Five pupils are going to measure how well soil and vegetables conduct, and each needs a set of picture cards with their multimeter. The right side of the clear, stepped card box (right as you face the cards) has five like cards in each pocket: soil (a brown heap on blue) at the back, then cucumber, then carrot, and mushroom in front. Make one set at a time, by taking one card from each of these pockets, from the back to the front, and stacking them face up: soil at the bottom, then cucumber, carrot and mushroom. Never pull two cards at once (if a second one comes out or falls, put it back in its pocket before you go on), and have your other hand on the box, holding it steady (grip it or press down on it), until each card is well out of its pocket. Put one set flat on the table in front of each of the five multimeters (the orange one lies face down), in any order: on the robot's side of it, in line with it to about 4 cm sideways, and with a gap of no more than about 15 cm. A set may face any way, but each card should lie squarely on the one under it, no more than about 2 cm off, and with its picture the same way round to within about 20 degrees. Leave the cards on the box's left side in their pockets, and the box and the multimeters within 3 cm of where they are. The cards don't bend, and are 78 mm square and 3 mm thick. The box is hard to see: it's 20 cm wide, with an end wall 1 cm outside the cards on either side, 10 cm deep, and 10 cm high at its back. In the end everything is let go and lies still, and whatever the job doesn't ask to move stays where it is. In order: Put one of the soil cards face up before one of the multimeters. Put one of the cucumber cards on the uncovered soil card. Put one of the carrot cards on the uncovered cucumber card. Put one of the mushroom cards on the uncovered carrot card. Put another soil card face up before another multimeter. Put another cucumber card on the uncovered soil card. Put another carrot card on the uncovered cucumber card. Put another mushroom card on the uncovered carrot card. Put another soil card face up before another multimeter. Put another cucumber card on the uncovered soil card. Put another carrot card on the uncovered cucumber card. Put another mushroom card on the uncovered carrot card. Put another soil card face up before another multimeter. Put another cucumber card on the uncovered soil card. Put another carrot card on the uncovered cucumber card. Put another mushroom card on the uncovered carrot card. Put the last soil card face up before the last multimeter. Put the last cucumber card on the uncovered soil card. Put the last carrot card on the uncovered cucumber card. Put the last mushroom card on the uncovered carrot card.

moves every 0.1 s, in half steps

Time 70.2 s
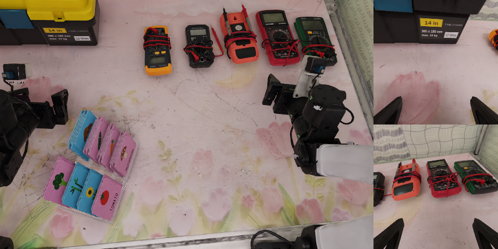C566 R579661356502537593600506495093 L433668345511547587599488494093

R471498492498488500492 L497516470479494493460
R441496483498476500492 L493534438457486484460
R396486469498458500495 L491520412448478476460
R362472460502446500500 L487502401443474472478
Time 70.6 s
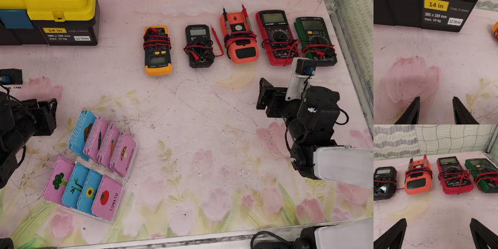C566 R570660354491539592600506507086 L433670337511559580598481501040

R341460455504436499500 L484490397441470469487
R333458451506434499500 L484484393438468467500
R330460447504432499500 L486480383434468464500
R328456449506432499500 L490478370430468462500
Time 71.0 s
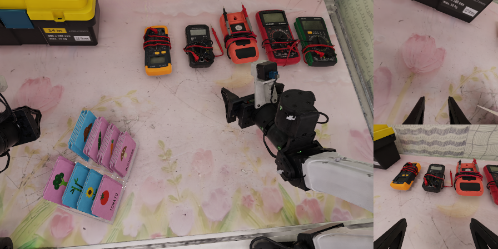C566 R543656346460537583591506541086 L429663325509574566593469522033

R327446455508432501500 L495470361425466457500
R327438455510430502500 L502462352422466453500
R327442453510430502500 L503452344419464450500
R328452449506430499500 L506442337419464446500
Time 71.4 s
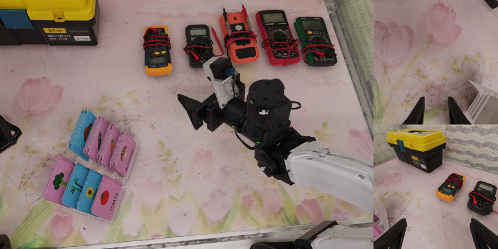C566 R519647340435532568573505568086 L426655311514588546581463546033

R330460445506430499500 L511440345421458443500
R331458443508432501500 L516444354420456441500
R349470428509438503500 L538474379422452441500
R367482413509444503500 L554496403426448440500
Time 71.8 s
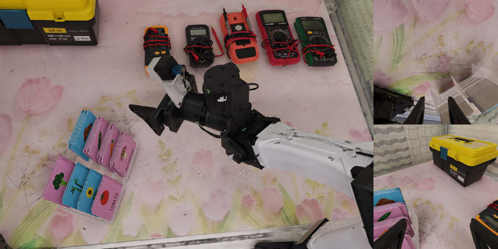C566 R489641331413530540542503590086 L423647293529594518553468578033

R404498413506458501500 L580528429429450444500
R432504423506470501500 L597550449433452443500
R457504444504480501500 L599560457438460451500
R469504456504486501500 L590554468447466457500
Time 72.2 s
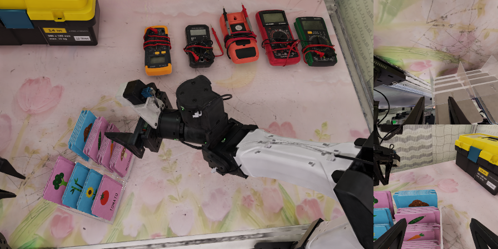C566 R478643318408531525527502596086 L436656285550586496532486594033

R482502474504492501500 L567536476459474470500
R490502485502494502500 L553528476466482477500
R495502495 L533512481478488485500
R495502497 L522500487484490490500
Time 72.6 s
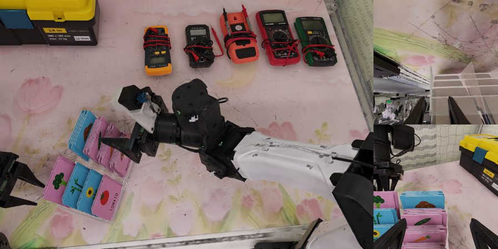C566 R477643316408530523525502597086 L442662283558581488524496597033

R495502497 L515492490491492491500
R495502497 L512490486491494491500
R497502496 L512490484491496493500
R497500496 L511492482489498494500
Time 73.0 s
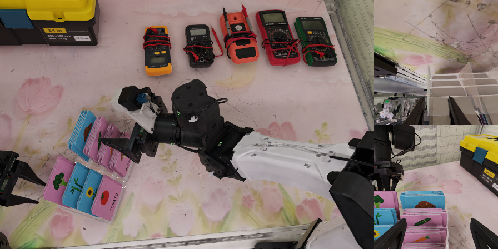C566 R477643316407530523525502597086 L442662284559580489523496597033

R497498496 L511492482489498494500
L510492484491498495500
L506494487493498497500
L503496491
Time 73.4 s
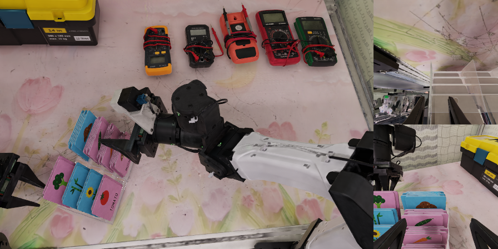C566 R476643316407529522524501597086 L444661282561578487521499598033

L501498496
hold
hold
hold
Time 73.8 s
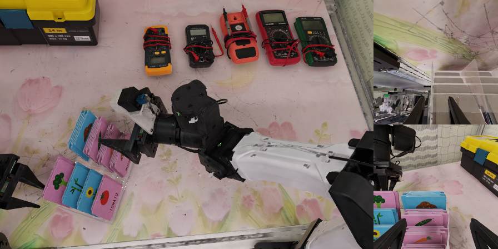C566 R476643316407529522524501597086 L444661282561578487521500598033

hold
hold
hold
R484502490 L515514490499502494500
R471504480 L529528479498502490500
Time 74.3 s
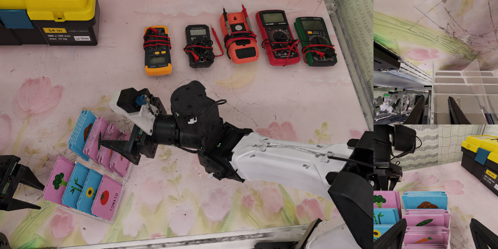C566 R475644314407530521523502597086 L445662280562577485522501598033

R456506476 L541538478498500488500
R451500485 L543538489502498490500
R456492503503508506500 L537530504507496493500
R464488516503508508500 L530524514510494497500
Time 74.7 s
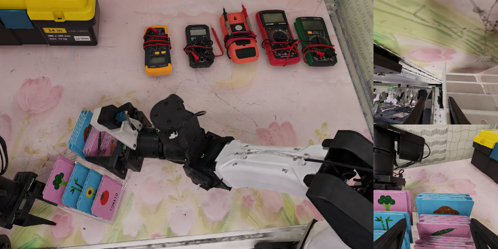C566 R469648309407532518519502598086 L451667274565573481524504597032

R475488524503508508500 L521516519510494498500
R480490525503508506500 L517514520508494499500
R485484521503508506500 L511508519506494499500
R490484516501506506500 L507506517506496499500
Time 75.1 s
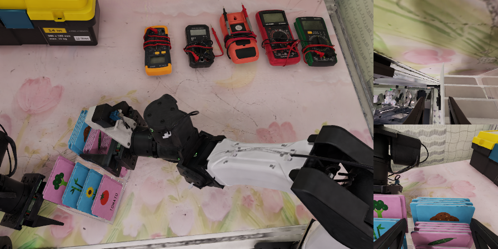C566 R466649310407531519520501598086 L454669274566573483523502597032

R494484513501506504500 L502502516506496499500
R494484513501506504500 L500502514
R494484513501506504500 L500502512
R494484513501506504500 L500502512
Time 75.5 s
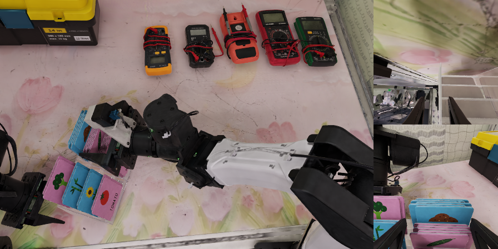C566 R466648311407531520521500598086 L454669275566574484522501598032

R495486509 L502502510
R497492507 L501502506
R498496502
hold
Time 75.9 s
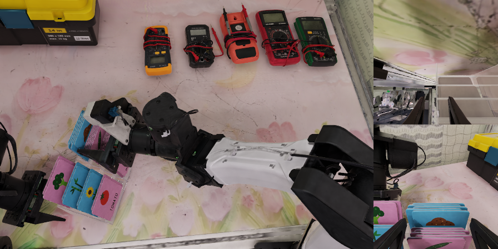C566 R466647312407530522523501597086 L455670277566574486522499598032

hold
hold
hold
L500500498498500500468
L500500498498500500468
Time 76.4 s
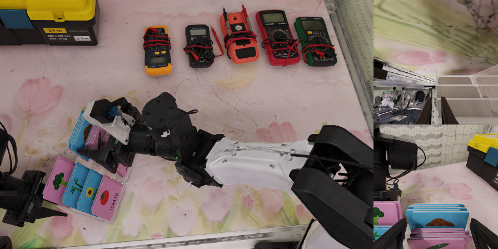C566 R465647312407530522523501597086 L455670277566574486522499598008

L500500498498500500487
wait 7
R496500503
R491502507
R487504510
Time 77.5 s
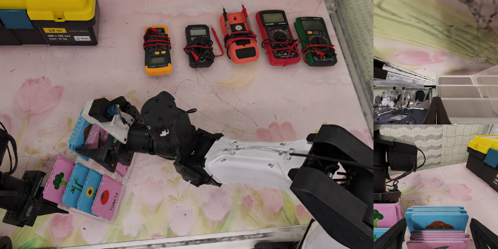C566 R464647313407529522523501597086 L455670277566573486521499598002

R489506508
R497506505
hold
hold
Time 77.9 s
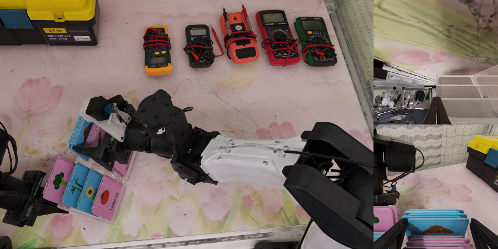C566 R463647313407529522523501597086 L455670277566573486522499598002

hold
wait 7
R500502500500500500489
R498504500500500500489
R498502500498500500493
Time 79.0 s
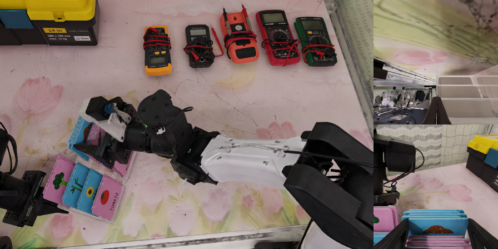C566 R463647313407529522523501597077 L455670277566573486522499598002

hold
R500500500
R500496500
R498484500499500504507
R498470500499500506500
R494448501500500512500
R492424501503500518500
R492400501506500523500
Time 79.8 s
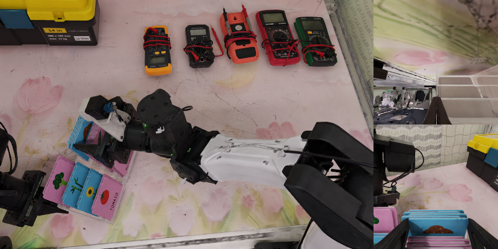C566 R463647313407530522524501597077 L455670277566573486522500598002

R492374503508500529500
R492376503508500529500
R492378501508500529500
R492378501509500531500
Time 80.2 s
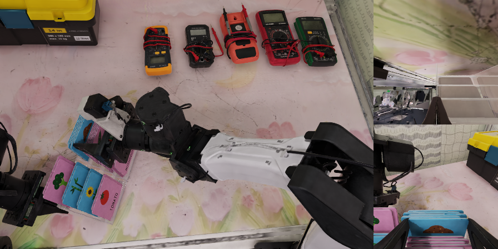C566 R463646314407531522524503597077 L455669277566574486522500598002

R492378501511500533500
R492388501513498530500
R496420499509498521500
R497448496506498513500
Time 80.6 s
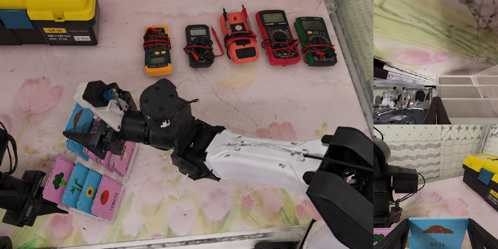C566 R462632314404518524524500597077 L455669277566574486522500598002

R501480496
R501506496
R502516498
R502518498
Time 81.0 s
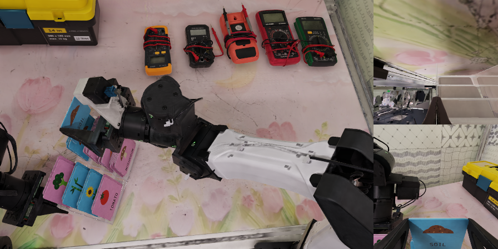C566 R462629314404514523524500597077 L455669277566574486522500598002

R502518498
R502516498
R502516498
R502516498
R502514500
R502512500
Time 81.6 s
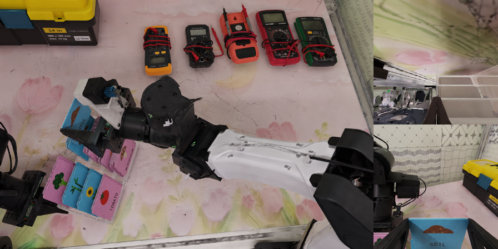C566 R462630314404516523524500597077 L455669277566574486522500598002

R502510500
R500508500
R500508500
R500506500
R500506500
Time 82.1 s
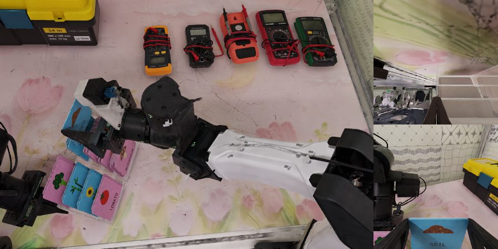C566 R462630314404516523524501597077 L455669277566574486522500598002

hold
hold
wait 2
R518504501495500493500
R539508502492500485500
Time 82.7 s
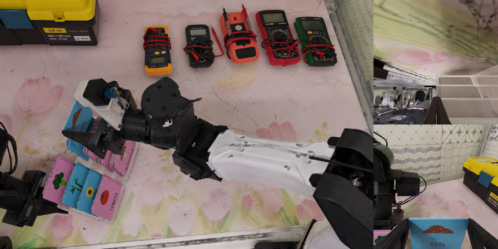C566 R462632314404519523523502597077 L455669277566574485522500598002

R580512508486502472500
R616502515482506464500
R647520520478508449500
R660544516473508439500
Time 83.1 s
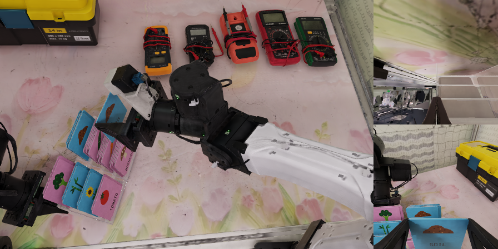C566 R480631318410535526529504596077 L455669277566574486522500598002

R666570513467508430500
R670576511463508427500
R661562508465506430500
R654550503468504436500
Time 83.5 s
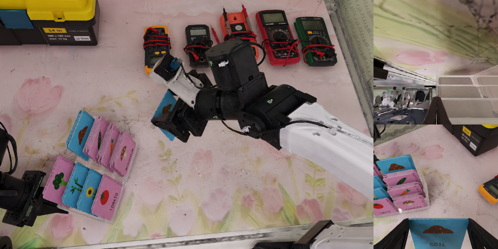C566 R505641324430567525540508591077 L455670277566574486522500598002

R656546503471502440500
R665552507471504440500
R672562516471504440500
R675566518471504442500
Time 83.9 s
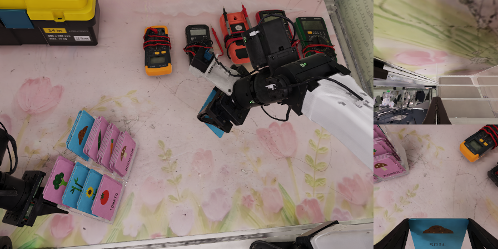C566 R530648330452586520548507587077 L455670276566574486522500598002

R671564520472502448500
R667556523476500451500
R666552527479498457500
R665550532480496461500
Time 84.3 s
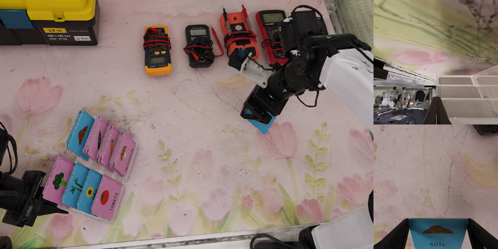C566 R556658337474596512555505584077 L455670276566574486522500598002

R661548534481496467500
R657546535483496470500
R655546533484496474500
R657546533482496476500
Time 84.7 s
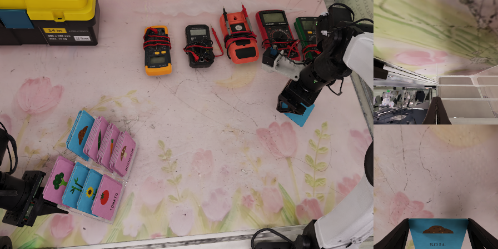C566 R578666345486599508557501582077 L455670276566574486522500598002

R649544532483496478500
R640544529483496478500
R608540516483496482500
R580538508486496486500
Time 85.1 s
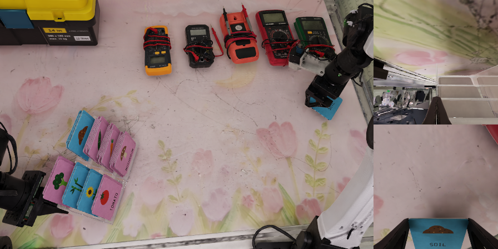C566 R603675354498600504559498581077 L455670276566574486522500598002

R548536497487498492500
R529534494489498494500
R519528493490498498500
R513524492491500497500
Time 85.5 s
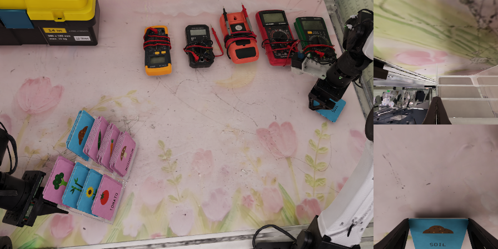C566 R607680355501600501558499581077 L455670276566574486522500598002

R508516489492500499500
R508508489492500499500
R506506485492500501500
R506506483492500501500
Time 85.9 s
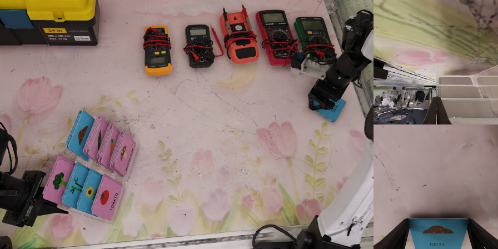C566 R607681355502600501558498581077 L455670276566574486522500598002

R504506483492500501500
R504506483490500502500
R503506481490500502500
R502504484490500502500
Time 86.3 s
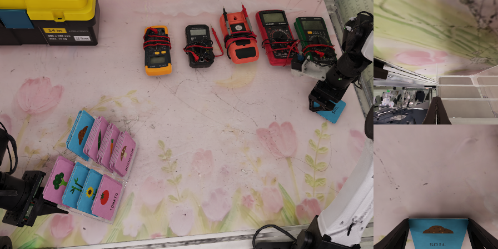C566 R608682354502600499558500581077 L455670276566574486522500598002

R500500490
R499496496
hold
hold
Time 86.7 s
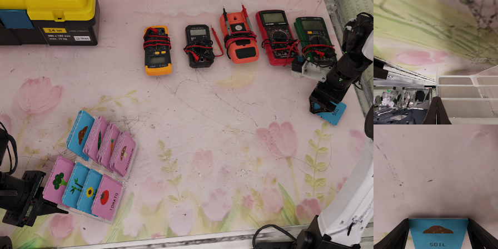C566 R608681353501600497558502581077 L455670276566574486522500598002

hold
hold
hold
hold
R500498502502500500514
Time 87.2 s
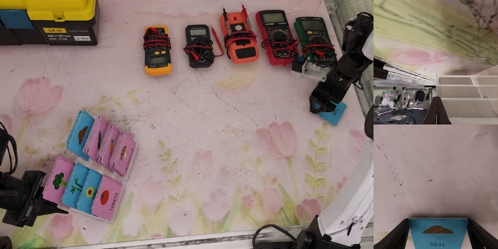C566 R608681353501600497558502581079 L455670276566574486522500598002

R500494502502500500510
R500480502502500500505
R500464502
R470446505508498515500
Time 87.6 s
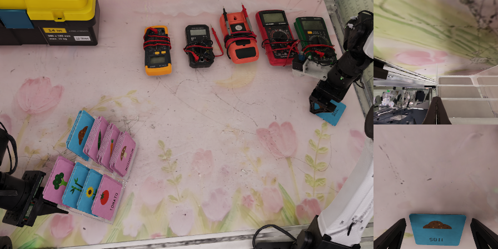C566 R608680354501600497558502581088 L455670276566574486522500598002

R442434505515496530500
R391428498530490550500
R350418499544486566500
R321420481550482575500
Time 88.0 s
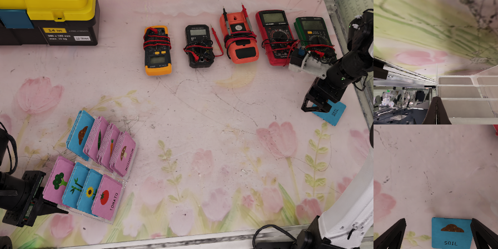C566 R595673351480598506555506583088 L455670276566574486522500598002

R307426479552480579500
R314434476550482575500
R325436478547486572500
R330430483545490570500
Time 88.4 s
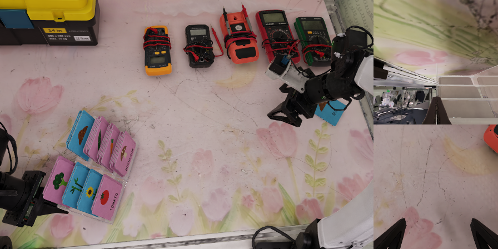C566 R569667342449584518546508589088 L455670276566574486522500598002

R328422484545494570500
R323416482542496566500
R325408482540498565500
R327402480538500561500
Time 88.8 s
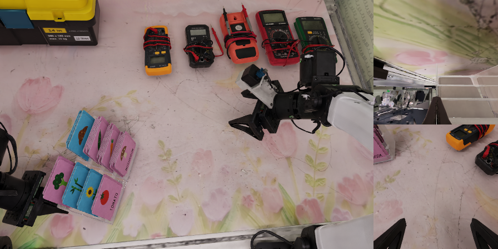C566 R542662335429565526540507591088 L455670276566574486522500598002

R330398475535502559500
R335400468532502554500
R341400468530504550500
R352402470529506546500
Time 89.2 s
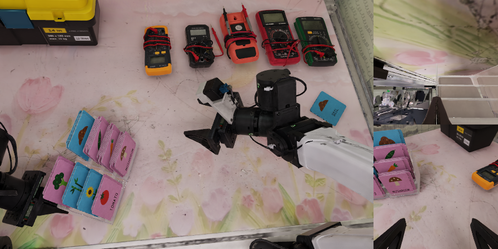C566 R516655325416547527534506594088 L455670276566574486522500598002

R358402471529508544500
R357406465527506542500
R354416459524504541500
R368450459517500534500
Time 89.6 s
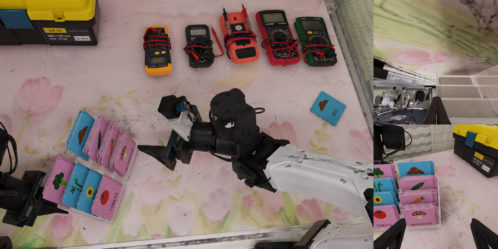C566 R492650314410535525528503596088 L455670276566574486522500598002

R384462467516498528500
R410470481513500522500
R431474486511500519500
R452476489509498517500
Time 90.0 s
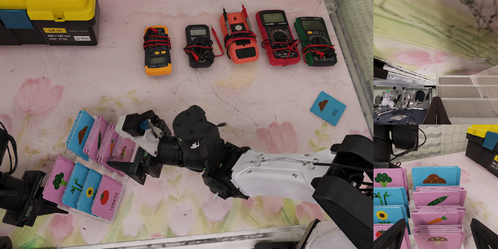C566 R479654308408534522524502597088 L455670276566574486522500598002

R464480489506498515500
R475472496506498515500
R482462499507500517500
R484454502507500517500
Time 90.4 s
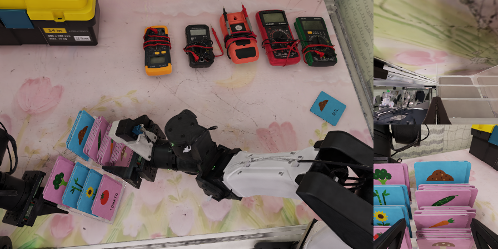C566 R476657307409535520523502597088 L455670276566574486522500598002

R486454502507500517500
R486454502507500517500
R488458502507500517500
R488460500506500515500
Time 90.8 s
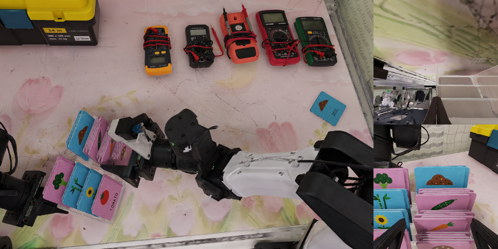C566 R476655307408532521523502597088 L455670276566574486522500598002

R490466500506500513500
R494474501505500509500
R498482502505500505500
R500488502
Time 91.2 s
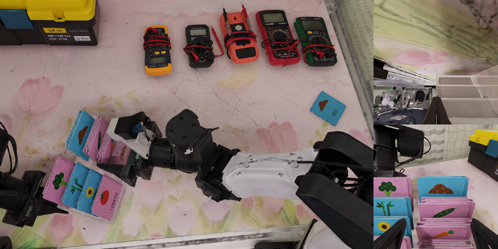C566 R474652307406528521522502597087 L455670276566574486522500598002

R500492502
R502494502
R502494502
R502496502
hold
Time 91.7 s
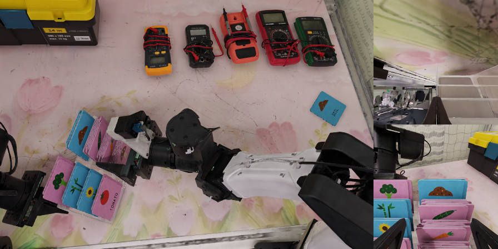C566 R474651307406527521522501597087 L455670276566574486522500598002

hold
R502504500
R502504500
R500504500
R500504500
R500504498
R500504500
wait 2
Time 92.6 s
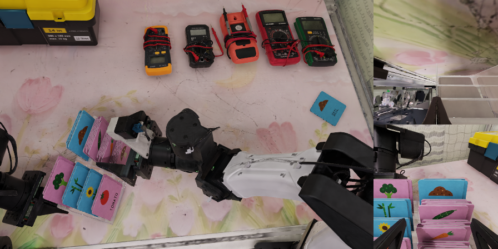C566 R474651307406527521522501597087 L455670276566574486522500598002

hold
hold
R485500508500500502500
R471496521503500506500
R467504523
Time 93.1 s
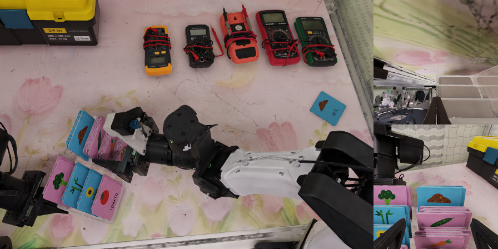C566 R472649309406525522522500597087 L455670276566574486522500598002

R472522518
R485534508495500497500
R493532505495500495500
R494522503
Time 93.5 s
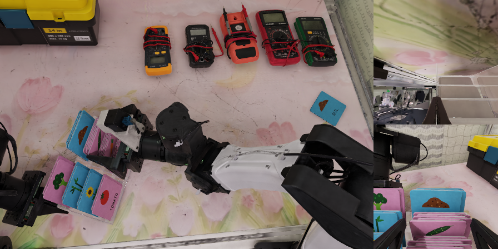C566 R469651310406525522522500597087 L455670276566574486522500598002

R496522501
R498526500495500495500
R500526500495500495500
R500526500495500495500
R500526500495500495500
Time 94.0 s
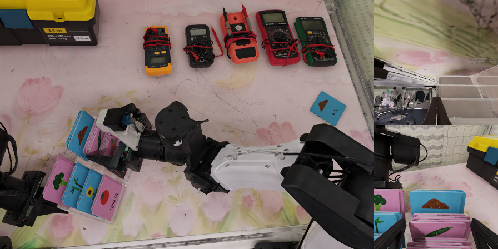C566 R469650311406525522522500597087 L455670276566574486522500598002

R500524500
R500516500
R500506500
R500506500
R500506500
R500504500
R500504500
R500504500
R500504500
R500506500
R500504500
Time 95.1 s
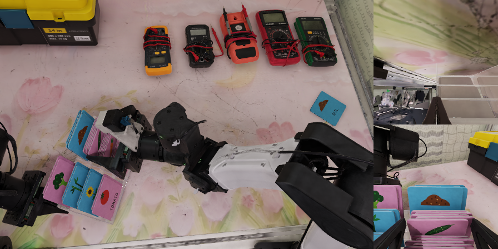C566 R469653311406527521522501597087 L455669277566573486521500598002

R502504498
R502504498
R502504498
R502504500
R502504500
R502504500
R502504498
R502504498
R502504498500500500487
R500504500500500500487
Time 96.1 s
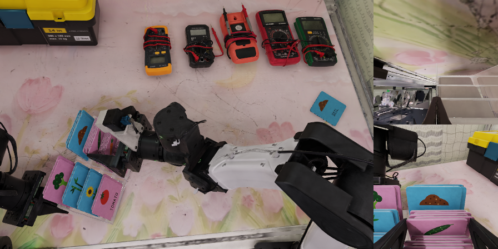C566 R469653311406527522523501597080 L455670277566573486521500598002

R500502498500500500492
hold
R502500500
R502496500
R500484500501500504507
R500470500501500506500
R498448500502500512500
R494424501503500518500
R494398501506500523500
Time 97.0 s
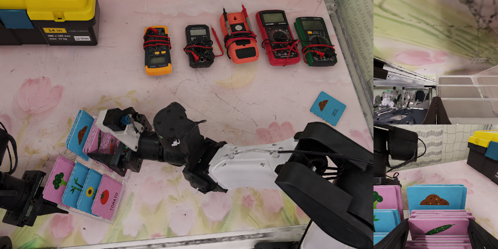C566 R469653311406527522523502597077 L455670277566574486522500598002

R494374503508500527500
R492376503510500529500
R490384503512500528500
R492412501512500523500
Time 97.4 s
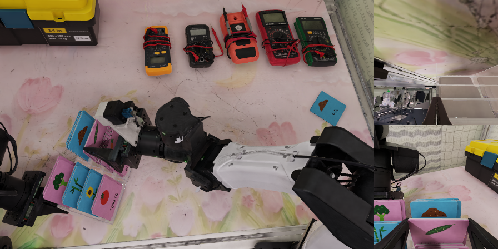C566 R469646311405523523524504597077 L455670276566574486522500598002

R494430501511498517500
R494432501511498517500
R496432501511498517500
R496436501511498517500
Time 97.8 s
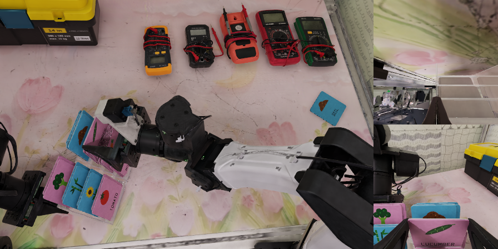C566 R468642312405520523524503597077 L455670276566574486522500598002

R496450499508498513500
R496470501505498509500
R498492498
hold
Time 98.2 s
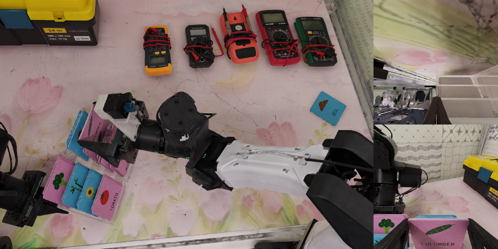C566 R468636312404514523523501597077 L455670276566574486522500598002

R500506500
R500506500
R502508500
R502508500
R502508500
R500508500
R500508500
R500508500
R502508500
R500506500
R500508500
R500508500
R500508500
R500506500
R520510501495500491500
R543514502491500481500
R586520507485502468500
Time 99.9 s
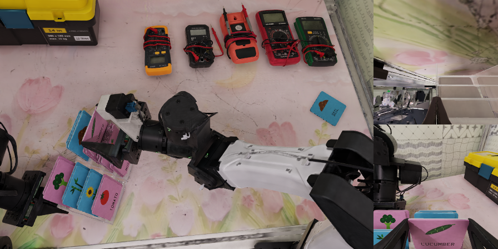C566 R470638312404519522523503597077 L455670276566574486522500598002

R622516516482504458500
R649530524478506447500
R663558524472506437500
R665588519467504430500
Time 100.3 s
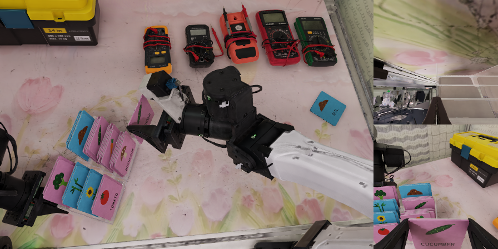C566 R493639320412539528532505594077 L455670276566574486522500598002

R662590514465502428500
R657576510467500432500
R659564506468498436500
R665562507468498438500
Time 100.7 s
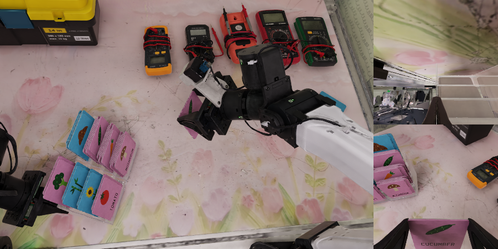C566 R515647328429564528541506591077 L455670276566574486522500598002

R671568508466498436500
R675574510464498437500
R677568509464498439500
R677560509467496442500
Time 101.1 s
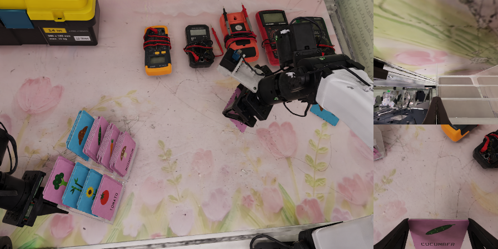C566 R542656337451584522549506587077 L455670276566574486522500598002

R677552509470496446500
R675546510470496450500
R672542510471496454500
R672538512469496456500
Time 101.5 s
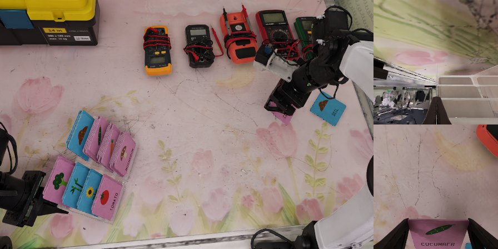C566 R573665347476596514555501583077 L455670276566574486522500598002

R672536514469496458500
R664534512470498460500
R655534509470498464500
R617540498473496472500
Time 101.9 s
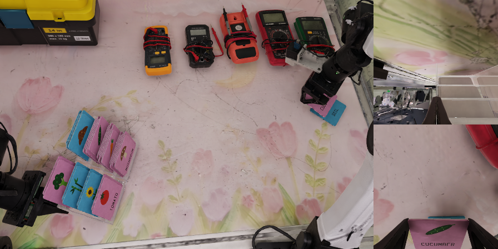C566 R599671356495600508559496581077 L455670276566574486522500598002

R584546491474496478500
R543546477478496485500
R523542476480496491500
R509530476485496494500
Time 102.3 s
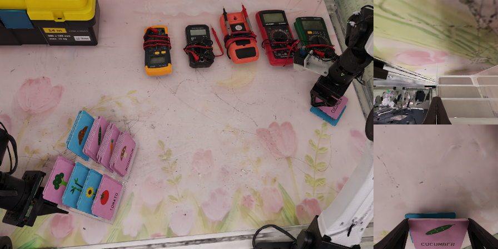C566 R608678356502600503559497580077 L455670276566574486522500598002

R502526475485496496500
R498520472486496498500
R497518468484496500500
R495514466484496500500
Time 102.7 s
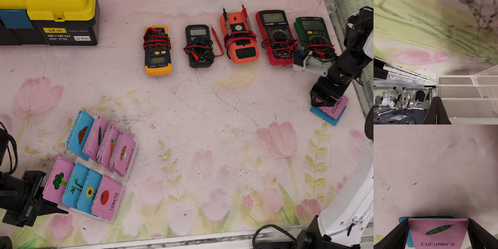C566 R609679357504600504559494580077 L455670276566574486522500598002

R495512466484496500500
R495512466482496503500
R495512466482496503500
R493510467484496502500
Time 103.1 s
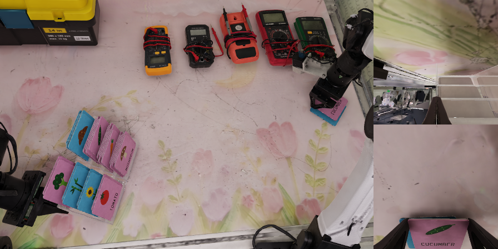C566 R609681356504600501559497581077 L455670276566574486522500598002

R494504475488496502500
R497500480490498502500
R498500486494500501500
R499498494
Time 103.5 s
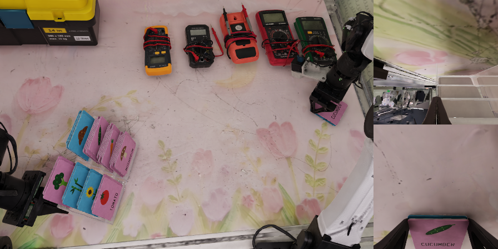C566 R608681353503600496558501582077 L455670276566574486522500598002

hold
hold
hold
R501496504502500500514
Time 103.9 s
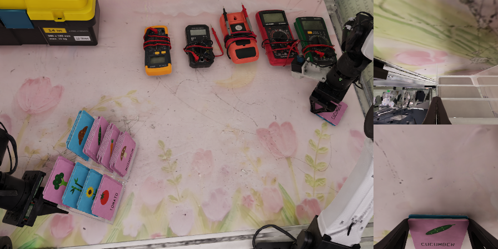C566 R608681353503600496558501582077 L455670276566574486522500598002

R501494504502500500510
R500478502502500500505
R501464504
R471446508511496519500
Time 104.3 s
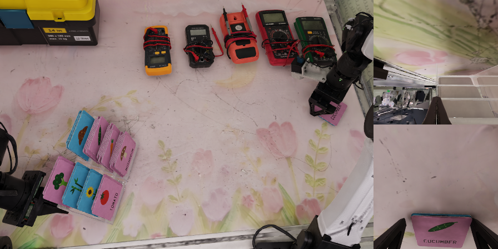C566 R608681352503600494558503582088 L455670276566574486522500598002

R442428517522492535500
R395420514539488555500
R358412510551484567500
R334420489554482575500
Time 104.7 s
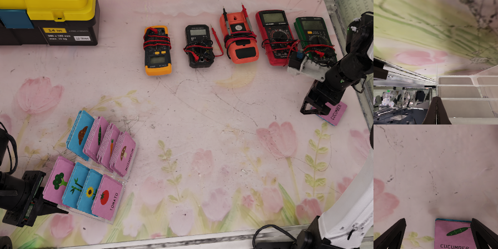C566 R594674349480598505554507584088 L455670276566574486522500598002

R322428487556480578500
R328436486552484575500
R338436488551486571500
R341428494551492569500
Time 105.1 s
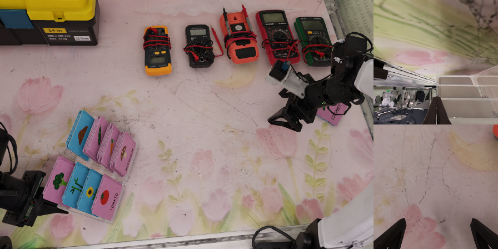C566 R569670340448584517544509589088 L455670276566574486522500598002

R337420494549494569500
R333412493546496566500
R333406493544498564500
R337402490544500560500
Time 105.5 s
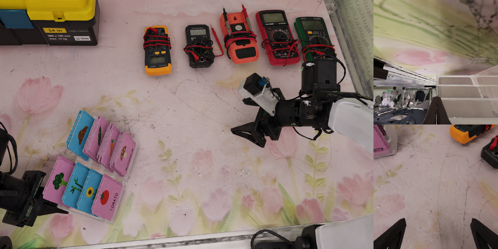C566 R544665331428565525539508592088 L455670276566574486522500598002

R340398488539502557500
R348394487538504553500
R355392488536508551500
R358390485536510549500
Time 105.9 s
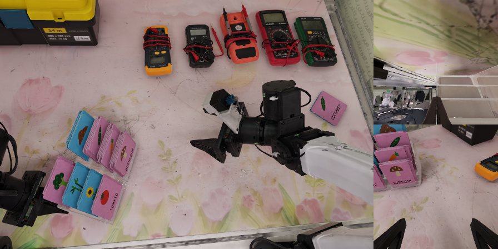C566 R520660321416548527534507594088 L455670276566574486522500598002

R358388485536510549500
R355392478534508547500
R356406469529504546500
R374442469522502535500
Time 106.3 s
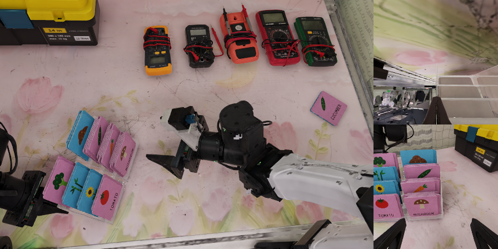C566 R496655311409534525528503596088 L455670276566574486522500598002

R393464472516500528500
R415470489513500522500
R429466497513500520500
R446464504511500519500
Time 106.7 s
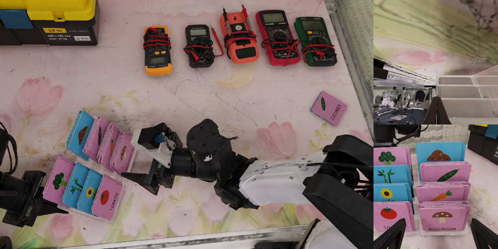C566 R485661304409535521524503597088 L455670276566574486522500598002

R458466502509498517500
R471462506509500517500
R477454510511500517500
R479448511511502519500
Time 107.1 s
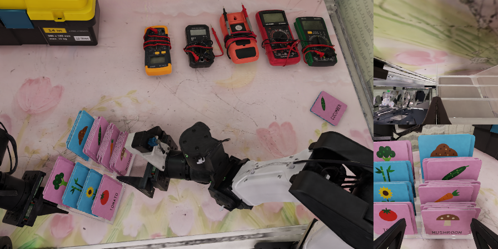C566 R483663303409536520523504597088 L455670276566574486522500598002

R480446513511502519500
R479446511511500519500
R479446511511500519500
R481450511511500519500
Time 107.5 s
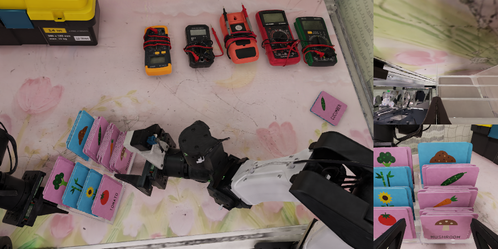C566 R482661304408533521523503597088 L455670276566574486522500598002

R487460508508500515500
R493474505505500509500
R496484501503500506500
R498492500
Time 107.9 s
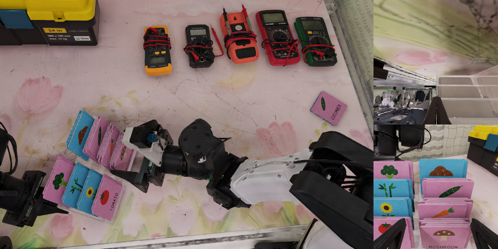C566 R480657305406528522523501597088 L455670276566574486522500598002

hold
hold
hold
hold
R485500508502500502500
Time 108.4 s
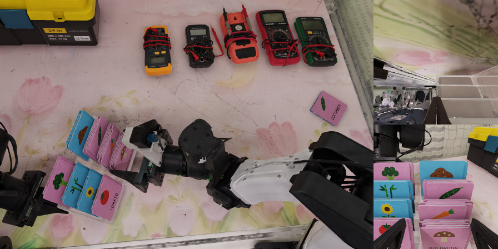C566 R480657305406527522523501597088 L455670276566574486522500598002

R468498517503500506500
R465506520
R470522517500500500500
R487532508495502495500
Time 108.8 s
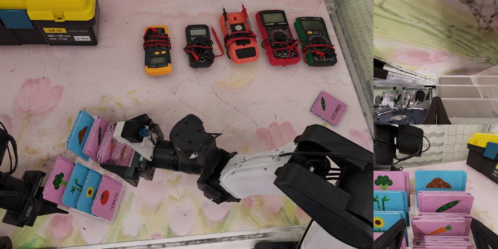C566 R475656308405524522522500597088 L455670276566574486522500598002

R493532505495502491500
R496526503495500493500
R498528502495500493500
R502532500495500491500
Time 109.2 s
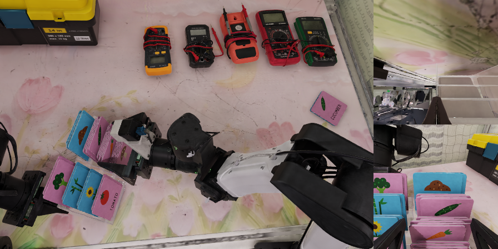C566 R474655309405523522523499597088 L455670276566574486522500598002

R504534499495500491500
R504532499495500491500
R504530499495500491500
R504528499495500493500
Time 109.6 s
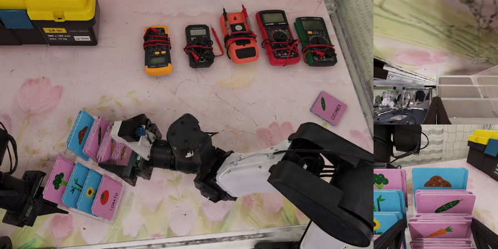C566 R474657308406525522523500597088 L455670276566574486522500598002

R502518500497500494500
R502514500
R502512500
R502510500
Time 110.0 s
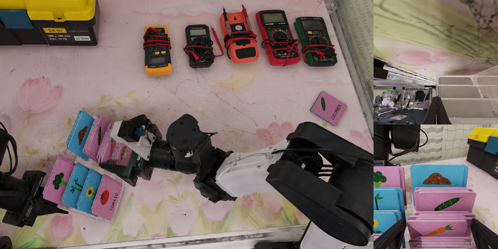C566 R474658309406526522523500597088 L455670276566574486522500598002

R502510500
R502508498
R502508498
R502506498
R500504498
hold
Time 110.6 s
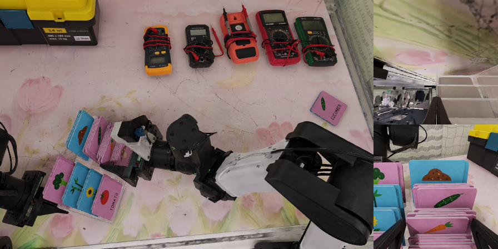C566 R475660309406528522523501597088 L455670276566574486522500598002

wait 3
R500496500
R500494500
R498494500
R498494500
R500494500
R498494500500500502487
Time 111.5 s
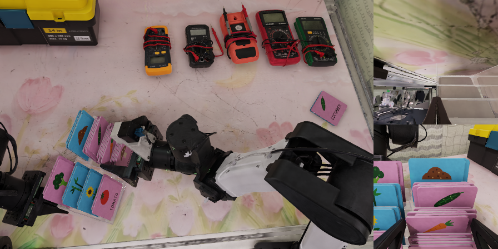C566 R475660309407528522523501597085 L455670276566574486522500598002

R498496500500500502487
R498494500500500502492
R498494500
R498492500
R500490500
R498478500501500506507
R496464499501500508500
R494440501502500514500
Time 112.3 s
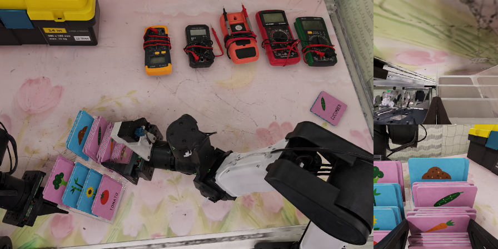C566 R475660309407528522524501597077 L455670276566574486522500598002

R492418501503500520500
R492392501506500525500
R492374501510500529500
R494402501508500523500
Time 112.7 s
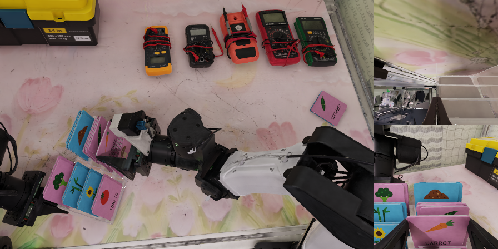C566 R473649309405520523523501597077 L455670277566574486522500598002

R498438498504500516500
R500468498501500508500
R502476498501500506500
R502476498503500506500
R502476498503502506500
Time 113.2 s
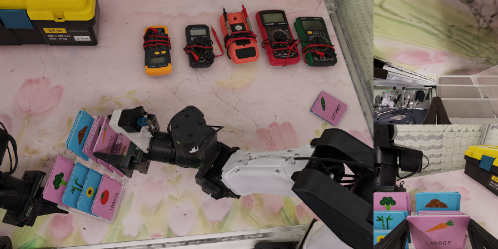C566 R473646309404517522523501597077 L455670276566574486522500598002

R502476498503502506500
R502480498
R502488502
R503498504
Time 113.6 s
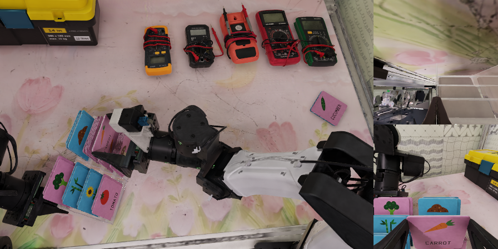C566 R473643309404515522523501597077 L455670276566574486522500598002

hold
hold
R521504503497500492500
R541508504492500485500
R580516510485502470500
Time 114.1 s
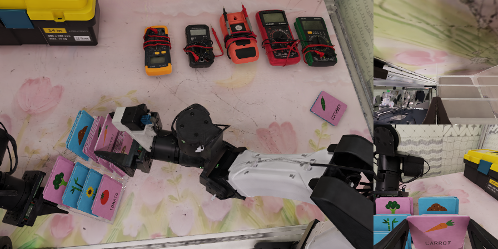C566 R476641309404517523524502597077 L455670276566574486522500598002

R614528517480504459500
R639556523473504445500
R649584520468502436500
R654608517461502427500
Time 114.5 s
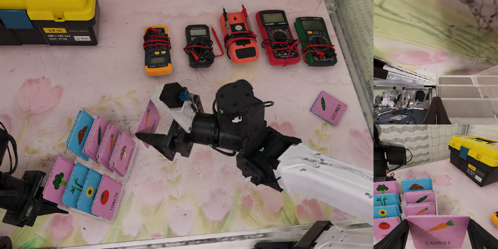C566 R497641318412536530533503594077 L455670276566574486522500598002

R656608515458500425500
R650590514461500431500
R647576508464498437500
R652574503462496439500
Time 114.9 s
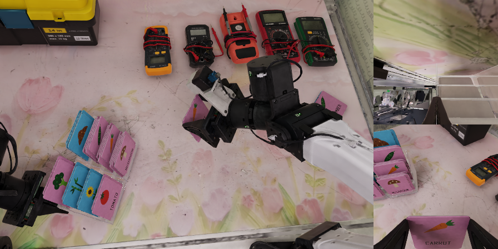C566 R518649326428562531542504591077 L455670276566574486522500598002

R661578508460498437500
R672582512458500438500
R674580512458500438500
R676570512459498442500
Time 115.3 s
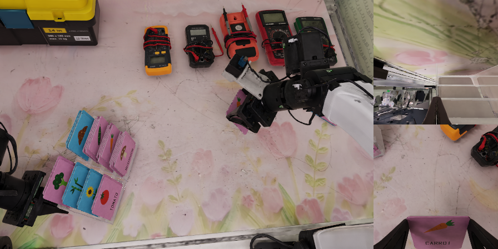C566 R547657336453585525551502586077 L455670276566574486522500598002

R674562514459498445500
R672556514462498451500
R670552513463498455500
R668550511463498457500
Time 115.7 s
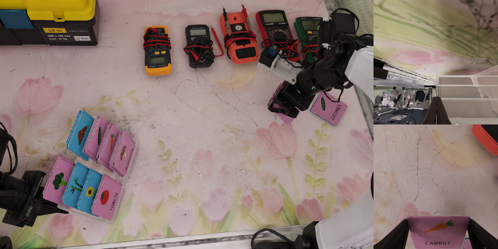C566 R571663344474595519555499583077 L455670276566574486522500598002

R668546513461498459500
R660546512464500463500
R649546510465500467500
R613556497468500477500
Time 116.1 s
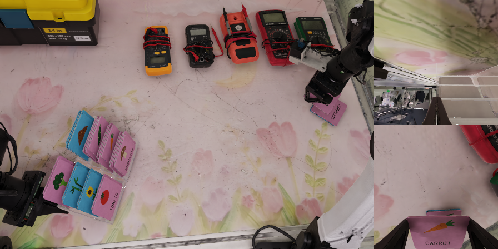C566 R601668355497599511559492580077 L455670276566574486522500598002

R579564490471498484500
R541568476475496494500
R520564475478496499500
R509554476482496501500
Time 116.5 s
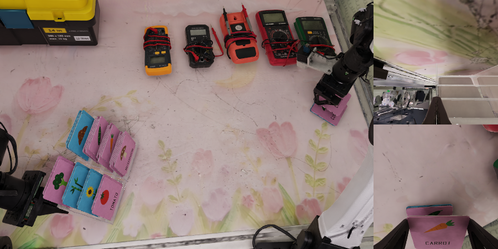C566 R608674356504600506559493580077 L455670276566574486522500598002

R502550471482496503500
R499542468483498505500
R497540464481498507500
R497536464481498507500
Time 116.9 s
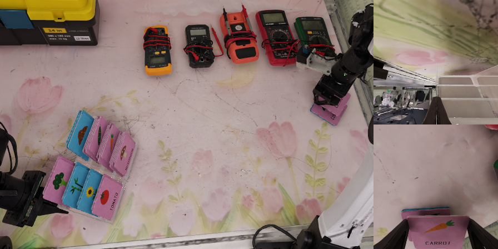C566 R609676357505600507559491580077 L455670276566574486522500598002

R497536464481498507500
R497536464479498507500
R496536462479498507500
R495530464481498507500
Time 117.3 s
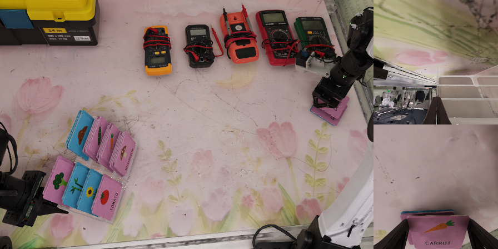C566 R609679355504600503559495581077 L455670276566574486522500598002

R494516473486498504500
R494504485492498503500
R495500493
R497500496
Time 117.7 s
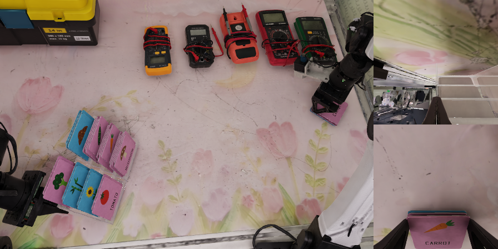C566 R609680352503600498558500581077 L455670276566574486522500598002

hold
hold
hold
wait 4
R498496502500500500514
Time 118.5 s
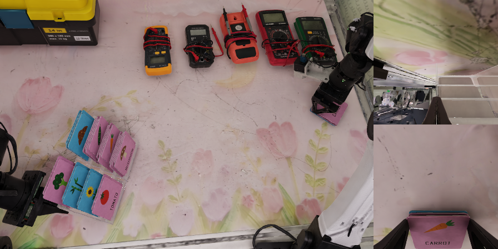C566 R609680352502600498558500581079 L455670276566574486522500598002

R500494502500500500510
R500478502500500500505
R501464504
R477446506508500511500
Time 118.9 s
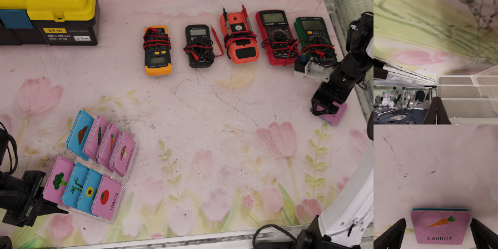C566 R608679352501600497558502581088 L455670276566574486522500598002

R452434505513500522500
R406432496523500533500
R371424491532500538500
R339430476535498541500
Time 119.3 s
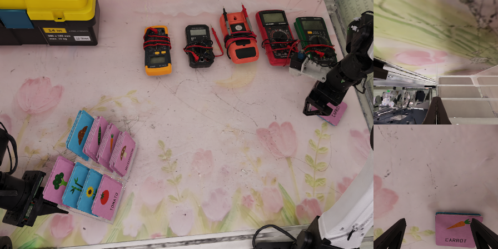C566 R596673348487599502557506582088 L455670276566574486522500598002

R325438478535496543500
R327446478535498545500
R331448481536500547500
R330444485538500551500
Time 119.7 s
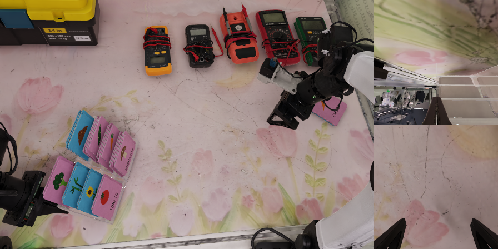C566 R569669339466594511552509585088 L455670276566574486522500598002

R323436491541500555500
R317428493546498560500
R316420498548498565500
R317412491549494569500
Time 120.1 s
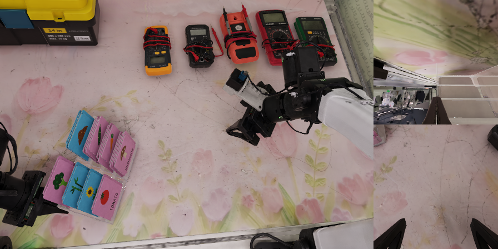C566 R542665330444580521546509589087 L455670276566574486522500598002

R316404490552492573500
R330402487551492571500
R347398489551494569500
R359390491549496569500
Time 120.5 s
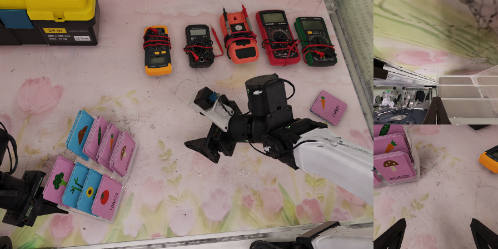C566 R517662321424559525536507593087 L455670276566574486522500598002

R365380490552496573500
R370388485547496570500
R380406480542498566500
R393438478532500554500
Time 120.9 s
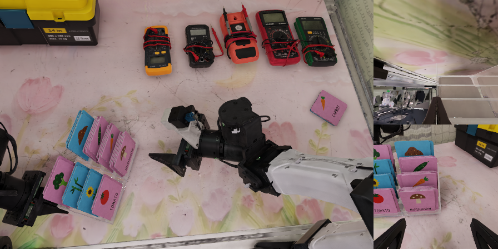C566 R500658314411538525528503596087 L455670276566574486522500598002

R403460476525502543500
R424478481517502530500
R439492485511502521500
R459490494508502515500
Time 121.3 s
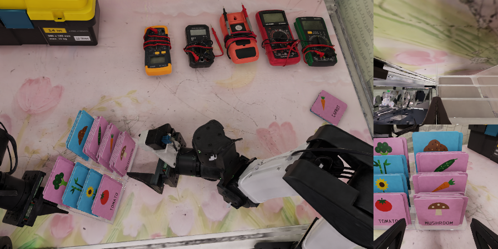C566 R487666305408533520522503597087 L455670276566574486522500598002

R465486499508502511500
R473468508510504515500
R476456514511504517500
R480454515511504517500
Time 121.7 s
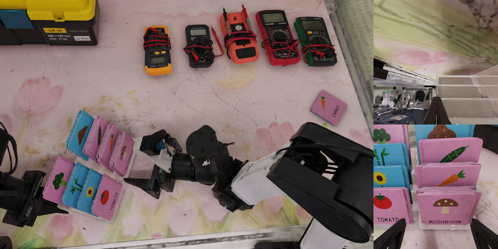C566 R486669304408535519521504598087 L455670276566574486522500598002

R482452517511506517500
R482452517511504517500
R482454515511504517500
R484456513511504517500
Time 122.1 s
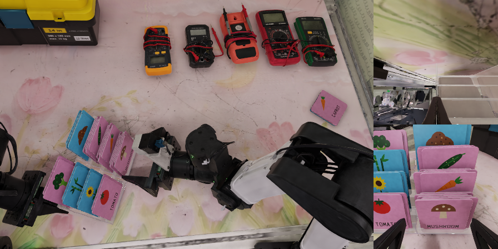C566 R485667305408532520522503597087 L455670276566574486522500598002

R489466510508504513500
R495478505505502507500
R498488502
R498494502
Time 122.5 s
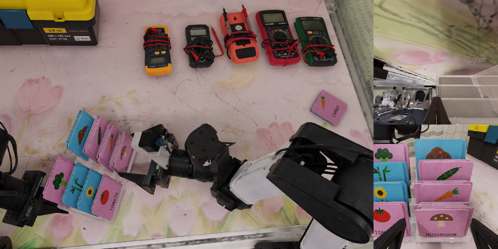C566 R484664306406528522523501597087 L455670276566574486522500598002

R500496500
R500496500
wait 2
R493498505502500502500
R483500511
R482502513
R483514511
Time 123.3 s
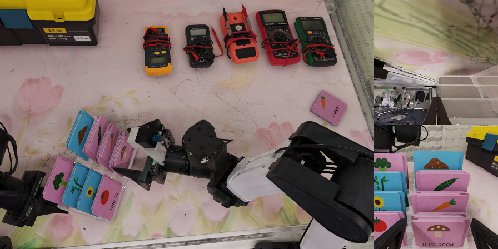C566 R481661308406524522523500597087 L455670276566574486522500598002

R493528505
R498534500495500493500
R500528500495500495500
R500522500
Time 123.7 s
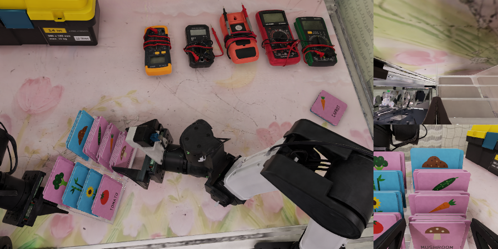C566 R480662308406525522523500597087 L455670276566574486522500598002

R500524498
R502524498497500494500
R502522498
R502518500
R500512500
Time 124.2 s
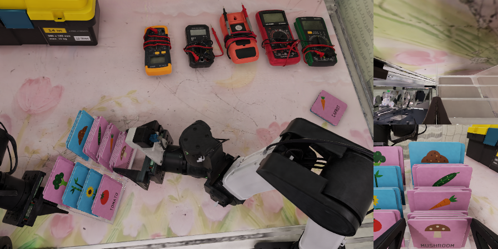C566 R481664308406527522523501597087 L455670276566574486522500598002

R500508500
R500504500
hold
hold
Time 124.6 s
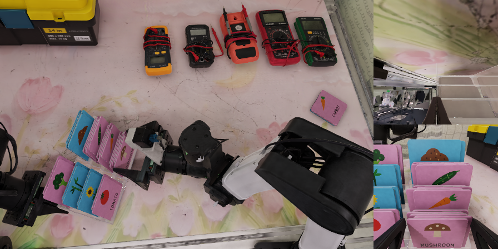C566 R481665308406527522523501597087 L455670276566574486522500598002

R500502498500500500487
R500502500500500500487
R500502500500500500493
hold
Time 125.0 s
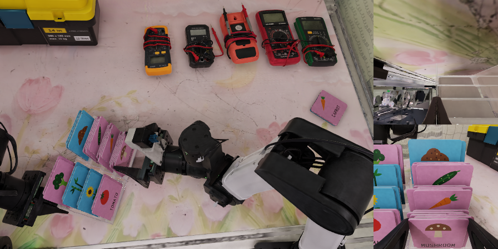C566 R480665308406527522523501597077 L455670276566574486522500598002

R500500500
R500496500
R500484500499500504500
R498472500499500506500
R496444501502500512500
R494416501505500519500
R494418503505500517500
R494434503504500516500
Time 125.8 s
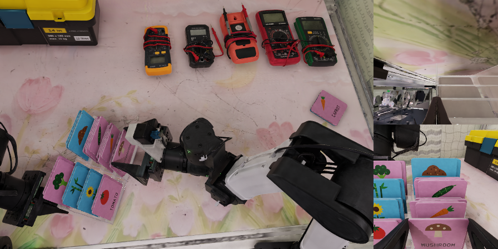C566 R480658309405522523524500597077 L455670276566574486522500598002

R496462501502500510500
R498476498
R498476498
R498476498
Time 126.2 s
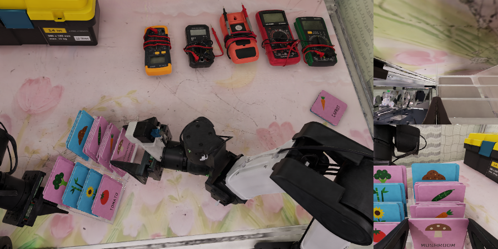C566 R480657309405521523524501597077 L455670276566574486522500598002

R500476498
R500478498
R500484500
R500494500
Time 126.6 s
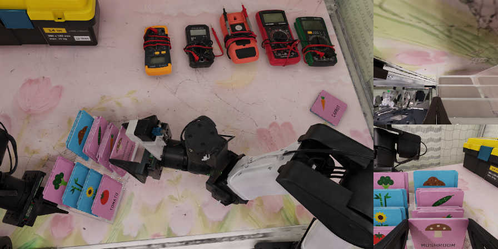C566 R480654309405519523524501597077 L455670276566574486522500598002

hold
hold
R518504499497498492500
R538508500491498483500
R578510506486500472500
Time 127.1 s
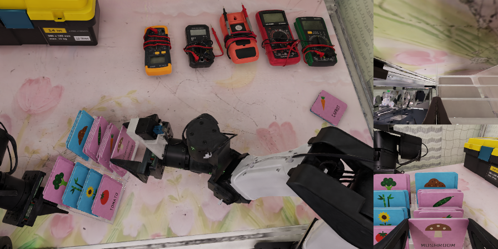C566 R480653308405520522523502597077 L455670276566574486522500598002

R611522511480504461500
R631546512474506447500
R634568506469504440500
R636586504461502433500
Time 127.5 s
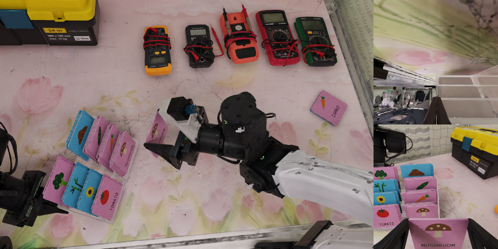C566 R498647315410533528531502595077 L455670276566574486522500598002

R636586504460502433500
R638574501462502435500
R639568495462500437500
R653564497460500435500
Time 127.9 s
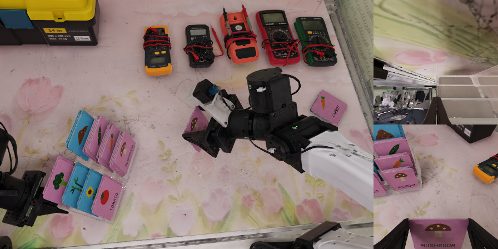C566 R521653323428563529540505591077 L455670276566574486522500598002

R668562501457502432500
R680566511457502432500
R683572509453502432500
R683570509454502436500
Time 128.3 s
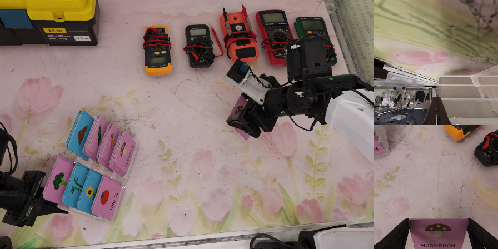C566 R547657333452584525550503587077 L455670276566574486522500598002

R679562509457500442500
R674554514460500447500
R670552517460500451500
R667550519461500455500
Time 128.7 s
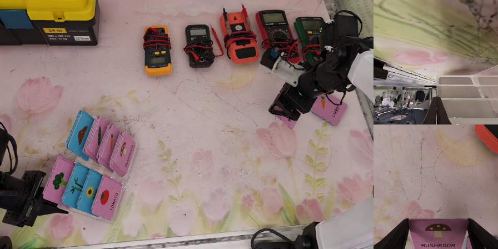C566 R575662344476595518556499583077 L455670276566574486522500598002

R665550519459500460500
R657548519462500463500
R648550516462500465500
R613558501466500475500
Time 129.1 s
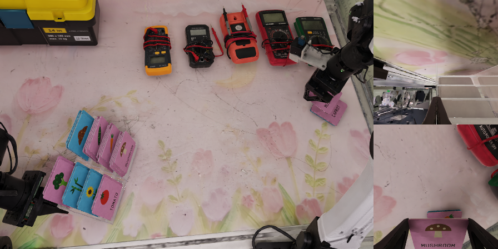C566 R600667356496599512560493580077 L455670276566574486522500598002

R581568490469498482500
R544570473472498492500
R521568468475496496500
R510558470480496499500
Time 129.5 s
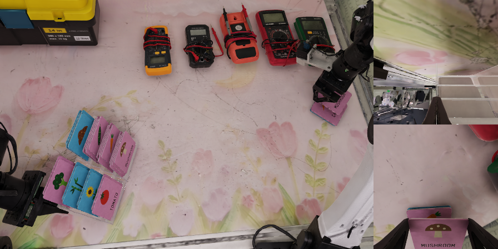C566 R607673358502600507560493580077 L455670276566574486522500598002

R505552467480496501500
R502548463480498503500
R500546460478498503500
R500542458478498503500
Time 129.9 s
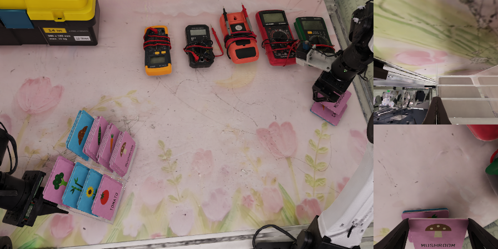C566 R608674359503600508560492580077 L455670276566574486522500598002

R500540458478498503500
R500540458477498506500
R498540458477498506500
R498534460479498505500
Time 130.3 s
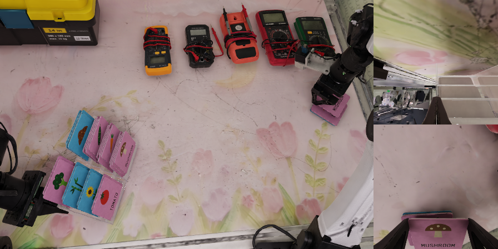C566 R608678357502600503560496580077 L455670276566574486522500598002

R497520468484498502500
R497506480492498501500
R499498492
hold
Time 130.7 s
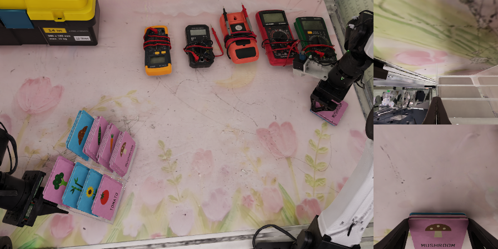C566 R608680353501600498559501581077 L455670276566574486522500598002

hold
R500496502
R500496502
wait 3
R500496502
R500496502
R500496502
R501496504
R501496504
R501496504
R501496504
R501496504
R501492504502502500509
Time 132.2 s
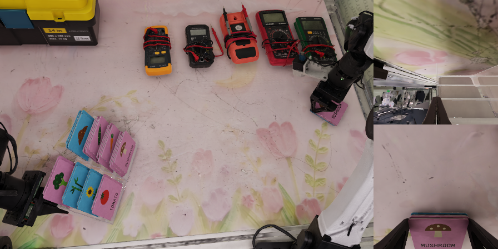C566 R608680353501600497559502581077 L455670276566574486522500598002

R501490504502502500509
R501476504502500500507
R501460504
R472440504508498515500
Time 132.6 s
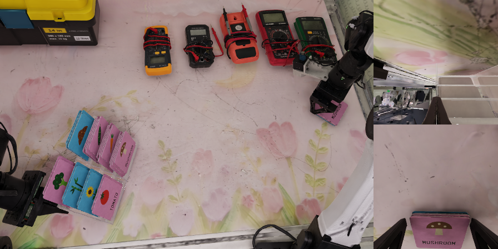C566 R607679353501600497559502581086 L455670276566574486522500598002

R443424509517496532500
R391420502528492548500
R350424497538486561500
R318438477537484567500
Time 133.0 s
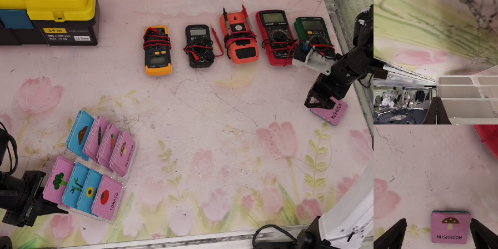C566 R595668350482598509556503583086 L455670276566574486522500598002

R300444474537480569500
R307448479537484567500
R317448481534488564500
R322442485534494562500
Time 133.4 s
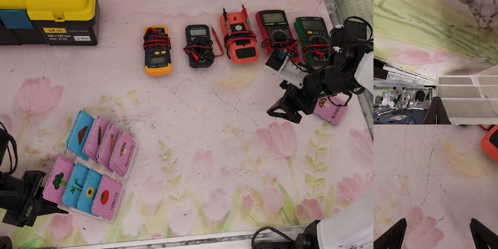C566 R567662342454587518547506588086 L455670276566574486522500598002

R317436483531494560500
R315428484531496558500
R318424485529498554500
R321420483526502551500
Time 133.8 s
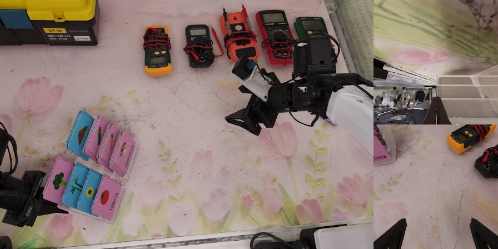C566 R539655334435572525541505591086 L455670276566574486522500598002

R323418480526502549500
R324418476523502545500
R328420476520504541500
R337422478520506535500
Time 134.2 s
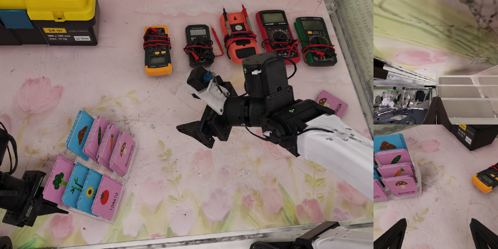C566 R511648324423558526535505594086 L455670276566574486522500598002

R345424479519506533500
R343422477519504533500
R334422475520502535500
R341438476517500532500
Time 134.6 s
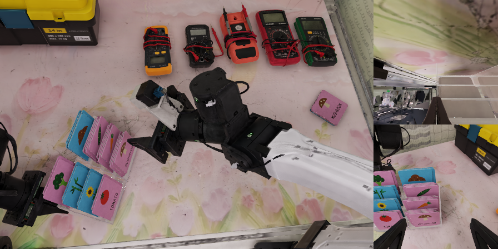C566 R487642315416548525529502596086 L455670276566574486522500598002

R353450478516498528500
R387474487513498522500
R412494491508498515500
R439502495506498511500
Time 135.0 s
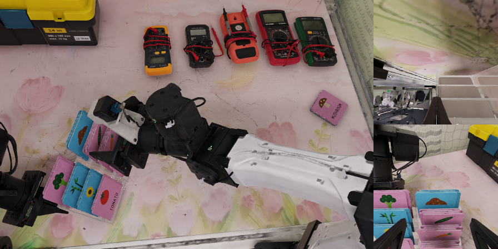C566 R473643309413544522525501597086 L455670276566574486522500598002

R451502495503498510500
R462488502506500511500
R468478505506500511500
R471472508506500513500
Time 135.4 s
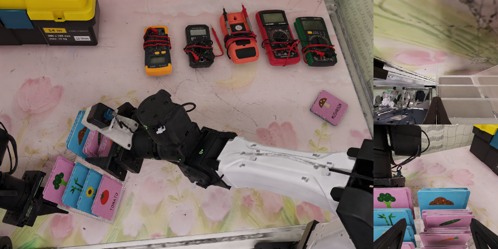C566 R470647308414547521524501597086 L455670276566574486522500598002

R473470508506500513500
R473474508506500513500
R473474508506500513500
R477476506506500511500
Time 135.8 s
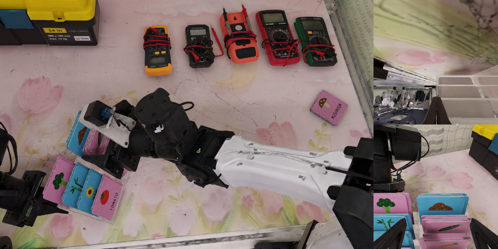C566 R468645308413544521524500597086 L455670276566574486522500598002

R484482502503500508500
R492488501
R496496503
hold
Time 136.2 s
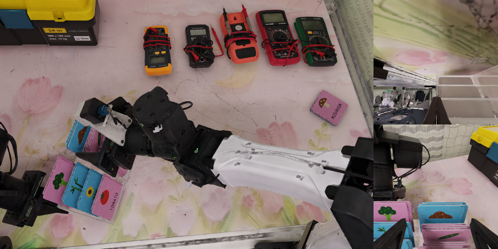C566 R466643309411540522524500597086 L455670276566574486522500598002

R502506500
R502504500
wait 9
R485504508503500504500
R468506517503500506500
R463512520503500506500
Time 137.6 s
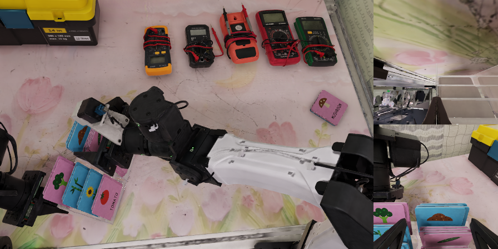C566 R464645310411541522524500597086 L455670276566574486522500598002

R466510517
R479504509503500504500
R486502504500500502500
R490496502
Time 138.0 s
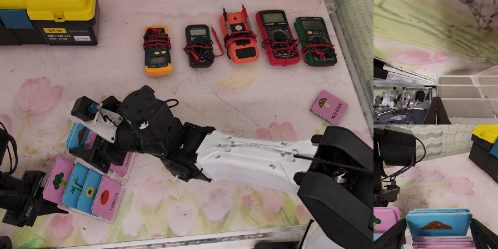C566 R462648312412541522524500597086 L455670276566574486522500598002

R494498501
R496500499
R496500499
R496500499
R496500499
R496500499
R496498501
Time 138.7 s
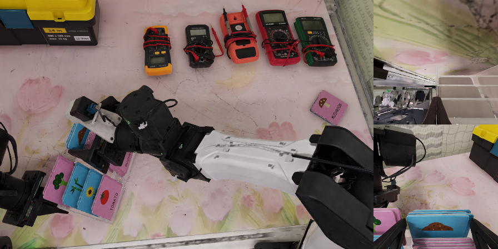C566 R461648311412542522524500597086 L455670276566574486522500598002

R496496501
R498494502
R498494502
hold
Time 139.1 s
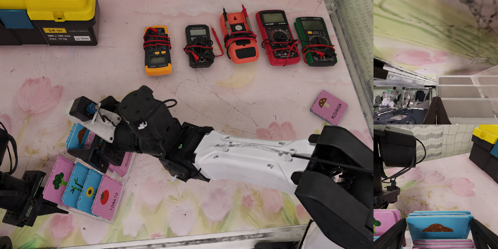C566 R461648312411541522524500597086 L455670276566574486522500598002

hold
hold
hold
hold
R500500500500500500488
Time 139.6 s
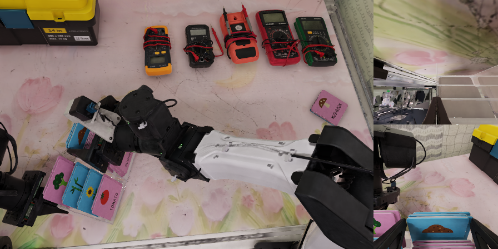C566 R461647312411541522524500597084 L455670276566574486522500598002

R500500500500500500488
R500500500500500500493
hold
R500496500
R502494500
R498482500501500504500
R496468501501500506500
R490446502502500512500
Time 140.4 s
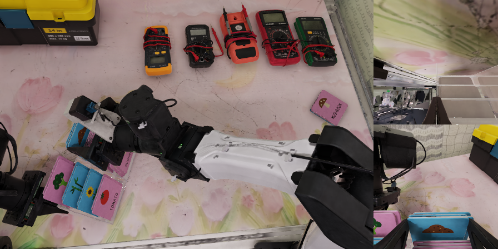C566 R461647312411541522524501597077 L455670276566574486522500598002

R486424502505500517500
R483400505508500523500
R479374505510500529500
R479376505511500531500
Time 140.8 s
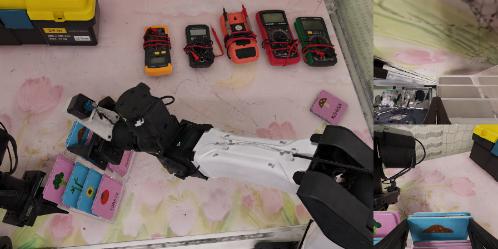C566 R461647312412543521524501597077 L455669277566573486521500598002

R479378505511500531500
R481378505511500533500
R481378505513500534500
R481378505513500534500
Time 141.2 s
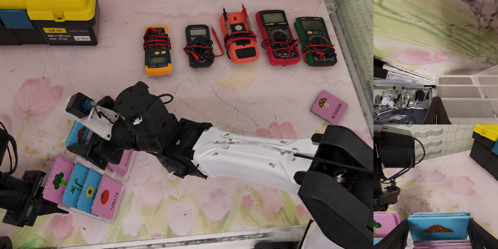C566 R461647312413544521524502597077 L455669277566573486521500598002

R481378505513500534500
R481380505513500534500
R482390503515500530500
R497470496505498509500
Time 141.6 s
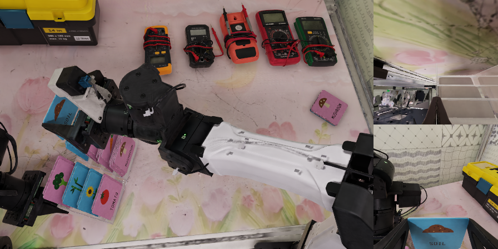C566 R457619313405518525525498597077 L455669277566573486521500598002

R505570495493498483500
R506620497485500470500
R506614499485500470500
R508588499488500475500
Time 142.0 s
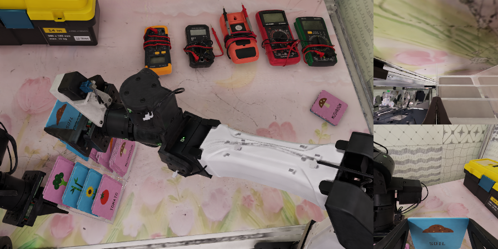C566 R457628313406524524524500597077 L455670277566574486522500598002

R506544499494500485500
R506512501499500494500
R504500501
R502496502
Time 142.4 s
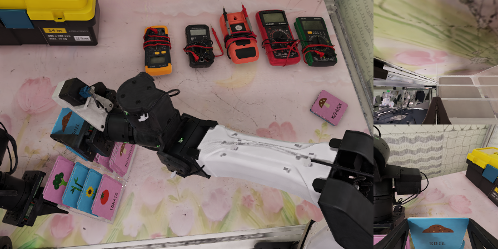C566 R457632312407529523524501597077 L455670277566574486522500598002

R500494500
R500494500
R500494502
R500494500
R500494500
R500494500
R500494500
R500494500
R521492495497500494500
R541490490494500487500
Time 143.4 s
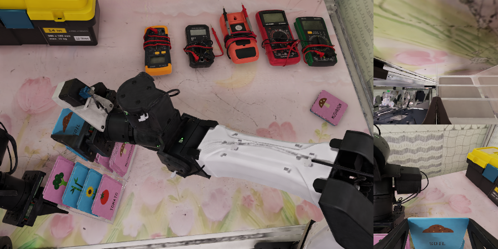C566 R457632312407530523524500597077 L455670277566574486522500598002

R586492495490502473500
R622496506487504466500
R650528526483506456500
R661568536478506447500
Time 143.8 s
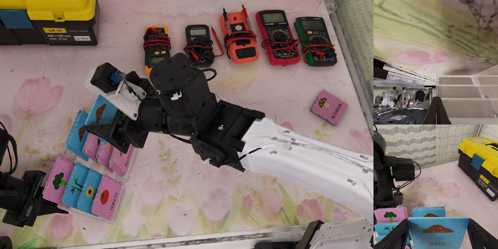C566 R476628316413543526529501596077 L455670277566574486522500598002

R659602536475504441500
R658618531470502438500
R660610526471500440500
R662596526473498443500
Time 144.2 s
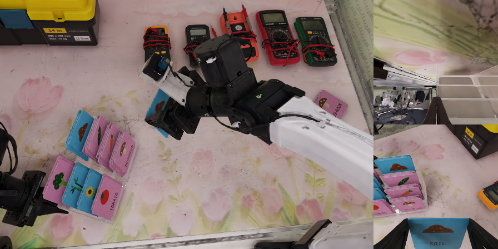C566 R502643326432568525537503593077 L455670277566574486522500598002

R661582532473498445500
R657578537474498447500
R658578539471498446500
R663580536471498444500
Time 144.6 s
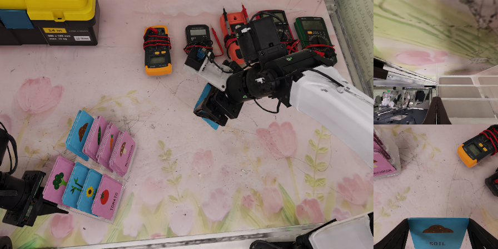C566 R524652335449583521542503591077 L455670277566574486522500598002

R668576537471498444500
R669570537471500444500
R671566537471500446500
R669562537471500446500
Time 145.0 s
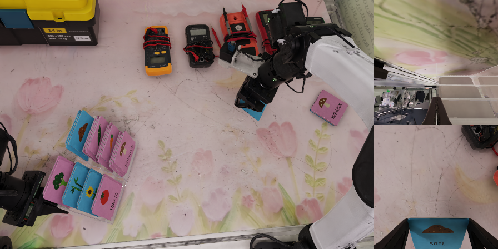C566 R554663347475596513547500588077 L455670277566574486522500598002

R663562536472502450500
R657560535472502452500
R622562520474502460500
R590564509477500467500
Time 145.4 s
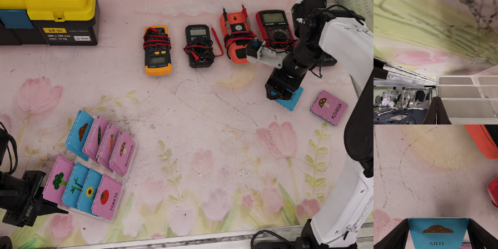C566 R576672357496600507551496586077 L455670277566574486522500598002

R553560490479500479500
R530554485482498487500
R516544487486498490500
R510538486489500494500
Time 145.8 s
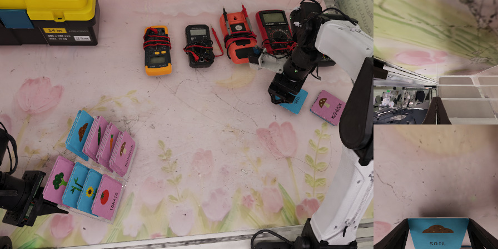C566 R580678358503600503550496586077 L455670277566574486522500598002

R507530483489500496500
R505526479487500496500
R504524475485500496500
R504522475485500496500
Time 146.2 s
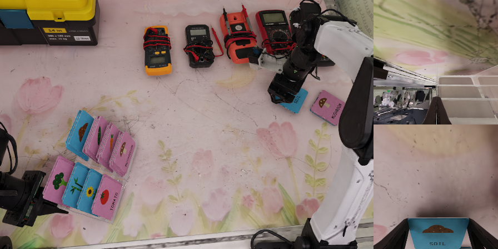C566 R581678359503600505550494586077 L455670277566574486522500598002

R504524475486500498500
R504524475486500498500
R502520475486500498500
R503512477488500498500
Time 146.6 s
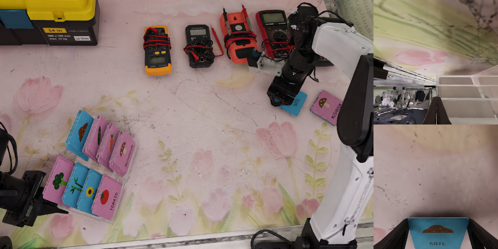C566 R581681357504600501550497586077 L455670277566574486522500598002

R502504484492500499500
R501500492
R499498496
hold
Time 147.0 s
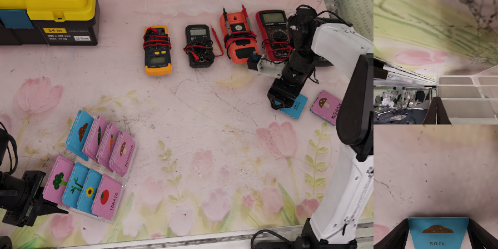C566 R581681355505600498550500587077 L455670277566574486522500598002

hold
hold
hold
R498496502502500500510
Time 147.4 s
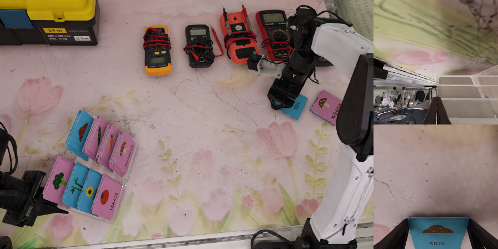C566 R581681355505600498550500587079 L455670277566574486522500598002

R498492502502500500510
R500478502502500500506
R500464502
R465442509512498523500
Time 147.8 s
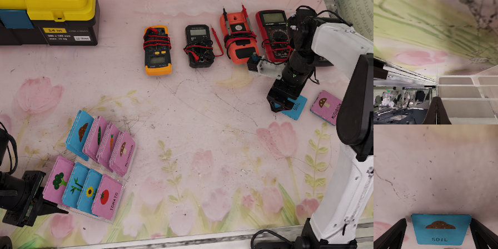C566 R581681354504600496550502587086 L455670277566574486522500598002

R430422519523496543500
R379408516539492567500
R343398508549488584500
R325406492552486587500
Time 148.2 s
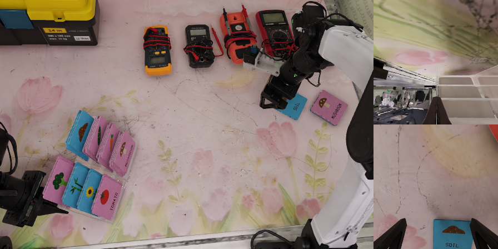C566 R570674353483598505548504587086 L455670277566574486522500598002

R319412495552486589500
R317410491552488589500
R316400490552490591500
R315386482552492589500
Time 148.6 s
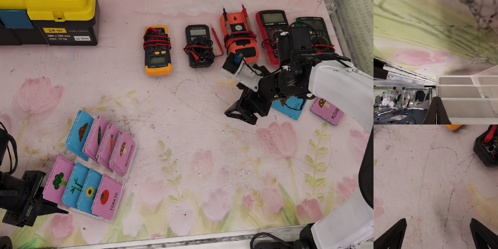C566 R545668344447583518541507591086 L455670277566574486522500598002

R317374477551494585500
R323372468547496580500
R330370461542498575500
R342372459537502567500
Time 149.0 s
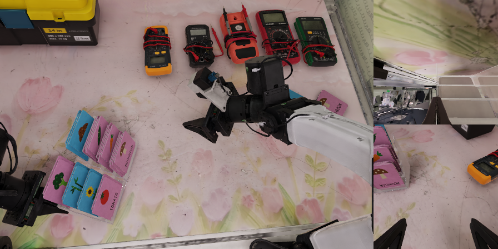C566 R515660331422557525534506594086 L455670277566574486522500598002

R354370459534504562500
R358368459533506560500
R359368453533506558500
R369396453530502548500
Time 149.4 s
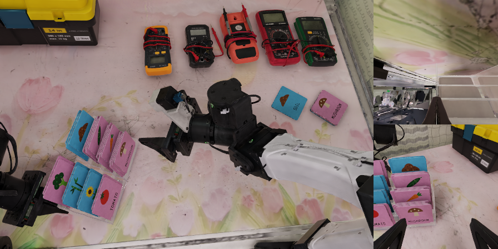C566 R495652320412540525529504595086 L455670277566574486522500598002

R382430457524500539500
R411472473514500524500
R427488485511500517500
R445476496511500517500
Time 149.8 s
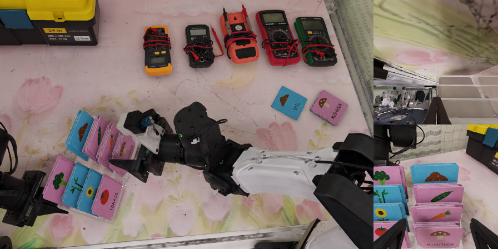C566 R480654309409535521524503597086 L455670277566574486522500598002

R456468501511498517500
R469456507509500519500
R475450510509500519500
R477446512511502521500
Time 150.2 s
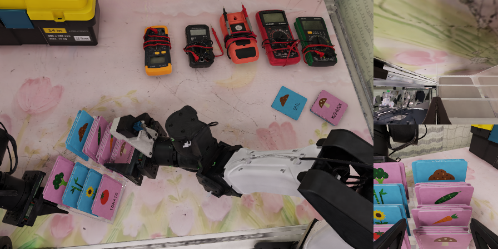C566 R477657308409536520523503597086 L455670277566574486522500598002

R479444511511502521500
R479446511511502519500
R481448511511502519500
R483452509509500517500
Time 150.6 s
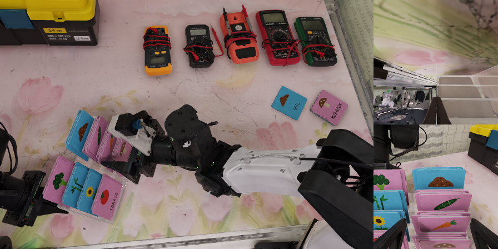C566 R476655309408534521523503597086 L455670277566574486522500598002

R489462506508500513500
R495476505505500509500
R496486503
R498492500
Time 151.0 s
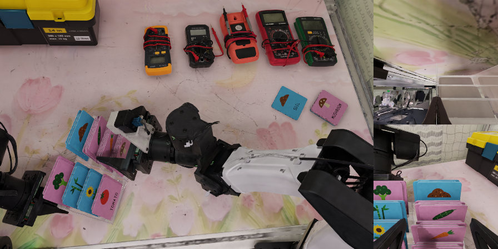C566 R474651310406528522523501597086 L455670277566574486522500598002

hold
hold
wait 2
R485502508500498502500
R470502517503498504500
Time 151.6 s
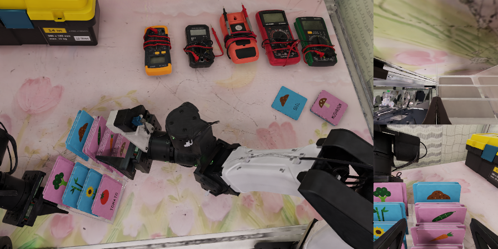C566 R474650310406527522523500597086 L455670277566574486522500598002

R465508522
R472518518
R485522508497498496500
R492524503495498495500
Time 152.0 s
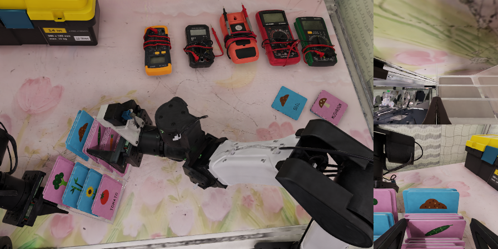C566 R469651314406525522523500597086 L455670277566574486522500598002

R498518500495498495500
R500518498495498495500
R502520498495498495500
R502522498495498495500
R502522498495498495500
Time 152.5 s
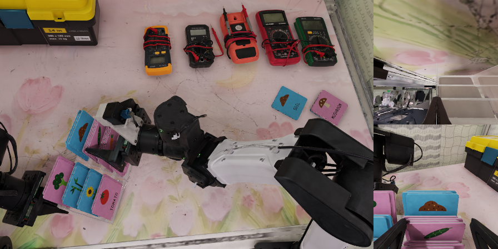C566 R468651314406525522523500597086 L455670277566574486522500598002

R502520498495498495500
R502516498497498494500
R502510498
R502506500
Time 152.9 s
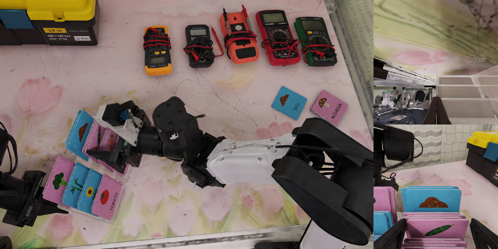C566 R468653313406527521522501597086 L455670277566574486522500598002

R502504500
hold
hold
hold
hold
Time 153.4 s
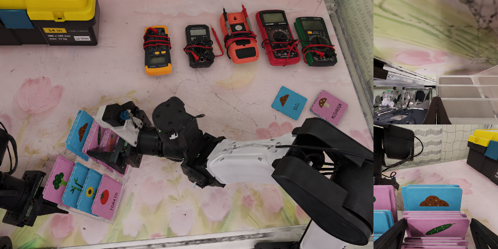C566 R468653313406528521522501598086 L455670277566574486522500598002

R500500500500500500488
R500500500500500500488
R500500500500500500493
R500498500
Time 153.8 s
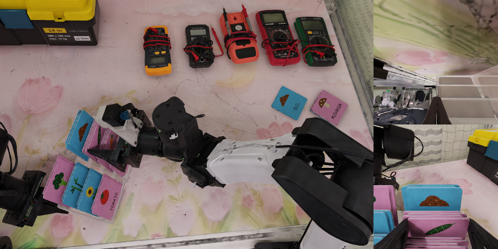C566 R468653313406528521522501598077 L455670277566574486522500598002

R500496500
R500494502500500502500
R498480500501500506500
R498468500501500508500
R494444501502500514500
R492420501503500520500
R492396501506500523500
R492374503508500529500
R496392503508502525500
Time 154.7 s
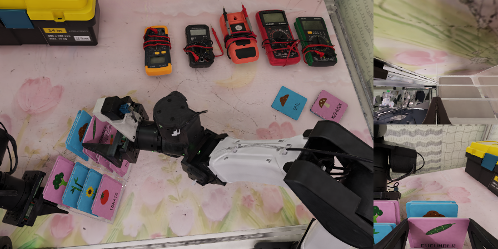C566 R467644314405521521522501598077 L455670277566574486522500598002

R500428500505502517500
R502458500502500510500
R502468500501500508500
R502468500501500508500
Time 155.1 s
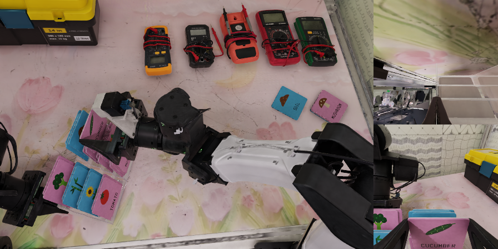C566 R467641314404518521522501598077 L455670277566574486522500598002

R502468498501502508500
R502468500501502508500
R502472502501502508500
R500484502
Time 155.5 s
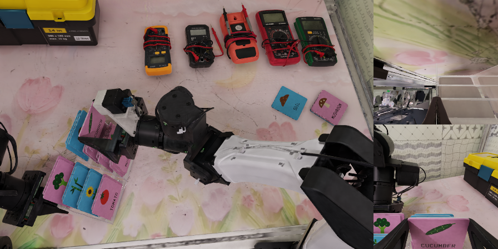C566 R467638314404516521522502598077 L455670277566574486522500598002

R500494502
hold
hold
hold
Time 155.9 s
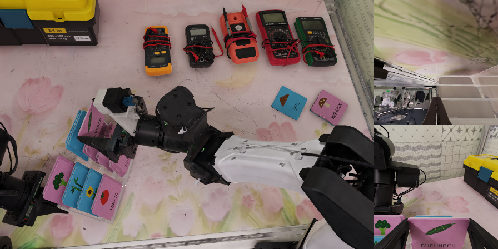C566 R467637314403515522522502598077 L455670277566574486522500598002

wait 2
R500504500
R500504500
R520508499497498490500
R540512500494498485500
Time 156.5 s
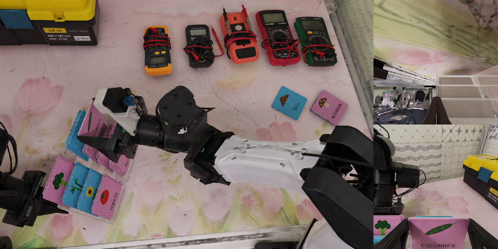C566 R468636314403515522522502597077 L455670277566574486522500598002

R581518502487500470500
R617530509483502456500
R634556514475504441500
R636582514469502430500
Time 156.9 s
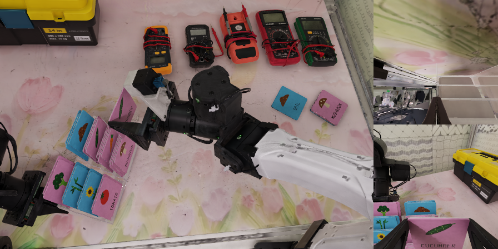C566 R484632320408528527529501596077 L455670277566574486522500598002

R629608511462502423500
R625608507462500423500
R637602508460500421500
R651598507459500419500
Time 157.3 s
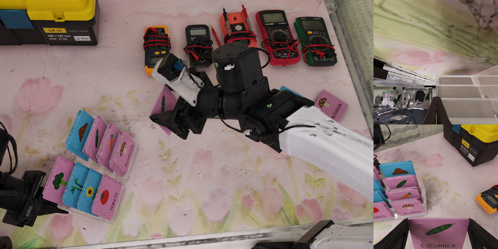C566 R503641327424559527536503593077 L455670277566574486522500598002

R664598517459502419500
R673610520457502418500
R679616517455502420500
R679606517456500426500
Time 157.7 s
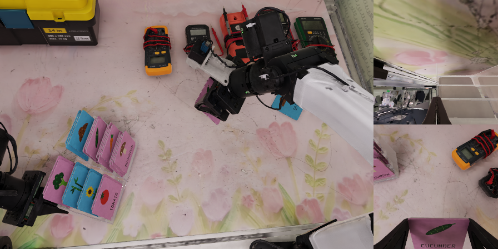C566 R528651339451584523545502589077 L455670277566574486522500598002

R677594518460498435500
R675584520463496441500
R673580520464496447500
R667576521464496451500
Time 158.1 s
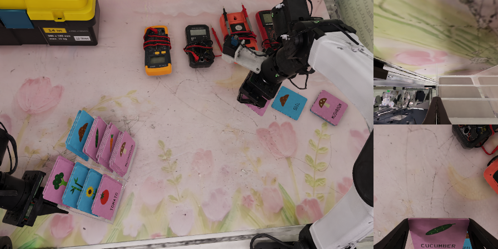C566 R555661350477596516550498586077 L455670277566574486522500598002

R657574521465496457500
R646572518468496460500
R610574504469496470500
R577576490472496478500
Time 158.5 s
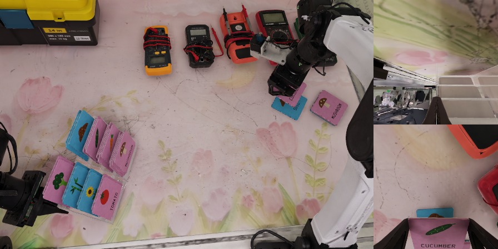C566 R576669359493599511553494585077 L455670277566574486522500598002

R541572476474494486500
R520566473478494491500
R510554472481494497500
R503550467482496499500
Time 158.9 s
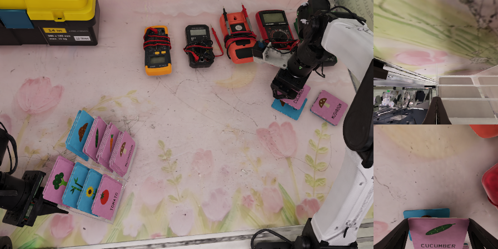C566 R581675360499600509552493585077 L455670277566574486522500598002

R500546462478496499500
R500544458476496500500
R500540458476496500500
R500534458478496501500
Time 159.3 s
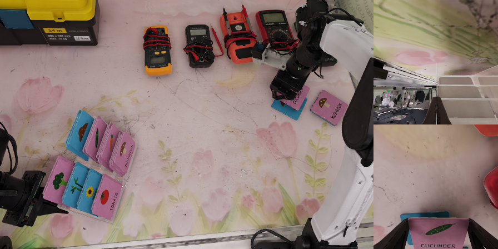C566 R581677361499600508552493585077 L455670277566574486522500598002

R500532458478496501500
R498532458478496501500
R498530460480496501500
R499522466484498500500
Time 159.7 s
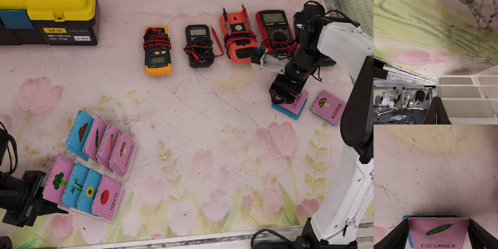C566 R581679358499600504551497586077 L455670277566574486522500598002

R499510478490498502500
R498500490
hold
hold
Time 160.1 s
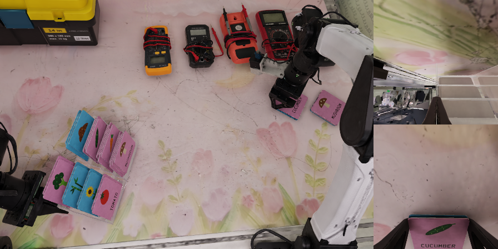C566 R581681355499600499550501586077 L455670277566574486522500598002

hold
hold
R500494502500500500510
R500492502500500500510
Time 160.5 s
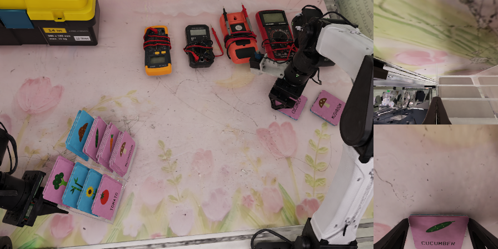C566 R581681355499600499550501586083 L455670277566574486522500598002

R500476502500500500506
R499462504
R473442508508502515500
R447426510516502528500
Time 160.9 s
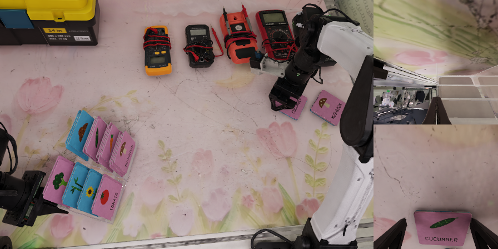C566 R580679354497600497550505586086 L455670277566574486522500598002

R400418495526502540500
R362412485536502549500
R331418463537502555500
R316424461537500557500
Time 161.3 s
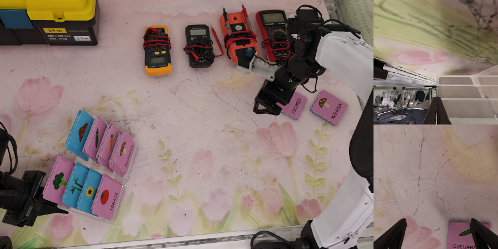C566 R565671348479598505549506587086 L455670277566574486522500598002

R318428463537500559500
R325426470537502559500
R320414475540502565500
R313402478545502570500
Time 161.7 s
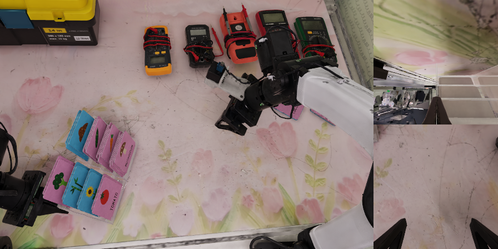C566 R539666335457589513544508589086 L455670277566574486522500598002

R308388475549498580500
R307374471552496587500
R319364469552494589500
R331356467552492591500
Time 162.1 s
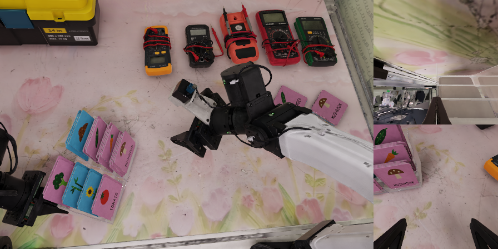C566 R512659323431569523537506593086 L455670277566574486522500598002

R351356468550492589500
R368358468550492588500
R384388469542494577500
R395422472534496564500
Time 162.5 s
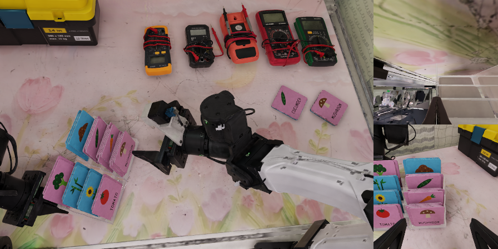C566 R490651312410538524526501597086 L455670277566574486522500598002

R418470480520498541500
R437496487512500526500
R459498496509502517500
R472500500503502510500
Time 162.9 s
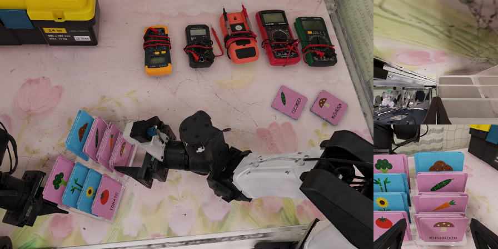C566 R482660307408535520522502598086 L455670277566574486522500598002

R479480505506502511500
R483466509508504515500
R483458511509504517500
R483456511509504517500
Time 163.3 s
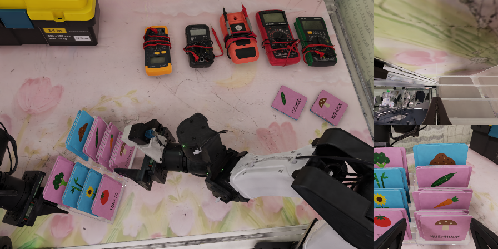C566 R482662307409536520522503597086 L455670277566574486522500598002

R483458511509504517500
R483458511508504515500
R485462508508502515500
R487468508508502511500
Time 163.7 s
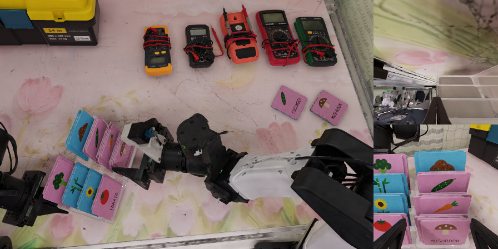C566 R481659307408532521523502597086 L455670277566574486522500598002

R489474508507502509500
R493482505505500505500
R496492503
hold
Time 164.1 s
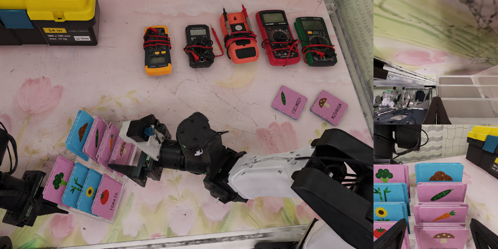C566 R479656308407528522523501597086 L455670277566574486522500598002

hold
hold
R487502510502500502500
R473504520503500506500
R469508523
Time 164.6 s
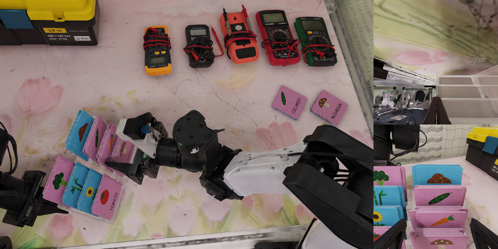C566 R477657310406527522523500597086 L455670277566574486522500598002

R476512518500500502500
R487510510500500498500
R495510505497500496500
R498512502
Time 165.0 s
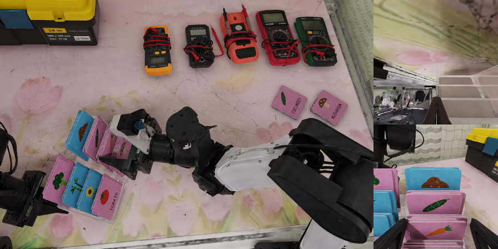C566 R474657312406526522523500597086 L455670277566574486522500598002

R502516500497500494500
R504518497497500494500
R504514497497500494500
R504514497497500494500
R504514497
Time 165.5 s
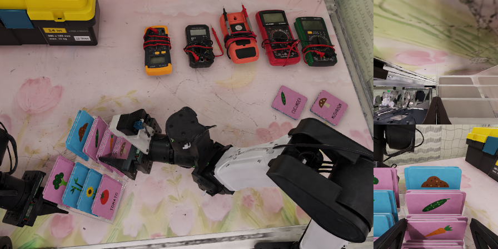C566 R474658312406527522523500597086 L455670277566574486522500598002

R502514498
R502510498
R502508500
R500504500
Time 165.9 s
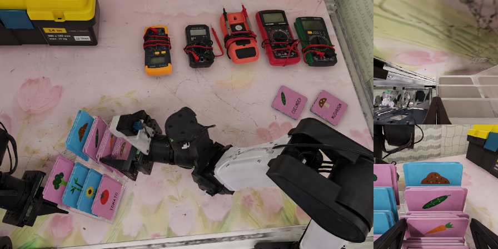C566 R474659311407529522523501597086 L455670277566574486522500598002

hold
hold
hold
hold
hold
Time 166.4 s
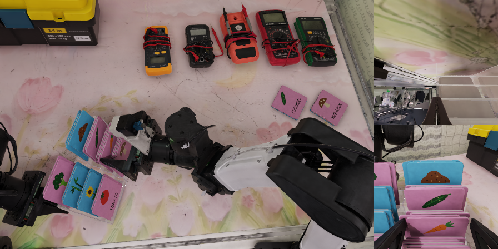C566 R474660311407529522523501597086 L455670277566574486522500598002

R500498500500500502488
R500498500500500502488
R498498500500500502493
hold
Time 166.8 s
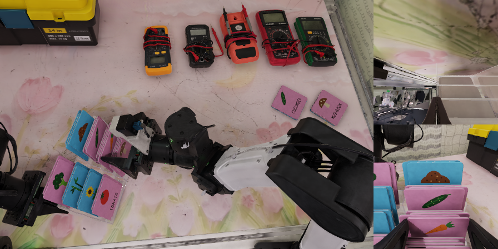C566 R474660311407529522523501597077 L455670277566574486522500598002

R500496500
R500492500
R498480500501500506500
R498468500499500508500
R496444501502500514500
R492420501503500518500
R492396501506500523500
R490378502508500527500
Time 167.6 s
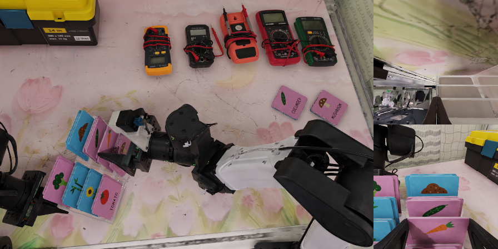C566 R473653312406524523524501597077 L455670277566574486522500598002

R494406499505500521500
R497440496502500514500
R499466494501498508500
R501472494501498506500
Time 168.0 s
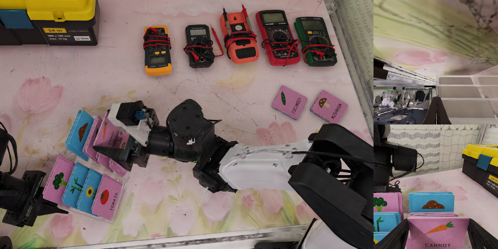C566 R473647313405519523524501597077 L455670277566574486522500598002

R501472494501498506500
R501472494501498506500
R501474494
R499482494
R499492496
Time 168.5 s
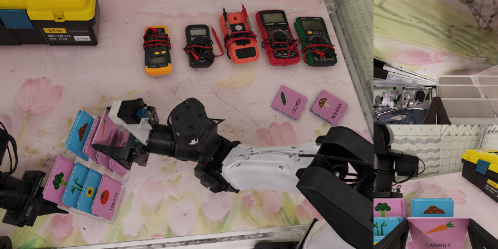C566 R473643312404516523524500597077 L455670277566574486522500598002

hold
hold
hold
hold
R520506501497500490500
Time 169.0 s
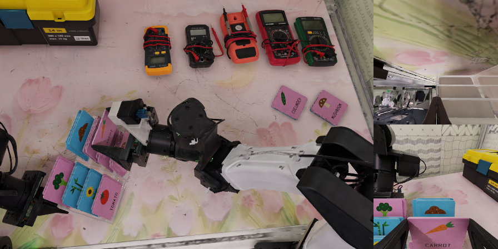C566 R473643312404516522523501597077 L455670277566574486522500598002

R539510502491500483500
R576512511487502470500
R608524520483504458500
R627552523477506445500
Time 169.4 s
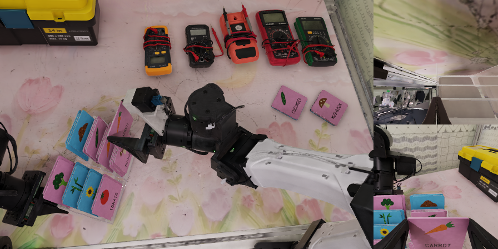C566 R483637315406525525526502597077 L455670277566574486522500598002

R632578518472506435500
R630596515467504428500
R628592515467504428500
R636584516467502426500
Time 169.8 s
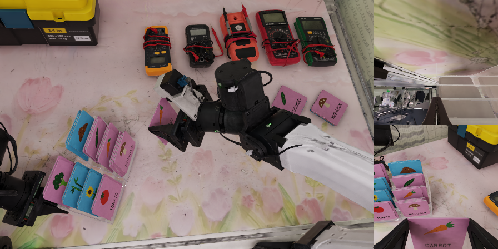C566 R502644322420553526534505594077 L455670277566574486522500598002

R646580514467502426500
R661580522464502425500
R670592527462504421500
R677602532460504421500
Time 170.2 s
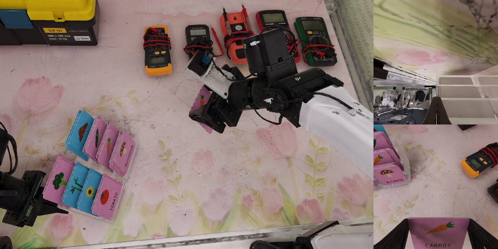C566 R524649332442578524542503591077 L455670277566574486522500598002

R678598529460502425500
R677588532463500433500
R675580536466500438500
R670576539467498444500
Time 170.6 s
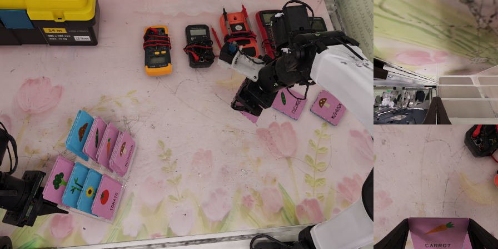C566 R550659344469594517549501587077 L455670277566574486522500598002

R664574540468498446500
R651572538468498452500
R643570533469498456500
R610574516473498466500
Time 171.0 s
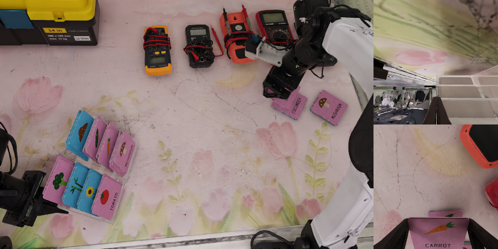C566 R570665355488599512552496585077 L455670277566574486522500598002

R581578504476498475500
R548576485477496483500
R530568483480496491500
R518556483485496494500
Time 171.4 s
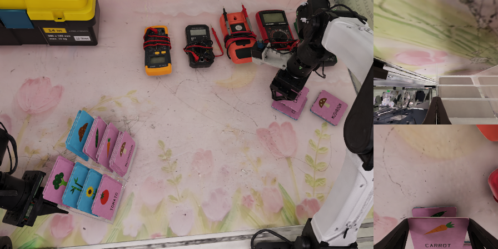C566 R579674358497600506552496585077 L455670277566574486522500598002

R513550480485496496500
R513546476485498496500
R512544472483498496500
R513544468481498497500
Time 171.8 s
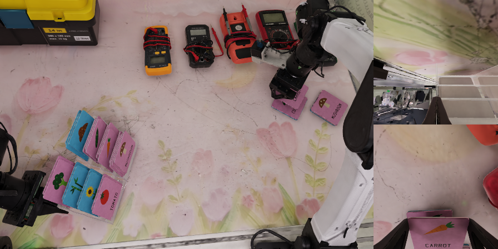C566 R579674360498600508552494585077 L455670277566574486522500598002

R513544466481498497500
R511542466479498497500
R511542466479498497500
R509536468482498499500
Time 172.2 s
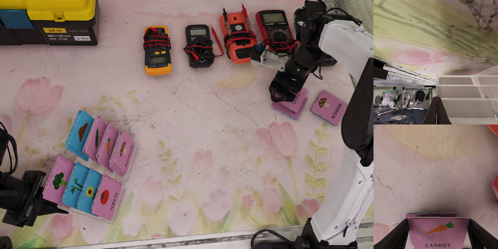C566 R580677359498600506551496586077 L455670277566574486522500598002

R508520474488498498500
R504506483492498499500
R501498494
hold
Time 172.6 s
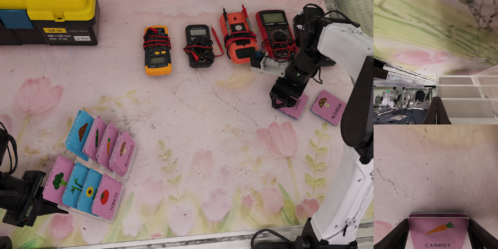C566 R581680355499600499551501586077 L455670277566574486522500598002

hold
R499498504
R499498504
R499498506
R499498506
R499498506
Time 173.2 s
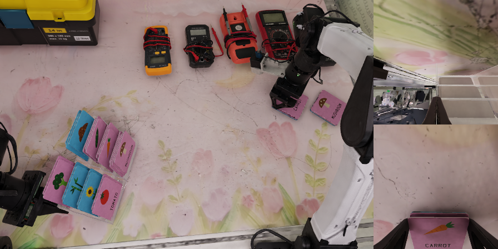C566 R581680355499600499550502586077 L455670277566574486522500598002

R499498504
hold
hold
hold
R500496500502502500510
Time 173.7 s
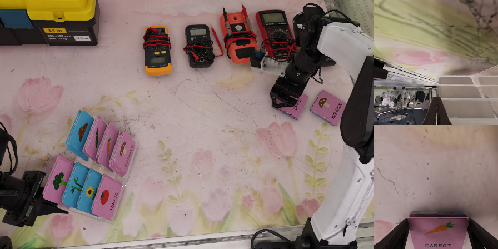C566 R581680355499600499550501586078 L455670277566574486522500598002

R500492500502502500510
R498478500502500500506
R500464500
R474444500506502513500
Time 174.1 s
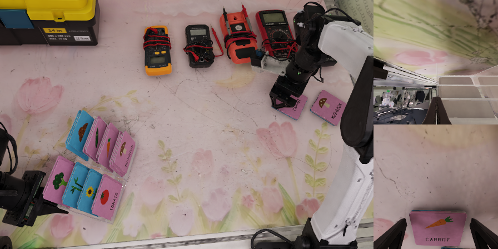C566 R581678356499600499550502586086 L455670277566574486522500598002

R447430498512502526500
R399426485522500541500
R361420475532500552500
R330428457533498558500
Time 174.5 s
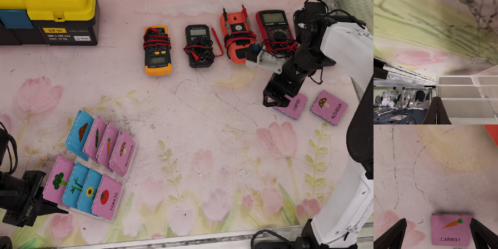C566 R569671352483598506550503587086 L455670277566574486522500598002

R317436457535496559500
R316438461536496565500
R312434462539496569500
R309418466544494576500
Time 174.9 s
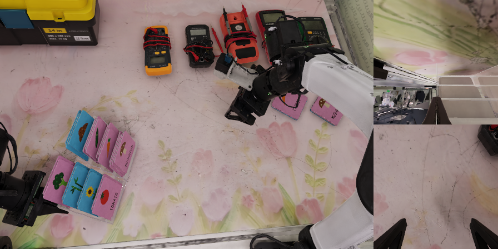C566 R542666340458589516545505589086 L455670277566574486522500598002

R305404467551494583500
R310396458552490587500
R314392449550488589500
R339396454547488584500
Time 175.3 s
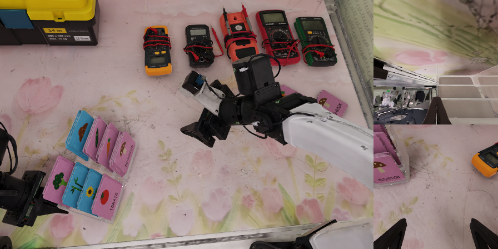C566 R515661328430567525537504593086 L455670277566574486522500598002

R362398460546490578500
R381398465544492574500
R387396461542494575500
R396432457534494562500
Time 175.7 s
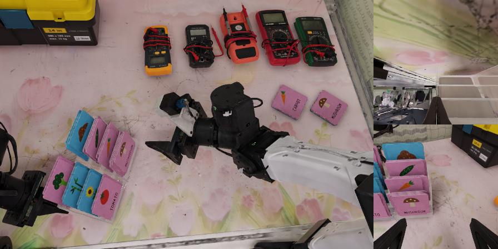C566 R496656318413541526529500596086 L455670277566574486522500598002

R410468455524496549500
R431498462515498530500
R449510469509500519500
R466506479506500511500
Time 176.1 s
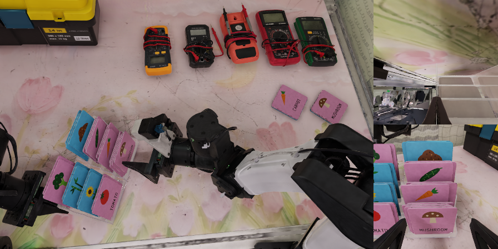C566 R486662311409535523524501597086 L455670277566574486522500598002

R479508481503498506500
R488494490505500507500
R491480497506500511500
R492472501508502513500
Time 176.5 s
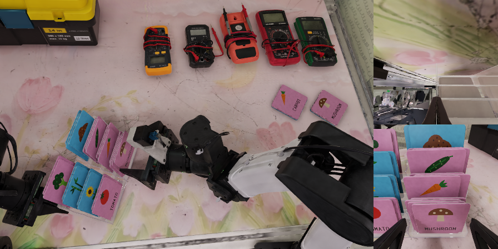C566 R484667308410537521523502597086 L455670277566574486522500598002

R492470501508502513500
R494470501508502511500
R494472501506502511500
R496474501506500511500
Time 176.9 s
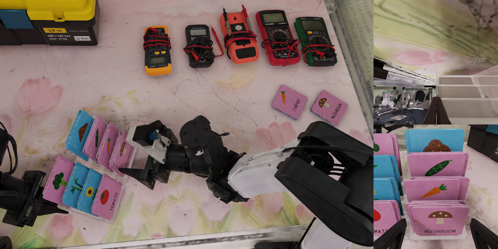C566 R483666308409535522524501597086 L455670277566574486522500598002

R498478500505500509500
R500484500505500505500
R500492498
R500494498
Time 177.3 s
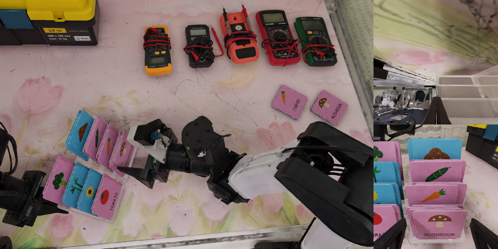C566 R483664309408532522524500597086 L455670277566574486522500598002

R500496500
R500496500
R500496500
R500496500
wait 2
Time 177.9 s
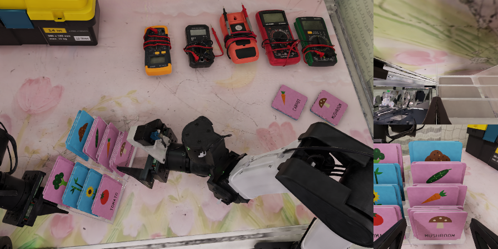C566 R483663308408532522523500597086 L455670277566574486522500598002

hold
hold
hold
R491496505504500512500
R481488511507500521500
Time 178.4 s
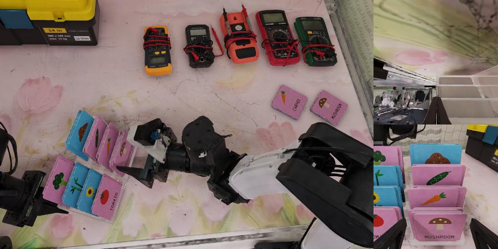C566 R483662308408531523523499597086 L455670277566574486522500598002

R481500511505500517500
R487518510499500506500
R489514508
R491512505496500501500
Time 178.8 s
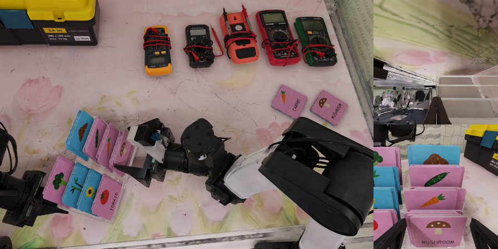C566 R481663309406526524524499597086 L455670277566574486522500598002

R491510505
R491510505
R491510505
R493510505
R493512505
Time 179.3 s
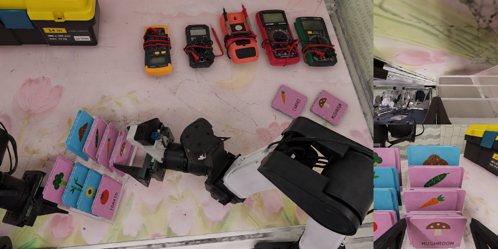C566 R481663310406526524524499597086 L455670277566574486522500598002

R493512505
R494510503
R496504503
hold
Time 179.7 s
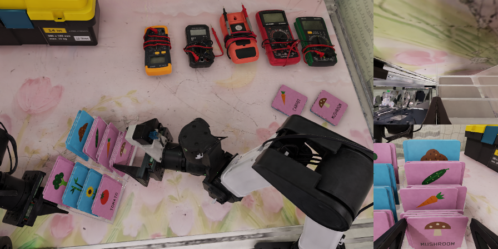C566 R480665310407527523524500597086 L455670277566574486522500598002

R498496500
hold
hold
hold
hold
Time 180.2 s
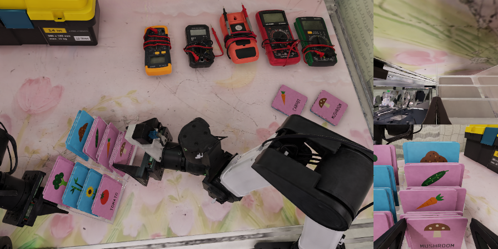C566 R480665310406526523524500597086 L455670277566574486522500598002

R500500500502498500488
R498500500500498500488
R498500500500498500493
hold
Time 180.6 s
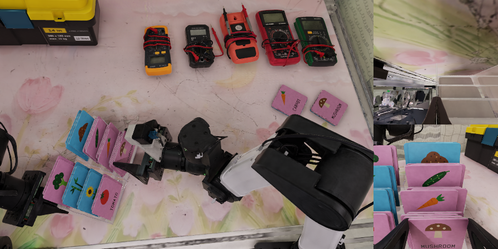C566 R480665310406526523524500597077 L455670277566574486522500598002

R500498500
R500496500
R500484500501500504500
R498470500501500508500
R496442501504500514500
R494414501505500519500
R494416501507500519500
R496436501506500513500
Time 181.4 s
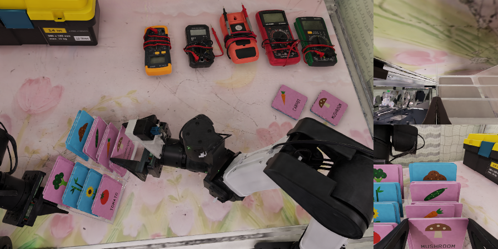C566 R479657310405520523524500597077 L455670277566574486522500598002

R498468500501500506500
R502482500
R502482500
R502484500
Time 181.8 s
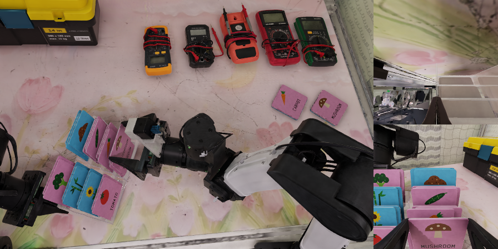C566 R479656310404519523523500597077 L455670277566574486522500598002

R502484500
R500490500
hold
hold
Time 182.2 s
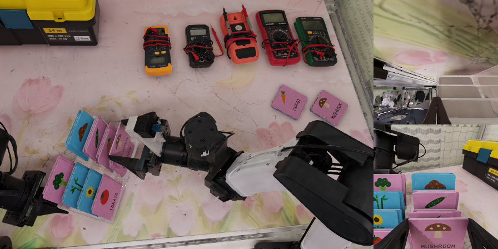C566 R479654310404518523523500597077 L455670277566574486522500598002

hold
hold
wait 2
R516500502497500494500
R535502501494500487500
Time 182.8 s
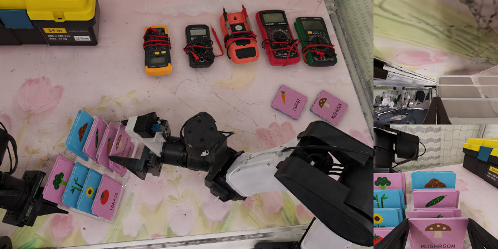C566 R479654310404519523523501597077 L455670277566574486522500598002

R566500508488502474500
R593508514484502462500
R610532520478504449500
R614560517471504440500
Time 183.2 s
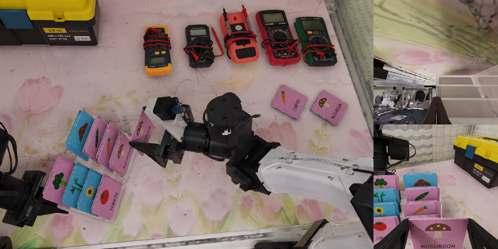C566 R492646316409530528529501596077 L455670277566574486522500598002

R610580516465502432500
R610584516465502428500
R611582513465502428500
R615578511465502430500
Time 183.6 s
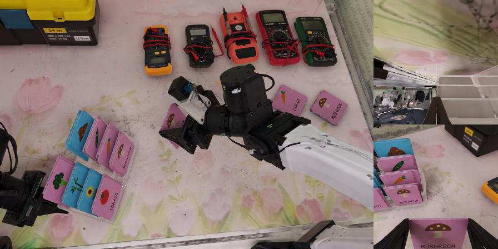C566 R505651323421555528535503594077 L455670277566574486522500598002

R634578516462504425500
R652584525459506417500
R667588533457506416500
R677586532455504418500
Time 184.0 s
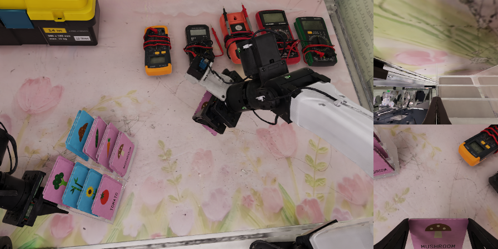C566 R528657335450583524545501589077 L455670277566574486522500598002

R683578531456502426500
R681568531460502433500
R676558530463500443500
R670552529466498451500
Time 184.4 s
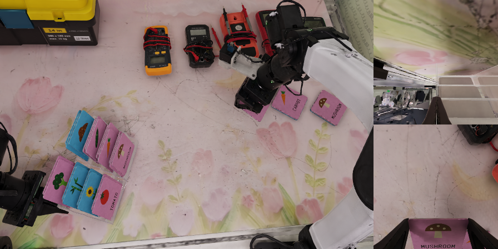C566 R554663348478596515551498586077 L455670277566574486522500598002

R658548531467496458500
R648548530470496464500
R614558517473496472500
R583568502475496480500
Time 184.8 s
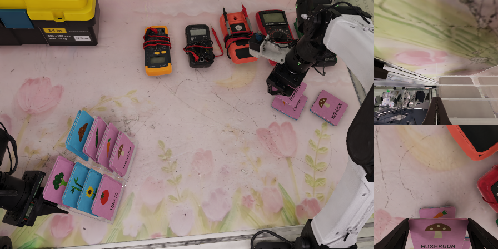C566 R576668359495599511554493584077 L455670277566574486522500598002

R548570485476494487500
R527568480479494493500
R515558478483494496500
R509552476486496498500
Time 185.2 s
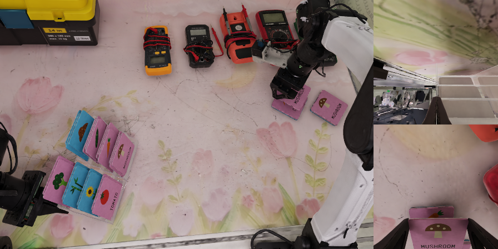C566 R579673359499600508552494585077 L455670277566574486522500598002

R508546472484498498500
R508544471482498499500
R505542469482498501500
R505540469482498501500
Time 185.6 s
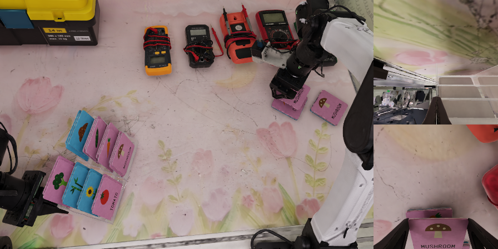C566 R580674360499600508552493585077 L455670277566574486522500598002

R505538469482498501500
R505538467482498501500
R506534471484498500500
R504522475488498500500
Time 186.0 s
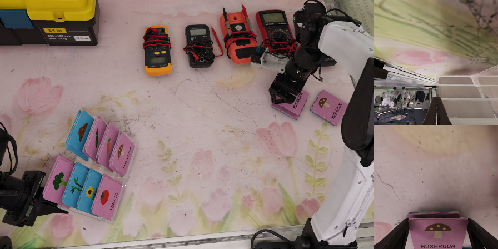C566 R580678357499600503552498585077 L455670277566574486522500598002

R502508486494498501500
R499498492
R499498496
R500496498
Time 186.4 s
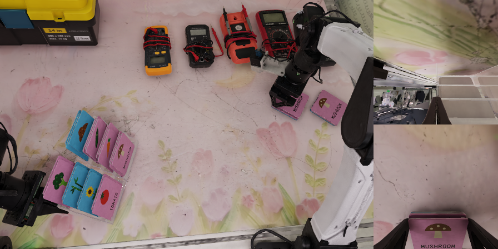C566 R580679356499600501551500586077 L455670277566574486522500598002

R500496500
hold
R498496500
R498496502
R498496502
R498496502
R498496502
R498496502
R498496502
R498496502
R498496502
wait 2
R500494502500500500510
R500490502500500500510
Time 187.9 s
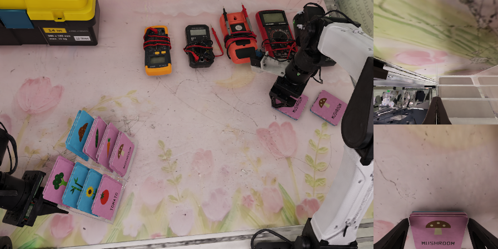C566 R580679355499600500551500586080 L455670277566574486522500598002

R500476502500500500507
R499462506
R471444508509498517500
R443430509517496534500
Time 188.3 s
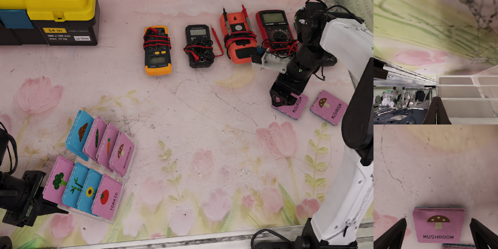C566 R579675356495600501551502586086 L455670277566574486522500598002

R398422497529492554500
R365420488537488567500
R344432471537486571500
R334438473539484573500
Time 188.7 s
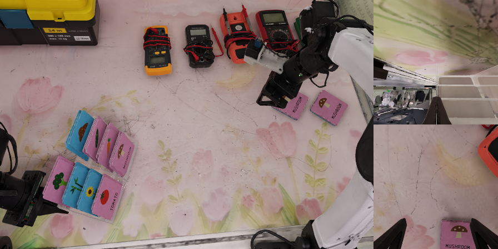C566 R562665350467594512546504589086 L455670277566574486522500598002

R331440469537488573500
R334434471537492571500
R334428471534496566500
R334422473534498562500
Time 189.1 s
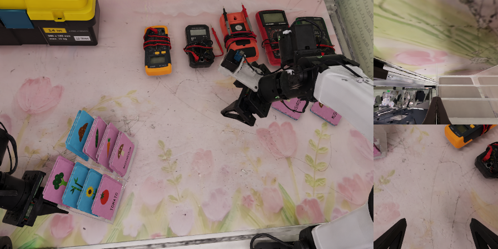C566 R538659339440578521539506592086 L455670277566574486522500598002

R336420474531500556500
R340420474528502552500
R342422473523504547500
R344422471521506543500
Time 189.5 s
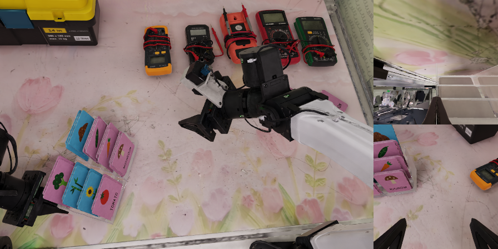C566 R513652329425562523533506594086 L455670277566574486522500598002

R351424476520508537500
R359424479521508533500
R359422479521508533500
R353422478521506533500
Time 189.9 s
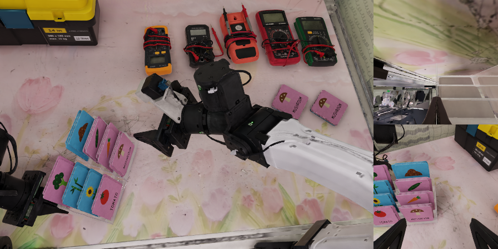C566 R490644318417551522528504596086 L455670277566574486522500598002

R360438481519504532500
R372450485516502528500
R404474492513504522500
R424488495511504517500
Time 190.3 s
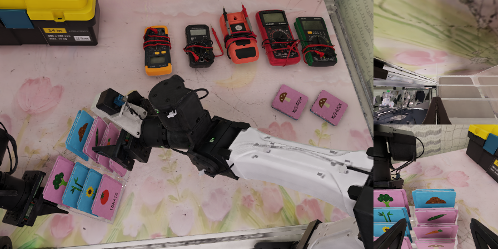C566 R473643311413545520523503597086 L455670277566574486522500598002

R445498498508504513500
R458500500507502509500
R469490507508504511500
R474478514508504513500
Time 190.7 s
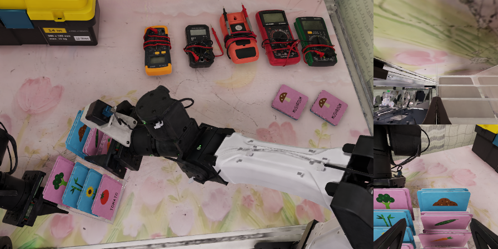C566 R469648308414547518522503597086 L455670277566574486522500598002

R476472516508504515500
R478472515508504513500
R478474515508504513500
R478476515508504513500
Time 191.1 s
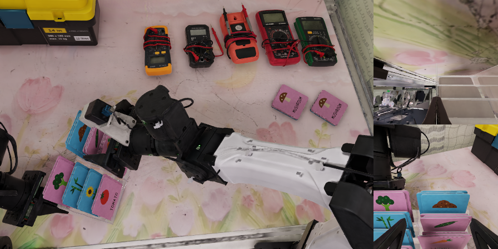C566 R469647309413545519522502597086 L455670277566574486522500598002

R482476513508504513500
R485480508505504509500
R491484505503502508500
R495490505
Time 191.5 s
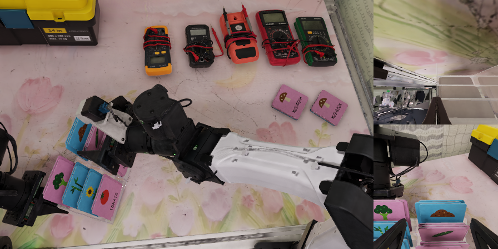C566 R467644310411541521524501597086 L455670277566574486522500598002

hold
hold
R502504500
R502504500
R502504502
R502504502
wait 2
R485504508502500502500
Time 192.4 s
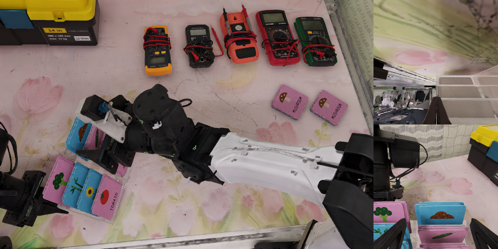C566 R466644310411540521524501597086 L455670277566574486522500598002

R467506519505500505500
R463512522
R470512519503500504500
R485508510502500500500
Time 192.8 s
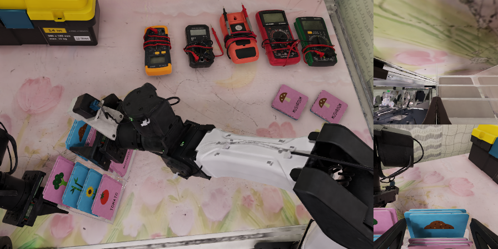C566 R462648313411540521524501597086 L455670277566574486522500598002

R491502507500500498500
R497498505
hold
R502510500
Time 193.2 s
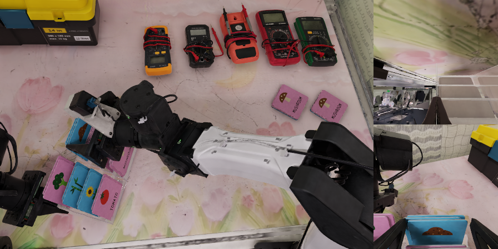C566 R460647314411539522524500597086 L455670277566574486522500598002

R502510498
R502510498
R502508500
R502506500
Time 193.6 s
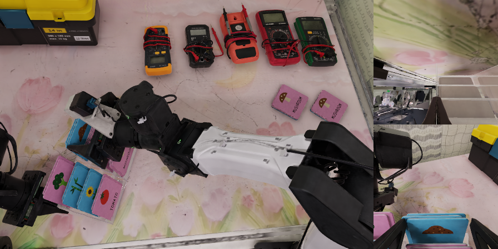C566 R461648314411541521524501597086 L455670277566574486522500598002

hold
hold
hold
hold
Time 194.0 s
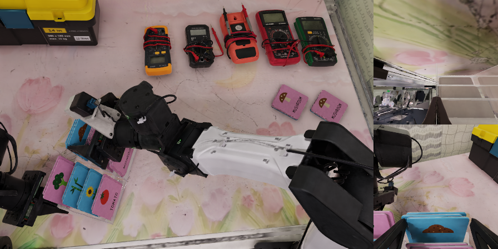C566 R461648314411541521524501597086 L455670277566574486522500598002

R500498500502500502488
R500498500500500502488
R500498500500500502493
hold
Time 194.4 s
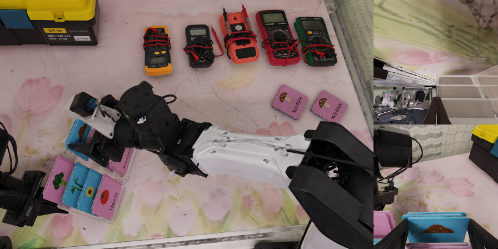C566 R461648314411541521524501597077 L455670277566574486522500598002

R500496500
R502492500
R498480500501500506500
R496466501501500508500
R490444502504500514500
R484420504505500519500
R481396507506500523500
R479374507508500529500
R483382505510500527500
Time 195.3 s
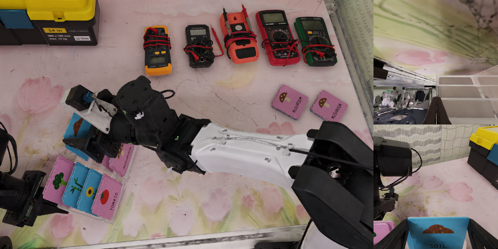C566 R458643315410537522524502597077 L455670277566574486522500598002

R490402500508500523500
R495428497507500517500
R499446494504500514500
R499452494504498512500
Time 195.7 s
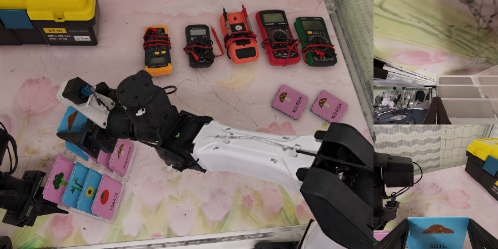C566 R458638316409533523525501597077 L455670277566574486522500598002

R499452494504498512500
R499456494503498510500
R497464494503498508500
R497480494
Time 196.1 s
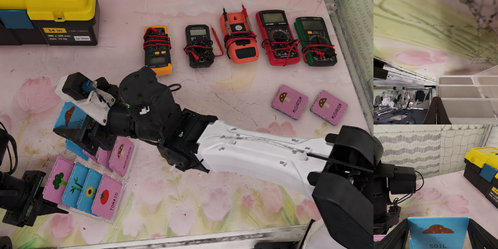C566 R458633315407529523525500597077 L455670277566574486522500598002

R497496496
R500504498
R500506500
R500506500
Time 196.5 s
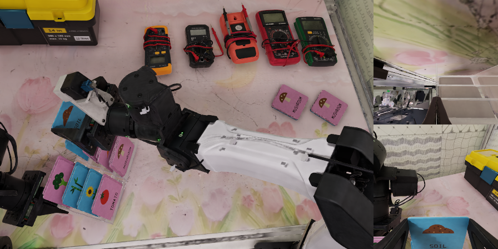C566 R457632315407528523524500597077 L455670277566574486522500598002

R500506500
R500506500
R500506500
R500506500
R500506500
R500506500
R500506500
R500506500
R500506500
R500506500
R500506500
R500504500
R518500497497500496500
R537498492497500492500
R578502496491502479500
R617506500489502465500
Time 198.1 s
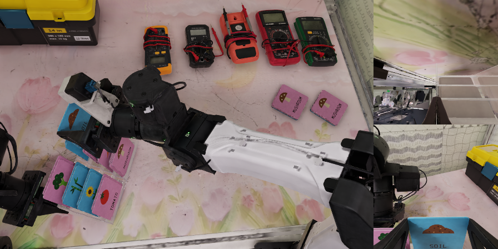C566 R460632313408532522523502597077 L455670277566574486522500598002

R645534522482506448500
R655570533476506433500
R647600534472506423500
R638606530470504422500
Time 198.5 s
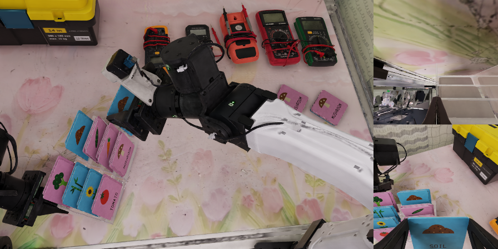C566 R481632322419554525531502595077 L455670277566574486522500598002

R644606527470502422500
R655614533468504420500
R666624539468504420500
R670622541468504422500
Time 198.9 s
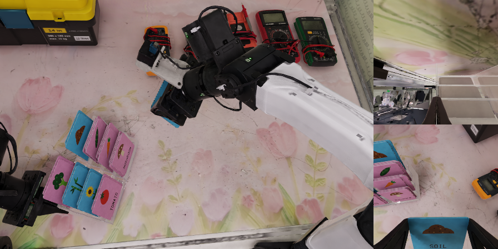C566 R501643331443579521537502593077 L455670277566574486522500598002

R668614539471502430500
R666606538474500435500
R664602538477500441500
R662598538478498447500
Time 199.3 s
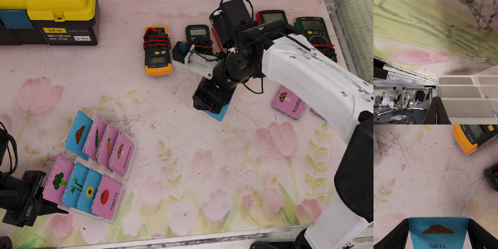C566 R528658343473595513543500590077 L455670277566574486522500598002

R647594536479498453500
R636590532479500457500
R602584517483498466500
R574578505484498472500
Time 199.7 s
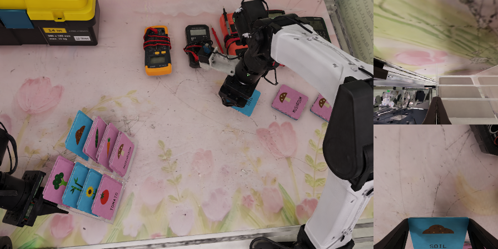C566 R545669350489599508546498589077 L455670277566574486522500598002

R546568495487496482500
R531562489488496486500
R520552485488498490500
R519548479487498492500
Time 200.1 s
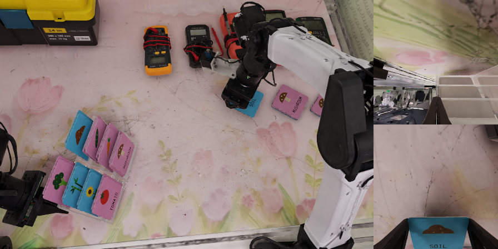C566 R549675352494600507545496589077 L455670277566574486522500598002

R518542473487498492500
R518538471487498492500
R518534469485498492500
R518532471485498492500
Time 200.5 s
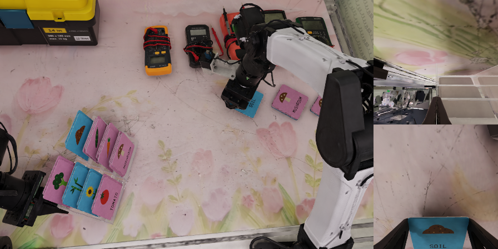C566 R549677353495600507545496589077 L455670277566574486522500598002

R518532471485498494500
R516530471485498494500
R514526474487500494500
R511518480491500495500
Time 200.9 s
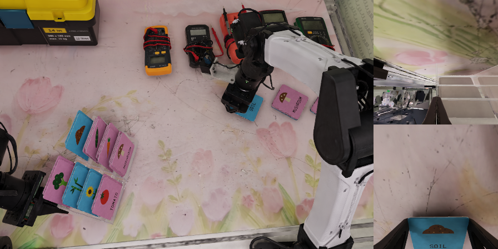C566 R550680351497600504544498590077 L455670277566574486522500598002

R510508486493500497500
R507502491
R503498495
hold
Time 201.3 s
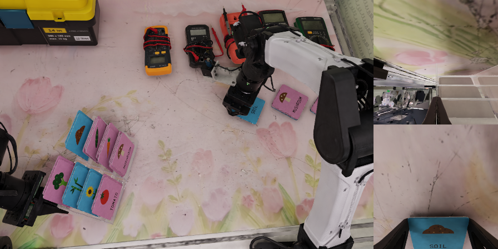C566 R551681349498600501544500590077 L455670277566574486522500598002

hold
hold
hold
hold
R498496502502500500509
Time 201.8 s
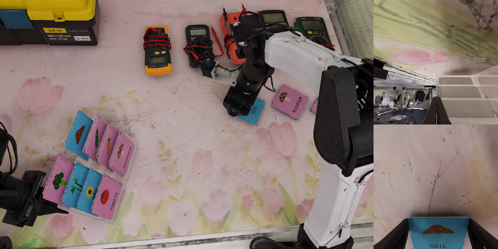C566 R551681349498600501544500590078 L455670277566574486522500598002

R498492502502500500510
R498478502502500500507
R498462502
R474440500506502515500
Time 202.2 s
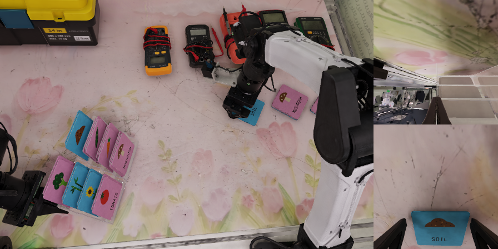C566 R551680348499600499544501590086 L455670277566574486522500598002

R445420500511504531500
R399404487520504550500
R358392473528504563500
R329392453531502570500
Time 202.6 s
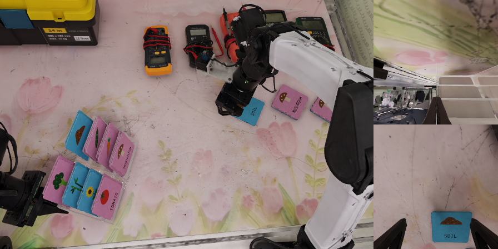C566 R540670344481598506544503590086 L455670277566574486522500598002

R316396447531500572500
R313390452536500579500
R310382458539498585500
R309364454545494596500
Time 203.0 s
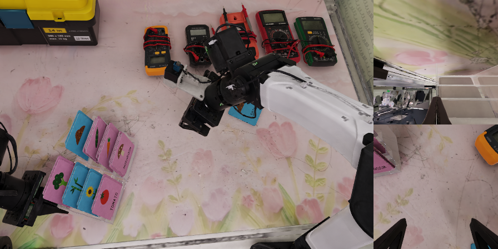C566 R517661333456589515540504592086 L455670277566574486522500598002

R307344455548492606500
R328346449549488608500
R348346446547486606500
R380364454543488597500
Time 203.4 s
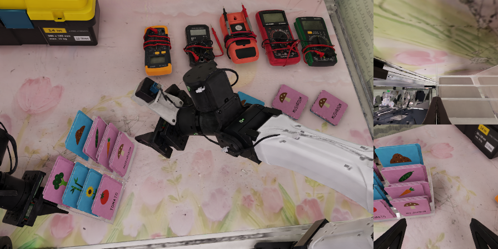C566 R493651320425561524532503595086 L455670277566574486522500598002

R403376462540490587500
R418396468534492578500
R422418469529492568500
R433464472517492546500
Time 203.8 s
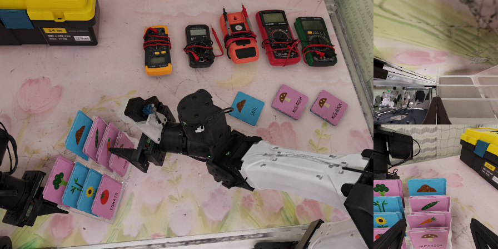C566 R479647312408533523525501597086 L455670277566574486522500598002

R446496478510494529500
R461502486507498517500
R472506490503498510500
R481488495503500510500
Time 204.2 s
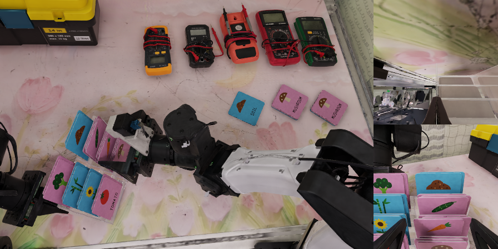C566 R475654308407532520522502598086 L455670277566574486522500598002

R486474500506500513500
R488464504506502515500
R488464504506502515500
R488464504506502515500
R488464502506500515500
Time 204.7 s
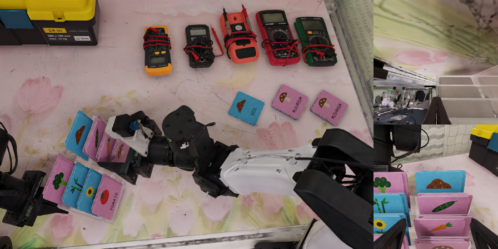C566 R474655308408532520522502598086 L455670277566574486522500598002

R490468502506500513500
R492474503505500509500
R494482503503500508500
R496488501
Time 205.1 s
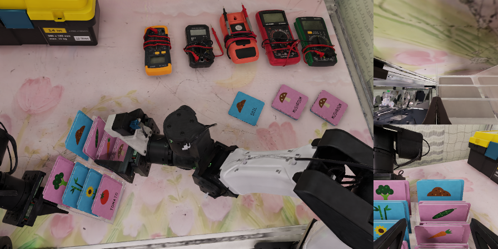C566 R473651308406527521522501598086 L455670277566574486522500598002

R498492500
hold
hold
hold
R485502508502500502500
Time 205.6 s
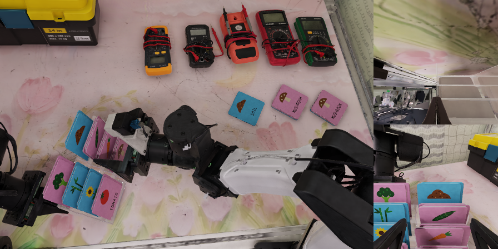C566 R473651308406526521522501598086 L455670277566574486522500598002

R470500519505500503500
R467504521
R471504521
R484506513500500500500
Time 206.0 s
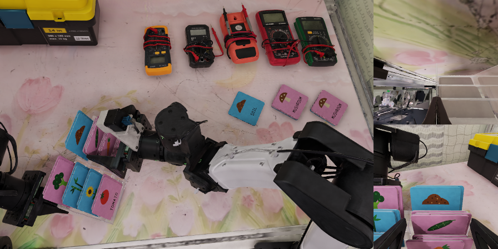C566 R469652311406525521522501598086 L455670277566574486522500598002

R489508508500500498500
R495504505
R496506503
R498506502
R498506502
R498504502
R498504502
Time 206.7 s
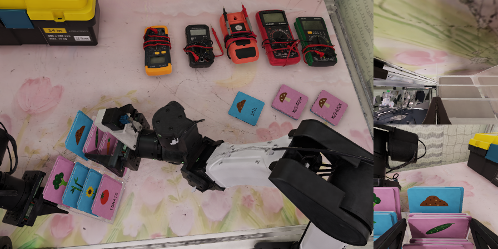C566 R468653312406525521522501598086 L455670277566574486522500598002

R498504502
R500504500
R500506500
R502506500
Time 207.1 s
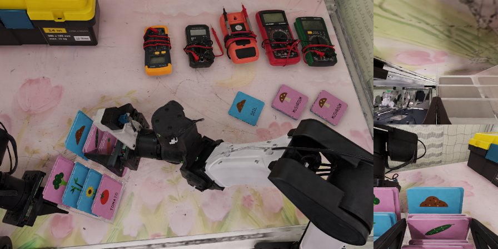C566 R467653312406526521522501598086 L455670277566574486522500598002

hold
hold
hold
R500500500500500498488
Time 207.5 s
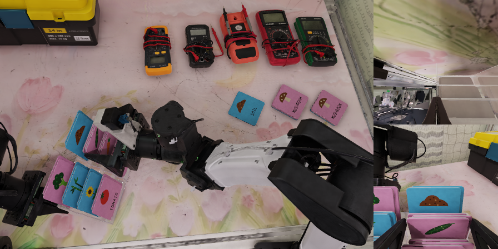C566 R468653312406526521522501598086 L455670277566574486522500598002

R500500500500500500488
R500500500500500500493
hold
R500496500
R500494500
R500480500499500504500
R498468500499500508500
R496444501502500512500
R494420501503500518500
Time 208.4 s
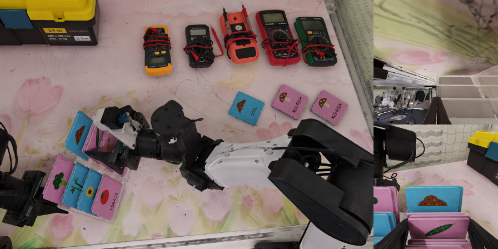C566 R467653312406526521523501597077 L455670277566574486522500598002

R494396501506500523500
R494380499506500527500
R496404499505500521500
R497432496502498516500
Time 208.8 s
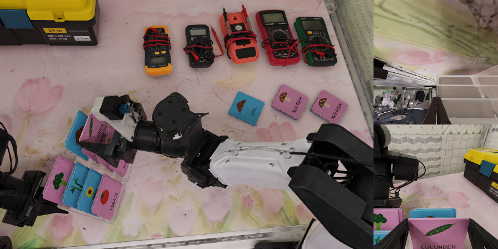C566 R466642313404518523523500597077 L455670277566574486522500598002

R499460496502498510500
R501470494501498508500
R501470494501498508500
R501470494501498508500
R501470494501498508500
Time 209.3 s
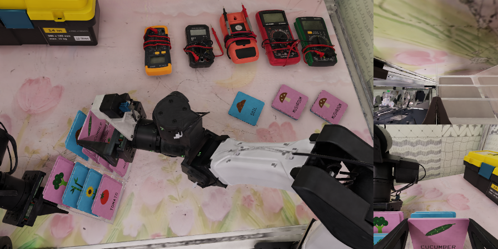C566 R466640313404516523523501597077 L455670277566574486522500598002

R501474496501498506500
R499484496
R500494498
hold
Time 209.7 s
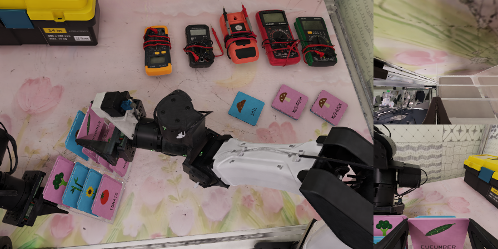C566 R466637312403514522522501597077 L455670277566574486522500598002

hold
R518500501497500492500
R537502502494500485500
R577508513489502467500
R611522522483504452500
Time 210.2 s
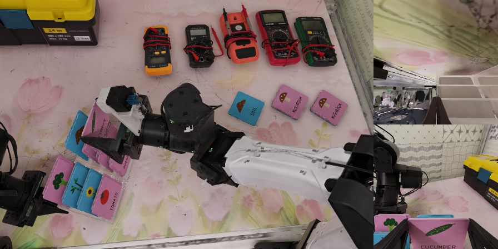C566 R472632313404518522522502597077 L455670277566574486522500598002

R634562532478506435500
R640598529472504421500
R635622526467504416500
R637630520465502414500
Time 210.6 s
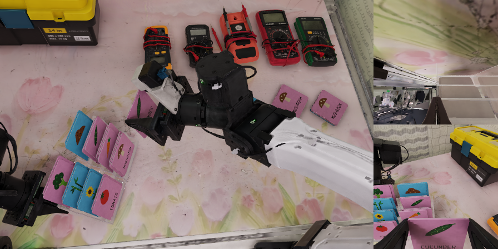C566 R489635321413542526530502596077 L455670277566574486522500598002

R651628522464502410500
R664624528462502409500
R672628541462504407500
R678638542459504405500
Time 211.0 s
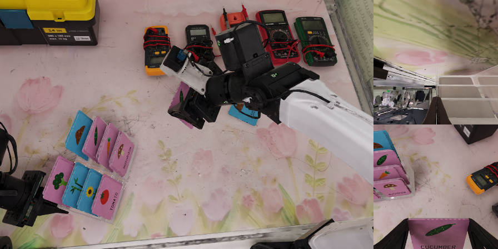C566 R513647334440576524538501593077 L455670277566574486522500598002

R678636538458502407500
R676622538458502413500
R666610539461502419500
R658602539464502425500
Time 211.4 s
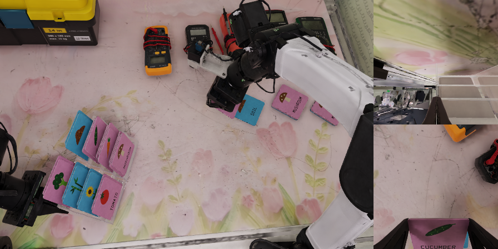C566 R535662347474595515543498590077 L455670277566574486522500598002

R625598521469500440500
R596596506471498454500
R566584484475496469500
R545572479479496479500
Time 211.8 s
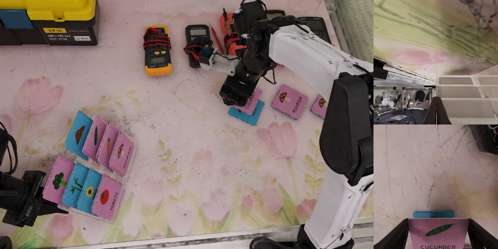C566 R546672353491599510544495590077 L455670277566574486522500598002

R533558475482498487500
R528556469482498489500
R525552468480498489500
R525548466480498489500
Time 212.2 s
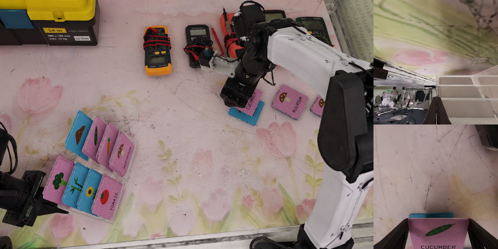C566 R548675353493599509544494590077 L455670277566574486522500598002

R523544466480498491500
R523540466480498491500
R523540466480498491500
R523540464480498491500
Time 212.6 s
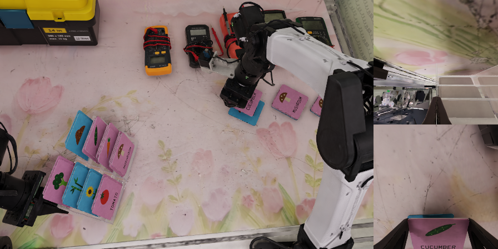C566 R548677353494599508544495590077 L455670277566574486522500598002

R521534466483498493500
R516522475487498494500
R510506484491498497500
R503500493
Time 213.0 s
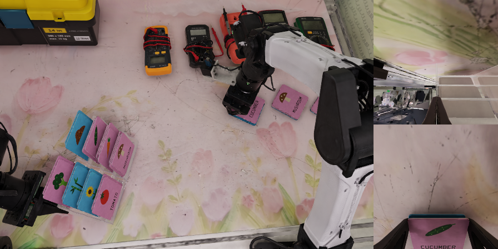C566 R550680350497600502543499590077 L455670277566574486522500598002

hold
hold
R498498502
R499498504
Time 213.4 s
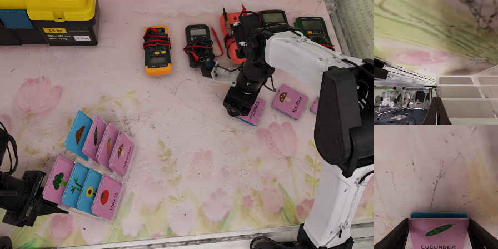C566 R551680349497600501542500591077 L455670277566574486522500598002

R497498505
R497498505
R497496505
R497496505
R497496505
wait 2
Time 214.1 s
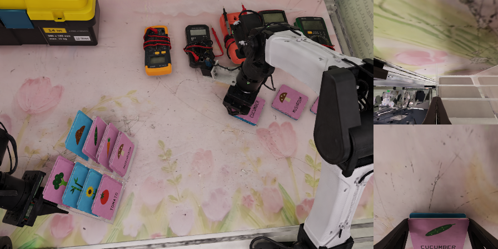C566 R551680350497600501542500591077 L455670277566574486522500598002

hold
hold
R500496500500502500510
R500494500500502500510
R500480500500502500506
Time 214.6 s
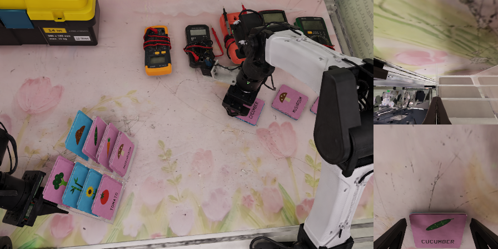C566 R551680350497600501542500591086 L455670277566574486522500598002

R500466498
R475448494504502514500
R452432489508506527500
R408422467517506542500
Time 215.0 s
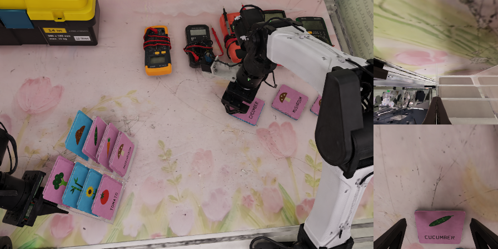C566 R548676349492600502544502590086 L455670277566574486522500598002

R373412449526506553500
R343416425529502560500
R329420425530500564500
R324412432534500576500
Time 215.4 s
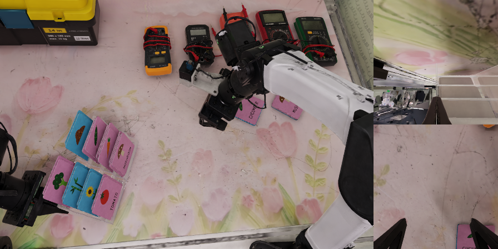C566 R530667337472595509542503591086 L455670277566574486522500598002

R318400435539498585500
R326386433543492595500
R330372435546488600500
R357372449546488600500
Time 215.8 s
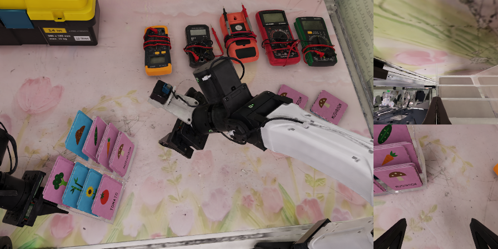C566 R503657319436574520534504594086 L455670277566574486522500598002

R381372460545488596500
R402378468542490593500
R410378469542492591500
R418406468536492575500
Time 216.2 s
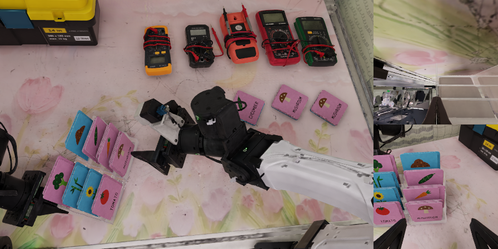C566 R490651312414544524527501596086 L455670277566574486522500598002

R422440467528494563500
R438486475516496538500
R451516483507500521500
R469514493504502512500
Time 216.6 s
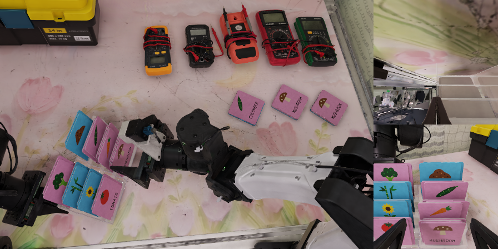C566 R480656306408535520522502598086 L455670277566574486522500598002

R477510495503502508500
R486490500505502509500
R488474504508502511500
R489464506508502513500
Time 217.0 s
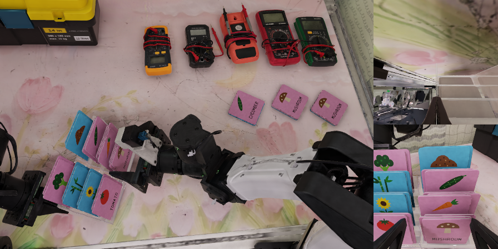C566 R479661305409538519522503598086 L455670277566574486522500598002

R489462506508504515500
R489462506508504515500
R489464506508504515500
R491468505508502513500
R495474505507502509500
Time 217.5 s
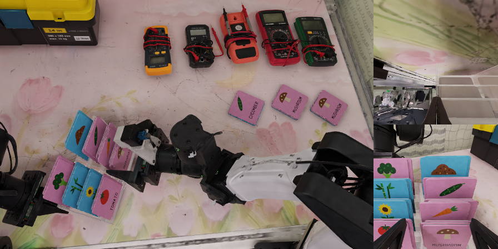C566 R478658305408533520522502598086 L455670277566574486522500598002

R497482505505502505500
R498490502
R500492500
R500494500
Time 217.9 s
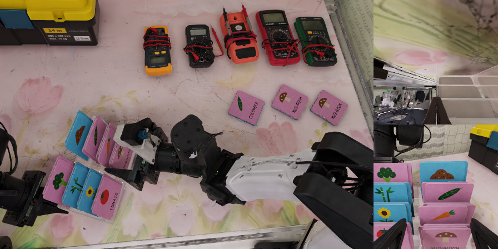C566 R478657306408532521523501597086 L455670277566574486522500598002

R502496498
hold
hold
hold
hold
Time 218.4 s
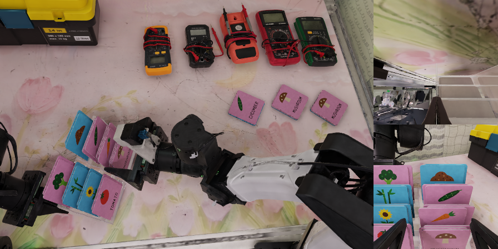C566 R478656306407531521523500597086 L455670277566574486522500598002

R502504500
R502506500
R502506500
R487506508500498502500
R472504518503500506500
R467510523503500504500
R469516523
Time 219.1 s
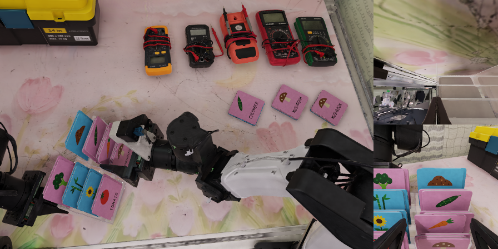C566 R475656307407529522523500597086 L455670277566574486522500598002

R480522513498500498500
R487524510497500496500
R491520507
R495518505
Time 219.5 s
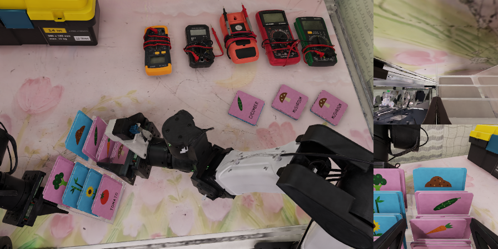C566 R473657309407530522523500597086 L455670277566574486522500598002

R497518505
R497518505
R496518503
R497518505
R497516505
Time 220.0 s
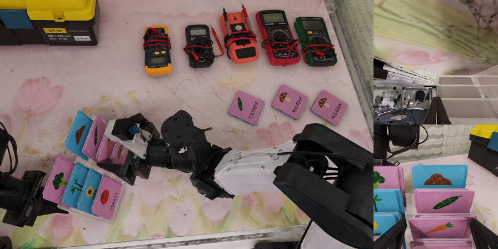C566 R473658309407530522523500597086 L455670277566574486522500598002

R496508503
hold
hold
hold
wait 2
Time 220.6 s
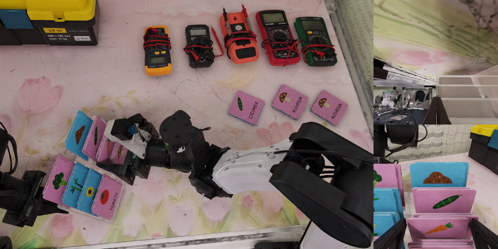C566 R473659309407531521523501597086 L455670277566574486522500598002

R500500500500500500488
R498500500500500500488
R498500500500500500493
hold
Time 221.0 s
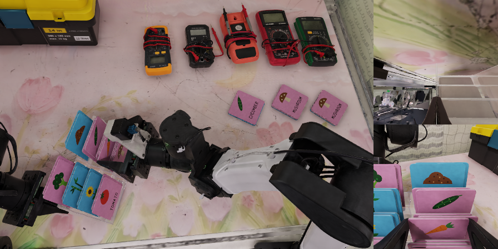C566 R473659309407531521523501597077 L455670277566574486522500598002

R500496500
R500494500
R498482500499500504500
R496470501499500506500
R494446501500500512500
R490424502503500518500
R488398504506500523500
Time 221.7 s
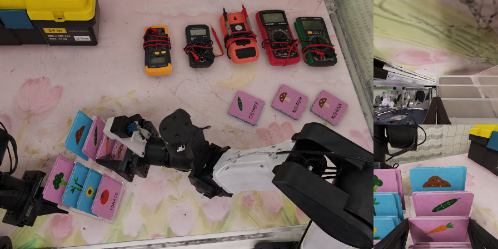C566 R472656310407529522523502597077 L455670277566574486522500598002

R488382502510498527500
R494406499507498521500
R497438496504498514500
R501466494501498508500
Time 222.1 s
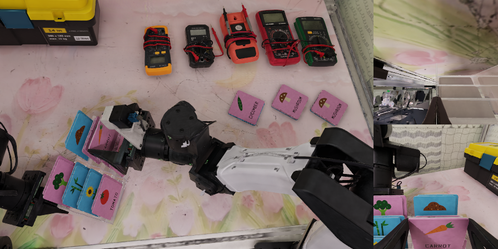C566 R471646311405521523524501597077 L455670277566574486522500598002

R501476492
R501476492
R501476492
R501476494
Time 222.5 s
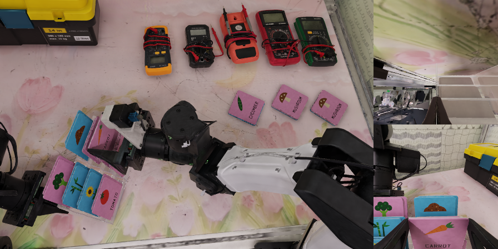C566 R471645311405520523524501597077 L455670277566574486522500598002

R501482494
R501492496
hold
R502504498
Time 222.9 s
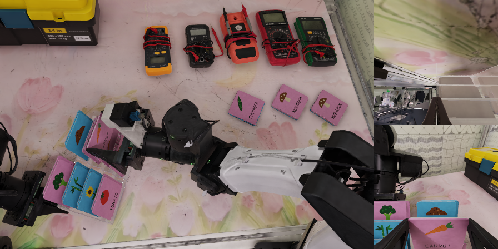C566 R471643310404518522523501597077 L455670277566574486522500598002

R502504498
R502504500
R502504500
R502504500
R502504500
R502504500
R502504500
R502504500
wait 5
R518504501497500492500
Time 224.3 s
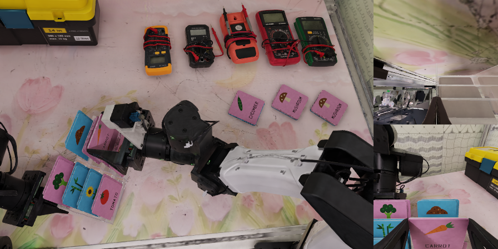C566 R471643310404518522523501597077 L455670277566574486522500598002

R538508500496498484500
R572514507490500471500
R598522517485502458500
R607540526479504444500
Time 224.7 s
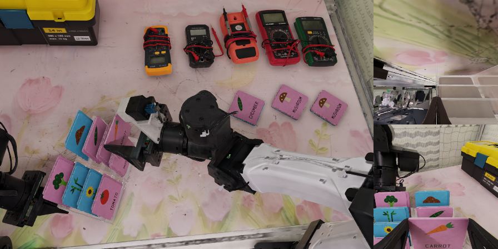C566 R481640312407528524525502597077 L455670277566574486522500598002

R605558524476504433500
R590572523473502429500
R584572522473502429500
R595576524470502424500
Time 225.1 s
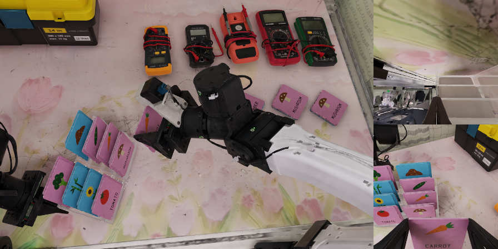C566 R493644317418552524530503595077 L455670277566574486522500598002

R608580530469504418500
R626588544466506412500
R642598545464506410500
R657600551464504412500
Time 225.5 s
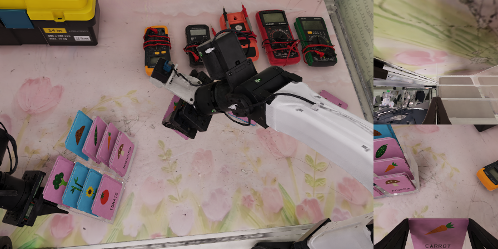C566 R507650328442579521536502593077 L455670277566574486522500598002

R666594554465502416500
R666586556468500424500
R664578554469500432500
R651574548471498440500
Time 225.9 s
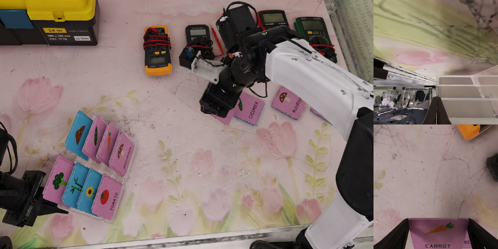C566 R530661341473595513543500590077 L455670277566574486522500598002

R638568546474498447500
R606570530478496459500
R577570517481496468500
R548564499483496478500
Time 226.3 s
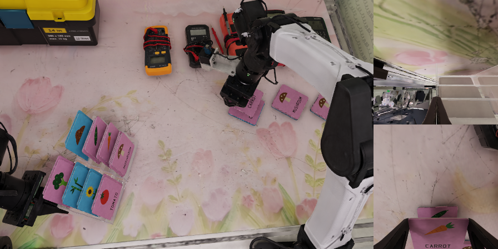C566 R547671351494600507545497589077 L455670277566574486522500598002

R531558493484496486500
R519546491487496492500
R516542487487496492500
R516536483487498494500
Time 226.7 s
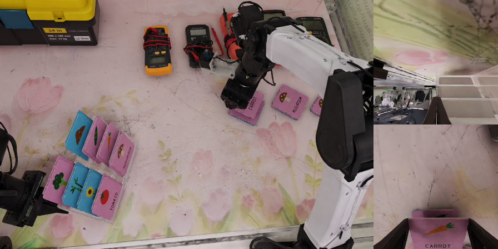C566 R548675352496600506544497590077 L455670277566574486522500598002

R517534481487498492500
R517532479485498492500
R515530479485498494500
R515528479485498494500
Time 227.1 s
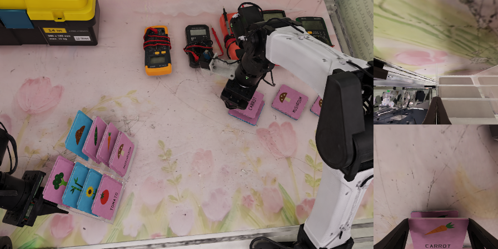C566 R548675352496600506544496590077 L455670277566574486522500598002

R515530479485498494500
R513524482487498494500
R512514484491498495500
R506504489493500497500
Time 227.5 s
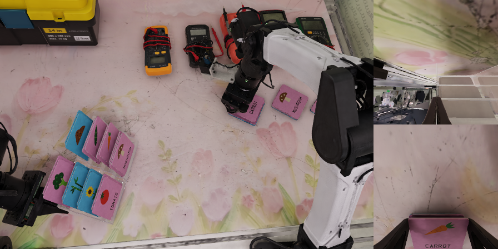C566 R550679350498600502543499590077 L455670277566574486522500598002

R505498491
R503498495
hold
hold
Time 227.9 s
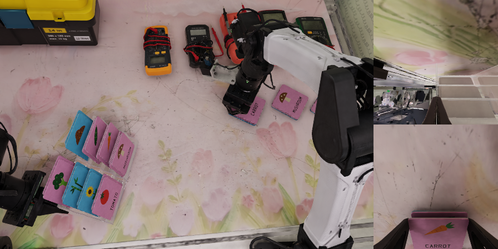C566 R550679349499600500543501590077 L455670277566574486522500598002

hold
R497498505
R499498504
R499498504
R499498504
R499498504
R499498504
R498498502
R498500502
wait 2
R498498502502500500510
R498494502502500500510
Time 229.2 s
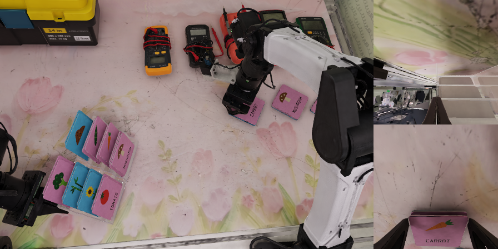C566 R550679349499600500543501590083 L455670277566574486522500598002

R498480500502500500506
R498464500
R464446505509498521500
R433432510518496542500
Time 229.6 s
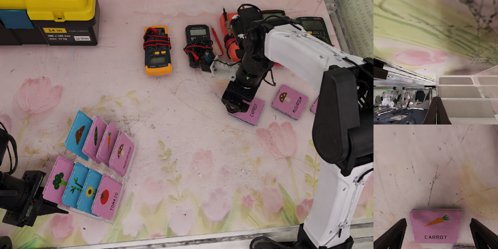C566 R550677351498600501543500590086 L455670277566574486522500598002

R390424495530494566500
R360416483543492582500
R344420461544488588500
R338422458544486588500
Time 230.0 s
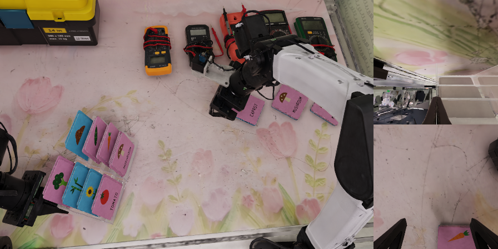C566 R536670345470595512541502591086 L455670277566574486522500598002

R340414458546488592500
R341404453547488594500
R348392444547488594500
R354382441546488592500
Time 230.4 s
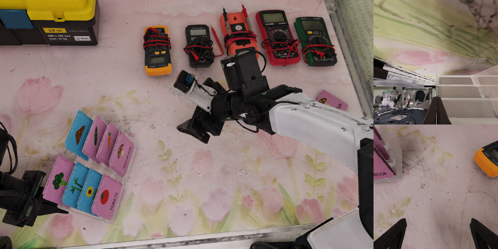C566 R516666333437575523536502593086 L455670277566574486522500598002

R372380445544490586500
R389378450543492581500
R400386453538494575500
R405394448537494571500
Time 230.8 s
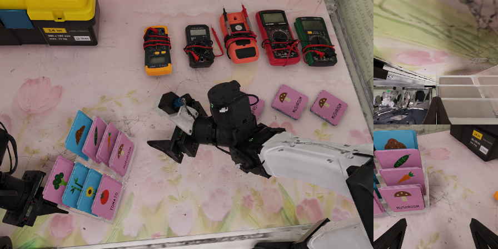C566 R497658320415545527530500595086 L455670277566574486522500598002

R413434446529496554500
R423478449518498538500
R443508458509498521500
R456516466504500512500
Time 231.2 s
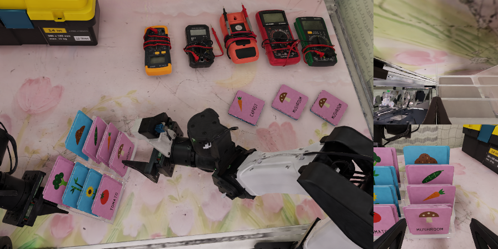C566 R485661310409534523525499597086 L455670277566574486522500598002

R472508476503498508500
R479504479503498506500
R486490488505498507500
R489480494507500509500
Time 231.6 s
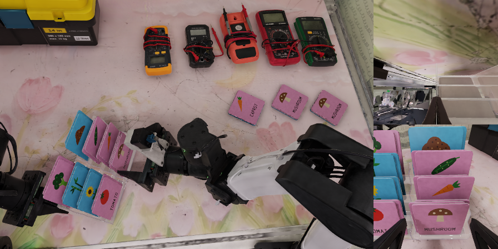C566 R483667307410537522524501597086 L455670277566574486522500598002

R492472499508500511500
R492470501508500513500
R492470499508500513500
R492470499508500511500
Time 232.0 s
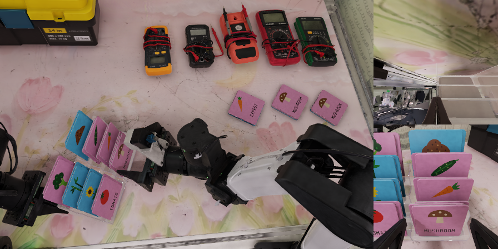C566 R482666307409536522524500597086 L455670277566574486522500598002

R494476499505500509500
R496482499505500507500
R498488500503500506500
R500492498
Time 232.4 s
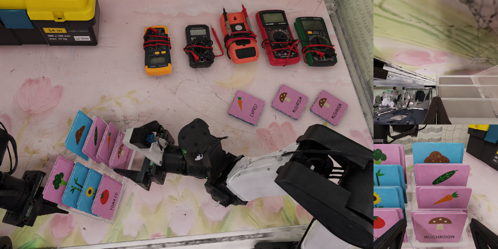C566 R481663307408532523524499597086 L455670277566574486522500598002

R502500498
R504504497
R504502497
hold
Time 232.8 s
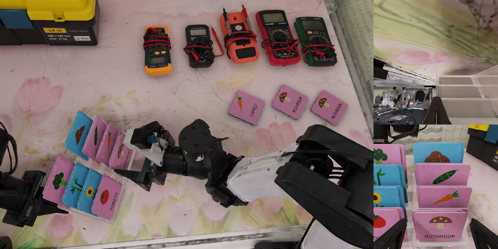C566 R482663307408532523524499597086 L455670277566574486522500598002

hold
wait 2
R493496505503500508500
R484492513506500515500
R482502513504500514500
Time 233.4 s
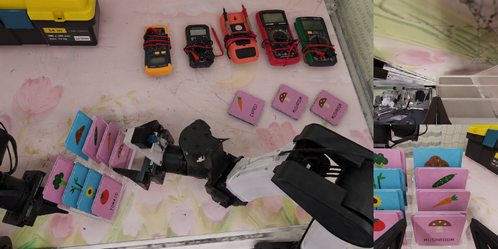C566 R481663308407528524524498597086 L455670277566574486522500598002

R486518512501500504500
R487512510
R487504510500498502500
R489502508
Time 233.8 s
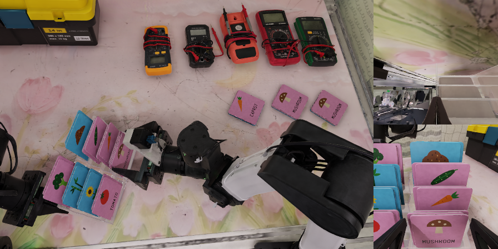C566 R480664308407528524524499597086 L455670277566574486522500598002

R491504507
R493504505
R493504505
R493504505
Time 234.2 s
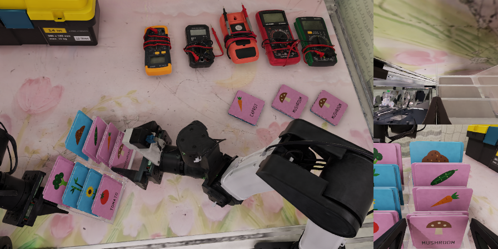C566 R480665308407528523524499597086 L455670277566574486522500598002

R494504503
R496502501
hold
hold
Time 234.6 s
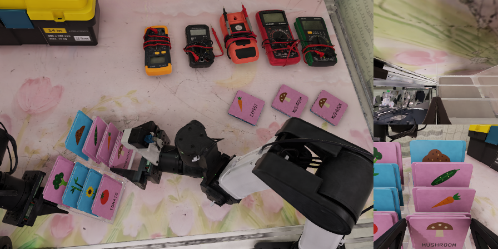C566 R479665308407528522523499597086 L455670277566574486522500598002

hold
hold
hold
hold
R500500502500502498488
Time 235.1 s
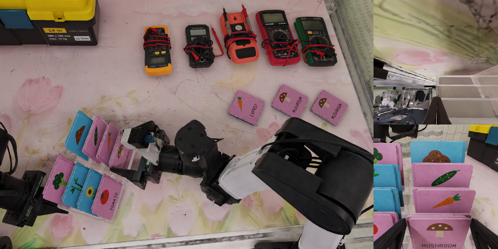C566 R479665308406528522523499597084 L455670277566574486522500598002

R498500502500502500488
R498500502500500500493
hold
R500498500
R500496500
R500484500500500502500
R498472500499500506500
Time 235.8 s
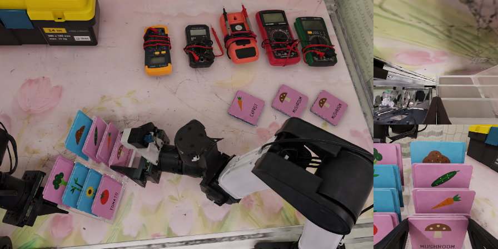C566 R479665308406528522523499597077 L455670277566574486522500598002

R496442501502500512500
R492414501505500517500
R492420501507500517500
R494442499504500512500
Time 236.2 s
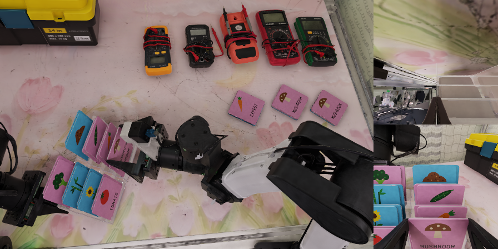C566 R478657309405521523524499597077 L455670277566574486522500598002

R499476496
R501486496
R502486498
R501486496
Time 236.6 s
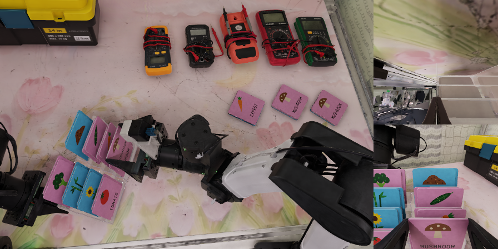C566 R477656309405521523524499597077 L455670277566574486522500598002

R501486496
R502488498
R502496498
R502504498
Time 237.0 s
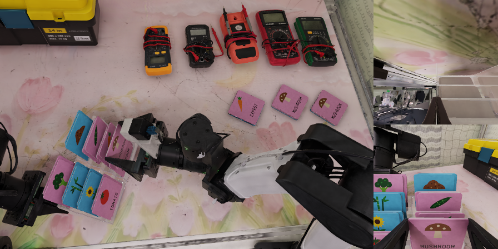C566 R478654309405519524524499597077 L455670277566574486522500598002

R502506498
R502504498
R502504498
R502504498
R502504498
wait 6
R516498502499498496500
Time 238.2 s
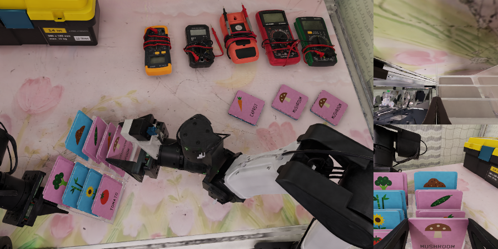C566 R478654309405520523524499597077 L455670277566574486522500598002

R535498503497498492500
R566496508491498479500
R586496519487500468500
R593508524483502454500
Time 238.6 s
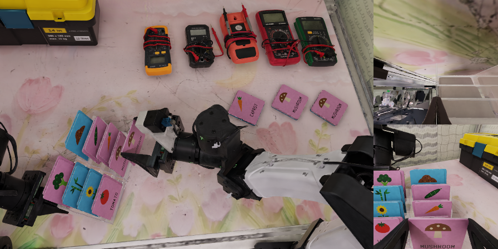C566 R488650312407527525526500596077 L455670277566574486522500598002

R592530518477500445500
R583550516472500435500
R583556516469500432500
R587556513469500430500
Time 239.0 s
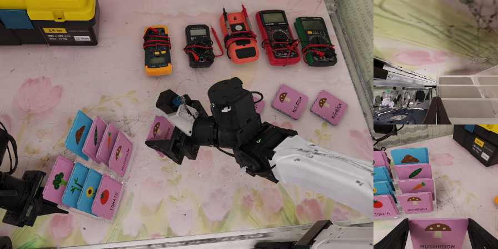C566 R499652318418552525530502595077 L455670277566574486522500598002

R593552512471500428500
R611552522468502422500
R624558532465504414500
R643570547462504411500
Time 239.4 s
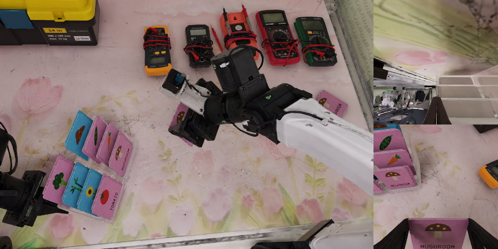C566 R510653325437574522535501594077 L455670277566574486522500598002

R657574549460504409500
R662570554461502415500
R661560560464502423500
R649558560468500434500
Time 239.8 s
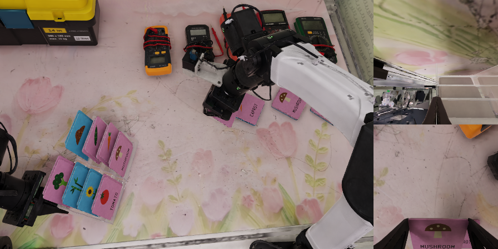C566 R534662342475596513542499591077 L455670277566574486522500598002

R639560560471500442500
R602568535475498455500
R571574517479496469500
R543568493481496481500
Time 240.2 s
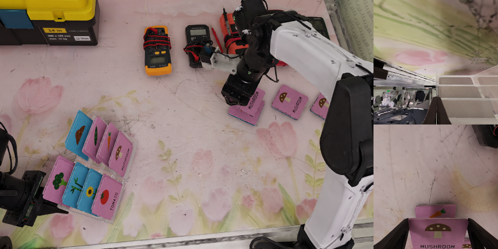C566 R548671351495600506545497589077 L455670277566574486522500598002

R525558490484496488500
R516546487487496492500
R514542484487496494500
R513536482487498496500
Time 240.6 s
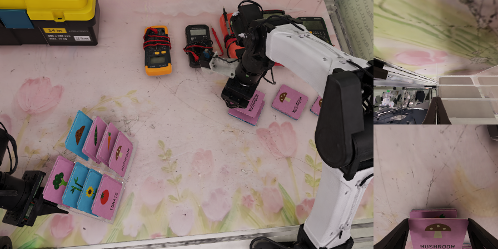C566 R549675352497600505544497590077 L455670277566574486522500598002

R513532482487498496500
R513528482487498496500
R513526482487498496500
R513524482487498496500
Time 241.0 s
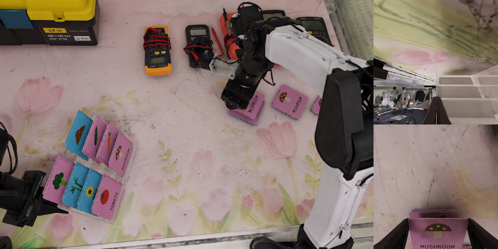C566 R549676352497600505544497590077 L455670277566574486522500598002

R513524482487498496500
R512522484487498496500
R510514484491498497500
R506506487493498497500
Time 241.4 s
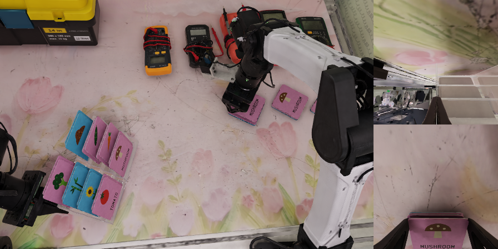C566 R550679351498600501543500590077 L455670277566574486522500598002

R503498491
R500494498
R500494500
R498494502
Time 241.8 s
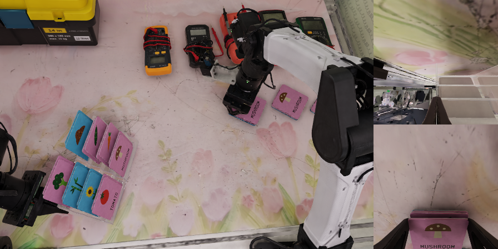C566 R551679349499600499542501591077 L455670277566574486522500598002

R497494505
R497494507
R497496507
R497496507
R497496505
R498498502
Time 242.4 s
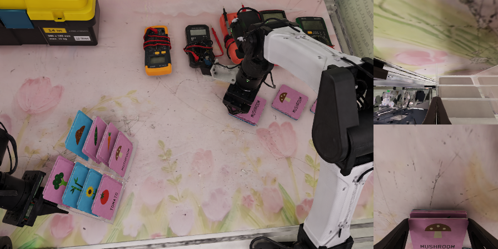C566 R551679349499600499542501591077 L455670277566574486522500598002

hold
hold
R498496502502500502511
R498492502500500502511
R498478502500500502507
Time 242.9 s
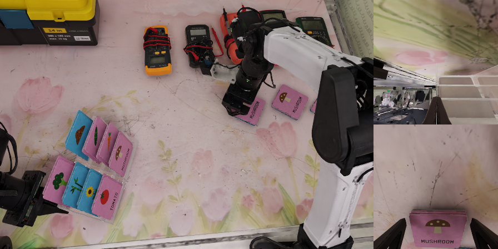C566 R551678350499600500542501591087 L455670277566574486522500598002

R498464502
R466446503507500521500
R436430502514498540500
R389414491526494567500
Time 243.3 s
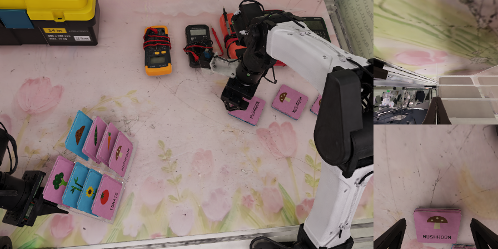C566 R547673351491600503542501591087 L455670277566574486522500598002

R356402483537490585500
R339404468538488591500
R333408465538490591500
R334408461536492590500
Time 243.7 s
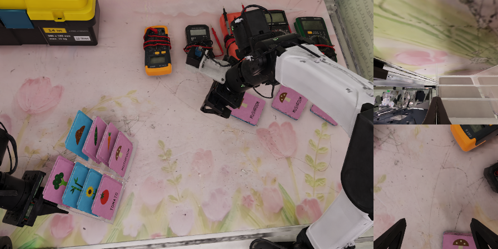C566 R527662343455588516537502593087 L455670277566574486522500598002

R333400453536494588500
R336394444532496580500
R339390440530498574500
R350390442524500565500
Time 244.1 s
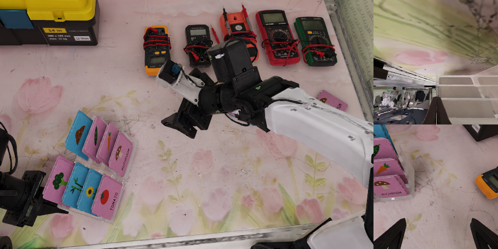C566 R507655332432570522533502594087 L455670277566574486522500598002

R360394444521502558500
R362392446520504552500
R364392446521504547500
R377414448518502542500
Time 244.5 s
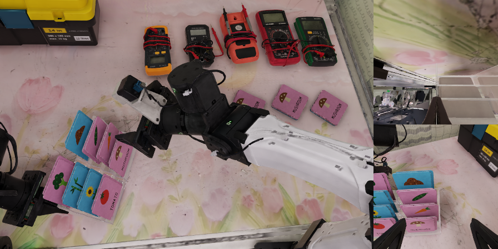C566 R481644317418552522527501596087 L455670277566574486522500598002

R388436456516500536500
R411470475512500525500
R427496485507500517500
R450504491506500511500
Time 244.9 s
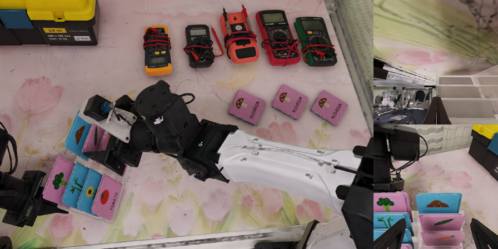C566 R470644310414547520523500597087 L455670277566574486522500598002

R463502494503500510500
R474486500504500512500
R479474505504500514500
R481466507506500515500
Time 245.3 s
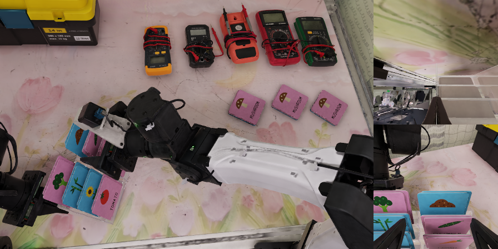C566 R467648308415549520523500597087 L455670277566574486522500598002

R483466507506500515500
R483470507506500513500
R485470506504500514500
R485474506504500514500
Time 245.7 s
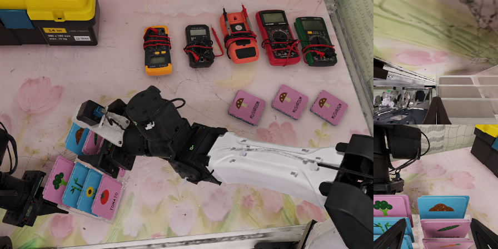C566 R466646309414546521523500597087 L455670277566574486522500598002

R488480504503500510500
R492490501501500506500
R498496498
hold
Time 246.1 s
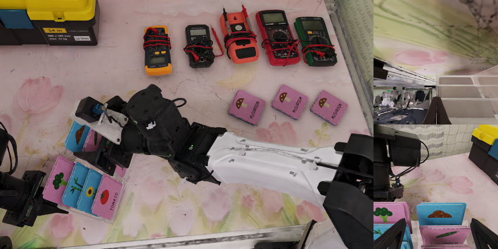C566 R465644310412543521524499597087 L455670277566574486522500598002

hold
R501502496
R501502496
R502502498
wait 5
R483504509502500502500
R466506517505500505500
R463512520505500505500
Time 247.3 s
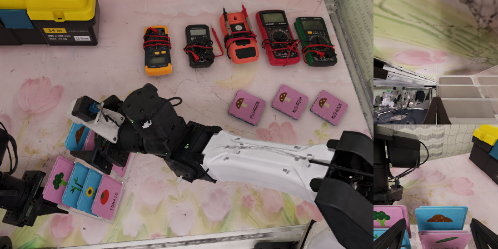C566 R463645311412542521523500597087 L455670277566574486522500598002

R466514517503500504500
R481510511502500502500
R487506506502500500500
R492500503
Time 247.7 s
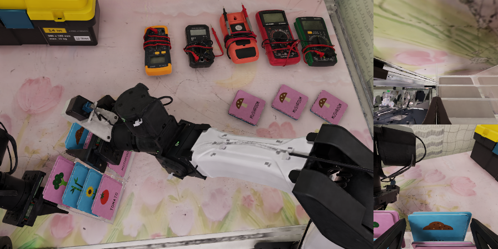C566 R460648312412543521523500597087 L455670277566574486522500598002

R494500503
R494502503
R496502503
R496502503
R496502503
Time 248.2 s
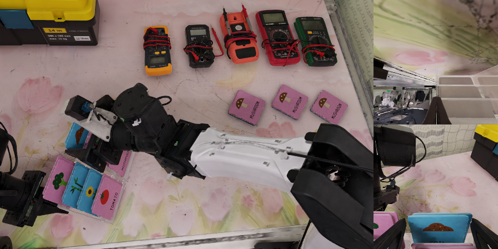C566 R460648312412543521523500597087 L455670277566574486522500598002

R496500503
hold
hold
R501496504
R501496504
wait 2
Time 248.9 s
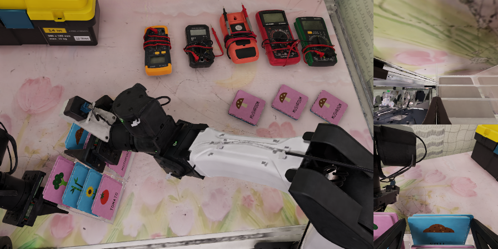C566 R459649312412543520523500597087 L455670277566574486522500598002

R500498502500502500487
R498498502500502500487
R498498500500500500492
hold
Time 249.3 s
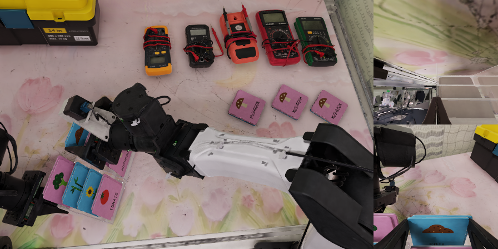C566 R459648312412543521523499597077 L455670277566574486522500598002

R500496498
R502494498498500502500
R498482500499500504507
R496468501499500508500
R490446502502500514500
R484424502503500518500
R478400503504500524500
R476380504506500529500
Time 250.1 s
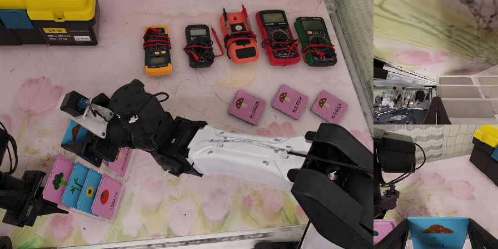C566 R458646313412542521523500597077 L455670277566574486522500598002

R484394500506500525500
R491414497505500521500
R499438496502500516500
R503456495502500510500
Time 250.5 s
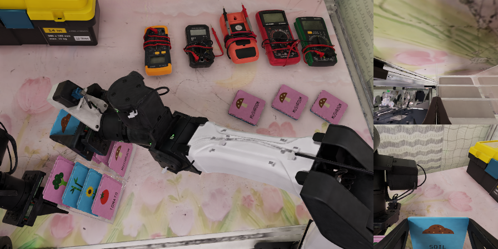C566 R455637314409534522524499597077 L455670277566574486521500598002

R503464493501500508500
R503464493501500508500
R503468495501500508500
R504476497
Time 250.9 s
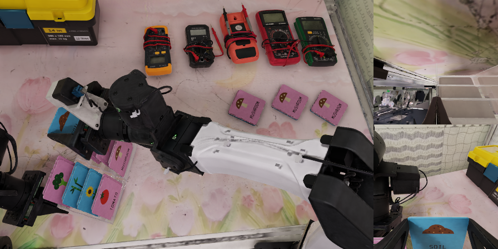C566 R455634313408532523524499597077 L455670277566574486522500598002

R502490500
hold
R500508500
R500508500
R500508500
R500508500
R500508500
R500506500
R500508500
R500506500
R500506500
R500508500
R500506500
R500506500
R500506500
R500508500
R500506500
R518500499497498496500
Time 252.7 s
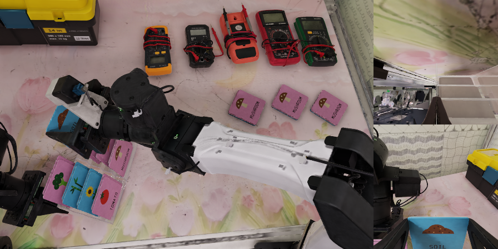C566 R455631313407530523524499597077 L455670277566574486522500598002

R536496499497498492500
R576494505493498481500
R612486515490502473500
R632504532485504456500
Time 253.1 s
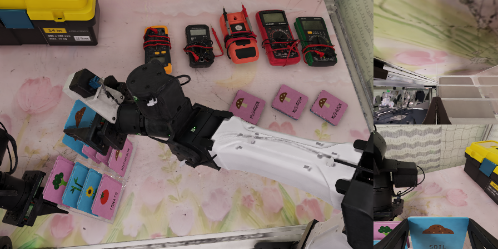C566 R466630316410537522525501597077 L455670277566574486522500598002

R637542536481506440500
R625584536473506427500
R618602531470504422500
R622610532470504420500
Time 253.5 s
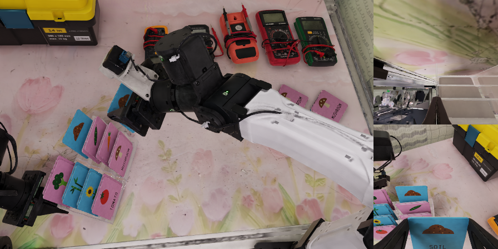C566 R483636325425562523531502595077 L455670277566574486522500598002

R631622537467506414500
R644630541466508410500
R650628542466508410500
R652620542467506414500
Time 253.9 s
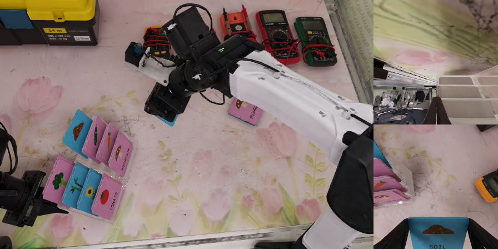C566 R500652336455588517538502592077 L455670277566574486522500598002

R650614540467506418500
R632608532471504428500
R617604525474504437500
R586590507481500454500
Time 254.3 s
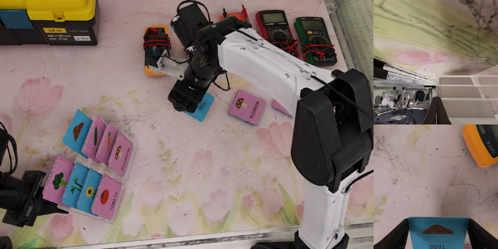C566 R516670346484598508543500590077 L455670277566574486522500598002

R561578499485500468500
R541556490488498477500
R530548487489498483500
R528544482490498487500
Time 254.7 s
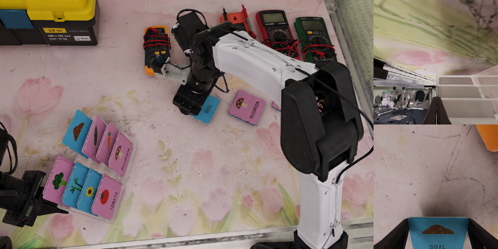C566 R520677347491599506544499590077 L455670277566574486522500598002

R527540480490498487500
R525532478488498488500
R524524482490498489500
R524518482490498489500
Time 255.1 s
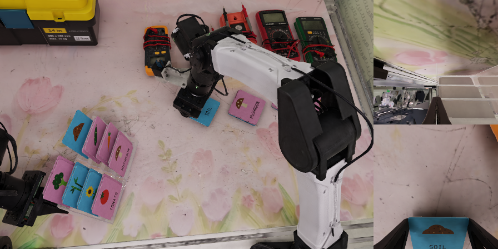C566 R520679347492599506544499590077 L455670277566574486522500598002

R523516480490498489500
R525516480488498490500
R525516478488498490500
R523516480488498490500
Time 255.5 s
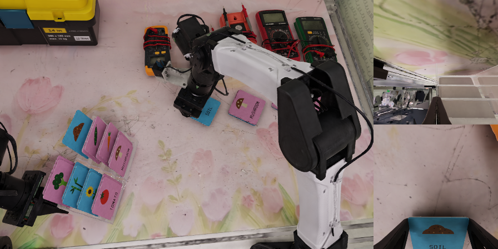C566 R521680347492600505543499590077 L455670277566574486522500598002

R517512481491500491500
R512508486493500493500
R505502491
R501498496
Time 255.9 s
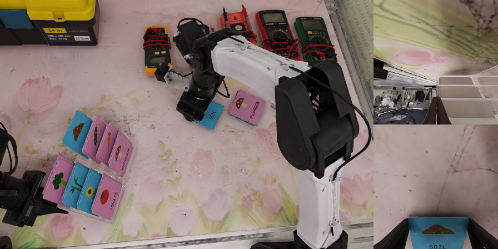C566 R523681345496600501543500590077 L455670277566574486522500598002

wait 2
R496498503
R496498503
R496498503
R496498503
R497498505
R497498505
R499498504
R497498505
R497498505
R497498505
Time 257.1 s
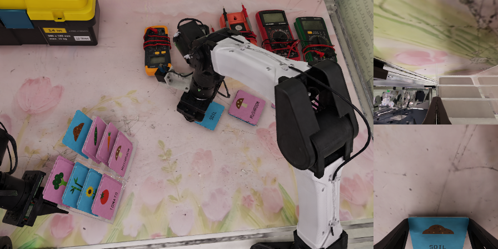C566 R523682345497600501543501590077 L455670277566574486522500598002

R498498502
hold
hold
R498496500500500502514
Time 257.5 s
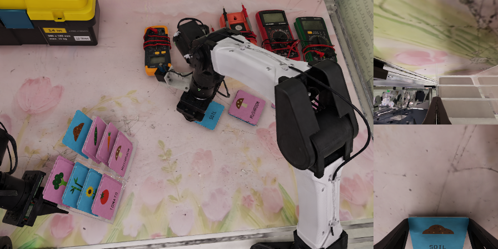C566 R523681345496600501543500590077 L455670277566574486522500598002

R500494502500500502511
R500478500500500502506
R498464500
R470440501507500517500
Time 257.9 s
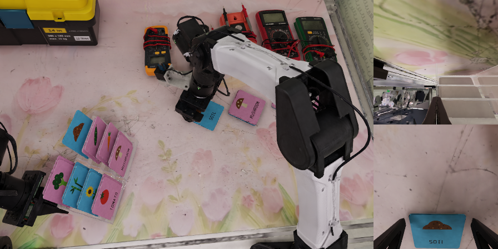C566 R523680345496600501543500590089 L455670277566574486522500598002

R443422497513500534500
R407398472523498561500
R375374448535494582500
R361366424538490591500
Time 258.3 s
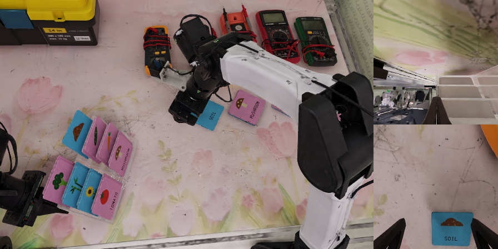C566 R516672341479598508543502590089 L455670277566574486522500598002

R356366421541488595500
R363366426539488599500
R370364429540486601500
R381358437542484603500
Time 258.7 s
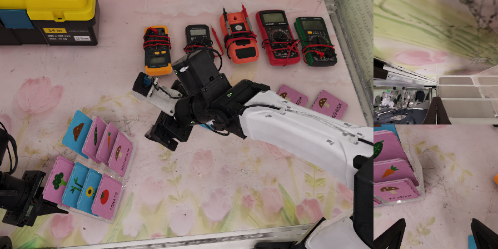C566 R497657323438576520535503594089 L455670277566574486522500598002

R390352440542484603500
R408362453541486595500
R420368464538488587500
R427394473533490574500
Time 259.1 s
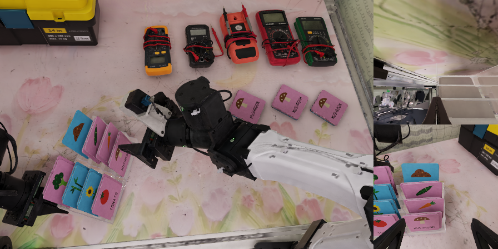C566 R484648315414546524528502596089 L455670277566574486522500598002

R429418474528492565500
R436468477517492542500
R448514480508494523500
R465524485503496510500
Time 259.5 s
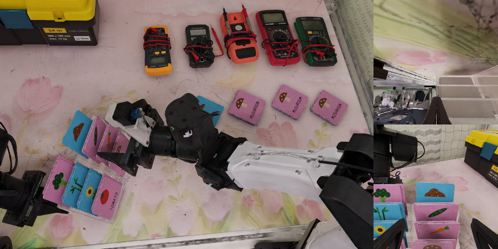C566 R474649311408532521523501597089 L455670277566574486522500598002

R478520487501498504500
R487498494503500506500
R492482499505500509500
R494474501506500511500
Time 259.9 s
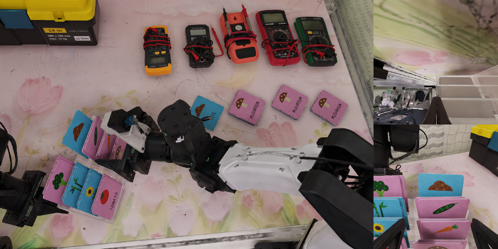C566 R473653309408535520522502598089 L455670277566574486522500598002

R494474501506500511500
R494474503506502511500
R494474503508502511500
R496478501505502509500
R498486498505500505500
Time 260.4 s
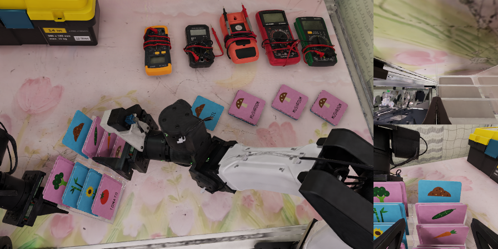C566 R472651310407531521522501597088 L455670277566574486522500598002

R500492498
hold
hold
hold
hold
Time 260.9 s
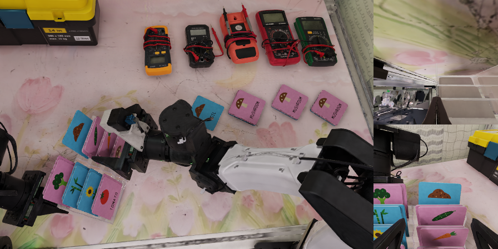C566 R472650310407530521522501597088 L455670277566574486522500598002

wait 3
R485500508503500504500
R470502519503500506500
R465506524503500506500
R463512526
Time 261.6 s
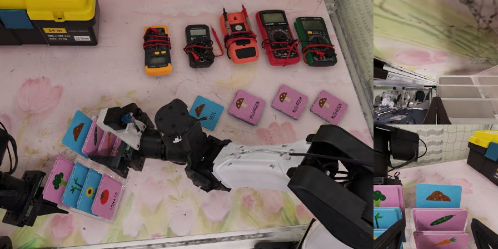C566 R470652311407529521522500598088 L455670277566574486522500598002

R474512518500500500500
R482512513500500498500
R487508510
R489510508
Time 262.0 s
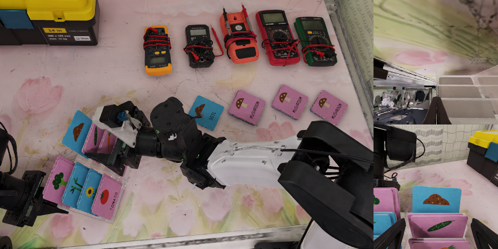C566 R468652312407529521522500598088 L455670277566574486522500598002

R491512507
R491512507
R491512507
R491512507
R493512505
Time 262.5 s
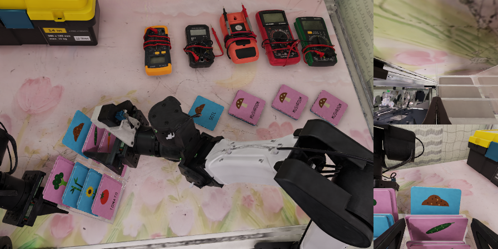C566 R467653313407529521522500598088 L455670277566574486522500598002

R496508503
R498504502
R500502500
hold
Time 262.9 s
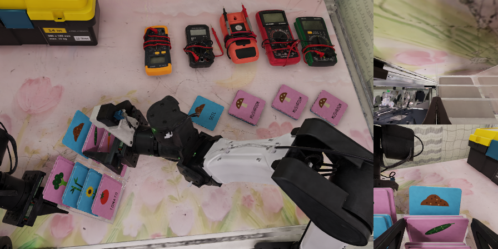C566 R467653313407530521522501598088 L455670277566574486522500598002

hold
hold
R500502500500500500486
R498502500500500500486
R498502500500500500492
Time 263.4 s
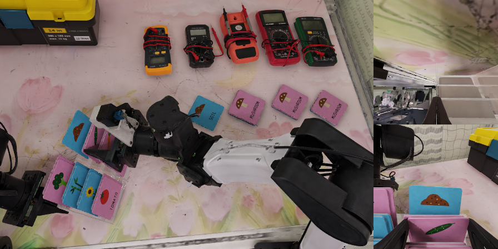C566 R467653313407530521522500598077 L455670277566574486522500598002

hold
R500498500
R500494500
R498482500499500504500
R496468501499500508500
R494444501500500512500
R492422501501500518500
R490396503504500524500
R488374504508500529500
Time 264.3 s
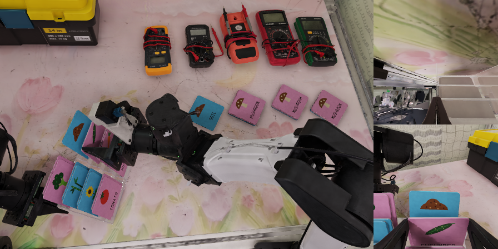C566 R466652313407529521523502597077 L455670277566574486522500598002

R492388501508500527500
R498418498505500519500
R499446496502500514500
R501456496502500510500
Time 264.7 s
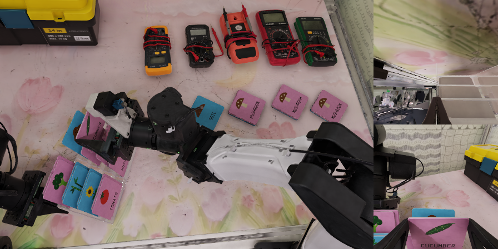C566 R465643314405522522523501597077 L455670277566574486522500598002

R501458496502498510500
R501456496503498510500
R501462496503500510500
R500472498503500508500
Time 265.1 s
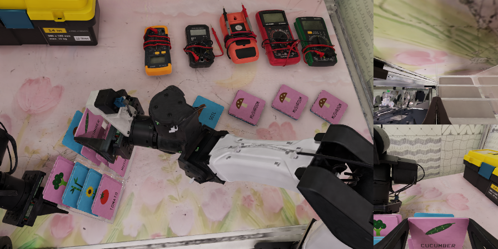C566 R465639314404519523523501597077 L455670277566574486522500598002

R500486498
R498496500
hold
hold
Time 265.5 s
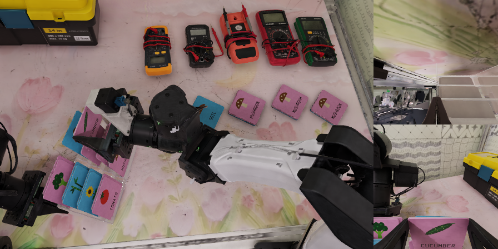C566 R465637314404518523523501597077 L455670277566574486522500598002

hold
hold
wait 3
R518502501497498494500
R539500502495498491500
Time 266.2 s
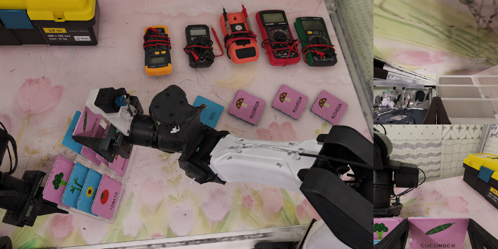C566 R465637314404517522523501597077 L455670277566574486522500598002

R578510510488500474500
R612528517483502456500
R627568521476506435500
R625608513470504420500
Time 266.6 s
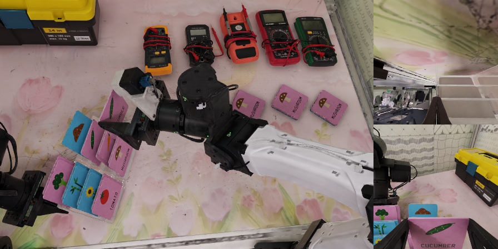C566 R479632319408530526527500596077 L455670277566574486522500598002

R612632507464504412500
R610632505462504413500
R619626510462506411500
R626626517462506407500
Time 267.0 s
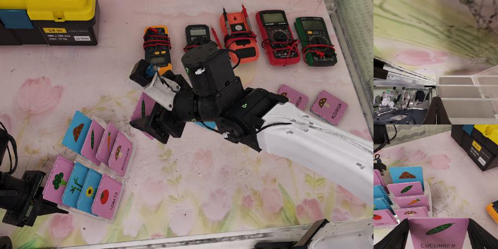C566 R492643325426562524532502595077 L455670277566574486522500598002

R632630528459508403500
R636630530456508399500
R634618532457508403500
R633602534457506405500
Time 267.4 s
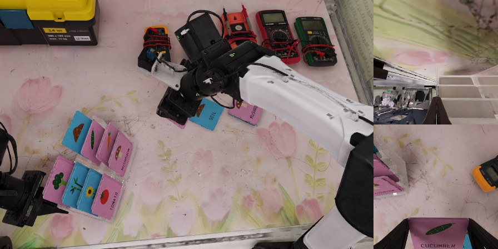C566 R506655337458589518539500592077 L455670277566574486522500598002

R625600536460506413500
R619602535461506419500
R599610513466504436500
R578610496470502452500
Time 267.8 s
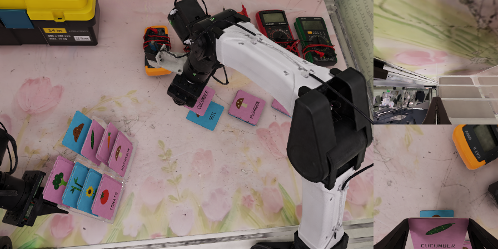C566 R516667348487599510544496590077 L455670277566574486522500598002

R559594477477500467500
R542576473480498477500
R536562472483498482500
R534562469481498485500
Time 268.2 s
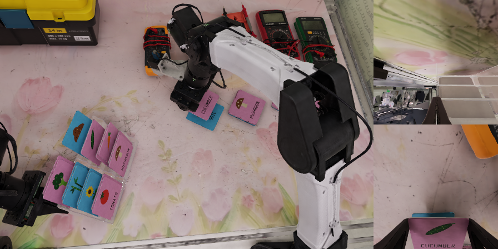C566 R519674349493599508544496590077 L455670277566574486522500598002

R533556467481498485500
R533550467482498487500
R532542469482498487500
R532540469482498487500
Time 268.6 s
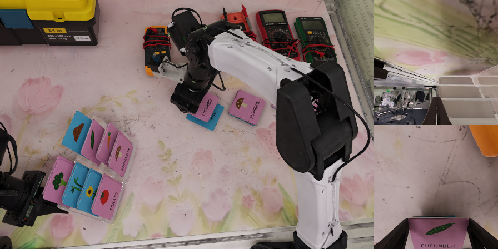C566 R519676348494600508544496590077 L455670277566574486522500598002

R532538469482498487500
R532536469482498487500
R530534469484498488500
R525522476487500492500
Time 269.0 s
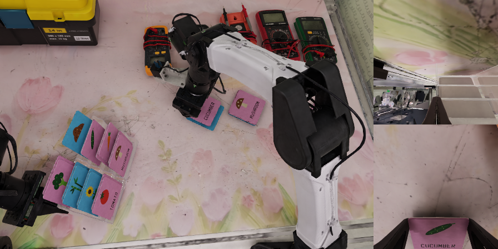C566 R521680346497600503543498590077 L455670277566574486522500598002

R516508483493500495500
R505500493
hold
hold
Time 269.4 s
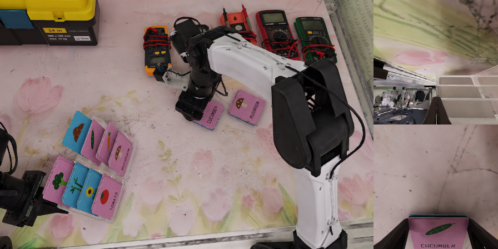C566 R523681345499600501543500590077 L455670277566574486522500598002

R498496500
R498496500
R498496500
R498496500
hold
R498496502
R498496502
R498496502
R498496502
R498496502
R498496502
R498496502
R498496502
R498494502500500500511
R498490502500500500511
R498476502500500500508
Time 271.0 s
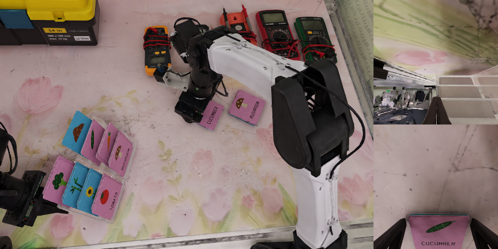C566 R523681344500600500543500590087 L455670277566574486522500598002

R499460504
R463436510512500525500
R429420515521498547500
R396402492531494572500
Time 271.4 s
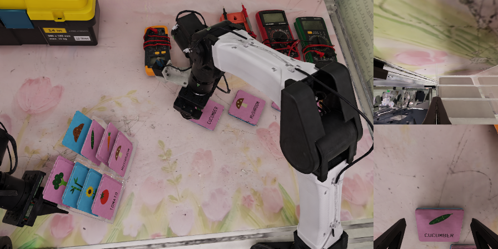C566 R520674345491599504543500590088 L455670277566574486522500598002

R370394471538490589500
R365398448539488595500
R362398444539486597500
R365390448540486601500
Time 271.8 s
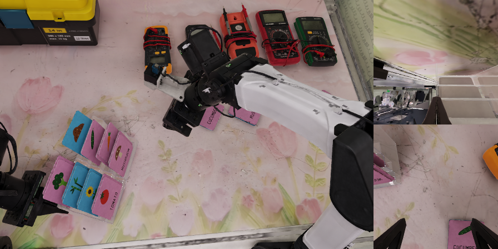C566 R507663332454587517538502593088 L455670277566574486522500598002

R367378449542486605500
R376374446542484605500
R388370444544484603500
R406380454540486593500
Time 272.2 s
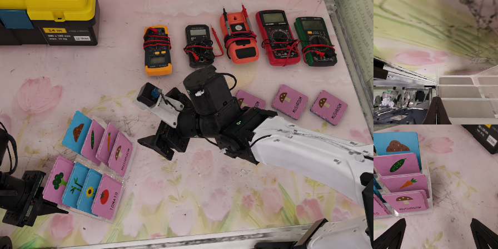C566 R493656320423559524531502595088 L455670277566574486522500598002

R421388461537488583500
R428408468532490574500
R432428466528492566500
R439474469517492546500
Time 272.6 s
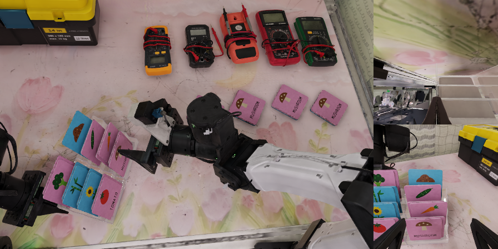C566 R485650313410535525527499596088 L455670277566574486522500598002

R450512475508494525500
R466522487502496512500
R474526492501498504500
R483512496
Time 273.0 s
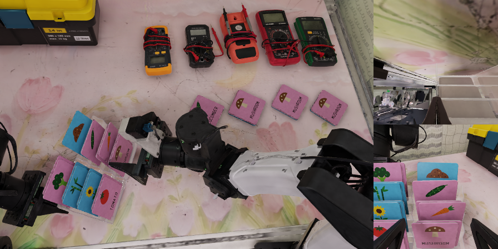C566 R479657309408532521523501597088 L455670277566574486522500598002

R486500500503498506500
R488488504503500510500
R488484504505500509500
R489486506505500509500
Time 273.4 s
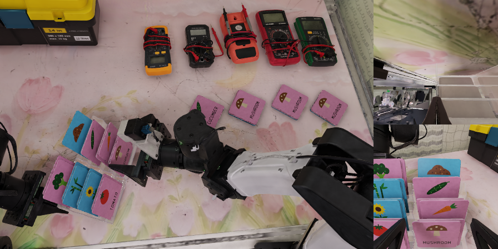C566 R479658308408533521522502597088 L455670277566574486522500598002

R488486504505500509500
R488486504503500508500
R490486503503500508500
R492486503503500506500
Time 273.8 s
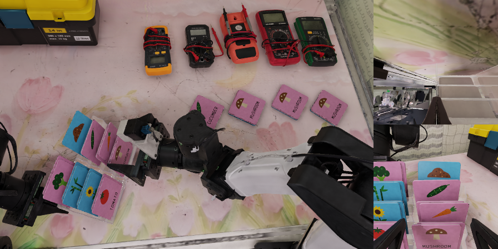C566 R478658308407531521522501597088 L455670277566574486522500598002

R494490503
R496494501
R498498500
hold
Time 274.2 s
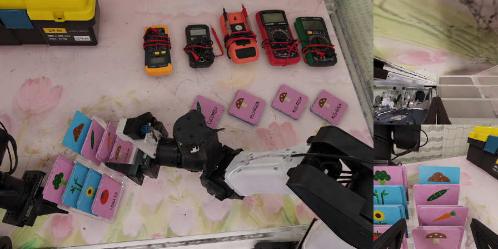C566 R478656309406528521522500598088 L455670277566574486522500598002

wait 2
R488502512502500502500
R473504522503500504500
R469508525
R477510520
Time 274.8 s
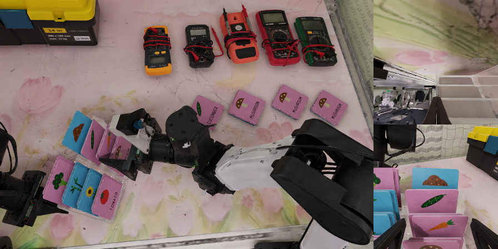C566 R474657311406528521522500598088 L455670277566574486522500598002

R489510510500500500500
R497512507497500496500
R501508504
R500506502
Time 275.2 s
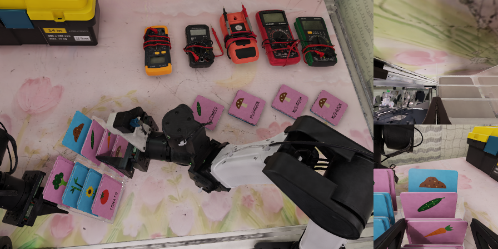C566 R472658313406527521522500598088 L455670277566574486522500598002

R504510501
R504512501
R504512499
R504512499
R504510499
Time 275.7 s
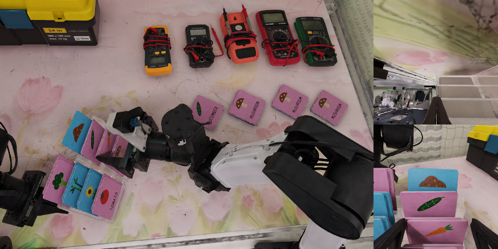C566 R472659313406528521522500598088 L455670277566574486522500598002

R504508501
R502504502
hold
hold
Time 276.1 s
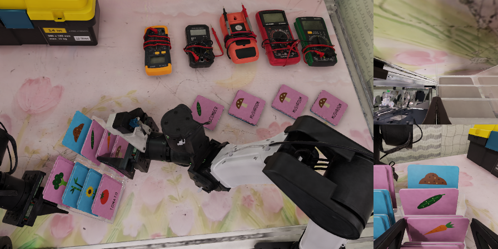C566 R473659312407529521522501598088 L455670277566574486522500598002

hold
hold
R498498500502500502486
R498500500502500502486
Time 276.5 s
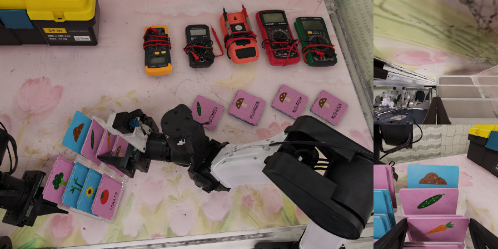C566 R473660312407529521522501598080 L455670277566574486522500598002

R498498500502500502492
hold
R500496500
R500492500
R498480500501500506500
R496468501501500508500
R494444501502500514500
R492420501503500520500
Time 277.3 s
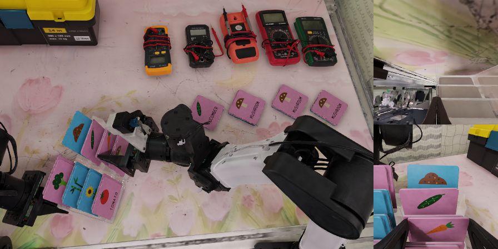C566 R472659312407529521522502597077 L455670277566574486522500598002

R492396503506500523500
R490376503510500527500
R494400501508500523500
R497434496504498516500
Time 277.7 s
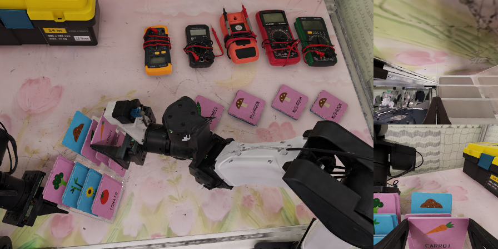C566 R471647314405519523523500597077 L455670277566574486522500598002

R501464496501498508500
R501472496501498506500
R501472494501498506500
R501472494501498506500
R501474494501498506500
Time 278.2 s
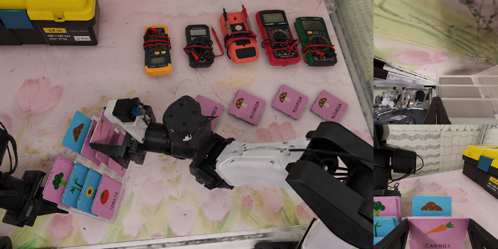C566 R471646314404518523523501597077 L455670277566574486522500598002

R501480496
R502492498
hold
hold
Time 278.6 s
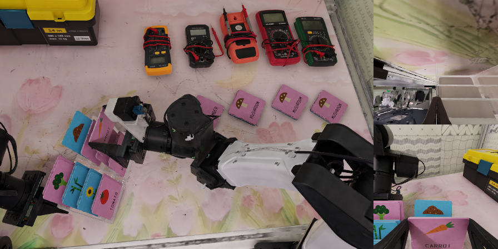C566 R471643313404516522522501597077 L455670277566574486522500598002

hold
hold
R518500501499500494500
R539500504496500488500
R566508510490502471500
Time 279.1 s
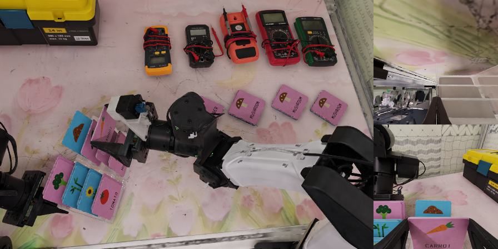C566 R473641314404517522523502597077 L455670277566574486522500598002

R586526519483504454500
R586552523476504437500
R579572524470504424500
R566582520468504422500
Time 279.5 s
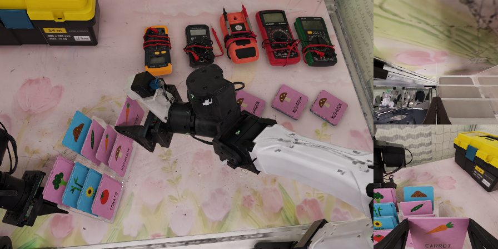C566 R484639320411539525528503596077 L455670277566574486522500598002

R567590512468504422500
R581602516467506414500
R595612524464508406500
R611618536461510401500
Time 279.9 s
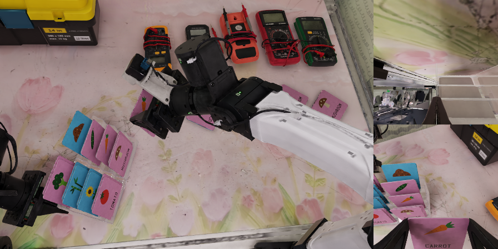C566 R491643326427564522532504595077 L455670277566574486522500598002

R625620536458508399500
R637614538459508401500
R643606537461506403500
R642608539462506409500
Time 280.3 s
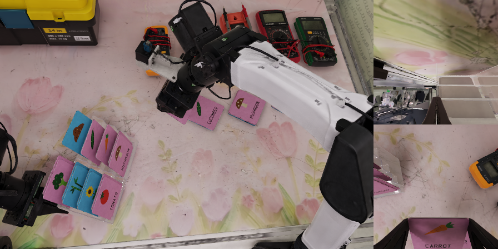C566 R507655340464592515542502591077 L455670277566574486522500598002

R636610540463504415500
R607614522470502434500
R581614504474500451500
R554596482481496467500
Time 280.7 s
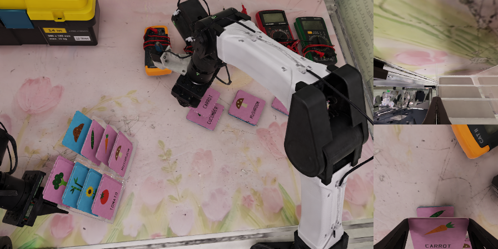C566 R519669348490599507546498589077 L455670277566574486522500598002

R535580478485494478500
R527572476485494482500
R523568476486496486500
R521558479486496486500
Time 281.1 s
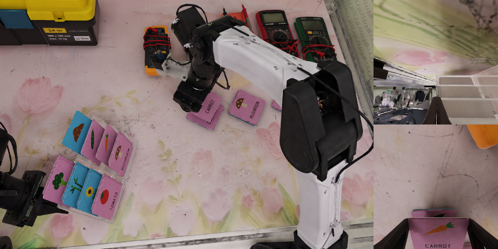C566 R521674348493600505546498589077 L455670277566574486522500598002

R521548477486496488500
R519542477486496488500
R519540477486496488500
R520540475486496488500
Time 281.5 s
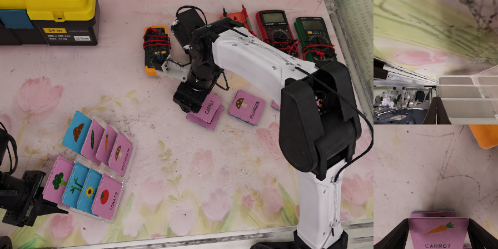C566 R521675348493600505546498589077 L455670277566574486522500598002

R520540475486496488500
R519534477486496488500
R514522484491496491500
R509506491495498495500
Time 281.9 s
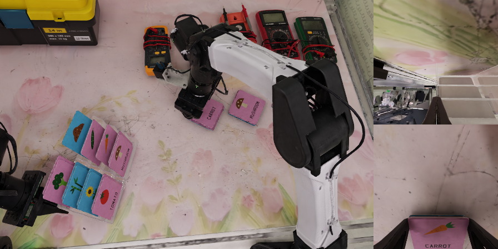C566 R523680346498600500544501590077 L455670277566574486522500598002

R505496495
R503494495
R502494498
R500494500
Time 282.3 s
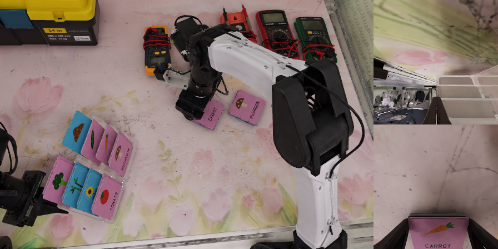C566 R523680345499600499544501590077 L455670277566574486522500598002

R500494500
R498494502
R498496502
R498496502
R498496502
R498496502
R498496502
R498496502
R498496502
R498496502
R498496502
R498496502
R498492502502500502511
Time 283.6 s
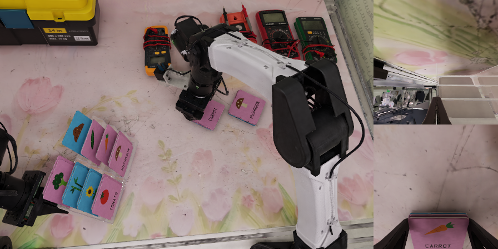C566 R523680345499600499544501590079 L455670277566574486522500598002

R498490502502500502511
R498476502502500502507
R498460502
R465440507512500523500
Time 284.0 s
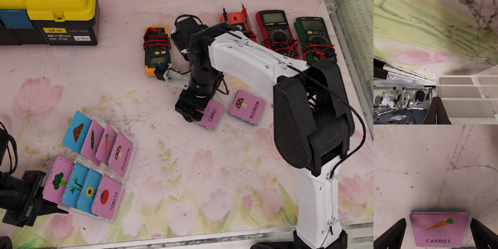C566 R523679345499600499544501590087 L455670277566574486522500598002

R429424515523498545500
R393418502533494568500
R366424484539492583500
R356430455540486591500
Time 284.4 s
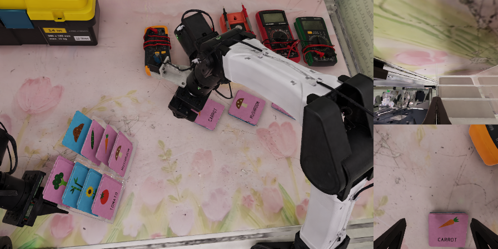C566 R513669341473595512542500591087 L455670277566574486522500598002

R350428442541484599500
R365416438541482599500
R378404440541484599500
R393394451541486595500
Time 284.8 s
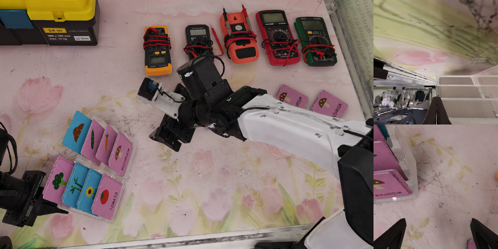C566 R500665327442579521535501594087 L455670277566574486522500598002

R406388456540486593500
R415390458540488589500
R424392455539488585500
R430418454531490572500
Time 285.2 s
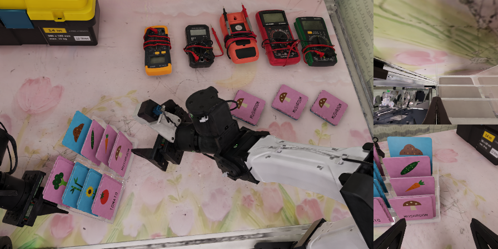C566 R490658316416547526529498596087 L455670277566574486522500598002

R438442455525492561500
R446482464514494540500
R457522468505496521500
R470534476499498508500
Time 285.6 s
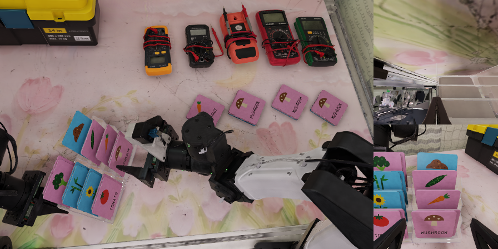C566 R483660307409534522523498597087 L455670277566574486522500598002

R479536481498498500500
R486520490
R490508498
R492500503
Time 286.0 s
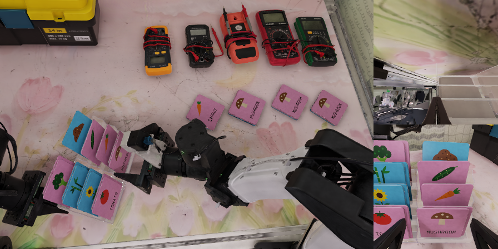C566 R481663305409536521522499598087 L455670277566574486522500598002

R492500503501502506500
R492500503501500506500
R492500503501500506500
R494498501
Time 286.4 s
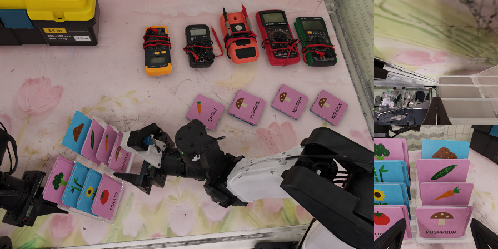C566 R481664306409536521523500597087 L455670277566574486522500598002

R494494503
R496492501
R498496500
hold
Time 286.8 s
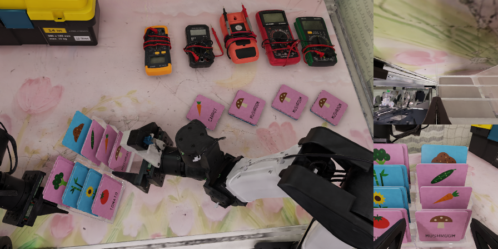C566 R481663306408533522523499597087 L455670277566574486522500598002

hold
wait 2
R493504505502500500500
R484506513
R482506515
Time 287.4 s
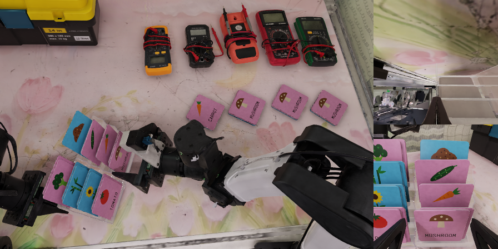C566 R480665306409535521523500597087 L455670277566574486522500598002

R480500515
R485496510
R491498507502500502500
R493496507
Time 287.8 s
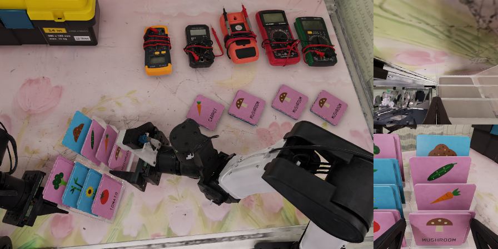C566 R479666307409535521523500597087 L455670277566574486522500598002

R493492505
R493490505
R495490505
R495490505
R495490505
R495492505
R496494503
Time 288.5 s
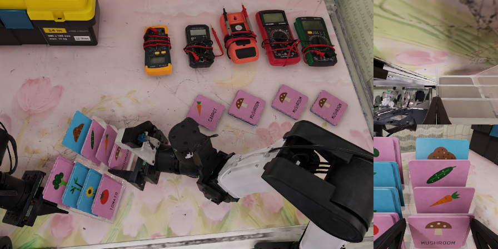C566 R478666308409534522523499597087 L455670277566574486522500598002

R498496502
hold
hold
R500500502500500500487
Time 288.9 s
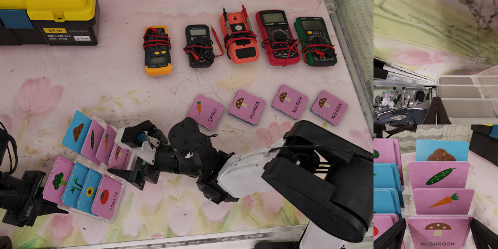C566 R478665308408534522523499597084 L455670277566574486522500598002

R500500500500500500487
R500500500500500500492
hold
R500496500
R502494500
R500482500501500504507
R498470500499500506500
R492442501502500514500
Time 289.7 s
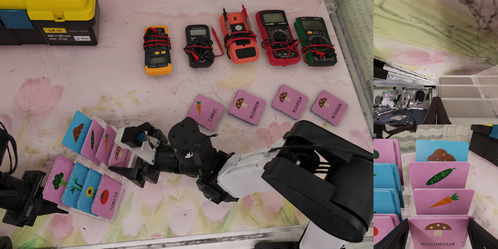C566 R478665308408534522523499597077 L455670277566574486522500598002

R488414502505500519500
R490420502505500517500
R494440499504500512500
R497470496
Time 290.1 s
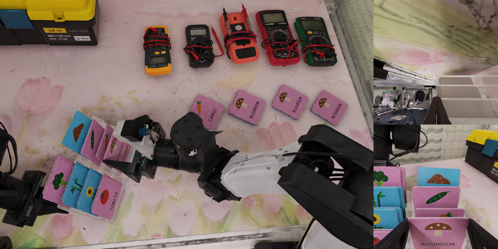C566 R476656309406526523523498597077 L455670277566574486522500598002

R499486494
R499486496
R499486496
R500486498
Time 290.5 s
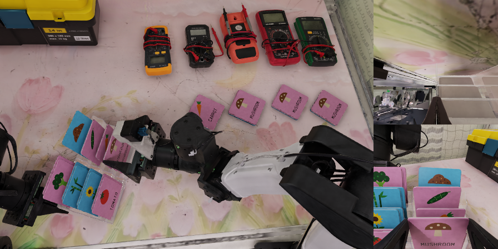C566 R476656309406527523523498597077 L455670277566574486522500598002

R500486498
R500492500
hold
hold
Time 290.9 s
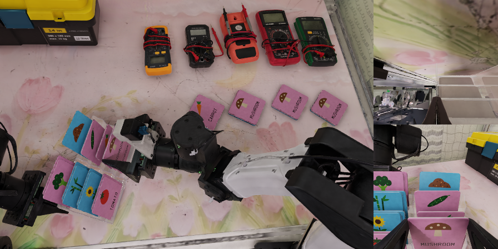C566 R476654308406526523523499597077 L455670277566574486522500598002

hold
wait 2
R518504499495500495500
R536506499492498487500
R564502506488500472500
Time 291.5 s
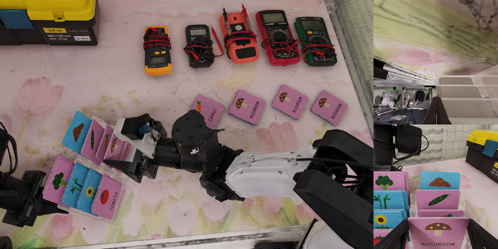C566 R478653309407528522523500597077 L455670277566574486522500598002

R585504513484502460500
R588518521478504447500
R581530524474504437500
R568548524471502430500
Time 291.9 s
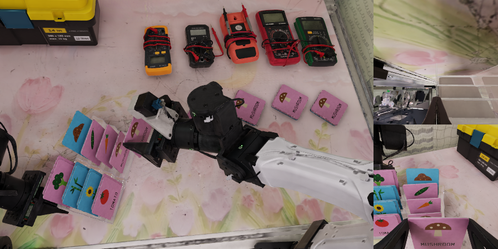C566 R488646315414545525528500596077 L455670277566574486522500598002

R570562522468504424500
R574570523465504418500
R581580530462506413500
R593592538459508405500
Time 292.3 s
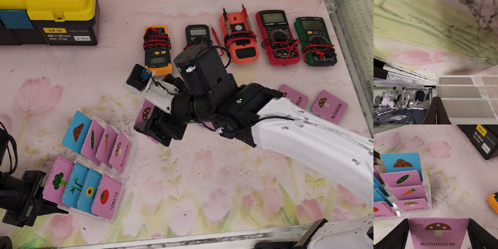C566 R494646324434572522533501594077 L455670277566574486522500598002

R607596540459508401500
R624602546459508403500
R637604550459508405500
R645614551460508413500
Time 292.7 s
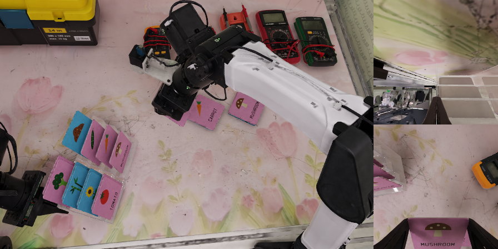C566 R506655338468594515540499592077 L455670277566574486522500598002

R643618549463506419500
R615616527468504436500
R584608509474500451500
R555590492479498467500
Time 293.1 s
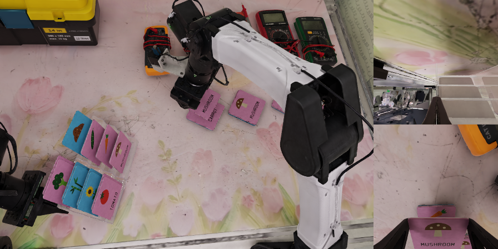C566 R519670347495600506545497589077 L455670277566574486522500598002

R534574487483496478500
R526560486485496484500
R522552485486496488500
R520546483486496490500
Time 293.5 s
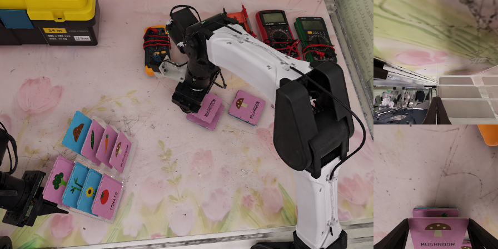C566 R521674347499600503544497590077 L455670277566574486522500598002

R519542481486498490500
R519540479486498490500
R519540479486498490500
R521540479486498490500
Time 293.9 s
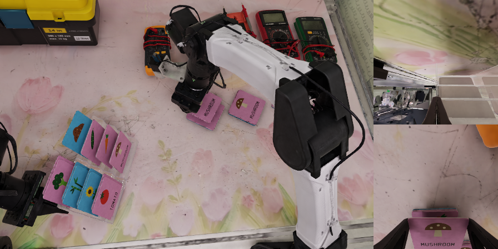C566 R521674347499600504544497590077 L455670277566574486522500598002

R521540479486498488500
R519536479486498490500
R515524481489498492500
R512510486493498495500
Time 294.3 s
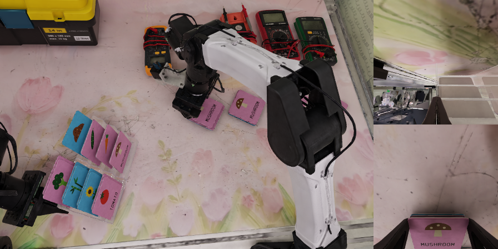C566 R522679346502600500543499590077 L455670277566574486522500598002

R507498493
R504496497
R502496500
R500496500
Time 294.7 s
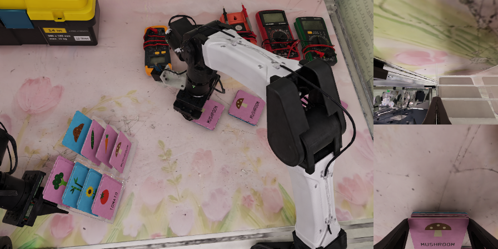C566 R523680344503600498543500590077 L455670277566574486522500598002

R500496502
R500496502
R500496502
R500496502
R498496502
R498496502
R498496502
R498496502
R498496502
R498496502
R498496502
hold
R498494502500500502514
R498490502500500502512
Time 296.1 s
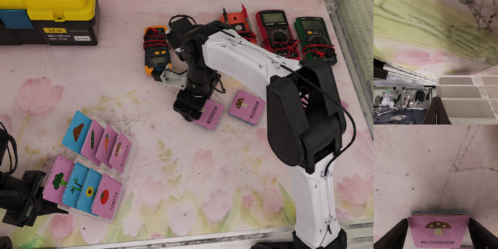C566 R523680344504600498543501590085 L455670277566574486522500598002

R498476502502500502507
R498460502
R463440510512496523500
R430420517519494546500
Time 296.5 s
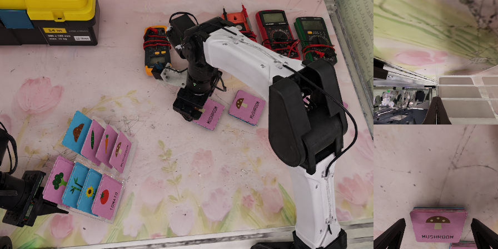C566 R523678344504600497543501590089 L455670277566574486522500598002

R395402504531488570500
R373394487538484587500
R374404469536484588500
R369410465535484586500
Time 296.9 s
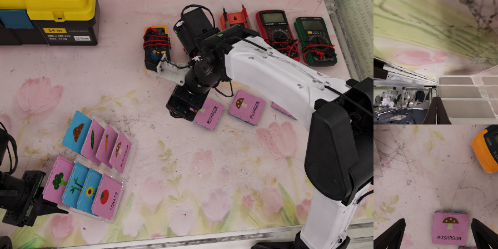C566 R513665341473596510539501592089 L455670277566574486522500598002

R362408458531488584500
R358402447529492583500
R355394439526494575500
R355390435522494565500
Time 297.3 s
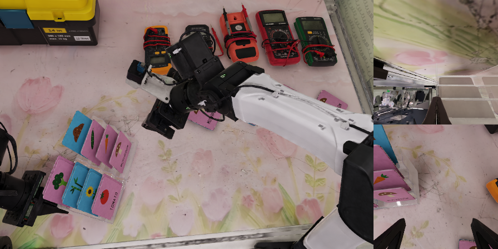C566 R497656330444581518534502594089 L455670277566574486522500598002

R356386445519496558500
R361390448518496550500
R374408454515498542500
R379416462518498540500
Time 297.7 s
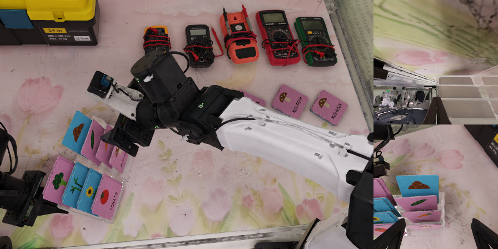C566 R477645318429567519527502596089 L455670277566574486522500598002

R401444475515498534500
R420478482512498525500
R448512488504498514500
R463528485501498506500
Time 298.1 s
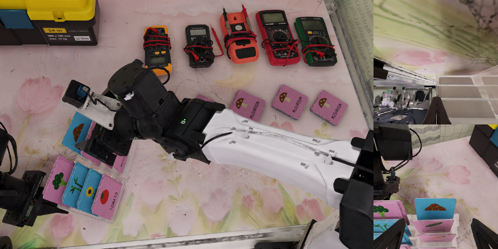C566 R466642312423560519524500597089 L455670277566574486522500598002

R474518492501498506500
R479510495501500508500
R482504499501500508500
R482504499501500508500
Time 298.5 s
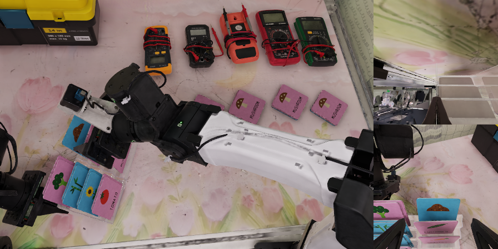C566 R465643312423561519524500597089 L455670277566574486522500598002

R482504499503500508500
R482504499503500508500
R484504498501500506500
R488500502
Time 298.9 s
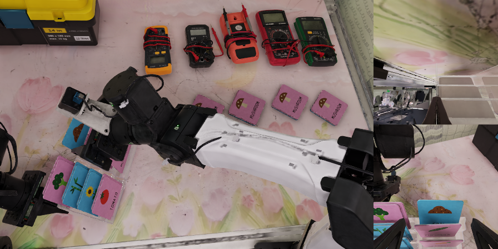C566 R464645311422560519524500597089 L455670277566574486522500598002

R492494503
R496492503
R498494500
hold
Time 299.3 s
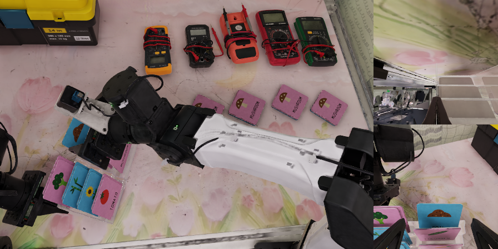C566 R463644312421558520524500597089 L455670277566574486522500598002

hold
hold
R481506509501502504500
R460514518501502508500
R457522521501502506500
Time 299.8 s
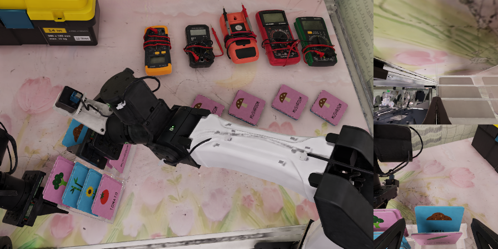C566 R462646312421557520524501597089 L455670277566574486522500598002

R461520520
R476502514501500504500
R483490511503500504500
R487484508
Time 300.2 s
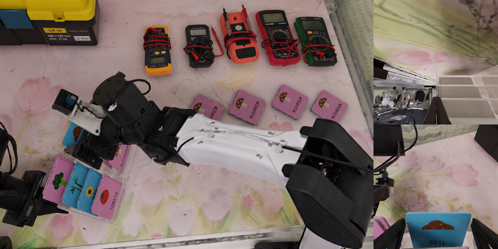C566 R459652314421559519525502597089 L455670277566574486522500598002

R489484508
R489486506
R489488506
R491488505
R491488505
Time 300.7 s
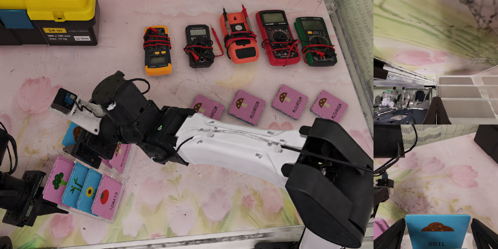C566 R458651314421558519525502597089 L455670277566574486522500598002

R493488505
R494492503
hold
hold
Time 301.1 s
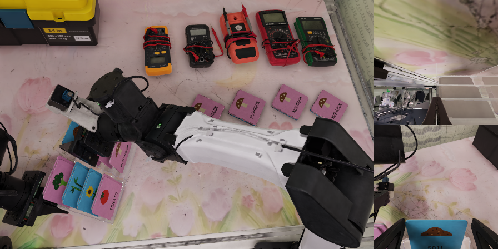C566 R457650315420557520525501597089 L455670277566574486522500598002

hold
hold
hold
hold
R502502500500500498485
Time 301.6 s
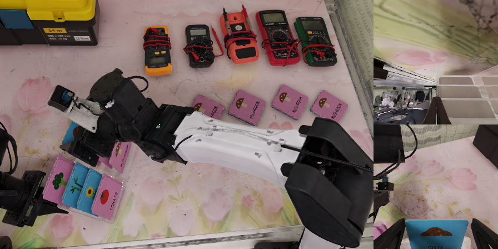C566 R457650315420557519525501597086 L455670277566574486522500598002

R502500500500500498485
R502500500500500498492
hold
R502498502
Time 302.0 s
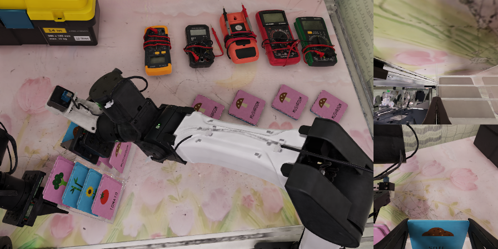C566 R457650314420558519524502597077 L455670277566574486522500598002

R504494499498500500500
R498482502499500504500
R492470503501502508500
R483448507502502512500
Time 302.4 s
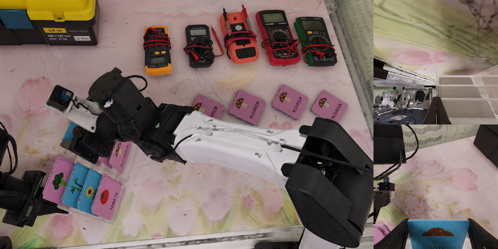C566 R456649315420557519525502597077 L455670277566574486522500598002

R475428510503502518500
R471416508503502522500
R471416506505500521500
R480438501502500516500
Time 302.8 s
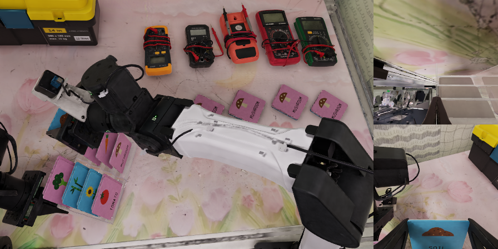C566 R452639317416550521525501597077 L455670277566574486522500598002

R488456498502500512500
R495476497499500508500
R499482496
R499482496
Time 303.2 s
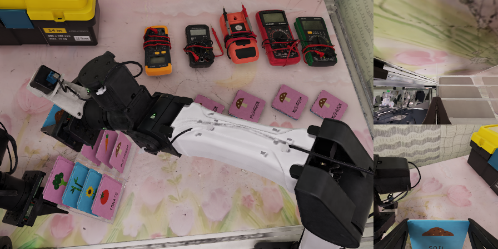C566 R451637317415549522525501597077 L455670277566574486522500598002

R499482496
R499482496
R499484496
R499484496
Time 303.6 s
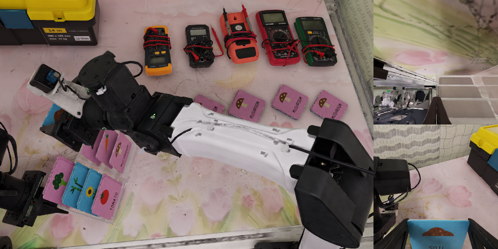C566 R451636317415548522526502597077 L455670277566574486522500598002

R501488496
R501490496
R504492497
R504496497
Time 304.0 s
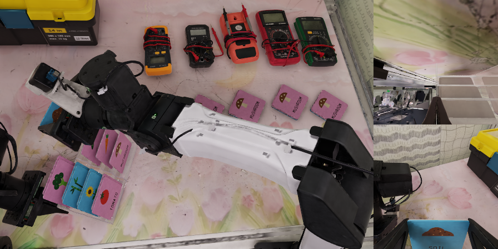C566 R451635317414546522525502597077 L455670277566574486522500598002

hold
R502504500
R500504500
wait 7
R517494495499500496500
R537484490497498492500
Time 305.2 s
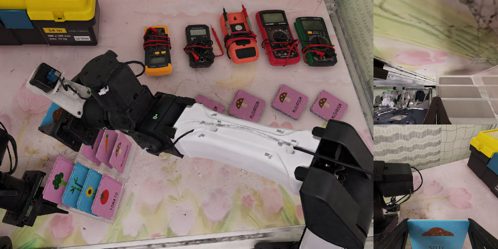C566 R452634316414547521525502597077 L455670277566574486522500598002

R580478496491502479500
R616476507487506468500
R629518535480512450500
R628564555474518435500
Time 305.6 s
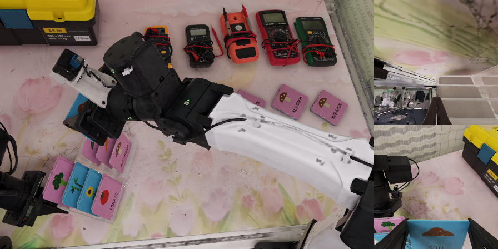C566 R466628318421557522530504595077 L455670277566574486522500598002

R615608565468518424500
R613640566463520415500
R613666564460520407500
R616670557457522405500
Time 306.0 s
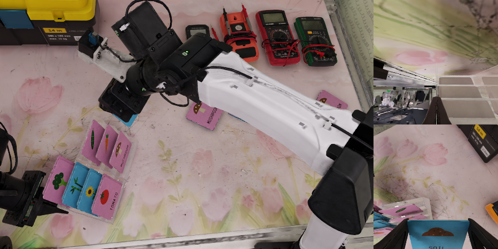C566 R479641332447582520542505591077 L455670277566574486522500598002

R608658548460522409500
R602646543461520415500
R588638535466518424500
R579638530469516432500
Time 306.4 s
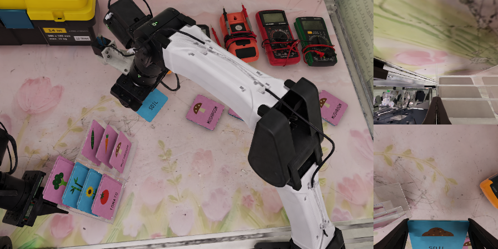C566 R487661342479597511552502585077 L455670277566574486522500598002

R569626514473512445500
R555614506480510459500
R548590495483506470500
R538570494488506477500
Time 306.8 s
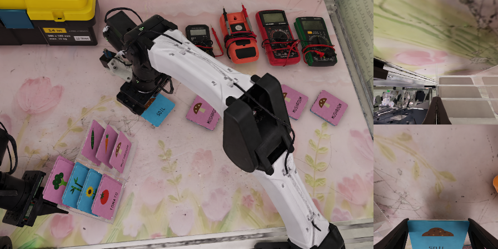C566 R491674344493600505555500584077 L455670277566574486522500598002

R533558493489504483500
R533556491489504483500
R533554491489504483500
R531546491490504485500
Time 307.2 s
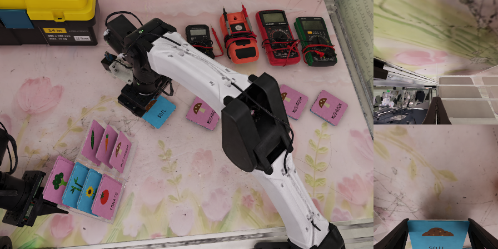C566 R491676344494600504555499583077 L455670277566574486522500598002

R531544493490504485500
R531544491490502485500
R531542491490502485500
R531542491490502485500
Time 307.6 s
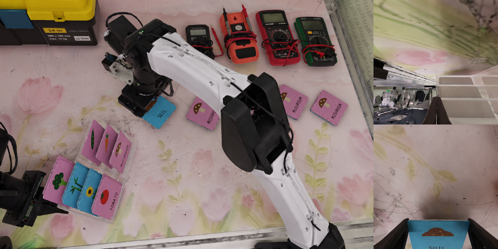C566 R492678344495600504556499583077 L455670277566574486522500598002

R529538492490502485500
R521526491492502489500
R513510492495500493500
R505496493
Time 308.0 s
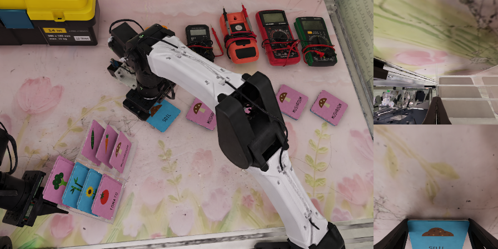C566 R494683344500600501556499583077 L455670277566574486522500598002

R501492496
R501494496
R500492498
R496492503
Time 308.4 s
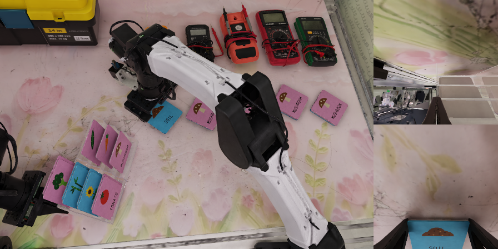C566 R496683343502600499556499583077 L455670277566574486522500598002

R493492505
R493494505
R493496505
R496498503
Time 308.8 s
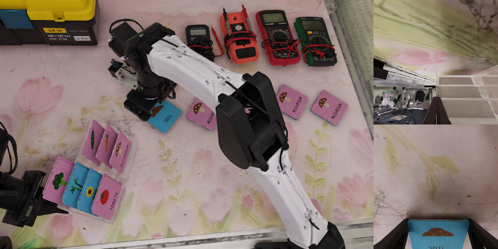C566 R495682343501600500556499583077 L455670277566574486522500598002

R496498503
R496498503
R496498503
R496500503
R496498503
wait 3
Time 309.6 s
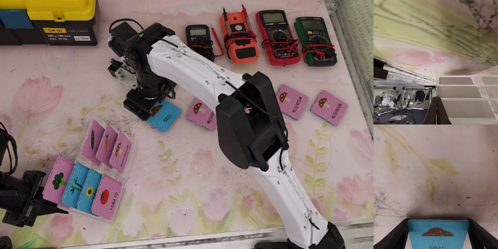C566 R495682344501600500556499583077 L455670277566574486522500598002

R500496500500500502512
R500494500500500500512
R500478500500500500508
R500464500
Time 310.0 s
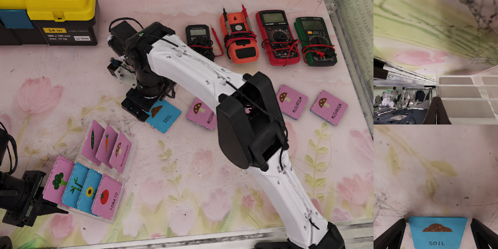C566 R494680344500600501556499583088 L455670277566574486522500598002

R483448507508496513500
R467442511512494525500
R460432502520488539500
R449410500529484554500
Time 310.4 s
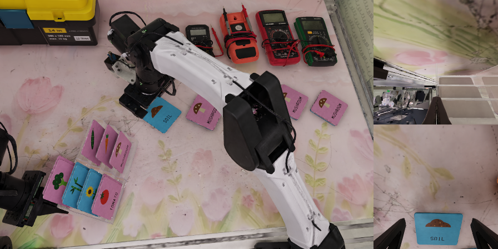C566 R493677345494600504556500583088 L455670277566574486522500598002

R450396489534480566500
R442390491537478571500
R439390483540476577500
R438390475541476581500
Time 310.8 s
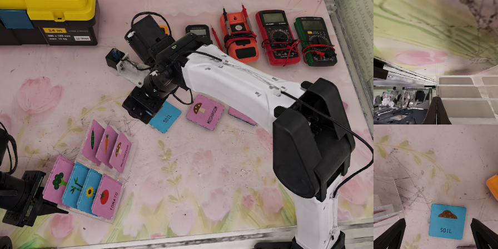C566 R490664339464592516548503588088 L455670277566574486522500598002

R439384457541474585500
R435370447544474590500
R429362434546474592500
R428360424546474592500
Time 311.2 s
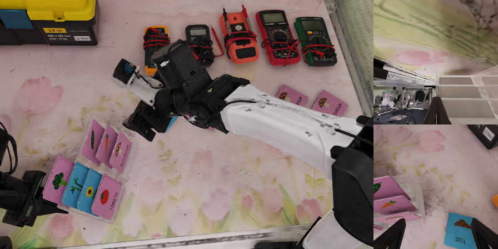C566 R487655329436574524539504592088 L455670277566574486522500598002

R432374423543478584500
R438384426538482579500
R439412434530486566500
R440434438525488557500
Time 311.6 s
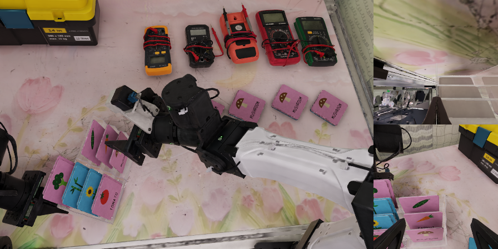C566 R479646316415546525529501596088 L455670277566574486522500598002

R444472454516490538500
R453508469510494523500
R468534487501496508500
R482544489498498498500
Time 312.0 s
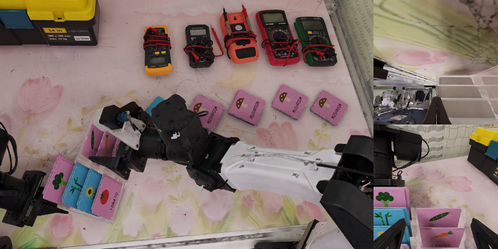C566 R471647309409536521522499597088 L455670277566574486522500598002

R491522493
R493504495
R495496497
R496496499
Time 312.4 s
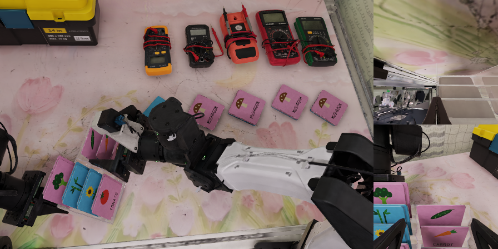C566 R471650308410538520522500598088 L455670277566574486522500598002

R496496499
R496498499
hold
hold
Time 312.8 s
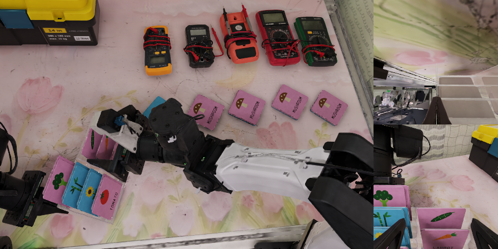C566 R470650308409536521522500598088 L455670277566574486522500598002

hold
hold
hold
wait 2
R485500508503500508500
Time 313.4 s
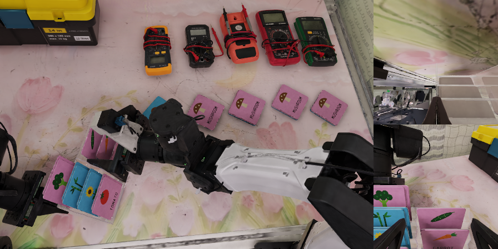C566 R470650308409535521522500597088 L455670277566574486522500598002

R468498519507500517500
R467508521504500514500
R471504521503500508500
R476486518503500506500
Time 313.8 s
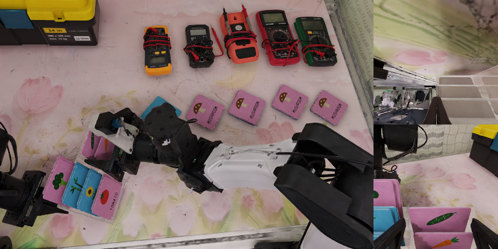C566 R467656310408534521523500597088 L455670277566574486522500598002

R482484515503500504500
R487486510
R491488509
R493488509
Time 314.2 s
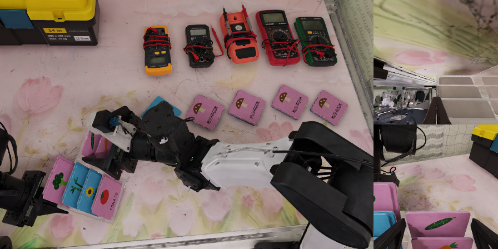C566 R466656311408534521523500597088 L455670277566574486522500598002

R491486507
R493486507
R493486509
R493488507
R497494505
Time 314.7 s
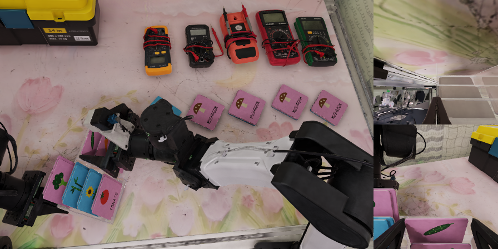C566 R465654312408532522523499597088 L455670277566574486522500598002

hold
R502504502
R502504500
R502504498
R500504498
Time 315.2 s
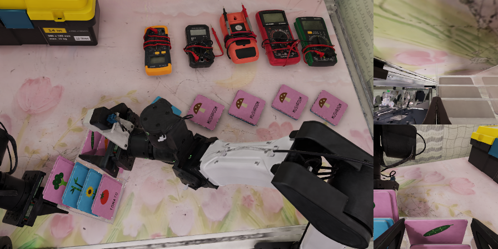C566 R465654312408532522523499597088 L455670277566574486522500598002

hold
hold
hold
hold
hold
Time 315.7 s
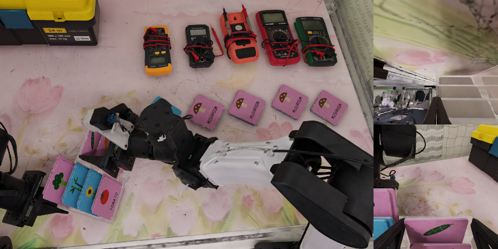C566 R465654312408533522523500597088 L455670277566574486522500598002

R500498500500500500486
R500498500500500500486
R500498500500500500491
hold
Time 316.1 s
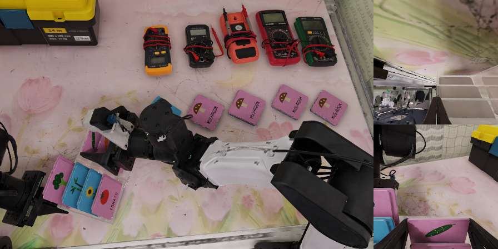C566 R465654312408533521523500597077 L455670277566574486522500598002

R500494500
R500492500500500502500
R500478500501500504507
R498466500499500508500
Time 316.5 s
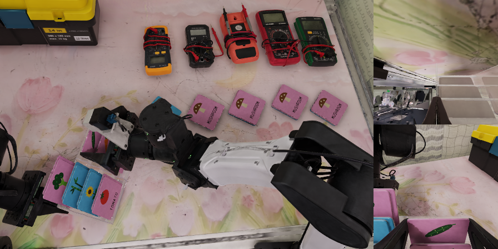C566 R465654312408533521523500597077 L455670277566574486522500598002

R494442499502500514500
R490420500503500520500
R490396502506500523500
R490378503508500527500
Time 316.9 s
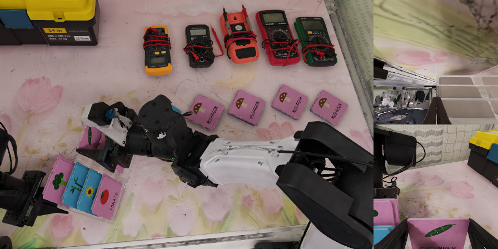C566 R464648312407528522523500597077 L455670277566574486522500598002

R494400501508500523500
R500432498504500516500
R501462496502500510500
R503470495501500508500
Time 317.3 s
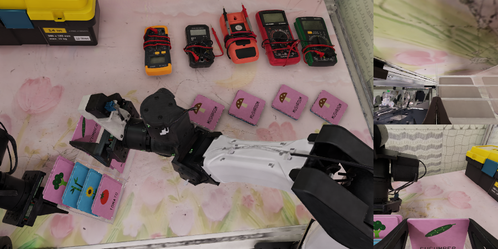C566 R463641313405523522523500597077 L455670277566574486522500598002

R503470495501500508500
R503470495501498508500
R503472495501498508500
R502476498
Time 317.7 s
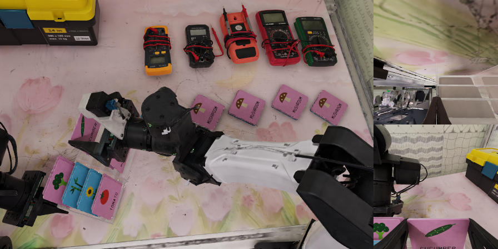C566 R463639312405521522522500597077 L455670277566574486522500598002

R502488498
hold
hold
hold
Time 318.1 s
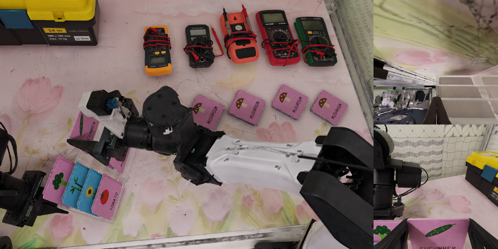C566 R463637312404519522522500598077 L455670277566574486522500598002

R502504500
R502506500
R502506500
R502506500
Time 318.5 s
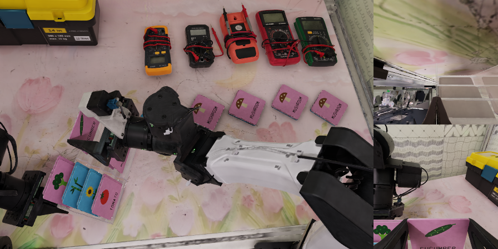C566 R463637312404519522522500598077 L455670277566574486522500598002

hold
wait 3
R514494500499500496500
R530488499497500492500
R557482505491502481500
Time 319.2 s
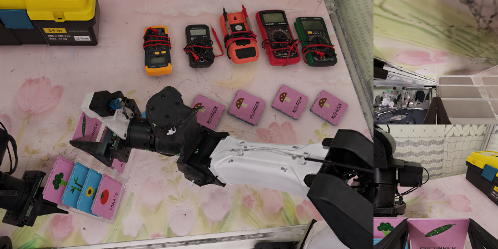C566 R464637311404520521522501598077 L455670277566574486522500598002

R579480516487506470500
R583506524481512452500
R573534525472514437500
R552560524469514430500
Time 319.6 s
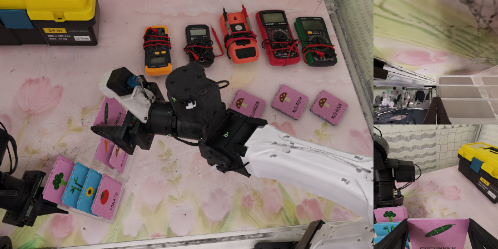C566 R475629316410535525528504596077 L455670277566574486522500598002

R548578525469516428500
R555598528466518420500
R558618534463520415500
R563632541460520409500
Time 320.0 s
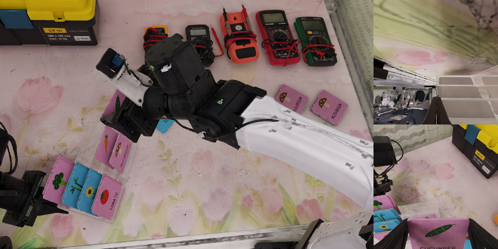C566 R479635322427563525537506593077 L455670277566574486522500598002

R571634542460520409500
R578634547460520409500
R582634550462520409500
R581628550463518415500
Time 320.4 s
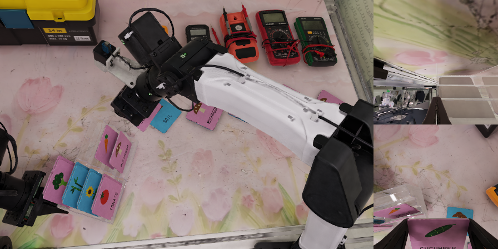C566 R485651333457588519550505587077 L455670277566574486522500598002

R580622547466516420500
R576620537469512430500
R569618530473510439500
R557608516477506453500
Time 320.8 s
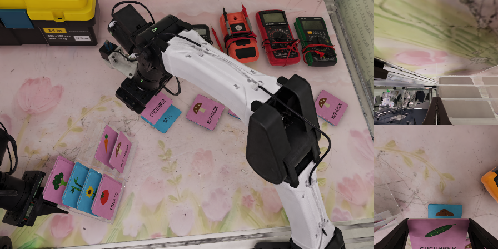C566 R490667343483598511557501582077 L455670277566574486522500598002

R545598505482504462500
R538578494486500472500
R529562492489500479500
R527550490491500483500
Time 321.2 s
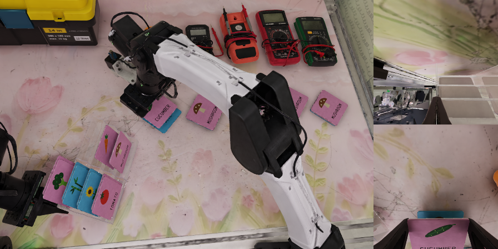C566 R492676344491599507558499581077 L455670277566574486522500598002

R525546490492498485500
R526544488492500485500
R526542488490500485500
R526538488490498485500
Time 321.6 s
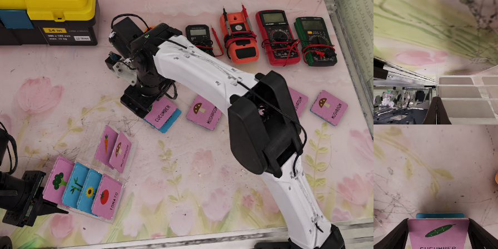C566 R492677344491599508558499581077 L455670277566574486522500598002

R525536488492498485500
R525536488492498485500
R525536488490498485500
R524532486490498487500
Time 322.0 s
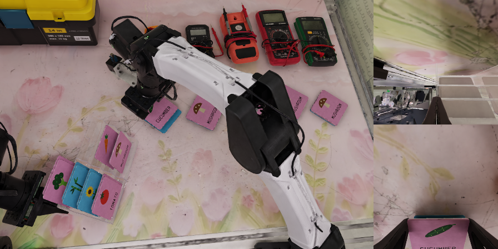C566 R493678344493599507558498581077 L455670277566574486522500598002

R519522489492500489500
R513504494497500494500
R505496495
R502496498
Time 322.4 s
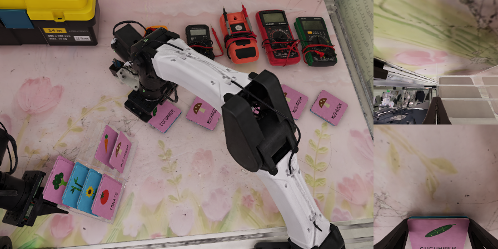C566 R495682343497600504558498582077 L455670277566574486522500598002

R500496498
R500496498
R500496498
R498496500
R498494500
R498494500
R498494500
R498494500
R498494500
R498494500
R498494500
R498494500
R498494500
R498494500
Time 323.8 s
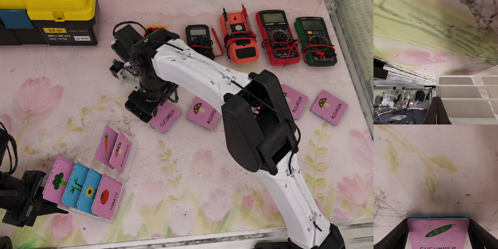C566 R495682343497600504558498582077 L455670277566574486522500598002

R498492500500500502514
R498488500500500500512
R500474502500500500507
R498460502
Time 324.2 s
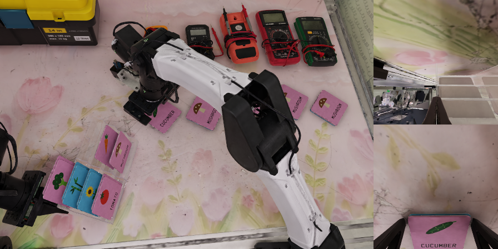C566 R496681342498600503558499582089 L455670277566574486522500598002

R474440516511496519500
R452428528522490535500
R446422520528484550500
R441418513534480562500
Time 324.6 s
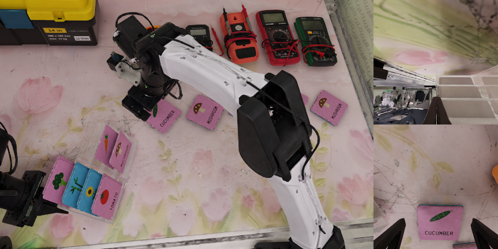C566 R494674343489599508556499583089 L455670277566574486522500598002

R444422504535480568500
R442422505537480569500
R439410499540476579500
R436398490546474588500
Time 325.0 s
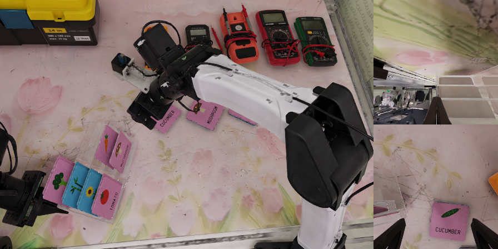C566 R492665336458589518547504588089 L455670277566574486522500598002

R437392473548472592500
R436382463549474594500
R433380458548474592500
R434382449546476588500
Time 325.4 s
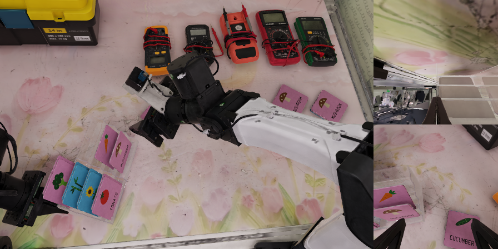C566 R490657327428564526537503593089 L455670277566574486522500598002

R433394443543478582500
R436402439538480577500
R439426445532484564500
R444444450527488555500
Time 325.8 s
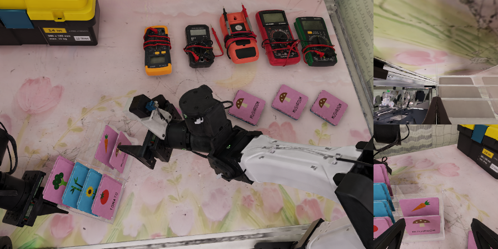C566 R483652315411539525527500596089 L455670277566574486522500598002

R447472459516492538500
R455510468507494521500
R464532479501498508500
R474538486498498500500
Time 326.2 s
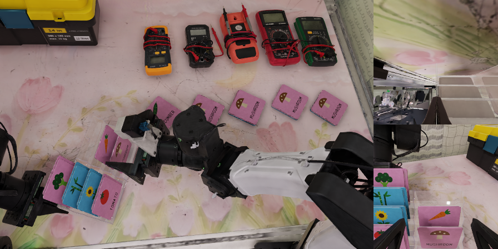C566 R478655308408532521522500598089 L455670277566574486522500598002

R481522495
R486508502
R489500506
R489500506501500506500
R488500504501500506500
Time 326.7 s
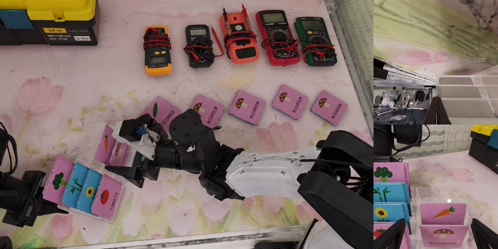C566 R478657307408534520522500598089 L455670277566574486522500598002

R489500506501502506500
R489498506
R490492503
R492488503
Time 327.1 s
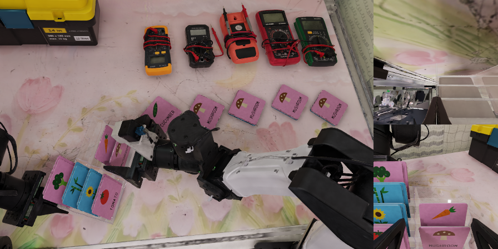C566 R477658307408533521522501597089 L455670277566574486522500598002

R494490503
R496494503
R496496503
hold
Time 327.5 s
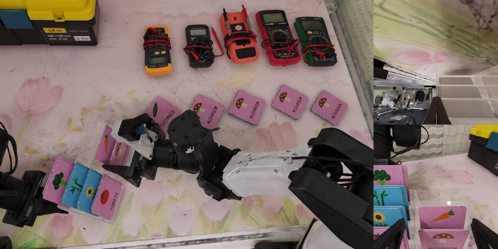C566 R476657308407531521522501597089 L455670277566574486522500598002

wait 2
R502504498
R502504498
R502504498
R502504500
R502504500
R502504500
hold
R502504500
R502504500
hold
R496520503494500477500
R493536507489500455500
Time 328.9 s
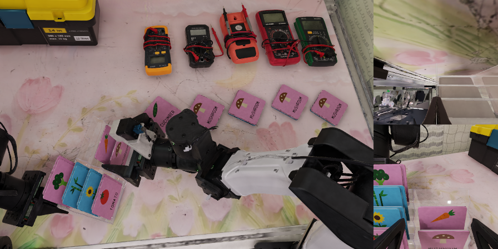C566 R475658308409536521523501597089 L455670277566574486522500598002

R482518513495500466500
R480498513502498486500
R494510503501498492500
R502520498497498492500
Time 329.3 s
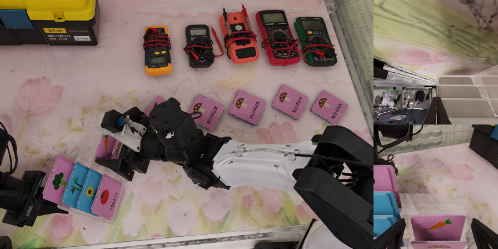C566 R473658311412543521523500597089 L455670277566574486522500598002

R500514498499498494500
R498504500
R498498500
R496496501
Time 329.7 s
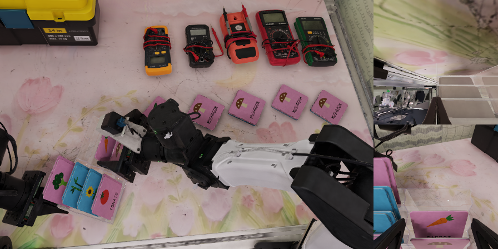C566 R473660310413546520523501597089 L455670277566574486522500598002

R496496503
R496496503
R496496501
hold
hold
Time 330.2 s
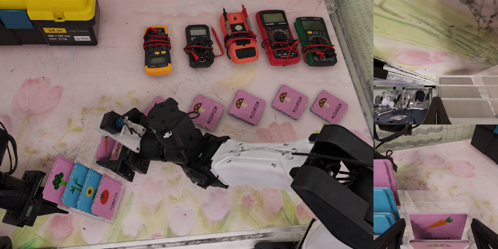C566 R473660311413545520522500597089 L455670277566574486522500598002

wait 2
R496502503
R491504505
R487506508
R489504506
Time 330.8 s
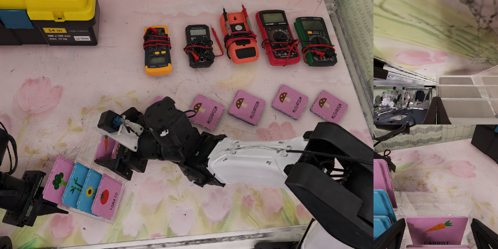C566 R471661311413546520522500597089 L455670276566574486522500598002

R494502503
hold
hold
hold
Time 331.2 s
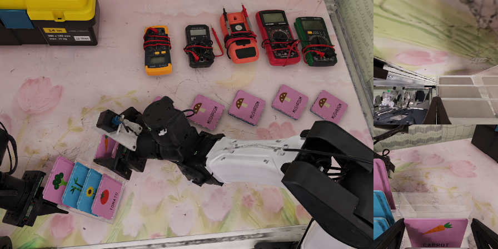C566 R471661312413546520522500597089 L455670276566574486522500598002

R500498500500500500485
R498498500500500500485
R498496500500500502492
hold
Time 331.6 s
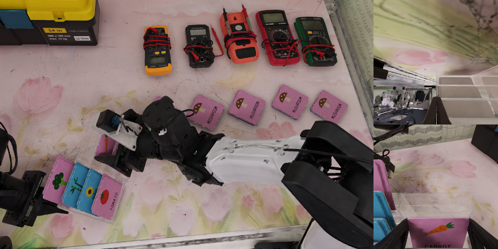C566 R471661312413546520522500597077 L455670276566574486522500598002

R500494500
R502492500
R498480500499500504500
R494466501499500508500
R488444502500500514500
R480422503501500518500
R476398504506500523500
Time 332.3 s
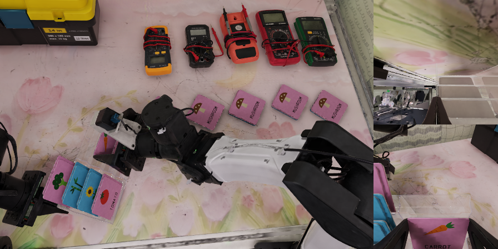C566 R470659312413545520523501597077 L455670277566574486521500598002

R472378504508500529500
R482400499508498523500
R492432499505500517500
R500458498502500512500
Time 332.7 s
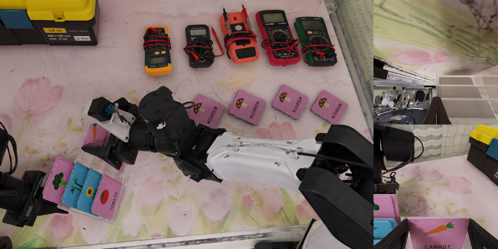C566 R467649313410537521523500597077 L455670277566574486521500598002

R500466498500500510500
R502466498502500510500
R502466498502500510500
R502468498501500508500
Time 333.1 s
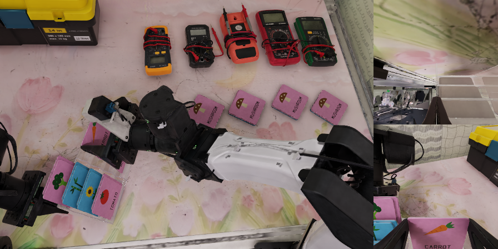C566 R467647313409536521523500597077 L455670277566574486521500598002

R502476498501500506500
R502490498
hold
R502508500
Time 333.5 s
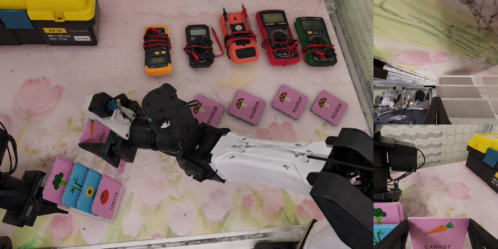C566 R466644313408533521523500597077 L455670277566574486521500598002

R502508500
R502508500
R502508500
R502508500
R502508500
R502508500
R502508500
R502508500
R500506500
R500504500
R500504500
R500504500
R500504500
R500504500
R519502503497500494500
R539500504494500489500
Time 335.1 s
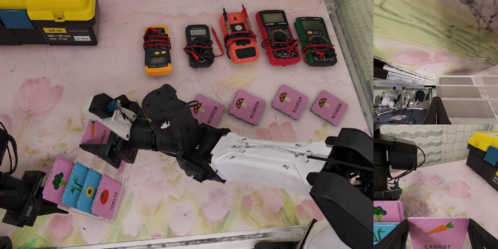C566 R467645312409535521523501597077 L455670277566574486521500598002

R562500511488504472500
R580494520482510458500
R573498527478516447500
R563506531474518437500
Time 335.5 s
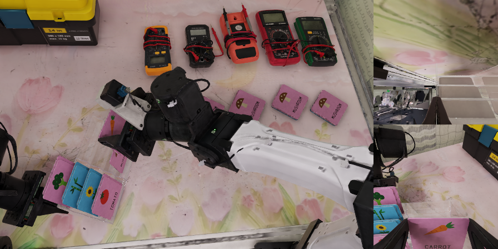C566 R476643316417552521528505596077 L455670277566574486521500598002

R555526526474518433500
R554546522471518432500
R561576527466520422500
R569592530463522415500
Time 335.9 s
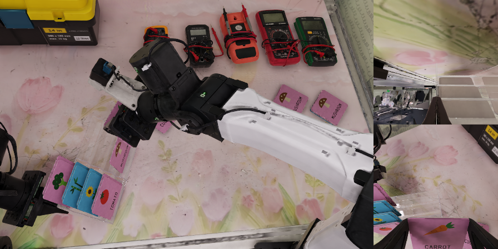C566 R479643320433571521536507593077 L455670277566574486521500598002

R576592545464524412500
R581590552465524414500
R584594560468522422500
R585598564469520428500
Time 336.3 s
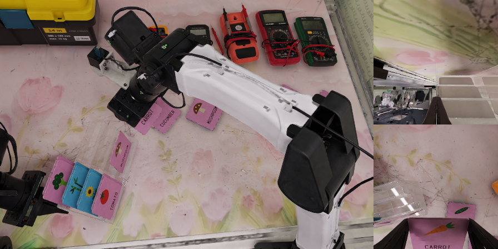C566 R485655333469594513550505586077 L455670277566574486521500598002

R580604559472516435500
R569604554475512445500
R556596534482508458500
R545586517485504470500
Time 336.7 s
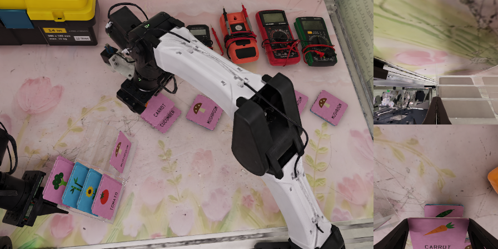C566 R490669343488599506557502582077 L455670277566574486521500598002

R535566503491502479500
R522550501494500487500
R520540499496498488500
R522542497494498489500
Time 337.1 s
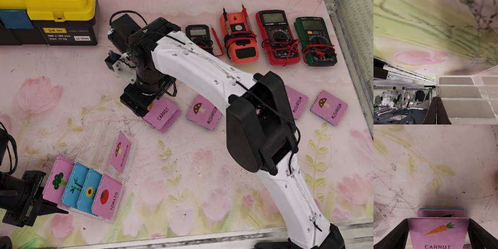C566 R493676343493600503558501582077 L455670277566574486521500598002

R522538497494498489500
R520532497495500491500
R518528497495500491500
R520526497495500491500
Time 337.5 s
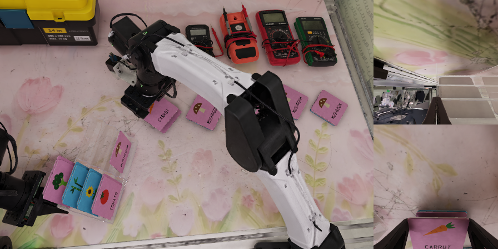C566 R493677343494600503558501582077 L455670277566574486521500598002

R518524497495500491500
R518524497497500490500
R518522497497500490500
R514514498497500492500
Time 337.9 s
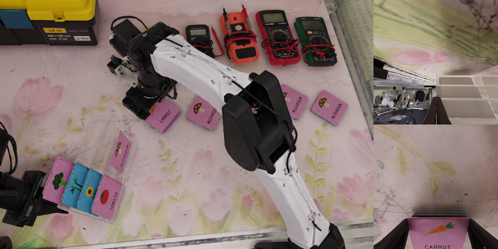C566 R494680343496600502558500582077 L455670277566574486521500598002

R508506497
R504502497
R502496498
R500494500
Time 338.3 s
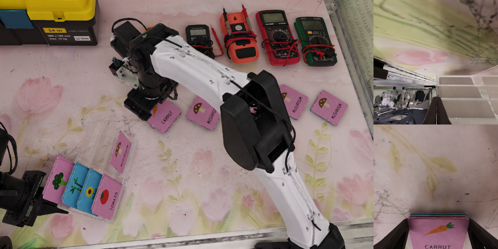C566 R495681343498600501558500582077 L455670277566574486521500598002

R498494500
R498494500
R496494503
R496496503
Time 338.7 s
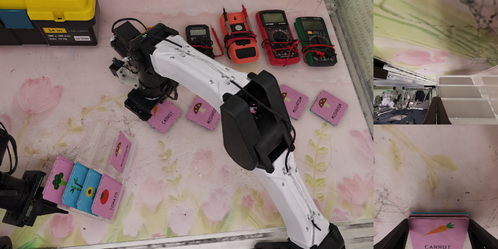C566 R495681343498600501558500582077 L455670277566574486521500598002

R496496503
hold
hold
R498496500500500502512
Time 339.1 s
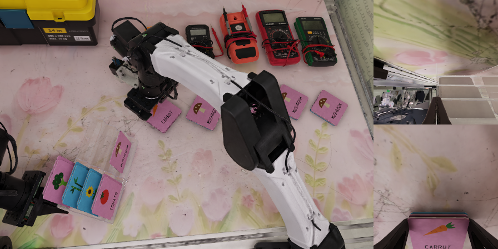C566 R495680343498600501558500582077 L455670277566574486521500598002

R498494500500500502512
R498478500500500502508
R498464500
R481444509508494515500
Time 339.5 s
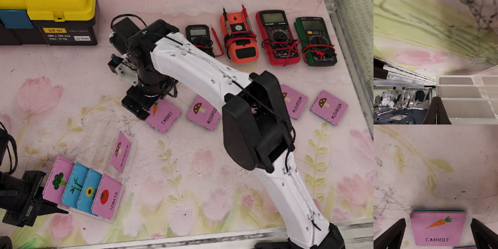C566 R494678344497600502558500582088 L455670277566574486521500598002

R464432516517490530500
R457422513525486545500
R447402512533482560500
R450390506539480571500
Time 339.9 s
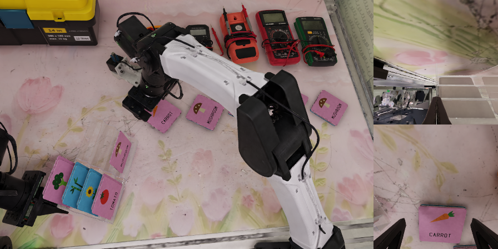C566 R493673342484598507553502585088 L455670277566574486521500598002

R450392502542480575500
R452402491542478579500
R449406485543478581500
R447400472545476586500
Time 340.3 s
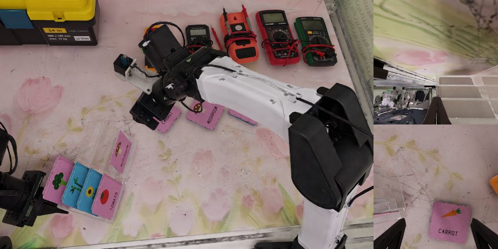C566 R492666336455588518545505589088 L455670276566574486521500598002

R444386462550476591500
R442380448551476593500
R438374439553476593500
R435382431548478588500
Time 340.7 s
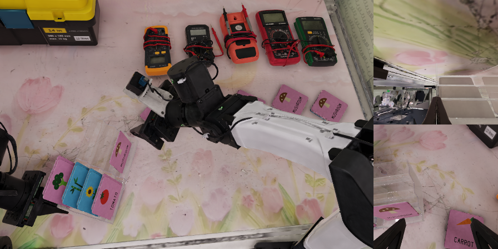C566 R490660326428564526535503594088 L455670276566574486522500598002

R436392425545480582500
R441418430537482571500
R449442433530484562500
R460472447519488544500
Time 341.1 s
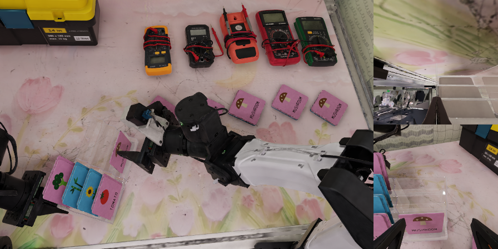C566 R483658314412541525527498596088 L455670276566574486522500598002

R469508456508490527500
R481522468502494514500
R490526473499494506500
R495506483499498506500
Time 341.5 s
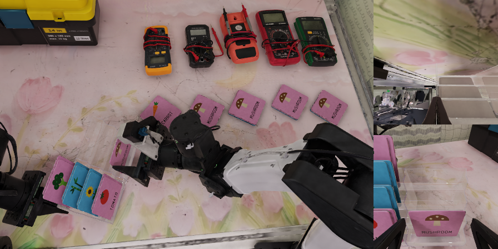C566 R480665309411541521523500597088 L455670276566574486522500598002

R496492488501498508500
R497484490502500510500
R497482492503500510500
R497482492503500510500
R497484492503500510500
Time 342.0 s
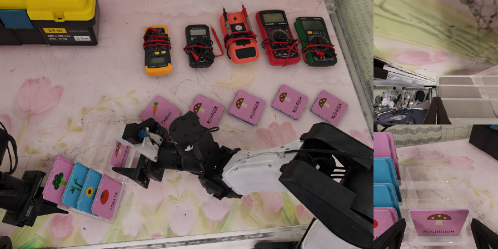C566 R480666309411540521523500597088 L455670276566574486522500598002

R497484494503500510500
R498484498503500508500
R498486500
R498492500
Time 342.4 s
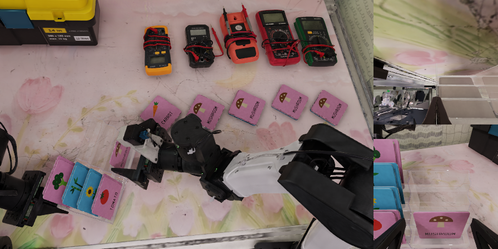C566 R480664308410537521523500597088 L455670276566574486522500598002

R500496500
hold
hold
hold
R491484507507498521500
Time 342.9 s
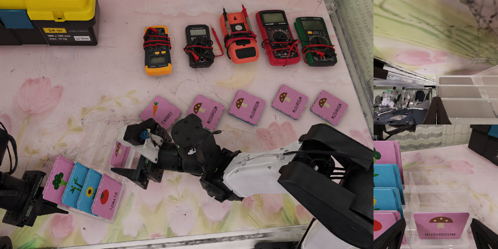C566 R480663308409536522523499597088 L455670277566574486522500598002

R480470517514498540500
R482492517509498531500
R488514512502498514500
R495504509499498504500
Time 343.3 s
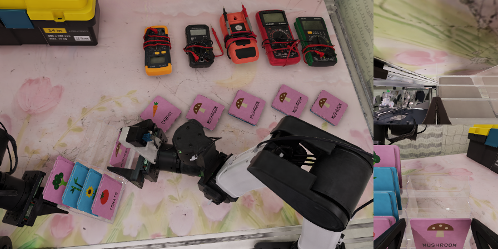C566 R477665309406526522523499597088 L455670277566574486522500598002

R497502509
R497506507
R497506507
R497506507
R497506507
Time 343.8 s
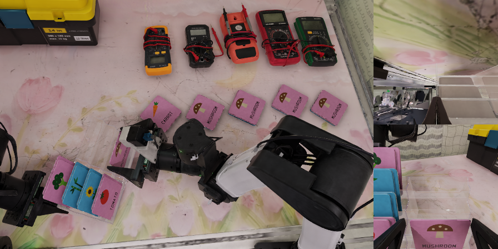C566 R477664309406525522523499597088 L455670277566574486522500598002

R497506507
R497504507
R497500507
R498498502
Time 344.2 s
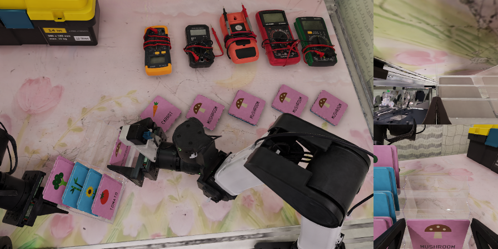C566 R477665310406525521522500598088 L455670277566574486522500598002

hold
hold
hold
R500500500500500500486
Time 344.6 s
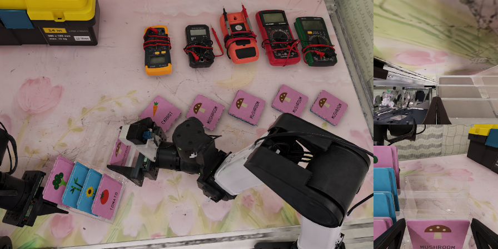C566 R477665310406525521522500598086 L455670277566574486522500598002

R500500500500500500486
R500500500500500500491
hold
R500496500
R500494500
R500482500499500504507
R498470500499500506500
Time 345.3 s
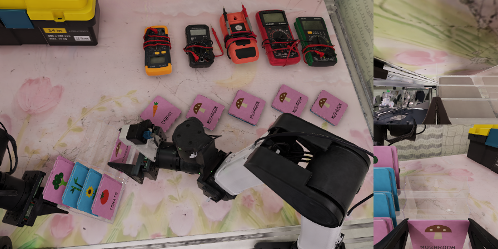C566 R477665310406525521522500598077 L455670277566574486522500598002

R496442501502500514500
R494414501505500519500
R496418501507500517500
R496436501506500513500
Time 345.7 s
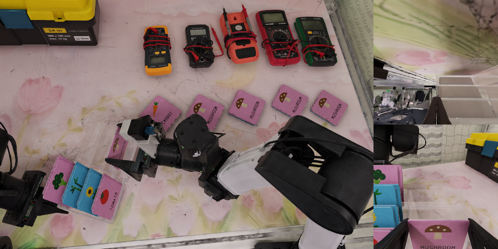C566 R476658310404519522522501598077 L455670277566574486522500598002

R498464498503500508500
R498478498
R500478498
R500478498
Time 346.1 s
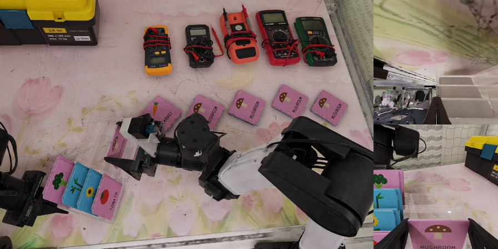C566 R476657310404518522522501597077 L455670277566574486522500598002

R500480500
R500484500
R500492500
hold
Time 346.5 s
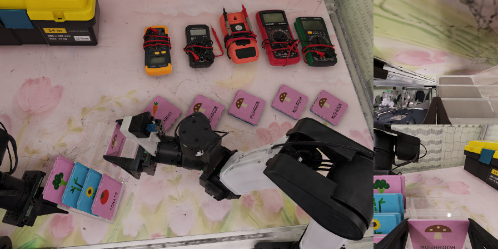C566 R476654310404516522522500597077 L455670277566574486522500598002

hold
hold
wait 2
R518508499497500490500
R536512501491502483500
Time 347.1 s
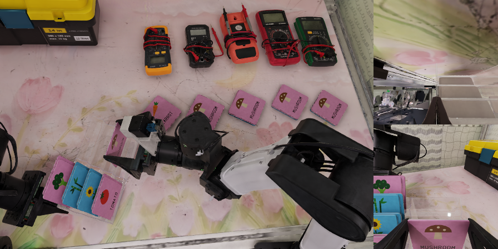C566 R477653310404517522522501597077 L455670277566574486522500598002

R555512504485504470500
R568520508480508459500
R564532508473510445500
R557544505470510438500
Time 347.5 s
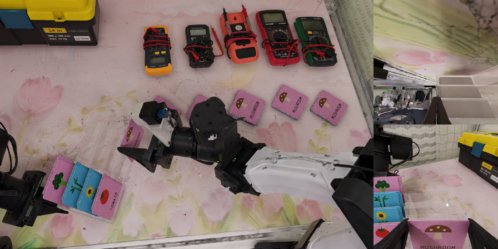C566 R485648313408531525527504596077 L455670277566574486522500598002

R544546511467512430500
R543548516466514424500
R543552514466514424500
R544556508467514428500
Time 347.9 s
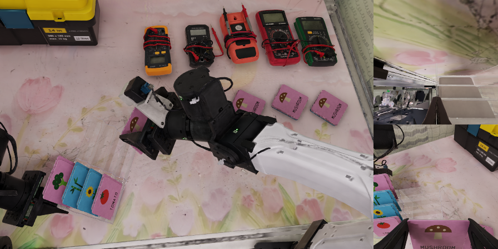C566 R487644318421556526535506594077 L455670277566574486522500598002

R548566507464516421500
R548578509458518411500
R547578519458518409500
R549576517458516411500
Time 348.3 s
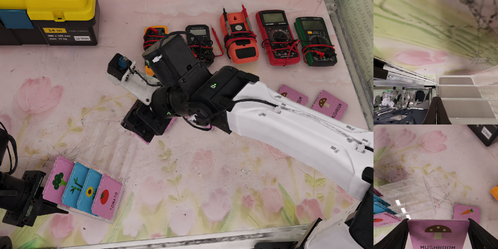C566 R488645325445581522545506589077 L455670277566574486522500598002

R554584522459514415500
R557590526459514419500
R560600537462512425500
R563606545465512430500
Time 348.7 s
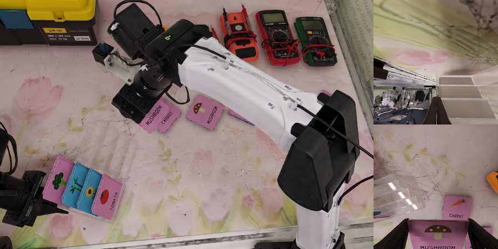C566 R487651332469594513551505586077 L455670277566574486522500598002

R562614549469512440500
R556620546472510448500
R547616527477504457500
R536610513481502467500
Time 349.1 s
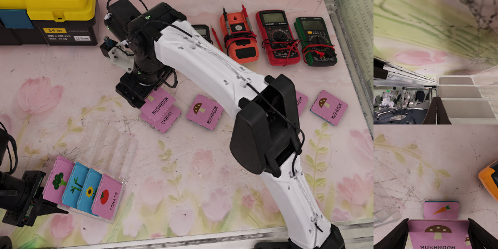C566 R491667345490599506559501581077 L455670277566574486522500598002

R532592495484498474500
R527578490487498482500
R525562490490498485500
R526560486490498485500
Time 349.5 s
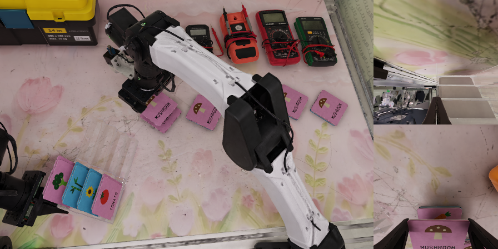C566 R492673344494600503559501581077 L455670277566574486522500598002

R525552488492498485500
R523546488492496487500
R521540491492496487500
R523540488492498487500
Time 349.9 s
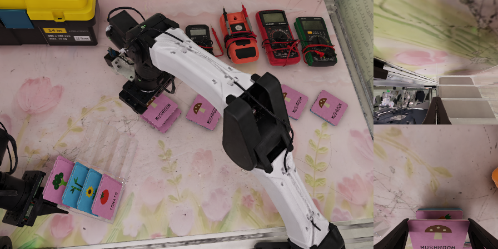C566 R492674345495600503559501581077 L455670277566574486522500598002

R523540488490498487500
R523540488490498487500
R521536489490498487500
R517532489492498489500
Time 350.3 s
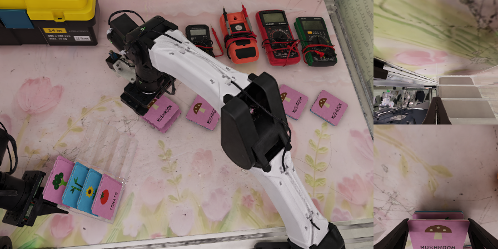C566 R494678344497600501559500581077 L455670277566574486522500598002

R513518490495498493500
R507504493
R503496495
R500492498
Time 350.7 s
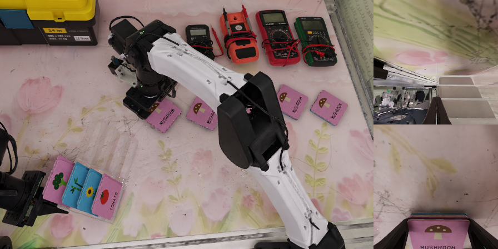C566 R495680343500600499558500581077 L455670277566574486522500598002

R500492500
R500492500
R498492500
R498492500
R498492500
R498492500
R498492502
R498492502
R498492500
R498494500
R498494502
R498492502
R496492503
R496492503
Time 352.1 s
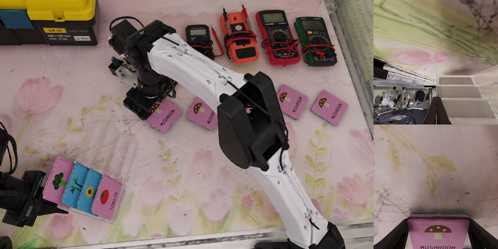C566 R495680343501600499558500581077 L455670277566574486522500598002

R498490502502500502514 L500500500500500500529
R498488502500500502508 L500500500500500500529
R498474502 L500500502502500500520
R498464500 L501500508
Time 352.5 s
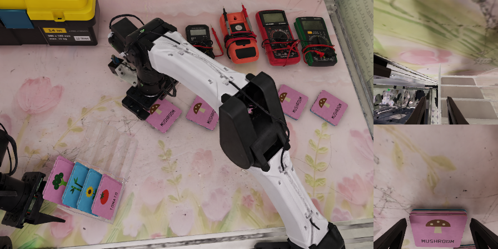C566 R495678343500600500558500581086 L454669275566574484521502598029

R498440502503500504500 L494492511
R500424500505500505500 L488484512507500503500
R502422498507500507500 L478468513507502505500
R502420498510500511500 L468454517509502509500
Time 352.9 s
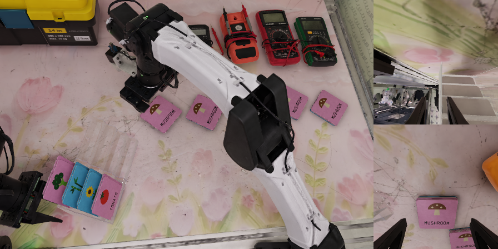C566 R495667344497600503558499581086 L453668276565574484520504598029

R500446498507500509500 L461444520512504510500
R500478498 L457438513510506513500
R500508498 L460444506508508511500
R502526498 L466452503505508509500
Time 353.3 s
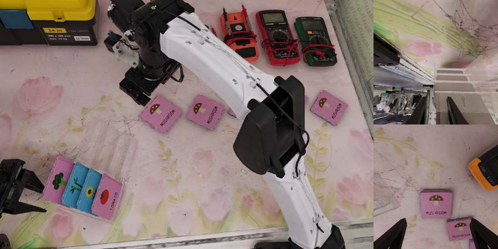C566 R495659344492599508558498581086 L447660279561578487519501598029

R500526498 L477468497505508505500
R500524498 L488480498505506503500
R500522500 L494488499504506501500
R500522500 L495490505506504501500
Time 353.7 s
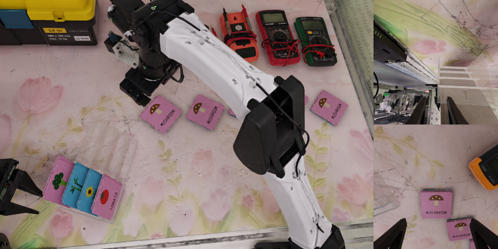C566 R495659344493599507558498581086 L445657278560579484521504598029

R500522500 L495492509509504503500
R500522500 L496492511510504502500
R500518500 L496494511508502501500
R500510500 L497496507506502501500
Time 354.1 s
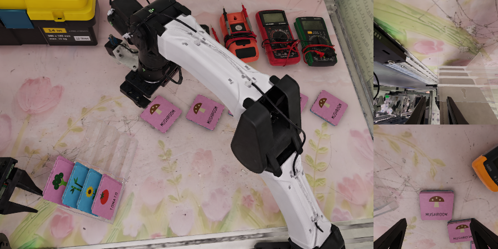C566 R495662344494600506558499581086 L445656279559580486522501598029

L499498504
hold
R500496502
hold
R500496500
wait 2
R500496500
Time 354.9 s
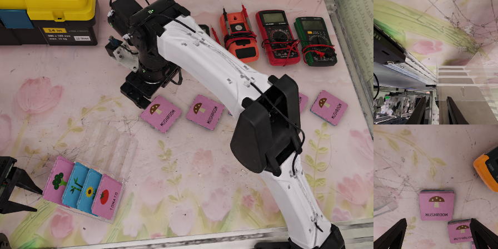C566 R495663343495600505558499581086 L444656279559580486522500598029

R498494500
R498494502
R498494502
R498494502
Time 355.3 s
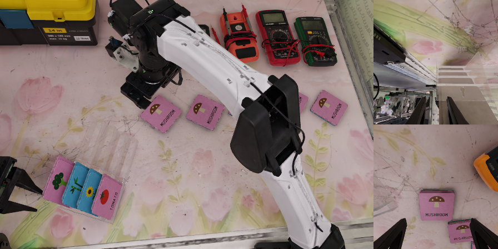C566 R495663343495600505558499581086 L444656279559580486522500598029

R498494502
R498494500
R498494500
R498494500
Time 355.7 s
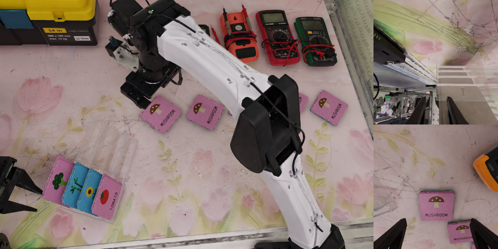C566 R495663344495600505558499581086 L444656279559580486522500598029

R498494500
R498494500
R498494500
R498494500
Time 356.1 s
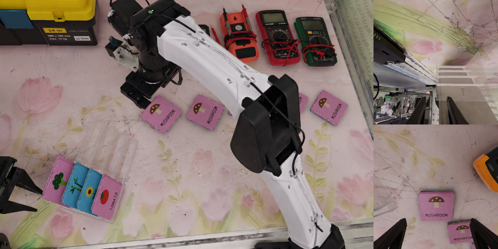C566 R495663344495600505558499581086 L444656279559580486522500598029

R500494500
R498494500
R500494500
R500494500
R500494500
R500496500
R500496500
done
